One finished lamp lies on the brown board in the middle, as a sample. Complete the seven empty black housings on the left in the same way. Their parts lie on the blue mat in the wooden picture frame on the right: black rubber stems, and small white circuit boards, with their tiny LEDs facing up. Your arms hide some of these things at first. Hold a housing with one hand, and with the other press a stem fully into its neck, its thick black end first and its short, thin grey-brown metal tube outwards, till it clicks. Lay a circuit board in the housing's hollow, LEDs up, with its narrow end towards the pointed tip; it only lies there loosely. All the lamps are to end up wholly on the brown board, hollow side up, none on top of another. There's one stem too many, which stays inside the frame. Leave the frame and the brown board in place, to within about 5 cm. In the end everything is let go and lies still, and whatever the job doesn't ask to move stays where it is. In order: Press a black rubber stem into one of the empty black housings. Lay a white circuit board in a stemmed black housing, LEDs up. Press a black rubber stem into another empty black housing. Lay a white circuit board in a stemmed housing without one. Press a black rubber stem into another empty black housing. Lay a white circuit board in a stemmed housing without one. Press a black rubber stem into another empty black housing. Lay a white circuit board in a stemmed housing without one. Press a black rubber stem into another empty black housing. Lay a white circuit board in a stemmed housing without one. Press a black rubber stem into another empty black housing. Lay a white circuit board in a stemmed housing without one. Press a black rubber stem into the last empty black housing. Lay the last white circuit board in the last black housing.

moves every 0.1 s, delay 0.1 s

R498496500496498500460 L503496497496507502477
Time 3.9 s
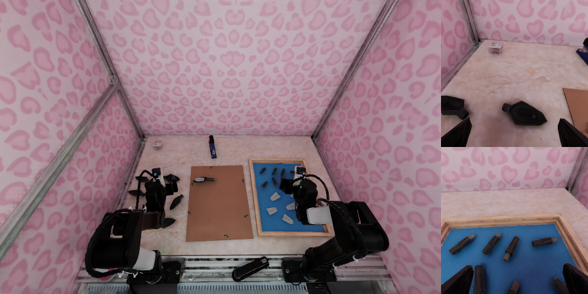C549 R592702375504533594600498496089 L432697368491533594599495512089

R497492500491496499460 L505491494492514503477
R491488501488493499467 L511489487489520505487
R485484505488492499488 L517489483488523506500
R480497502485491500493 L524503477485526506500
R478510498482491500500 L526515473482527506500
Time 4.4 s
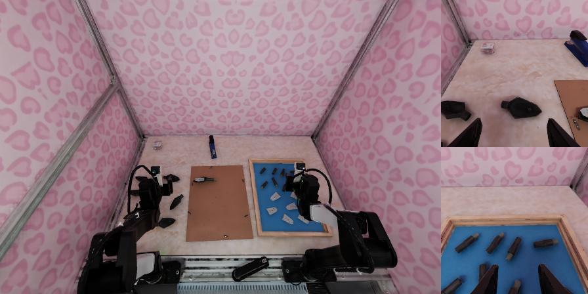C549 R591698377501543590600497501038 L434693364505542591600500494066

R476514497482490500500 L524519472482527506500
R477512498484491499500 L524516473483527506500
R478511499485491499500 L524513474485527506500
R480513499485491499500 L523512475486527505500
R485512499488493500500 L517508480490521503500
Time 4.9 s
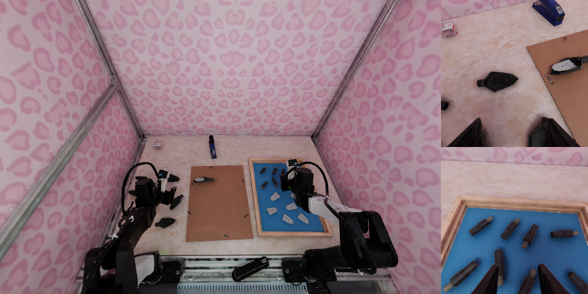C549 R583703375493560579599497511038 L441699356526561575594502466066

R488511499489493500500 L514508482492518503500
R488509499491494500500 L513508485492517502500
R488507501492494500500 L512508487493516502500
R488505501493494501500 L510506489494514501500
R491502502495495501500 L508503492496510500500
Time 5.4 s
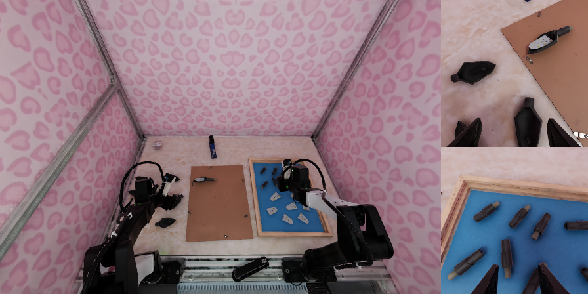C549 R581707374491569572599497515038 L445703351535569563587501450066

R492501502495495501500 L507503493496510500500
R493502502495495501500 L506503495495511501500
R493503502494494501500 L506504496494512501500
R493504501493494501500 L506505495494513501500
R494503501494495501500 L505504494495511500500
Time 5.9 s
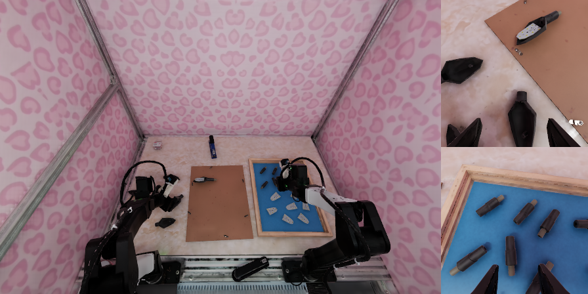C549 R579709374488574566598498519038 L446705350539574555581500441066

R495500501496496501500 L505502494497508499500
R495499501498497501500 L504499495498506498500
R496498501499497501500 L504498497499504498500
R496497502 L504497498499503498500
R496497503 L504497499499503497500
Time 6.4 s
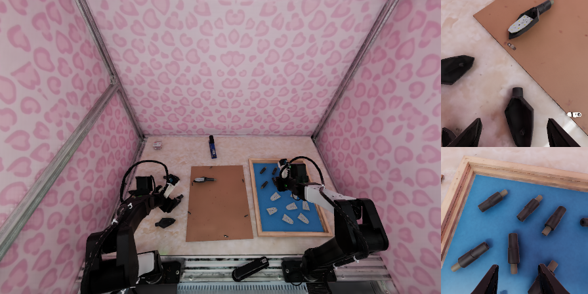C549 R579711374486576563598499522038 L447707349542576550577499436066

R496497503 L503497499499502498500
R498498502 L502499499
hold
hold
hold
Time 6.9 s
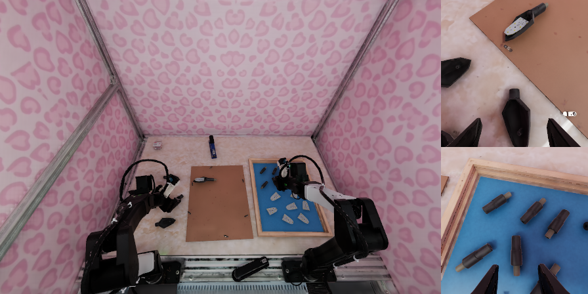C549 R578710374484576563597500524038 L448706349544576548576497435066

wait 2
R500506502 L500508501
R499512503 L500516501
R499516504 L501524501501500500500
R499516505 L502527500
R499511504 L502521500
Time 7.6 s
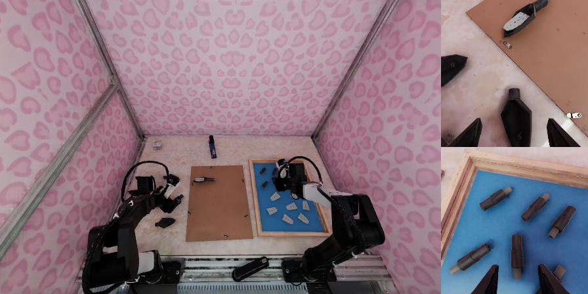C549 R578714375484578561597500524038 L448712348545577546576496435066

R499512502 L502515503
R500513501 L502512504503501500500
R500514500 L502513502
R501514499 L502513501
R500511499 L503511500
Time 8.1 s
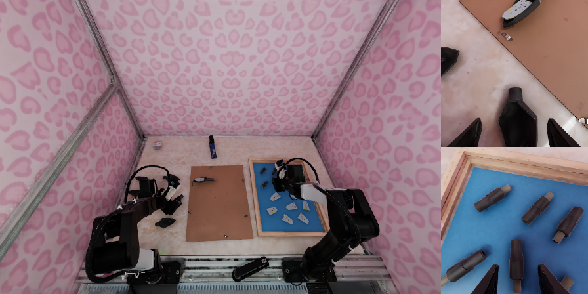C549 R577718377484577562597500524038 L447716350545576547576496435066

R501511499 L504511499
R500512499 L504512498
R501511498 L503511498
R501508498501502500495 L503508498501500500495
R501504498501502500495 L503505498501500500495
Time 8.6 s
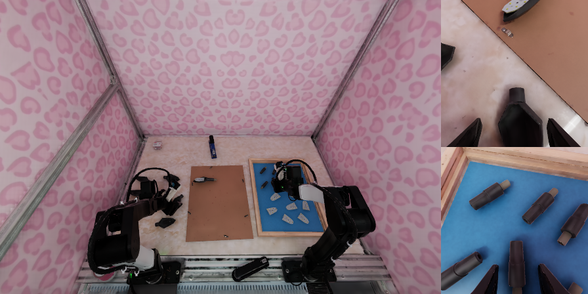C549 R577721377484577562597500524037 L447719350545576548576497435065

R501504497501502500494 L503504497501500500494
R502504496500502500494 L504505496500500500494
R502504496500502500494 L504505495499500500494
R501504497500502500494 L503504496499500500494
R501502499500501500494 L501502499500500500494
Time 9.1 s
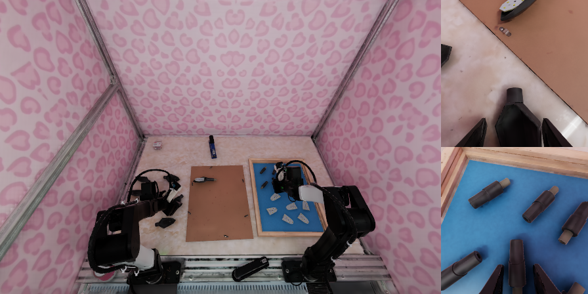C549 R577722377484577562597501524026 L448720350545575548575497434055

R501500500501501499494 L500501500500500500494
R500500500500500499494 L500501500500500500494
R500501500500500499494 L500501499499500500494
R501501500500500500494 L500501499499500500494
R501500500500500500494 L500501499499500500494
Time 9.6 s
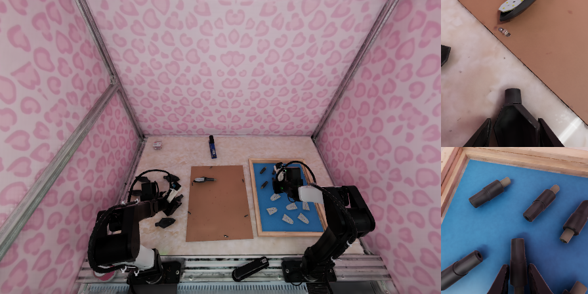C549 R577722377484576563597500524017 L448720350545575549575498434045

R501500500500500500495 L500501499499500500495
R501500500500500500495 L500501499499500500495
R501500500500500500507 L500501499499500500507
hold
hold
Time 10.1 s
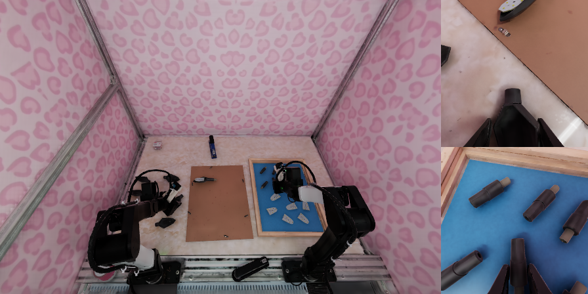C549 R577722377484576563597500524016 L448720350545575549575498434045

hold
R500492500500500499490 L500493499499500500490
R500485499 L500485499
R495474496495495502490 L502478499500506498490
R490463492491489505490 L503471500502512496490
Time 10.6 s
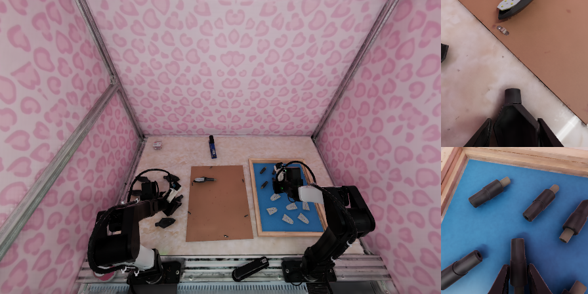C549 R577722376485577562597500523016 L448720349545576546575496434045

R478456488490485508490 L507466501504516494490
R469457480489482509490 L511466497504518493490
R469470473487483508490 L514472493503516493490
R466476467485483508490 L517474491503517492490
R461476465485482509490 L519473491503517492490
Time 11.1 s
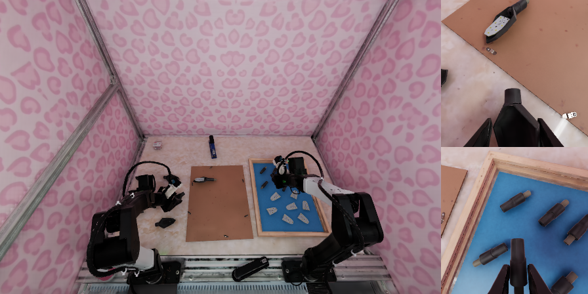C549 R571709373472582549593510536016 L452711349558573537562492422044

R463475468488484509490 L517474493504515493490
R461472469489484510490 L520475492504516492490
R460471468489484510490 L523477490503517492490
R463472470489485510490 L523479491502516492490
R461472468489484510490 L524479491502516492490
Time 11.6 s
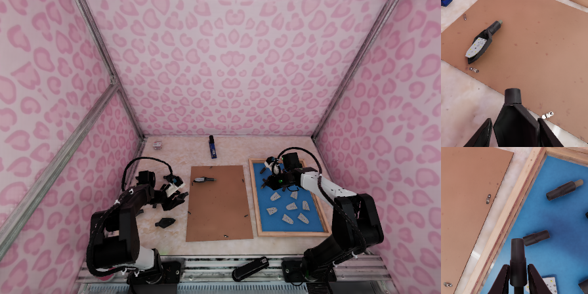C549 R560704365460586533585521548016 L457705347567569529548490413044

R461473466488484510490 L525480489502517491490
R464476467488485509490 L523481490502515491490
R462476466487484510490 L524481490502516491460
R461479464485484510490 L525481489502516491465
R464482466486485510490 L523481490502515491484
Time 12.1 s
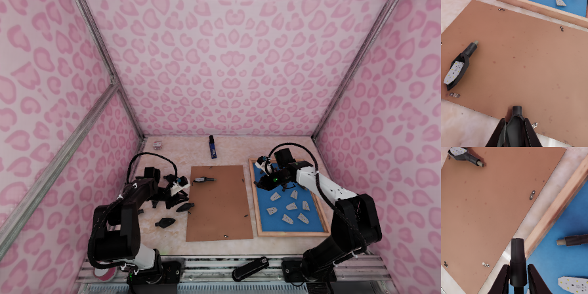C549 R548696357450585517575532558016 L465700345575564516531488406008

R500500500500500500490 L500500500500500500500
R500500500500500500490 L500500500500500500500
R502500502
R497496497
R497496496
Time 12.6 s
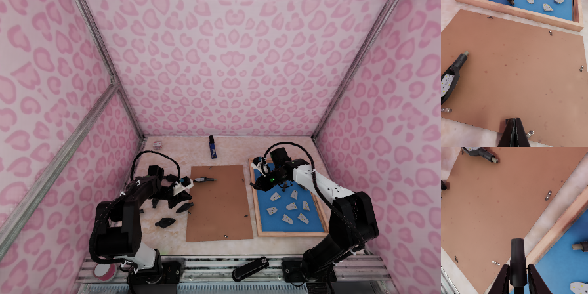C549 R544696355448584513571535561016 L468699344578562512524488404000

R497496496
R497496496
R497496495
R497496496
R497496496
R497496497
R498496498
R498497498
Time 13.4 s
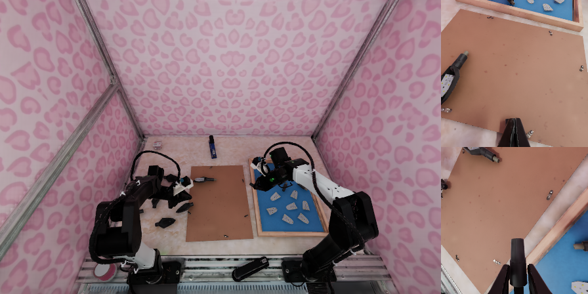C549 R544696355448585512571535561016 L468699344578562511524488404000

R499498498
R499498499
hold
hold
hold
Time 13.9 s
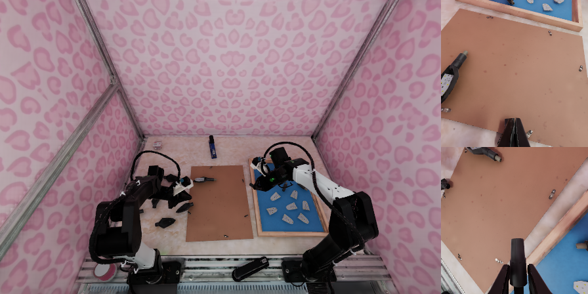C549 R543695354447584511571536561016 L468699344578562511524487404000

hold
L491502497501499504540
L483505495502498507540
L477510493503498509540
L476515491502498509527
L480517491501499508520
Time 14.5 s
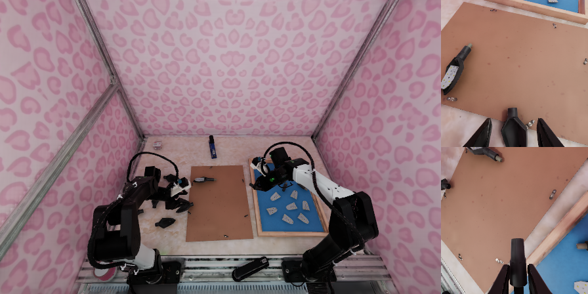C549 R543695354447584511570536561016 L463700343574566514527491404052

L483516492501500507507
L489510495501501505500
L492509496502500505500
L494509497502500504500
L494511497502499504500
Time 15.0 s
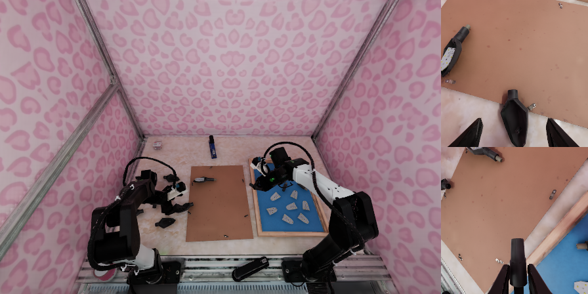C549 R543695354447584511570536561016 L459704341569571515528493404065

L494511500502499505500
L494511501502499505500
L494510501502499505500
L495508501502499504500
L496505501502499502500
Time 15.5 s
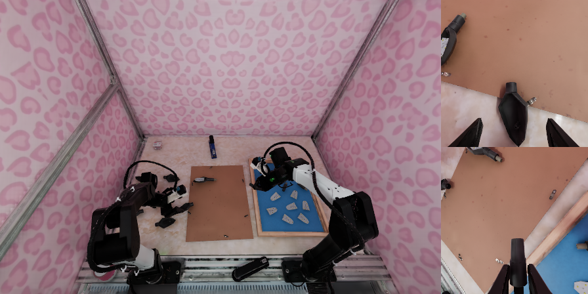C549 R543695354447584511570536561016 L457708340565574516529495404065

L498503502
L498502502
L498502501
L498502500
L499501500
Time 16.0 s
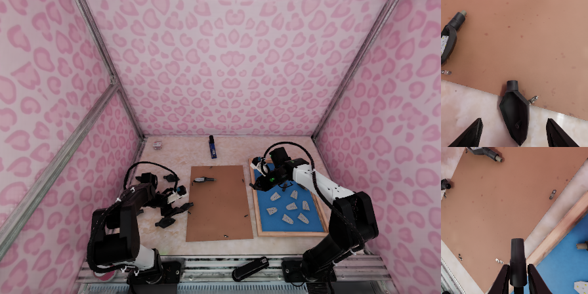C549 R543695354447584511570536561016 L457709340564575517529496404065

hold
hold
hold
hold
hold
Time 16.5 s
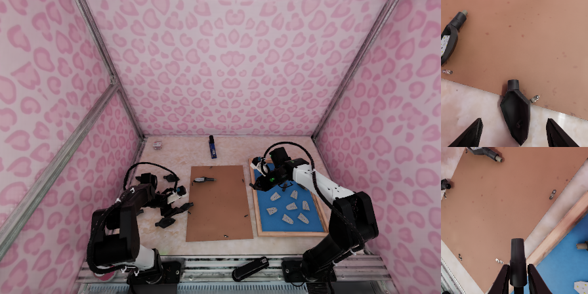C549 R543695354447584511570536561016 L457709340564575518530497405065

L505508503496500499500
L509515505493499499500
L512519507491499498500
L511516506492499498500
L508513507496500499500
L505510507
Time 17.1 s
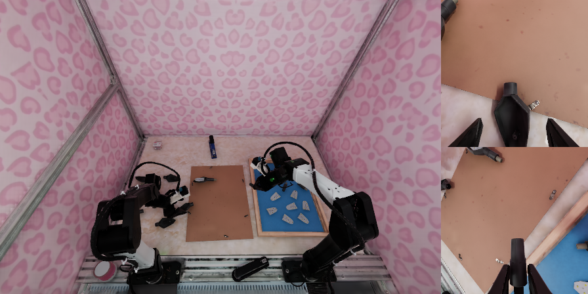C549 R543695354447584511570536561016 L459714341565575513531489406065

L505511506
L505512504
L505512502
L505513500
L505514499
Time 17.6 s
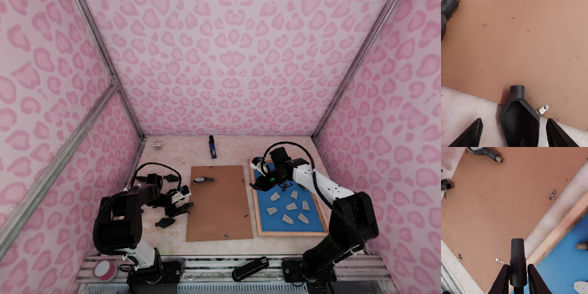C549 R543695354447584511570536561016 L459717343565575514532490406065

L505513498
L504510498498501500495
L504507499498501500495
L504505499498501500494
L504505498498501499494
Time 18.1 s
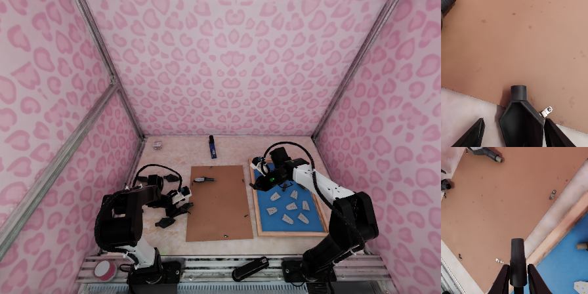C549 R543695354447584511570536561016 L460719343565575514532491406060

L504505497498501499494
L503505498498501499494
L503503498499501500494
L502501499499500500494
L501499500500500500494
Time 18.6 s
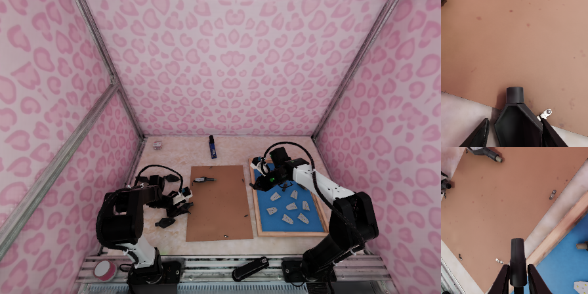C549 R543695354447584511570536561016 L461720342565575512531489406049

L500499500500500500494
L499499500500500500494
L499499500500500500495
L499499500500500500495
L499499500500500500507
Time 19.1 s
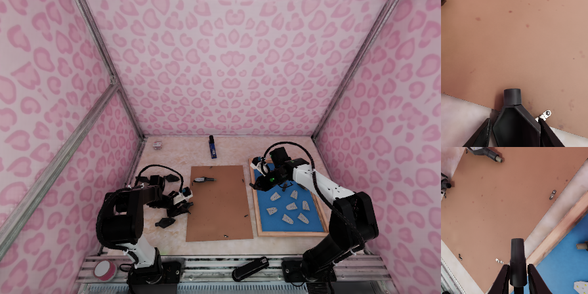C549 R543695354447584511570536561016 L461720342565575512531489406046

hold
hold
hold
L500491500500500500490
L500483501
R494486495495494503490 L502472500501506496490
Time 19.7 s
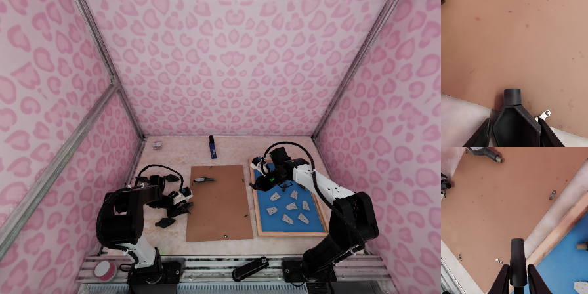C549 R543695354447584511570536561016 L461720341565575511531487406045

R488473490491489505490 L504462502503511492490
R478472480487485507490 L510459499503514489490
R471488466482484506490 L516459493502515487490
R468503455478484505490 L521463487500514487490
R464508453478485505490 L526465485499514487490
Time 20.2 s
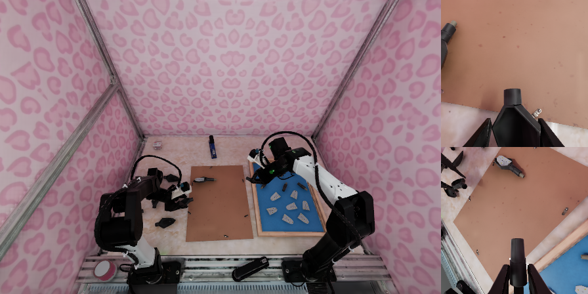C549 R535682352440580500558543569016 L462707343571571504517489402045

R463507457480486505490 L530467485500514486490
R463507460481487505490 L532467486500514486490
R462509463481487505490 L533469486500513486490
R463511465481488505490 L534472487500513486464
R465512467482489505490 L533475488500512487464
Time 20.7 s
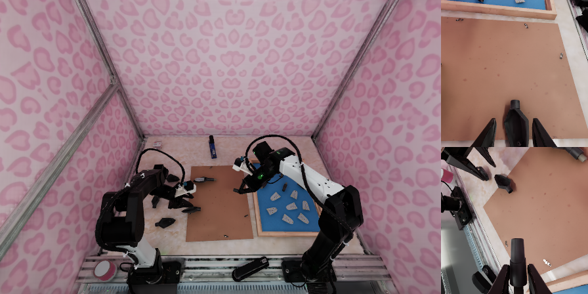C549 R523682340437575480543555571016 L472699339577563493500489401025

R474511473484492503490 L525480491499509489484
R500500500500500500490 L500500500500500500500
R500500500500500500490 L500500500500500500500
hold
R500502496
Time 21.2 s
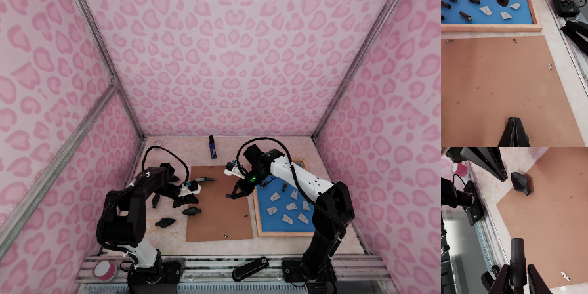C549 R516682336436571471536561571016 L477696337579559487491490401000

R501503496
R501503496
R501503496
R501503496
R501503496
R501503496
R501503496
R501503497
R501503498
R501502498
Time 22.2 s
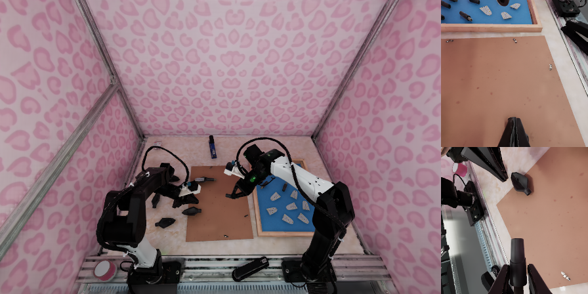C549 R516682335436572471536561571016 L477696337579559487491490401000

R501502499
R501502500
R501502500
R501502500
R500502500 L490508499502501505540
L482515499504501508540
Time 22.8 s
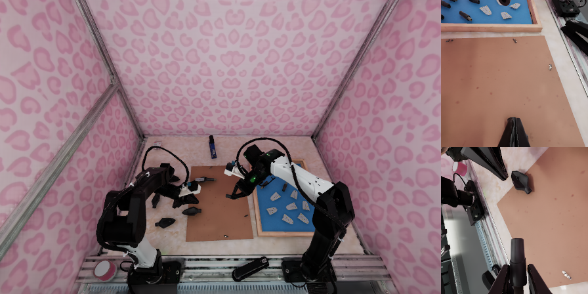C549 R516682335437572470536561571016 L477696337579560487491490401013

L477519498505501511540
L481515500505501509527
L485514501507502508520
L489514502507502508507
L489514502507502508500
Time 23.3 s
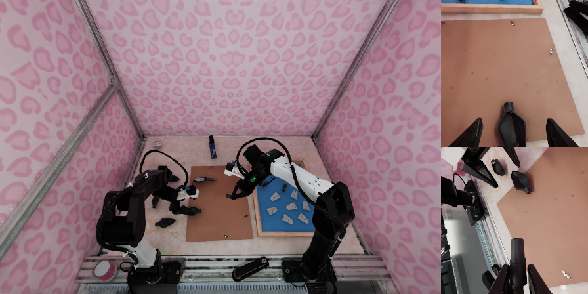C549 R516683335437572470536561571016 L472702335574566487491490401064

L490512504507501507500
L491510505507501506500
L491509505506501505500
L491509505506501505500
L491509505505501505500
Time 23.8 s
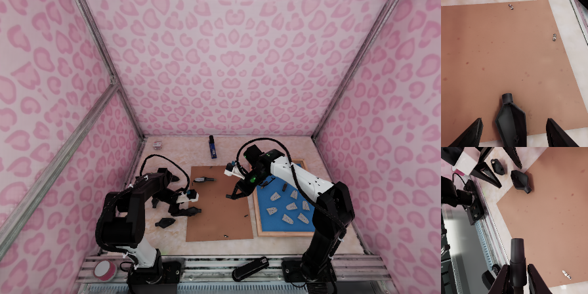C549 R516683335437572470536561570016 L470706335569571489491493401065

L492508504505501505500
L494505504504501504500
L495503504503501503500
L496501503503500502500
L496501503503500502500
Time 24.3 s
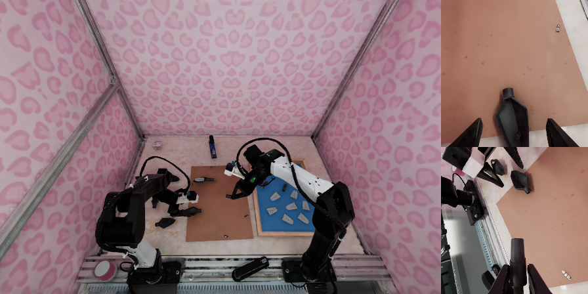C549 R516683335437572470536561570016 L469708335567574490490495401065

L496500503
L497500503
L498499502
L499499502
hold
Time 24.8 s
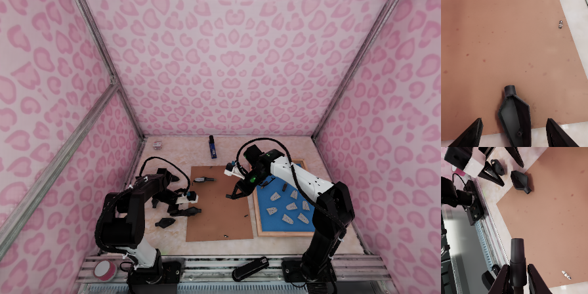C549 R516683335437572471536561571016 L468708336565575491490497401065

hold
hold
L502509500500497499500
L504516500500494499500
L506520500499493499500
L506517503500494499500
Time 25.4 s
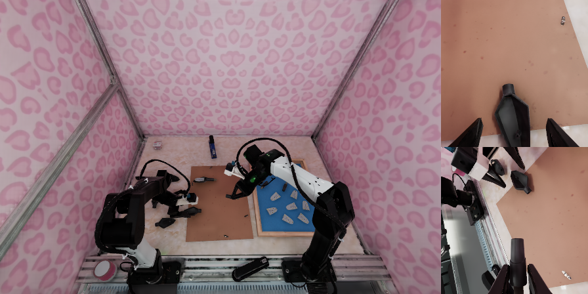C549 R516683335437572471536561571016 L468712335565575493493497400065

L506513507501496499500
L506512505
L506512502
L506513499
L507514498497500499500
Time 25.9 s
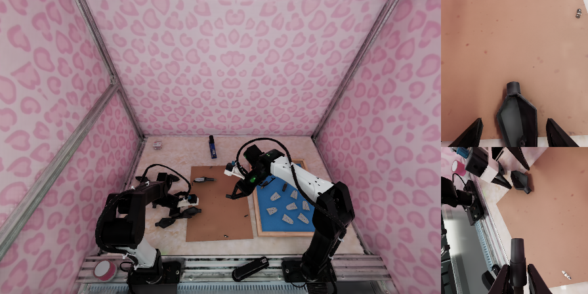C549 R516683335437572471536561571016 L468716336565576498497500400065

L507514498497500499500
L506512498497500499500
L505509498497500499495
L505507498497500499495
L505506497496500499494
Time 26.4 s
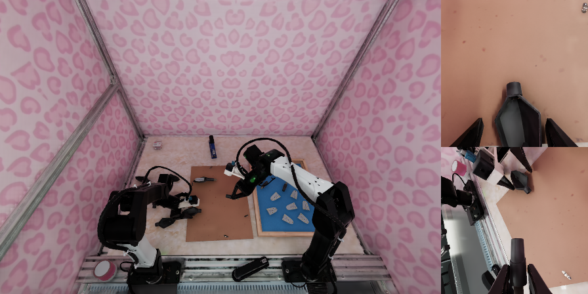C549 R516683335437572470536561570016 L469718337565576499497501400062

L505506496496500499494
L505506495496500499494
L504504496497500499494
L503502498498500499494
L502500499499500499494
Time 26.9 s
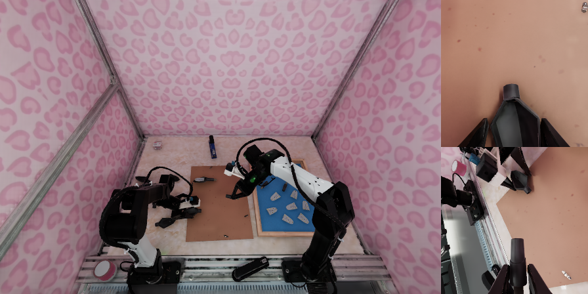C549 R516683335437572470536561570016 L470719336565576497497498400050

L501499500499500499494
L501499500500500499494
L501499500500500499494
L501499500500500499495
L501499500500500499495
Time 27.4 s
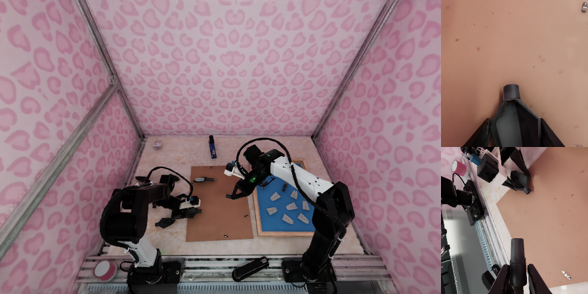C549 R516683335437572470536561570016 L470720336565576496497497400046

L501499500500500499507
hold
hold
hold
L500496500500500500490
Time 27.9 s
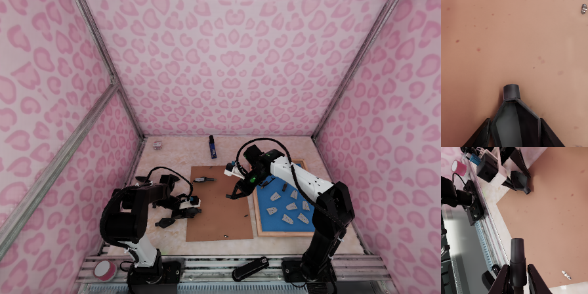C549 R516683335437572470536561570016 L470720336566575496497497400046

L500493500
L500490500
L500486501
L500486503
L500487505
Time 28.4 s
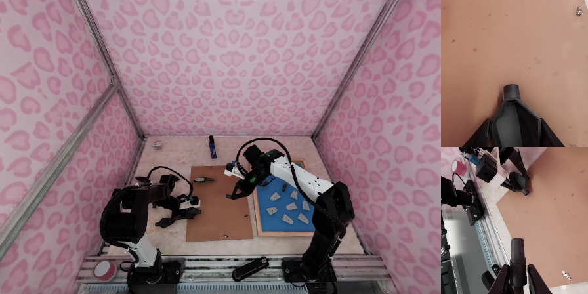C549 R516683335437572470536561570016 L470719335566575494497495400046

L500489504
L500491504
L500491505
L500491505503500500490
L500492505503500500490
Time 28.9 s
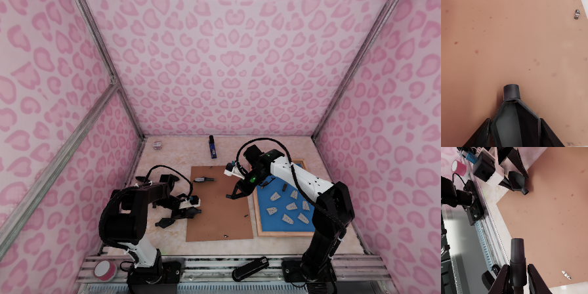C549 R516683335437572470536561570016 L470718335566575495497495400046

L500495503
hold
hold
hold
R500499500 L500492500
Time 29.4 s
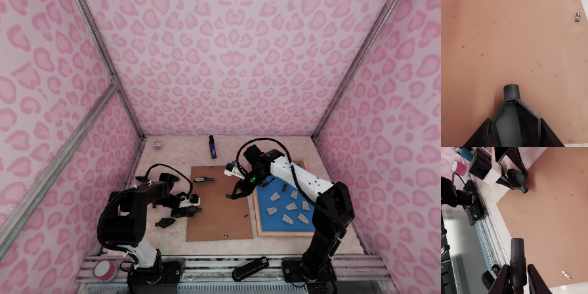C549 R516683335437572470536561570016 L470716336566575496497497400046

L500484500
R501490500498498503490 L502471501500503495490
R502482500496495505490 L505463501499506490490
R506484502494494508490 L512460501498507488490
R509488503494493510490 L518461500496508487490
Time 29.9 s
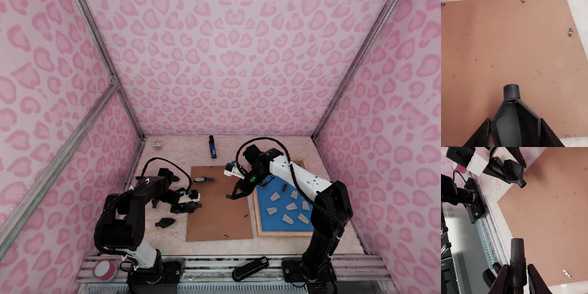C549 R516682335438571468534562570016 L472707338569572496494500400046

R512494501494494510490 L520467498495507488490
R507502499494493510490 L527472499495507488490
R502505498494492511490 L531479499494507488490
R498507499495493511490 L532484501494507489490
R498503500496495510490 L523490502494504492490
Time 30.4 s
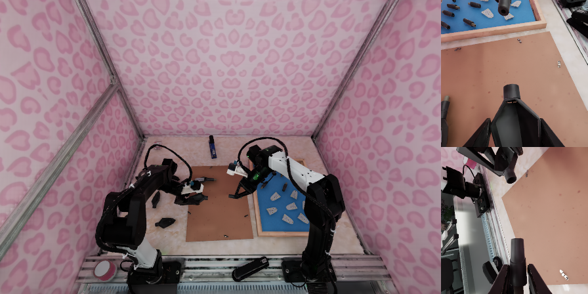C549 R519687337436564457524570567016 L482692341578561488484502401046

R495498500497496510490 L520496501495503492490
R493495499496497509490 L518500500495503493490
R492495498495497509490 L519502500495503493490
R492495499496498508490 L517502503497503493490
R493492499496498508490 L514501504498502494490
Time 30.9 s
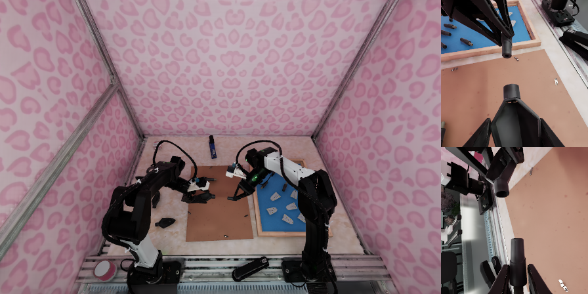C549 R518690337435559453518573566016 L488690341582555482479499402046

R493490500497498507490 L512502504499501494490
R492490501497499506490 L508503504499501496490
R490490500497500505490 L505504503499500497490
R489490498497500505490 L503505503
R489489498497500504490 L502505503
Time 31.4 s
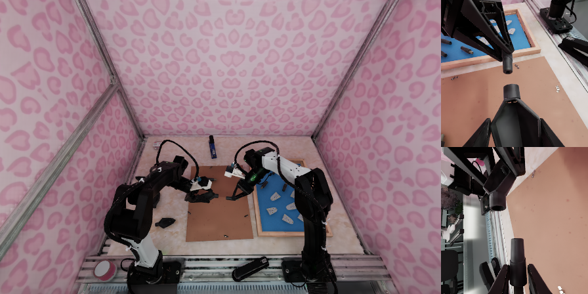C549 R517691338434557451514574566016 L491689341584551481478500403046

R491490500498501504490 L502506502
R494490502498501504490 L502506502
R495490501498502504490 L501506502
R496490501498501504490 L501504500
R496490501498501504490 L500502500
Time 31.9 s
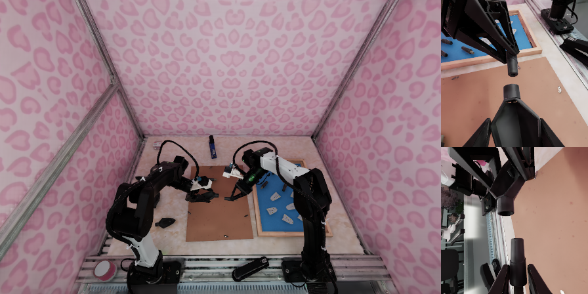C549 R515691337434556450514574566016 L492690342584550481478500402046

R497491501498501503490
R498494499498501502490
R500497498
hold
hold
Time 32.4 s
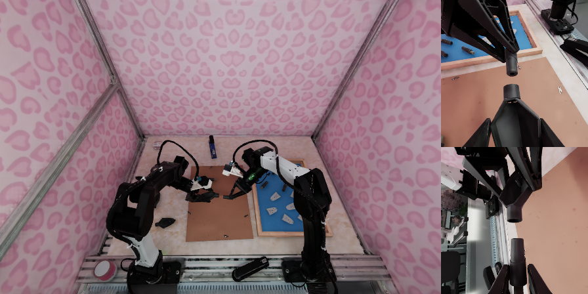C549 R514688338431553450512575565016 L492690342585550481478500402046

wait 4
R498500502500500501490
R495499503
R492498504500501502490
R490498505
R491498504
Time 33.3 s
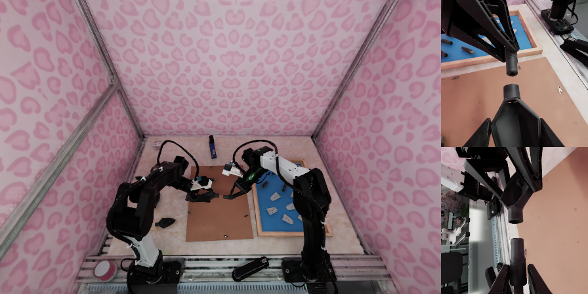C549 R513688338431552450512576563016 L492690342585550481478500402046

R490499504
R489500504
R490500504502499502490
R492500504502499502490
R494500504502500502490
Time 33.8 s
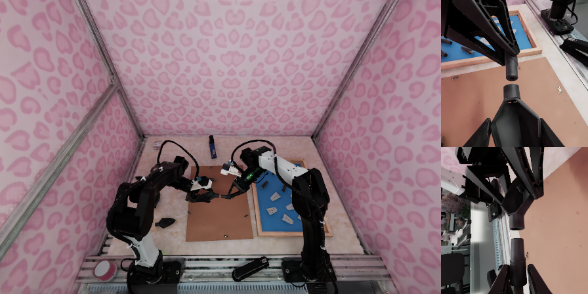C549 R511688338431552450512577563016 L492690342585550481478499402046

R495500503
R496500503502500502490
R496500502502499502490
R497500502
R497500501
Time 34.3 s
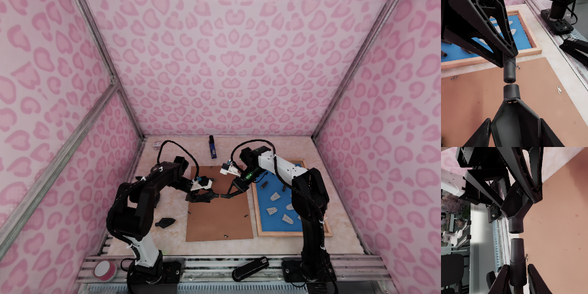C549 R511688339430551450512577563016 L492690342585550481478499402046

R498500501
hold
hold
hold
hold
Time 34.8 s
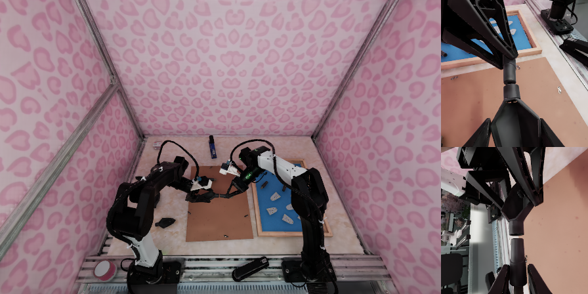C549 R510688339430551450511576564016 L492690342585550481478499402046

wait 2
R499501500
hold
R498501500
R496500500
R495500500
R494500500
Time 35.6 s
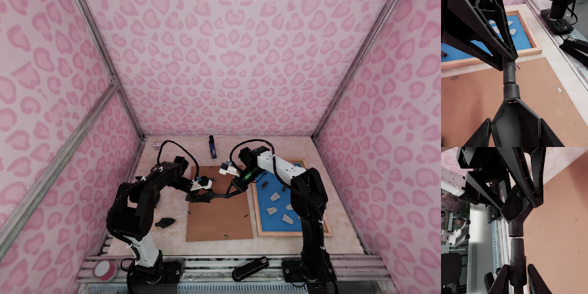C549 R509688339430551450510576565016 L492690342585550481478499402046

R494500500
R493501501
R492500502
R491501502
R494501501
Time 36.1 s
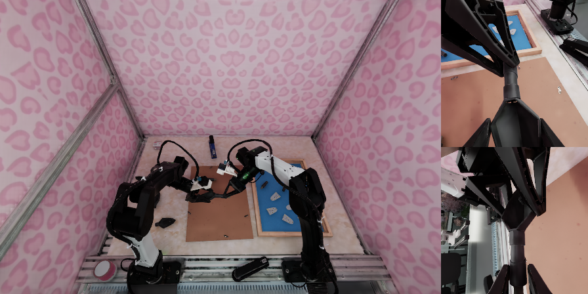C549 R507688339430551450510576565016 L492690342585550481478499402046

R496501501
R496500501
R497500501
R497500501
R497500501
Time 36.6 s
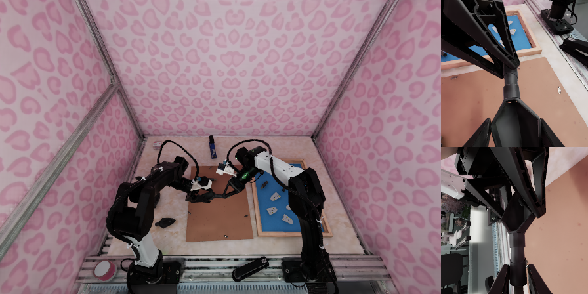C549 R506688339430551450511577563016 L492691342585550480478499402046

R497500501
R497500501
R498500501
hold
hold
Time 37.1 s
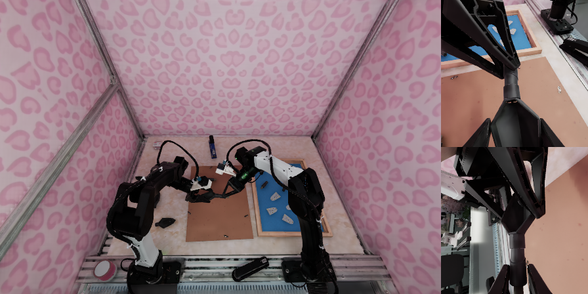C549 R506688339430551450512577563016 L491691342585550481478499402046

hold
R491497501502499505490 L506496498500502498490
R483494501504498508490 L511492496500503495490
R480490501505497511490 L515488494500504493490
R478486501506497514490 L520484492500505490490
R474483501507496517490 L524480491501506487490
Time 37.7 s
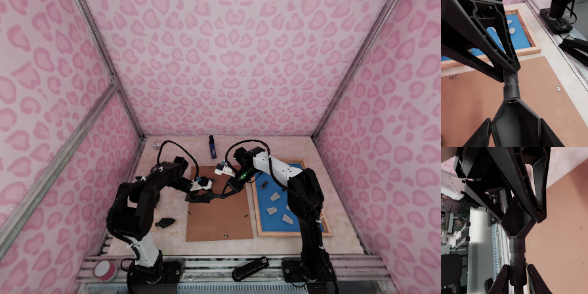C549 R505688339430551450510576564016 L491691342584550480478499403046

R470479501508495520490 L528476490501507485490
R469478502509495521490 L528475489500507485490
R468475503509495523490 L529473489500507483490
R468475503509495523490 L528473489500507483490
R468475503509495523490 L528473490500507484490
R468475503509495523490 L528473490500507484490
R468476503509495523490 L528473490499507484490
R474479503507496519490 L524477492499505486490
R480483504506497516490 L519481495500504489490
R485486504504498512490 L515485497500503491490
R488489504503499510490 L512488498500502493490
R489490504503499509490 L511489499500501493490
R492492504502500507490 L509491500500501494490
R494493504501501506490 L506492500500500496490
R496495504501501504490 L504494501500500497490
R497496504500501503490 L503495502
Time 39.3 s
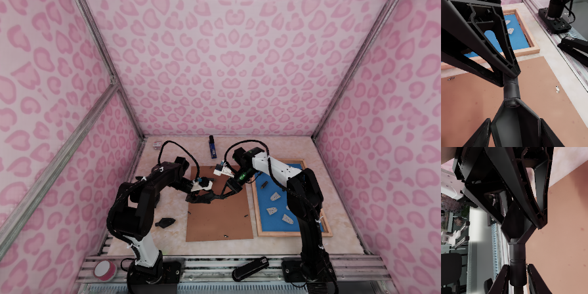C549 R504689338431552450510576564016 L492691341584550479477499403046

R500497503499501501490 L501497503500499499490
R502499503499502500490 L499499503500498500490
R503499502 L499499503
R503499502 L499499503
R503499502 L500499502
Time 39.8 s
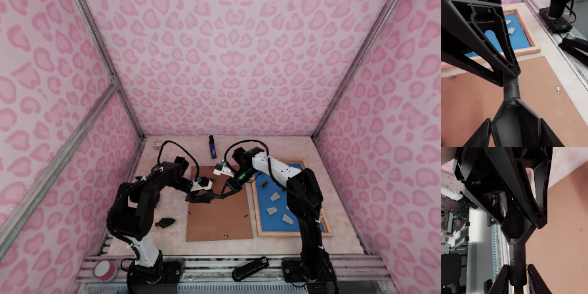C549 R504689339431552450510576564016 L492691341584550480477499403046

R503499501 L500499502
R503499501 L500499502
R503499501 L500499502
R503499501 L500499502
R503499501
R503499500
R503499499
R502498498
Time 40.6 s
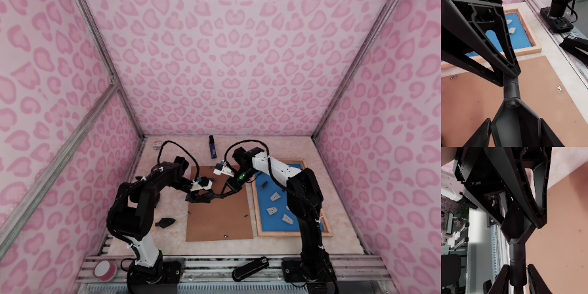C549 R504689339430551450510576564016 L492691342584550480478499403046

R502498498
R502498498 L500498500
R502498498 L500498500
R501498498499500499520 L500498500
R501498499499500499520
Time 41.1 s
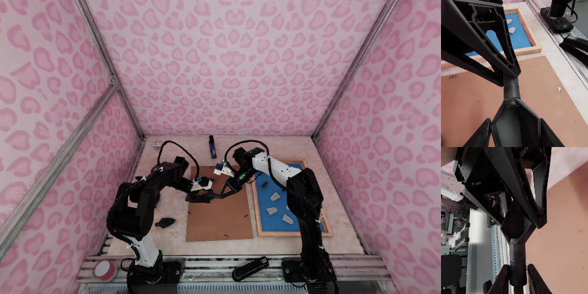C549 R504689339430551450510577564020 L492691342584550480478498402046

R501498499500500499515 L501498500
R501498499
R501499499
R501499499
R513492505
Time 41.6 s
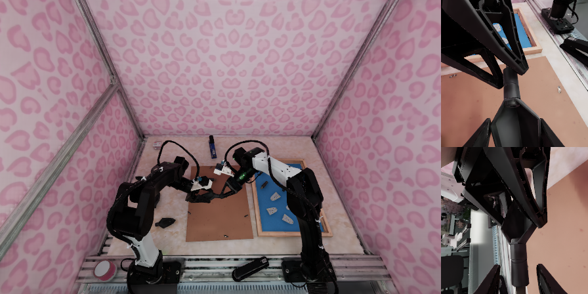C549 R504689339430550450511577563035 L492691342584550481479498402046

R524486511
R536489515508498499513 L495501500501504501490
R544497517515496497513 L491502501501507503490
R536506508514495495507 L491503501500507504490
R536512505518492493500 L497515499498508506490
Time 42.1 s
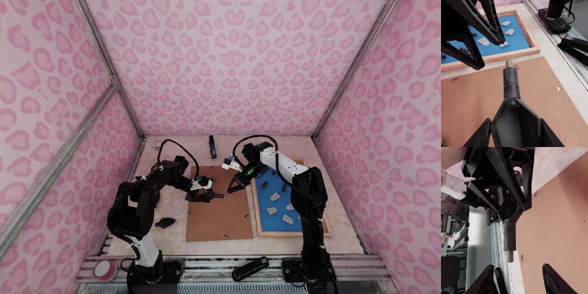C549 R515685345428553455511572568047 L491689343584550478474502403046

R539517504520491491500 L503525494497509508490
R532517503517492492500 L503525494497508508490
R537519506518492491500 L507526495498509510490
R541521508520491490500 L509527495499510510490
R534519507517492490500 L507524497499508510490
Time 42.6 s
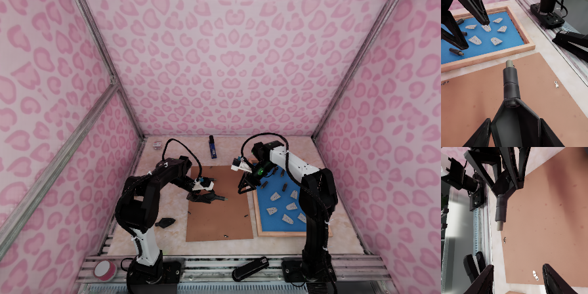C549 R525688346434564460510560580047 L494693342580552472467500406046

R537520508519491489500 L507528496498509510490
R540521508521489488500 L507529497499509511490
R535520506517491489500 L506526498499508510490
R539520508518490488500 L506528495499509511490
R542521508518489487500 L506530496499509511490
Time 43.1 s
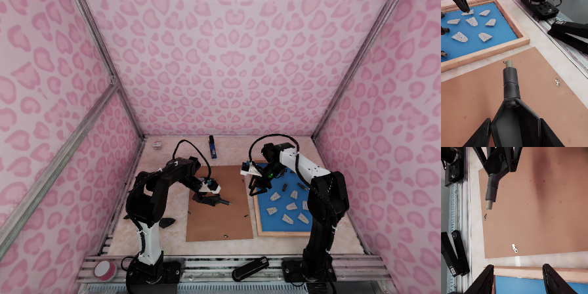C549 R539693348443577470507541591047 L499699340574557463457498410046

R538519506515490488500 L504528498499508510490
R541519506516489487500 L503531496499509511490
R544520505517488485500 L502532496499509511490
R540519503514489486500 L501529497499508510490
R543519504514489485500 L499529496499509511490
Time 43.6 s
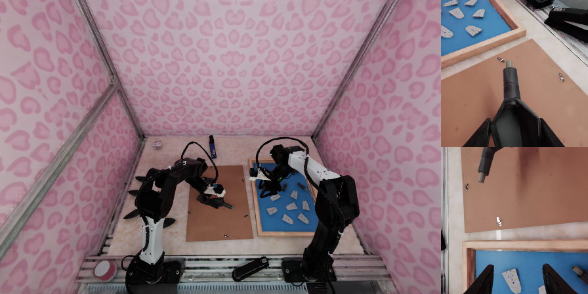C549 R551697348454586478501526597047 L503706340567560458449496414046

R546519504514488484500 L496528496499510511490
R542519502512489484500 L495525496499509511490
R545518501512488483500 L494526494498507510490
R547518501512487482500 L492527493497505509490
R543517500510489483500 L492526494497504508490
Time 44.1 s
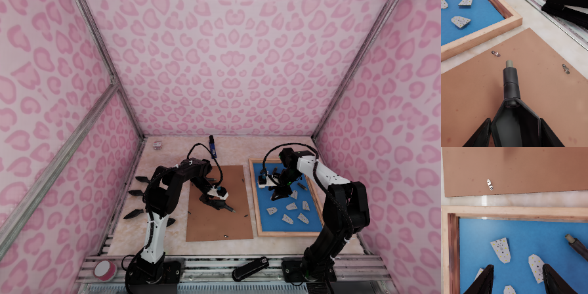C549 R565702348467593486493512599047 L504711341561564454443495418046

R546517499509488481500 L493525495497503507490
R545517499509488481500 L493522495498503507490
R545517497508488481500 L494521496499502506490
R534513500506491485500 L493519495498502506490
R529512501504492487500 L493519494498502507490
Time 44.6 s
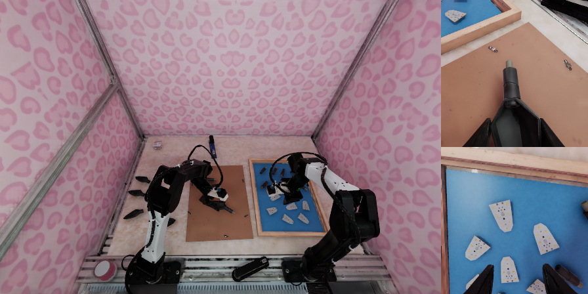C549 R579706345483598494482503598047 L504714341561564453443495418046

R526513500503493488500 L493519493497502507490
R527514497502494488500 L493519493497502507490
R525512497502495488500 L492519492496502507490
R522510500502495489500 L492519492496502507490
R521509500502496490500 L492519492496502507490
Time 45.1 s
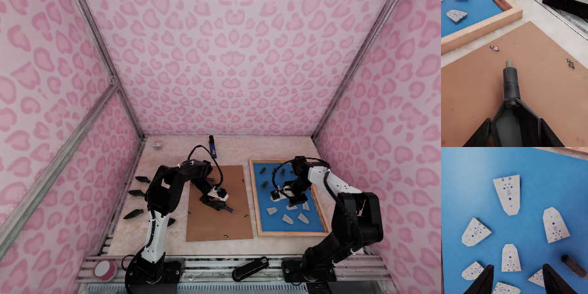C549 R585709344490599496477502597047 L504714341561564454443495418046

R520509500501496490500 L492518492496502507490
R520509499501497490500 L493516493497502506490
R519509499501497490500 L495510494498502505490
R517508499501497491500 L497504496499501503490
R515506500501498492500 L499500498
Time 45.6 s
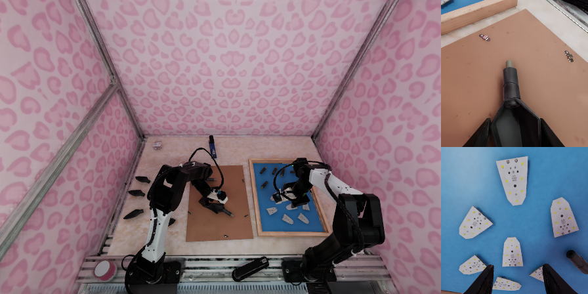C549 R588711344495600497474501597047 L503719340556566451442490419046

R512504501500498493500
R511504501500499494500
R511504500499499494500
R511504500499500494500
R509504500499500495500
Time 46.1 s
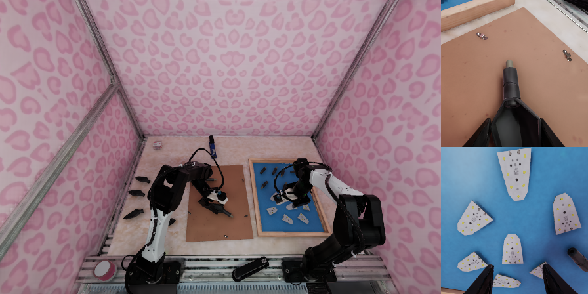C549 R589711344497600499473501596047 L502719339555567450441489420046

R506504499499500496500
R504504499
R502503499
R500503499
R499503499
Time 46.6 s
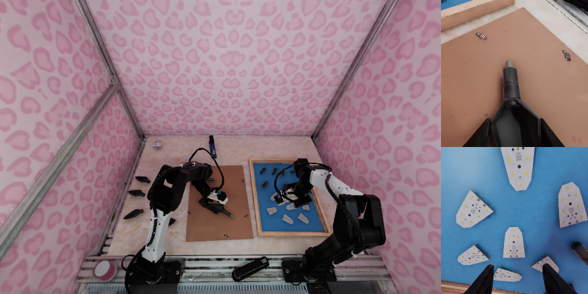C549 R592711344502600499472501596047 L502719339555567450441489420046

R499502499
R499502499
hold
hold
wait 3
R497510497 L501499500501500499514
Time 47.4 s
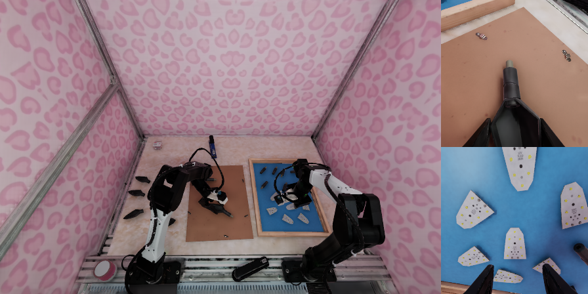C549 R592712344502600498472502596047 L502719339555567450441488420046

R494521495500501501500 L501499500500500499508
R495527495 L500498501500500499505
R496527501 L500497501
R496518507503501501500 L497489503
R496511509504501501500 L495483506
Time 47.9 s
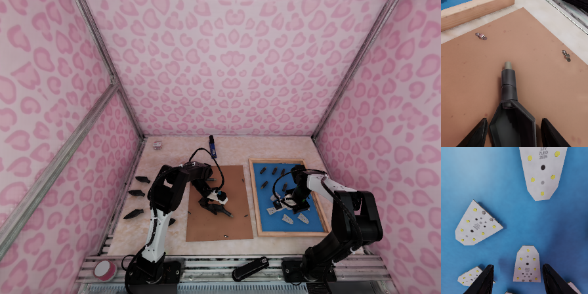C549 R592721340502600495473506596047 L502719339555567450441488420054

R496506508504501501500 L494479508
R496503505503501501500 L495482506
R496502503502501501495 L494483505
R496501502501500501495 L495483504
R496500502501500501495 L496481505503500499500
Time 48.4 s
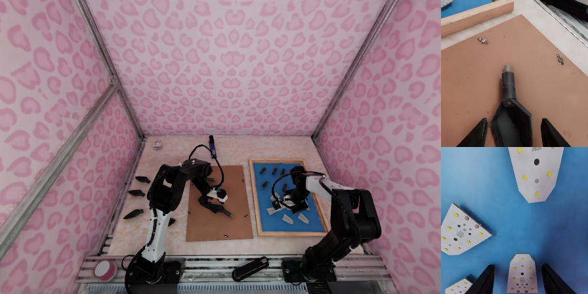C549 R592723342502600498474503596044 L502716339555566448441486420054

R497500502500500501495 L496480506504500498500
R496500501500500501495 L496480506504500498500
R497500501500500501495 L496480506504500498500
R497499500500500501495 L496481506504500498500
R498500499500500501495 L496484506504500499500
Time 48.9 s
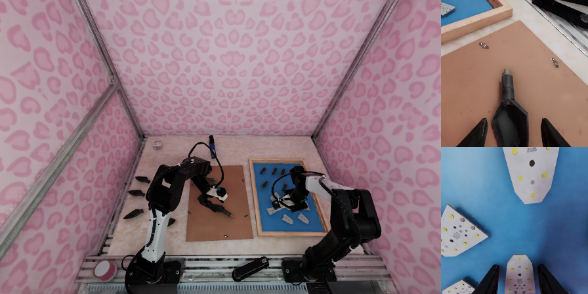C549 R591723343502600499474502596036 L501712340554565448441485421054

R498499499499500501495 L496486506504500499500
R500499499499501501495 L497488506504500498500
R500499499500501500495 L496490506504500498500
R501499499500500500495 L497490506504500498500
R501499499500500500495 L497490506504500498500
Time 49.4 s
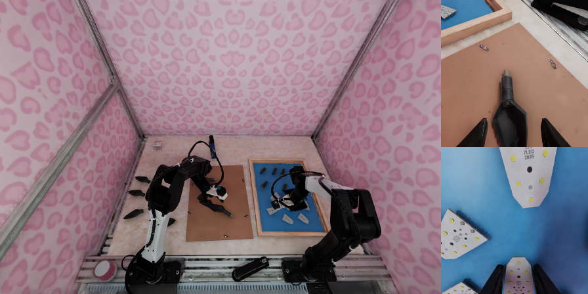C549 R591723343501600499474501597027 L501711340554565447441485421054

R501499500500500500495 L498491505504500499500
R501499500500500500495 L498494503
R501499500500500500495 L499498501
R501499500500500500508
L499502500
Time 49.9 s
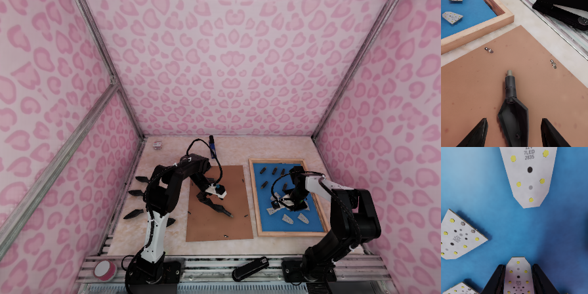C549 R591723343501600499474502597026 L501708341556566450441489420054

L499502500
L499502500
L499502500
L499502500
hold
hold
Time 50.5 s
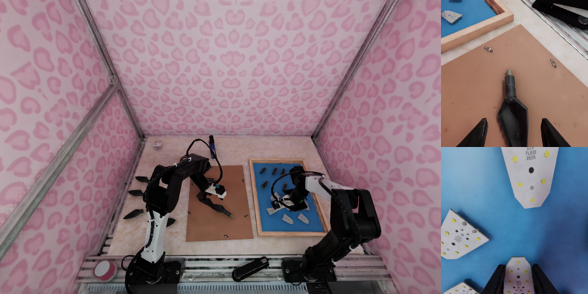C549 R591723342501600498474502597026 L501708341555567450441489420054

hold
hold
hold
L498498501497495506512
L496495503495490513512
R500492501 L492492506493486518507
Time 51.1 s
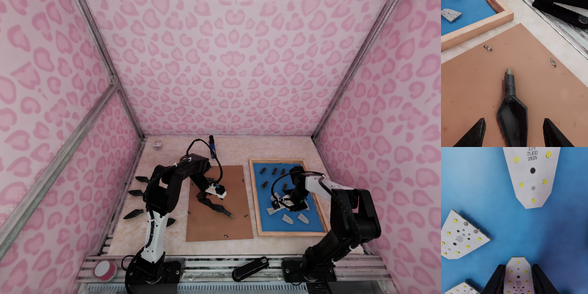C549 R591723342501600498474502597026 L500708341554568450443485419065

R500484501 L489490508493484521500
R493474502498504503500 L486489508493483522500
R487467502497507506500 L484491508493482523500
R475468501495510508500 L483493507494481522500
R464473495493512508500 L483494507495481521500
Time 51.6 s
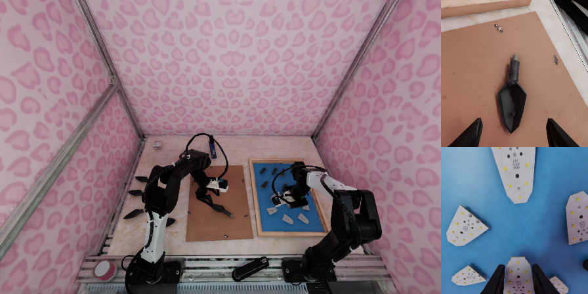C549 R589716344498600497477503597026 L497706345546576454463469412065

R465481492493510507500 L486495506496485517500
R463485492492512507500 L487494507497485516500
R462488493492514508500 L486495508497484516500
R465491496493512507500 L488496506498486514500
R461494496492512507500 L487495507499485514500
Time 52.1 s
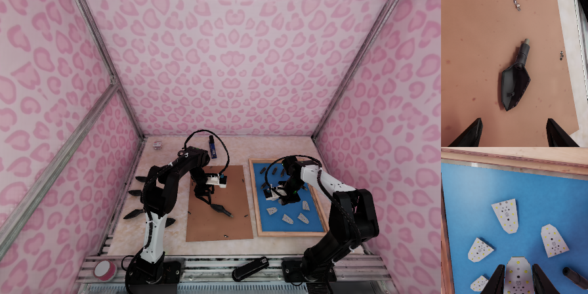C549 R574708343488599491487507599026 L491706348537582457490458410065

R459496497491513508500 L487495509499484515500
R463497498492512507500 L489494508500486513500
R460497499492513508500 L488495509500485514500
R458497499492514508500 L486496509500484515500
R462497499493512507500 L488495508500485513500
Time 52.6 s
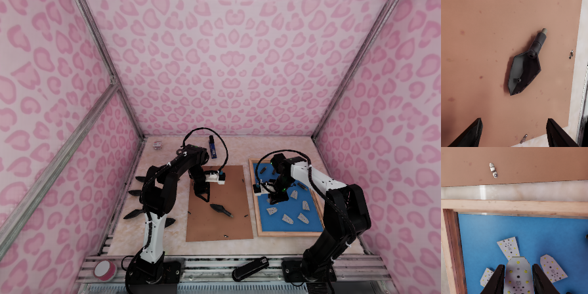C549 R561706343480597486496514599026 L487705350531586460509456411065

R459498499493512508500 L487495509501484513500
R456498500492513508500 L486496509501483514500
R460499502493512507500 L488496509502485512500
R457499503493513508500 L488495510503484513500
R455499504494514509500 L487495511503483514500
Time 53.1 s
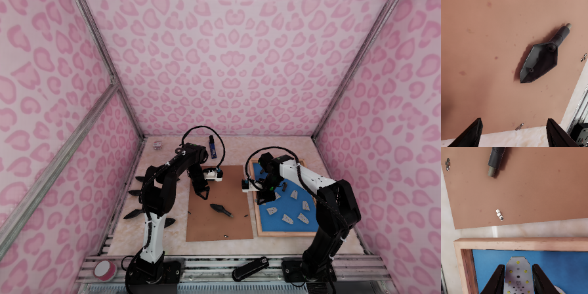C549 R546705341471594480507523597026 L483705352523590464534458416065

R459499505495512509500 L488494510503484512500
R455500505495512510500 L487494511504483512500
R452500506495513510500 L486495511504482513500
R456500507495511509500 L488495510504484512500
R453501507495511510500 L487495511505483512500
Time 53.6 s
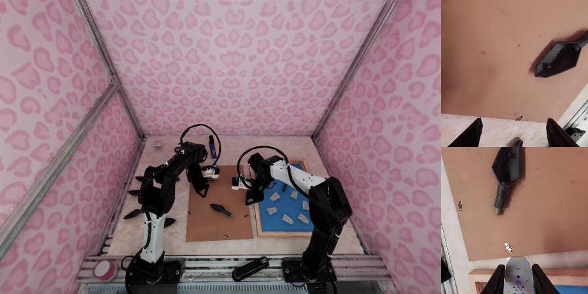C549 R531705340462590478517530594026 L478705355516594469555466424065

R451501508495513511500 L486495512505482513500
R456501507496511510500 L487495511505484511500
R453502508496511510500 L487495512506483511500
R454501509496511511500 L487496511506483511500
R454502509496511511500 L488496512506484511500
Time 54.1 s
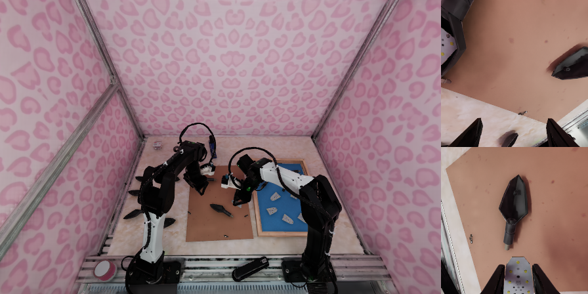C549 R519706340455586477525537589026 L475705357510596473570474434065

R465501508497508509500 L491495511506488508500
R469502509498508509500 L492495512507488507500
R472503509498508509500 L491496511507488507500
R473504508499507510500 L491496511507487508500
R475506505498506509500 L492496511507488507500
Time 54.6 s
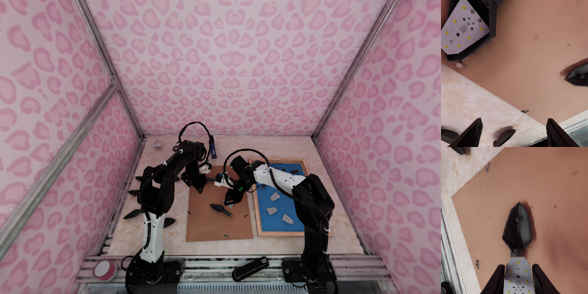C549 R508708341447582478532543584026 L471705359503597476582484445065

R479507503498505508500 L493496511507490506500
R484506502498504506500 L493496512507490506500
R487505502499502505500 L492496513508488507500
R490504502500501505500 L491496514509487507500
R491504501500500504500 L490496514509487508500
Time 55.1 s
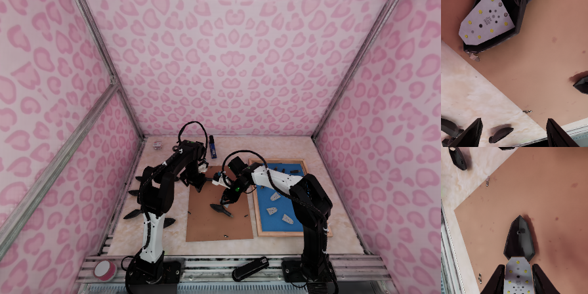C549 R505709342444580479535546582026 L469705360500598478588490454065

R491504501500500504500 L493496513508490506500
R492504500500500504500 L495496510507493504500
R493504500500500503500 L497496509506496502500
R495502500 L498495509506497502500
R496500501 L498495508505498501500
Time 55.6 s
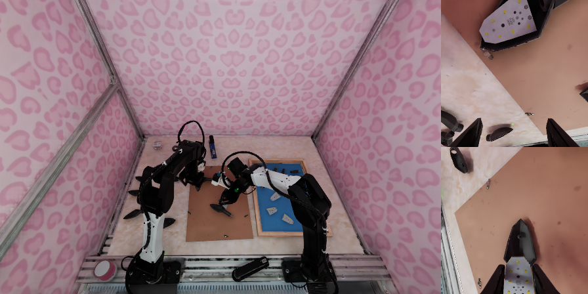C549 R504710342442578479534547582026 L467705361497598481592495461065

R498499501 L498495508505498501500
L499496507505499501500
L499497506504499501500
L500498504
hold
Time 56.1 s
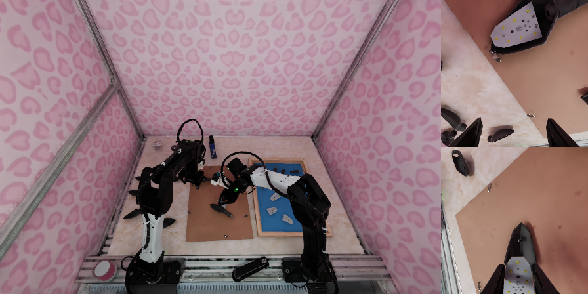C549 R503710342441578480533547582026 L467704363496599485593498463065

hold
hold
L496501503502494503500
L491502506504487507500
L486502509507481510500
L483502510508477511500
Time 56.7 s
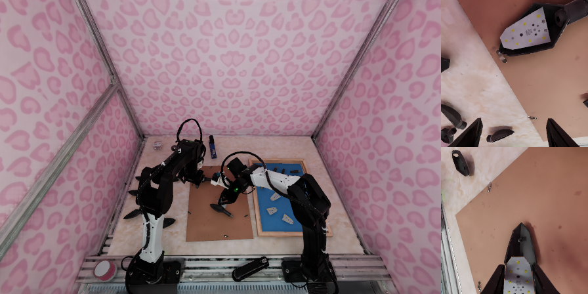C549 R503710342441578480533547582026 L466704364493599487595503469065

L482502511509476511500
L480503511509475511500
L479503510510475512500
L479504510510474512500
L479505509511474512500
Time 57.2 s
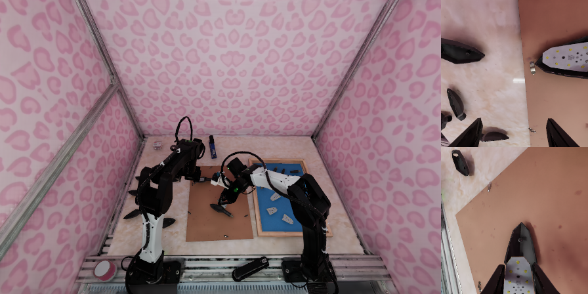C549 R503710342441578479533547582026 L460703368483599496599517498065

L479506509511474511500
L478507508511474511500
L477508508511475511500
L477509508512475511500
L477509507512475511500
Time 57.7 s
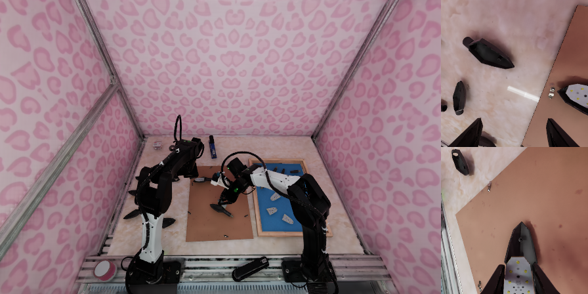C549 R503710342441578479534547582026 L454703372473596504592525530065

L477510508513475511500
L477510508513475510500
L477511508513476510500
L477512508513476510500
L477514507514476510500
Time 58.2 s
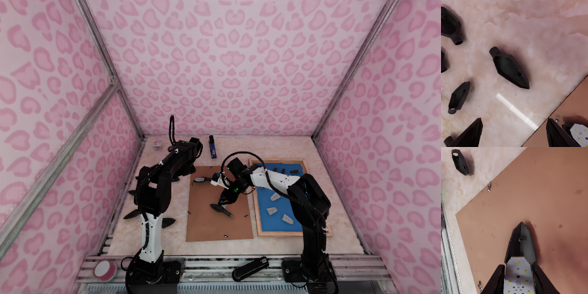C549 R503710342441578479534547582026 L448702377461591513574523563065

L477516507514477510500
L476518506514477510500
L477517507514478510500
L481517505509483509500
L483519503507485508500
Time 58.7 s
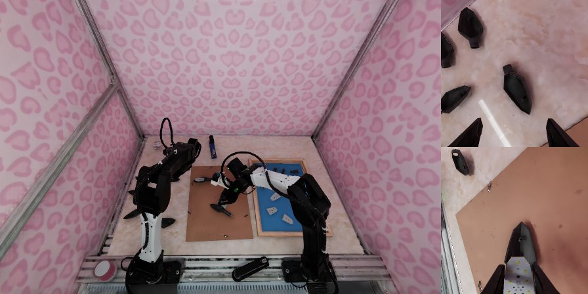C549 R503710342441578479534547582026 L442703379451585519555513582065

L484520501506487507500
L484519501506488507500
L485519500504489507500
L486520500506488507500
L487522499507487508500
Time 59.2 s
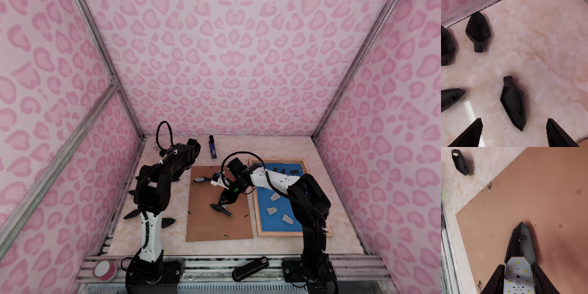C549 R503710342441578479534547582026 L439704382446581521541504591065

L487522498507487508500
L489521497504491507500
L492519496500495506500
L493517495497497505500
L494517494496499505500
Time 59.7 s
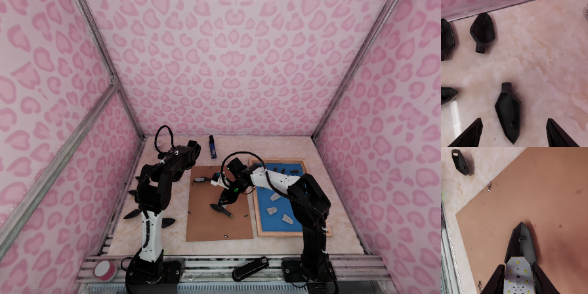C549 R503710342441578479534547582026 L437705383441577523530494595065

L494517494495499505500
L494516494495500505500
L495515494495500504500
L497510495496500503500
L498503498
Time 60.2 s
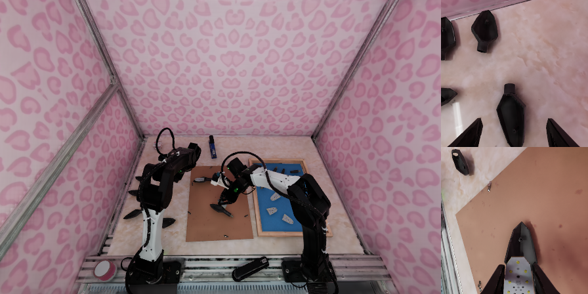C549 R503710342441578479534547582026 L436710382438576520529498596065

hold
hold
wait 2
R492503501
R485506502499499500500
R479508503
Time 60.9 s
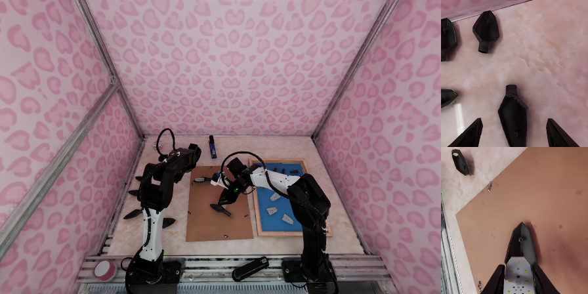C549 R502710342441578479533547582026 L436710381437575520529499596065

R478509502
R483508501
R489508502
R494508502
R497509502
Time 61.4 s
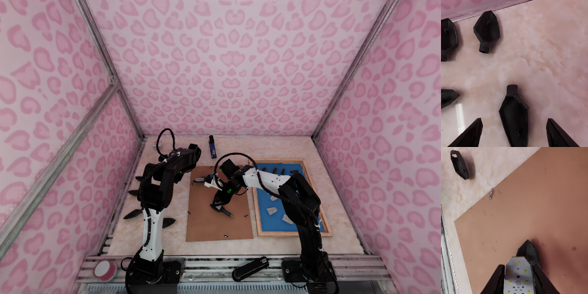C549 R496713341442578477531548582026 L436710381437575520529500596065

R499510501
R500514498
R501515496
R501515496498501498500
R501513497
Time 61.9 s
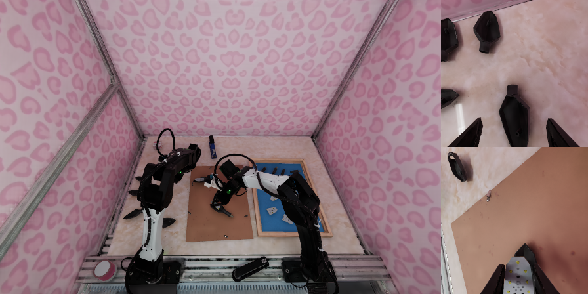C549 R495715342441578478531547582026 L436710381437575520529500596065

R501511498
R501509498
R501507498
R501507498
R501507498
R501508498
R501507498
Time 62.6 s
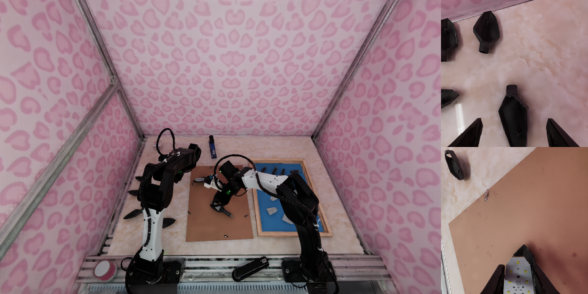C549 R495716342441578478532547582026 L436710381437575520529500596065

R501506498
R501502499
hold
hold
hold
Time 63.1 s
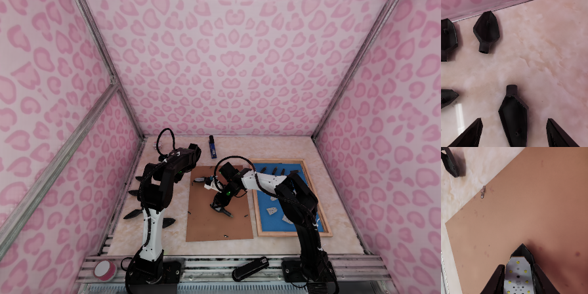C549 R496718341442578477533548581026 L436710381437575520529499596065

R500499500500500500514
R500499500500500500511
R500499500500500500506
hold
hold
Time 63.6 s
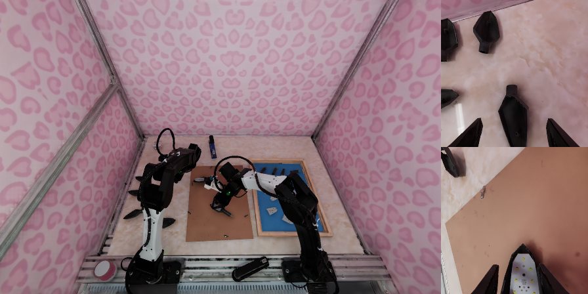C549 R496718341442578478533548581037 L436710381437575520529499596065

hold
R503490501
R507480502
R514472505498507497500
R520463509496514494500
R529458515496518493500
R537459520497520493500
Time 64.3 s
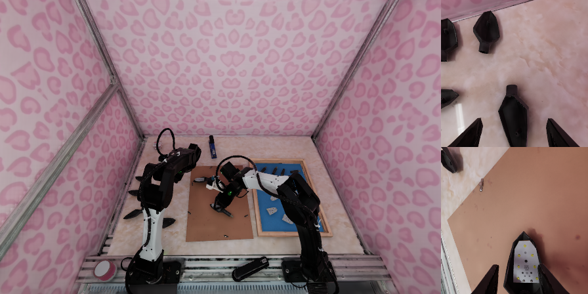C549 R499715340445580477540550577037 L436710381437575520529499596065

R536468518497518493500
R539476515496518492500
R542481512494517491500
R538483510495515493500
R541483511495516492500
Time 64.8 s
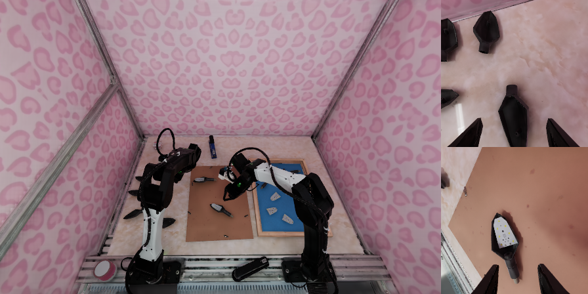C549 R514708347450585484563548561037 L436710381437575520529499596065

R543483511495517492500
R539484509496515493500
R542485510495516492500
R544486510495516492500
R539486508495515492500
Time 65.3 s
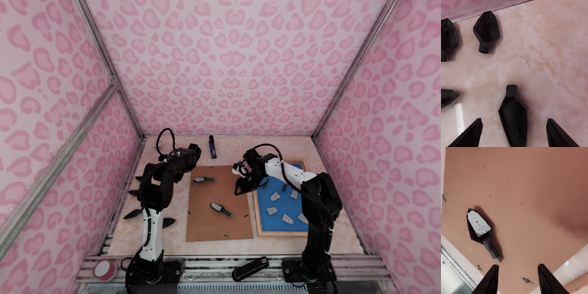C549 R526706352455588487577545546037 L436710381437575520529499596065

R541485510496516492500
R541483512497516492500
R537483511497514493500
R541483513497516492500
R543485512496516491500
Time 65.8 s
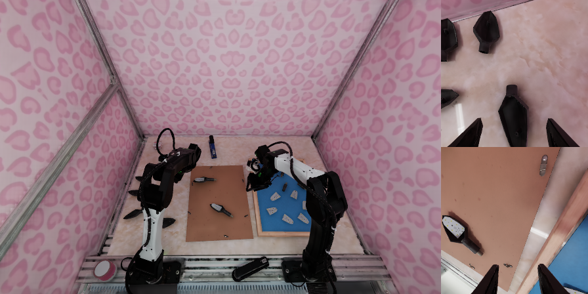C549 R541706357462592489588540526037 L436710381437575520529499596065

R539488509496515492500
R541491509495516491500
R543494508493516491500
R539495508494515492500
R542499509492516491500
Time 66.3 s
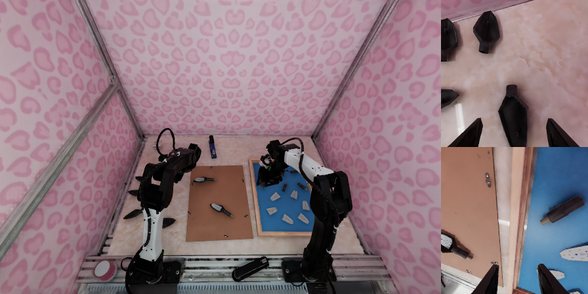C549 R555703363468595493595532507037 L436710381437575520529499596065

R543503507491516490500
R539503506491514491500
R542504505491515490500
R544504505491517490500
R539504504491515491500
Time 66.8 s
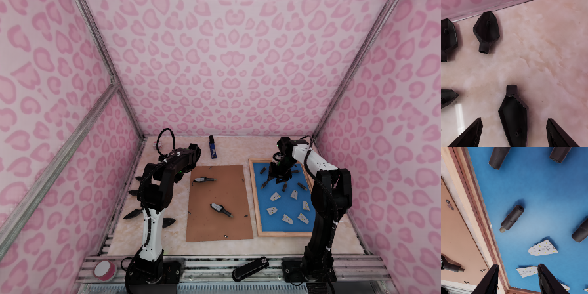C549 R569704368476597492596523486037 L436710381437575520529499596065

R539506504491515491500
R535506502491514492500
R532506501492513492500
R529505500492511493500
R520502498494508495500
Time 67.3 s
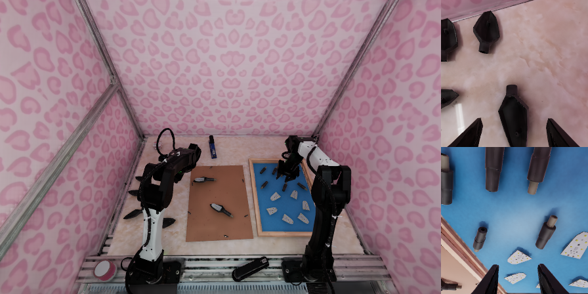C549 R582708373484598489594512467037 L436710381437575520529499596065

R516503497494507495500
R514504495494507495500
R514506496494508495500
R514506496494508496500
R514506497494508496500
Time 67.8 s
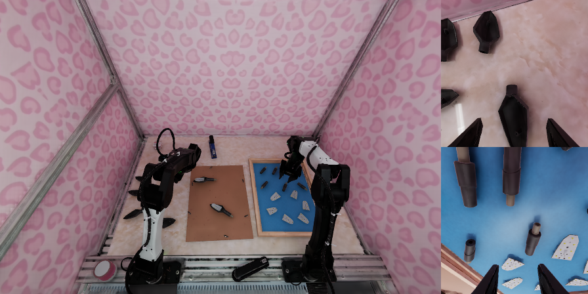C549 R585710374487598487592507460037 L436710381437575520529499596065

R513505497495507496500
R513504497495507495500
R511503496495506496500
R510501496496504497500
R508500495496503498500
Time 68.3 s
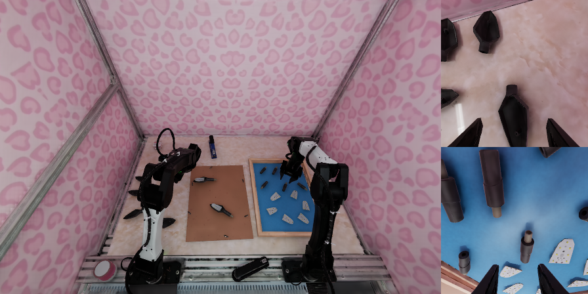C549 R587712375489598486589503454037 L436710381437575520529499596065

R507499495496502498500
R506498495496502499500
R506499495496502499500
R505499494497501499500
R504499495
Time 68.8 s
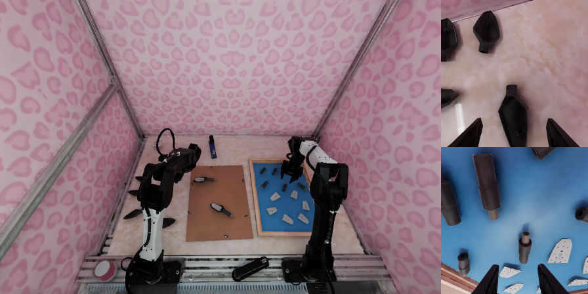C549 R588712375489598485588502452037 L436710381437575520529499596065

R501500497
hold
hold
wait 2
R500508498500501500500 L497509499500501500500
R501515496 L495516499
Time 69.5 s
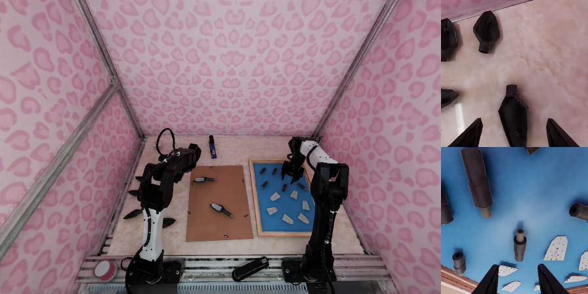C549 R589712373490598483588500452037 L436710382437575520529499596065

R501520495500502500500 L493521498
R501519498 L493521498
R501516503503502500500 L494519499
R501513504503501500500 L496519499
R501513503 L497521497498502501500
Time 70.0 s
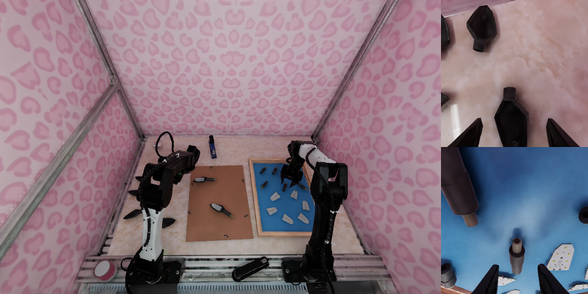C549 R589718371490598481587499451037 L435713382438575522529496596065

R501512502 L496521496497502501500
R500513501 L496522495496501501500
R500514500 L495521496496501501500
R500513500 L495521496496501501500
R500510500501501500495 L496520494496501502495
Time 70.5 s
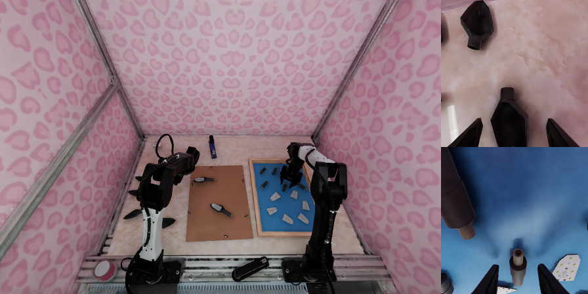C549 R589721372490598483587500451037 L434716383438575524530495595065

R500507500501501500495 L496518494495501502495
R500506500501501500494 L497516494495500502494
R500504501501500500494 L497516494495500502494
R500504500500500500494 L497514494496500501494
R500503500500500500494 L497511495497500501494
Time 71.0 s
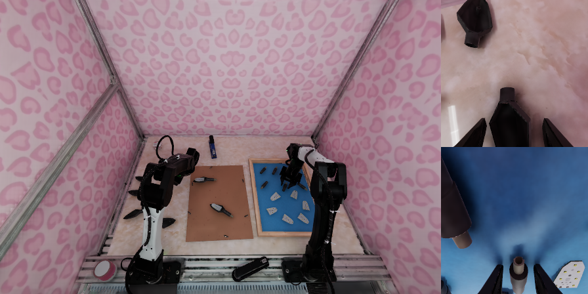C549 R589722372490598483587500450028 L434719382438575523530497595056

R500502499500500500494 L498506496498500501494
R500502499500500500494 L498503498499500501494
R500501500500500500494 L498502498499500501494
R500500500500500500494 L498501499499500500494
R500500500500500500494 L499500499499500500494
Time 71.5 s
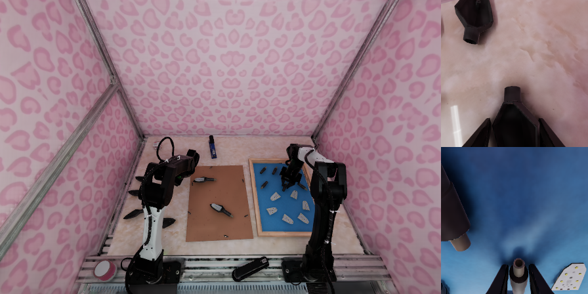C549 R589723372490598483587500450017 L434721381438575521531498595045

R500500500500500500494 L499500500500500500494
R500500500500500500495 L500500500500500500495
R500500500500500500495 L500500500500500500495
R500500500500500500507 L500500499500500500507
hold
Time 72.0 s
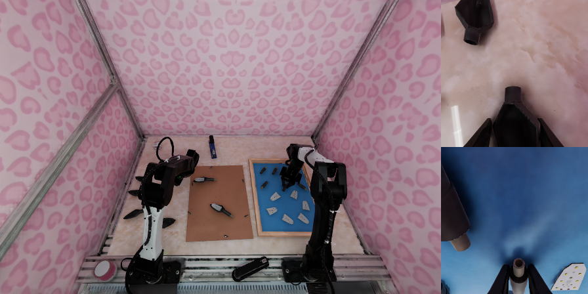C549 R589723372490598483587500450017 L433721381438575521531499595045

hold
hold
R500497500500500500490 L500497500500500500490
R500494500 L500494500
R500490500 L500490500
R500487500 L500486500
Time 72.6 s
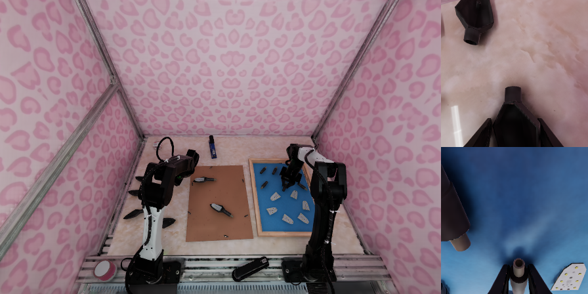C549 R589723372490598483587500450016 L433721381438575521531499595044

R500487500 L500486500
R500487500 L501487500
R500488502 L501487502
R500488503 L501487503
R500488503 L501487503
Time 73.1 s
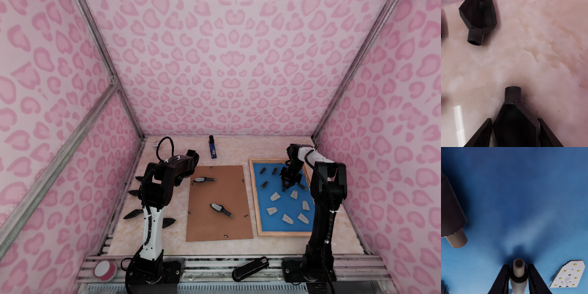C549 R589722371490598482587500450016 L433721381437575520531501595044

R500488503 L502487503
R500490502 L502487504
R500492501 L502488505
R500494501 L502489505503500499490
R500495501 L502493504
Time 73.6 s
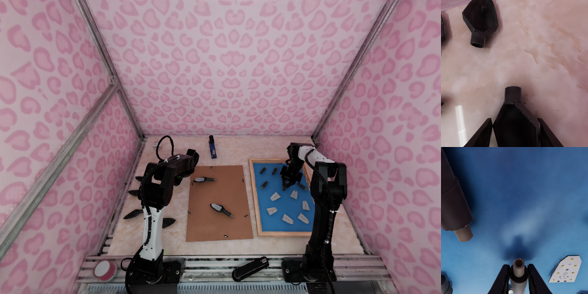C549 R589721371490598482587500450016 L433719381437575520531501595044

R500495502 L501497502
R500496502
R500496502
R500497502
R500498501
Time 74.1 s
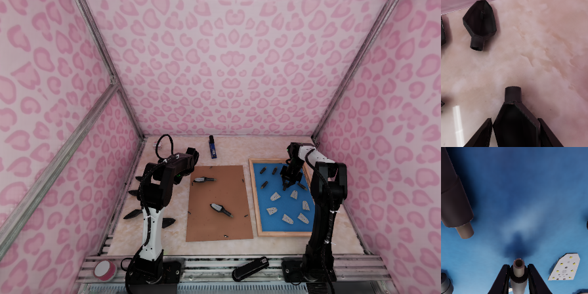C549 R589720372490598482587500450016 L433717381437575521531499595044

hold
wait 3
R500493500 L500493500
R500485500 L500485500
R492474499501496507490 L509474494502506500490
R485467496502491514490 L517465488504511500490
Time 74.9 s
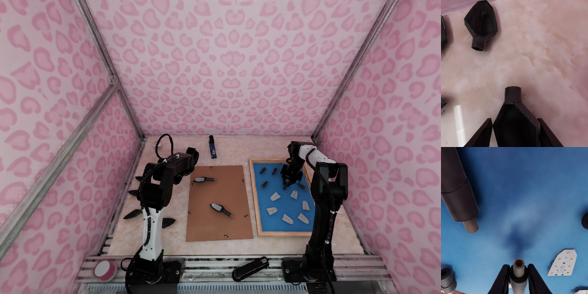C549 R589717372490598483587500450016 L433716381437575521531499595044

R475469492502489517490 L526466480504514501490
R467474489501488519490 L535475478504515501490
R461480487500488519490 L538485477502514502490
R468487490500491515490 L525495483501509502490
R464489490500490515490 L523495483502508503490
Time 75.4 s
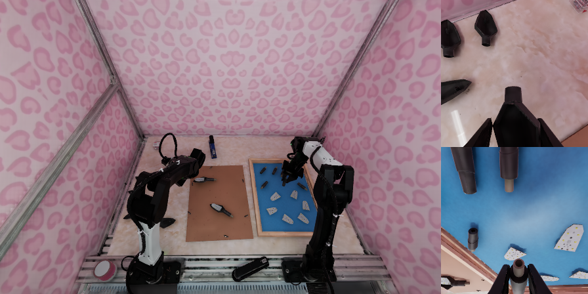C549 R582706370475596486590517460016 L446703373444575535547494588044

R461489489500490516490 L524494480503508503490
R457489487500489518490 L528491475503510503490
R465492488500491515490 L523491482504508503490
R464493487500491516490 L522491482505507503490
R462493487500490517490 L522493480505506504490
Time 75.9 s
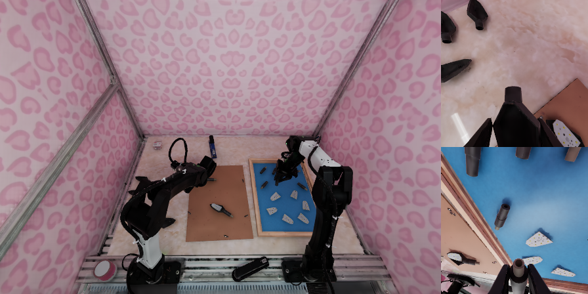C549 R572702368465592485590529469016 L456701365449575543557492581044

R456492486500489518490 L526493475504508504490
R463494489500491515490 L522494481504506504490
R462493488500491516490 L520493481504506504490
R461493488500491517490 L520494479505506505490
R457492487501490519490 L524494474505508505490
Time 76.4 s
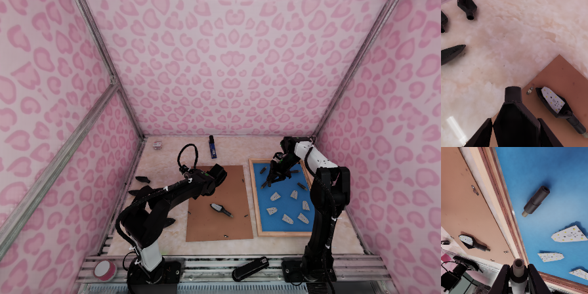C549 R560699365453586482588543479016 L468698358455573552567488574044

R463494489501491516490 L519495479504506504490
R463493489501491517490 L518494480504506504490
R461492490502491518490 L519495479505506504490
R456492489502490520490 L525494475505508505490
R463493491502492517490 L520495480505506504490
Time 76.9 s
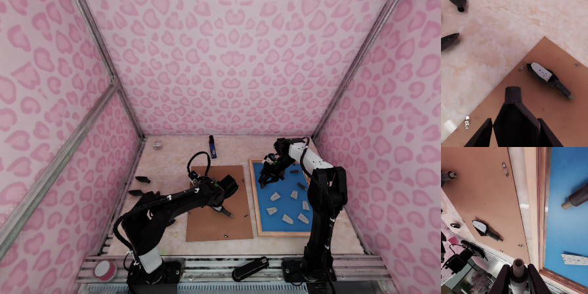C549 R550697361444580477583555487016 L479696349462571559574486565044

R463492491502492517490 L518495481505506504490
R462492490502492518490 L521494482506506504490
R457492488502490520490 L527492478507508504490
R463493490502492517490 L523493483506507504490
R463493490502492518490 L523494485506506504490
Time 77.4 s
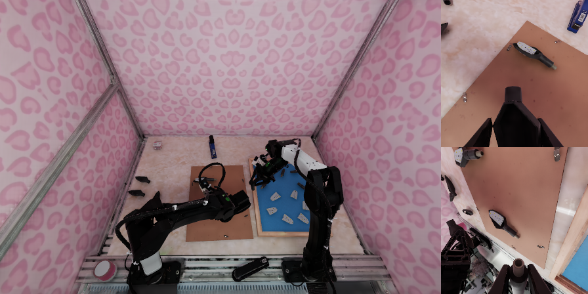C549 R538694358435571473575566496016 L491694340470569566582484555044

R462494489501492519490 L524496484506506505490
R457493487501490521490 L530497481506508505490
R464494489501492518490 L524501484505507506490
R464496489500492518490 L523501485505507506490
R464498489500492518490 L524501485506507506490
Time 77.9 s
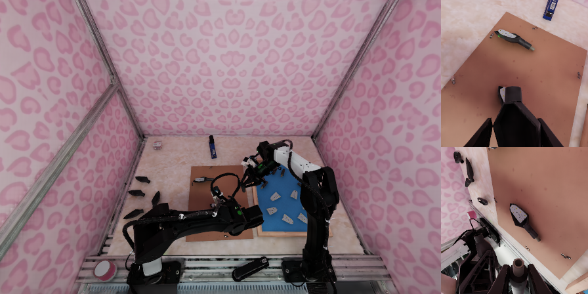C549 R525691353428561468563577506016 L503692331478567571588481544044

R462499487500491519490 L528500483507508505490
R465502487499492517490 L525501484506507505490
R471504487498492517490 L520502490506507505490
R476506489498493517490 L517502495506506506490
R478507489497493516490 L516503496506506506490
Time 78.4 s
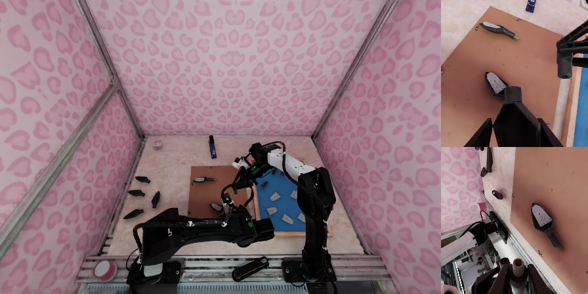C549 R516688350423553464552584514016 L512691325485565575591480536044

R480509489497493515490 L517503497506507506490
R482509490497493513490 L514504498506506505490
R484510490496494512490 L513504499506506505490
R487509493496496510490 L510504500505504505490
R490510491496497508490 L508504501505503505490
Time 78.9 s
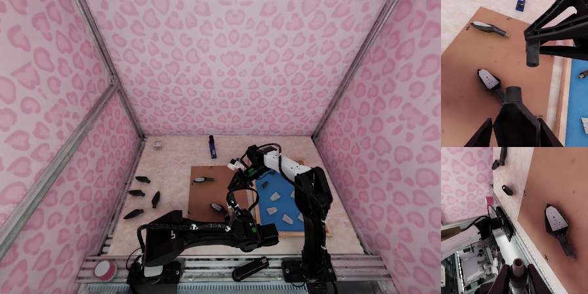C549 R512688347421546459542589518016 L517691323489563577593480530044

R493510490496498507490 L506504502505502504490
R495510488495498506490 L504504502505502504490
R495505490497498507490 L504504502504502504490
R494500493498498507490 L503505502504502505490
R493499494498499508490 L502504501503502504490
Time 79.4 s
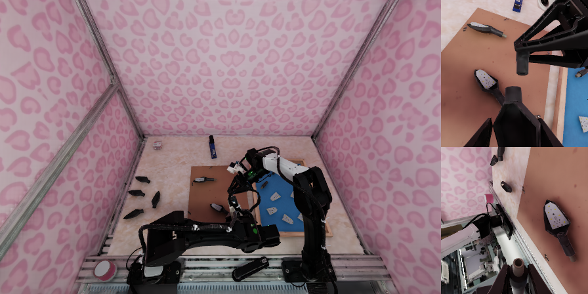C549 R512691344421545458542589516016 L518691324489562578594480528044

R493497495499499508490 L502502501502501503490
R493497495498499507490
R493495496498499507490
R494495496499499506490
R496497497499499505490
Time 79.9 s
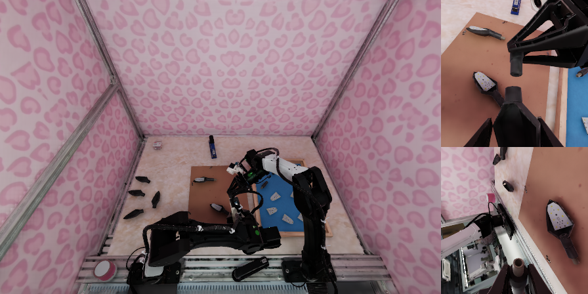C549 R511691343420541457538591516016 L519692324488559580595483527044

R498499499499499503490
hold
hold
hold
R501502501
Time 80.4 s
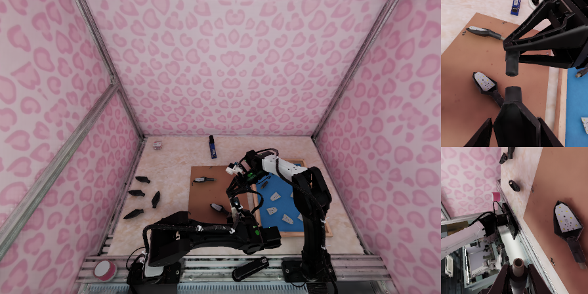C549 R511690343419538456535592516016 L519692324488559580595482527044

R501502501
R500502501
R500503501
R500504501
R501504501
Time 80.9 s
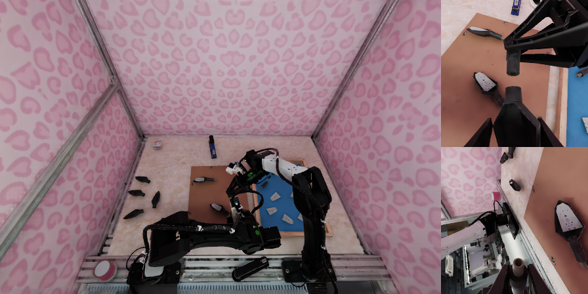C549 R511689343419538456535592516016 L519692324488559580595483527044

R501504498
R502504495
R503503492
R503504490
R503501490
R502497493
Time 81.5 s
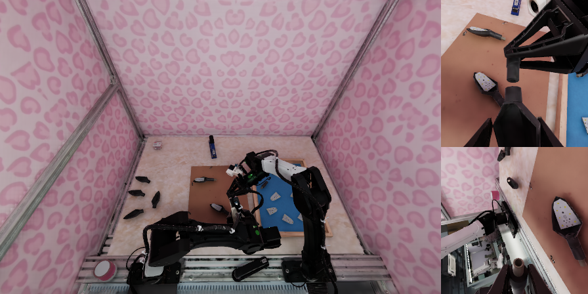C549 R511692341419538455536592513016 L519692324488559580595483527044

R501493495503500501490
R500491496504500502490
R500491496503500502490
R500491496503500501490
R500490496503500501490
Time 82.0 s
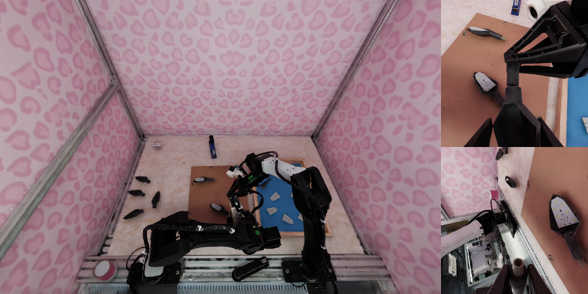C549 R512693341419538455536592513016 L519692324488559580595483527044

R500491497
R500495498
hold
R501503500
R501503500
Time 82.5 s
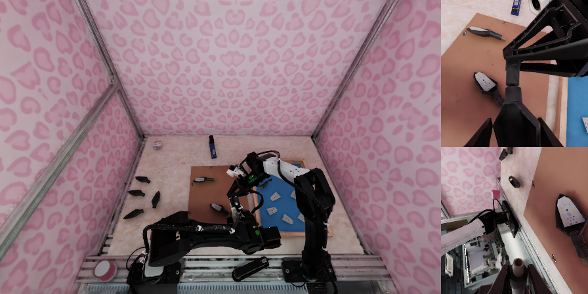C549 R512690340419538456535592516016 L519692324488559580595483527044

R500502500
R500502500
R500502500
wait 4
R501502500
R501502499
R501502498
R502502497
R502501496
R502500496
R502498494
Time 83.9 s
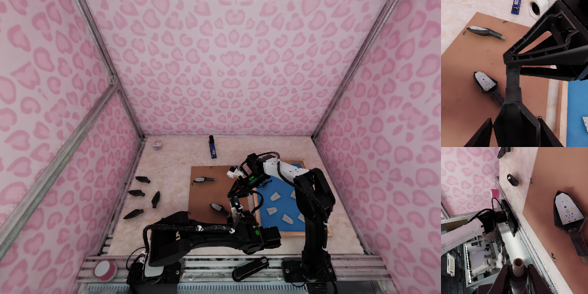C549 R512692339419538455535592514016 L519692324488560579595483527044

R502496493 L499498501
R503495491 L499497502
R503496491 L499496503
R502495494 L499496503
R501496497 L499497502
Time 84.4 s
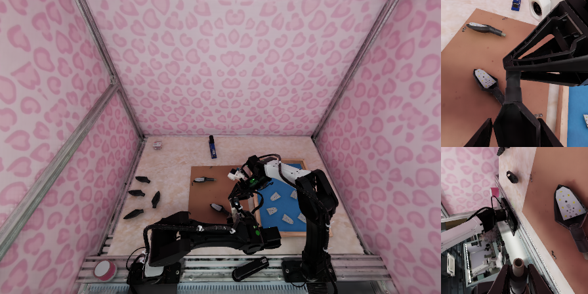C549 R513692336419538456535593515016 L519693323488561578595483527044

R501496497 L499497502
R501496497 L499497502
R501496497 L499497502
R501496497 L499497502
R501497497 L499497502
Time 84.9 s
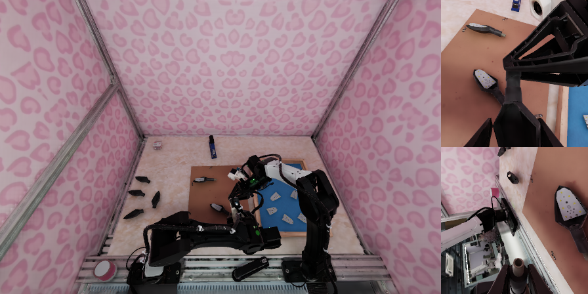C549 R513691336418538456534593516016 L519693323488560579595483527044

R501498497 L499498501
R501499497
R501500497
R501500498
R500500498
hold
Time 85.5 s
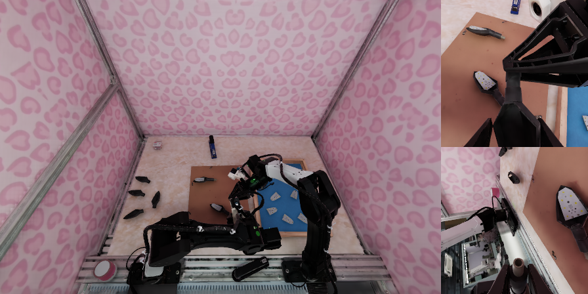C549 R513691336418538456534592516016 L519692323488559580595483526044

hold
hold
R502502488494499497490 L494495508503498501490
R503503477490498495490 L489491516506496502490
R504504470485497493490 L484486523509494504490
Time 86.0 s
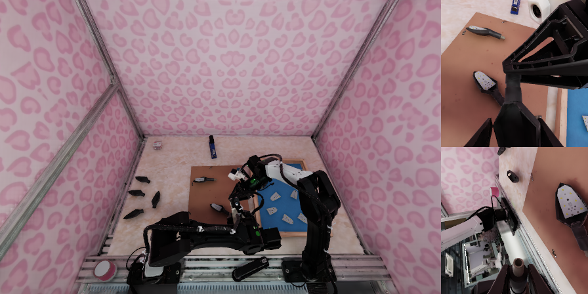C549 R513691335419538456535592515016 L519692323488559580595483526044

R505505464481496490490 L479482530512493505490
R506505458477495488490 L474477535515491506490
R508505451473495486490 L470474541517490507490
R509505448471495485490 L468472543519489508490
R510505444469494484490 L466470545520488508490
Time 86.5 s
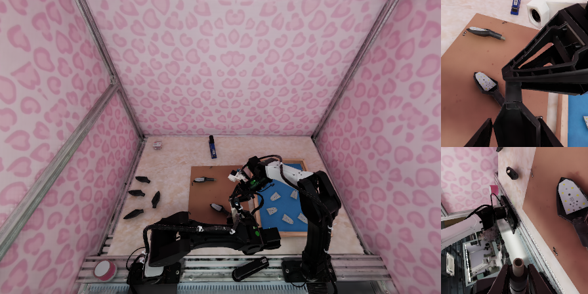C549 R514691334420539455536592514016 L519692324488559580595484526044

R510505445469494484490 L466470545519488508490
R510505445470494484490 L466470544519488508490
R510505445469494484490 L467470544519489509490
R510505445470494484490 L467470544519489509490
R508505455474495487490 L472475537516490507490
R506505464479496490490 L478480531513492505490
R505504473484497492490 L483484524510494504490
R504503479488498494490 L487488519508495503490
R503503481489498495490 L488489518507495502490
R502502485492499496490 L491491514506496502490
R502501489494499497490 L493493511504497501490
R502501492496500498490 L495495508503498501490
R501500494497500499490 L496496506502498501490
R501500495498500500490 L497497505
R500499498499500501490 L498498503501499500490
R500499500501500501490 L500499501500499500490
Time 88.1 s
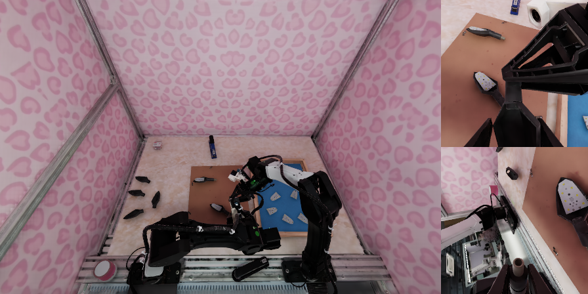C549 R514691334419539455536592515016 L519692323489559580595483526044

R500498503502500502490 L501500499499500499490
R500498503502501502490 L501501498
R500498503502501502490
R500498503502501502490
R499498504
R499498504502500502490
R499498504
R499498504
R499498504
R499498504
R499498504
R499498504
R499498504
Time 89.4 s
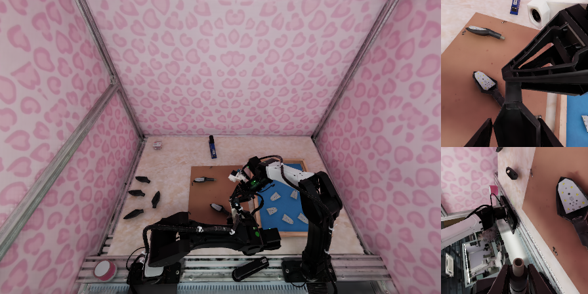C549 R514691334419539455536592515016 L519692323489559580595483526044

R499498503
R499499503
R499499503
R499499502
R499500502
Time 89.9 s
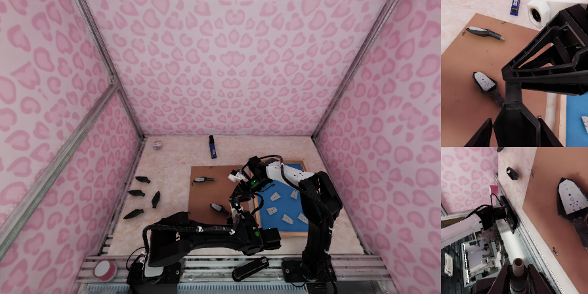C549 R514691334419539455536592516016 L519692324489558580595482526044

L501502499
L501502499
R499500500500500501520 L501502499
R499500500500500501520 L501502499
R499501500500500500515
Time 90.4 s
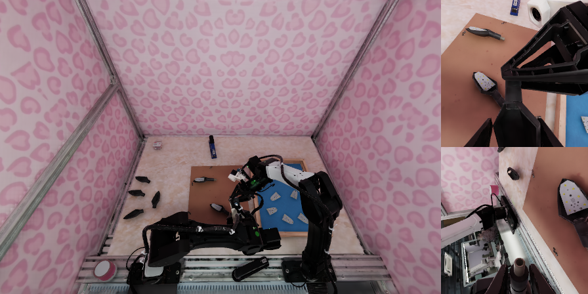C549 R513690334419538456535592517027 L519692323489559580595482526044

R501503500
R501504499
R501504499
R510499507
R520494515
R526491522505499494513 L503502500498497501490
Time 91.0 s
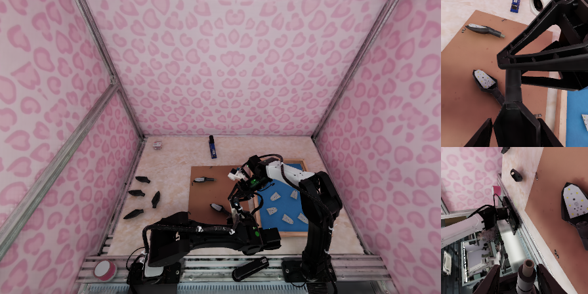C549 R514689335418538456533593518035 L519692323489560579595482526044

R530492525511497490513 L507506499495493502490
R537499513513494485507 L507511507493491503490
R545509504513493482500 L502520515492490505490
R544516496509494483500 L494523517492491506490
R548519491511494483500 L494522519492491506490
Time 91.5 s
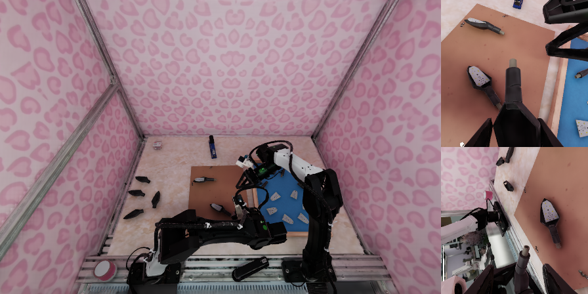C549 R524684346421549463538586533047 L523694327484564575592482535044

R549516487513493483500 L498522518492492505490
R546513484513493484500 L499521515493493505490
R547512482514493484500 L498523516492493505490
R548515481515493484500 L497525516491493505490
R544517482514494485500 L497523515492493505490
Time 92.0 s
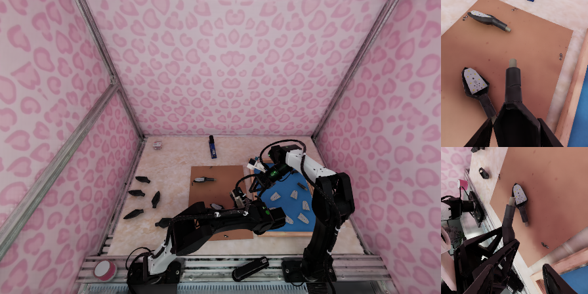C549 R539689345431565469547574548047 L523700335475569568588487546044

R545518484515494485500 L496526514492493505490
R546520485516494485500 L496528512491492506490
R543519485515494485500 L496527509492493505490
R530514490511495488500 L495521504493495505490
R517509494506496491500 L493514499495498505490
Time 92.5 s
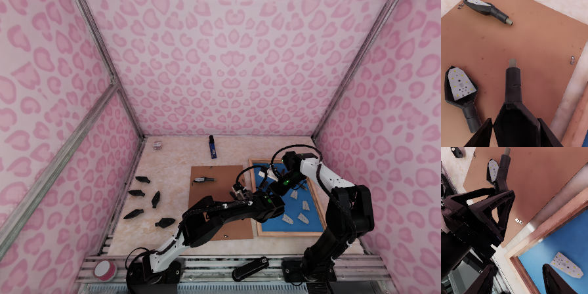C549 R554693340440577479553558562047 L524707342468573560583492555044

R510508494502497493500 L495509498497499504490
R508508493500498494500 L496507497498499503490
R507507493499498495500 L496507497498499504490
R507506492499499495500 L496507497498499504490
R506504493499499496500 L496507497498500503490
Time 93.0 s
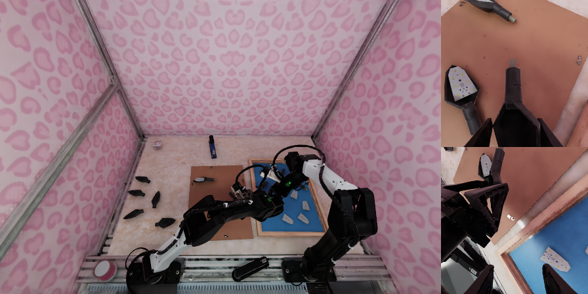C549 R557695340443580482554553566047 L523708342466574558582494556044

R504502495499500497500 L496506498498500502490
R502500498 L497503498
R501500498 L497503499
R500500498 L497502499
R500499498 L498502499
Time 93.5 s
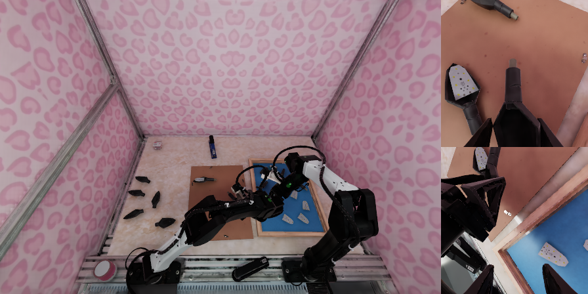C549 R558696339446582481555551566047 L523709342465574557582496557044

R499499498
hold
hold
hold
hold
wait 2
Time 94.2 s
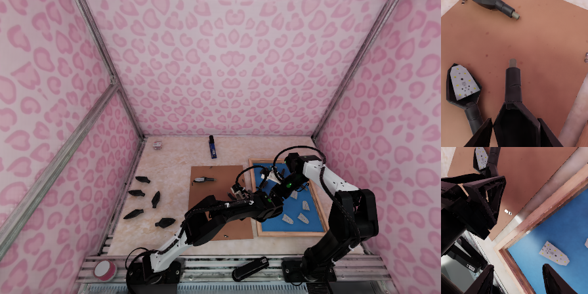C549 R558696339446582481555551565047 L522710342464574557582496557044

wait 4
R514503497507498496500
R528507493513496492500
R539511490517495490500 L500506502498498501490
R545514491519494488500 L500512504496495501490
R544518491518494488500 L499515507495493502490
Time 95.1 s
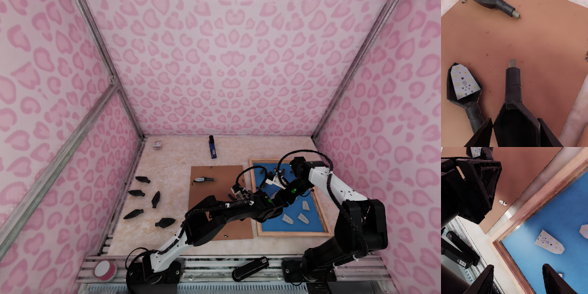C549 R565697334450586488557543570047 L522711342463575556582498557044

R542521493518493488500 L500514505497494500490
R539521496518493488500 L500509502499496500490
R535520498517493489500 L501506499
R529517501514494490500 L502505499
R524515504513494490500 L503504500
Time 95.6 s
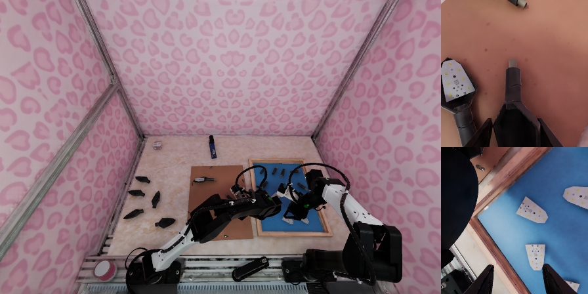C549 R578704327460592501557524578047 L521716343459575551579502562044

R520514506513494491500 L503504500
R517514506512495492500 L503504500
R515512507510497492500 L503503500
R514510508509497493500 L503503500
R514509508508498493500 L503504500
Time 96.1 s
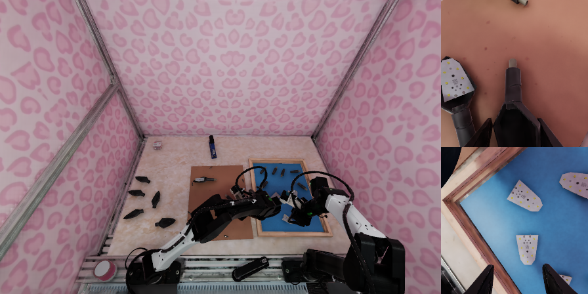C549 R583709325465593509554512583047 L521717343458575551579502562044

R514508507508498494500 L503504500
R512507507507499494500 L503504500
R510504508506499495500 L503505500
R509503508505499496500 L503505500
R508502508503499497500 L503505500
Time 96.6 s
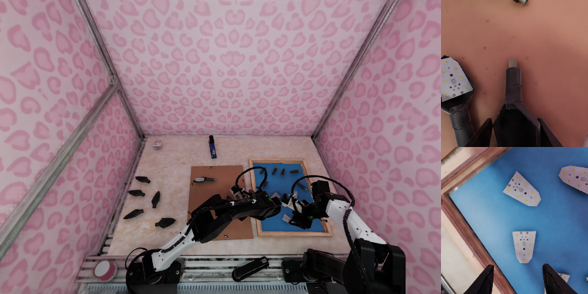C549 R585711325468594514553505585047 L521718343458575551579502562044

R508502507503500497500 L502504500
R507502507502500497500 L502503500
R507502507502500497500 L502503499
R506502506502500497500 L503502500
R504501504 L502502500
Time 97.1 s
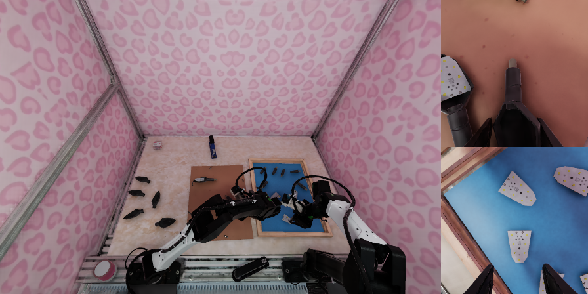C549 R586711326470594516553503585047 L521719343458575551579501562044

R502501502
hold
hold
hold
hold
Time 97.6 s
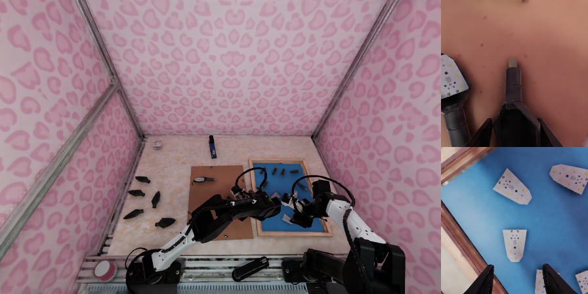C549 R587712327471594516553501585047 L522719343459576551578501562044

hold
R498509499499501501500 L500500499499500500514
R496519498 L500500500500500500510
R495527498 L500498499500500500507
R496528500 L501497499
R497519505 L502489497
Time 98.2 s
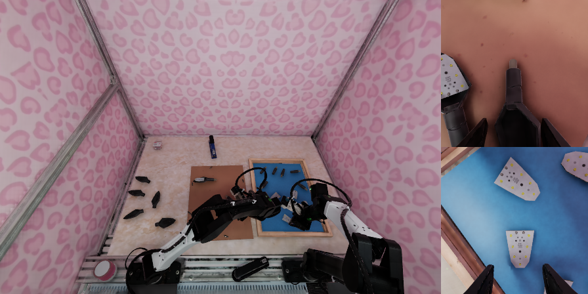C549 R586718325471595514553504585047 L522719343459576551578501562054

R498512507 L503482495
R498507507 L505478495
R498505504 L505480495
R498503502500501500495 L504482495
R498502500500501500495 L502483495
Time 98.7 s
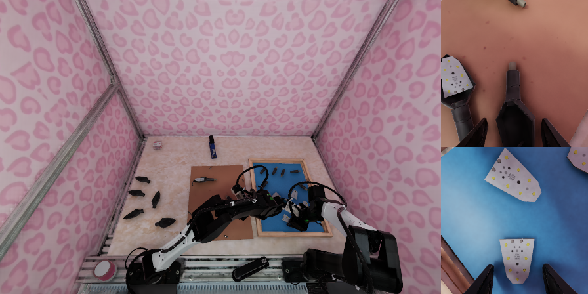C549 R586722326471594516553502584046 L522716343459576551578500563054

R498501500499501500495 L503481496
R498501499499501500495 L503481496
R498501499499501500495 L503481496
R499501499500501500495 L503480496
R499501499500500501495 L504480497
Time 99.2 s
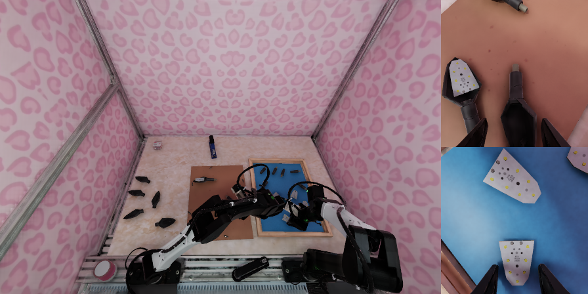C549 R586722326471595516554502584037 L522713342458575550578502563054

R500500499500500500495 L504483497
R500500500500500500495 L503486497
R500499500500500500495 L503487496
R500499500500500500495 L503488497
R500500500500500500495 L504488497
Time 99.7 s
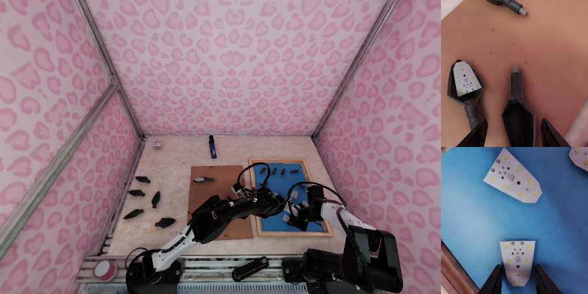C549 R586723326471595516554502584029 L522711342457575550578502563054

R500500500500500500495 L504489498
R500499500500500500495 L503490499
R500500500500500500495 L501492500
R500500500500500500495 L500493500
R500500500500500500508 L500494501
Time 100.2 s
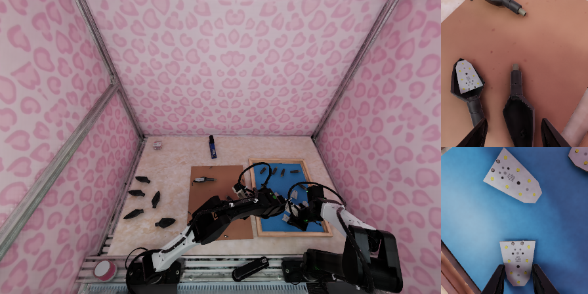C549 R586723326471595516554502584025 L523710341458575550578502562054

L501494501
L500497501
L500500500
hold
hold
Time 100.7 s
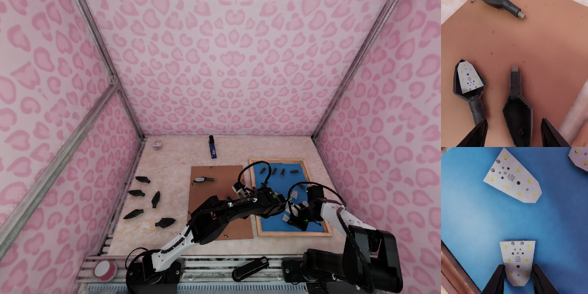C549 R586723326471595516554502584025 L523708342459576551578501562054

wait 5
R500492500 L487495502496503498512
R500484500 L474489503492505497512
R500484501 L478487504492505496507
R495479504502501497500 L477486510493505494500
R490478503501502493508 L473494511493506494500
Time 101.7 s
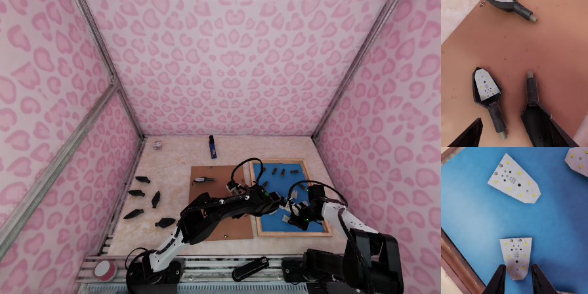C549 R585720326472595516554502584024 L516704341462579547580503560065

R487474504501504490500 L462501507491507497500
R500500500500500500500 L500500500500500500500
R500500500500500500508 L500500500500500500500
R502504498 L506504498
R493497501502496501500 L492511497498501504500
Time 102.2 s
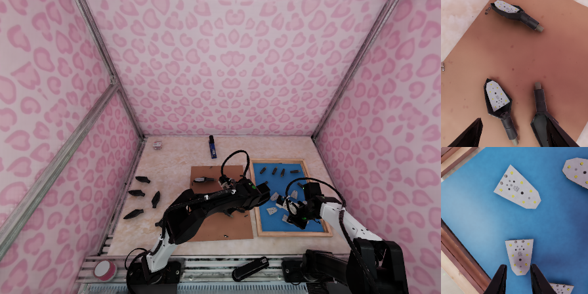C549 R583717326476596515554500584021 L509701341466583544581502558065

R497496503502498501508 L494506502
R499497503 L498502504
R499496503 L498502504
R499497503502499501508 L498502505
R499497503 L498502504
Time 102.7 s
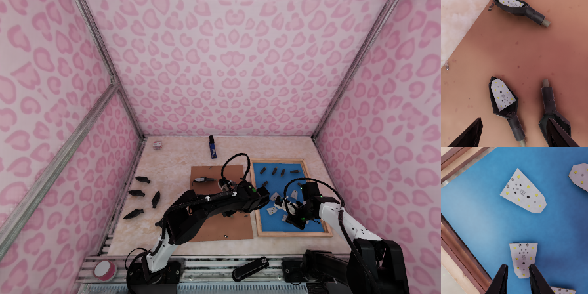C549 R582717325476596515553500585019 L508703340464583543581505558065

R498497502 L499502503
R498497502501500501508 L500502501
R498498502
R499498502
R500499502500500500508
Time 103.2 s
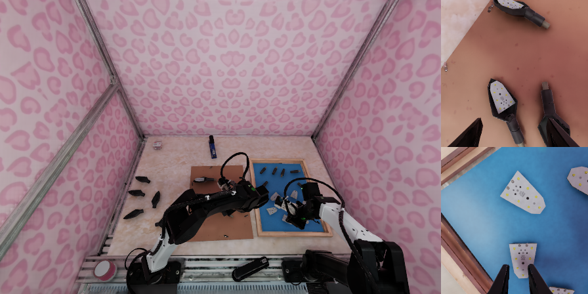C549 R582717326476596516552499585017 L508703341464583543581505558065

R500499502
hold
R500500500500500500508
hold
hold
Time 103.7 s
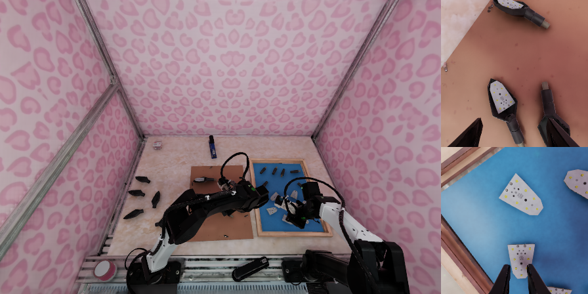C549 R582716326475596516552499585015 L508703341464583543581505558065

R500501499500500500508
hold
R504492499500500501534
R507483499500500502534
R509484498500500503519
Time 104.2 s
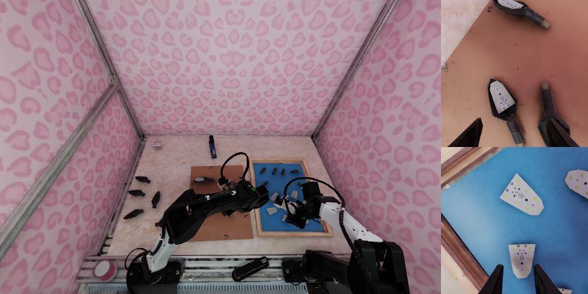C549 R582715326475596516552499585037 L508703341464583543581505558065

R509489498500499503500
R507498494499498504500
R504500494499497503500
R501500496499497502500
R499501497
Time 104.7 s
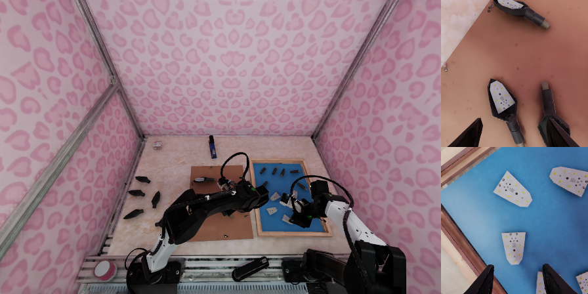C549 R585712327472594517553500585047 L508703341464583543581505558065

R499501497
R500501498
R500500498
hold
hold
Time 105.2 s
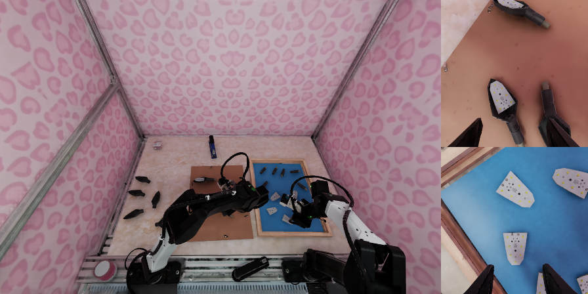C549 R585712326471594517551501586047 L508703341464583543581505558065

hold
hold
R500509500
R500515500
R500518498500501500500
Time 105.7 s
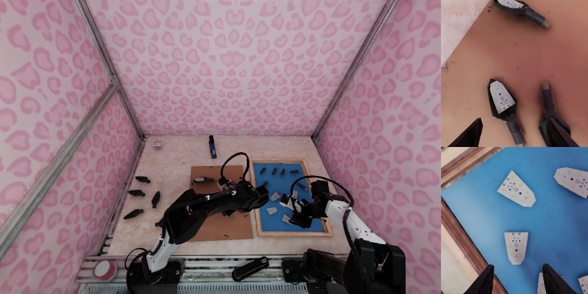C549 R585713326471594516551501586047 L508703341464583543581505558065

R499519498
R499517500
R499516501
R499516500
R499514500
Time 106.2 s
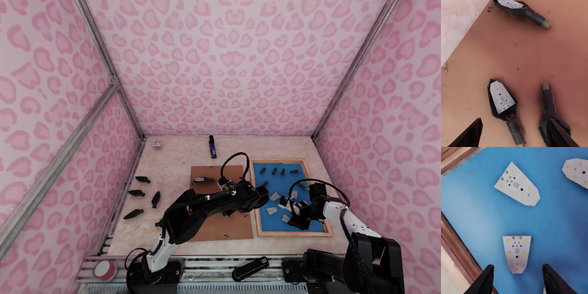C549 R585718326471594516551502586047 L508703341464583543581505558065

R499514499
R499513499
R499512499
R499509498500501500495
R499507498500501500495
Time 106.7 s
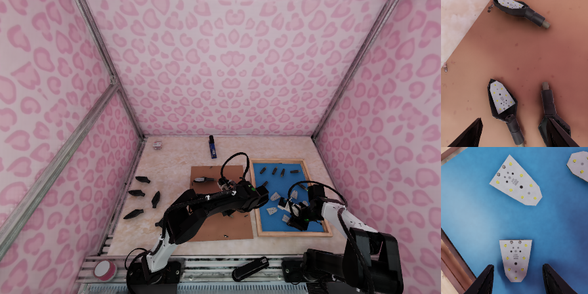C549 R585721327471594516551501586046 L507703341464583543581505558065

R498506497499501500495
R498506496499501500495
R498506496499502500495
R499505497499501500495
R499502499500501500495
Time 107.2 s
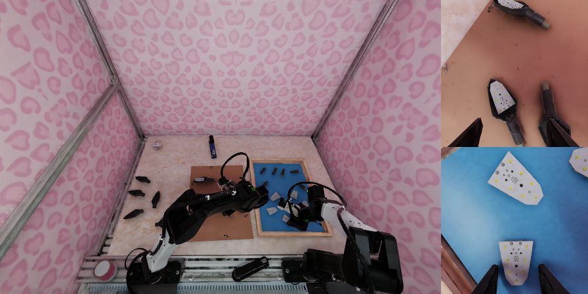C549 R585722326471594516552501585037 L507703341464583543581505558065

R500500500500500500495
R500500500500500500495
R500500499500500500495
R500501499500500500495
R500500499500500500495
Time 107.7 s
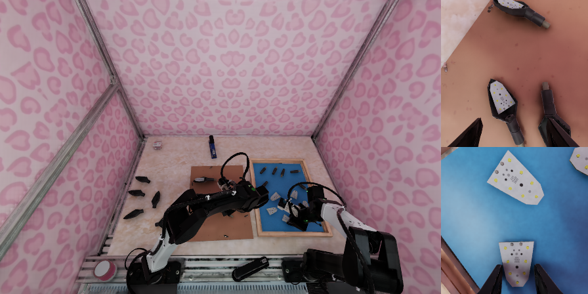C549 R585723326471594517553501585029 L507703341464583543581505558065

R500500500500500500495
R500499500500500500495
R500499500500500500495
R500499500500500500495
R500499500500500500508
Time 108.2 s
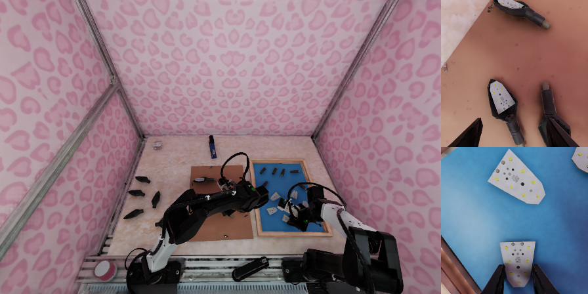C549 R585723326471594516553502585025 L507703341464583543581505558065

hold
hold
hold
R500492500 L487494502496502498500
R500484500 L475488503491505496500
R495476503501501496500 L463486504488507494500
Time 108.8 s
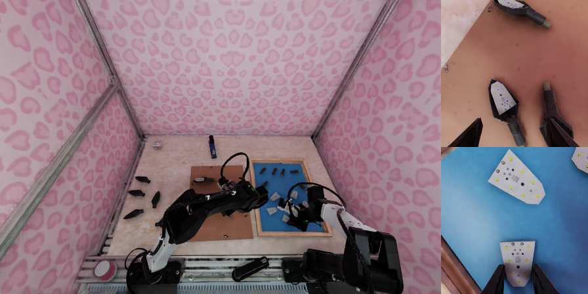C549 R585722326471594516553502585025 L505704341463583542582508557065

R490472504502503492508 L462481506488508490500
R488474503501504489500 L467483505489509488500
R484478503500508487500 L470490504488510488500
R500500500500500500508 L500500500500500500500
R500500500500500500500 L500500500500500500500
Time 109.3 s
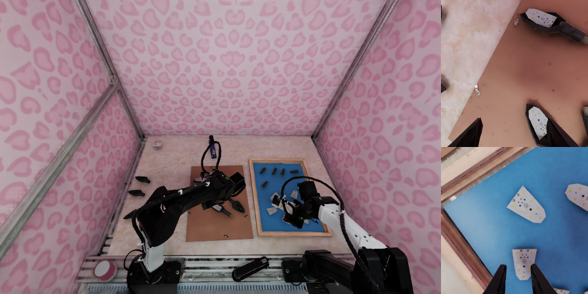C549 R577713326476595518549496587022 L486700343467589532584512553065

R506502500 L508500499
R495499501501497499508 L499497500
R499499502 L498495501
R501499502 L499495501
R502499502501500499508 L500495500
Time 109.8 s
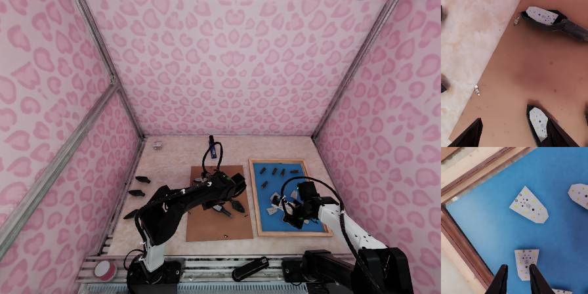C549 R578714326475595517550497586020 L488701343465588532584514552065

R502499502 L500495500
R502499502 L500495501
R502499502501500499508 L501495501501500497500
R502499502 L502496501
R501499502 L502498500
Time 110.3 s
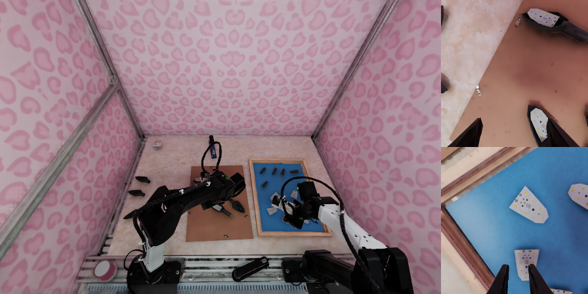C549 R578714326475595517550497586018 L487700343466588532584513553065

R501499502501500499508
R501499502 L501501499
R501499502 L501501499
R500499502501500500508
R500499502
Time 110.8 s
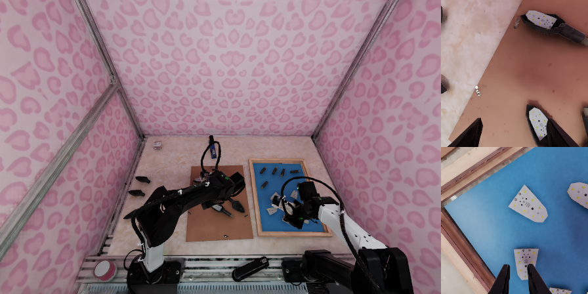C549 R578714326476596517550497586015 L487700343467588533584512553065

R504495501497500496532
R508490501493501491533
R513490500490501488518
R516495495488502488500
R517501489487503489500
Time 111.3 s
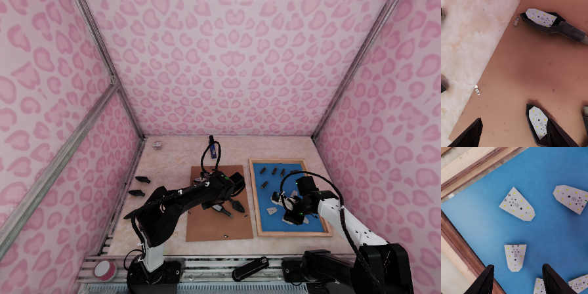C549 R580710329483597516549494587047 L487700343467589532584512552065

R515502488488502491500
R512505490489502492500
R510508491489502491500
R508511491489502491500
R507511493490502491500
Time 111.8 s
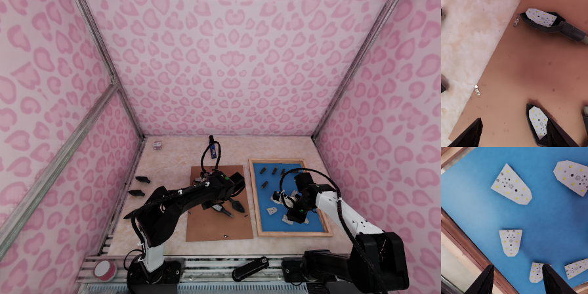C549 R584710328494600507550497586047 L487700343467589532584512552065

R505508493492502494500
R504505494494502496500
R503502494495501497500
R502502494496501498500
R501502494496501499500
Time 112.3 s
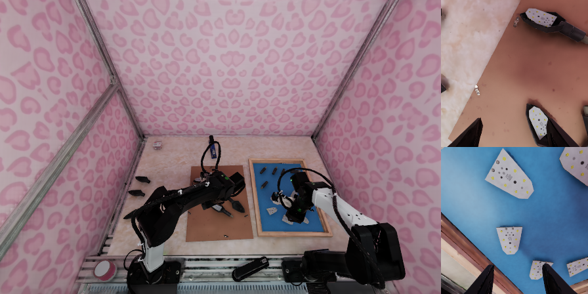C549 R586711328500600503551498586047 L487700343467589532584512552065

R501503493496501499500
R501503494496500499500
R500502496497500499500
R500501497
hold
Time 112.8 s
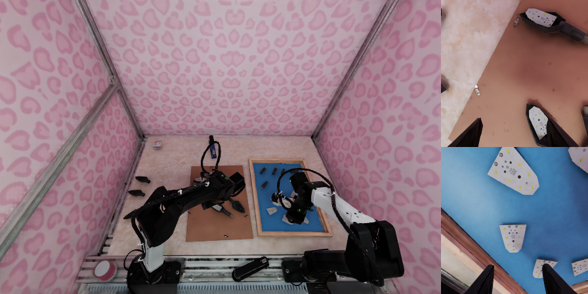C549 R586712326501600499552500586047 L487700343467589532584512552065

hold
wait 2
R499508500
R499515498500500501500
R498519498
R499522496
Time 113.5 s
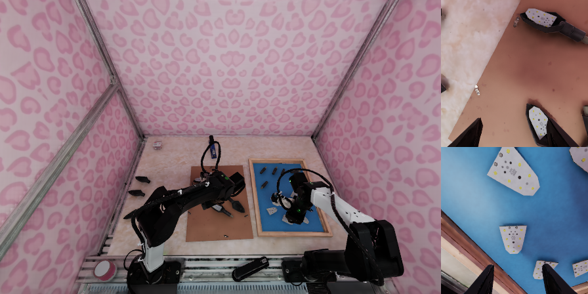C549 R586713326501600499552500586047 L487700343467589532584512552065

R499520498
R498518500
R498516500
R499514500
R499514499
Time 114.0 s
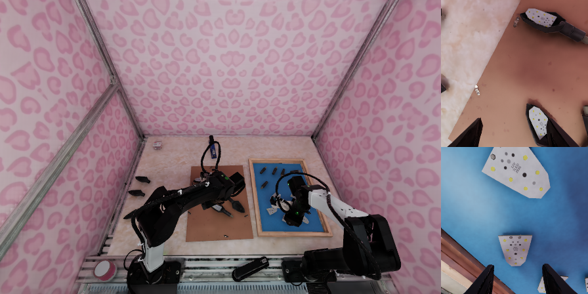C549 R586719326501600499552501586047 L487700343467589532584512552065

R499515498
R499513497
R499510497500500501495
R499507498500500501495
R499507497499500501495
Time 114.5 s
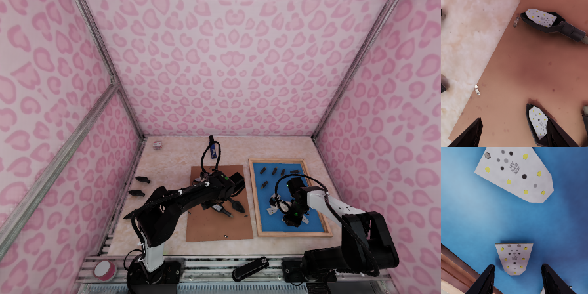C549 R586721326501600499552500586044 L487700343467589532584512552065

R499507496499500501495
R499506495499500501495
R499505496499500501495
R499503498500500501495
R499501500500500501495
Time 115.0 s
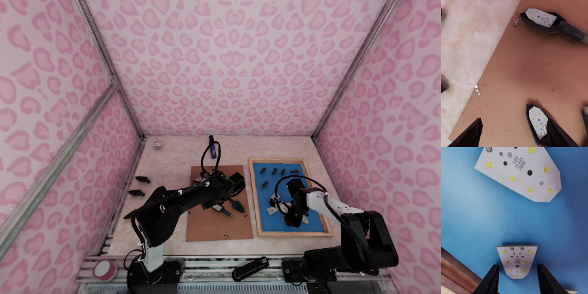C549 R586723325501600499552500586034 L487700343467589532584512552065

R499501500500500501495
R499500500500500501495
R499500500500500501495
R499500499500500501495
R500500499500500501495
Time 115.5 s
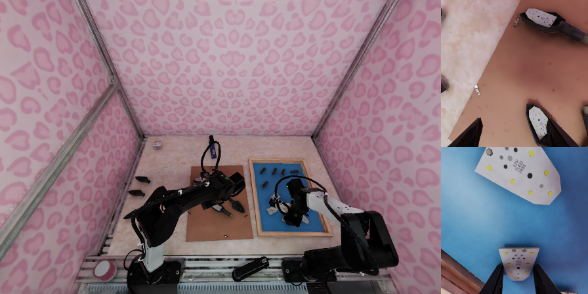C549 R585723325500600499552501586028 L487700343467589532584512552065

R500500499499500500495
R499500499499500500495
R499500499500500500508
hold
hold
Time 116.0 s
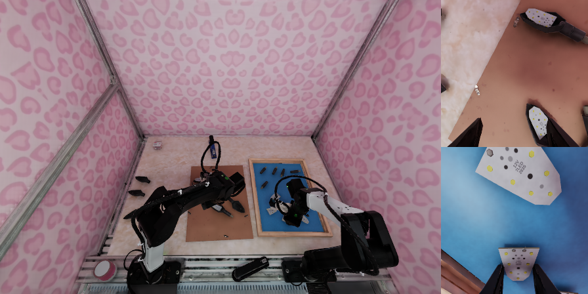C549 R585723325500600499552501586027 L487700343467589532584512552065

hold
R500492499 L488495502495503497500
R500484499 L475489503490506495500
R495477500501501498500 L463490505488508493500
R491470505503502495500 L460493505487509492500
R487468508505503492500 L463501503486512493500
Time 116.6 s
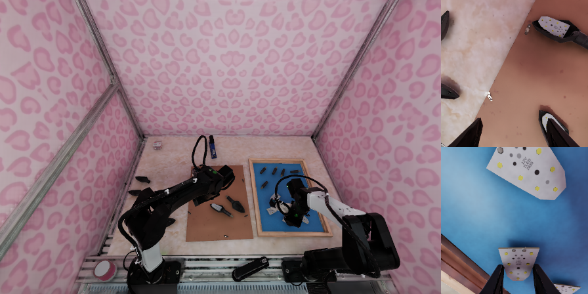C549 R584720324500600498552502586027 L477697345472592527585512551065

R482471508505504490500 L466507504486513492500
R477474507505506488500 L467509505487514492500
R476476508506507488500 L470508505489513491500
R485482508505508490500 L483506505492512492500
R490488508504509491500 L488505505494511493500
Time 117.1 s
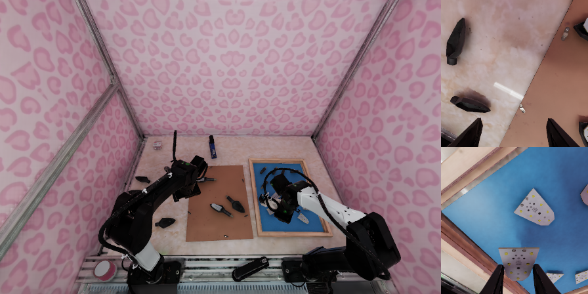C549 R572711326508600503550494586027 L459698345480597512590513543065

R492490507504508491500 L490505505495510494500
R489490509505506492500 L489505505495508494500
R489490509505504493500 L488504506496506495500
R492490510505504494500 L492504505497506495500
R495491509505504494500 L495504505497506496500
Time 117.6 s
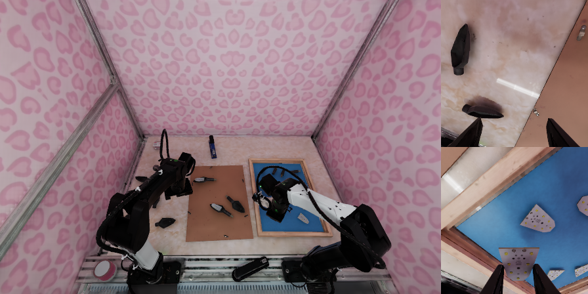C549 R566710327514599503554490583027 L452699346486599507593511535065

R496491509505503495500 L496504504498505496500
R496491508504502495500 L496505504498504496500
R495491509504502495500 L496505505498504496500
R495491509504502495500 L496505504497503497500
R497492508504501496500 L499505504498503497500
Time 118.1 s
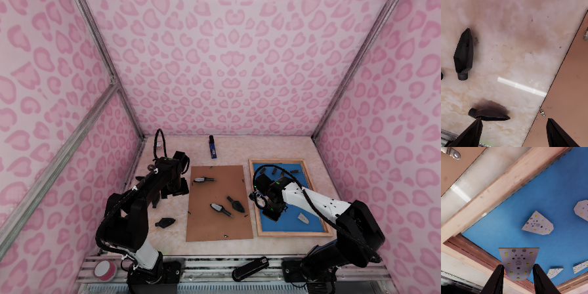C549 R563709327517598504556487582027 L448699347489599504595509531065

R501493507504501496500 L501504504499502498500
R502493507504501497500 L503504504
R502493507504500497500 L503504504
R502494507504500497500 L503504504
R502494507504500497500 L503504504
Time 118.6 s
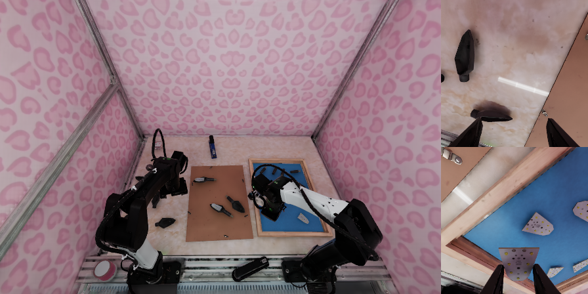C549 R563709328518598504557486581027 L448699347490599504595509530065

R501494507503500498500 L502504504
R501496505 L502504503
R501498503 L501503503
L501501503
L500499503
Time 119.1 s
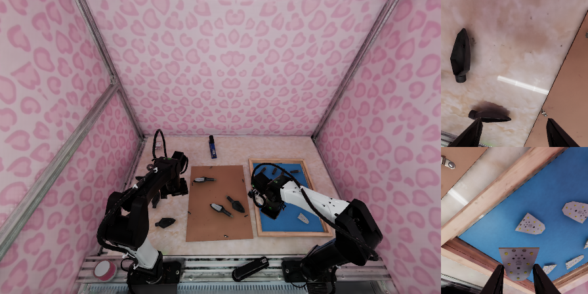C549 R563707329520598507556482581027 L449701347491600503595508529065

L500499502
L500499502
hold
hold
hold
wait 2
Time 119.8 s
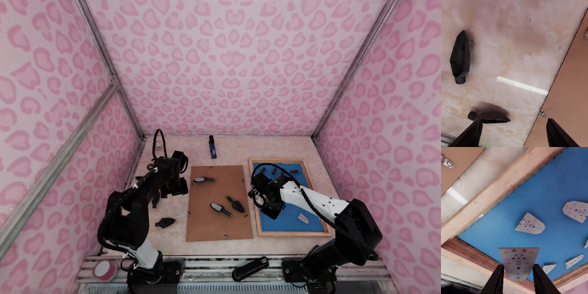C549 R563707329521598507556482581027 L449701347491600503595507529065

hold
R486499502501501497500 L485502502496502498500
R473497504503502495500 L471504504493504496500
R462496506504503492500 L459506505491506495500
R475496503504504494500 L472505500492507496500
R479496503504506493500 L476507497491510495500
R479496503504506491500 L475509497490511494500
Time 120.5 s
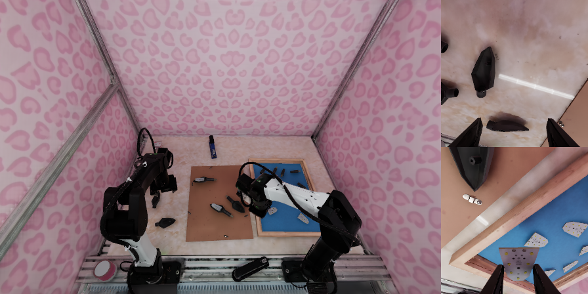C549 R551707331525596510554478581027 L436702351495600498596506529065

R471496506504506490500 L467511499488511493500
R466498504505505490500 L466514497487510493500
R472498503504506489500 L475514496488511493500
R479497503504506490500 L485512494489511493500
R485498502504506490500 L490509493490510493500
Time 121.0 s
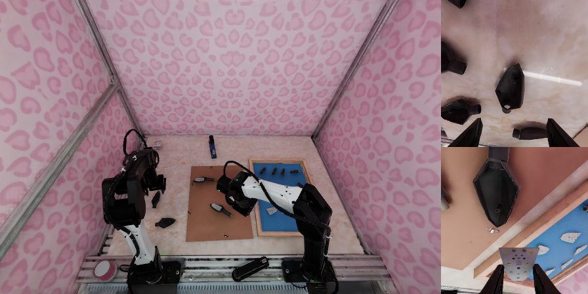C549 R534706335534593513555469577027 L422708353501599485598502519065

R496497499503505492500 L495505493492507495500
R498499498502504492500 L500502492494505496500
R499500498502503492500 L504500491496503497500
R496501500503502492500 L504499491496502498500
R497502499502502493500 L504499492497501498500
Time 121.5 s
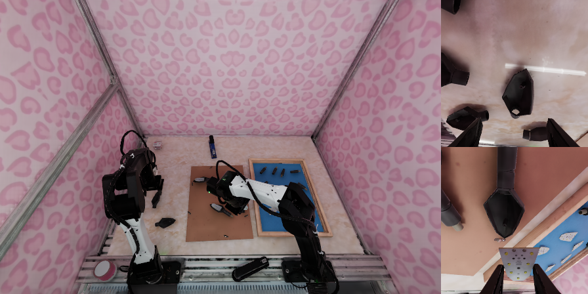C549 R530707335540591514557464574027 L420710353503598481599499514065

R498501499502502493500 L504499492497501498500
R499500499502502493500 L503499493497501498500
R499500499502501493500 L503500495
R500501498502501493500 L502500496
R502500498502501494500
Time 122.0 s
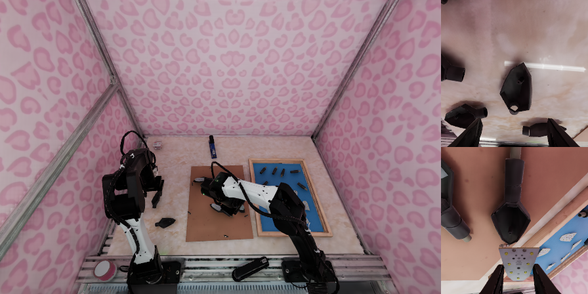C549 R526708336544589515556460572027 L421709351505598479599498512065

R505499499501501495500
R506498498501500496500
R506498499501500496500
R506498499501500496500
R506498499501500496500
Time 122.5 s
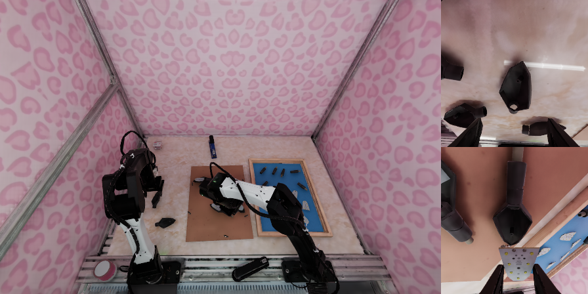C549 R526708336545588516556459572027 L421709351505597478599498512065

R505499499500500497500
R503499498
R502500499
hold
hold
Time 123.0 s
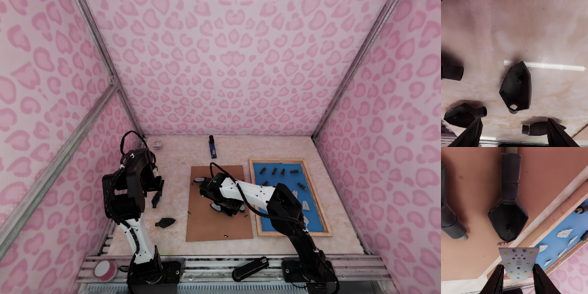C549 R527708336547587516555457571027 L421709351505597478599498512065

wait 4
R501508501498502497500
R503515502496503495500
R504518503495504494500
R505513502496504496500
R503508503497504498500
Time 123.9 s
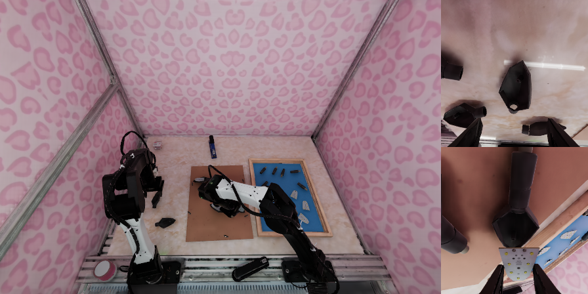C549 R527713335553584512553456573027 L421709351505597478599498512065

R502505503498503499500
R502505503499503500500
R503507502
R503507502
R502508503
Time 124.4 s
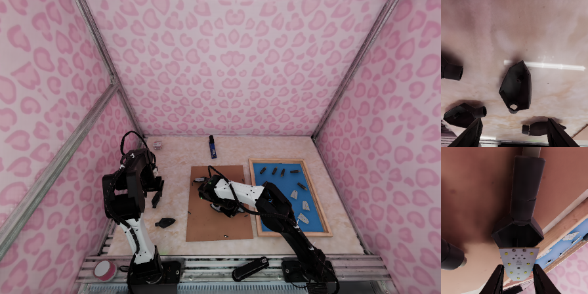C549 R528715336554583511553456572027 L421709351505597478599498512065

R502509502
R502509502
R502507502
R502506502
R502505502
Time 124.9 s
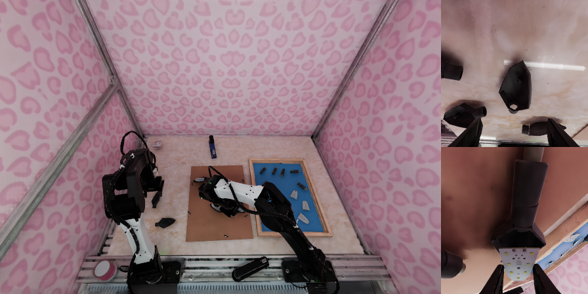C549 R528716337555583511553456572027 L421709351505597478599498512065

R502505501
R502505501
R502505501
R502504500
R501503500
R500502499
hold
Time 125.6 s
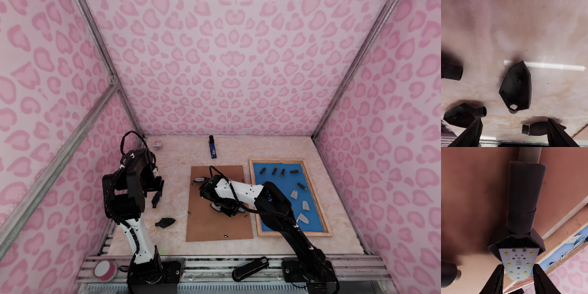C549 R528717338555583510554456571027 L421709351505597478599498512065

hold
hold
hold
hold
hold
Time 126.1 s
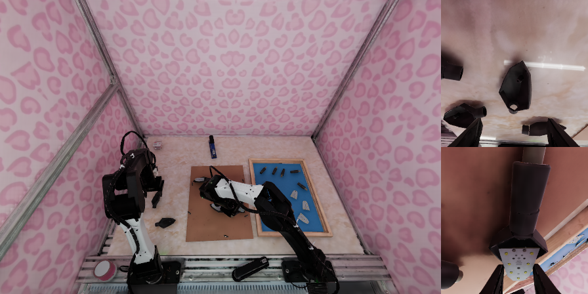C549 R528717337554584510555456571027 L421709351505597478599498512065

R500499500499500500514
R500499500499500499511
R500499500500500499506
hold
R500497501
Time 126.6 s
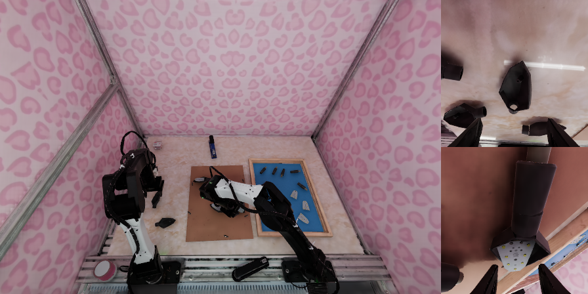C549 R528718337554583509555456571039 L421709351505597478599498512065

R499497501
R497488500501499502500
R494479499502498504500
R501472504507503506500
R507465509513509510500
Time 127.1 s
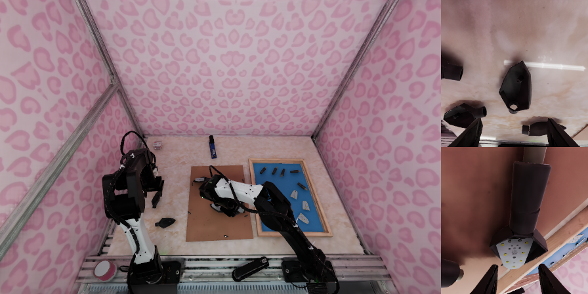C549 R528717337554583509555456571039 L421709351505597478599498512065

R517462518517513512500
R526464525519515513500
R522475526517513511500
R523482529518512511500
R523486531519512511500
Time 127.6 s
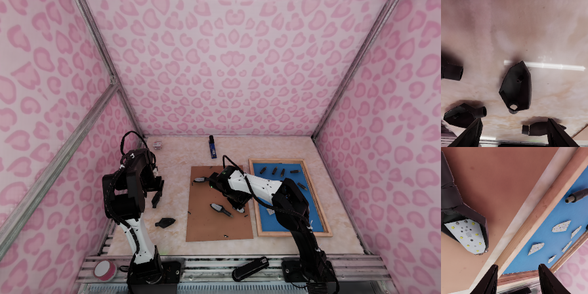C549 R536707342548587512569455556039 L421709351505597478599498512065

R518487527518510510500
R519484532520511511500
R523484535522512512500
R520487530519510510500
R522486533521511511500
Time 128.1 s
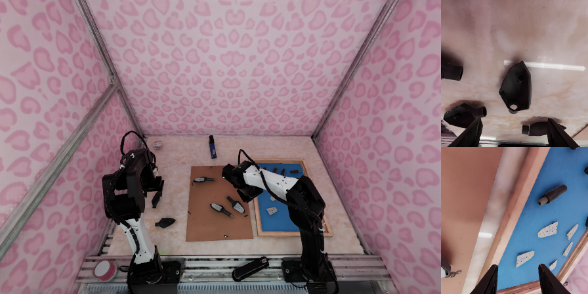C549 R548706351542589517581455537039 L421709351505597478599498512065

R522486537522512511500
R518488531520510510500
R520486535522511510500
R523487537523512511500
R519487533521511510500
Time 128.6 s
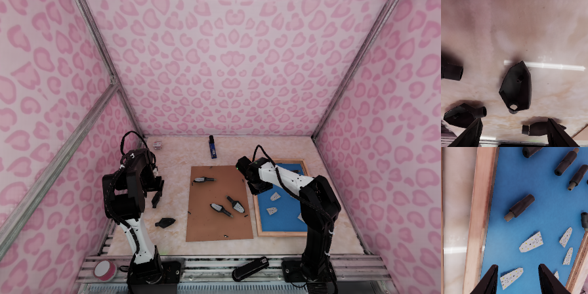C549 R557706359538590523588458521039 L421709351505597478599498512065

R522486537522512510500
R523486539524513511500
R519486535522511509500
R521486537523512510500
R522485540525512511500
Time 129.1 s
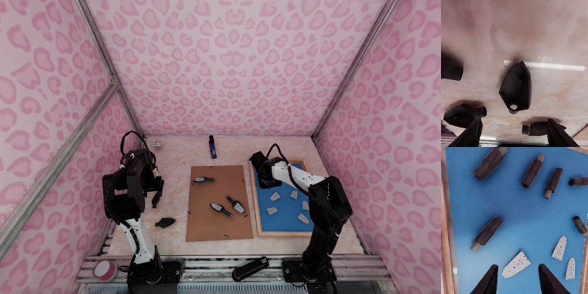C549 R568708367535589529593463501039 L421709351505597478599498512065

R519486535523511510500
R521486538524512511500
R520486542525512512500
R516486537524510511500
R516487537523510511500
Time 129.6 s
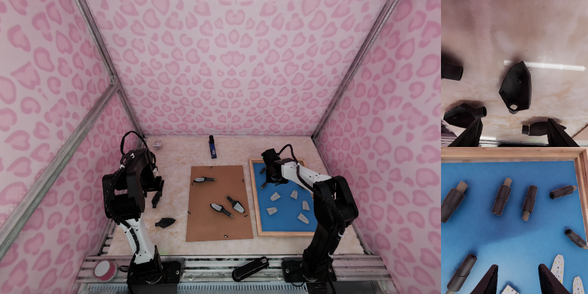C549 R579710376534586537594471481039 L421709351505597478599498512065

R513488535523509510500
R512489535522509510500
R511491532520508508500
R505490527517505507500
R502494523516505506500
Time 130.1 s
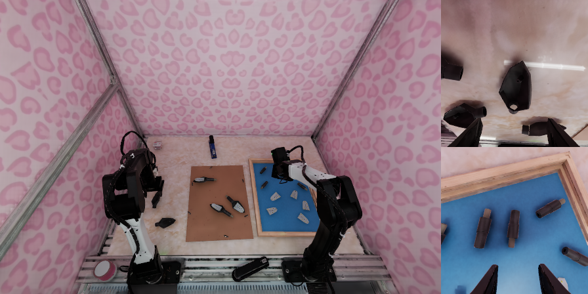C549 R587710383532583545593482467039 L421709351505597478599498512065

R500498520515505506500
R501500519515506506500
R502499519515506506500
R502498520515506506500
R502496520515506506500
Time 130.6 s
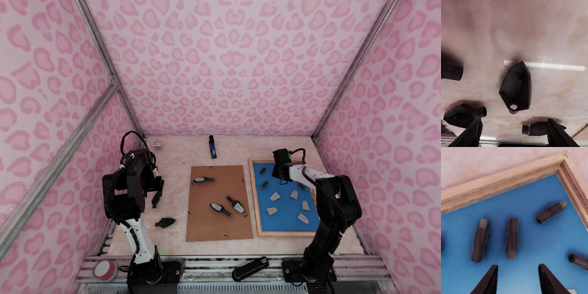C549 R588713385532581549591488461039 L421709351505597478599498512065

R502496520515505506500
R501494518513504505500
R499492517512503504500
R498490516511502503500
R497490515511501502500
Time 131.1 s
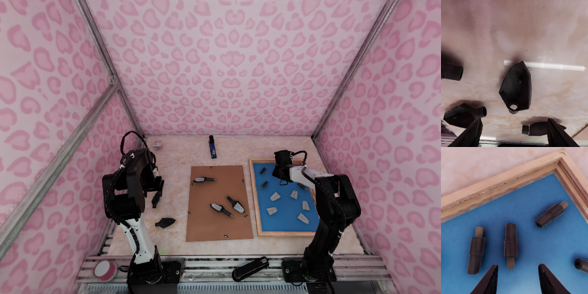C549 R589715387532580551589492456039 L421709351505597478599498512065

R497490514510501502500
R497490514510501502500
R498491513509500502500
R498491511508500501500
R498492509506500501500
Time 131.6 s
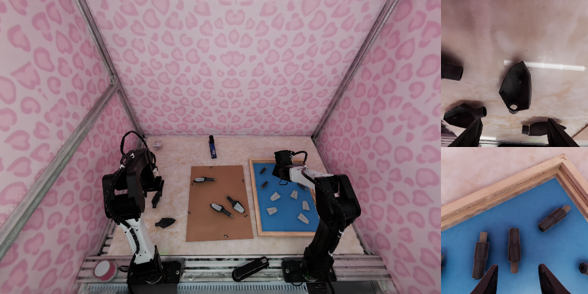C549 R589714389531578554589496455039 L421709351505597478599498512065

R499493506504500501500
R499494504
R499496502
R500497501
R500497501
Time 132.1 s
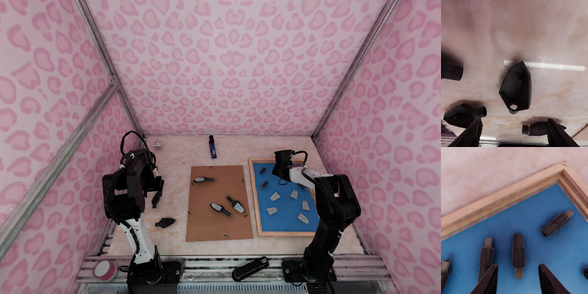C549 R589713391531576557589498455039 L421709351505597478599498512065

R500497501
R500497500
R500497500
R500497500
R500497500
R500497500
R500497500
R500497500
R502502502 L500510499500499500500
R503506503 L500518498
R504509503 L500523497
R503509503 L500519500501499501500
R502514503 L499517503
R501519503 L499516504
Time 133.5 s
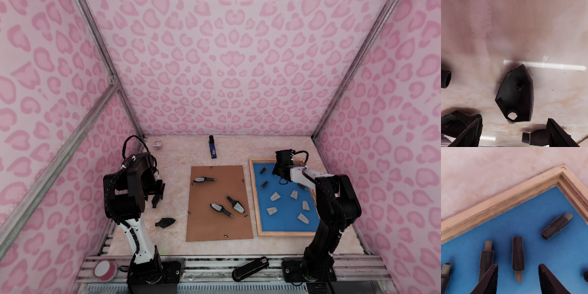C549 R589713391530576558589500454039 L421714349505597478599498513065

R502522502 L499516503
R502526501 L500516501
R503528499497500499500 L500515501
R502528498497500499500 L500514501
R502529497497499498500 L499514501
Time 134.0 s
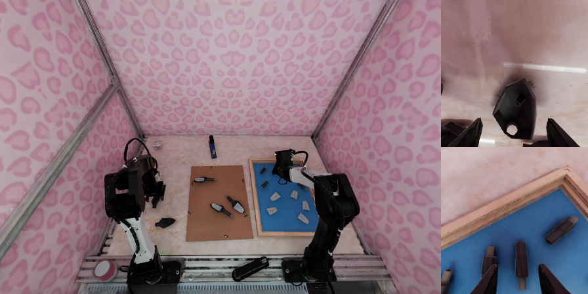C549 R589714393530575560589501454039 L421719350505598479599498513065

R502526497496499498500 L500512500
R502523497496499498495 L500510500499499500495
R502520497496500499495 L500507500499499500495
R502519497497500499494 L500506500499499500494
R503519497497500499494 L500505499499499500494
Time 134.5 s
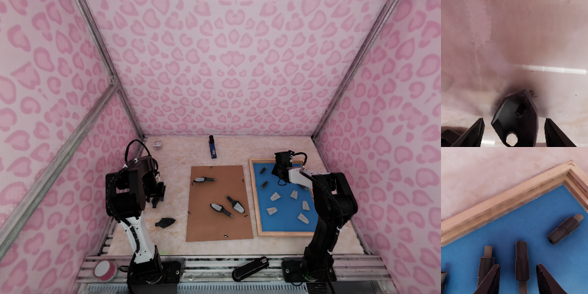C549 R589716393530575560589501454033 L421721350505598480599498513060

R502519497497500499494 L500505499499499500494
R502518496496500499494 L500505499499499500494
R501511496497499499494 L500503499499499500494
R501503499499499499494 L500501500500499500494
R501500500500500499494 L500500500500500500494
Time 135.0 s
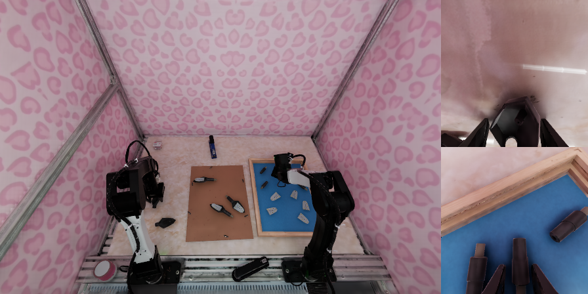C549 R590721392531576557589499454022 L421722350505598479599498514049

R500499500500500500494 L500500500500500500494
R500499500500500500494 L500500500500500500494
R499499500500500500494 L500500500500500500494
R499499500500500500494 L500500500500500500495
R499499500500500500495 L500500500500500500495
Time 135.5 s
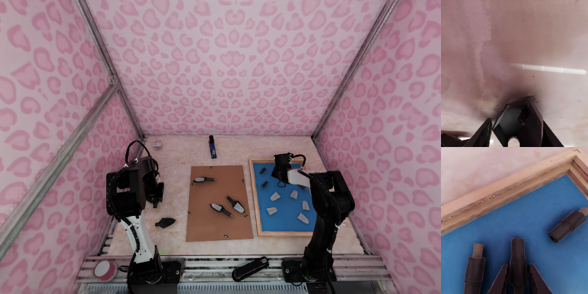C549 R590721393531576557589498454017 L421722350505598479599498514045

R499499500500500500507 L500500500500500500507
hold
hold
hold
hold
R501491500500500500490 L500492500500500500490
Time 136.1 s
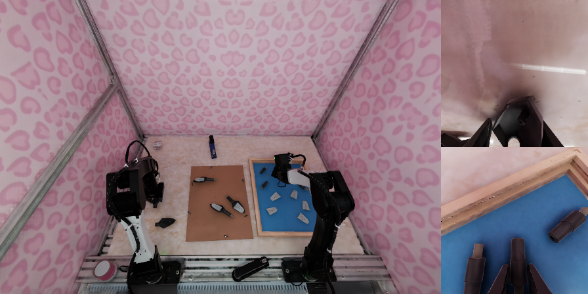C549 R590721393531576557589498454016 L421722350505598479599498514045

R500483500 L500484500
R494472493499498504490 L509473499497500494490
R488462486499497507490 L519463499495500489490
R480456479500496510490 L531461499495500486490
R475459474500496511490 L541467493493500485490
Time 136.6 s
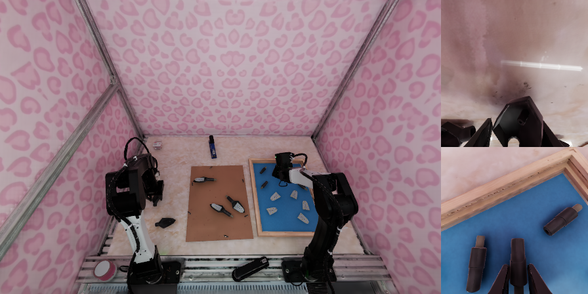C549 R589716390528578556590500455016 L423717351509597477599494515044

R471470469498496510490 L547473488492501485490
R469482462496496510490 L550475489492500485490
R470487459495496510490 L550475491493499485490
R472486460496497510490 L548477492494498485490
R471483462497497510490 L549478492493498485490
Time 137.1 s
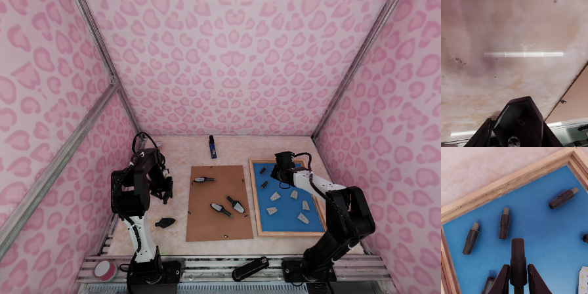C549 R579705379516581557591509461016 L438710349524592470597480514044

R470483462497497510490 L550479492493498484490
R471486462496497510490 L550480493493498485490
R472488460496497510490 L551481492492498484490
R472489460496498510490 L551482492492498484490
R473489460496498509490 L550482493492497485490
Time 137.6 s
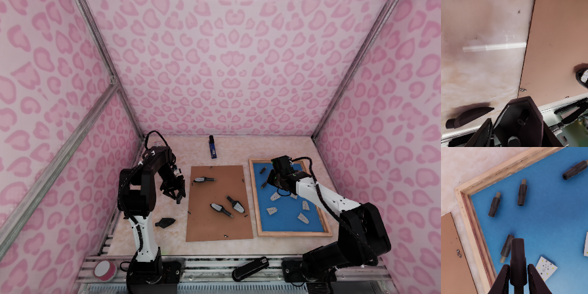C549 R568699367504583556592519465016 L456706347537586464593466515044

R472489461496498509490 L551482493492497485490
R473490460495498509490 L552481493492497484490
R474491460495498509490 L550482493492497484490
R474492459495498509490 L551481493492497484490
R474492459495498509490 L551481493492497484490
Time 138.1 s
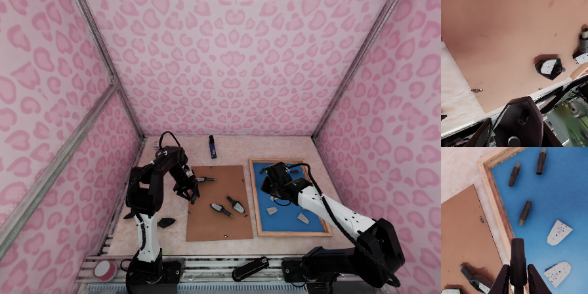C549 R555693352491584553591528470016 L474703345550575458586452518044

R475493460495498509490 L551481493492497484490
R475493461495499509490 L552481493492497483490
R475493461495499509490 L552482495492497483490
R476494462496499509490 L551482497493497483490
R476493462496499509490 L552482497493497483490
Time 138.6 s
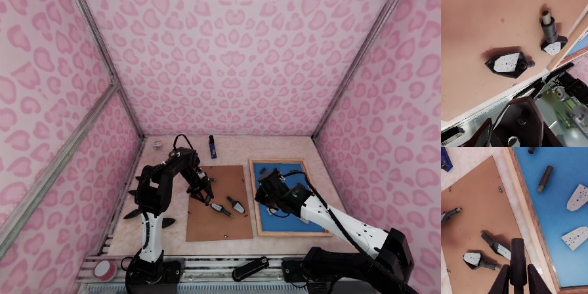C549 R543689338479584549589537475016 L492701342561563452578442523044

R476493463496500509490 L553481497494497482490
R477493464496500508490 L552481497494496482490
R476493466496500508490 L553481497494496482490
R478492469497501508490 L552482498494496482490
R479490473498502507490 L549482498494497483490
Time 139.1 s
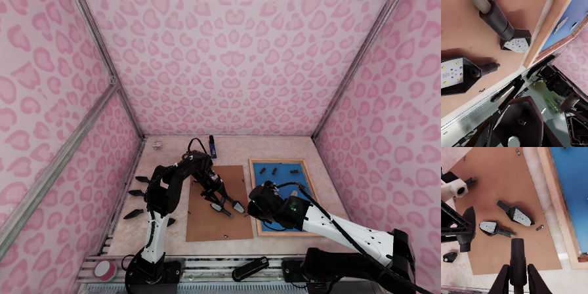C549 R532687324469584544587544477016 L507699340568552449570434527044

R486490482500503506490 L539483500495497485490
R487490489500503506490 L533482500495497485490
R488490494501503506490 L528482500496497485490
R486490494501501506490 L526483499496498485490
R486490496501501507490 L524485497495498487490
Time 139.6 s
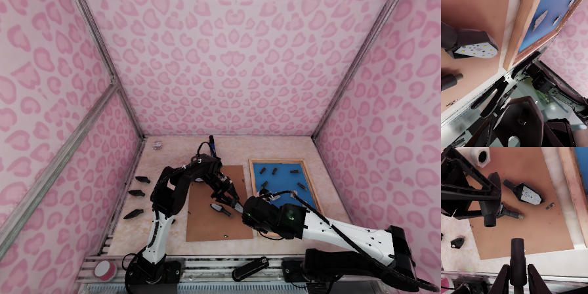C549 R526687316464584540585548477016 L519697338575541448562428531044

R486491498501501506490 L521488496495499488490
R487492499501501506490 L518489496495499489490
R490494502502500504490 L513489498496499491490
R492495506502500504490 L509490498497499492490
R495497509502500503490 L507490499497499493490
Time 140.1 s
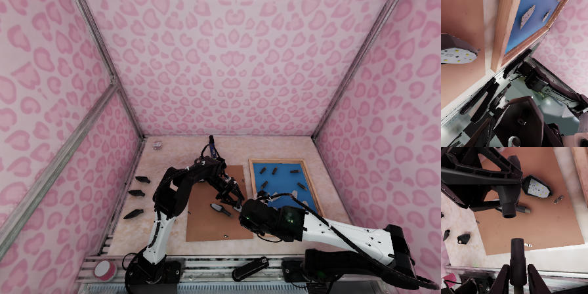C549 R523686314460582540582551476016 L524697337578535448556424533044

R496498509 L506490498497499494490
R497499506 L506489499498500494490
R497500503 L505489498498500494490
R497500501 L505490498499500494490
R497500501 L504492499499500496490
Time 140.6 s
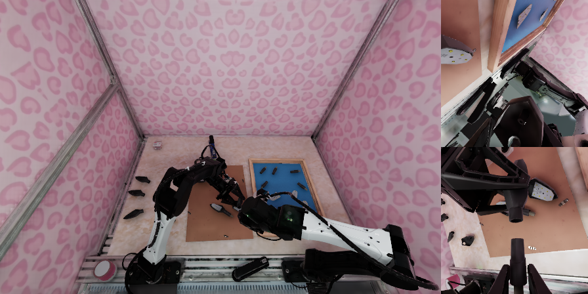C549 R522686316459581541581553477016 L525696337579532448554424535044

R498500501 L502494500
R498500501 L501496500
L500498501
hold
hold
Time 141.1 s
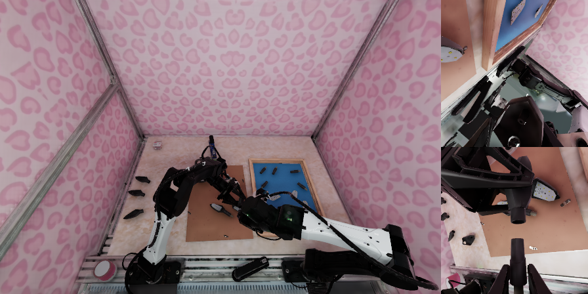C549 R522686316458581541581554478016 L526695337580529447552423536044

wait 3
R502501502
R503501505
R504502507500499500490
R504502506
R502502505
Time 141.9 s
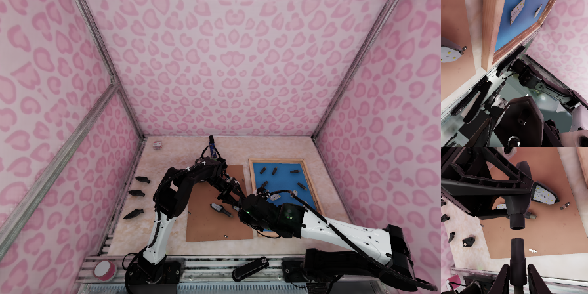C549 R523686318458581541581554477016 L526694337580529447552422536044

R500501505
R499500503
hold
hold
hold
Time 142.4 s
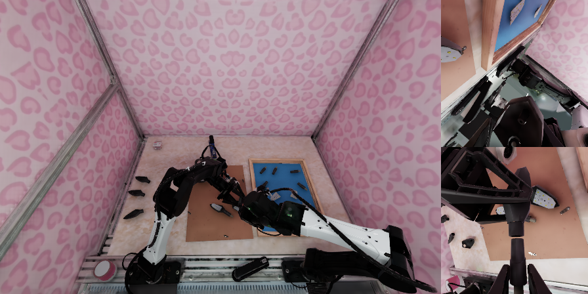C549 R523686320457581541581554478016 L526694337580529447552422536044

hold
R500500500
R500500501
R500500503
R500501504
R500501505
R499501505
R499501506
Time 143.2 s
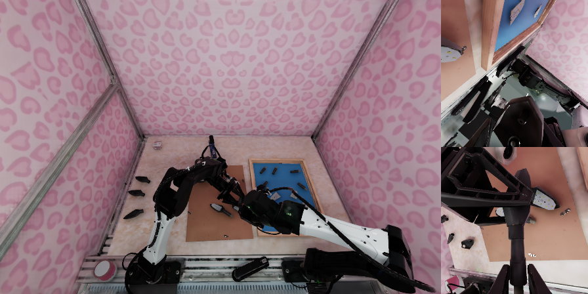C549 R523687321457581540582554478016 L526694337580529447552422536044

R500502506
R500503507
R500503507
R500502505
R500501504
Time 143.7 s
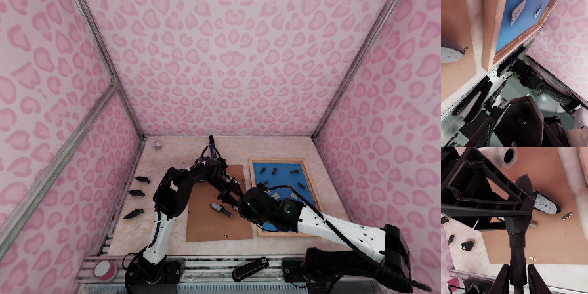C549 R523688323457581540581554478016 L526695337580530447552422535044

R500500503
R500500502
R500500502
R500500502
R500500502
R500500502
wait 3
R505500512504504499490 L502493491496501499490
R509500522507507497490 L504488482493503499490
R514498528510511496490 L506483474489504499490
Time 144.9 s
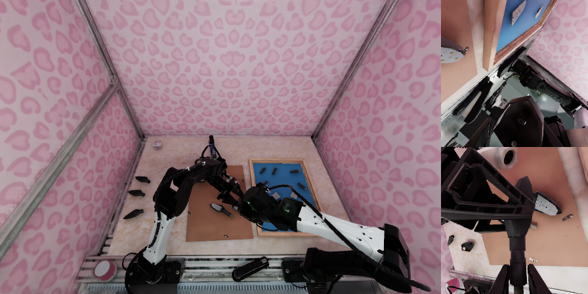C549 R523688324457581540581554478016 L526695337580530447552422535044

R518496533512514495490 L507478466485504500490
R523495539515517493490 L508473459481505501490
R527493544517520492490 L509469453478505501490
R529492547518521492490 L509467451476505501490
R531492550519522491490 L509465448475506501490
R531492550519522491490 L509465448475506502490
R531492549519522491490 L509465449475506502490
R531492549519522491490 L509465449475506502490
R531492549519522491490 L509465449475506502490
R525493541516519493490 L507471457478504501490
R520494533513515494490 L506476465482504501490
R515495526510511495490 L505481472485503501490
R511496520508509496490 L504485478488502501490
R510497518508508497490 L503486480489502501490
R508497515506506497490 L503489484491501501490
R506498511504504498490 L502492488492501501490
R505498509503503498490 L501493491494500501490
R503498507503502499490 L501495493495500501490
R503499506502502499490 L501496494495500501490
R501499503501501499490 L500497496496500501490
R500499501500500500490 L499499499497499501490
R499499499499499500490 L499500501498499501490
R499500498 L499501502
R499499498
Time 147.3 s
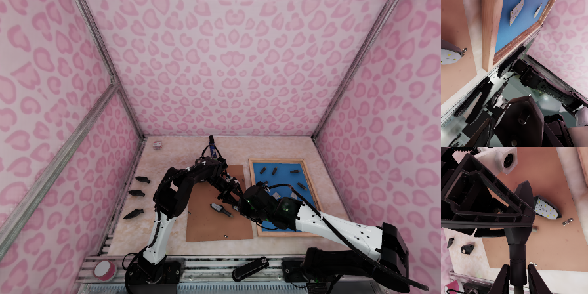C549 R523689326457581541581554478016 L526695337579530447552421533044

R499499498
R499499497
R499499497
R499500497
R499500497
R500500498
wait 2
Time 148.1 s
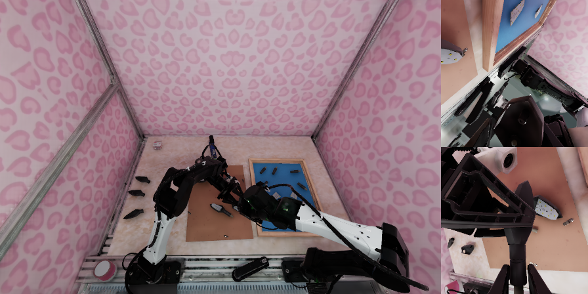C549 R523689326457581541581554478016 L526694337579531447552422533044

R499500498
R500500498
hold
hold
hold
R500499499500499500520
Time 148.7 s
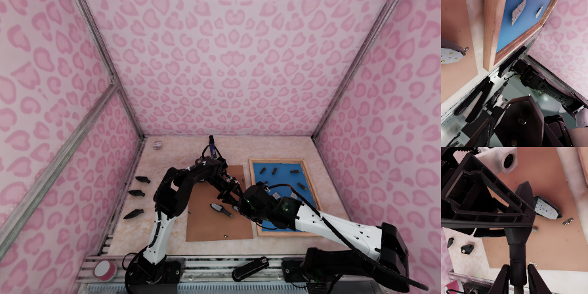C549 R523689326458581541581554478016 L526695337579530447553422534044

R500499499500499500520
R500499499500499500515
L499503500
R500498502 L499504500503501500490
R500498502 L499504500504501500490
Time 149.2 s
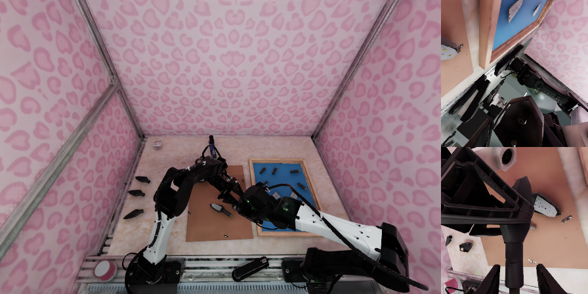C549 R523689325457582539582553479035 L526694337580528447551423537044

R504487494 L499504500503501500490
R509476486 L499504500503500500490
R520469483499500498513 L495505506502495507490
R529467484497500496513 L491507511500490514490
R542482493494500492507 L487505515500487517490
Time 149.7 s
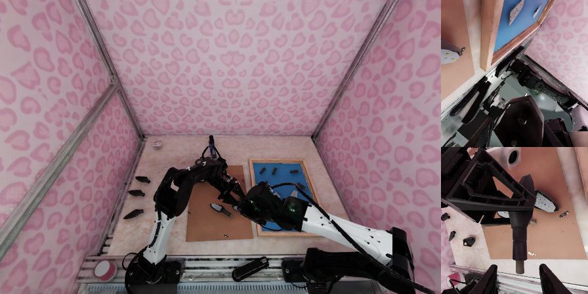C549 R525682322456581539582554480044 L526696337580529448553424538044

R549498497492499490500 L484497520502486517490
R551508499492498489500 L484494520503487515490
R547511498492495490500 L483497518502487516490
R544511499493493492500 L481501515500486517490
R541512501493493493500 L481502514500487517490
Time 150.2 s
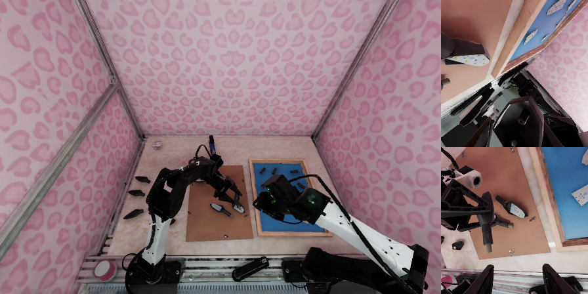C549 R542680325465587534586544474047 L521698342580542458559435548044

R539514501493492493500 L480501515501486517490
R538517501493491493500 L480500516501486517490
R536518501493491493500 L479500514501486517490
R536521502492491493500 L479500514501486517490
R536524502491491493500 L478501514501486517490
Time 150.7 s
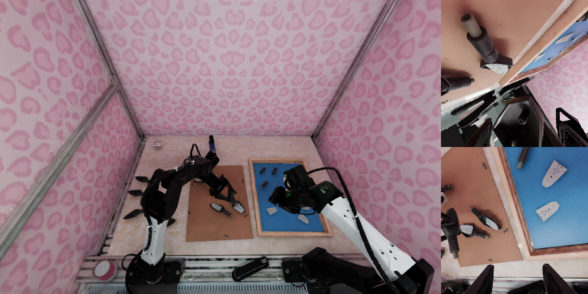C549 R561683331473592528590535474047 L514700346576557468563450560044

R535523502491491494500 L478501514501486517490
R534523503491491494500 L477502514501486517490
R534523503491491494500 L476502513501486518490
R532522504491492495500 L476501512501486517490
R533520506492492495500 L475501512501486518490
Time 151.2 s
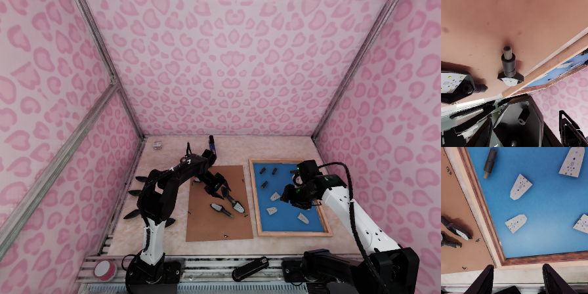C549 R575690335480596520593525475047 L509703350569568476562461568044

R533519508493493495500 L474501512501485518490
R532517509494493495500 L475501511501485518490
R533519510494494494500 L475501512501485518490
R535519512495494493500 L474501512501485518490
R536519512495495493500 L474501512501485517490
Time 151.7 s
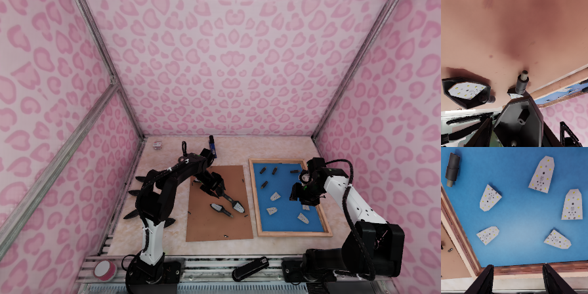C549 R590698340485598510596516478047 L502707353557580483557476578044

R537521512495495493500 L474501513501485518490
R537522513494495493500 L474502514501484518490
R535522512494495493500 L476502514502485518490
R532524510493495492500 L475506514502484519490
R528524507493495492500 L476509514501484519490
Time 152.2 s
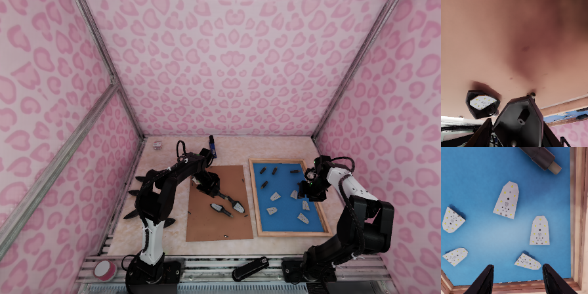C549 R602706346492600504598509481047 L496709355545588488550486585044

R523521505493496493500 L478509512501485518490
R515514501495498495500 L481513511500483520490
R509507498497499497500 L483516509499483522490
R504503495497500498500 L485514507499485519490
R503502494497500499500 L489513504500490514490
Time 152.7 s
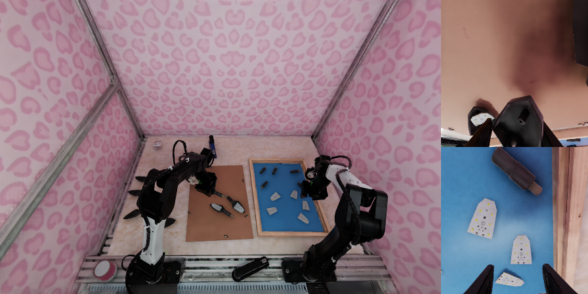C549 R609711350498600501599502485047 L491713358530595493537495593044

R502503493497501499500 L491510502501493509490
R501503493497501500500 L492510503501495507490
R501502493497501500500 L493512502501497506490
R500502494497501500500 L493514500501498506490
R500502495 L493514500501498506490
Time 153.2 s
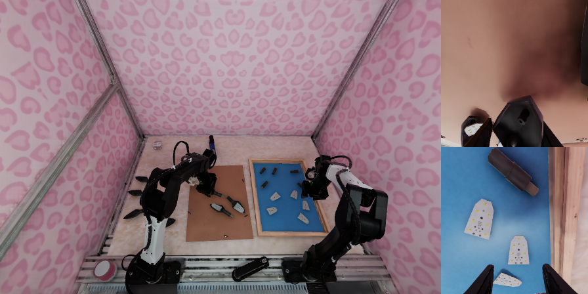C549 R610711349500600500599500485047 L490716359525597494532498595044

R499502496 L494512500501498505490
R499502496 L494511500501498505490
R498502497 L494509500501498505490
R499502498 L494507499500498505490
R499502498 L494506499500498505490
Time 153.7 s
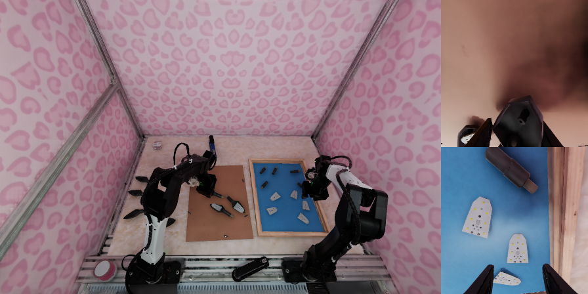C549 R610711349500600499599500485047 L490718359525597494532498595044

R499501499 L494506499500498505490
L494505499501498505490
L495504499501498504490
L496503499500499503490
hold
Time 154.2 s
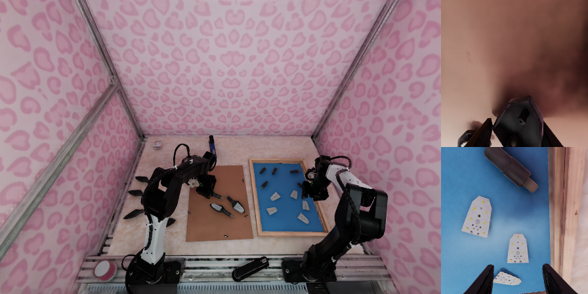C549 R610712349500600499599500485047 L489720359522597494531499595044

hold
hold
hold
hold
R500511498 L501499500500500500514
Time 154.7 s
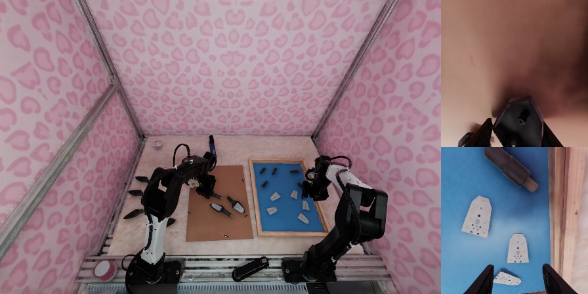C549 R610712349500600499599500484047 L488720359521598494530499595044

R501522496500502500500 L501499500500500500510
R501529498 L501498500500500500507
R502528504 L500496500
R504520510504501499500 L499488501
R505512511505500499500 L499481501
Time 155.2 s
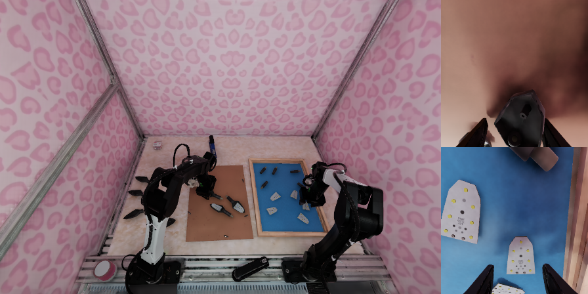C549 R609721345499600494599500483047 L488720358521598494530499595054

R504507510505500499500 L499477502
R504503508504500499500 L498482500
R503502507503500500495 L497482500
R503501506502500500495 L497481499
R502500505502500500495 L498479501
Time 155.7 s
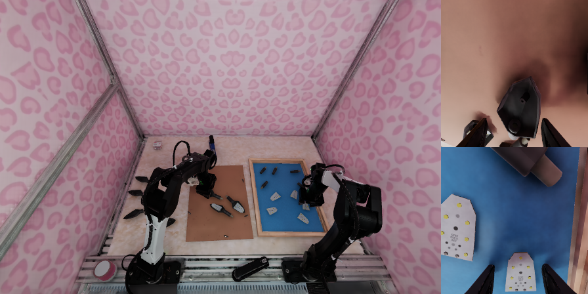C549 R609723346499600497599500483044 L488716358520598492530501595054

R502500505502500500495 L498477502503500499500
R502500505502500500495 L498477502503500498500
R502500504502500500495 L498476503503500498500
R501500503501500500495 L499475503504500498500
R500500503501500500495 L499477503504500498500
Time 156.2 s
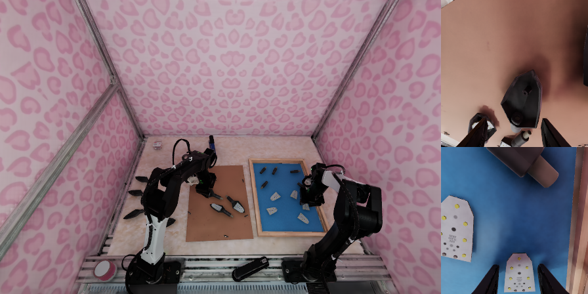C549 R610723346499600497598500483036 L488714358520598491530502595054

R500500503501499500495 L499481502504500498500
R500500503501500500495 L498483503503500498500
R500500502501500500495 L499484503503500498500
R499500502501500500495 L499484503504500498500
R499500501500500500495 L499485503504501498500
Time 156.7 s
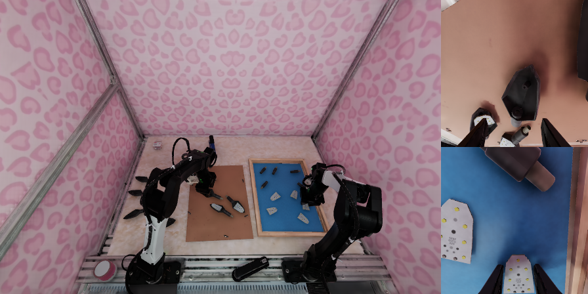C549 R610723347499600498598500483028 L488712358520598491530502595054

R499500501500500500495 L499487503503501499500
R500500500500500500495 L499491502
R500500500500500500495 L499497501
R500500500500500500508
hold
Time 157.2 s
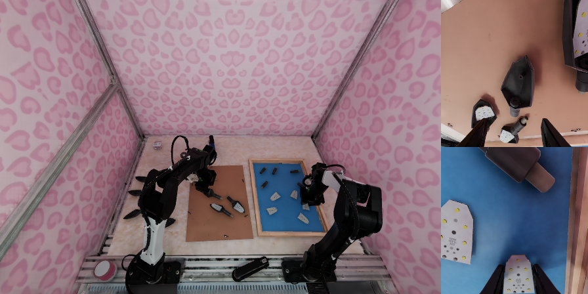C549 R610723347499600498598500483026 L488708359521598494531499595054

hold
R500492500 L491495498501507500512
R500484500 L484489496502515500512
R491472501503494499500 L471487492503522500507
R482462502506488498500 L462488488503525500500
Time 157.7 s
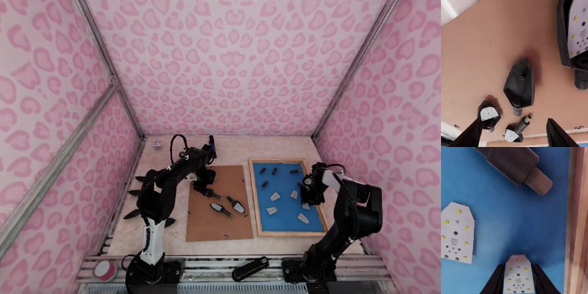C549 R610722348500600498598500483027 L486706359521598494538497593065

R483466499506488498500 L469495488501520501500
R475467500507488498500 L472500487500519501500
R469474499506489498500 L475503488500519501500
R460475498506487497500 L472504486500520501500
R470480496505491498500 L477502490500515501500
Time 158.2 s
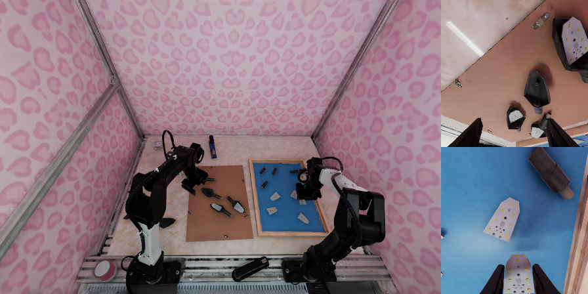C549 R601713350501600507600499498027 L475703356521598493558494581065

R472483494505493497500 L477502491501515501500
R471485495505493497500 L477503490501517501500
R463484496506491496500 L472503488500518502500
R471485498506493497500 L477503491500514502500
R474486499507495497500 L477503490500515502500
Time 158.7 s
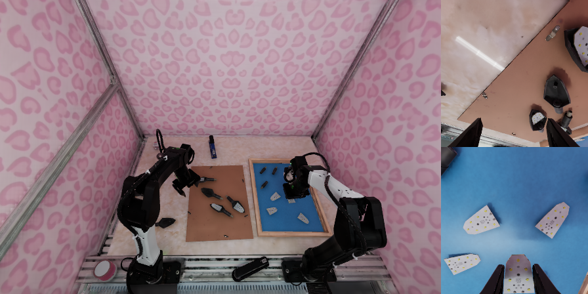C549 R585709350500599512599498515027 L465702353519598492571492570065

R472487500508494497500 L476504489500517501500
R465486502509492496500 L471504487500519501500
R472486502508494497500 L477504490500515501500
R474486504509495497500 L477504490501515502500
R471485507510494497500 L477505489501517501500
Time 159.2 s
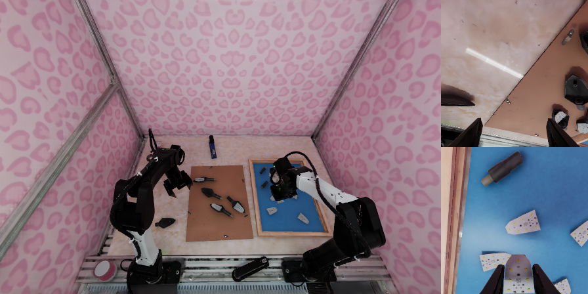C549 R571708349501599516596494528027 L456701351518598490583490555065

R464484509512492497500 L471505488501518501500
R470484509511494499500 L477504492500514501500
R471484512511495499500 L477505492500515502500
R469486513511494498500 L477505490500517501500
R461486514512492497500 L472505488500519501500
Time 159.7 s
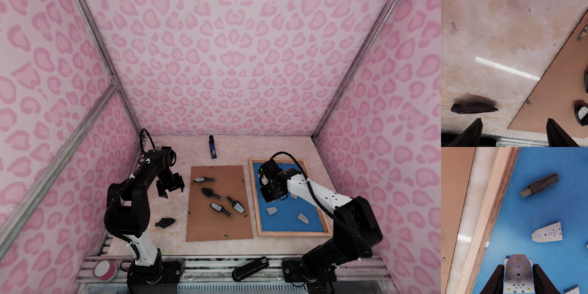C549 R559706349501597523592490538027 L447701348516598490590489541065

R469488512510494498500 L478505490500515501500
R470488512510494499500 L478505491500516501500
R468488513511494499500 L477506490500517501500
R460487514512492498500 L472506489500518501500
R467488512510494499500 L478505490500515502500
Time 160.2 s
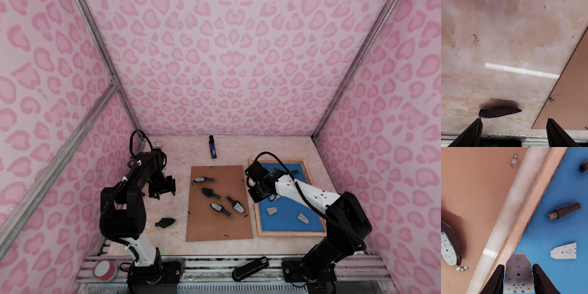C549 R545706350500595530586485549027 L438701346514598490596489525065

R468488513510494499500 L479505491500516501500
R467487513511493499500 L477506490500518501500
R459487514512491499500 L472506489500519501500
R466488511511493500500 L478506490500515501500
R466488512511493500500 L479506491500516501500
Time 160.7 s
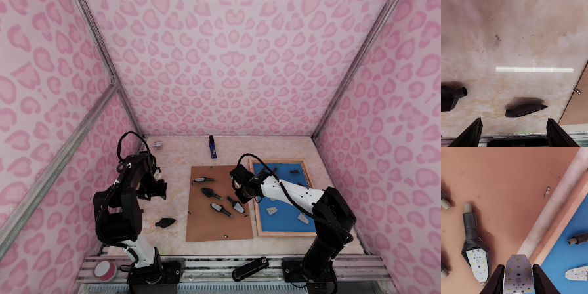C549 R529706351497593537577479560027 L427701343511599489599489506065

R465487513511492499500 L478506491501517501500
R456487515512490499500 L472507491501519501500
R465488511511491499500 L478507493501515501500
R466489511511491499500 L479507495501516501500
R465488512511491499500 L478508495501517501500
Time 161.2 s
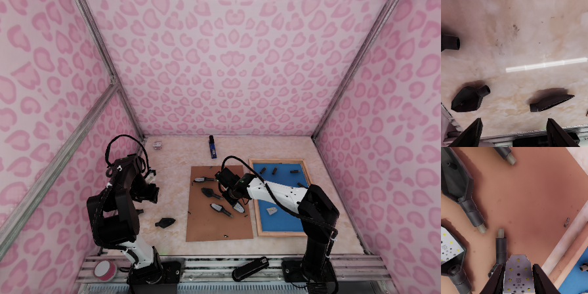C549 R517707352494591541570474567027 L420701340509599489599489490065

R455488514513489500500 L473508493502519500500
R464488512511492500500 L478507495501515500500
R465489511511492500500 L478508495501516501500
R465489513511492500500 L479508496502517501500
R462490513511491500500 L478509496502516501500
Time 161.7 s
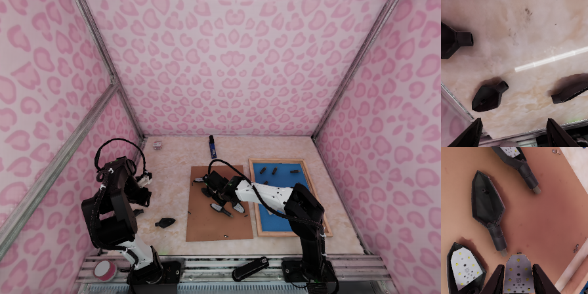C549 R503708354490588547560467573027 L411702337508599489595489472065

R464490510511491500500 L479509495501515500500
R476488509509494501500 L486508498501512500500
R481488509509495501500 L489510499501511500500
R483489510509495502500 L491511499501511500500
R482491510509495502500 L491511499500510500500
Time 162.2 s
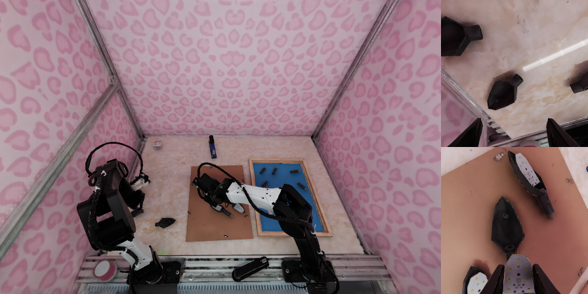C549 R495711354487586550552463577027 L405702335506599490591490460065

R482492509509495502500 L491511498500509500500
R484491508509496502500 L492511499500508501500
R484489509509496502500 L492511499500507500500
R485489508508496502500 L493511499500507500500
R485490508508497502500 L493511499500506500500
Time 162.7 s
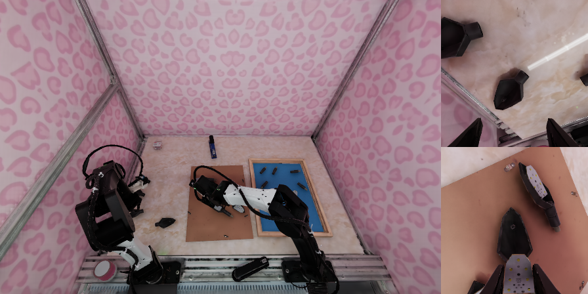C549 R491713355484584552546460579027 L402703334505599491587491451065

R487488508507498502500 L495511499499505500500
R489486508507499503500 L497511499499503500500
R490484508507500503500 L498510500
R492483508506500503500 L498510500
R493484507506500503500 L499510500
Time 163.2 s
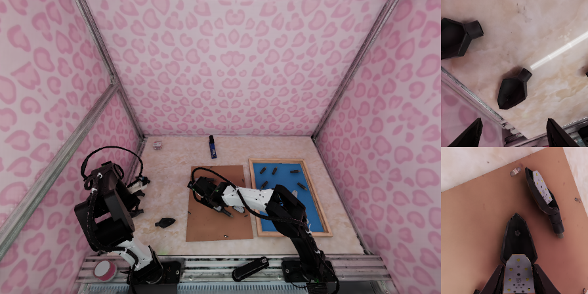C549 R489714355483583553543458580027 L401703334504600492584492447065

R493484507506500503500 L499510499
R494486505505501503500 L499509499
R495488504504501503500 L499507500
R497490503502501502500 L499505500
R499493502 L500503500
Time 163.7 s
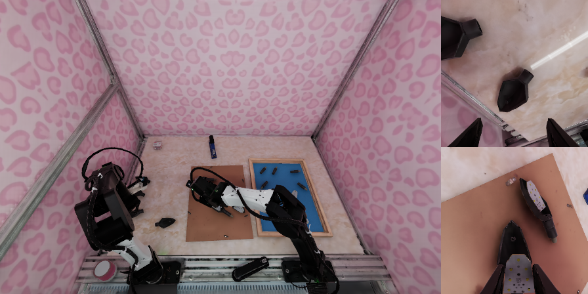C549 R487712357482581556544455578027 L401705334504600491584492447065

R500495501
R501497500
R502499499
R502499499
R502499499
R502499499
R502499499
R502499499
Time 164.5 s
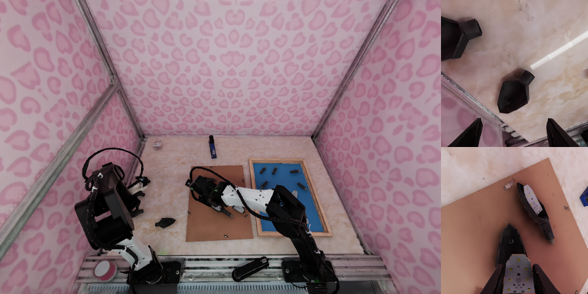C549 R487711357482580557544455578027 L401706334504600491584492447065

hold
hold
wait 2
R493502506
R488505510501501500500
R484507513
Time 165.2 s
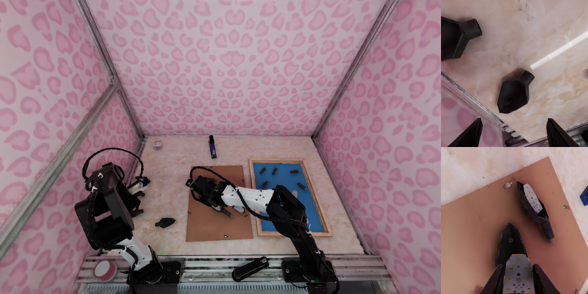C549 R486710357481580557545455577027 L401706334504599491584492447065

R485517513500502499500
R494528508498502495500
R501533504497501494500
R504531502498501495500
R504528502498501496500
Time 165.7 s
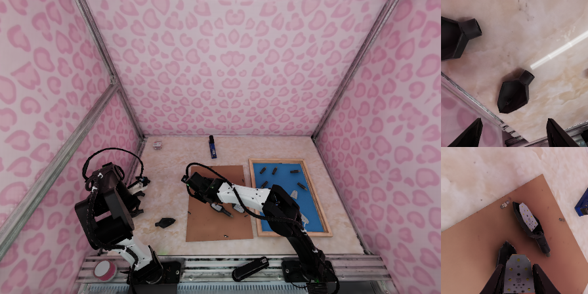C549 R481708361480579558547455576027 L401706334504599491584492447065

R504530502498501496500
R504533502498500496500
R504534502499500496500
R504534502498500496500
R504533502499500496500
R503530503499500496500
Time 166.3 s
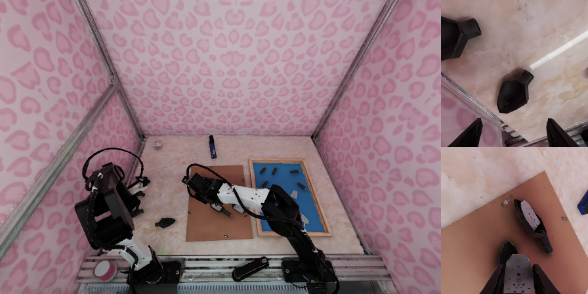C549 R482710361480579558547455576027 L401706334504599491584491447065

R503529502499500496500
R503527502499500496500
R503527502499500496500
R503527502498500496500
R503527502498500496500
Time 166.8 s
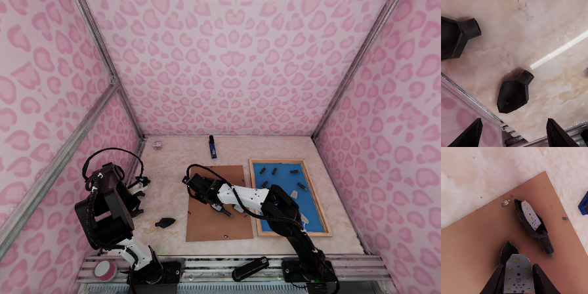C549 R481711361480578559547455576027 L401706334504599491584491447065

R504525501498500496500
R503515501
R500504501
R498497501
R498496501
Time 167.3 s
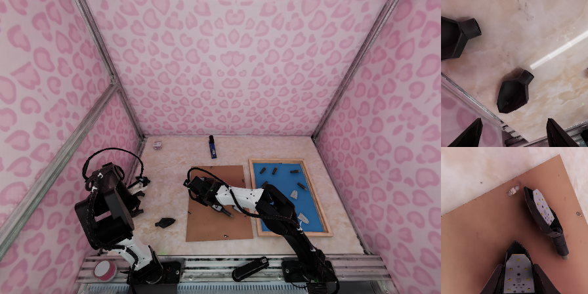C549 R483718361483580557546455577027 L401706334504599491584491447065

R499497500
R499497500
R499497500
R499497500
R499497500
R499497500
R499498500
R499498500
R499498500
R499498500
R500498500501500500514
R500498501501500500511
R500498501501500500506
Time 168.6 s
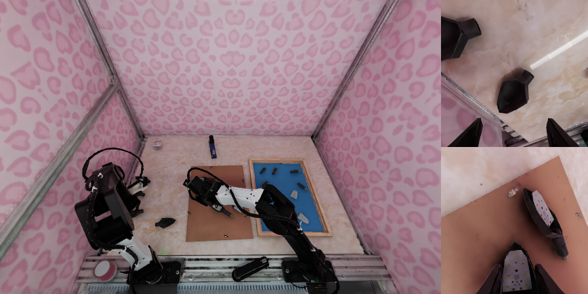C549 R483718361483580557546455577035 L401706334504599491584491447065

R500498501
R500498501
R500498500
R501489497
R501479494
R515473495498501502495 L500499500500504500500
R527466497497503504495 L500498500501507500500
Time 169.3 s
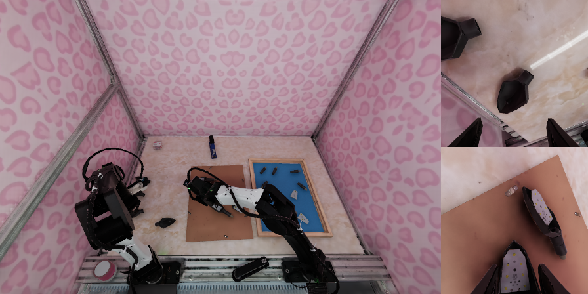C549 R483718361484580557545454577037 L401706334504599491584491447065

R539468499496503506495 L500498500501510500500
R546478499495503505495 L500497500501510500500
R548490499494502504495 L500496500502510500500
R543496497494501505495 L499497501502510501500
R540496496494500506500 L499498501502510501500
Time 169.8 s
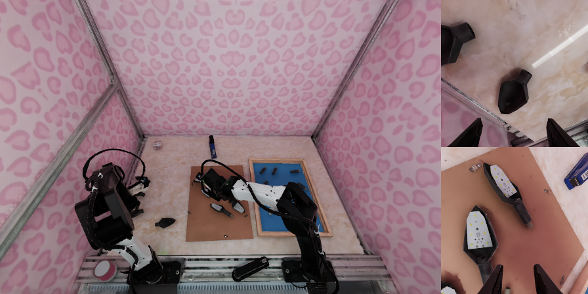C549 R500708362485581556551458575028 L401706334504599490579491439065

R537494497495499507500 L499498501502510501500
R537492498496499507500 L498498502503510501500
R537493498496499507500 L498498503504510501500
R537495497496499507500 L498497504504510502500
R537497497496499507500 L497497504504510502500
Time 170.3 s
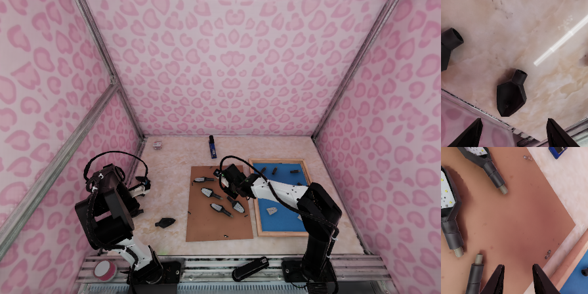C549 R518706363483583553556464575026 L401707333505599489572489431065

R537498497496498506500 L497496505505510502500
R536498497496498506500 L497496504505510502500
R536499496495498507500 L497496504505510502500
R537500495495497507500 L497495504505510502500
R536501495495497507500 L497495505505510502500
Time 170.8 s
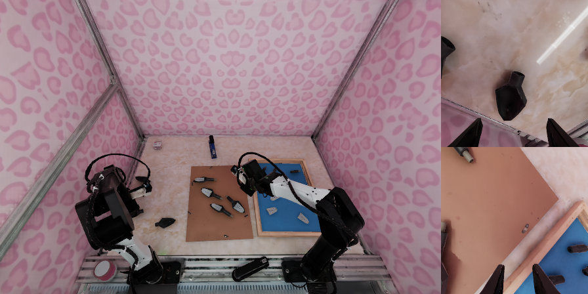C549 R536705366482584550561469573026 L402709333504599489564489424065

R535501494495497506500 L497494505505510502500
R534501494495496506500 L497494505505510502500
R534502493495496506500 L497494505506510502500
R535505491494496506500 L497495504506510502500
R536507489493496506500 L497495504506510502500
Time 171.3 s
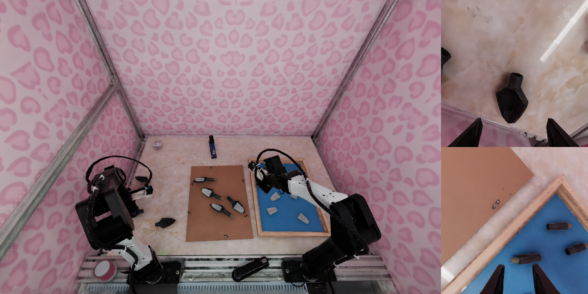C549 R555704368480585549566474571026 L402710333504599490556490418065

R534507488493496507500 L497494505506509502500
R534507488493496507500 L496494506506509502500
R533507487493495507500 L497494506506509502500
R531507487493495507500 L497494505506510502500
R530507488493495508500 L497494505506510502500
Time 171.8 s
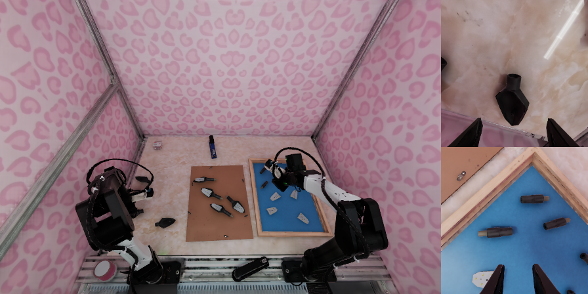C549 R574704370479586547570479569026 L402711333503600491547491412065

R530507489493495508500 L497494505506510502500
R529506492493495509500 L497494505506509502500
R529508494493495509500 L497494505505509501500
R528510494493495509500 L497493505506509501500
R527511492493495510500 L497493506506510501500
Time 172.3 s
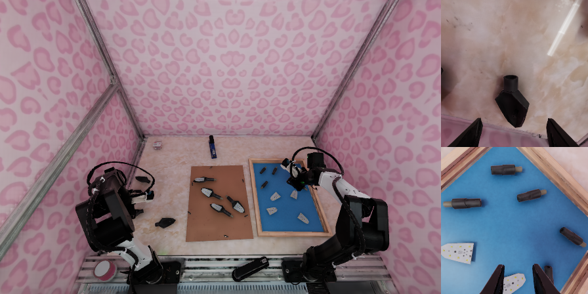C549 R592705370478587544572484567026 L402711333502600492537492408065

R526511493493495510500 L498494506506507501500
R523511493494495510500 L499493506505505501500
R518511493494495510500 L499493506505503501500
R511511492494495510500 L499492506505502501500
R500509492495495510500 L499492506505501501500
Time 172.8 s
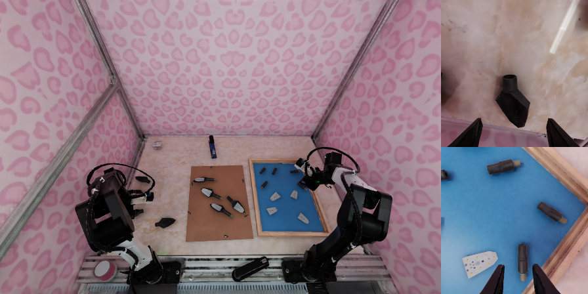C549 R609707371476588541574489567026 L401711333501600493531493405065

R497510492495496510500 L500493505504501501500
R495511492495497510500 L500496503503500500500
R497511494495498510500 L500498502
R497511493496498510500
R495510493496498510500
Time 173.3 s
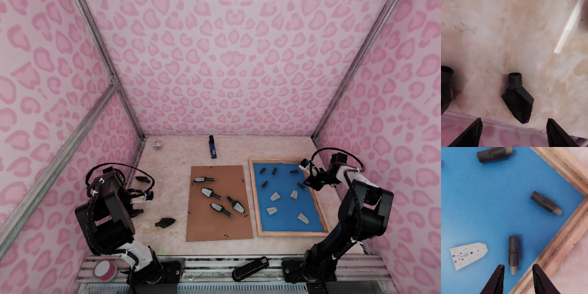C549 R614709371474589538573492568026 L401710334500600497530497405065

R494509493496498510500
R494509494496498510500
R494509495496499510500
R492508494496499510500
R489507493497498510500
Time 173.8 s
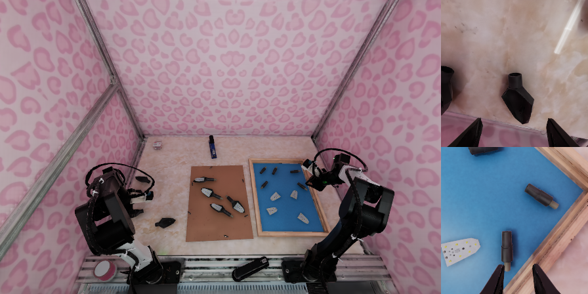C549 R617711371473589538574494567026 L401710334501600497530497405065

R487506493497498509500
R487506493497498509500
R487506493497498509500
R487506493497498509500
R488505494497499508500
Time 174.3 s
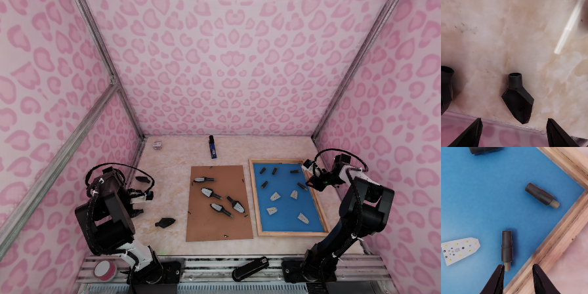C549 R617711371471588537573496568026 L401710334501600497531497405065

R491503496498499506500
R494501497499500504500
R497500499
hold
hold
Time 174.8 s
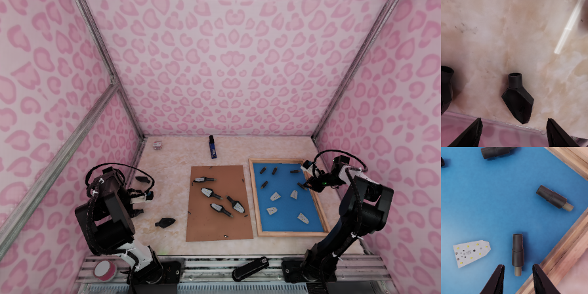C549 R614712370465587535573502569026 L401710334501600497531497405065

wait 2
R501507500 L500510499
R501512500 L500518498
R501516501500501499500 L501524497
R500514500 L502524495
R500514501 L501523496
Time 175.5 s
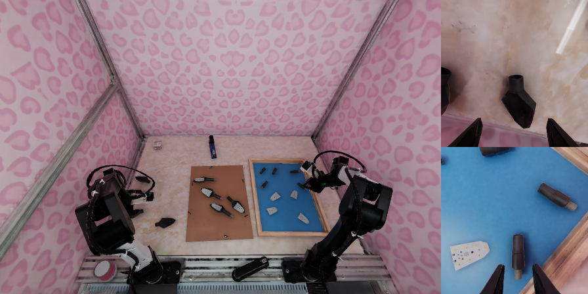C549 R614714370465587534573502569026 L401712334500600498531498405065

R500513502 L501522498
R500515502 L501521497
R499515501 L502520496
R499513501 L502519496
R499512501 L503519495
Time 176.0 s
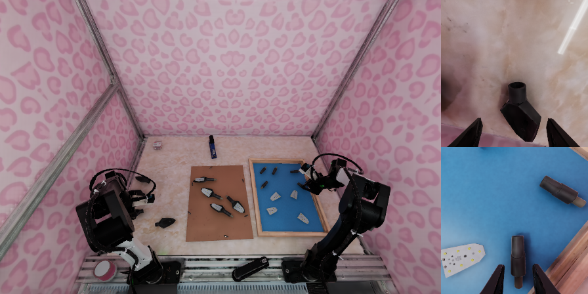C549 R614718370465587535573502568026 L401717334499600499531499405065

R499512501 L503519495
R499511501 L503517495
R499508501499501499495 L503514495497500499495
R499506500500501499495 L503512495497500499495
R500504500500501499494 L504511494497500499494
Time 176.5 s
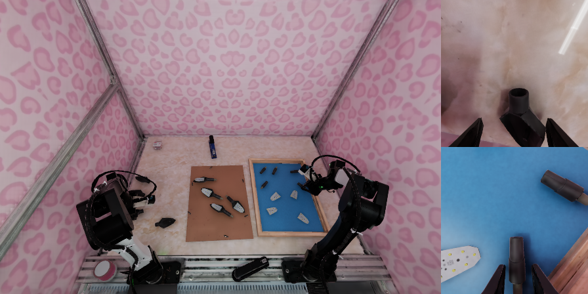C549 R614721370465587535574502568023 L400719335499600499531500405062

R500504500500501499494 L504511493497500499494
R499504500500500499494 L504511493497500498494
R500503500500500498494 L504509494497500499494
R501503500500500498494 L502505497498500499494
R501503500500500498495 L501502499499500500494
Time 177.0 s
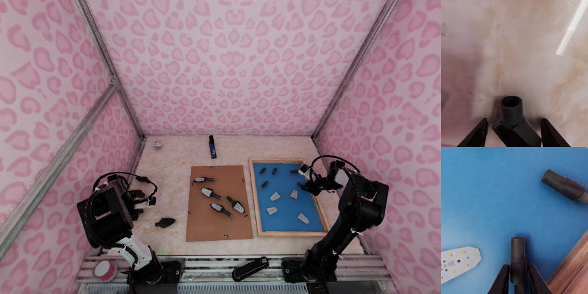C549 R614721370465587535574503567017 L401722333500600497531497405052

R501503500500500498495 L500500499500500500494
R501503500500500498507 L500500500500500500494
R501503500 L500500500500500500494
R501503500 L500500500500500500494
R501503500 L500500500500500500495
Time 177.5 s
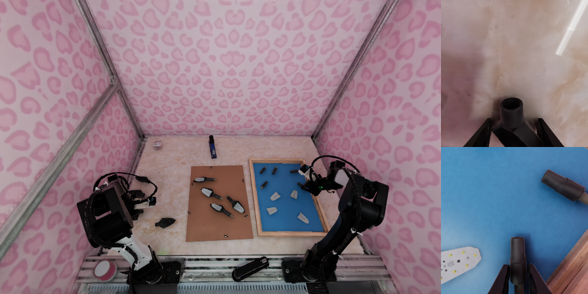C549 R614721370465587536574502567016 L401722333501600497531497405045

R501503500 L500500500500500500495
R501503500 L500500499500500500507
R501503500
R501503500
R501503499
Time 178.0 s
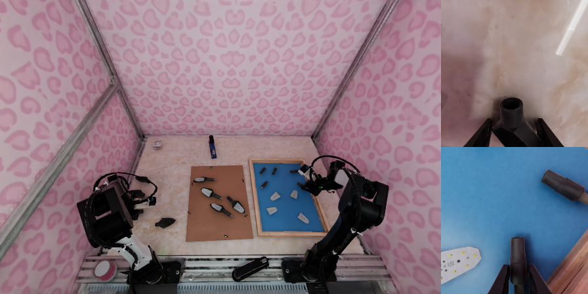C549 R614721370465586536574502567016 L401722333501600497531497405045

R501503500
R501503500
R501503499
R501503499
R501503499
R501503499
R501503499
R501503499
R501503499
R501495499499500498490 L500492500500500500490
R501487499 L500484500
R494476495496495501490 L509472499505503502490
R487466491494491504490 L517461500512506504490
R477461486493488506490 L527459501516508505490
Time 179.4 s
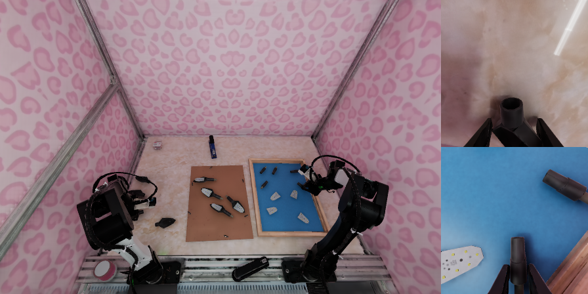C549 R613720370464587534573504568016 L402719332500600498531498405044

R468464480493487508490 L537465501515509504490
R461467474493487509490 L541473502513509502490
R458466474494487510490 L542477502512507501490
R458464476496487510490 L542478502513506501490
R459465477497487510490 L542478503514505501490
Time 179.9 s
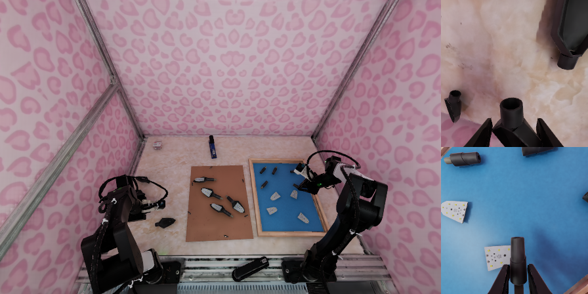C549 R602713363454587518562517577016 L418707330493598517517518403044

R459467477497488510490 L542479502514504501490
R458469476496488510490 L541479502514503501490
R458470475496489511490 L539480502514502502490
R457472472495489511490 L538481502514501503490
R457473470494489511490 L538481502514500503490
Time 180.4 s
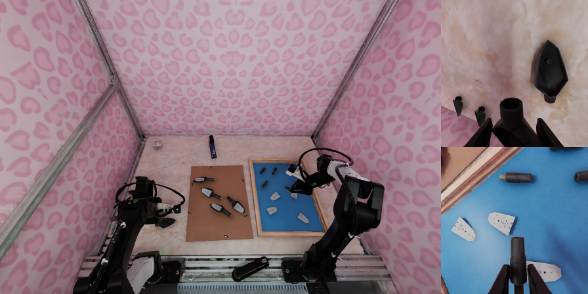C549 R589707357446584506548525584016 L437701328494594534505534406044

R457474470493489511490 L536481503514499503490
R457475470493489512490 L535480503515498503490
R457475469493489512490 L535480504516498503490
R458475468493490512490 L534479505517497503490
R458475469493490512490 L534478506518497502490
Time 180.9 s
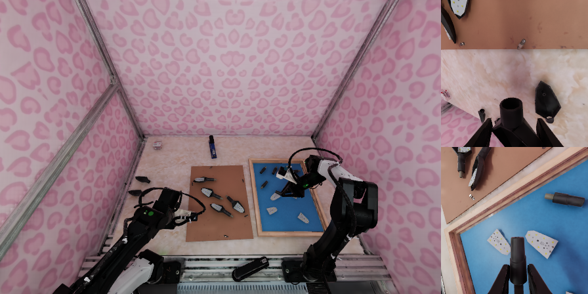C549 R576704350440579493535534587016 L453697326495589545493544411044

R458475469493490512490 L535477508519496501490
R459475470492490512490 L536476509519496500490
R458475469492490512490 L540473512521497499490
R458475469492491512490 L544467514523497497490
R460476469491491511490 L547465515523498495490
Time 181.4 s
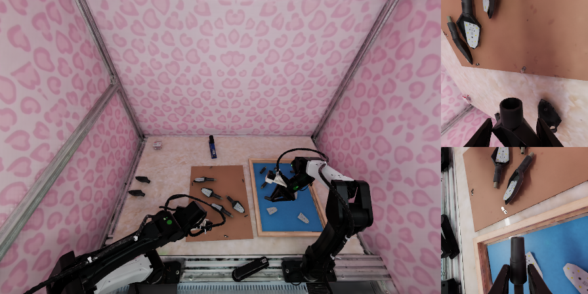C549 R561701341435573478519543588016 L467697323492583556481553418044

R460475470491492511490 L549465514523498495490
R461475471490492511490 L550466513523499494490
R461475472490493511490 L550467512522500494490
R461476472489493511490 L551468511522501494490
R462477473489493511490 L551468510521501494490
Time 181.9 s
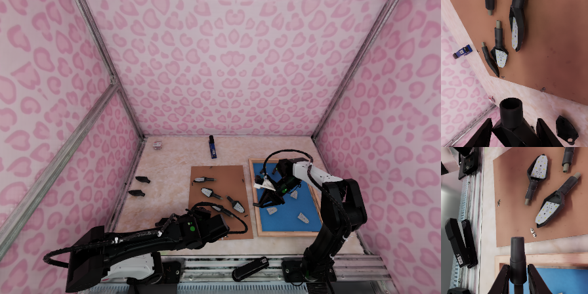C549 R546698333434566464502549587016 L484692323493571570473566430044

R465479476488494510490 L550470509520501494490
R473481482489496508490 L540472509517500493490
R477482486489497507490 L534474509517500493490
R480482489490497507490 L531475509516501493490
R481482489490496507490 L531477508516502494490
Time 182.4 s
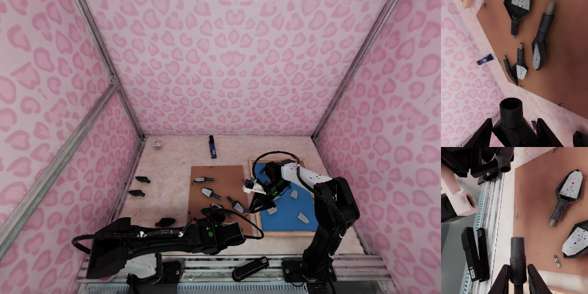C549 R536696326434559454489554583016 L497690324495561579468574441044

R483483489491496507490 L529477508514502494490
R486483490492497507490 L527477507513502494490
R488482491493497506490 L525477507512501494490
R491482493493499505490 L522478506511501494490
R491482495494500505490 L518479505509500494490
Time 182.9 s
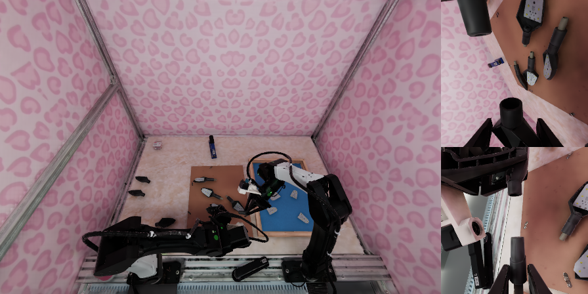C549 R531695324434554447483557580016 L502690325498554584465579449044

R490483495494500504490 L515479504508500494490
R488482495495500504490 L513480504507499494490
R489483496495501503490 L513481503507499494490
R493484496494502503490 L512481503506499494490
R495485498495502503490 L510484503505499495490
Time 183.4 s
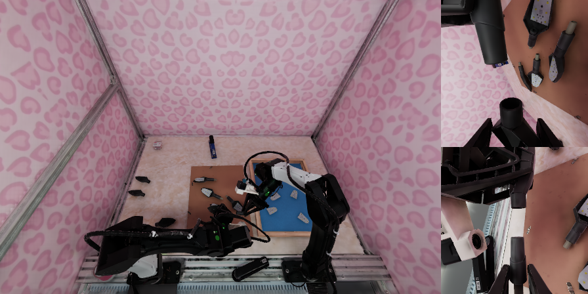C549 R528694323435553446481558579016 L504688325499551586466581452044

R496485499496502503490 L506490502504499497490
R496486499496501503490 L502495501
R496486499496501503490
R497487498496501503490
R499492496496501502490
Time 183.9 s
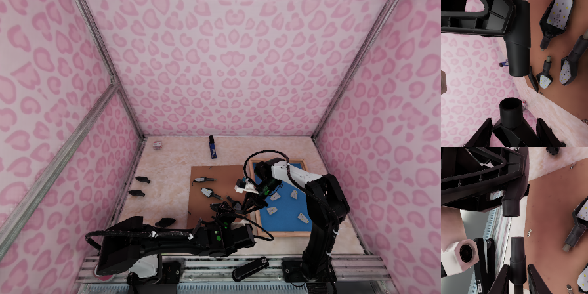C549 R527692323433550446481559579016 L506684326500547588469584456044

R500496496497500501490
R500498498
hold
hold
hold
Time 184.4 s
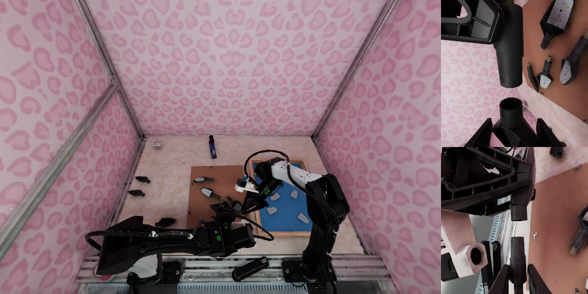C549 R527690322432548444481561577016 L506684326500547588469584456044

hold
R498500502
R495499502
R493499503
R494499502
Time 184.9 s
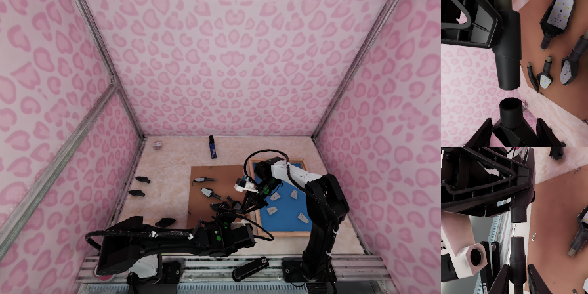C549 R526690323432548444480560577016 L506684326500547588469584456044

R494500502
R493499501
R494500502
R495500502
R497501503
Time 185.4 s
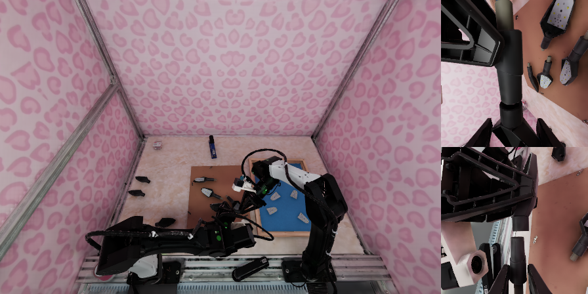C549 R524689322433548444479561576016 L506684326500547588469584456044

R498501503
R498501503
R498501503
R498501503
R499501502
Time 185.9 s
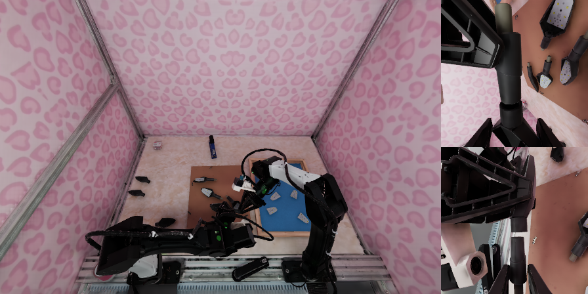C549 R524689323433548444480561577016 L506684326500547588469584455044

hold
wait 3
R499500500
hold
R498499500
R497499500
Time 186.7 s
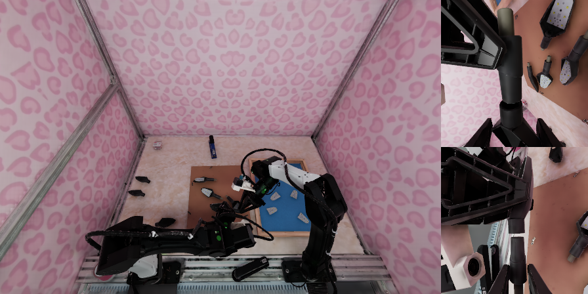C549 R523690323432548445480561577016 L506684326500547588469584455044

R495498500
R495498500
R494497501
R493497501
R492497501
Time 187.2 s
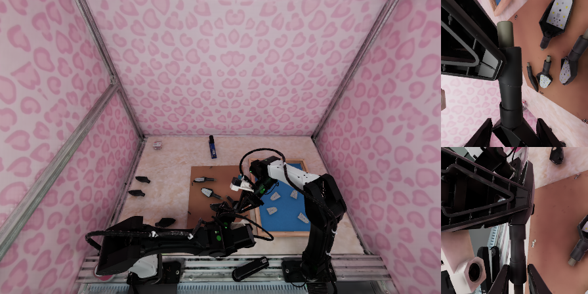C549 R522689323432548444480561577016 L506684326500547588469584455044

R492498500
R494498500
R496499500
R497499500
R497499501
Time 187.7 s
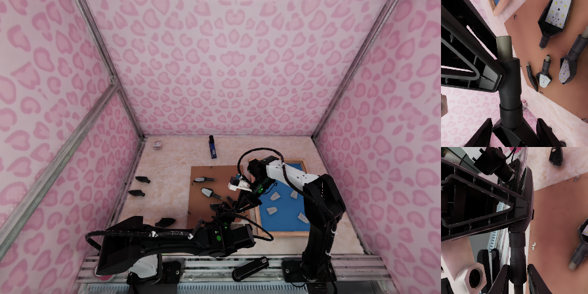C549 R520688323433549444481561577016 L506684326500547588468583455044

R498499501
R498498501
R498498501
R498499500
R498499501
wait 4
R491491501501500506490 L510502497497502495490
R484483502502500511490 L520504493495505492490
R480476502502500516490 L529506490493507489490
R478471502501501519490 L536508486491510486490
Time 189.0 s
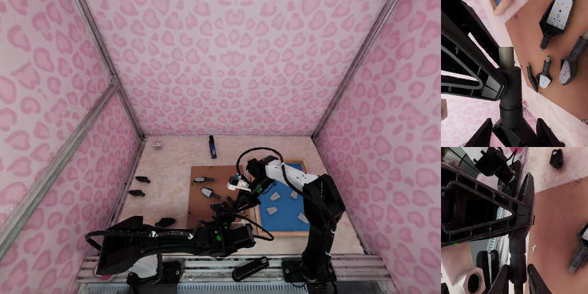C549 R518688323432548445479560577016 L506684326500547588470584455044

R476465501501501523490 L543508482489512484490
R471457501501500527490 L551509479487514481490
R470454500501500529490 L554509477486514480490
R468451500501500531490 L558509475485515479490
R468451500501500530490 L557509476486515479490
R469451500501500530490 L557509476486515479490
R469451500501500530490 L557509476486515479490
R469451500501500530490 L557509476485515479490
R474460501501500525490 L548508480488513482490
R479469501501501520490 L538507485490510486490
R483476501500501516490 L530506488492508489490
R487481501500501512490 L523505491494506491490
R488483501500501511490 L521505492494506492490
R490487500500501508490 L516504494495504494490
R492490500500501506490 L512503495496503496490
R494493500499501505490 L509503496497503497490
R495495500500501503490 L506502497498502498490
R496496499 L505503498498502498490
R498498499500500501490 L502502499498501499490
R500500499500500500490 L500501499499501500490
R501502499499500498490 L497500500500500501490
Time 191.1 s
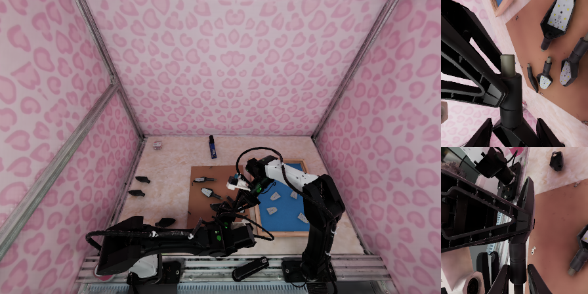C549 R518687323432548445479560577016 L506684326500547588470584455044

R501503499 L497500500
R501503499 L497500500
R501503499 L497500500
R501502499 L497500500
R501502499 L497500500
R501502499 L497500500
R501502499 L498500500
R501502499 L498500500
R502502499 L498500500
R502502499
R502502500
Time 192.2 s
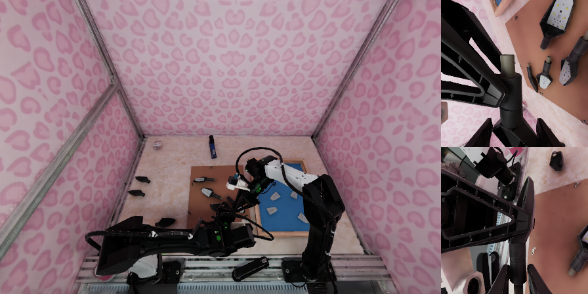C549 R518687323432548445480560577016 L506684326500547588469584455044

R502502500
R502502500
R502502500
R502502500
R502502500501500499520
R502502500501500499520
R502502500501500499516
R502502500 L498501500
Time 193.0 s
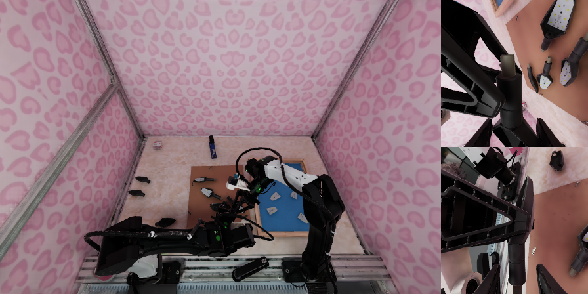C549 R518688323432548444480561577035 L506684326501547588470584455044

R502501500 L498502500
L498502500
R513496506 L498502500
R523490512 L498502500
R529498515507497498512 L491503499492502504490
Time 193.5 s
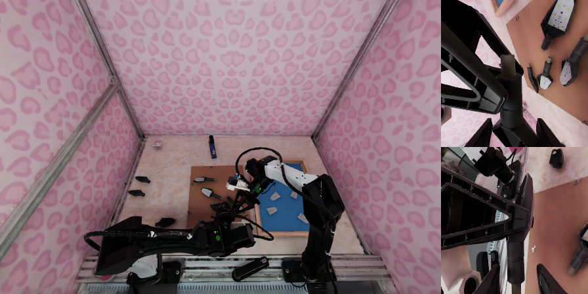C549 R519688324433549445480560577035 L506684326501547588470584455044

R530508515514493496512 L483504499484504505490
R529518510519489493507 L475510502478507506490
R529521510522487492500 L472516506474508506490
R532522514524487491500 L474526506472511508490
R534523518525487491500 L477534505470513509490
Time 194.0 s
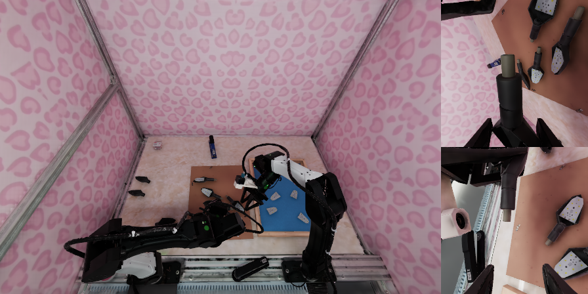C549 R530693331441564450477546586047 L496685330501564577467572440044

R536522520526486490500 L482537504469515509490
R537519520526486489500 L485536503469515507490
R538516521526485489500 L488535502469516505490
R540514523526485488500 L491536502469516504490
R541512525526485487500 L494536503469516504490
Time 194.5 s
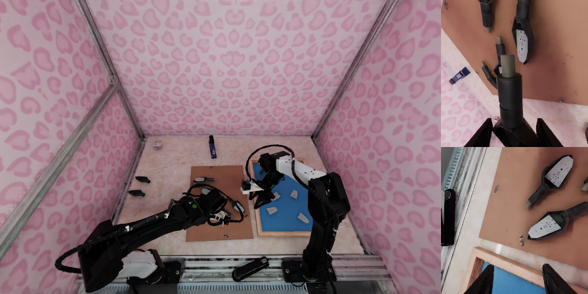C549 R542702338455581461469527591047 L485696335498585553456547423044

R542512525525485486500 L497532505469516502490
R544510526524484484500 L498531504470516501490
R545509527523484483500 L498532503470515501490
R546507527521485482500 L501531497470515501490
R544505524519486483500 L504527494472514501490
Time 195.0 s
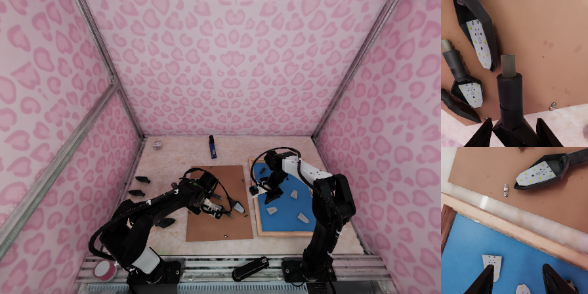C549 R556709347475594478457510590047 L479709341496598521446516417044

R537501520516489486500 L505519491477511499490
R531500517514490487500 L505513489484508498490
R527500515512492489500 L504510489489505497490
R524500513510493490500 L504510489491503498490
R521499511509494491500 L504511491492502498490
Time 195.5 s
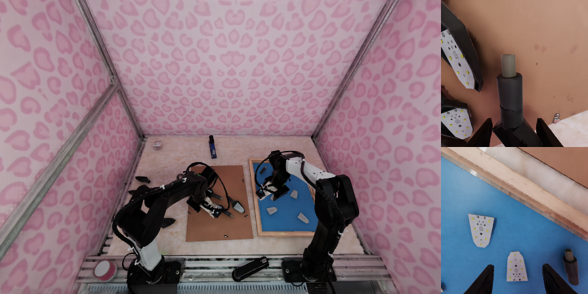C549 R567712353492599490447504585047 L480715341495600505439501421044

R518497510508495493500 L503511491492502498490
R515496508507495494500 L503510492493502498490
R514495508507496495500 L503510492493501498490
R511494506506497496500 L503512492493501498490
R508492504505498497500 L502515491493501498490
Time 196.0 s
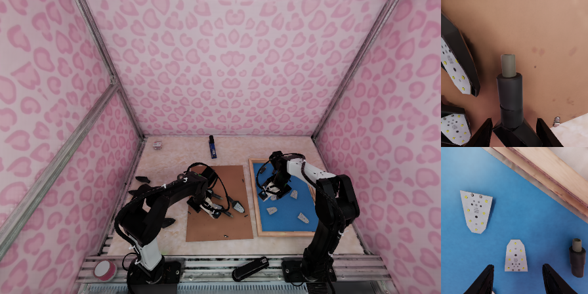C549 R572714356499600495444504582047 L480716341495600504438500422044

R506491503504499498500 L502514491493501498490
R506491503504499498500 L502514490493501498490
R505491502504499499500 L502511491493501498490
R505491502504499499500 L501510490493501498490
R504492502503500499500 L501509490493501498490
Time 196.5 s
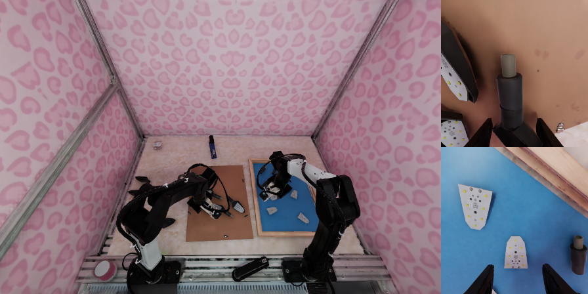C549 R573714356500600497443503582047 L480718341495600504438500422044

R503496502 L501509490493501498490
L501509490493501498490
L501507491494501499490
L501505493496500499490
L501502495
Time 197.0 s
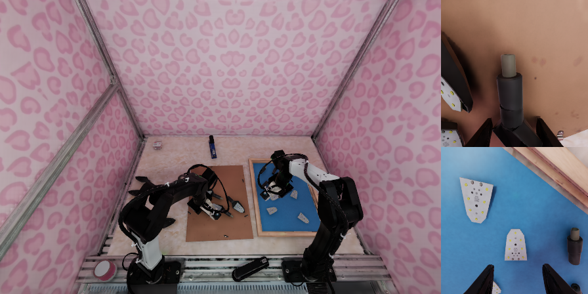C549 R574712357501600499443501582047 L480720340497600500437499422044

L500500497
L499500498
hold
hold
hold
R498510497 L499499500500500501514
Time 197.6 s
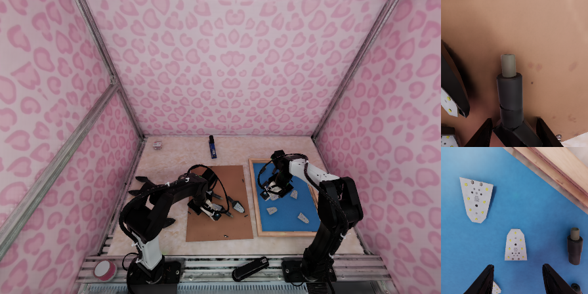C549 R574712357501600499443501582047 L481721339498600499437498422044

R496519495499501500500 L499499500500500501510
R497527495 L500498501500500500507
R497530497 L500496501
R497527501 L501488502
R497522501 L501481502
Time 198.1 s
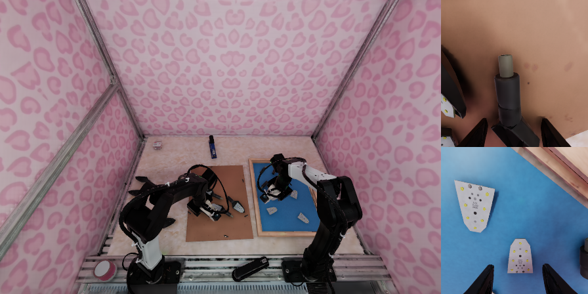C549 R574718355501600498443502582047 L480721339497600498437496422054

R497516501 L502476504
R498511500 L503478505
R498509499499501500495 L503478505503500499500
R498509497499501500495 L502478504503500498500
R499509496498501500495 L503478505503500498500
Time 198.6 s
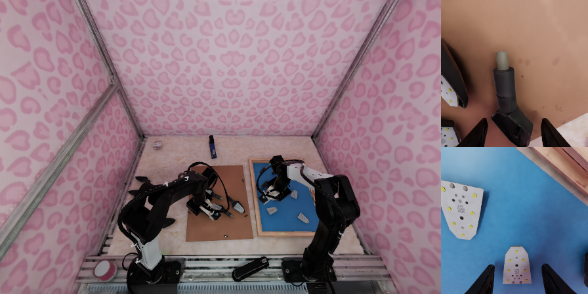C549 R574721357501600500443500582044 L480717338496600495437494422054

R499508496498501500495 L503477506504500498500
R499506497498501500495 L503478506504500498500
R498504498499500500495 L503478506504500498500
R498502498500500500495 L503480505504500498500
R498501499500500500495 L503482505504500498500
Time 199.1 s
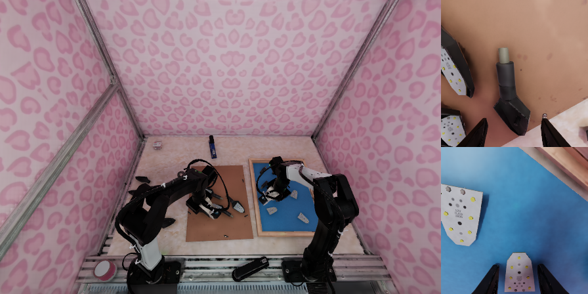C549 R574723356501600499444502583036 L480713338496600495437494422054

R499500500500500500495 L503485506504500498500
R499499501500500500495 L503487506504500498500
R500499501500500500495 L504487507504500498500
R500499501500500500495 L504487507504500498500
R500499501500500500495 L504489506504500498500
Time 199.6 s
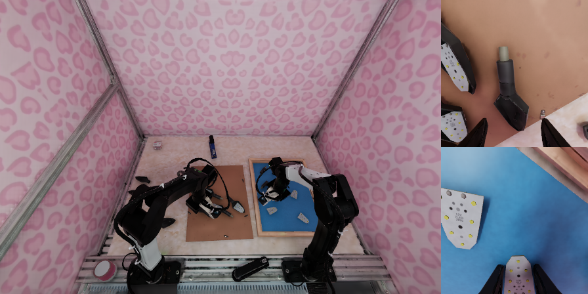C549 R573723355501600499444502583027 L480711338496600496437494422054

R500499501500500500495 L502493503
R500499501500500500495 L500498501
R500499501500500500495
R500499501500500500508
hold
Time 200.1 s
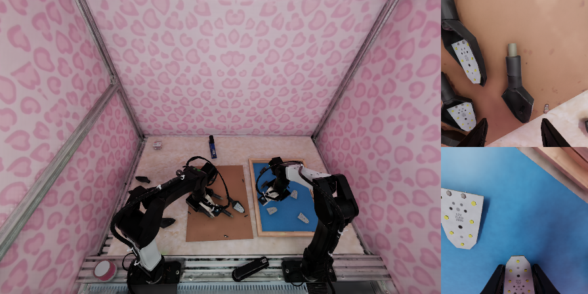C549 R573723356501600499444502583026 L480709339498600499437497422054

R500491500 L495495499500495500512
R500483500 L491489497500490500512
R492473498497506503500 L481486493500485500507
R484465496495513506500 L473486490500483500500
R471466493493516508500 L469491487499483501500
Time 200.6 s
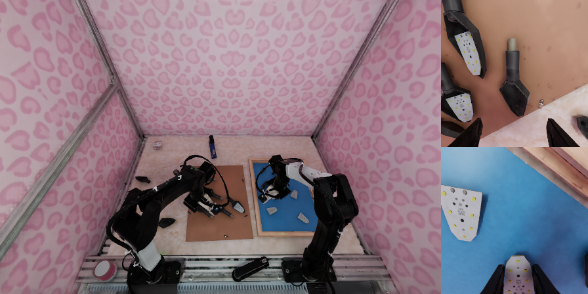C549 R573719357501600498446502584026 L478705339499600500444499417065

R461471487491517509500 L469499484497485502500
R459478484490516509500 L473503485497487502500
R458484483489517509500 L474504486497487501500
R457488484489519508500 L474504486498487501500
R458490485489518508500 L475503487498488501500
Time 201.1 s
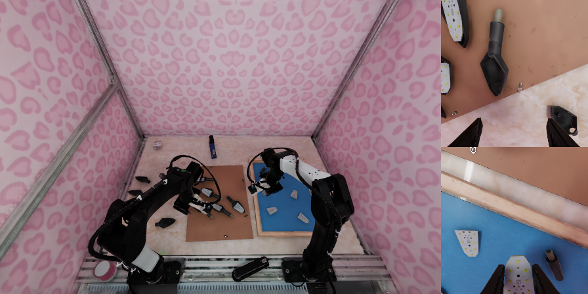C549 R557709355491599491463505593026 L466702335499600500461499408065

R456491487490518508500 L476504487498488501500
R455491488490519509500 L475505487498488501500
R456492489491518509500 L476507487498488501500
R454492490491519509500 L476507487498488501500
R453492491490519510500 L476507487498488501500
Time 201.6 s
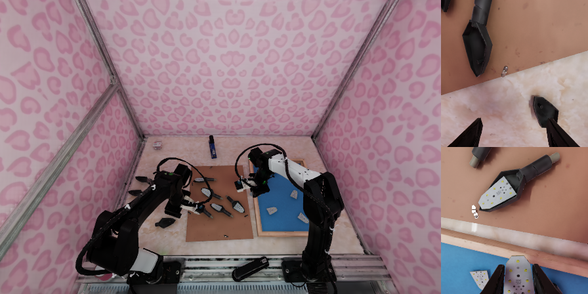C549 R540707351482597485480511597026 L457702331499600500475499403065

R454493492491518509500 L476507488498489501500
R453493492491518510500 L476508487498488500500
R451494492491518510500 L476509487497488500500
R451493495492518511500 L478509487497489500500
R449494497493518511500 L479510488498489500500
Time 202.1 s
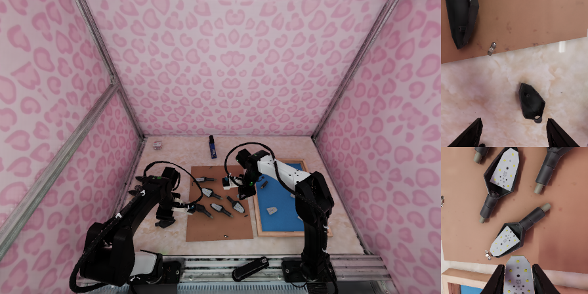C549 R526706347473594481497519598026 L449703328499600499489499401065

R448494497493518512500 L479511487498489500500
R449494499493518512500 L479512488498490500500
R447494499493518512500 L483514491499490500500
R445494500493518512500 L486515493499490500500
R446493500494517512500 L489516494499490500500
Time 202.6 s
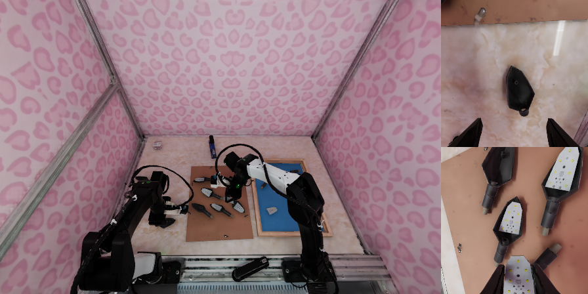C549 R509707344464591479515528595026 L441706324499600497504497400065

R447494500494517513500 L493512497500492500500
R450494501495516513500 L497509499500495500500
R454494503495514512500 L499506500
R458494504496512512500 L499505499
R468492505498509511500 L499505499
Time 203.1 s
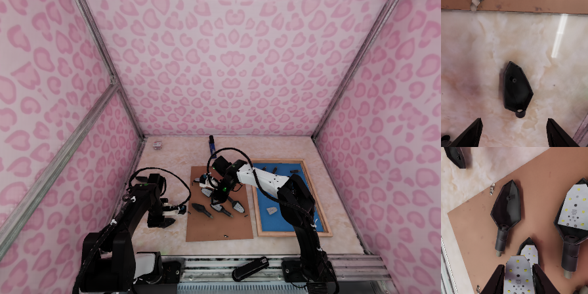C549 R493709341454587480531537588026 L439708323499600497511498401065

R473492505498508511500 L499505498
R475493504499507510500 L499505498
R477496503498507510500 L499504498
R478499501498506509500 L499502499
R481501500498505509500
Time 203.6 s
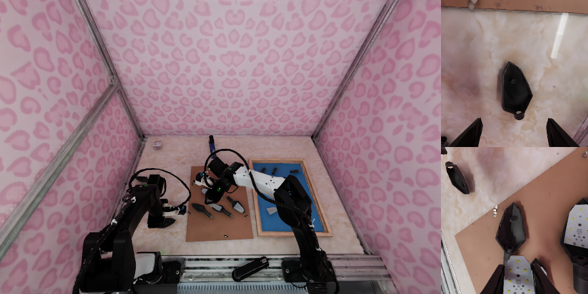C549 R487709342448584483538540583026 L438709323499600497512498401065

R482501500498504508500
R482500500498504508500
R482499500499503508500
R485498500500502508500
R488497500500501507500
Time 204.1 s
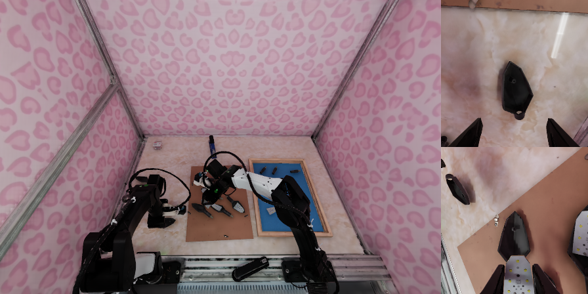C549 R484710341446582485542543580026 L438709323499600497512498401065

R490496501500500507500
R490495501501499507500
R491495501501499506500
R491495501501498506500
R493495501501499505500
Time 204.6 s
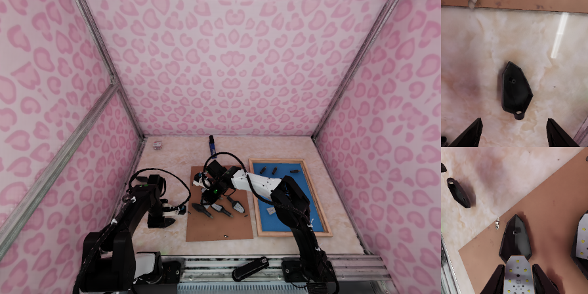C549 R482711341443581485543544579026 L438709323499600497512497401065

R494496500501499504500
R497498500
R498498500
R499497500
hold
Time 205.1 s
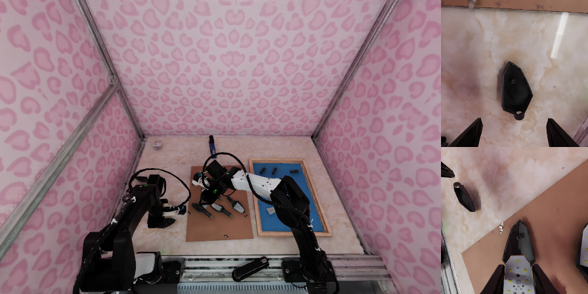C549 R481710342441579485540546579026 L438709323499600497512497401065

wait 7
R493501502
R485504503499500499500
R478506505498500499500
R477510506
R484513504497501497500
R493515501497501497500
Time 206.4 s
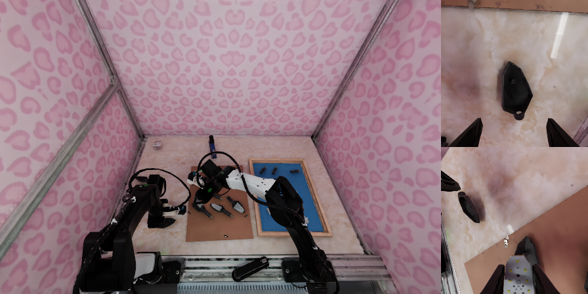C549 R473711342440578484539546580026 L438709323499600497512497401065

R497514500498501498500
R500513500
R500515500
R500518499
R499517499
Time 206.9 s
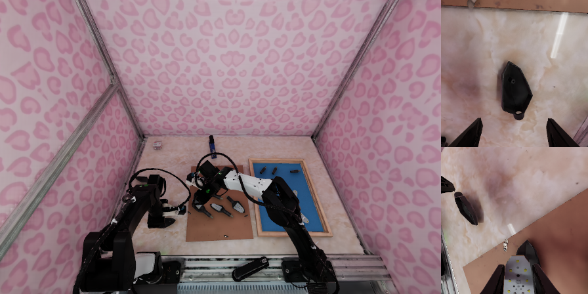C549 R473712342441579483540547579026 L438709323499600497512497401065

R499516499
R499515500
R499514501
R499512501
R499511502
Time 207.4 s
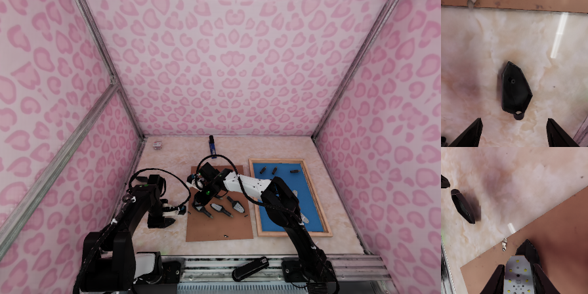C549 R473714341441579483540547579026 L438709323499600497512497401065

R499511502
R500511501
R500510501
R500506501
R500503501
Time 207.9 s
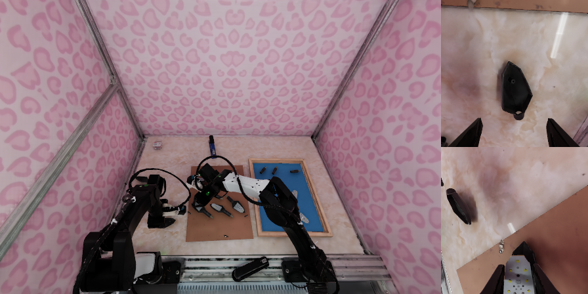C549 R473717341441579482540547578026 L438709323499600497512497401065

hold
hold
hold
hold
R501501501500500499514
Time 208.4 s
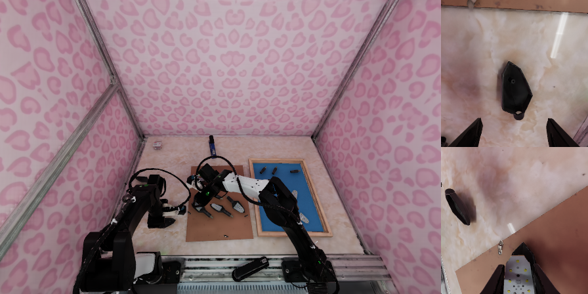C549 R473717341441579483540547578026 L438709323499600497512497401065

R501501501500500499511
R501500500500500499506
hold
hold
hold
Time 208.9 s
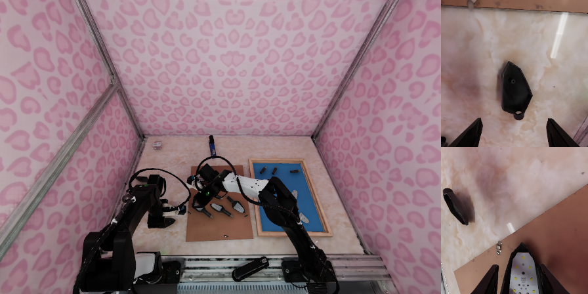C549 R473718341441579483541547578038 L438709323499600497512497401065

R503489501
R506479502
R512473505501507498500
R516467509503515497500
R526463514504521496500
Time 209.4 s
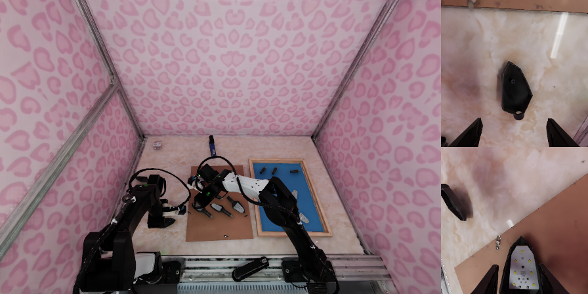C549 R476717341445582483546546576038 L438709323499600497512497401065

R535461517505525496500
R539465521506527496500
R542472523506528496500
R543477527506528496500
R543479527506528496500
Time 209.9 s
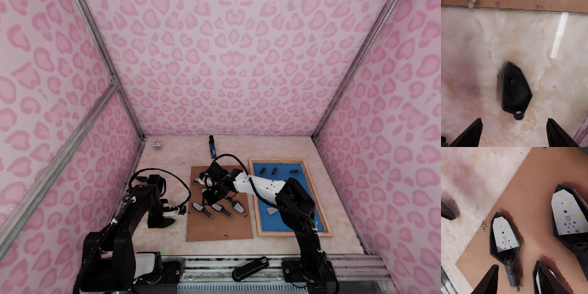C549 R490711344452588501570538560038 L438709323499600497512497401065

R542479526506528496500
R542479525507528496500
R543480524507528496500
R545482523507528496500
R547483523507528495500
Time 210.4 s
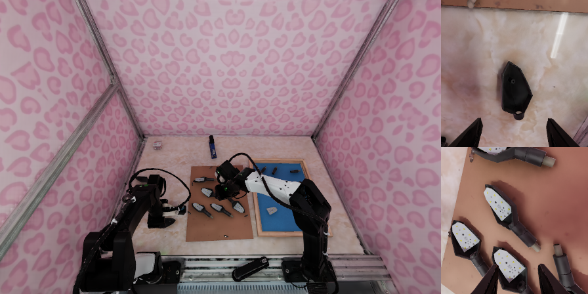C549 R503709350463591516587529540038 L438709323499600497512497401065

R548485523507529495500
R548485522506529495500
R550487520506529494500
R551488519506528493500
R552488517506528493500
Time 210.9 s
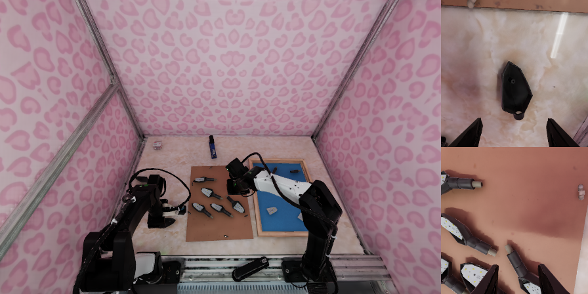C549 R520708358480593531598519508038 L438709323499600497512497401065

R552489517505528493500
R553490516505529493500
R553491516506529492500
R554492515506529492500
R554493514505528491500
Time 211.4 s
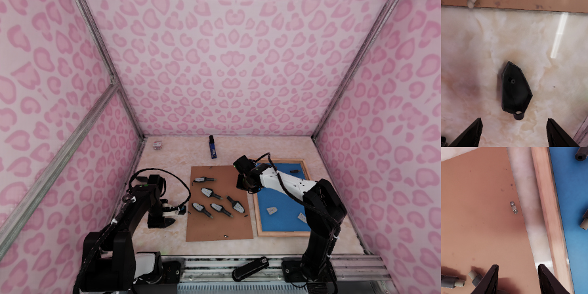C549 R534708364497593537597510480038 L438709323499600497512497401065

R553495513505527491500
R541495509504521493500
R536498508504519493500
R532500508503517493500
R531502508503516493500
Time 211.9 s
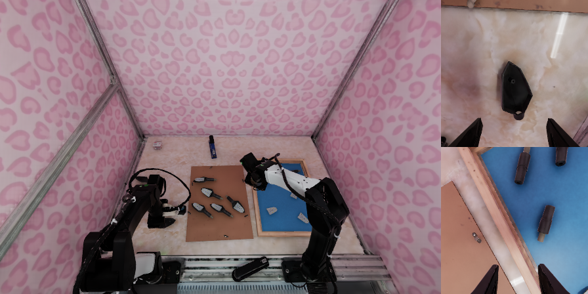C549 R548708368514591538590505456038 L438709323499600497512497401065

R530502508503515493500
R522498507503511495500
R518498506503511495500
R517498506503511495500
R517500506503511495500
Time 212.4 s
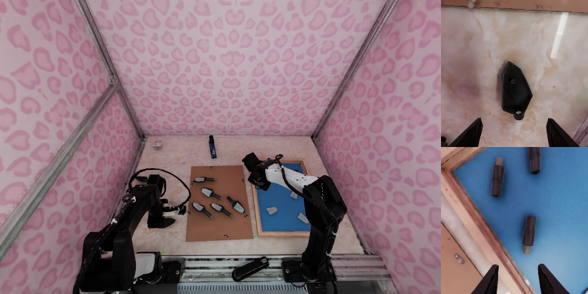C549 R554711370522590536584502445038 L438709323499600497512497401065

R518501505503511494500
R518500505503512494500
R518500506503512494500
R516498505503509495500
R515496504502507496500
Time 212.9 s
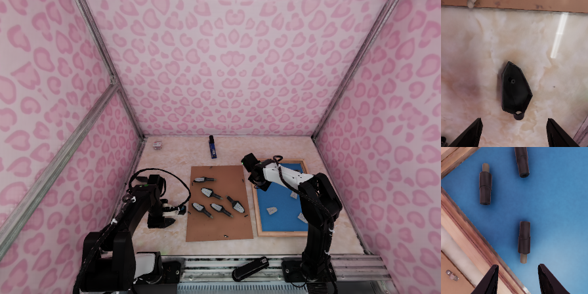C549 R556713371528589535578500437038 L438709323499600497512497401065

R513494503502505496500
R512494503502504496500
R511495503502504496500
R510495502502503496500
R509496502501503497500
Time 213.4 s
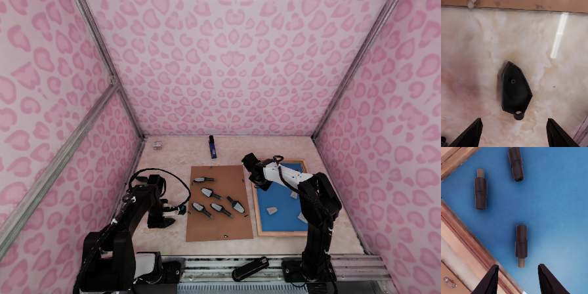C549 R558713372531589535576499435038 L438709323499600497512497401065

R506497501501502498500
R503498501
hold
hold
hold
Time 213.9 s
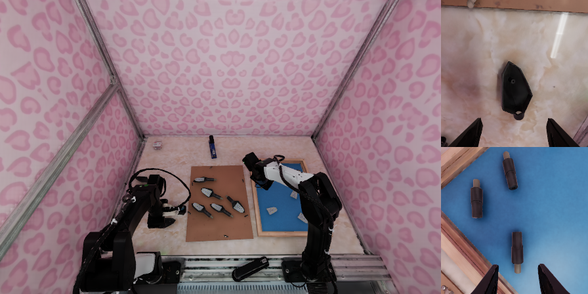C549 R560712372534587535574498433038 L438709323499600497512497401065

hold
R500507501 L501510499
R502512502 L501519497
R502515503 L501523497
R503516502 L501518501
R502517500 L501513507504499500500
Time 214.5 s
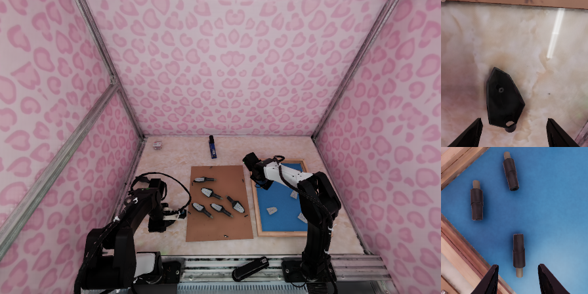C549 R560713373534587535574499432038 L438715320499600494512494401065

R501518499 L501511508504499500500
R501518499 L501511507503500500500
R501517499 L501511506
R501515500 L501509506
R501515500 L501509506
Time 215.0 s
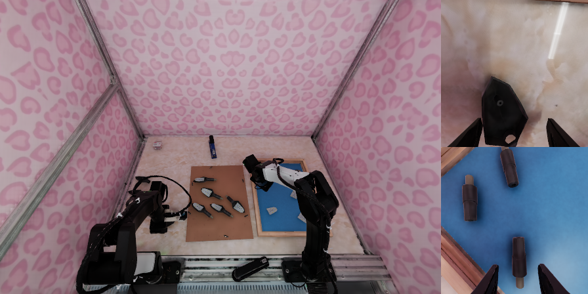C549 R560718373534587535573499432038 L438719320499600495512495401065

R501515499 L501509506
R502514498 L501507505
R501511498499499499495 L501505505503500500495
R501508498499499500495 L501502505503500500495
R501507498499499500494 L501501504502500500494
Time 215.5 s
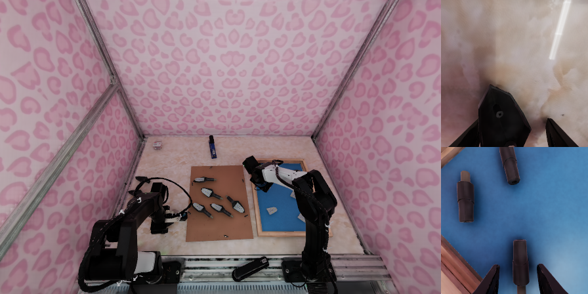C549 R561721374534587535573499432033 L438722321499600496512496401061

R501506498499499500494 L501500503502500500494
R501506498499499500494 L501500503501500500494
R501505498499499500494 L501500502501500500494
R501504498499499500494 L500500502501500500494
R500503499499499500494 L500500501501500500494
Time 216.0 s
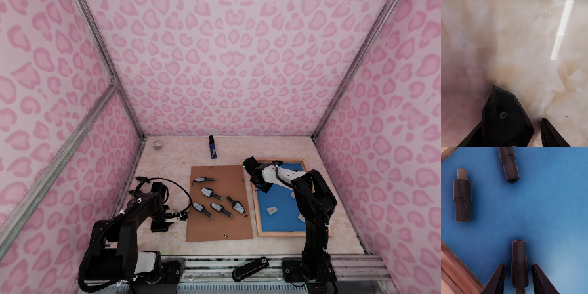C549 R561722374534587535573499432024 L438722321499600497513497401052

R499501499499499500494 L500500501500500500494
R499501500499499500494 L500500500500500500494
R499500500500500500494 L500500500500500500494
R499500500500500500494 L500500500500500500494
R499500500500500500495 L500500500500500500495
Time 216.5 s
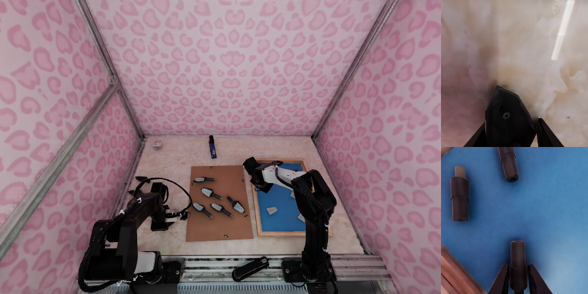C549 R561722373534587535574498433017 L438722322499600497513497401045

R499500500500500500495 L500500499500500500495
R499500500500500500507 L500500499500500500507
hold
hold
hold
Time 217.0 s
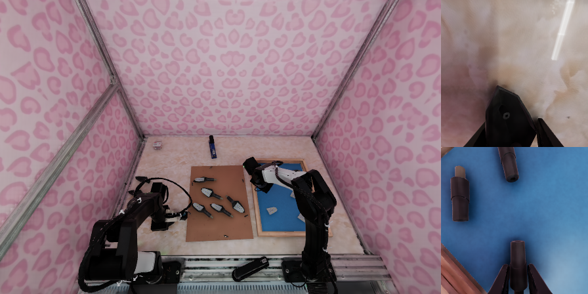C549 R561722373534587535574498433016 L438722322499600497513497401044

R500492500500500500490 L500492500500500500490
R500484500 L500484500
R499476497502499503490 L509472501494497497490
R497469495504498506490 L518462506490494494490
R494465490506498508490 L531462508487492492490
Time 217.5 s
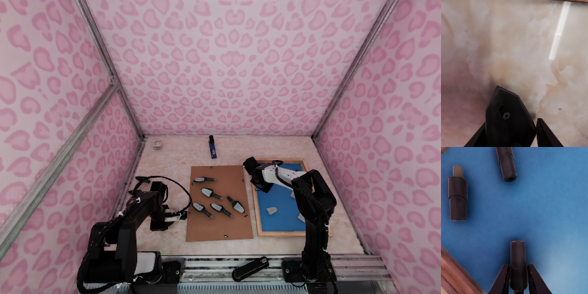C549 R561721373534588534574497433016 L439718322500600495514495401044

R492464485506497508490 L540471501484491491490
R491468483506497508490 L545477494482491491490
R489474479505497508490 L546479495482490491490
R488477477505497508490 L547479498483489491490
R488477478506498509490 L548480500484489491490
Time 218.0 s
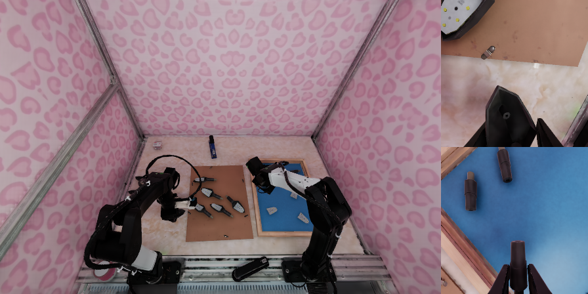C549 R560712367528588539576505435016 L453708327509598481520480404044

R487477479507498509490 L549482499484489491490
R487477480507498509490 L549482499484489491490
R486478480507498510490 L549483499483489491490
R486479480507498510490 L550483500483489491490
R486480479507499510490 L551483499483490491490
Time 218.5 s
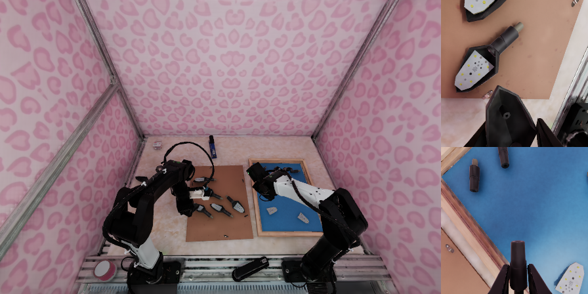C549 R557707358521588544578512438016 L470703330519593468527464411044

R486480479507499510490 L551483499483490491490
R487481479507499510490 L551483499483490491490
R488482478507499510490 L551483499483490491490
R488483478507499510490 L551483499482490491490
R488484478506499510490 L552484498482490491490
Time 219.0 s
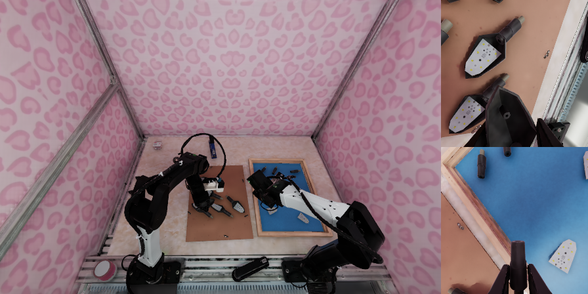C549 R553703349513586549578521441016 L488700334531585457531449420044

R488484478506499510490 L552484498482490491490
R489485478506499509490 L552484498482491491490
R490485477506499509490 L552483499482491491490
R492486477506499508490 L552484499482491491490
R494486477506500508490 L551484498481490491490
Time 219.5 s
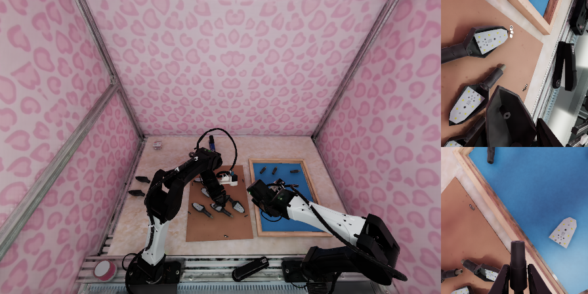C549 R549699340503584553578531446016 L506698337542575449533435432044

R495486477506501507490 L552484498481490491490
R495486478507501507490 L552484498481490491490
R496487478507501507490 L553484499482491490490
R497487478507501507490 L553485498481491490490
R497487479506502507490 L553485498481491490490
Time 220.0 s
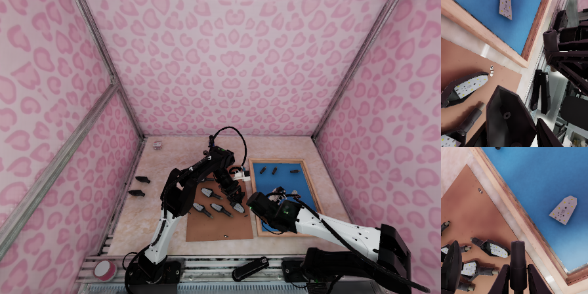C549 R545696330494582557577540451016 L524696339553562443533422447044

R497487479506502507490 L553485498481491490490
R498489479506502506490 L553486497481491490490
R499490479506502506490 L553486498483491490490
R500490482506502506490 L550487498484492490490
R502491488506503505490 L541487499487493490490
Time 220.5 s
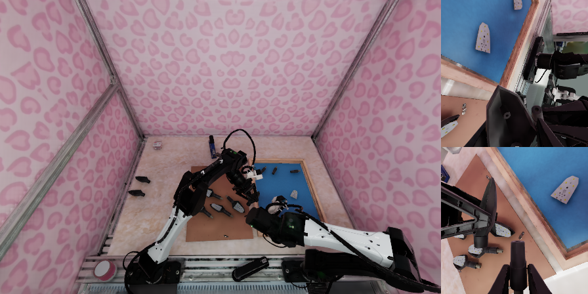C549 R541693321487579560576547455016 L542695339563548439532412464044

R505492494506503505490 L535489498488494490490
R507494499506503505490 L530490496488494490490
R507495501506502505490 L526493494488495490490
R504494502505501505490 L524490493491496490490
R500493503505501506490 L523479496494497488490
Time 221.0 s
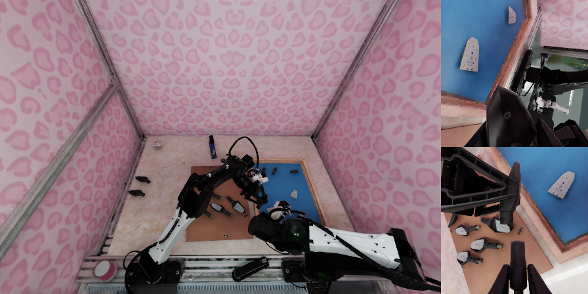C549 R542693318485576563574551456016 L551699338569538439534408481044

R499492503505500506490 L521471497497498487490
R501493505505500505490 L516465499500499486490
R502492508505500504490 L512464499501501487490
R503493510504500503490 L509466499502502488490
R503495509503500502490 L507468498502502489490
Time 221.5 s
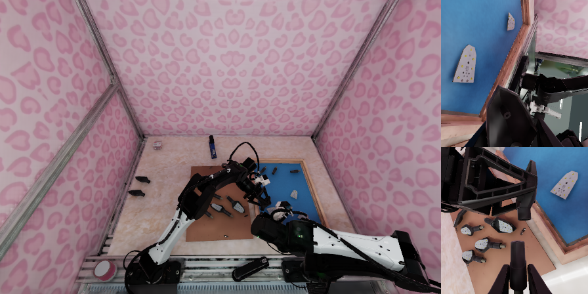C549 R542693318482574565572555457016 L555701337573533440532406488044

R502496506 L507469498502502490490
R500496503 L507470498502502490490
R499497502 L505473497502502491490
R499497501 L504479498501502493490
R499497501 L503488499501501496490
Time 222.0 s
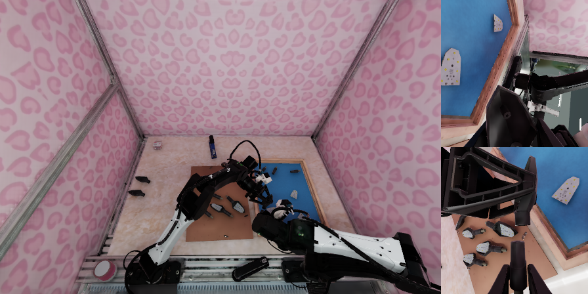C549 R543692320482573566572555458016 L557694337575528440525404486044

R499497501 L501497500
L500502500
L499503500
L499503500
L499503500
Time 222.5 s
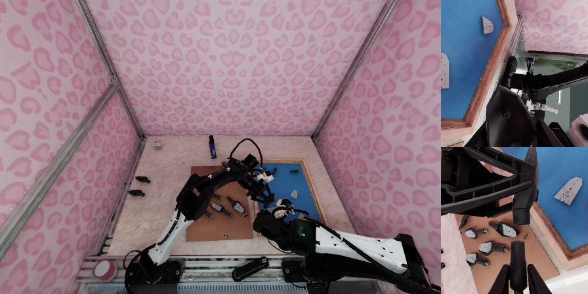C549 R543691320481572567571557459016 L558693337575527440523404486044

L499503500
L499503500
L499503500
L499503500
L499503500
R503501501 L499503500
R505502502500499500490 L499503500
R507503503 L499503500
R504502502500497501490 L500502500
R502502503499497500490
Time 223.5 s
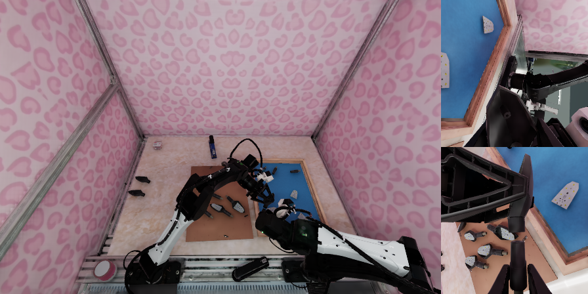C549 R545692321481572567571557459016 L557693337575527439523404486044

R500501504499497501490
R498500503
R497500500
R496500499
R496500499
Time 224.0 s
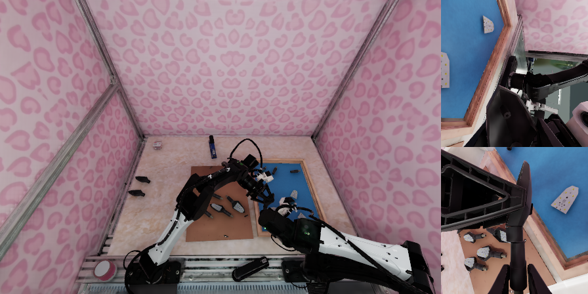C549 R546692323480572567571557459016 L557693337575527439523404486044

R497500499
R497500499
R497500499
R498500499
hold
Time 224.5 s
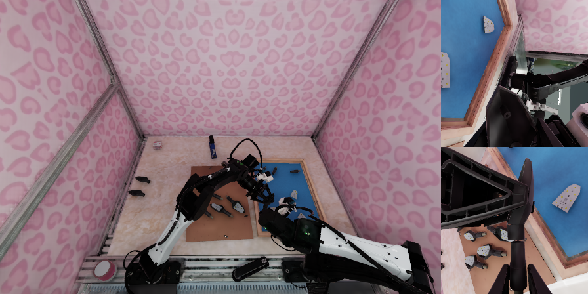C549 R546692322479572566571557460016 L557693337575527440523404486044

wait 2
R500500501
R501499501
R501499502
R502499503
R503499505
R503499505
R503499506
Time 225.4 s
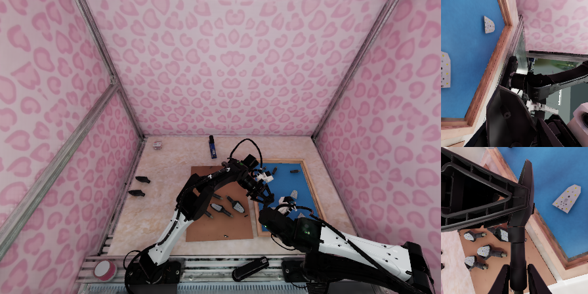C549 R546692323479572566571557460016 L557693337575527440523404486044

R503500506
R504500507
R504500507
R503500505
R502500503
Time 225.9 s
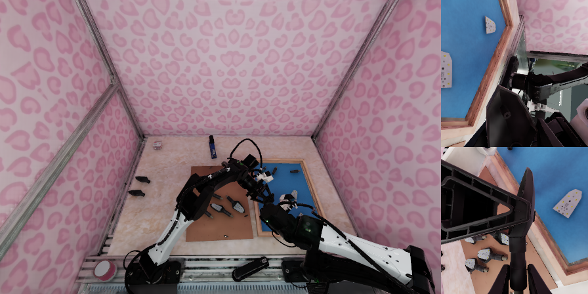C549 R547692325478573565571557459016 L557694337575528440524404485044

R502499503
R502499503
R502499503
R501499503
R501499502
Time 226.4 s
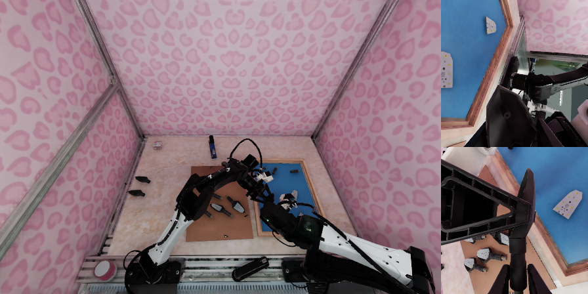C549 R547692326478573565572557460016 L557694337575528440524404485044

R501499502
R501499502
R501499502
R501499502
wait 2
R509495508505504498490 L499498489495502501490
R516492515508508496490 L499498478491504503490
R523488519511512494490 L498497469487506505490
R528485521513516493490 L498497460483507506490
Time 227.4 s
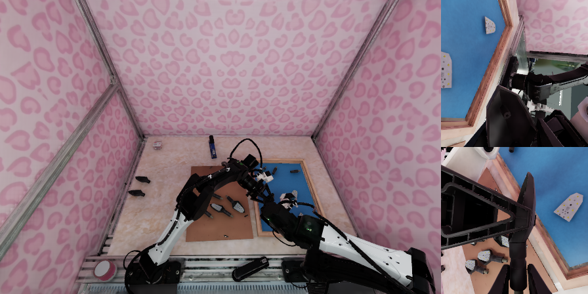C549 R548692327478572566572558461016 L557693337575528440524404485044

R534482525516519491490 L497496452480509508490
R540478527518522490490 L496496446476509510490
R542477529519524489490 L496495443474510511490
R545475530520525489490 L495495440473510512490
R545475530520525489490 L495495440473510512490
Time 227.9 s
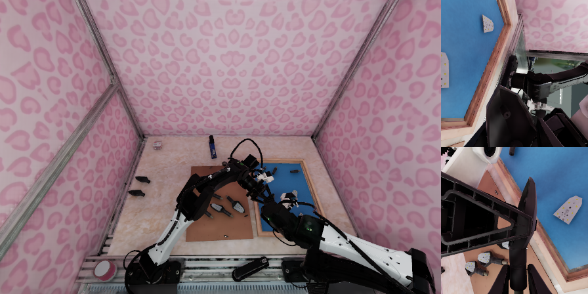C549 R548692327479571567571558461016 L558693336575527439523404485044

R545475530520525489490 L495495441473510512490
R545475530520525489490 L495495441473510512490
R545475530520525489490 L495495441473510512490
R537480525517521491490 L496497450477508510490
R529485521513516492490 L496498460481507509490
R522488516510513494490 L497500469485505507490
R517492513508510496490 L498500476488504505490
R515493512507509496490 L498501478489504505490
R512495510505507497490 L498501483491503504490
R509496508504505497490 L499501488493502503490
R507498506502503498490 L499502491494501503490
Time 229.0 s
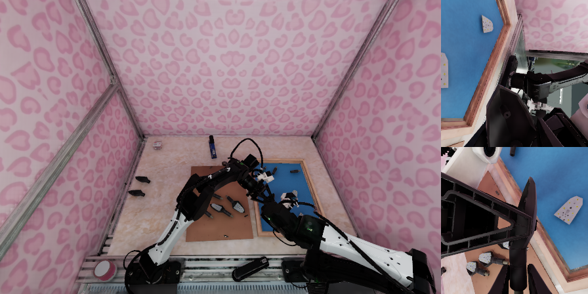C549 R548692327479571567571558461016 L558693336575527439522404484044

R505499505501502498490 L499503493495501502490
R504500504 L499503495496501502490
R502501502500501499490 L499503497497500502490
R500502500499500500490 L499503499498500501490
R498504498498498500490 L499504502499499501490
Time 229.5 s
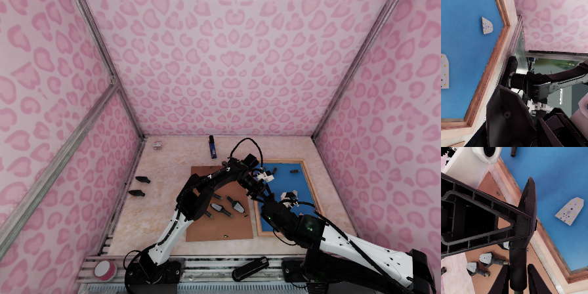C549 R548691328479571567571558461016 L558692337575527440522404484044

R498504498497498500490 L499504502
R498504497497498500490 L499504502
R498504497497498500490 L499504501
R498504496497498500490 L499504501
R498504496497498500490 L499504500
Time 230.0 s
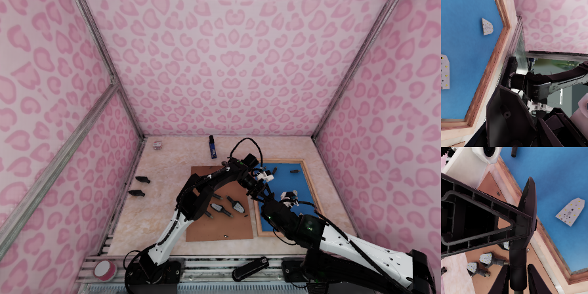C549 R548691328478571567571559461016 L558692337575527440522404484044

R498504496 L499504500
R498504496 L499504500
R498504496 L499504500
R498504496 L499504500
R498504496 L499504500
R498503497 L500503500
R499503497 L500503500
R499502497 L500502501
R500501498
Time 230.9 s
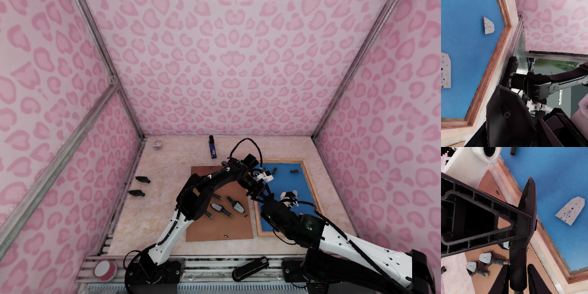C549 R548692328478571567571558461016 L557693337575527440523404485044

R500501498
hold
hold
hold
hold
R501500500500501500520
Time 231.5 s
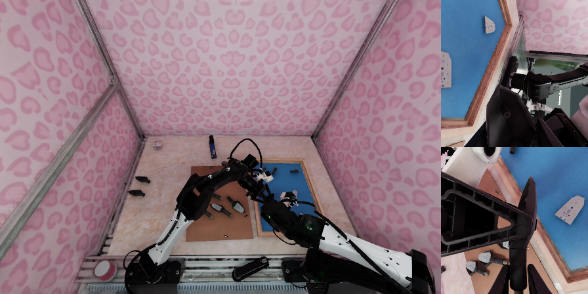C549 R548692328478572566571558461016 L557693337575527440523404486044

R501500500500501500520
R501500500501501500515
R500496503503501501500
R500495504503501501500
R500495505503502501500
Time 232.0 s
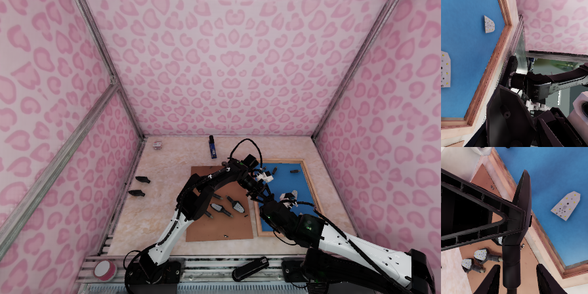C549 R548694326478574563572556460035 L557693337575527439524404486044

R501486494503501501500
R502478483503501501500
R505473479501495497513 L501497503508502500490
R511473482499490493513 L502495506514503501490
R524484487496486488507 L498498501521505503490
R533493487494481485500 L492509494524507507490
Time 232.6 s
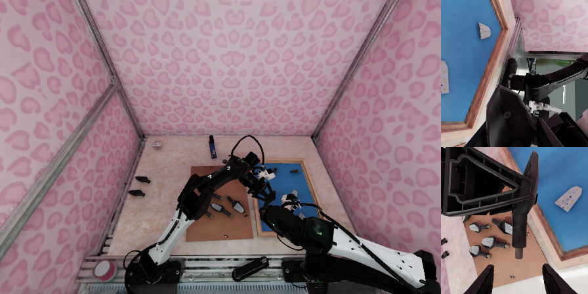C549 R549685320473573562576556467047 L559689339575530441519405476044

R537502489492477484500 L486519487525508510490
R535507490491472484500 L485517484527510509490
R530511491491469485500 L483513484528512508490
R525512491491466486500 L480508484529513508490
R520512493491463488500 L477502485530514507490
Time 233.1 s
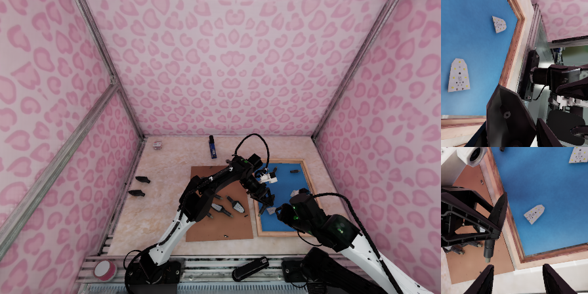C549 R566687320477582553588541475047 L556696335566549443522415453044

R519512495491462489500 L475500485530515506490
R517512497492461490500 L473501486530516506490
R516511499493461491500 L472503488529517507490
R516510500494462492500 L470505490529518507490
R518510503495463492500 L469505491528518508490
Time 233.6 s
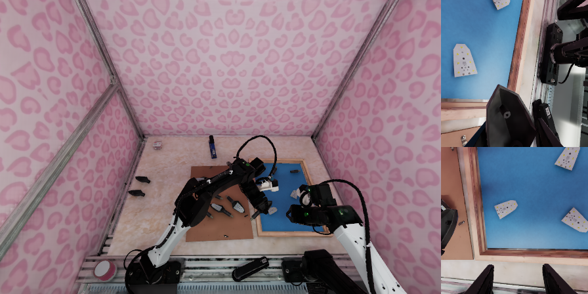C549 R579694321479592533597522499047 L550698329553568449515434427044

R519510504495465493500 L467505491527519508490
R520512505495466493500 L466504492527519508490
R521511505496467493500 L465504493526520508490
R522513506495468492500 L464504494526521509490
R525514507495469491500 L465504497526521508490
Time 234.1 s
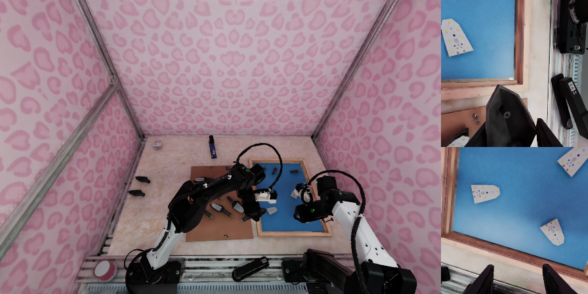C549 R590701323482597515594513531047 L541701324537583458500455411044

R527516509495470490500 L464505497526522509490
R528517509495472489500 L463505498525522509490
R529518509495472489500 L463505500525522509490
R525519507494473489500 L462506501524523510490
R522518506494473489500 L461507503524523510490
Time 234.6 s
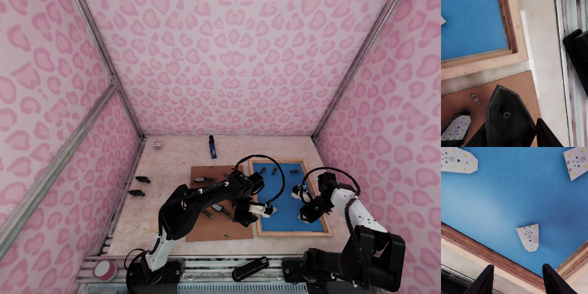C549 R600708326492600503580505559047 L531705320520594471479475405044

R513512503496480492500 L461508504524523510490
R507505501497488496500 L460510504523523511490
R503501499498493499500 L464513505521521510490
R499501496497496500500 L470515506518518509490
R498501496497497501500 L474515507516514507490
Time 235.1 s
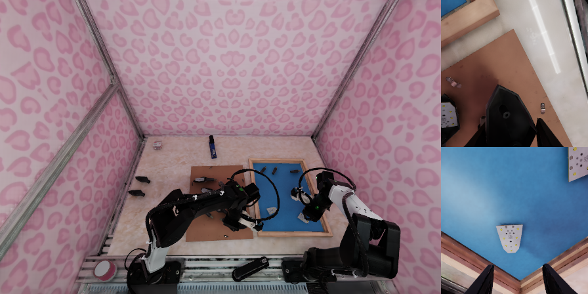C549 R606712329501600501569499573047 L519711317505599486456490411044

R498501495497498502500 L479512508514511506490
R497501495497499502500 L484505508512508504490
R497500496497500502500 L489502508510505503490
R497499497 L491502507509503503490
R498499498 L490503505508502503490
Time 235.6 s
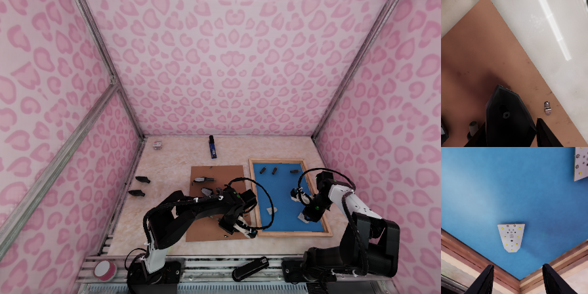C549 R606712328501600499567500574047 L515717318500600493447495415044

R498499498 L490504503507502503490
R498500499 L489505503506502504490
L490505503505501504490
L490504503505501504490
L488505503505501505490
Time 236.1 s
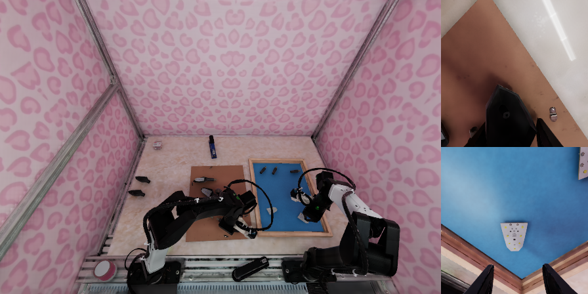C549 R605712328500600498567502574047 L516719318502600496446497416044

L487505502505501505490
L487504502504501505490
L487503502504501506490
L487502502504501506490
L487502502504501506490
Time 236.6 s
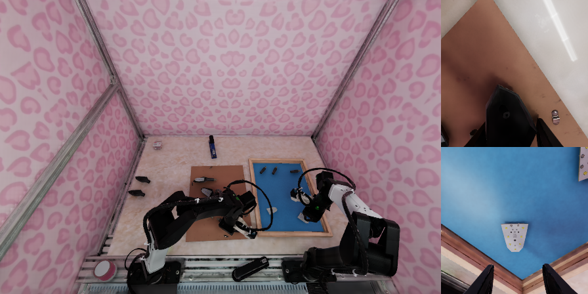C549 R605712328500600498567502574047 L516720318502600496446498416044

L487502502504501506490
L488502501504500505490
L491501500503500504490
L495499500
L499497501
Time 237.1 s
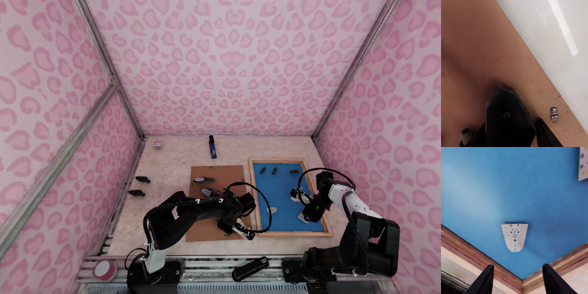C549 R605712328499600498568502574047 L513721318497600499445498416044

L500497501
L500497500
L501497500
L501497500
L501498500
hold
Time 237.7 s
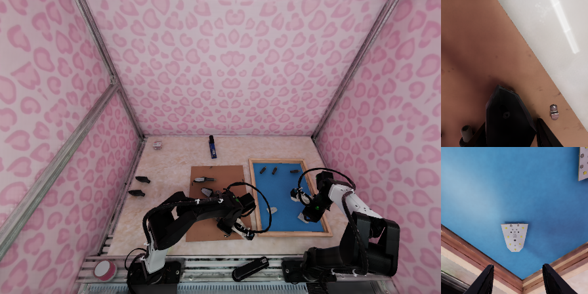C549 R605712328499600498568502574047 L513721319497600500445498416044

hold
hold
hold
R499510499 L501499500500500499514
R498521498 L501499500500500499510
R498529497 L501498500500500499507
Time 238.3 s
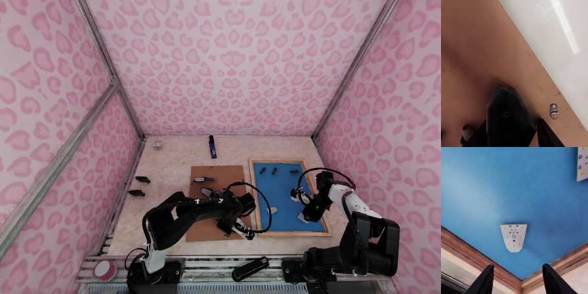C549 R605713328500600499568501574047 L513720319497600500445499416050

R497533495 L500498500
R498525499 L500490499
R499517501 L500484499
R499512501 L500480499
R499509498 L502484501
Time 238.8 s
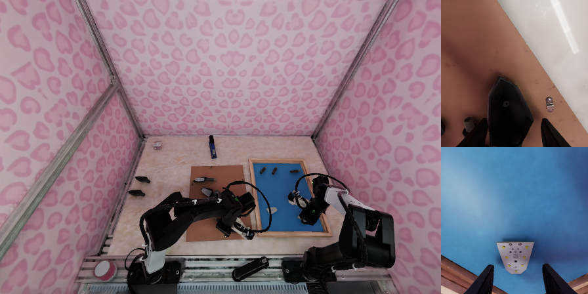C549 R605721328500600499568501573047 L513717319498600501445499416054

R498508495499500500495 L502486500
R498506494499500500495 L501489500
R498506494498500500495 L501488500
R497505493498500500495 L502488500
R497505493498500500495 L502487500
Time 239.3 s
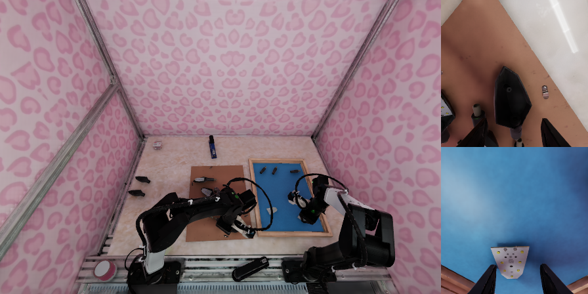C549 R605722329500600500568500573041 L513713319497600500445499416054

R498504494498500500495 L503488500
R500502497499500500495 L503489500
R501501499500500500495 L503492500
R501500499500500500495 L502495500
R501500499500500500495 L503496500
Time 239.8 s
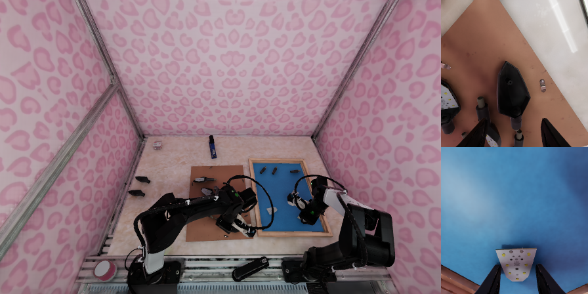C549 R604723327500600498568501573031 L513710319497600500445499416054

R501500499500500500495 L503497501
R500500500500500500495 L504497501
R500500500500500500495 L504497501
R500500500500500500495 L504498501
R500500500500500500495 L502499500
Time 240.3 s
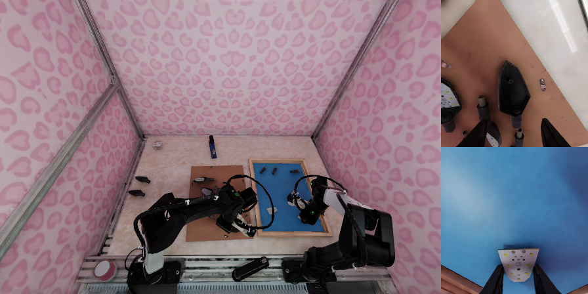C549 R604723327500600498568501573027 L513709319498600501445499416054

R500500500500500500508
hold
hold
R500492500 L488494506500494500512
R500484500 L476488513502487499512
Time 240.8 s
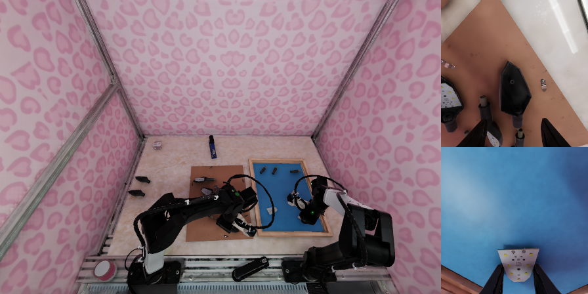C549 R604723327500600498568501573027 L513709319498600500446499416056

R500484500 L477489512502488499507
R495477501502498498500 L468493516502487500500
R490473501503497496500 L463499518501487502500
R485469499504496494500 L455503521501486503500
R490475500503498494500 L466502517501489502500
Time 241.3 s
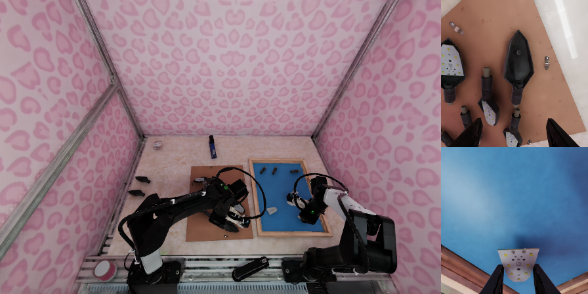C549 R601717327501600500565499576027 L503703325501600502461502408065

R484478497502500494500 L467502516502490502500
R476480495502500493500 L464502518503489502500
R466477494503499493500 L457503521503487502500
R478480497504502494500 L466503519503490502500
R479482496504504494500 L468503519504491501500
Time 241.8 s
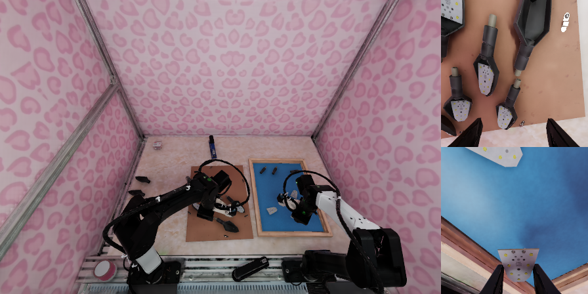C549 R591712325507600502559494581027 L490702331501600503475503403065

R475484496504504493500 L466505520503491501500
R465482496506501492500 L458505523503489501500
R475484499506503495500 L467504519503492501500
R477485500506505495500 L469504518503493501500
R475486500506505494500 L467505518503492502500
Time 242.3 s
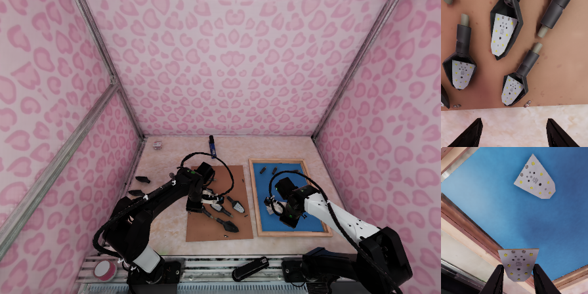C549 R579709321513599505555489583027 L478701338501600506490506401065

R464485498507501493500 L459505522503489501500
R474489500505503495500 L467505518503491502500
R476491500505504494500 L468505517503492501500
R473490500506504493500 L467505518503492501500
R463490498507501493500 L459506522503489501500
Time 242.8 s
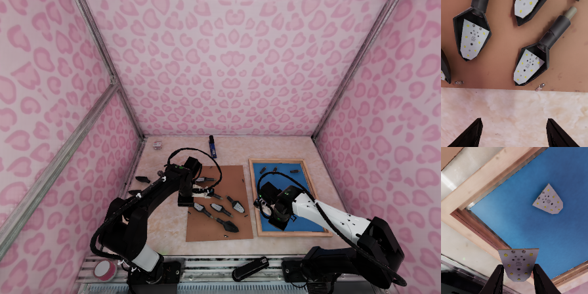C549 R567706319519598509552482584027 L466701344500600509503509400065

R473491500506502495500 L468506517503492501500
R475491500506504495500 L470506517503493501500
R472491499506503494500 L468506520503492501500
R463491498507500493500 L461507524502489500500
R473493499506501495500 L469507520502491500500
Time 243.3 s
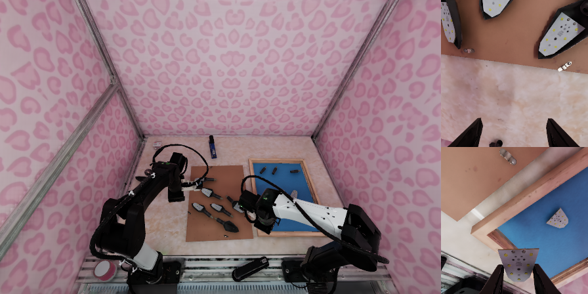C549 R552705316525596513547476585027 L453701351499599512517512402065

R475493500506502494500 L472507522502492500500
R473493499506501493500 L470507523502492500500
R463493498507499493500 L463507528502490499500
R473494498506499494500 L470508523502491500500
R476495498506500494500 L471508522502492500500
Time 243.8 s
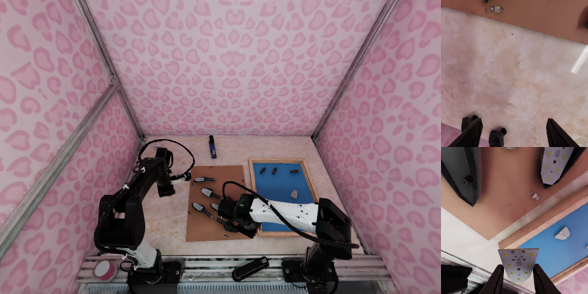C549 R538705314529594518543470585027 L439701358498599514532514406065

R474495499506500493500 L469508522502491499500
R465497498507499492500 L462508527503489499500
R475497498506499493500 L468509522502491500500
R483499499506499493500 L470510522502491500500
R488500500506499492500 L469510523502491499500
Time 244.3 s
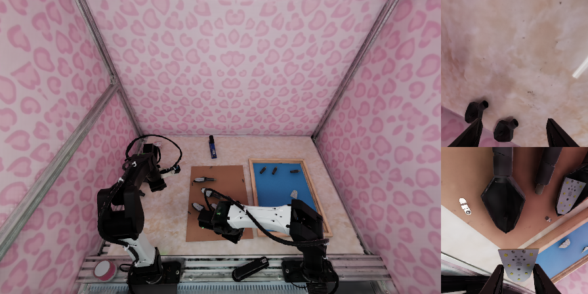C549 R524707311534591523539465585027 L427701364496599516544516412065

R481503500506497491500 L461510527503488499500
R486502500505497493500 L467510521502490499500
R496498501504498494500 L468510520502489499500
R504493504504500496500 L470511521502490499500
R504491505504500497500 L468511522502489499500
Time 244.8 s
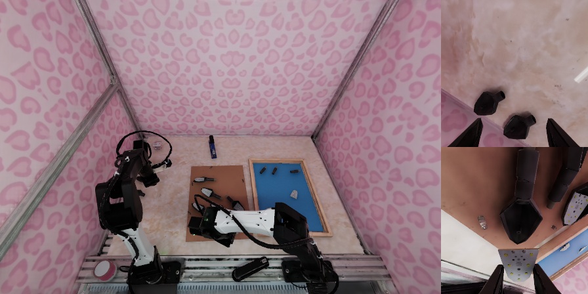C549 R519710310539589526535460585027 L415702372495598519555518418065

R503492505504500497500 L467513519502489499500
R502492505504500498500 L477512513501492499500
R502494504503500498500 L482512512501493499500
R502497502 L484512512501492499500
R501499501 L483513511501492499500
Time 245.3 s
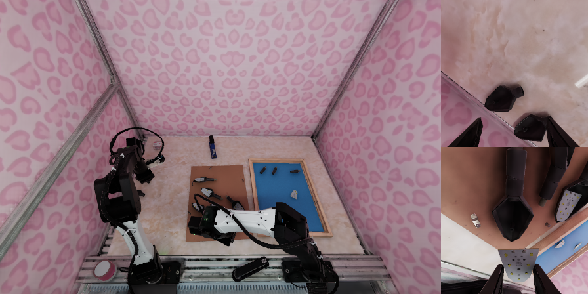C549 R519708311540587528534457584027 L407703377494598520563519424065

L483513510501492499500
L484513509501493499500
L485512510502493500500
L485512510502494500500
L485513510501494500500
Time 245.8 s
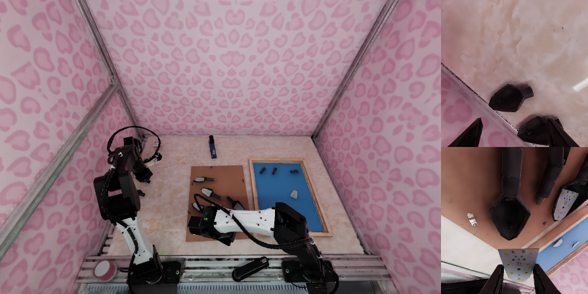C549 R520708311541587529534457583027 L404704378493598520567519429065

L485512509501494500500
L488512507501495500500
L490511505501497500500
L491510505
L492511504
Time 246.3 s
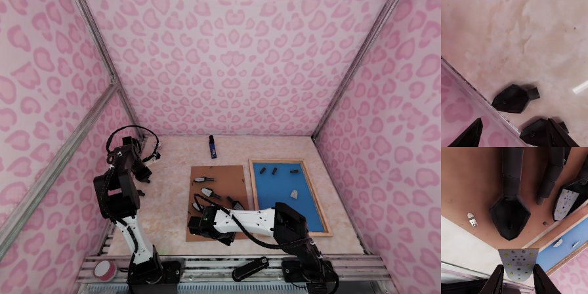C549 R520708311541587529534456583027 L402704380493598521570520431065

L492511504
L493510503
L496507502
L499503501
hold
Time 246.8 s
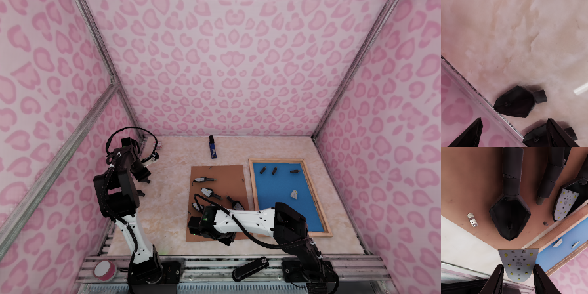C549 R520708311541587529534456583027 L400707381492597521571520433065

hold
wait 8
R501508503499503497500
R501514506498505495500
R503517507497507493500
R506513505497506493500
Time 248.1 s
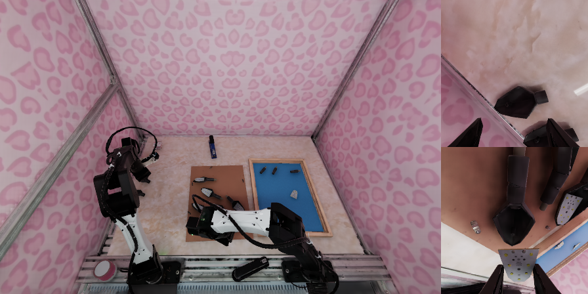C549 R518712312543586527534456583027 L400707381492597522571521433065

R508508505498505495500
R508505503498504497500
R508504502498503498500
R507506503499503498500
R506509503499502498500
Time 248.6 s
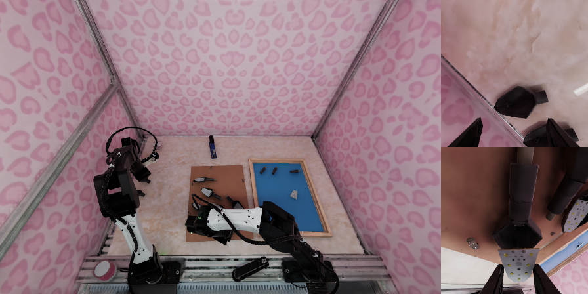C549 R518715313546585525535456583027 L400707381492597521571520433065

R506509503
R506509503
R507507503
R508506502
R508505501499501497500
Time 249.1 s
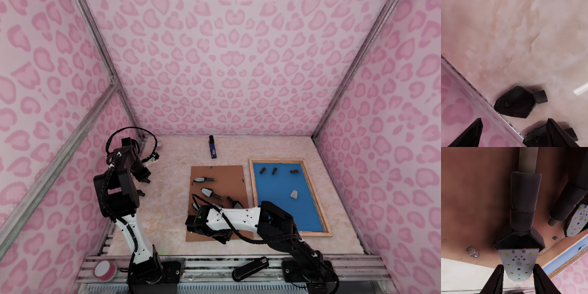C549 R517716314546585525536457583027 L400707381492597521571520433065

R509504501499501497500
R508504501499501497500
R508503501
R507502501
R505502500
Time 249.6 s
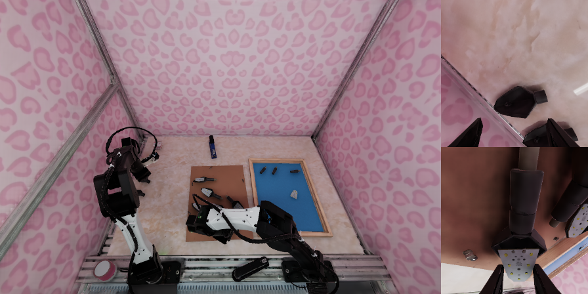C549 R519717314547585524536456583027 L400707381492597521571520433065

R503501500
hold
hold
hold
hold
R501499500500500500514
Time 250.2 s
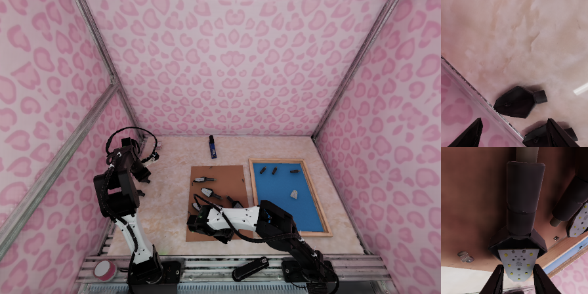C549 R519718314548584524536456583027 L400707381492597521571520433065

R501499500500500500511
R500499500500500500506
hold
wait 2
R497489499 L500500500502492499500
R495480498 L499499500505484498500
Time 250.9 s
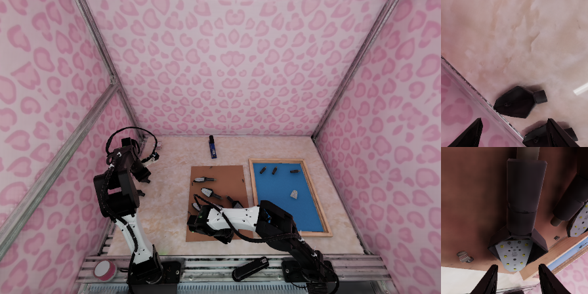C549 R520718314549584524536456583039 L400707380493597521572520433065

R503471505498497502500 L499497501507478498500
R514467513496494504500 L497490505510475499500
R516472512496495504500 L495483509511481501500
R521472518497494506500 L495480511511483502500
R522478521497493507500 L495483510511484503500
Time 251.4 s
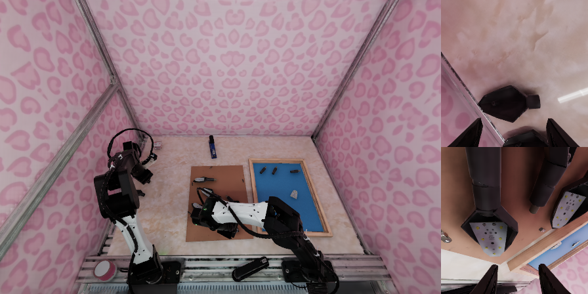C549 R524711318548585522534459585039 L400710378492597521586517452065

R528482524496491506500 L496486508510483503500
R516485521498492507500 L497487507508486503500
R515486524499492508500 L495485509509486503500
R517488525499491508500 L495485510510485503500
R524488528499490508500 L495486508510483502500
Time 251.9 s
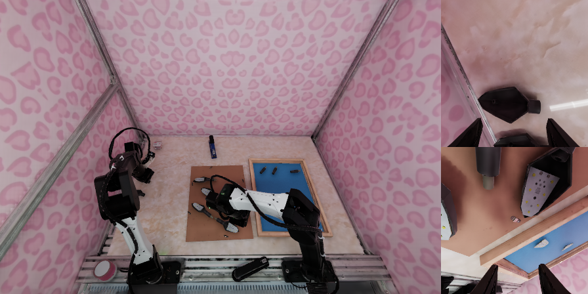C549 R535707325544588518531466589039 L401711378489596524593518468065

R516487525500492508500 L495485509509487503500
R514488526501491509500 L495485509510486503500
R516490527500490509500 L495485509510485503500
R523491529499489508500 L495485508511483503500
R516490525501492508500 L495484509510487503500
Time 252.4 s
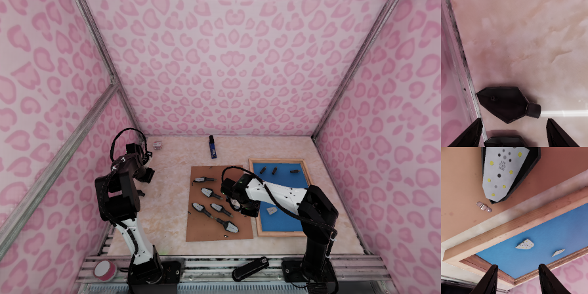C549 R546705335539591516526473592039 L401711378486595526597518486065

R514490526501491508500 L494484510510486503500
R514491526500490509500 L494484510510485503500
R520491530499489509500 L494485509510483503500
R515491525501491508500 L495485508509487504500
R514491525501490508500 L494485508510486504500
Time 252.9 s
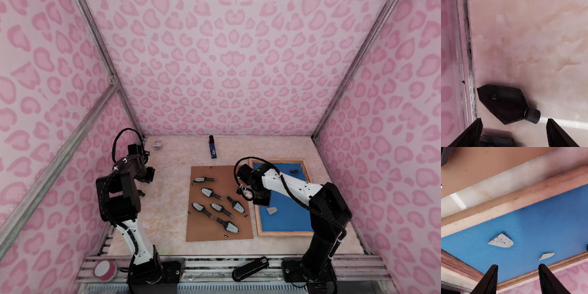C549 R558704345534593513523479595039 L401712378482594528598517503065

R515492526501489508500 L493484508510485504500
R521491531500489509500 L493484509511483504500
R516490527502492508500 L494483509510486504500
R514489528503490508500 L494484509510486504500
R513489532503489509500 L493484508510485503500
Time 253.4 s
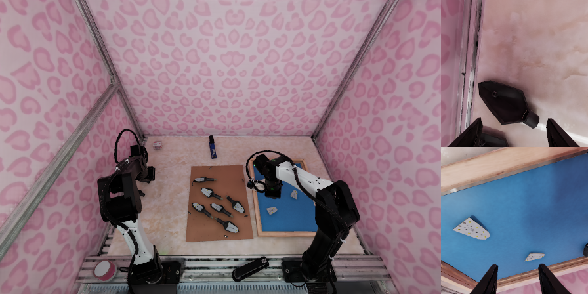C549 R570705353529595509518486597039 L401712378478593529596517521065

R518488538503489510500 L493484508510483503500
R514489533504491508500 L493484508509486504500
R513494533502490507500 L494485508510485504500
R514498532500489506500 L494486507510484504500
R520498538500489507500 L494486506510482504500
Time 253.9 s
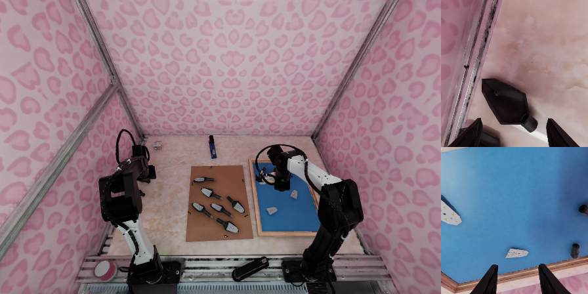C549 R579703361522597509512488599039 L400713378474592530592515536065

R517496529501492506500 L493485507509486504500
R516496528501491506500 L493485507509486504500
R517496529500490506500 L492486507509485504500
R521497535500489507500 L493487506510483504500
R518498527500491506500 L494487506509486504500
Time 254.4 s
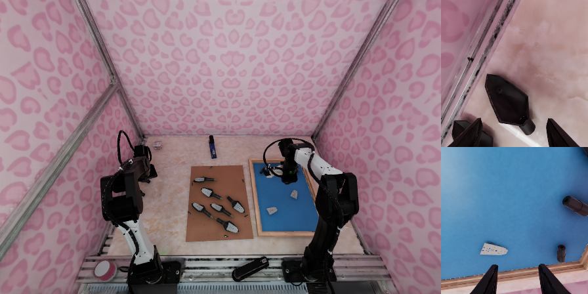C549 R590704374516599506505493600039 L400712378469590530584511554065

R519498525499491506500 L494488506508485504500
R518498526499490506500 L493488506508484503500
R522499533499490507500 L493489506509482503500
R516500524499492506500 L493489506508486504500
R518501522499492505500 L493490506507485504500
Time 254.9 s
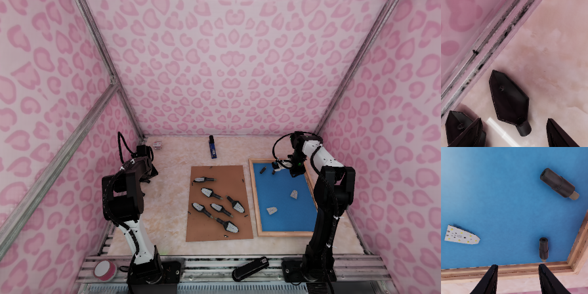C549 R600706383511599504500496600039 L401712378465589529574507566065

R516501520498491505500 L493491506507485504500
R517501525499491506500 L493492506507485504500
R516503522499492506500 L492493506506486504500
R510501511499494505500 L493493506505490504500
R505501508499494504500 L492494506504490504500
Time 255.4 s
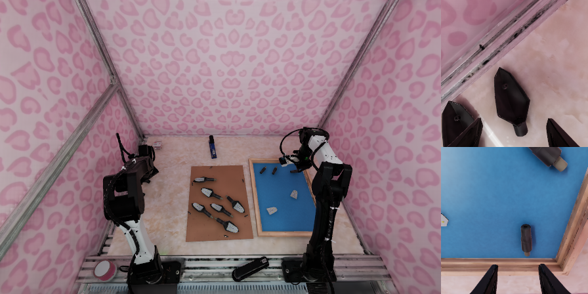C549 R610708392507600501493499600039 L401712378461588529563503577065

R501501508499494504500 L493494507504490504500
R502503511500494504500 L493494507503490504500
R500505510499495505500 L494495506503491504500
R502504507499496504500 L494495505502492504500
R502502507500496504500 L494496504502493504500
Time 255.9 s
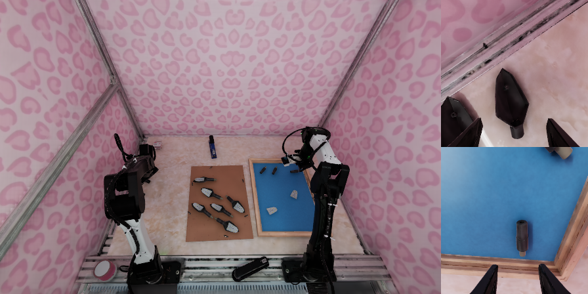C549 R612711394504600499488502599039 L400711378459587528555499583065

R501502506500496504500 L494496504502493504500
R501501507500496504500 L494496504502493504500
R500501506501497503500 L494495504501495505500
R498500503501498503500 L494495505501496505500
R496498501501499503500 L494495505501497505500
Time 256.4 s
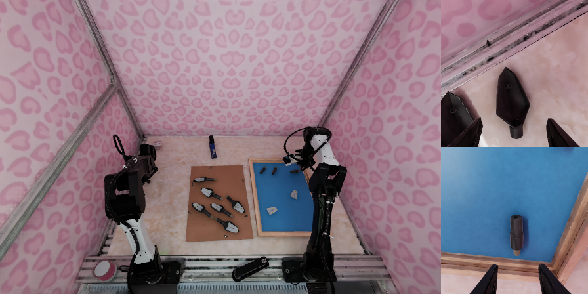C549 R615712396503600497485503599039 L400712378458587527550497587065

R495498502501499503500 L494495505500498505500
R496498502 L494495505500499505500
R496498502 L495496504500499504500
R497498503 L496497502500499503500
R498498503 L498499501
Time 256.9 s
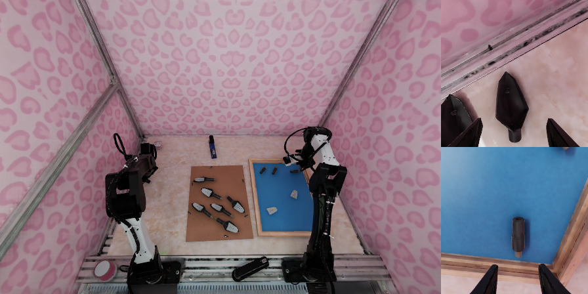C549 R614712396501600497485503599039 L399711379455585526548498588065

R499498503
R500498503
R500499502
hold
hold
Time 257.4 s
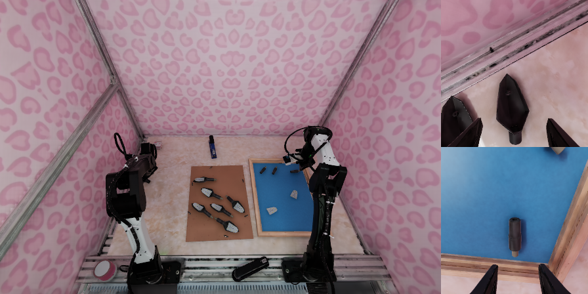C549 R614711397500600498484502599039 L399710379454585526548499588065

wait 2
R499510498 L498509500
R499517497499501500500 L497515500500499500500
R498518498 L496518500
R500507505504502499500 L496519499
R500502508506502498500 L496518498
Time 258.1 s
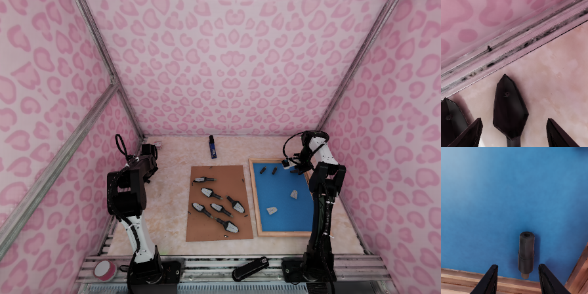C549 R613719394499600493484507598039 L399714380454585525548500588065

R500499507506502498500 L497516498
R500495507506501498500 L497515498
R501494508506501498500 L497513498
R501496508505501499500 L497513498
R501499507505501499500 L497514497
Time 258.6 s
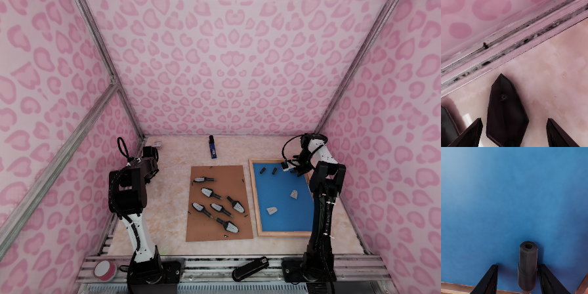C549 R613723394499600494485506599039 L398718380454585526548499588065

R500500507505501499500 L497512497
R500500506504501499495 L497510496500499500495
R500500506503501499495 L497507496500499500495
R500500505503501499494 L497506496500499500494
R500499502502501499494 L497506495500499500494
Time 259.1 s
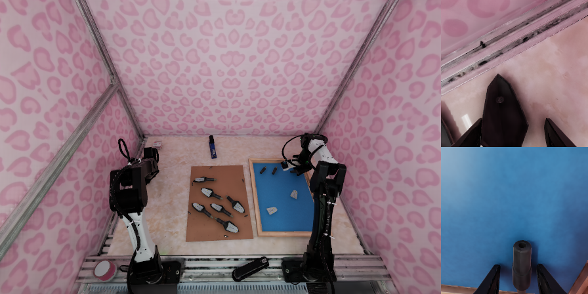C549 R613723395500600497485503599034 L398720381454585526548499588060

R500499501501501499494 L497506495500499500494
R499499500500501499494 L497505495499499500494
R500499499500501499494 L497502498500499500494
R500499498500501499494 L497500499500500500494
R501499497499501499494 L498500499500500500494
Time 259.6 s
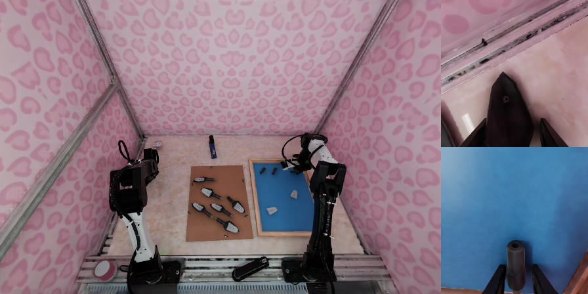C549 R613723397499600499485501599023 L398721380454585526547499588050

R501499497499500499494 L500500499500500500494
R501499498499500499494 L501500500500500500494
R501499498499500499494 L501500500500500500494
R501499499500500499494 L501500500500501500495
R501499499500500499495 L501500500500501500495
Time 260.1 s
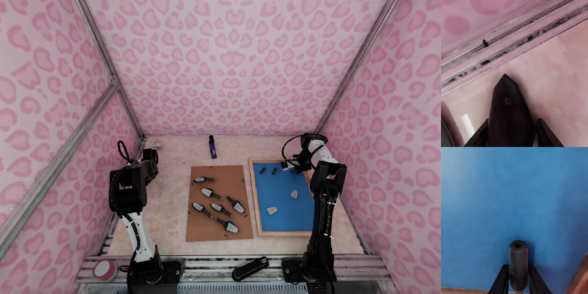C549 R613723396500600498486502599016 L398721380453585526547499588045

R501499499500500500495 L501499500500500500507
R500499499499500500507
hold
hold
hold
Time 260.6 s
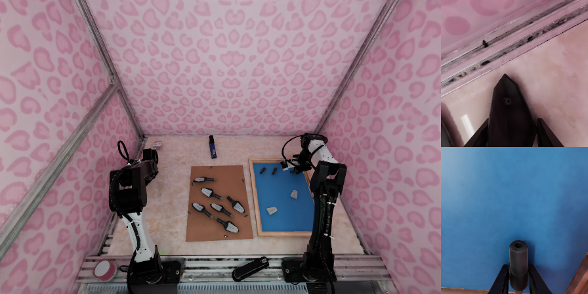C549 R613723396500600498486501599017 L397721380453584526547499588045

R500491499500500500490 L501492499499501499490
R500483500 L501484499
R492472498502505506490 L507474497504502495490
R484464495504510512490 L512464495509504491490
R473463487504512516490 L520459494513505489490
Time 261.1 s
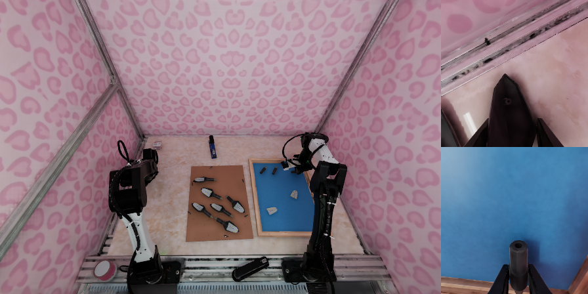C549 R613721393500600494488506599016 L398720378455586525547499588044

R465459483505513518490 L524459493515506488490
R463459483506512518490 L527466494514506488490
R461464485505512518490 L530472494513506488490
R459469485503512518490 L533473496514506488490
R458473485502512518490 L533472496515505488490
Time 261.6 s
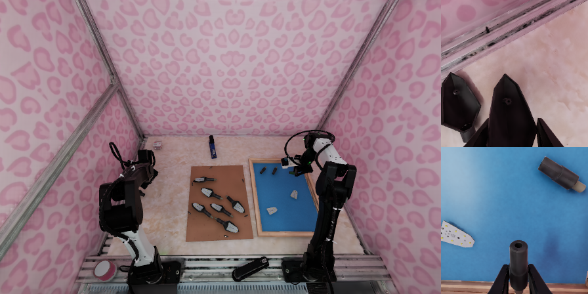C549 R604710383483598493502507600016 L405710372466587536550484585044

R455474484501511518490 L536471497516506488490
R453473482500511518490 L537470498517506488490
R454472483500511518490 L536472498517506488490
R454472482498511518490 L537472498517506488490
R454473481497511518490 L537472498517506487490
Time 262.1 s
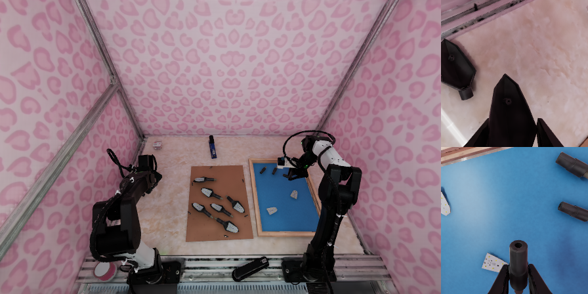C549 R591704373468594491514515598016 L417704365478585548551468580044

R454474480496511518490 L537472498517506487490
R453475478494510518490 L537472498517506487490
R453474478493510518490 L538473497516506487490
R454475479493510518490 L537473497516506488490
R453475478492510517490 L538473496516506488490
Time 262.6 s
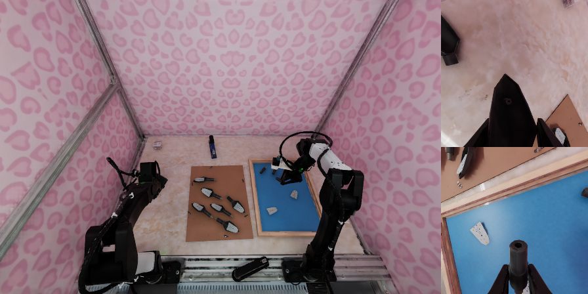C549 R575698361453587484523529593016 L430698359492579561549450571044

R453474477491509517490 L538473496517506487490
R454474477491509516490 L537473496517506487490
R454474476489509516490 L537473496517506487490
R454474476488509516490 L537472495517506487490
R454475477488508516490 L537472495516506487490
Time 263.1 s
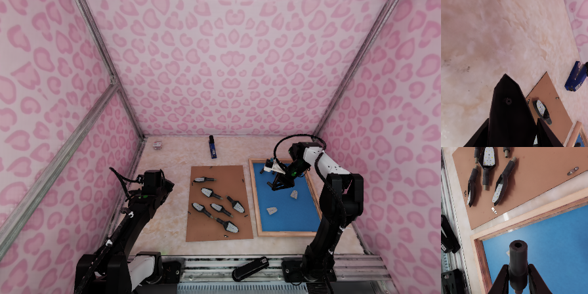C549 R563694352444579477526544586016 L440694354503571570547437562044

R454475476487508515490 L537471495516505486490
R454474475486508515490 L538471495516505486490
R454474476486508514490 L537472494516505486490
R454474475486508514490 L535471493517505487490
R454474475485507514490 L533470494517503487490
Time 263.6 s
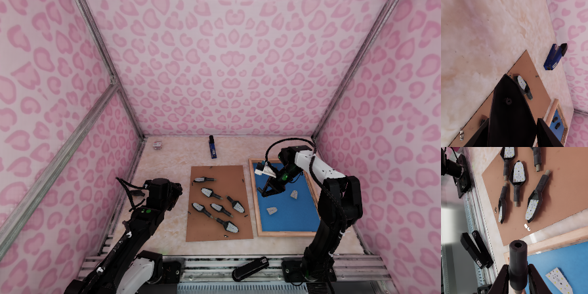C549 R549689341436569466527561574016 L454689348516561577542425551044

R455474476485507513490 L533470494517503487490
R455474478485507513490 L533469494517503487490
R455474478484507512490 L532469494517502486490
R455475479485506513490 L531468494517502486490
R454475480485506512490 L531467494517501485490
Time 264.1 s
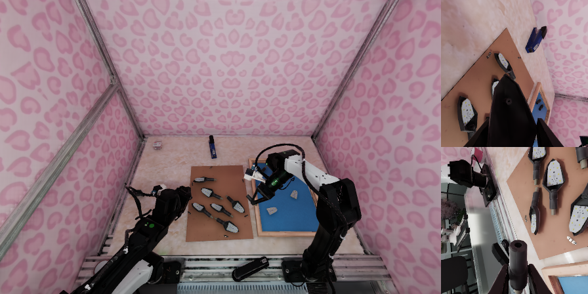C549 R533684328432557454528578556016 L468686341529547583536414536044

R454475480484505512490 L531466493517501485490
R454474481485505512490 L530466493517501485490
R454473481484505512490 L530465493517500484490
R454474481484504512490 L529464494517500483490
R457473484485504512490 L527465495516500483490
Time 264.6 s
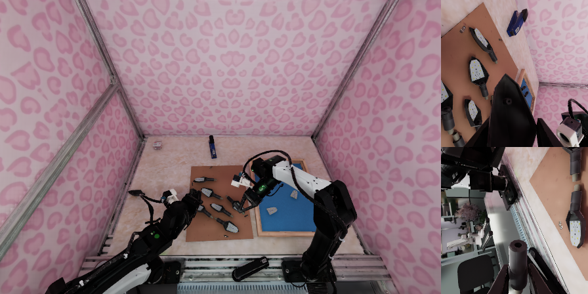C549 R520681318431547445528587540016 L479683336538535586529408525044

R465475490489503512490 L519467498514499485490
R470476494489503511490 L517468499513499485490
R472477496489502511490 L516471499513500486490
R473479496490501511490 L516473498512501486490
R474480497491500511490 L514472498512501486490
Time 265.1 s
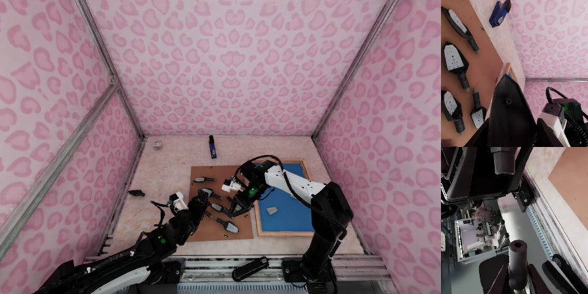C549 R511678312430539440530592525016 L486680334541523588522403515044

R476482500492500511490 L513471499511502487490
R478483502493500511490 L512472499510502488490
R480484506495500512490 L509475499508502490490
R481485509497500512490 L507477499507502491490
R482485511499500512490 L505480499506502493490
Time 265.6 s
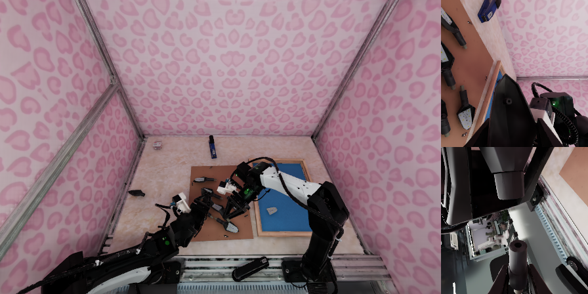C549 R506676311430534438531594516016 L490678334543514589515402509044

R484486510500500512490 L505482499506502494490
R486486507500500512490 L505483499505502495490
R487486506500500512490 L505484499505502495490
R488486505500500512490 L504485499504502496490
R488486504500499511490 L503488499503501496490
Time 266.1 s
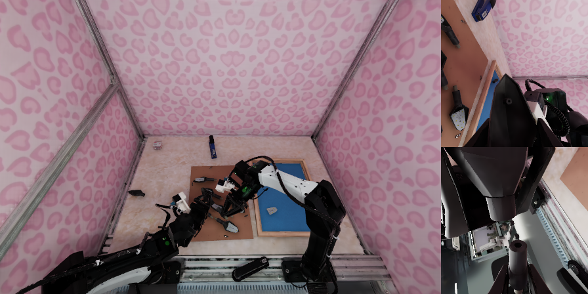C549 R505676313429533438530594515016 L490675334543510589512401506044

R489486504500499511490 L503492499502501498490
R489486504500499511490 L502494499
R491488503500499510490 L501496500
R494491501500499508490 L500498500
R496493501500499506490 L500498500
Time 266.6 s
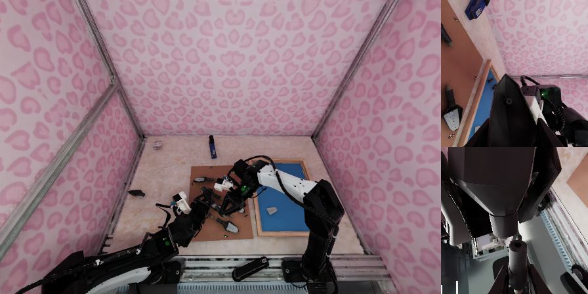C549 R503674313427529438526596515016 L491674333544508589510401504044

R498496500500500504490 L501498500
R499498500
hold
R501501499
R502502498
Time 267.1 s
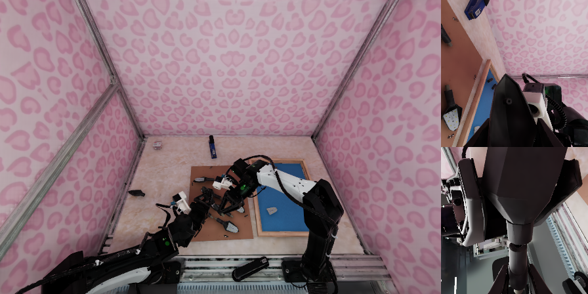C549 R502672314426525438520597516016 L491673333545507589510401503044

R502502498
R502502498
R502501498
hold
hold
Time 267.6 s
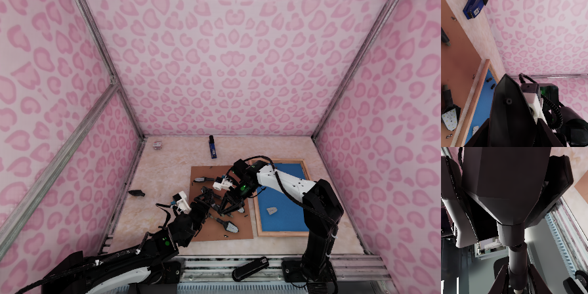C549 R502673313426525437521597514016 L491673333545507589509400503044

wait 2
R502496502
R503494503500499501490
R500494505
R498494508
R497499508
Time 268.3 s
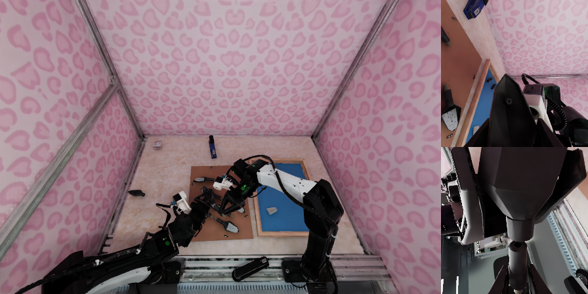C549 R502671313427525437520597515016 L491673333545507589510401503044

R498503507
R499505506
R499504505
R498503506
R498503505
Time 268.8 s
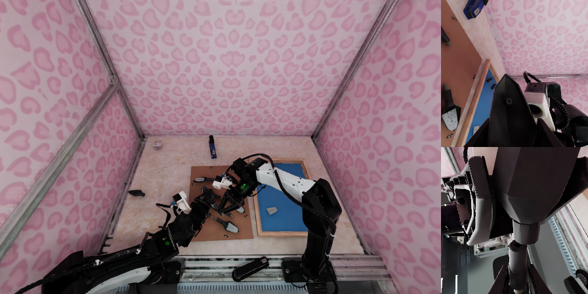C549 R502671314427525436520597515016 L491673333545507589510401503044

R499501504
hold
hold
hold
hold
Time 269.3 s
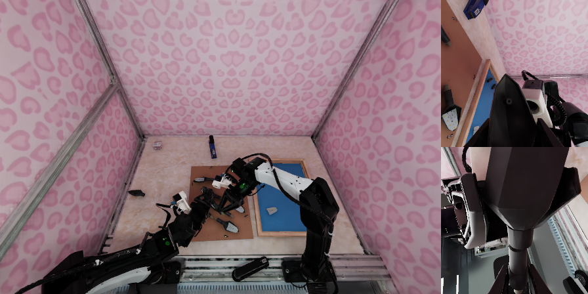C549 R501672315427525436520597515016 L491673333545507589510401503044

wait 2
R501501501
R501501502
R500501503
R499501503
R498501503
R498501503
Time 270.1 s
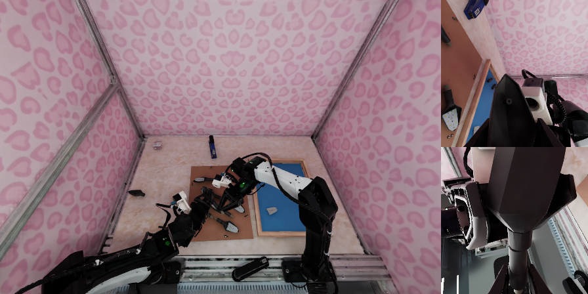C549 R501672316427525436520597515016 L491673333545507589510401503044

R497501504
R496500505
R495500506
R495500506
R497500504
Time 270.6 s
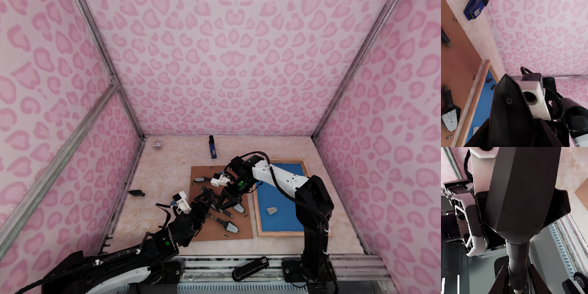C549 R499672318427524436520597514016 L491673334544507590510401503044

R498500503
R499501502
hold
hold
hold
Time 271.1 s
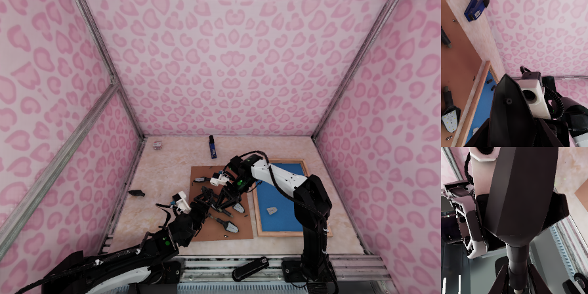C549 R499672318427524436520597514016 L491673334543507590510401503044

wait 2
R497500508503501503490 L509501493500506499490
R494500515506501505490 L517500488500512499490
R494499518508502507490 L525500481499517499490
R495498520509503508490 L532499476499522499490
R496498523511503510490 L538499469499527498490
R495497527512504511490 L543498464499530498490
R494496529513504512490 L546498462499532498490
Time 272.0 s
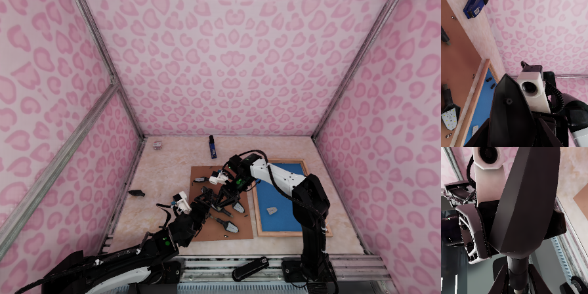C549 R498672320427524436518597516016 L491673333545507589509400503044

R494496530514504513490 L548498459499534498490
R494496530514504513490 L548498459499534498490
R494496530514504513490 L547498459499534498490
R494496530514504512490 L547498459499534498490
R494496530514504512490 L547498459499534498490
R495497525512504510490 L540498467499528498490
R497498519509503508490 L532499474500523499490
R497498515507502506490 L525499481500518499490
R498499511505502504490 L520500485500514499490
R498499510504502504490 L518500487500513500490
R498499508503501503490 L514500490500510500490
R499499506502501502490 L510500493500507500490
R499499504501501501490 L507500495500506500490
R499499503500501500490 L505501496500504500490
R499499502 L504501497500503500490
R500500501499500499490 L501501499500502500490
R500500500 L499501501500500500490
R500500498498500498490 L496501502500499501490
R501500498 L496501502500498501490
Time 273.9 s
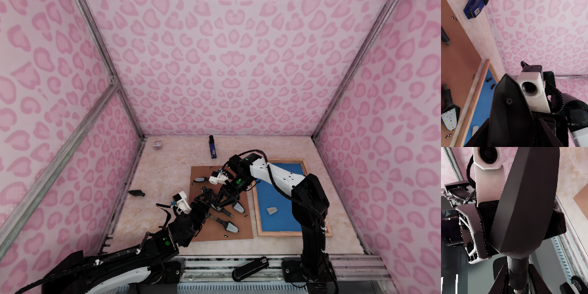C549 R498672320427524436519597515016 L491673333544507589509400504044

R501500498 L497501502
L497501501
L497501502
L497501502
L497501502
L497501502
L497501501
L498501501
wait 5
R501500499499500499520
R501500499499500499520
R501500499500500500515
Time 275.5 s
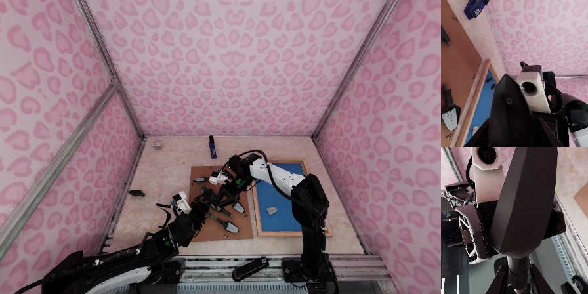C549 R498672320427524436520597514027 L491673333544508589510401504044

L499498500
L500496500
L500496500
R511496505 L500496500
R522494510 L500497500
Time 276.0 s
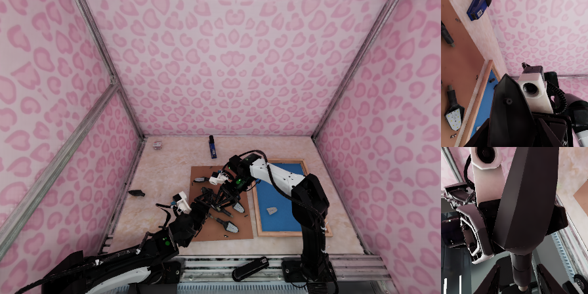C549 R498672320427524436521597513035 L491674333544509589511401504044

R532492515502505494513 L496500500496500503490
R538495516502509487513 L492504499490499508490
R542502513501510481507 L490510497486498511490
R545503510502510480500 L492517495483498514490
R541505510502509481500 L493528494483499515490
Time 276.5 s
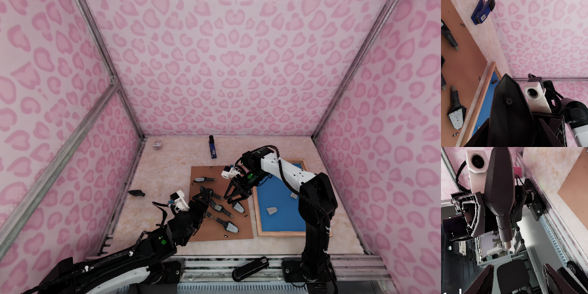C549 R510670326423531444529595511047 L489672333542515590515402510044

R542513511501509480500 L492533493482498516490
R542517511501509479500 L492531492482498516490
R540516510501508480500 L493526492484498514490
R542516511502509480500 L493525492484497514490
R543516511502509480500 L493526490484497515490
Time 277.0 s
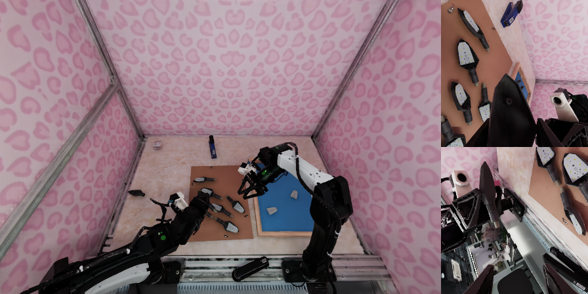C549 R525673333423546455549587507047 L486679332536537586529409528044

R541517510501509481500 L493525490484497514490
R542518511501509480500 L492524490485497514490
R543519511501509480500 L491524490484497514490
R541518511502509481500 L492523490485497514490
R543518512502509480500 L493523488484497514490
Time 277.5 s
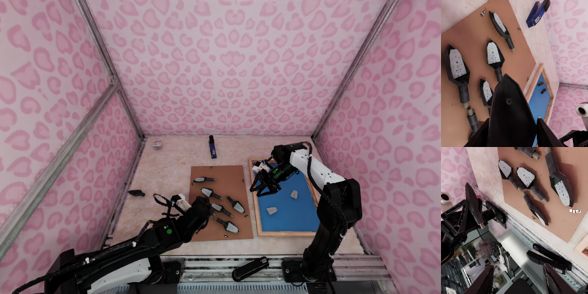C549 R539678338428561466565576500047 L485686330526556579541420543044

R543519513503510480500 L493524487484498514490
R541519514503509481500 L493524487484498514490
R543520515502510480500 L492525486483498514490
R544521516503510479500 L492525485483498515490
R542520515502509480500 L492523485483498514490
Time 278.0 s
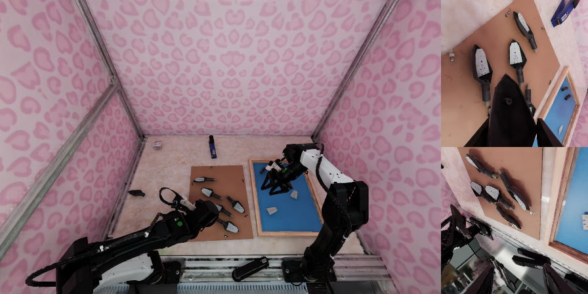C549 R553684344437574475577563491047 L485692328515571569550434557044

R543521515502510480500 L491524485483498514490
R545522516502510479500 L491524484482498515490
R543522516502510480500 L490523484483498515490
R544523516502510479500 L489523484483498515490
R545525517502511479500 L487524484482497516490
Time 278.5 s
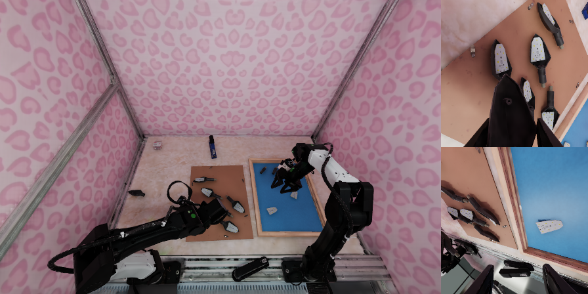C549 R567691350450585485586547481047 L485698326504582557556451567044

R544524516501511480500 L487522484483497516490
R546526518501511480500 L487523484482497516490
R547528519500512479500 L485523483481497517490
R544529517500511480500 L484521484482497516490
R545531517499512479500 L483522484482496517490
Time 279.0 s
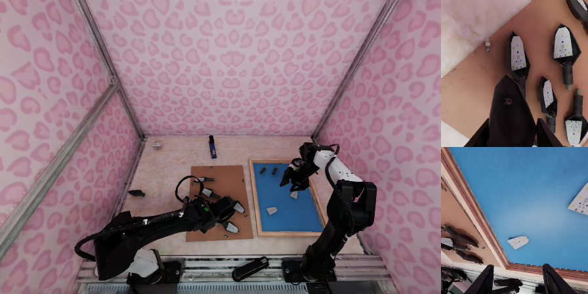C549 R580697355466594493590531470047 L486705324492590544560470574044

R546531517500512479500 L482521483481496518490
R545529518500512479500 L482520483481496518490
R541529516500512479500 L482518483481496518490
R536527514500512480500 L480514483482496518490
R531524512500511481500 L480512483483496517490
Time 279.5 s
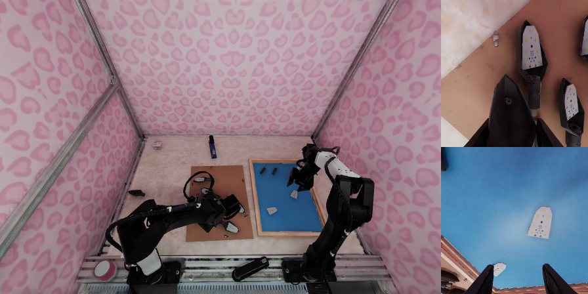C549 R593706361483598497590514459047 L487711324480593529561489578044

R527521510500510483500 L479509483484496516490
R521515508500507487500 L478510483487497514490
R516511505500505490500 L479510483489498512490
R513508503500503493500 L479511483490498511490
R511508502499502494500 L479511484491498510490
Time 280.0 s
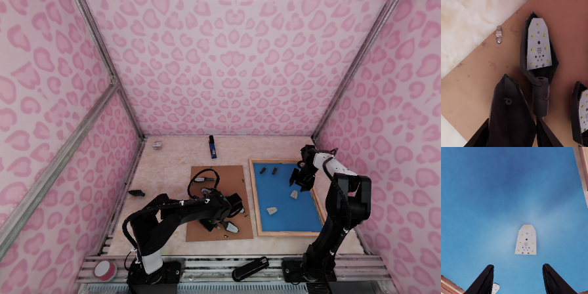C549 R597711363493600498588505452047 L487715323473594521561499580044

R510507502499502494500 L480513485492498510490
R510506502499502494500 L480514485492498510490
R508506502499501495500 L479513484492498510490
R506504501500501497500 L478512484492498510490
R503502501 L478509484492498510490
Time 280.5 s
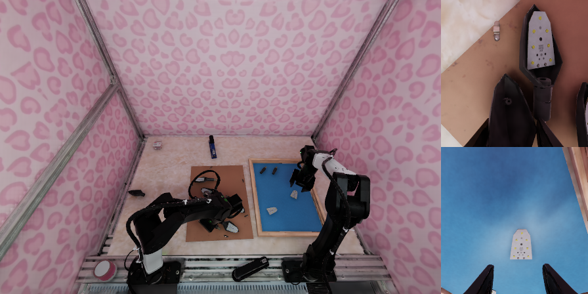C549 R599712363497600498587501451047 L487717324473594521561499580044

L478509484492498510490
L478509484492498510490
L478509484492498510490
L478509484492498510490
L479509484492498510490
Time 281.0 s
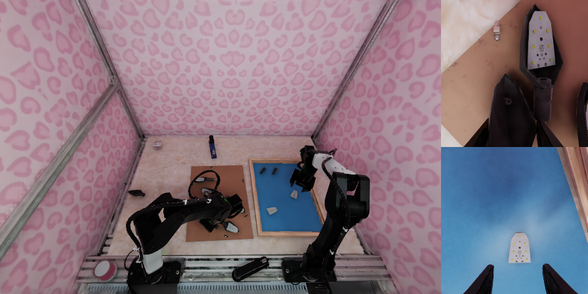C549 R600713363499600498587500450047 L487717323472594520560501580044

L481508487493498509490
L486506491495498507490
L491499494497499504490
L492498495498499503490
L493498495498499503490
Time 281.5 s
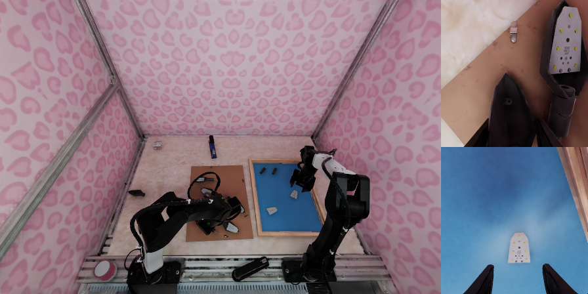C549 R600713363499600498587500450047 L483720321467593516559508580044

L496498497
L499498499
L502498501
L503498502
L503499502
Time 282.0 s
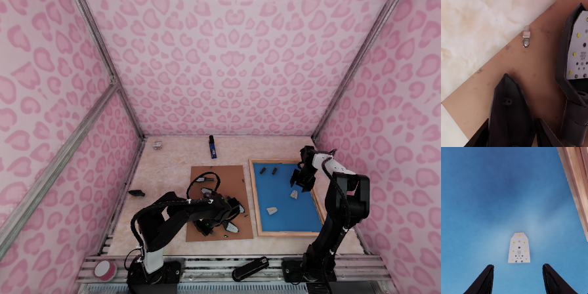C549 R600713363499600498587500450047 L481720319464592513558512581044

L503499502
L503499502
L503499502
L503499502
L503499502
L503499502
R501509500 L503499502501501498514
R502519499500502500500 L503499502501501499510
R502526499 L503497501501501499507
R502528502 L504496502
R501525504 L505488501
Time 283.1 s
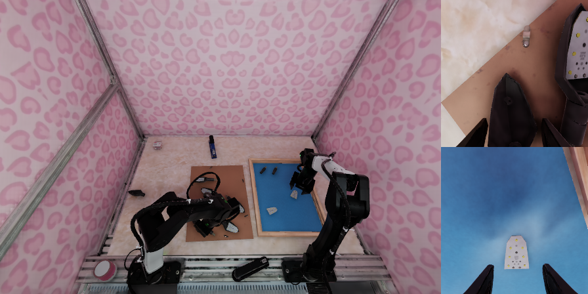C549 R600717362499600497586500450047 L481720319464592513558511581054

R500520505 L505481501
R500515504 L504477499
R500511503 L500482497
R500509501499500500495 L498484495
R500508500498500500495 L497486494
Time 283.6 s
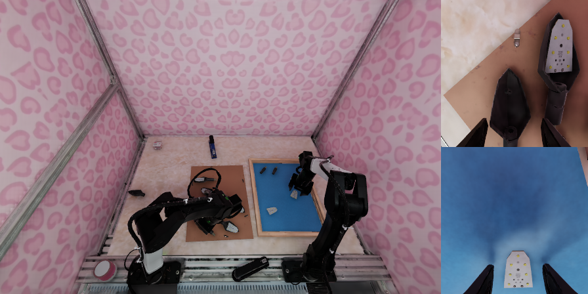C549 R601721363499600499586501449046 L484715321466593515558509581054

R500508500498500500495 L498484495
R499507499498500500495 L499484496
R499507500498500500495 L499484496
R499505500499500500495 L498485496
R499503500499500500495 L498486495
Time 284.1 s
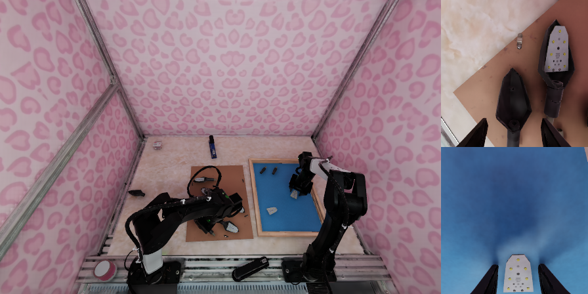C549 R601723363499600498586500449038 L484711321465593514558509581054

R499501501500500500495 L498489495
R500500501500500500495 L498491495
R500500500500500500495 L499493496
R500500500500500500495 L500494496
R500501500500500500495 L500494497
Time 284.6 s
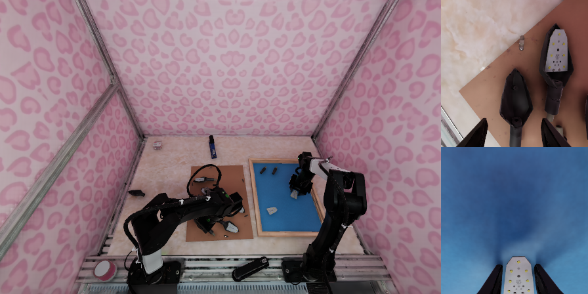C549 R600723363498600498586500449028 L483709320465593514558510581054

R500500500500500500495 L500495497
R500500500500500500495 L499495497
R500501500500500500495 L499497498
R500501500500500500495 L499498499
R500500500500500500508
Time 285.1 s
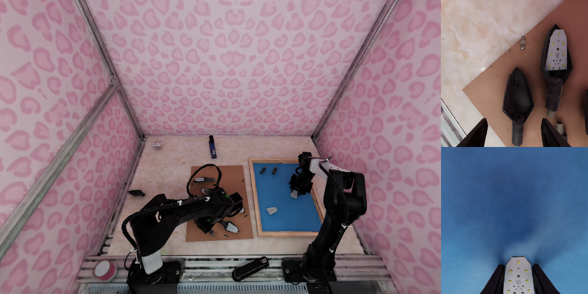C549 R600723363498600498586500449026 L483708320465593514559510580054

hold
hold
hold
R500492500 L491495505501498500512
R500484500 L481489510502497501512
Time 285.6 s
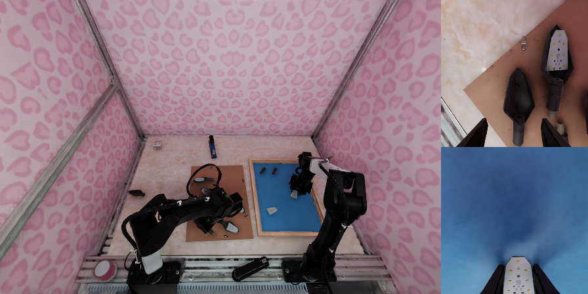C549 R600723363498600498586500449026 L483708319465592514559510580059

R493475499502495502500 L469487515502496501507
R486466498504489504500 L458489519503496503500
R484464496505487505500 L458495517502498505500
R473461494506485506500 L459499516502500506500
R463463492507484507500 L462500517502501506500
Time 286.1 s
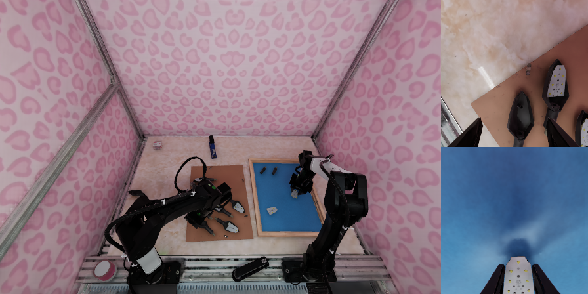C549 R599719362497600498589502454026 L473703324466593514552507585065

R455466488506483508500 L460501519503501505500
R465475488504487507500 L472501516503502504500
R466479486504488507500 L472502517503502504500
R464481485504487507500 L471502519503502504500
R457479483505485508500 L464503521504500504500
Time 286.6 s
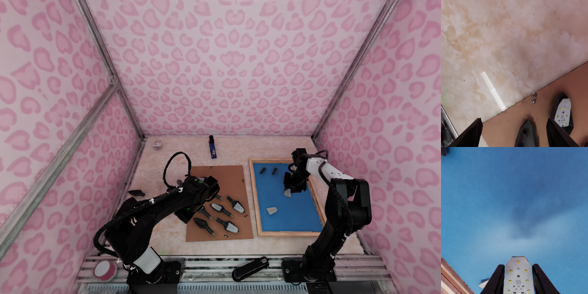C549 R586711359490600501595510470026 L462702329463592513550508586065

R464479489506488507500 L471502517504501504500
R464481489506488507500 L472502518504502504500
R463483488506488507500 L470502519504502504500
R456483485506486508500 L464503522504500504500
R464483490506488508500 L471502518504501504500
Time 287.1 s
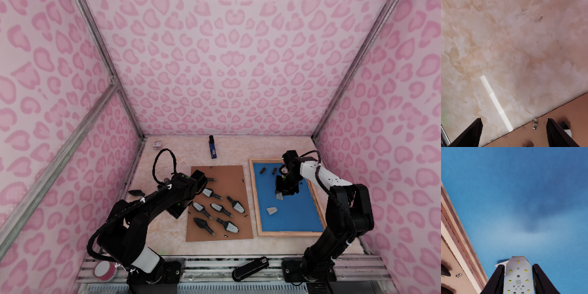C549 R573708353484599501598516485026 L451702334461591514547507588065

R464483492506489508500 L472503518504502504500
R463484491507488509500 L470503519504502504500
R456484488507486509500 L463503521504500505500
R463484490507489508500 L471502518504500505500
R463484492507489509500 L472503519504501505500
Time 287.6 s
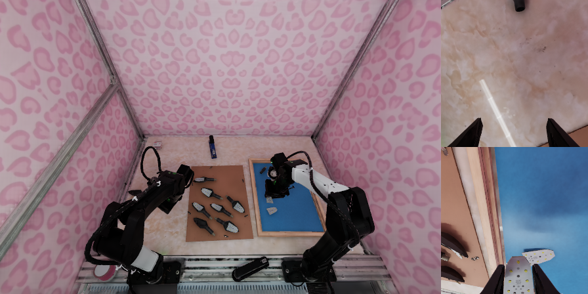C549 R559707348478598501598522501026 L439703339460591514543505590065

R462485492507489509500 L469504520504501505500
R455485489507487510500 L462504522504500505500
R463485491507490509500 L469505517504500505500
R464485491507490510500 L471506518503501505500
R462485491507490510500 L469507519503501505500
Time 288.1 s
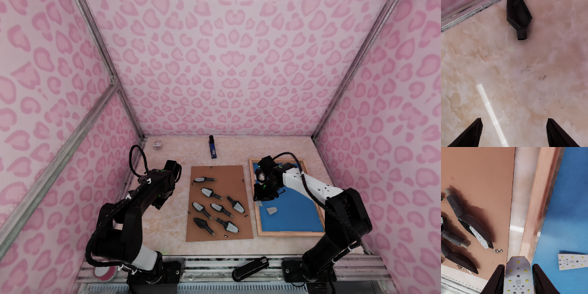C549 R545706343472596500595527517026 L429702343459590516541503591065

R454484490507487511500 L462507522503500505500
R462485492506489510500 L470507518502500505500
R462485493506490511500 L471507520503501505500
R460486493506489511500 L469506523504500505500
R452487492507487511500 L462506527505499505500
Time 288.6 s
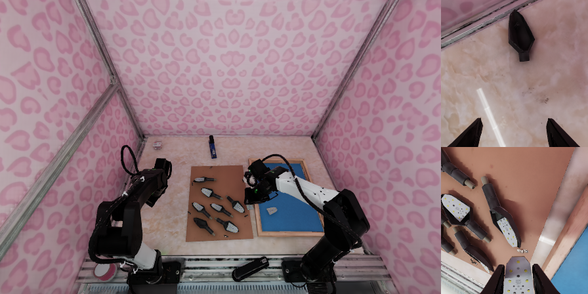C549 R533705339466594500590532530026 L420704347457589515540503592065

R460488493505489510500 L469504524504499505500
R459490495505489510500 L471503526505500505500
R456488496506489511500 L469503527506500505500
R448487495507486512500 L461505528506499505500
R456486495506489511500 L468505524505499504500
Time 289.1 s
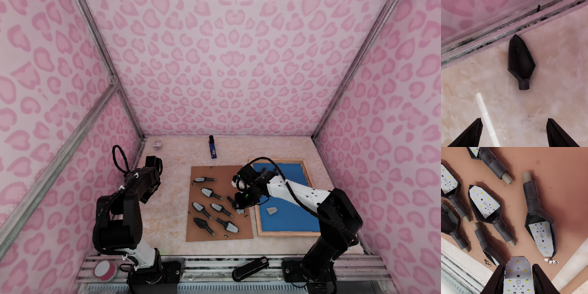C549 R521706334461592498583536543026 L409706351455588515537503593065

R457486496506489512500 L473506524505500504500
R455487496506488512500 L477507523506500504500
R447487494507485513500 L474509524506499504500
R455487495506487512500 L477508520506499504500
R456487495506487512500 L484504518506500503500
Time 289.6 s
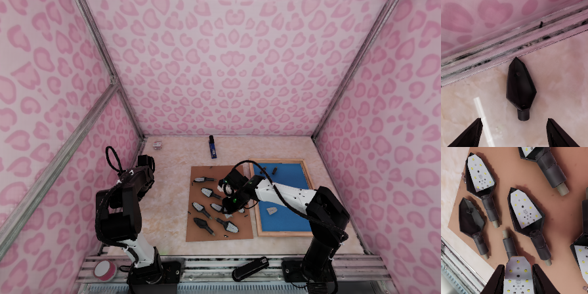C549 R507707329456590495573539556026 L401709355453587515534502594065

R457487496506487512500 L489500515505500503500
R454488495506487512500 L491500513505500503500
R456489492506487512500 L491500512504500502500
R467487496505490511500 L491501511504500502500
R472487499505490511500 L492501510503500502500
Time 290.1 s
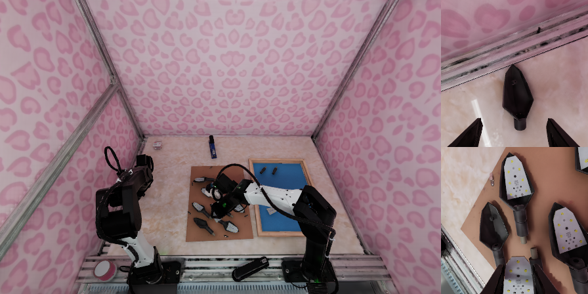C549 R495710326452588491564541565026 L399709357452586517534501594065

R474487501505490511500 L495500508503500502500
R474489499505490511500 L497499506
R475489498504490511500 L498498503
R476488497504490510500
R477488498504491510500
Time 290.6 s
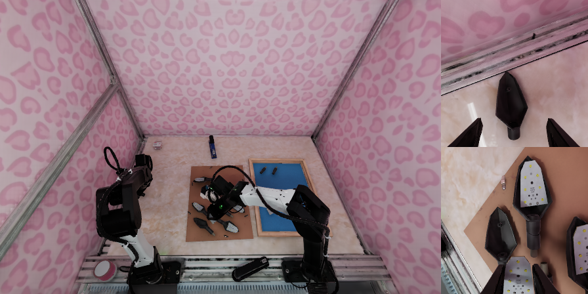C549 R491712325450586489557542570026 L398710359451585520534498594065

R477487499504491510500
R477487498504491510500
R479486499504493510500
R481484499503494509500
R484483500503495509500
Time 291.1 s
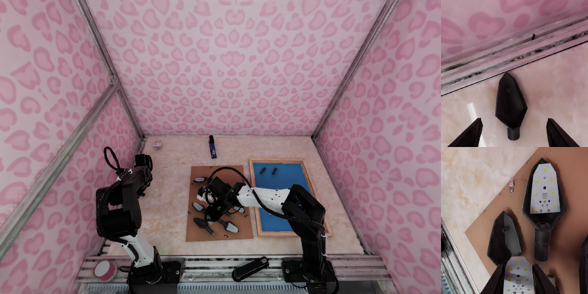C549 R488714324448585488552542574026 L398710359451585520534498594065

R485484500503495508500
R486484500503496508500
R486484500502496508500
R488485500502497507500
R491488501502498505500
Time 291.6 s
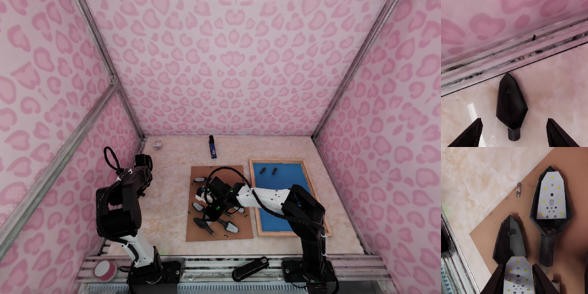C549 R486712324446583487549544576026 L397710359450585519534499594065

R495492501501499503500
R498494500
R500496500
R501497501
R501497501
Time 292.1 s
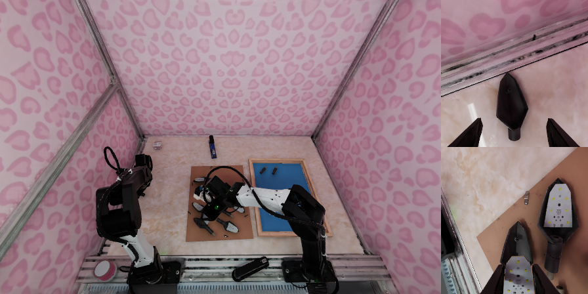C549 R484710324443581487546545577026 L397710359450585519534499594065

R501497501
R501497500
R501497500
R501497500
R501498500
R501498500
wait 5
R493505501
R486507501
R479510502
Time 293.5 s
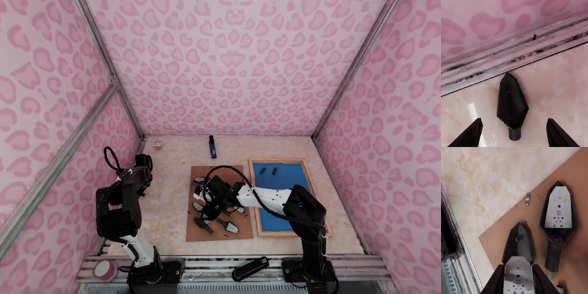C549 R483709324442580487545545577026 L397710359450585519534499594065

R478516502498500498500
R483524501497500496500
R492527500497501495500
R497526498497501496500
R499524497498501496500
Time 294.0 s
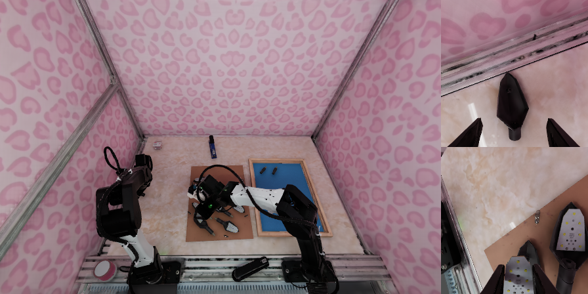C549 R477709325441579487544545578026 L397710359450585519534499594065

R500526497498501497500
R500529496498501496500
R501530496498501496500
R502530496498501496500
R502529497499501496500
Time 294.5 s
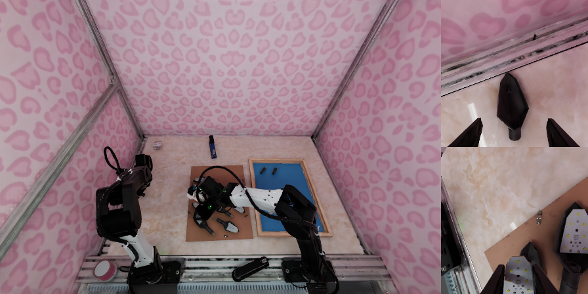C549 R476710324440579487544546577026 L397710359450585519534499594065

R502527498499500496500
R502526498499500496500
R503525498499501496500
R503525498499500495500
R503524498498501495500
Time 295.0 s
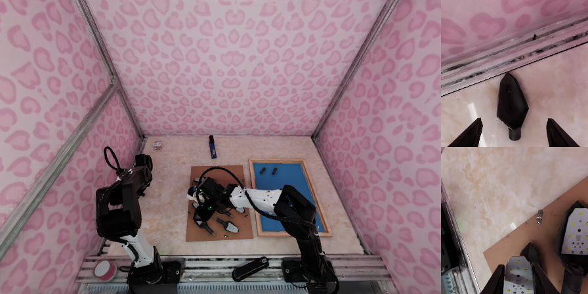C549 R476711324440579487543546577026 L397710359450585519534499594065

R503523498499501495500
R502520499499501496500
R502513500
R501505501
hold
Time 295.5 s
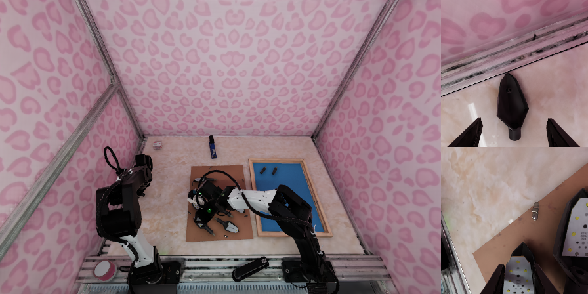C549 R477717323443581486546545577026 L397710359450585519534499594065

hold
hold
hold
R501500500500500500514
R501500500500500500511
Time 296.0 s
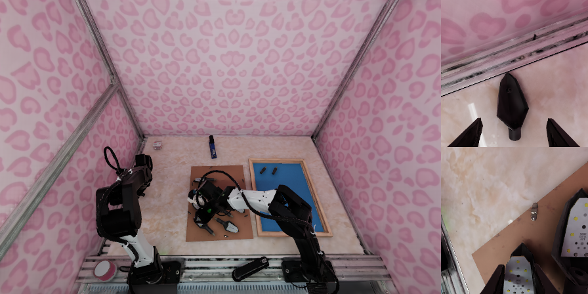C549 R477717323443581487546545577028 L397710359450585519534499594065

R500499500500500500506
hold
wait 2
R503489501
R506480502
R517473509500507498500
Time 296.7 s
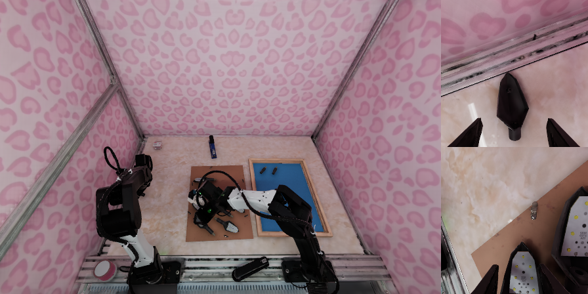C549 R477718323444581486546545576038 L397710359450585519534499594065

R525465517500514496500
R521465517501513498500
R528471521501514497500
R534482521500514495500
R542488523500516493500
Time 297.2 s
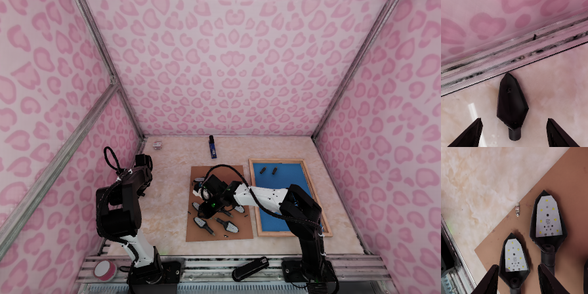C549 R483710328445583493557543570038 L397710359450585519534499594065

R533488518500512495500
R533485519501512496500
R534485520501512496500
R540486523501515495500
R532486518501512496500
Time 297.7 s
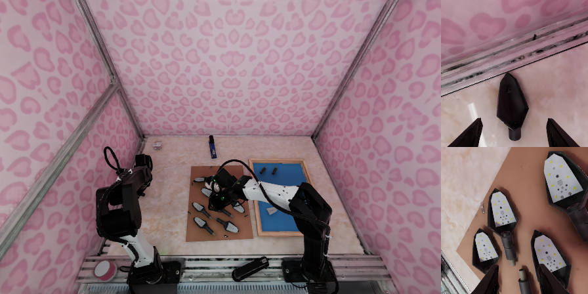C549 R496709338451587503571539558038 L397710359450585519534499594065

R533487518501512496500
R535488518500512495500
R541489521500514494500
R533489517500511496500
R534489517501512496500
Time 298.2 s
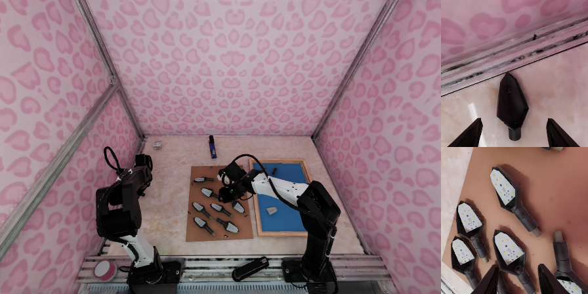C549 R507708346456589509581535547038 L397710359450585519534499594065

R535490517501512495500
R540490520501514494500
R532489516501511496500
R534489518501512496500
R535488519501513495500
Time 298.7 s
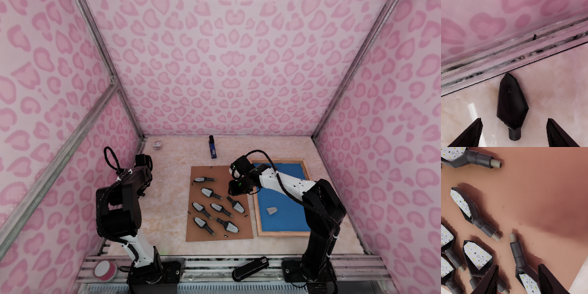C549 R519708355464592516589530534038 L397710359450585519534499594065

R540487522501515495500
R531486517501512496500
R531484520502512496500
R531484522503512496500
R536485526503514495500
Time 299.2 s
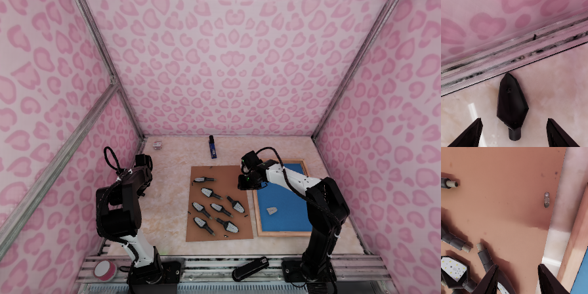C549 R531708362472594520595524518038 L397710359450585519534499594065

R530487520502512496500
R532490521501512495500
R533493521500513495500
R538495524500514494500
R530499518499512495500
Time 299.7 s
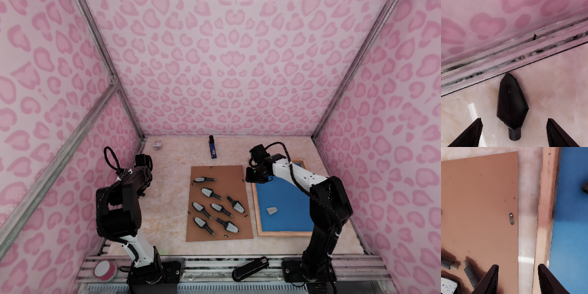C549 R541705371479594526598521505038 L397710359450585519534499594065

R532501517498512494500
R533501519498513493500
R538500524499515493500
R532500518499512494500
R535501517499512494500
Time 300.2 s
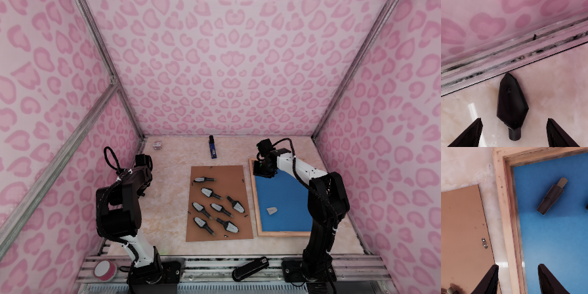C549 R554706381490595529598515487038 L397710359450585519534499594065

R535501518498513494500
R540501523499515493500
R532501517499512494500
R534502515498513493500
R533503515498512494500
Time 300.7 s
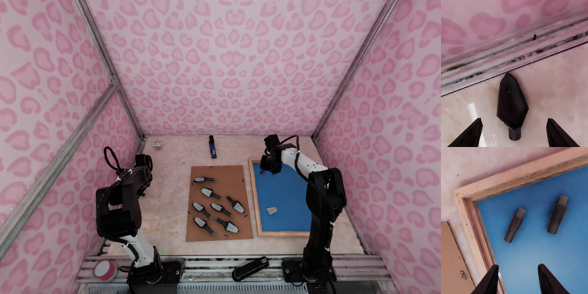C549 R566707389499595530596510472038 L397710359450585519534499594065

R534503518498513494500
R532504514498512494500
R525502508498509495500
R519502505498508495500
R517502504498508495500
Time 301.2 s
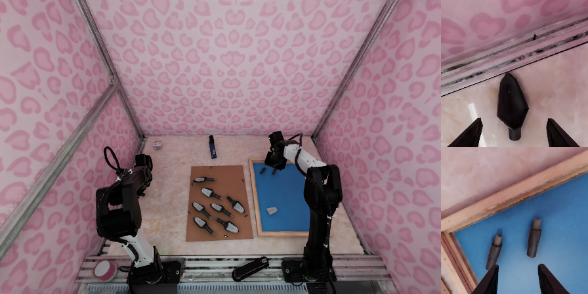C549 R573709395506595530592506462038 L397710359450585519534499594065

R517504506498509495500
R518505504498509495500
R517504503498508495500
R515503502499508496500
R515501503499507496500
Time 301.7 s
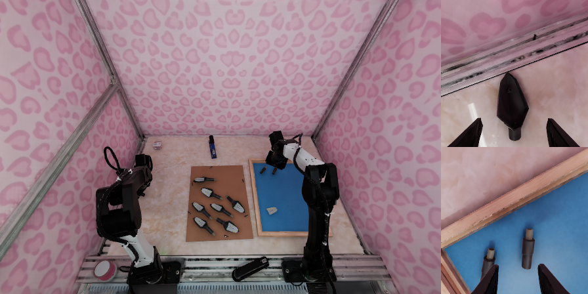C549 R577711398511595528589503455038 L397710359450585519534499594065

R515502504499507496500
R513501503499506496500
R511500501498505496500
R509499498498503497500
R508498499499502497500
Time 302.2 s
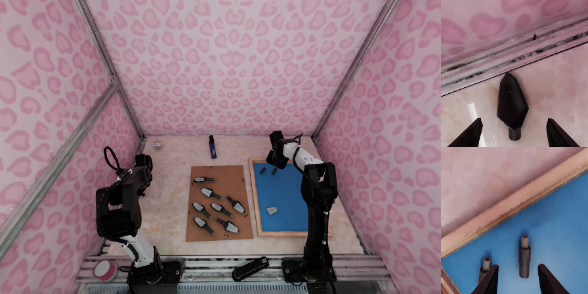C549 R579712400514595528587502451038 L397710359450585519534499594065

R508499498498502497500
R508499498498502497500
R507499498499502498500
R505500498
R502500498
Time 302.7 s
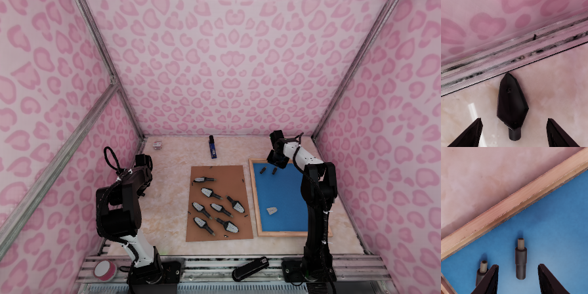C549 R581712400517595527586500449038 L397710359450585519534499594065

hold
hold
hold
hold
R499499500499492498500
R498498500498484497500
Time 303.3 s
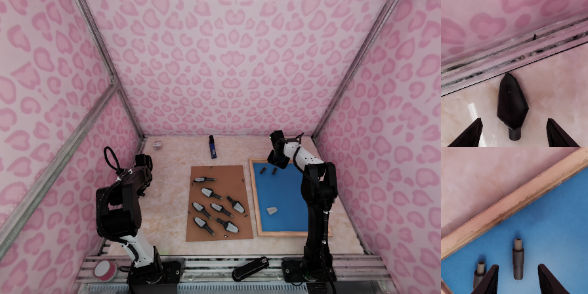C549 R581712399517595527586499449038 L397710359450585519534499594065

R497497500497477495500
R495495500497473495500
R494494500497472495500
R492493500497470495500
R490491501497470496500
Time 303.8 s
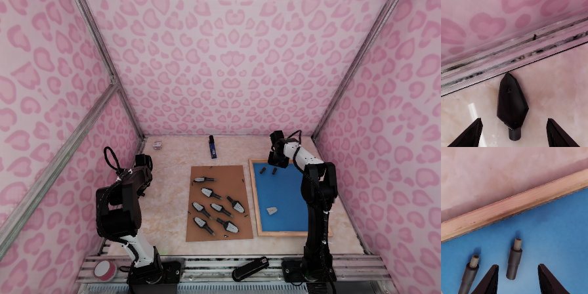C549 R581712399517595526595491471038 L397710359450585519534499594065

R489491501498469496500
R489490501498469497500
R488489501498469497500
R488488501498469497500
R487487501499469497500
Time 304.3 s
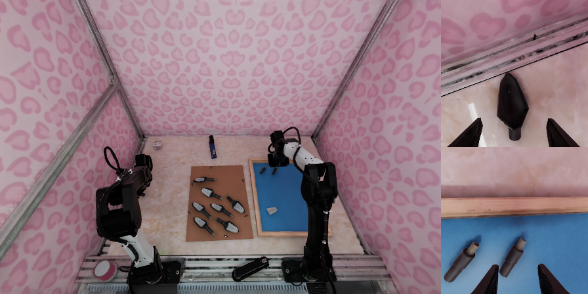C549 R580712399515595526599484504038 L397710359450585519534499594065

R487486501499469497500
R487486501499469497500
R486485502499468497500
R485485502499468497500
R484484502499468498500
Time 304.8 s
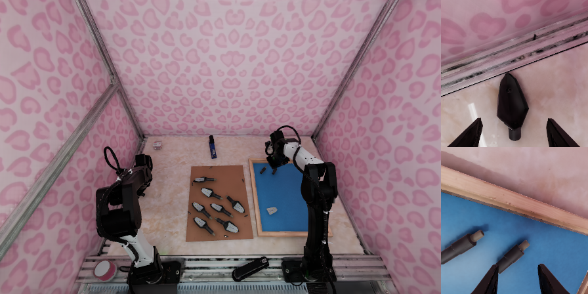C549 R580712398513596525590478537038 L397710359450585519534499594065

R483484503499468498500
R482484503499468498500
R482486502498468498500
R482489501498468498500
R483492500497468497500
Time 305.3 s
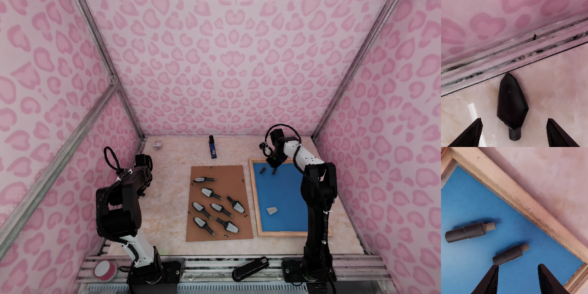C549 R578710399510596526572476565038 L397710359450585519534499594065

R483495499496468497500
R483496500496468497500
R482499500495468497500
R483503498494468497500
R482504497494468497500
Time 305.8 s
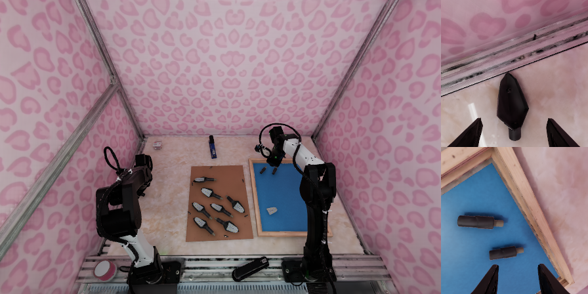C549 R576707400508596525544474586038 L397710359450585519534499594065

R483504496494468497500
R483503496494468497500
R483502497494468497500
R483503497494468497500
R483504496494468497500
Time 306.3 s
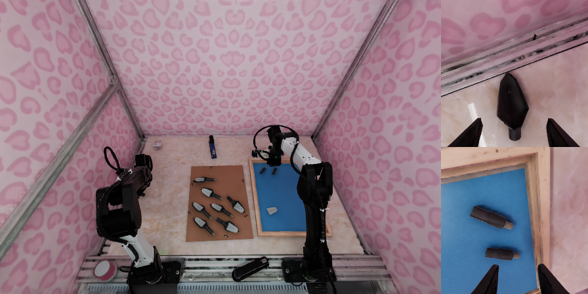C549 R574707400507597522511477597038 L397710359450585519534499594065

R484506495494468497500
R484506495493468498500
R485506495493468497500
R485507495493468497500
R486508493493468497500
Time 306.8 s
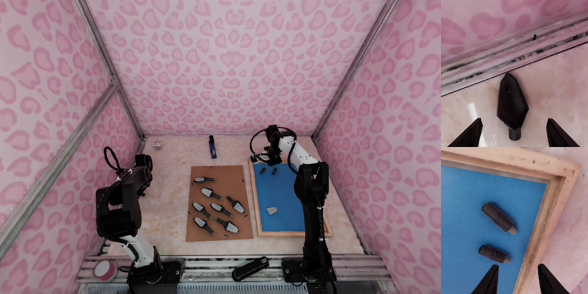C549 R572708401506598520477482596038 L397710359450585519534499594065

R487509493493468497500
R488508494493468497500
R489507495493468497500
R490506494494476499500
R490505493495484500500
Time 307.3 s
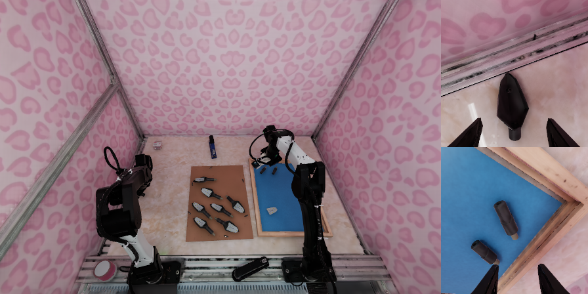C549 R570710402507598517444489582038 L397710359450585519534499594065

R491504492496490501500
R491504493496493502500
R491504493496495502500
R491504493497496502500
R492503495497497502500
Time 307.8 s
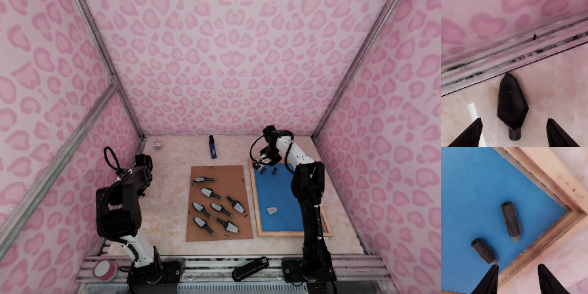C549 R570710402506598516439491578038 L397710359450585519534499594065

R494503496498498502500
R497503497
hold
hold
hold
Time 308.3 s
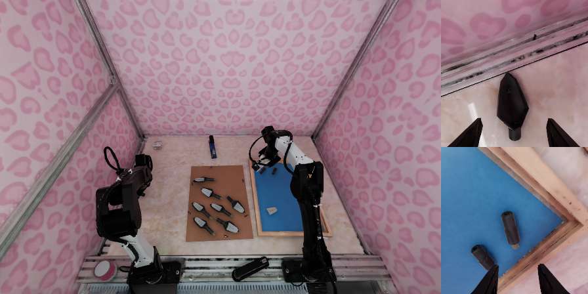C549 R568711401504599514437491577038 L397710359450585519534499594065

hold
R500510498 L498509501
R498517497498500499500 L496516501
R497520497 L494521501
R497516501 L494523502
R498515502 L495522503
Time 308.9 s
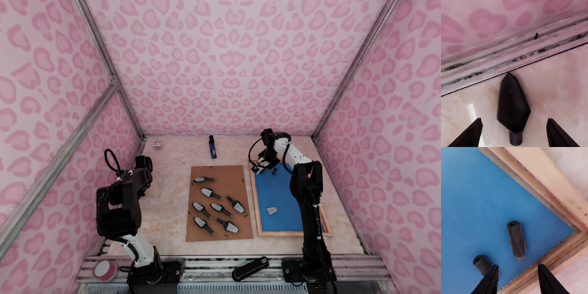C549 R568715399505599511436494577038 L397713358450585519534499594065

R499513504 L497518504
R499510506 L497516504
R499510505 L497515504
R500511503 L497515503
R500511503 L498516502
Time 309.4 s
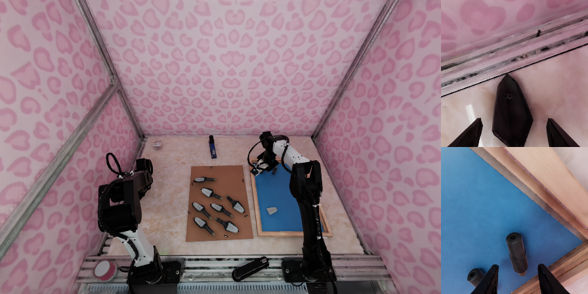C549 R567720399505599512436494577038 L396717359450584519533498594065

R500510503 L498514501
R500507503501501499495 L498512501499502499495
R500504503501501499495 L498509501499502499495
R500503503501501499494 L499508501499502499494
R500501503502501499494 L500508501499501499494
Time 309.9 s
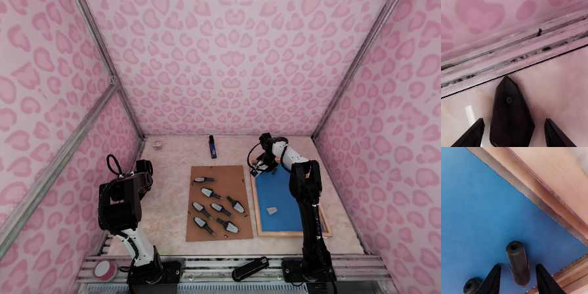C549 R567722399505599511436494577033 L395719359450584520534498594060

R500500503502501499494 L501508501499501499494
R500500502502501499494 L501507500499501499494
R501500501501501499494 L501505500499501499494
R502499500500501499494 L500502500499501499494
R502498501500501500494 L500501501500500500494
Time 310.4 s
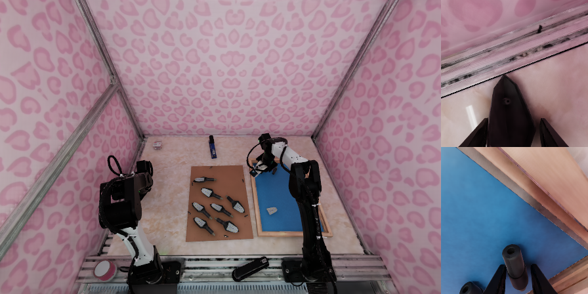C549 R567723399505599512436494577022 L395721359450585519535499594050

R502498501500500500494 L500500501500500500494
R501498501500500500494 L500499501500500500494
R501498501500500500495 L500499501500500500494
R501498501500500500507 L500499501500500500495
R501498501 L500499501500500500495
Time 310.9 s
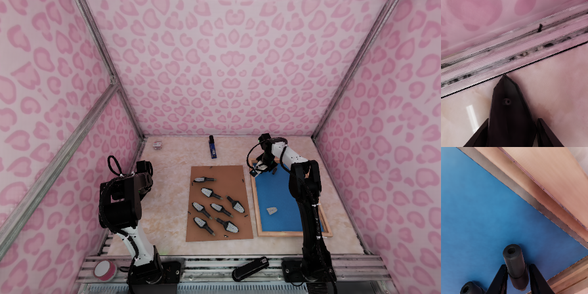C549 R567723399505599512436494577020 L395721359451585519535499594045

R501499501 L500499501500500500507
hold
hold
hold
hold
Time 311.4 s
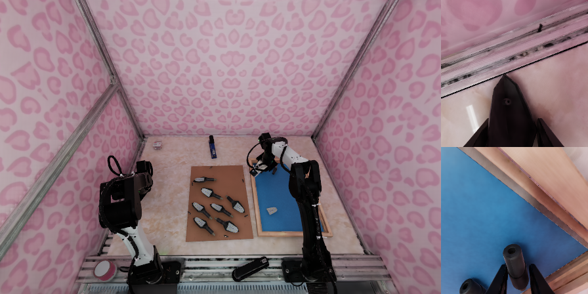C549 R567722400505599513436494577020 L395721359451585519535499594045

hold
hold
hold
hold
hold
R500499500501500500514
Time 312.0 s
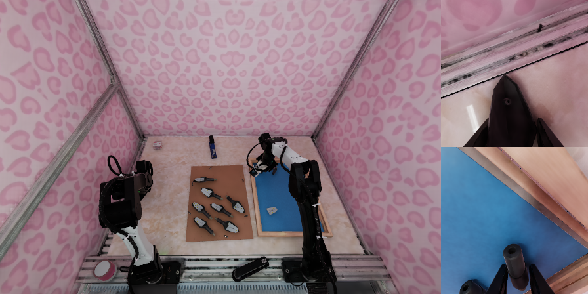C549 R567722399505599512436494577020 L395721359451585519535499594045

R500499500501500500514
R500500500501500500509
hold
hold
hold
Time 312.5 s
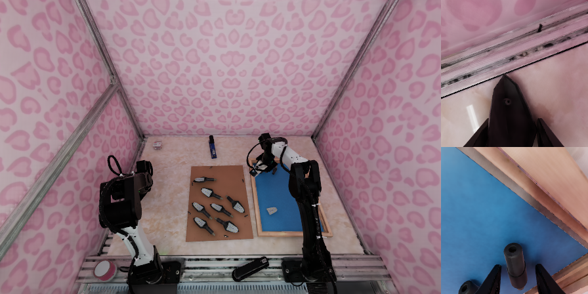C549 R567723400505599513436493577033 L395721359451585519535499594045

R500489498
R501478497
R500468497
R500458498
R500461501
R500470500
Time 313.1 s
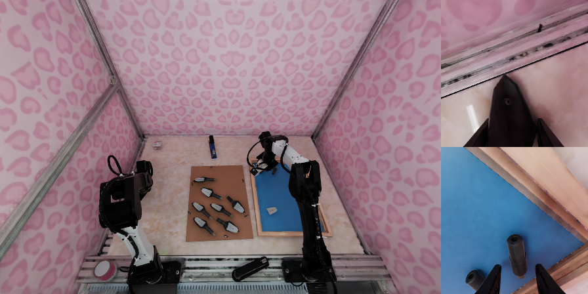C549 R567717400505599512436494577033 L395721359451585519535499594045

R500479497
R500481498
R500481500
R499482502
R499485503
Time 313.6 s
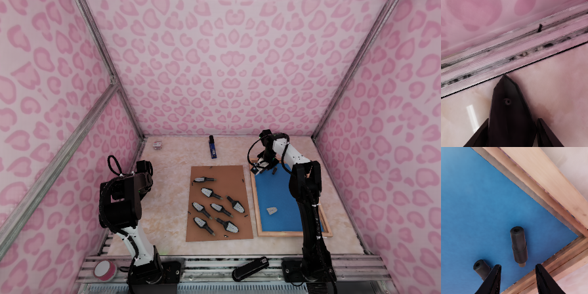C549 R567714398506599511436495577033 L395721359451585519535499594045

R499491503
hold
R500504499
R500504499
R500504499
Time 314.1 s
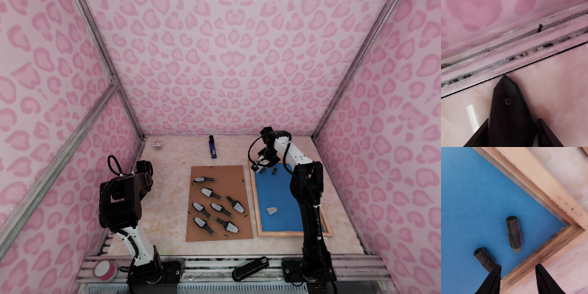C549 R567711399505599514437493577033 L395721359451585519535499594045

R500504499
R500504499
R500504500
R500504499
R500504499
R500504499
R500503500
R499502501
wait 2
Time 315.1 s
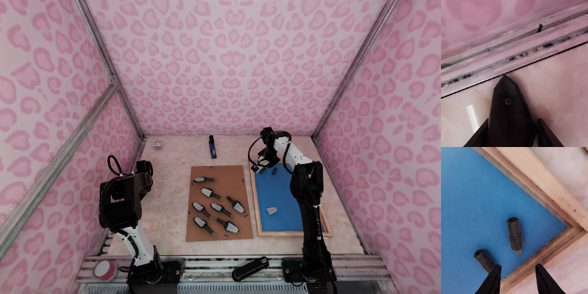C549 R567712399505599513436493577033 L395721359451585519535499594045

hold
R500509501
R500516502
R501518502
R500518502
R500518502
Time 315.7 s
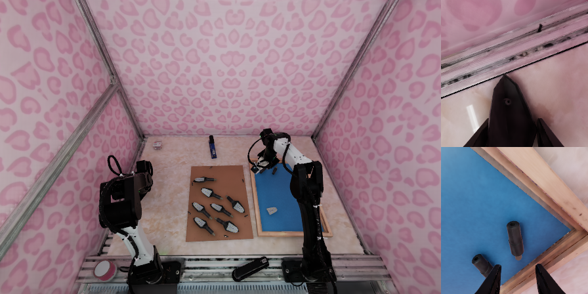C549 R567714399505599513436493577033 L395721359451585519535499594045

R501519502
R501518502
R501517501
R501518500
R501519500
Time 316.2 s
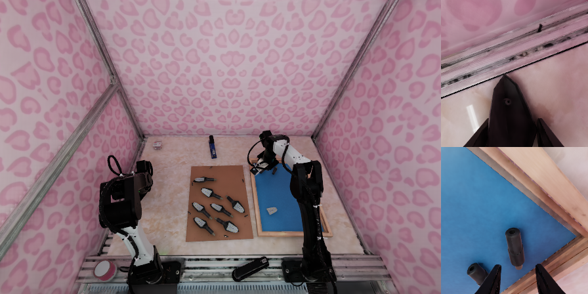C549 R567718399505599514436492577033 L395721359451585519535499594045

R501517501
R501515500498500500495
R501514499497500500495
R502514498497500500494
R502514498497500499494
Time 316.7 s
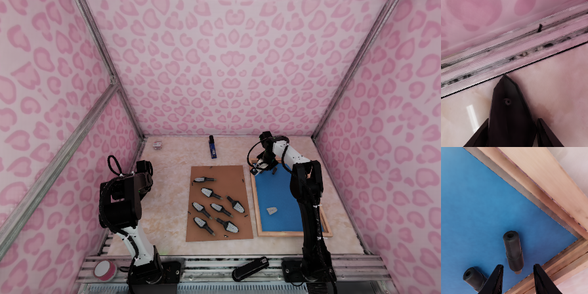C549 R567719400505599515436492577027 L395721359451585519535499594045

R502513498497500500494
R501512498497500500494
R501507499498500500494
R500501500500500500494
R500499500500500500494
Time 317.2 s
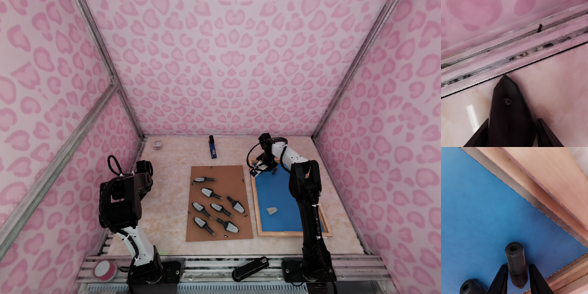C549 R567722400505599513436494577019 L395721359451585519535499594045

R499499500500500500495
R499499500500500500495
R500499500500500500507
hold
hold
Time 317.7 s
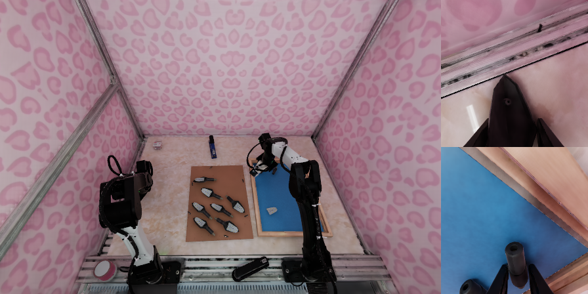C549 R567722400505599513436494577018 L395721359451585519535499594045

hold
R500499500500500500515
R500499500500500500515
R500499500500500500510
hold
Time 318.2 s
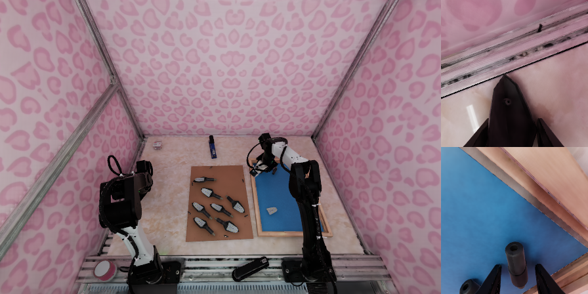C549 R567722400505599513436494577032 L395721359451585519535499594045

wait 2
R500489500
R499479500
R499470500
R500466497
R501476495
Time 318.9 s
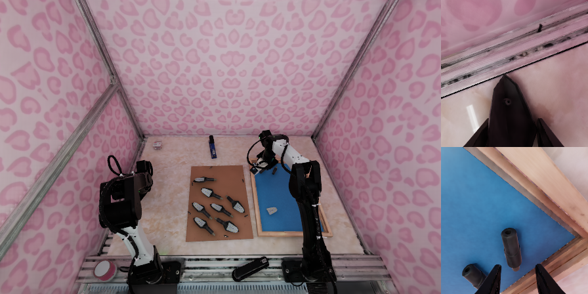C549 R567717401505599514436493577033 L395721359451585519535499594045

R501485494
R501492494
R501493497
R500493499
R500493500
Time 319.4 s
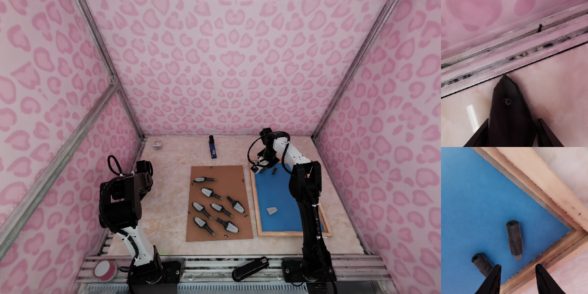C549 R567714399506599512436495577033 L395721359451585519535499594045

R500493500
R500493501
R500493501
R500493501
R500493501
R500493501
R500494501
R500495501
R500497501
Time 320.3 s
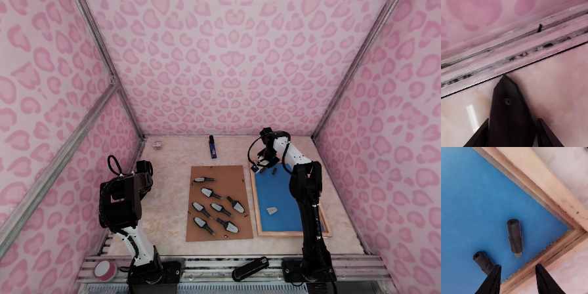C549 R567712399505599512436494577033 L395721359451585519535499594045

hold
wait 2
R500509501500499499500
R501516501500498498500
R501519501500498497500
R501522501499498497500
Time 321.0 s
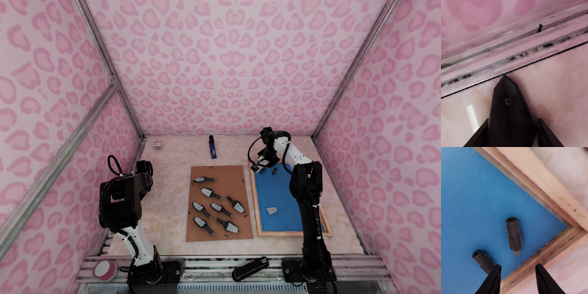C549 R567713400506599513436494577033 L395721359451585519535499594045

R500521501
R499522501
R499524499
R499524499
R499525498
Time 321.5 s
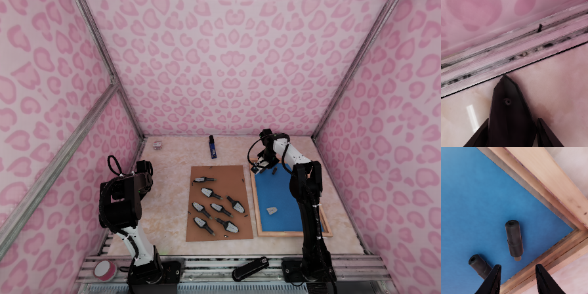C549 R568715400507599514436494577033 L395721359451585519535499594045

R499526498498498499500
R499525497497498499500
R499522498497499499494
R499519498498499499494
R499519498497499499488
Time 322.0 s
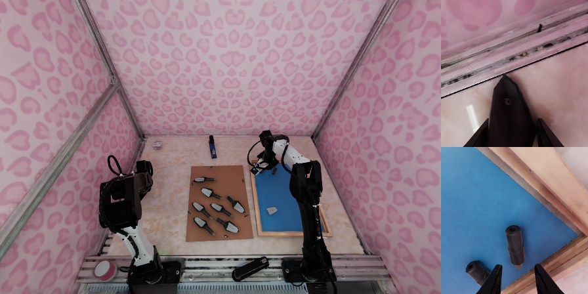C549 R568717400507599514436493576029 L395721359451585519535499594045

R499519497497499499488
R499519497497499499488
R499518497497499499490
R499517496497499499492
R500513496497499499494
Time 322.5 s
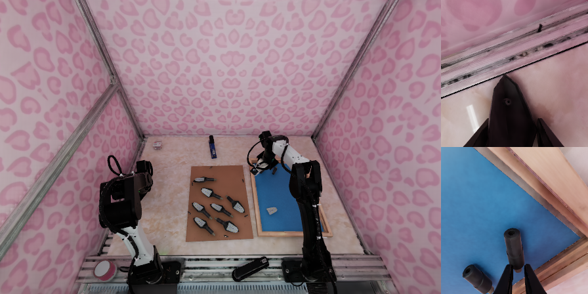C549 R568719400507599514436494576006 L395721359451585519535499594045

R499513498498499500495
R499512498498499500495
R499513498
R498513498
R498513498
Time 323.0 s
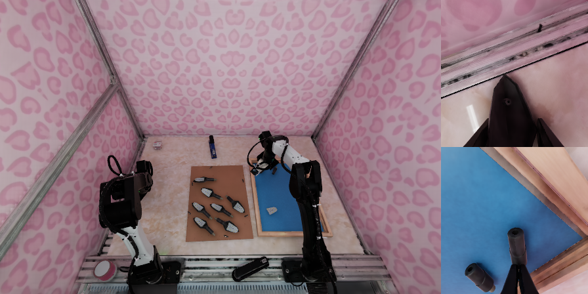C549 R568719400508599514435494576000 L395721359451585519535499594045

R498513498
R498513498498500500504
R499513498
R498513498
R498513498
R499513498
R498513498
R498513498
R499513498
R498513498
R499513498
R499513498
R499513498
R499513498
R498504499498499501507
R497496499
R497496499497499501534
R497497499498499501534
R497496499499499501520
R497490499
R498487499
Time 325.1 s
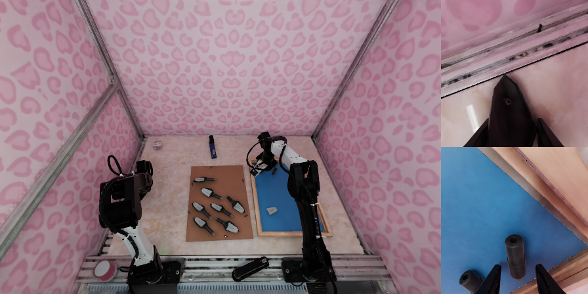C549 R567721400509599512434496575033 L395721359451585519535499594045

R498487499
R498491500
R498494501
R499497502
R499498502
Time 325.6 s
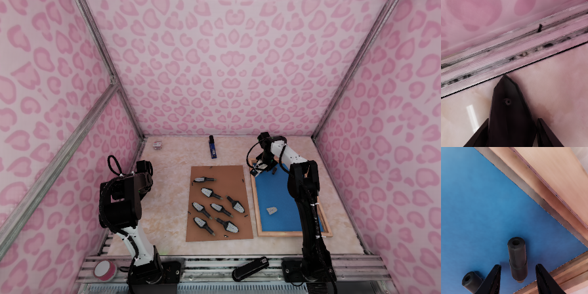C549 R567721400508599511434497575033 L395721359451585519535499594045

R499500502
R499503502
R499503502
R499502502
hold
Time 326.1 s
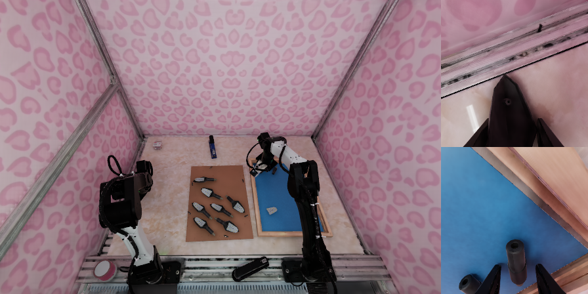C549 R567722400508599512434496575033 L395721359451585519535499594045

R500501501501500501495
R500500500501500501495
R500500500501500501494
R500499500501500500494
R500498501501501500494
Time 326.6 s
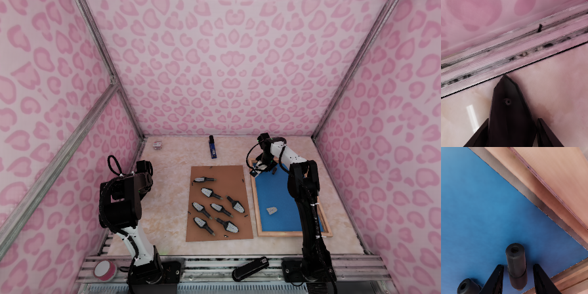C549 R567723400508599512434496575026 L395721359451585519535499594045

R500498501500501500494
R500498501501501501494
R500498501501501500494
R500498501501500500494
R500498500500500500494
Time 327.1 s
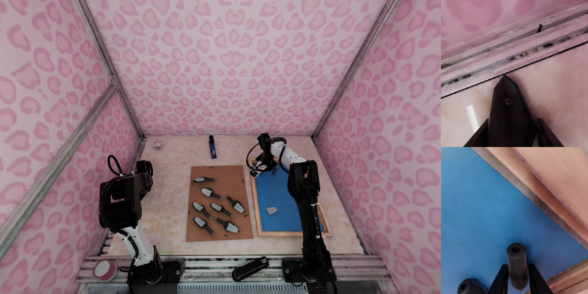C549 R567723400508599512434496575018 L395721359451585519535499594045

R500498500500500500495
R500498500500500500507
R500498501
R500498501
R500498501
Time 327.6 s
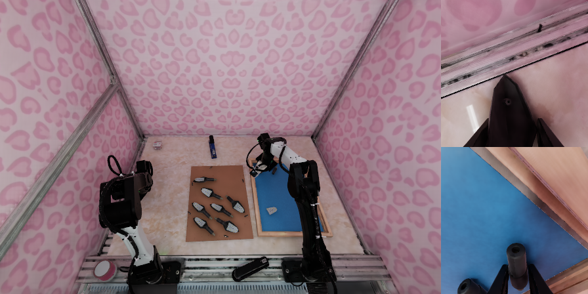C549 R567723400507599512434496575018 L395721359451585519535499594045

R500498501
R500498501
R500498501
R500498501
R500498501
R500498501
R500498501
R500498501
R500498501
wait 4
R500492499500500500490 L500492500500500500490
R500484499 L500484500
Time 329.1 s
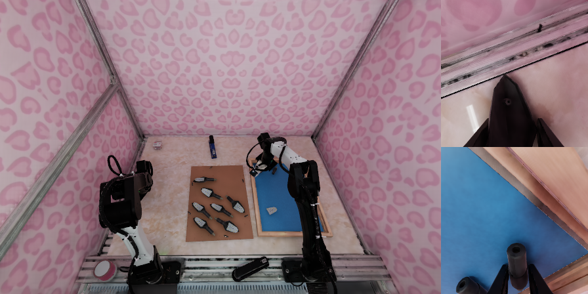C549 R567722400507599513434495575017 L395721359451585519535499594045

R498476496499506506490 L504476499504502496490
R495472491499512511490 L509469498508504493490
R490469481497516516490 L518466494511506489490
R486466473496519518490 L526471489511508487490
R484469467494520519490 L535480484509509485490
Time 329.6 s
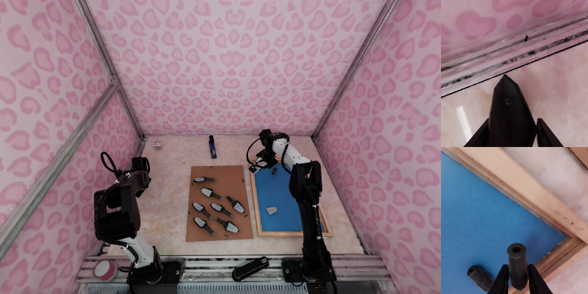C549 R564712397497599512443489581017 L398709360457584532538485591044

R481474463492521519490 L539484483508510485490
R479479462490521519490 L541485484508510485490
R477482462489521519490 L543484485509509485490
R476482462488521519490 L546485487510510484490
R475481462487521519490 L546486486510510484490
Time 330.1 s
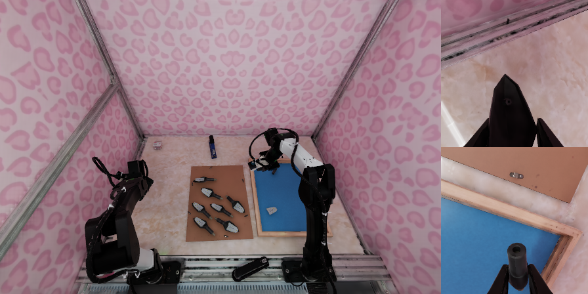C549 R559703385481598507465487593017 L409700355471584546543468584044

R474481461486520519490 L546487486510509484490
R472481460484519519490 L546487486510509484490
R471482459483518518490 L546487487511509484490
R471482459481518518490 L546487487511509484490
R471483458480518517490 L546487487510509484490
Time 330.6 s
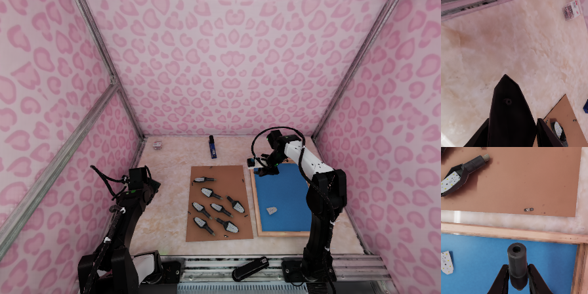C549 R551695372463593499489496599017 L424692351490578562544448573044

R471482458479517517490 L546486488510509484490
R471482458477517516490 L545487488510509484490
R471482458476516516490 L545488487511509484490
R471482457475516515490 L544487488511509484490
R471482456474515514490 L544484490512509484490
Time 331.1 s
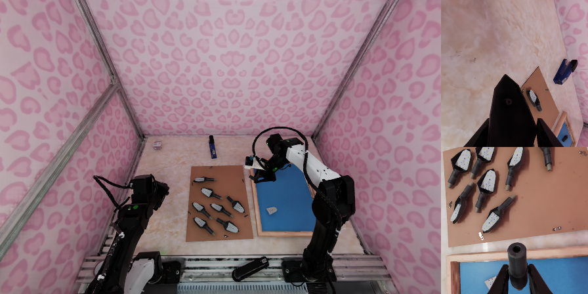C549 R542688358448585489508518598017 L440686345508568573542431559044

R471481456473514514490 L543481492513508484490
R471481457473513513490 L544480493514508484490
R472482457471513512490 L543480493514508484490
R472481458471512511490 L542479494514507484490
R472480458470511510490 L540478495515506484490
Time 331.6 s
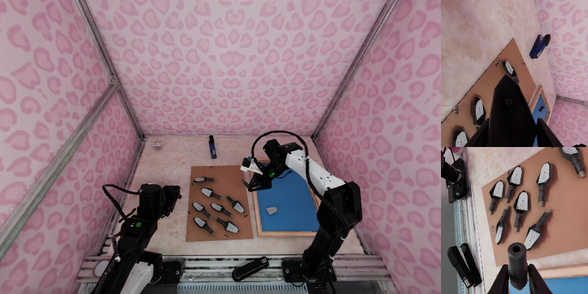C549 R533681343436573476519545587017 L456681340528553580535417543044

R472480458470511510490 L539476495515505485490
R473480458469510509490 L537475496516504485490
R473480458468509508490 L536473496516503484490
R472479461468508507490 L535472497517503484490
R472480461468507506490 L535470497517503483490
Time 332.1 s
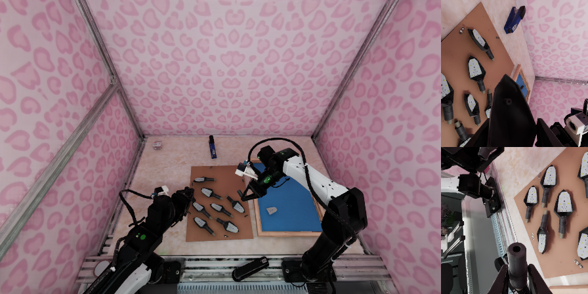C549 R524674328429560463524571567017 L473676335545536582525407526044

R473480461468507506490 L536468497518502482490
R473480462468506505490 L536468497517502482490
R473480466470505505490 L534469497517502482490
R474481472473504504490 L528468498516501483490
R478484477476503504490 L522469498515501484490
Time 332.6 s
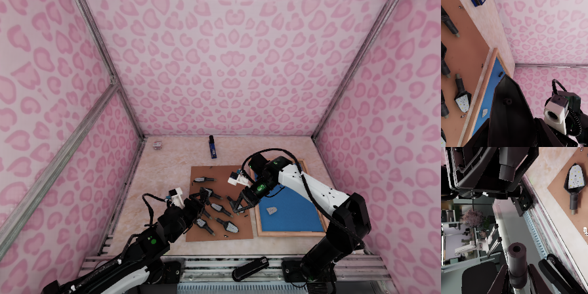C549 R515668313426545449528588537017 L489671331556516581513401511044

R485488486483503504490 L513471500512499486490
R486490490484502504490 L511474500511500487490
R486491492485501504490 L510477499511501488490
R486491491485500504490 L512481497510503489490
R487493491485499504490 L511483496510503490490
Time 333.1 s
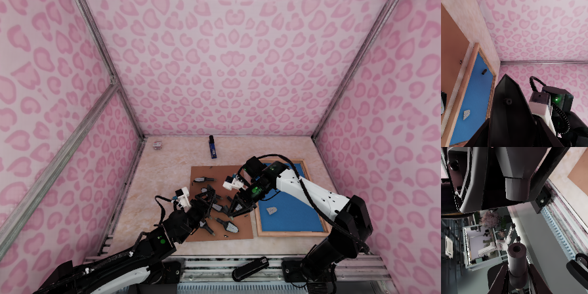C549 R509664308425535444530594518017 L495667331559503581503400501044

R489496493487499504490 L509482496510503491490
R490498498490499504490 L505483496508502492490
R491500503493499503490 L502485497507501494490
R491502506494499503490 L501488497506501495490
R492502507495498503490 L501491497505501497490
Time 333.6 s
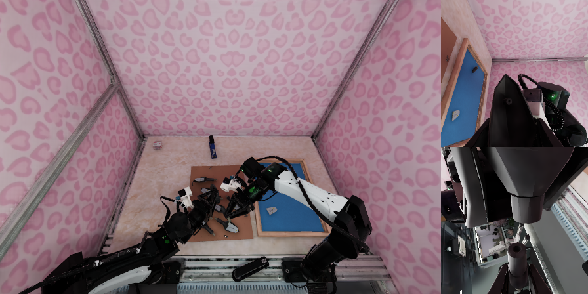C549 R507662307424531442530595510017 L497664331560495580497400496044

R493501505496498504490 L501494497504501498490
R495499503497498504490 L501495497503501498490
R496499501497499504490 L501496498503501498490
R496499501497499504490 L501497499
R496500502497499505490 L501498499
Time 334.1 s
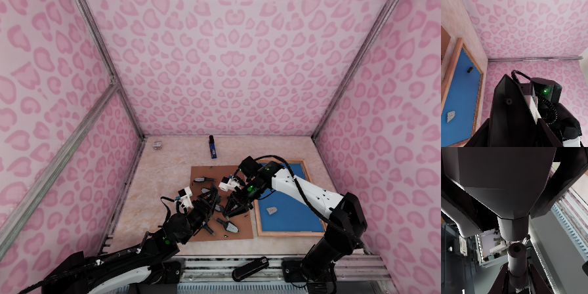C549 R506663308425530442531595509017 L498663331560492580495400493044

R496501502497499504490 L500498499
R497502502498499503490
R498501500
R500500500
hold
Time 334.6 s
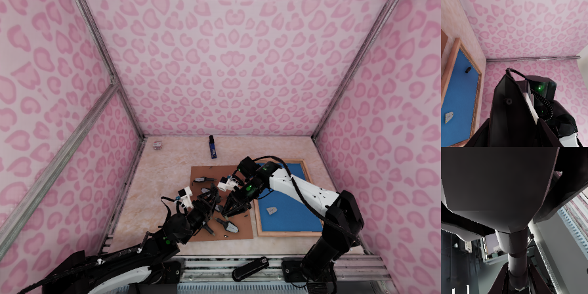C549 R505662308424526440527596507017 L498663331560491580495400492044

hold
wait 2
L500502501
L500502501
R501500502 L500502501
R502498504501499500490 L500502501
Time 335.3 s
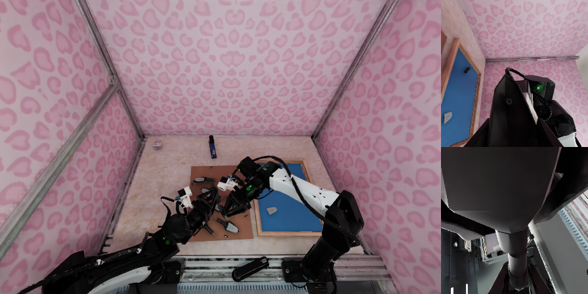C549 R505662308424525440526596507016 L498662331560490579494401492044

R503497506 L500502501
R501496508 L500502501
R500497508 L500502500
R499497504
R499498503
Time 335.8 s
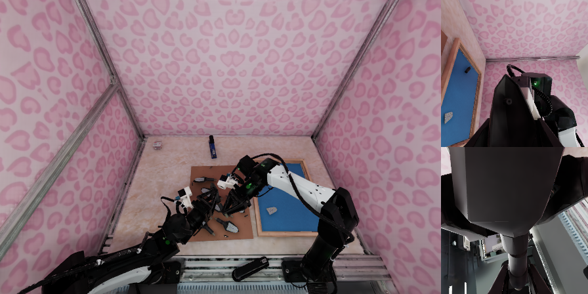C549 R505662310425526439526596509016 L498663331560490580494400492044

R500497502
R500497502
R500497502
R500497502
R500498502
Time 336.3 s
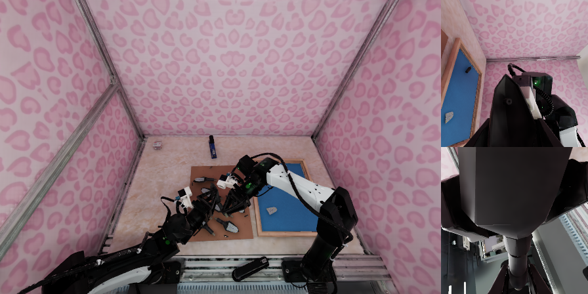C549 R505662310425526439525596509016 L498663331560491580495400492044

hold
hold
hold
hold
hold
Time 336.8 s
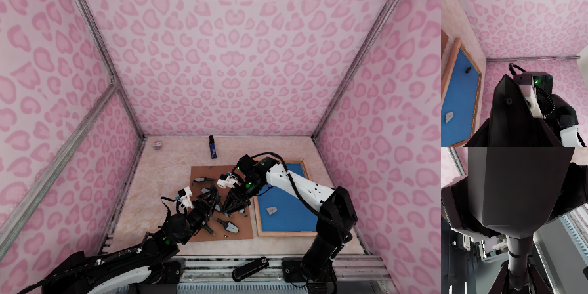C549 R505662310425526439526596509016 L498663331560491580495400492044

R500501501
R500502502
R500502503
R499502503
R498501504
R498500504
R497500505
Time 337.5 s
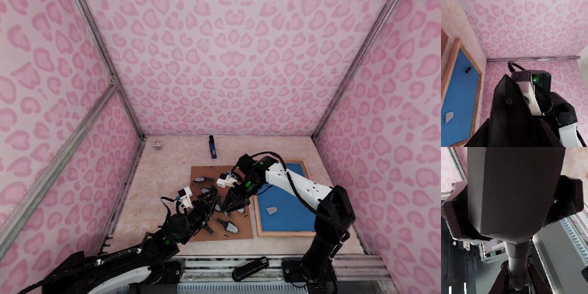C549 R505662312425526439526596509016 L498663331560491580495400492044

R497500505
R497501506
R497501506
R498501505
R499501503
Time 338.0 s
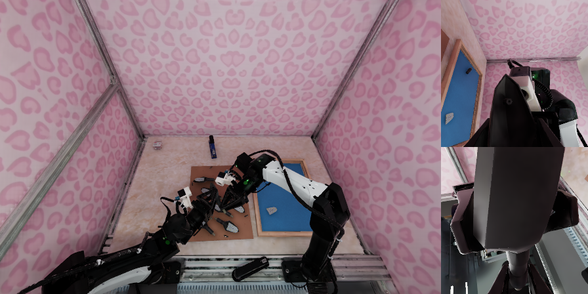C549 R503662314425526439526596508016 L497663331559491580495400493044

R499501503 L502499499
R499501503 L502499499
R499501503 L502499499
R499501503 L502499499
R499501503 L502499499
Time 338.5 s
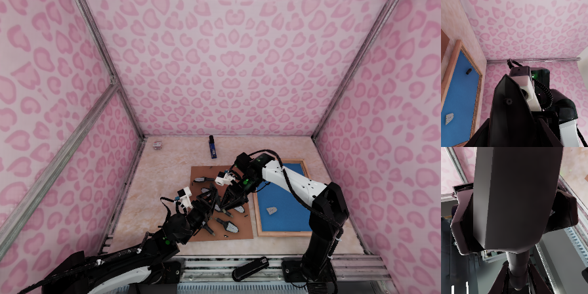C549 R503662314425526439526596508016 L497663331559491580495400493044

R500500502 L502499499
R500500502 L502499499
R500500502 L502499499
L502499499
L502499499
L501499499
L501498499
R498501509504501502490 L509498492501507500490
R496502517507502504490 L516497484501512500490
R495502522509503505490 L523497477502517500490
R496503525511504506490 L529496470502522501490
R496503529512505506490 L534496463503527501490
R496504532513505506490 L538496456504530502490
R496504534514506506490 L540496453504532502490
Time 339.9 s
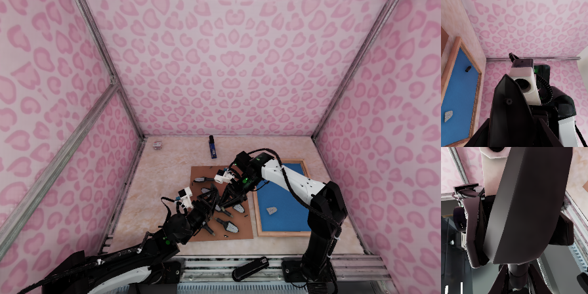C549 R502663316424526440524597511016 L498663331560491580494400494044

R496504537515506507490 L541495450504534502490
R496504537514506507490 L541495451504534502490
R496503536514506507490 L541495451504534502490
R496503536514506507490 L541495451504534502490
R496503536514506507490 L541495451504534501490
R496502529512505505490 L535495459504528501490
R497502523509504504490 L529496468503523501490
R498501517506503503490 L523496476503518501490
R498501513504502502490 L518497481503514501490
R498501512503502501490 L517497483502513501490
R499500509502502500490 L513497487502510501490
R499500507501501500490 L510497490502507501490
R499500505500501499490 L508498493502506501490
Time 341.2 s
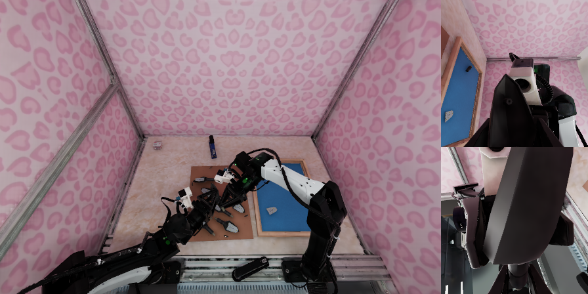C549 R502663316425526439524596511016 L498663331560491580494400494044

R499499503 L506498495502504501490
R500500502499501499490 L505498496502503502490
R500500501 L503499497501502502490
R500499499497500498490 L501499499501500502490
R501499497497500498490 L498499501501499502490
R501499497496500497490 L498499502
R501499497497500498490 L498499502
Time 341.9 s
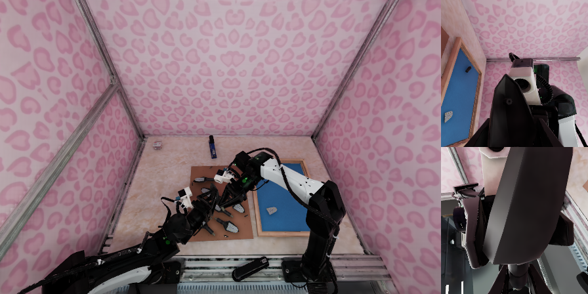C549 R502662316425526439524596511016 L498663331560491580493400494044

R501499497497500498490 L498499501
R501499496497500497490
R501499496496500497490
R501499496496500497490
R501500497496500497490
R501500497497500498490
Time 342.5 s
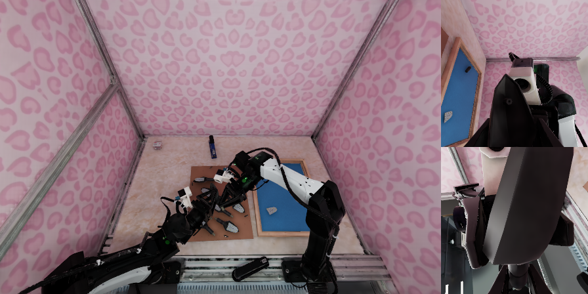C549 R502662316425526439524596511016 L497663331560491580493400494044

R501500498497500498490
R501500498
R501500498
R501501498
R501501498
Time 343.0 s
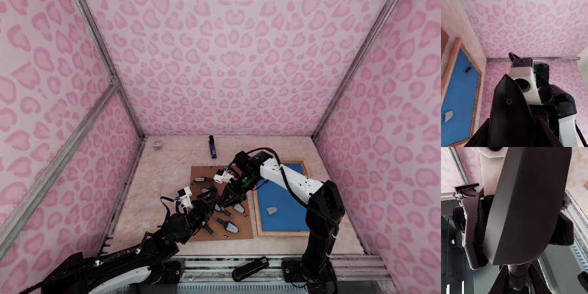C549 R502662316425526439524596511016 L497663331560491580494400493044

R501501498
R501501498
R501501498
R501500498
R501501498499500499520
R501501498499501499520
R501500499499500500515
R499500500503500502500 L499498502499498496490
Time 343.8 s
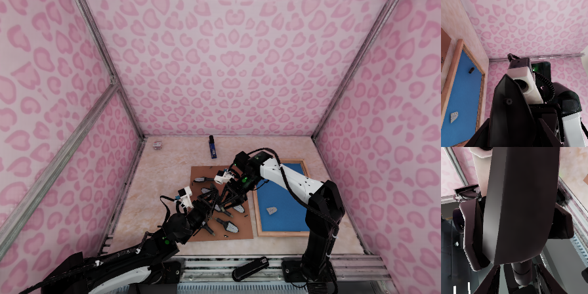C549 R502662315426526438528596506035 L498664331561493579499400492044

R499499501505499504500 L499496502499498495490
R498499501505499504500 L498496502499498495490
R509496505505499504500 L498494501499499494490
R520493509504499503500 L498494500499499495490
R526491511501505496513 L498501507497499503490
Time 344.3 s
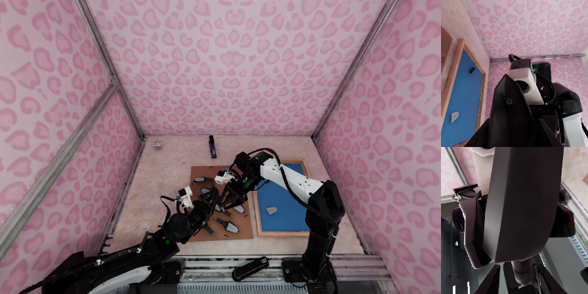C549 R504662316425526439527596507035 L498664331560493579498400493044

R527493509498511490513 L497508513495499512490
R532499505497513485507 L501516519493500519490
R539501506498514482500 L505522522492501523490
R534503508500512485500 L509527516492503521490
R536513510498513482500 L512534515491504523490
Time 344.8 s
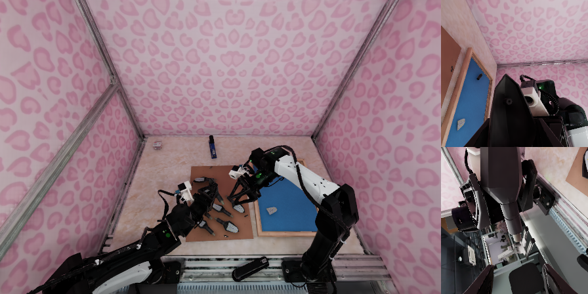C549 R515659322419530450535594500047 L497665337557503582508400498044

R538519508496513480500 L512534516490504524490
R531515505497510483500 L509525514493503520490
R533516506498511482500 L509525515493503521490
R535519506497513480500 L509529517492503523490
R540523507496516478500 L511534522490503527490
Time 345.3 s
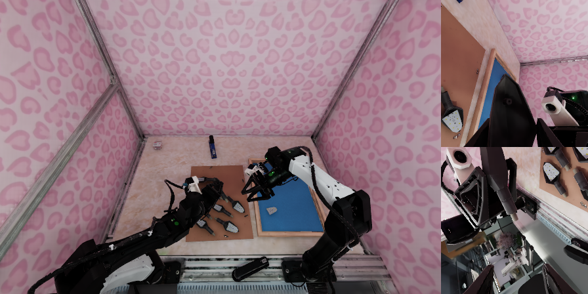C549 R528664327418543462551585487047 L502674345555526579532406509044

R542525510496517477500 L511536523490503528490
R541526511497517476500 L509538521489503529490
R539528511497517476500 L508539519489502530490
R538529510497518475500 L506540519489502530490
R537529511497518475500 L503540519489501531490
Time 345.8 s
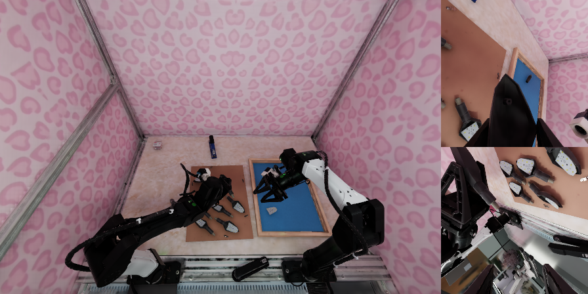C549 R540672331422558476563572470047 L509683354548548574556419517044

R536529512497519475500 L501541518488501531490
R535530513497519476500 L500541518488500532490
R535531512497520476500 L499542516488500532490
R534530512497520475500 L497543515488500533490
R533529513497520475500 L494544513487500534490
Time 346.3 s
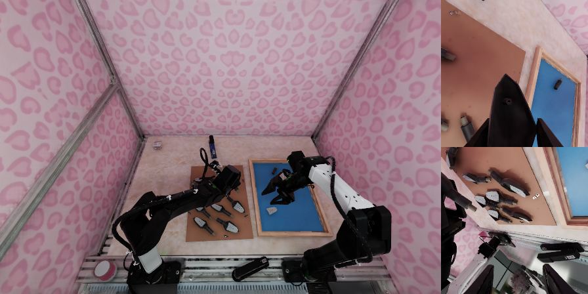C549 R551682334434574487570553452047 L516693365531567567576440525044

R533529513498521475500 L493544510487501534490
R532530513498521475500 L492545507487501535490
R532529513498522475500 L490546504486501535490
R530528514499522474500 L487544499486501536490
R528529513499522474500 L482541495485501536490
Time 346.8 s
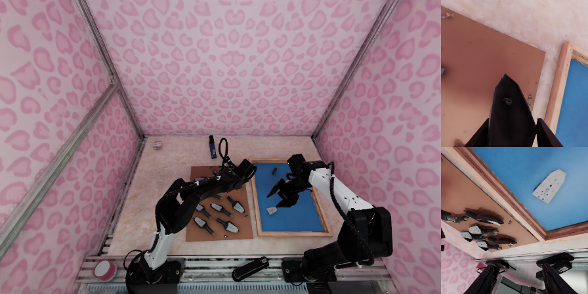C549 R559693337452588494567532433047 L522706374510580559590467530044

R525529512498522474500 L477537489488501530490
R522529510498522475500 L474532486490501523490
R518522510499517480500 L472524484492501518490
R517523508499516481500 L476519488494500514490
R516521508499514482500 L478519488495500513490
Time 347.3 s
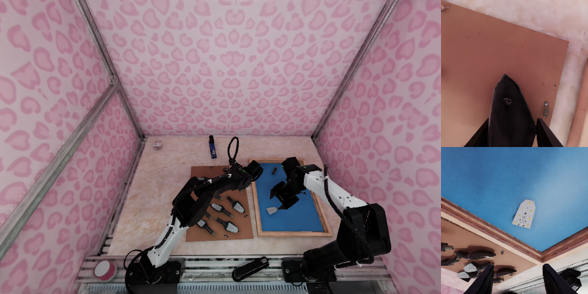C549 R564702339472596498556515419047 L523714375496585553594486531044

R514521506499513482500 L478520488495500513490
R513518506499512484500 L479521488494500513490
R513515505500511485500 L480519489495501512490
R512513505500511485500 L481519489495501512490
R512514504500510485500 L481518490495501511490
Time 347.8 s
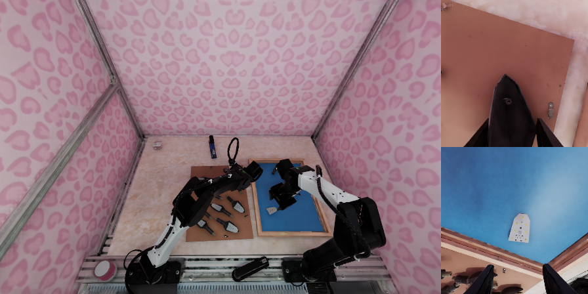C549 R565707340484599498547506412047 L522715375494585552594487531044

R512514503499510485500 L481517490495500511490
R512513503500510485500 L481517490495500511490
R512510503500508487500 L481517489495500511490
R511507503501505489500 L481517489495500511490
R511505503501503491500 L481517489495500511490
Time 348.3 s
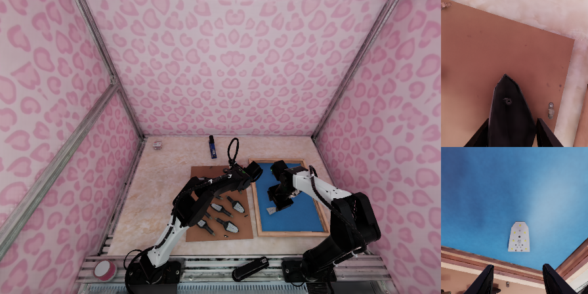C549 R566711340492600498539501408047 L522716375494585552594487531044

R511504503501502492500 L483516490495500510490
R510504503501502492500 L486511492496501509490
R510504502501502492500 L490505494497501506490
R509503502501501493500 L495500497499500503490
R507502502501500495500 L498499498
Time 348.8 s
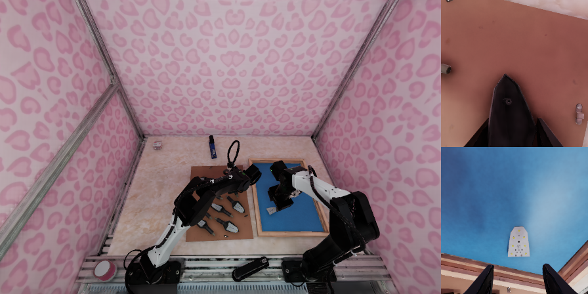C549 R567712341496600498537500407047 L518720372486586549595498531044

R505501501501500497500
R502501500 L501498500
L502498500
L502498500
L502498501
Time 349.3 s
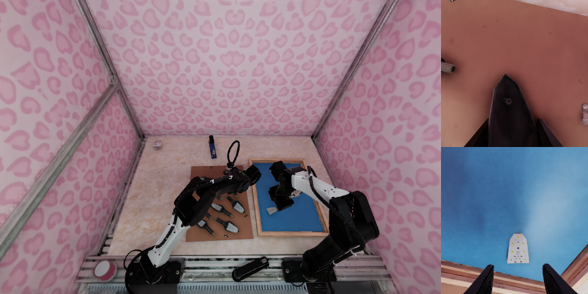C549 R569712341499600499537499407047 L517720372486586548595499531044

L501498501
L501498501
L501498501
L501498501
R499509499 L501498501500500499514
R499520498 L501498501500500499510
R499526499 L501496501500500499507
R498528502 L501495500
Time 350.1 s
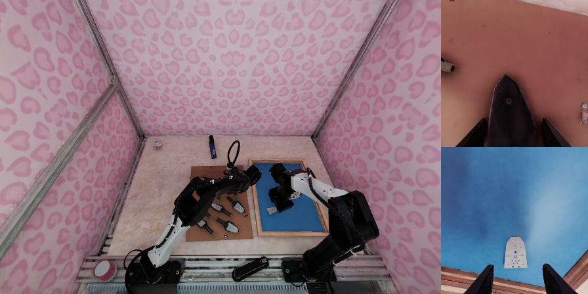C549 R569717339500600498537498407047 L517720372486586548595499531054

R498521505 L502487498
R498515506 L502480496
R498509506 L503475495
R498505505 L505475497
R498504503500501500495 L505472500502500497500
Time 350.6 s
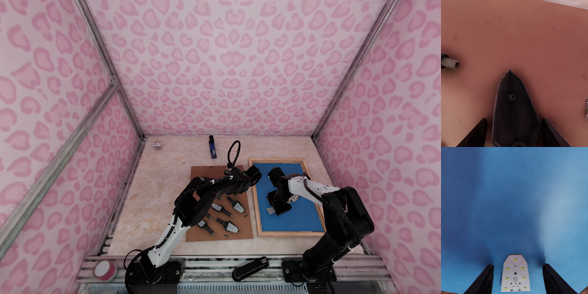C549 R569722340499600499537499407047 L517720371484587547595501531054

R499503501499501500495 L504471501502500497500
R499502501499501500495 L503471501502500497500
R500501501500501500495 L504471501502500497500
R500501501500500500495 L504472501502500497500
R500500501500500500495 L504472501502500497500
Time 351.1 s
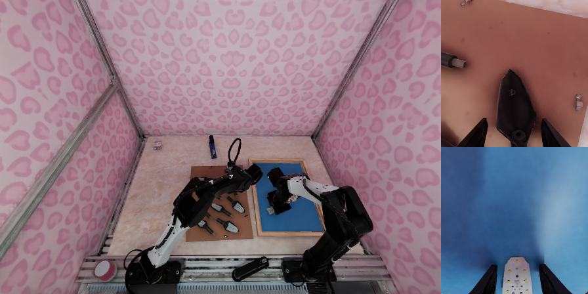C549 R569723340499600499537499407039 L517716370484587547595501531054

R500500501500500500495 L503473500502500497500
R500500501500500500495 L503476500502500497500
R500500501500500500495 L503478501502500497500
R500500501500500500495 L504480501502500497500
R500499501500500500495 L504481502502501497500
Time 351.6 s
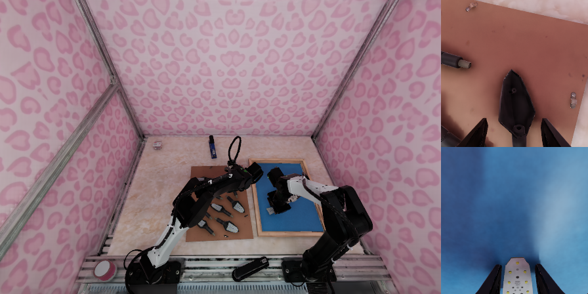C549 R569723340499600499537499407031 L517713370484587547595501531054

R500499500500500500495 L504482502502501497500
R500500500500500500495 L504482502502501497500
R500499500500500500495 L504484502502500497500
R500500500500500500495 L503488501
R500500500500500500495 L502496500
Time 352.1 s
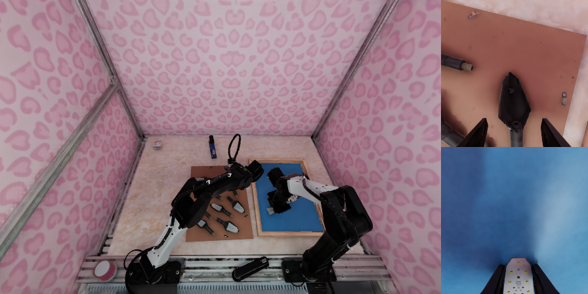C549 R569723340499600499537499407026 L518709371486586549595498531054

R500499500500500500508 L500502498
L500504499
L500504499
L500504500
L500504500
L500504500
L500504500
L500503500
L500503500
L500503500
R500492501 L487495497499495501508
R500484501 L474488494499490501508
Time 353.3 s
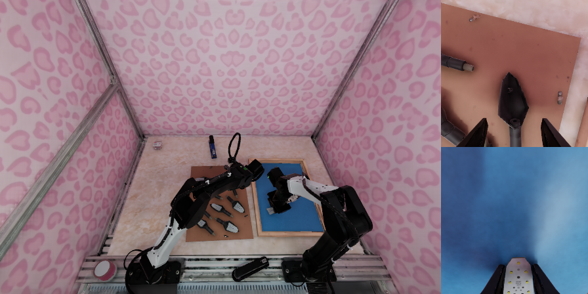C549 R569723340500600499537499407026 L518708370486586549595497531057

R498480501502495501500 L460485491499487501505
R498479501505491502500 L451482488500486500500
R497479501507486503500 L445479490501485500500
R497484501506488503500 L459483496502488500500
R493485503505486503500 L461488496502489501500
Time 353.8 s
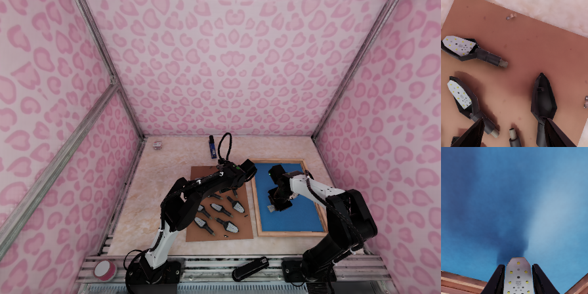C549 R568717342498600503542503410025 L506704366481587545590498543061

R489486505505485503500 L458492493502489502500
R485482508507483504500 L448493490501488502500
R486483509507487504500 L459490496502490501500
R485483511508486505500 L460488498503489500500
R483485512508485505500 L459490496503489501500
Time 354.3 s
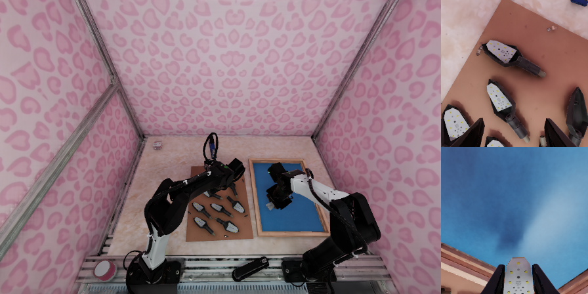C549 R565713343496600507556508417025 L492701363475587542584498554061

R480484514509483505500 L450494491501488502500
R483486513508486505500 L460494494502490502500
R482486514509486505500 L460493494502490502500
R481487516510485505500 L459493493502490502500
R477486519511483506500 L451495489501488502500
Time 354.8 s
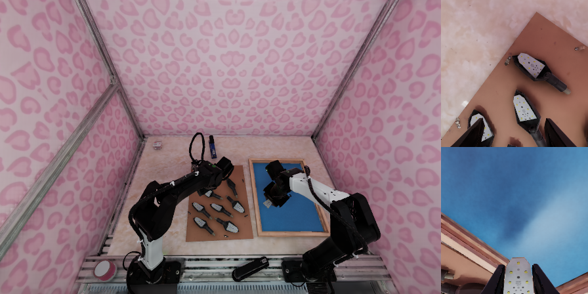C549 R561711345492599510568512427026 L479699360471587539578497563061

R480487518510486506500 L459494493502490502500
R479488519510486506500 L460494493502490502500
R478490520510485506500 L459496492501490502500
R475490521511483506500 L451497489500489502500
R479492519509486506500 L460497492500491502500
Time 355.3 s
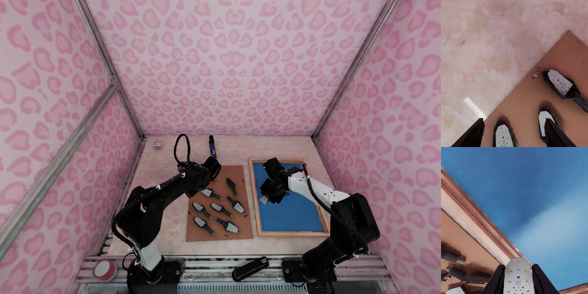C549 R556708349487598516578520440026 L465697356466587536569497572061

R478494519509485505500 L462497491501491502500
R477494520509484506500 L461498490500491502500
R473493522511482506500 L452499486499490503500
R478493519509486506500 L460498490500492503500
R477493519510485506500 L462498489499493503500
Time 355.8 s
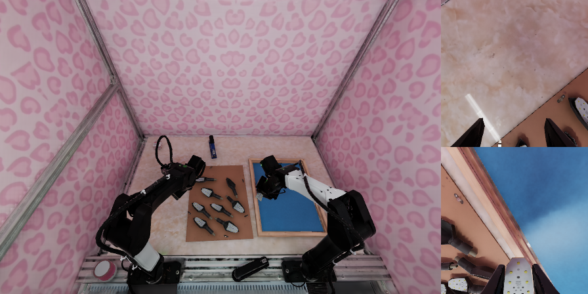C549 R550707353481596519585526455026 L450696353462587532558496582061

R475493521510484506500 L461499489499493503500
R472493523511482507500 L453499487499491502500
R476493520510485506500 L463499489499493502500
R473492522511483507500 L465499490499492502500
R469492525513480508500 L464501489498490502500
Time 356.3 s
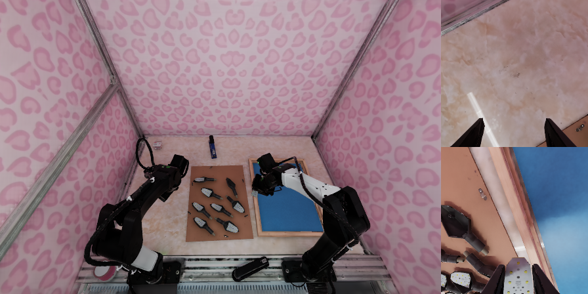C549 R545707357474594521591531471026 L435694350458586528547495588061

R471492523512482508500 L467503489498491502500
R468493525513479508500 L477502490498494502500
R465492526514477508500 L491502493
R460492531516473509500 L496502495
R459493530516473510500 L496502495
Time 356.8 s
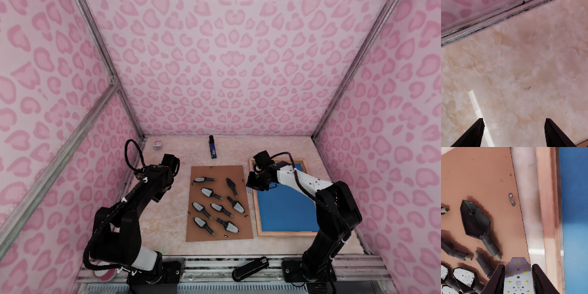C549 R537707363466591523593536492026 L428694348455586523539495592061

R467492524514478509500 L496502495
R470492521513480509500 L496503495
R471492519513481509500 L496502495
R471493519512482509500 L497501497
R473494518511484508500 L498499498
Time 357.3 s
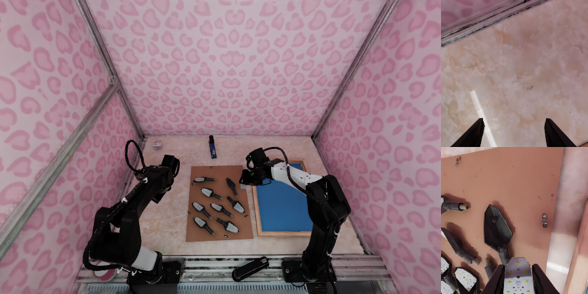C549 R530709369457587522590541516026 L428695347455587522540497592061

R478492514510488507500 L498499499
R480492512510488507500
R482493511510488508500
R482496512510487508500
R482498513510486508500
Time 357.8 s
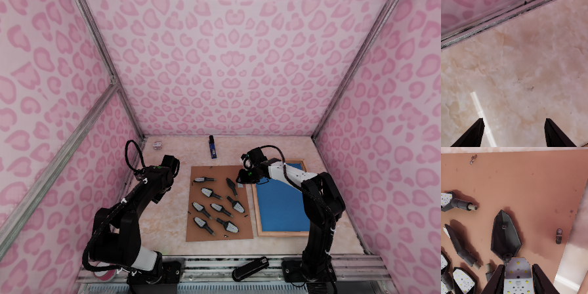C549 R526710371452585521586542528026 L427694347454586523540497592061

R483498513510486508500
R485494512509489507500
R486490511508492507500
R488488511508494507500
R489489510507495507500
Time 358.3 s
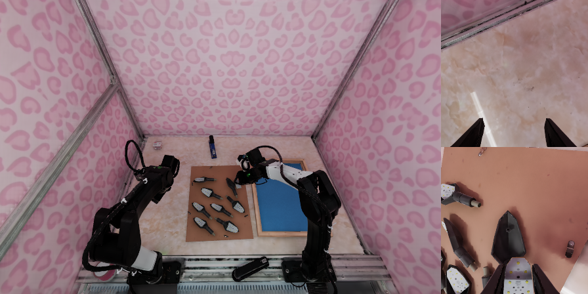C549 R524713372448584518582542538026 L427694347454586523540497592061

R490490510506496506500
R490490509506496506500
R492492508505497505500
R494494506504498504500
R497497504502499502500
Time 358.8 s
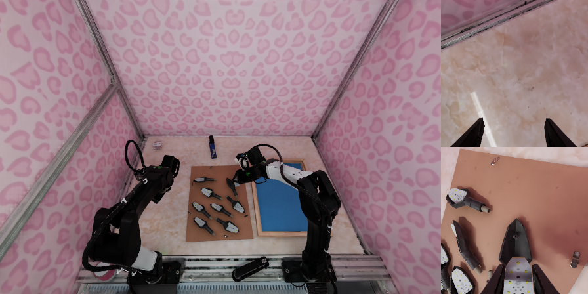C549 R521711373444580520579544543026 L427694347454586523540497592061

R499499502
hold
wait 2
R495503505
R488505510499501500500
R484508512
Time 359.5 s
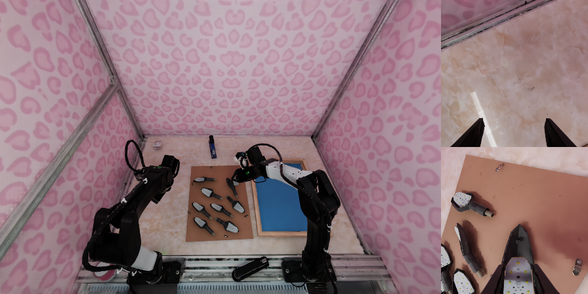C549 R519710376442579521577545545026 L427694347454586522540497592061

R485509510
R486507506
R489507501
R493507498
R497509496
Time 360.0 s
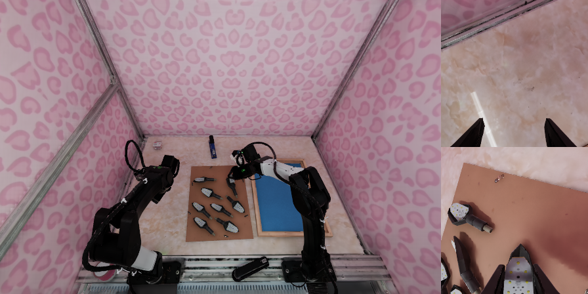C549 R516713380442579521577546544026 L427694347454586522540497592061

R498511496
R498514494
R498515492
R499516491498502498500
R500515491498502498500
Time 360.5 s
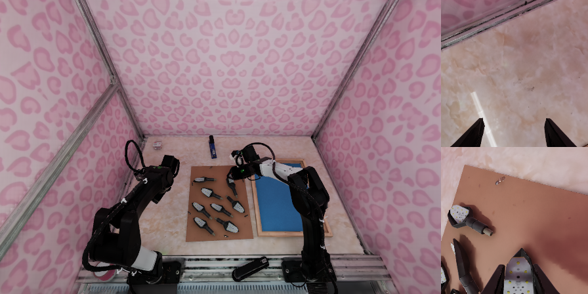C549 R514714380441578522577546545026 L427694347454586522540497592061

R501513493498502498500
R501511493498502498500
R501510494498501498500
R501510493498501498500
R501510493498501498500
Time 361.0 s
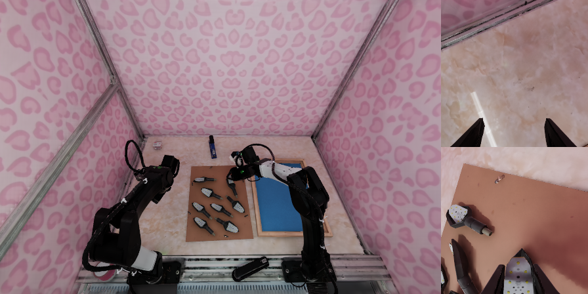C549 R514715380440577522577546545026 L427694347454586522540497592061

R501510493498501498500
R501508494498501498500
R501505496
R501502499
R501502500
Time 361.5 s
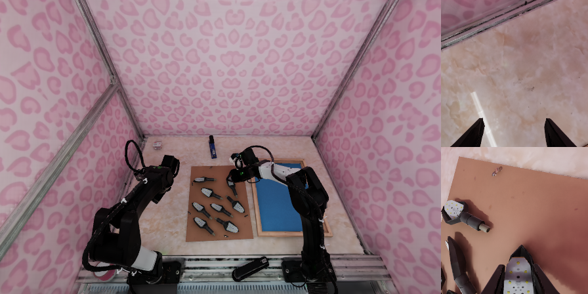C549 R514717378442578521577546543026 L427694347454586522540497592061

hold
hold
hold
hold
R500500500500500500514
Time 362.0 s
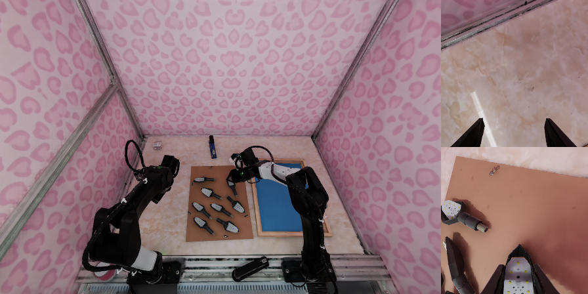C549 R515717378442579521578546543026 L427694347454586522540497592061

R500500500500500500511
R500500500500500500506
hold
hold
hold
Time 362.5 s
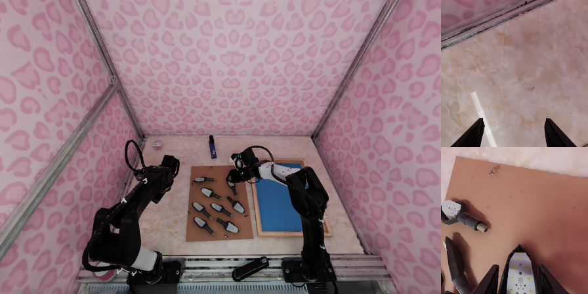C549 R515717378442579521578546543037 L427694347454586522540497592061

R503490499
R506481497
R516471492500502496524
R526461487500505492524
R535455483502506490514
R542457480502506490500
R546467477501506490500
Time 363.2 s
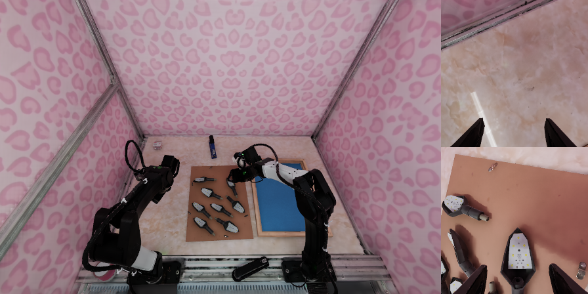C549 R521708374449583524583540540061 L427694347454586522540497592061

R537481482500505492500
R538485481499505491500
R539484480500504491500
R545480476500504490500
R536479483502503493500
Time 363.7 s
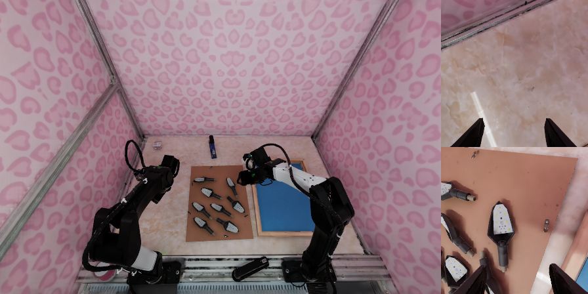C549 R534705367459588525589531534061 L427694347454586522540497592061

R536480483502503493500
R538484479501504492500
R546485474500505490500
R537485480500504492500
R536484480501503492500
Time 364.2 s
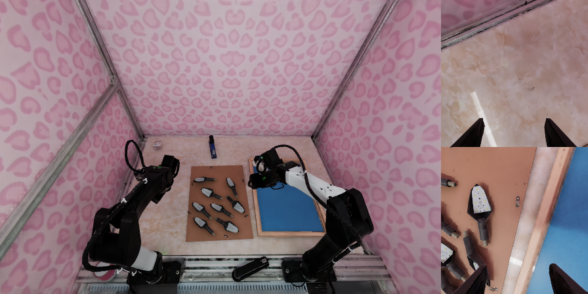C549 R546700361467590528592524530061 L427694347454586522540497592061

R538487478500503491500
R545488472499504490500
R536488478499503492500
R536488478500503492500
R536490477499503492500
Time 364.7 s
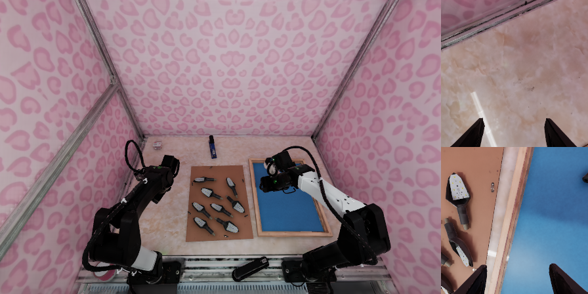C549 R558696356476592531595516525061 L427694347454586522540497592061

R540491474499504491500
R536489476499503492500
R524492482499501494500
R521495484498501494500
R520497484498501494500
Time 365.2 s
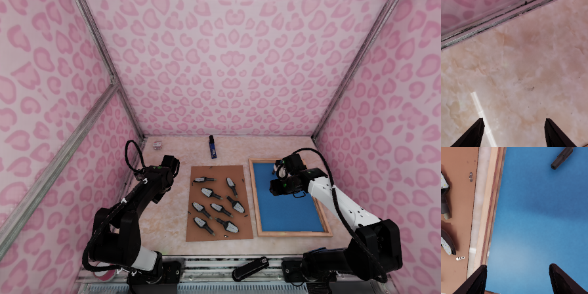C549 R568694350485594532597508521061 L427694347454586522540497592061

R520495484498502494500
R519493485499502495500
R517493486500502495500
R516495487499502495500
R515495486499502496500
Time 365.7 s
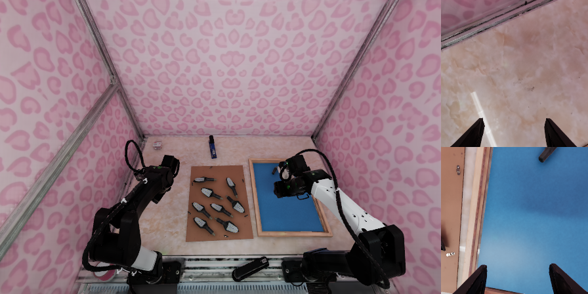C549 R573693348490594532598504519061 L427694347454586522540497592061

R515495487499502496500
R514495488499501496500
R511496489499501497500
R509497491
R507497491
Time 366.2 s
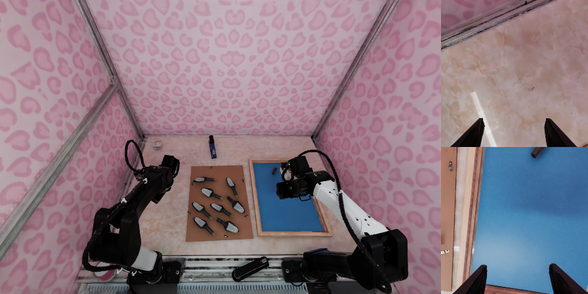C549 R575693347492595532598502518061 L427694347454586522540497592061

R507496492
R507496492
R507496492
R505497493
R503499495
R501501497
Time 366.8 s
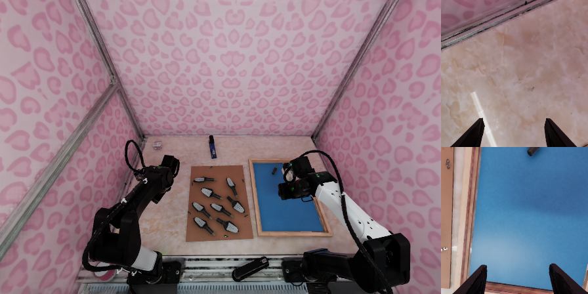C549 R577692345493595532598501517061 L427694347454586522540497592061

hold
hold
hold
hold
hold
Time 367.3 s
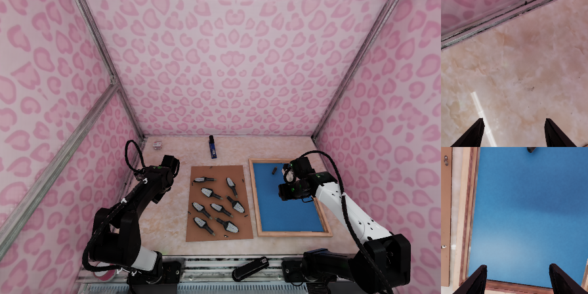C549 R577692344494595531598501517061 L427694347454586522540497592061

hold
hold
hold
hold
hold
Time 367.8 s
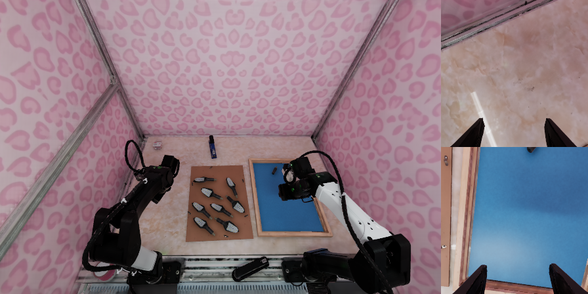C549 R577692344494595531598501517061 L427694347454586522540497592061

hold
hold
hold
hold
hold
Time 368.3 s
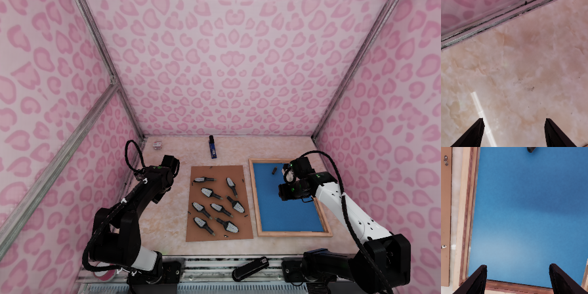C549 R577692344494595531598501517061 L427694347454586522540497592061

done
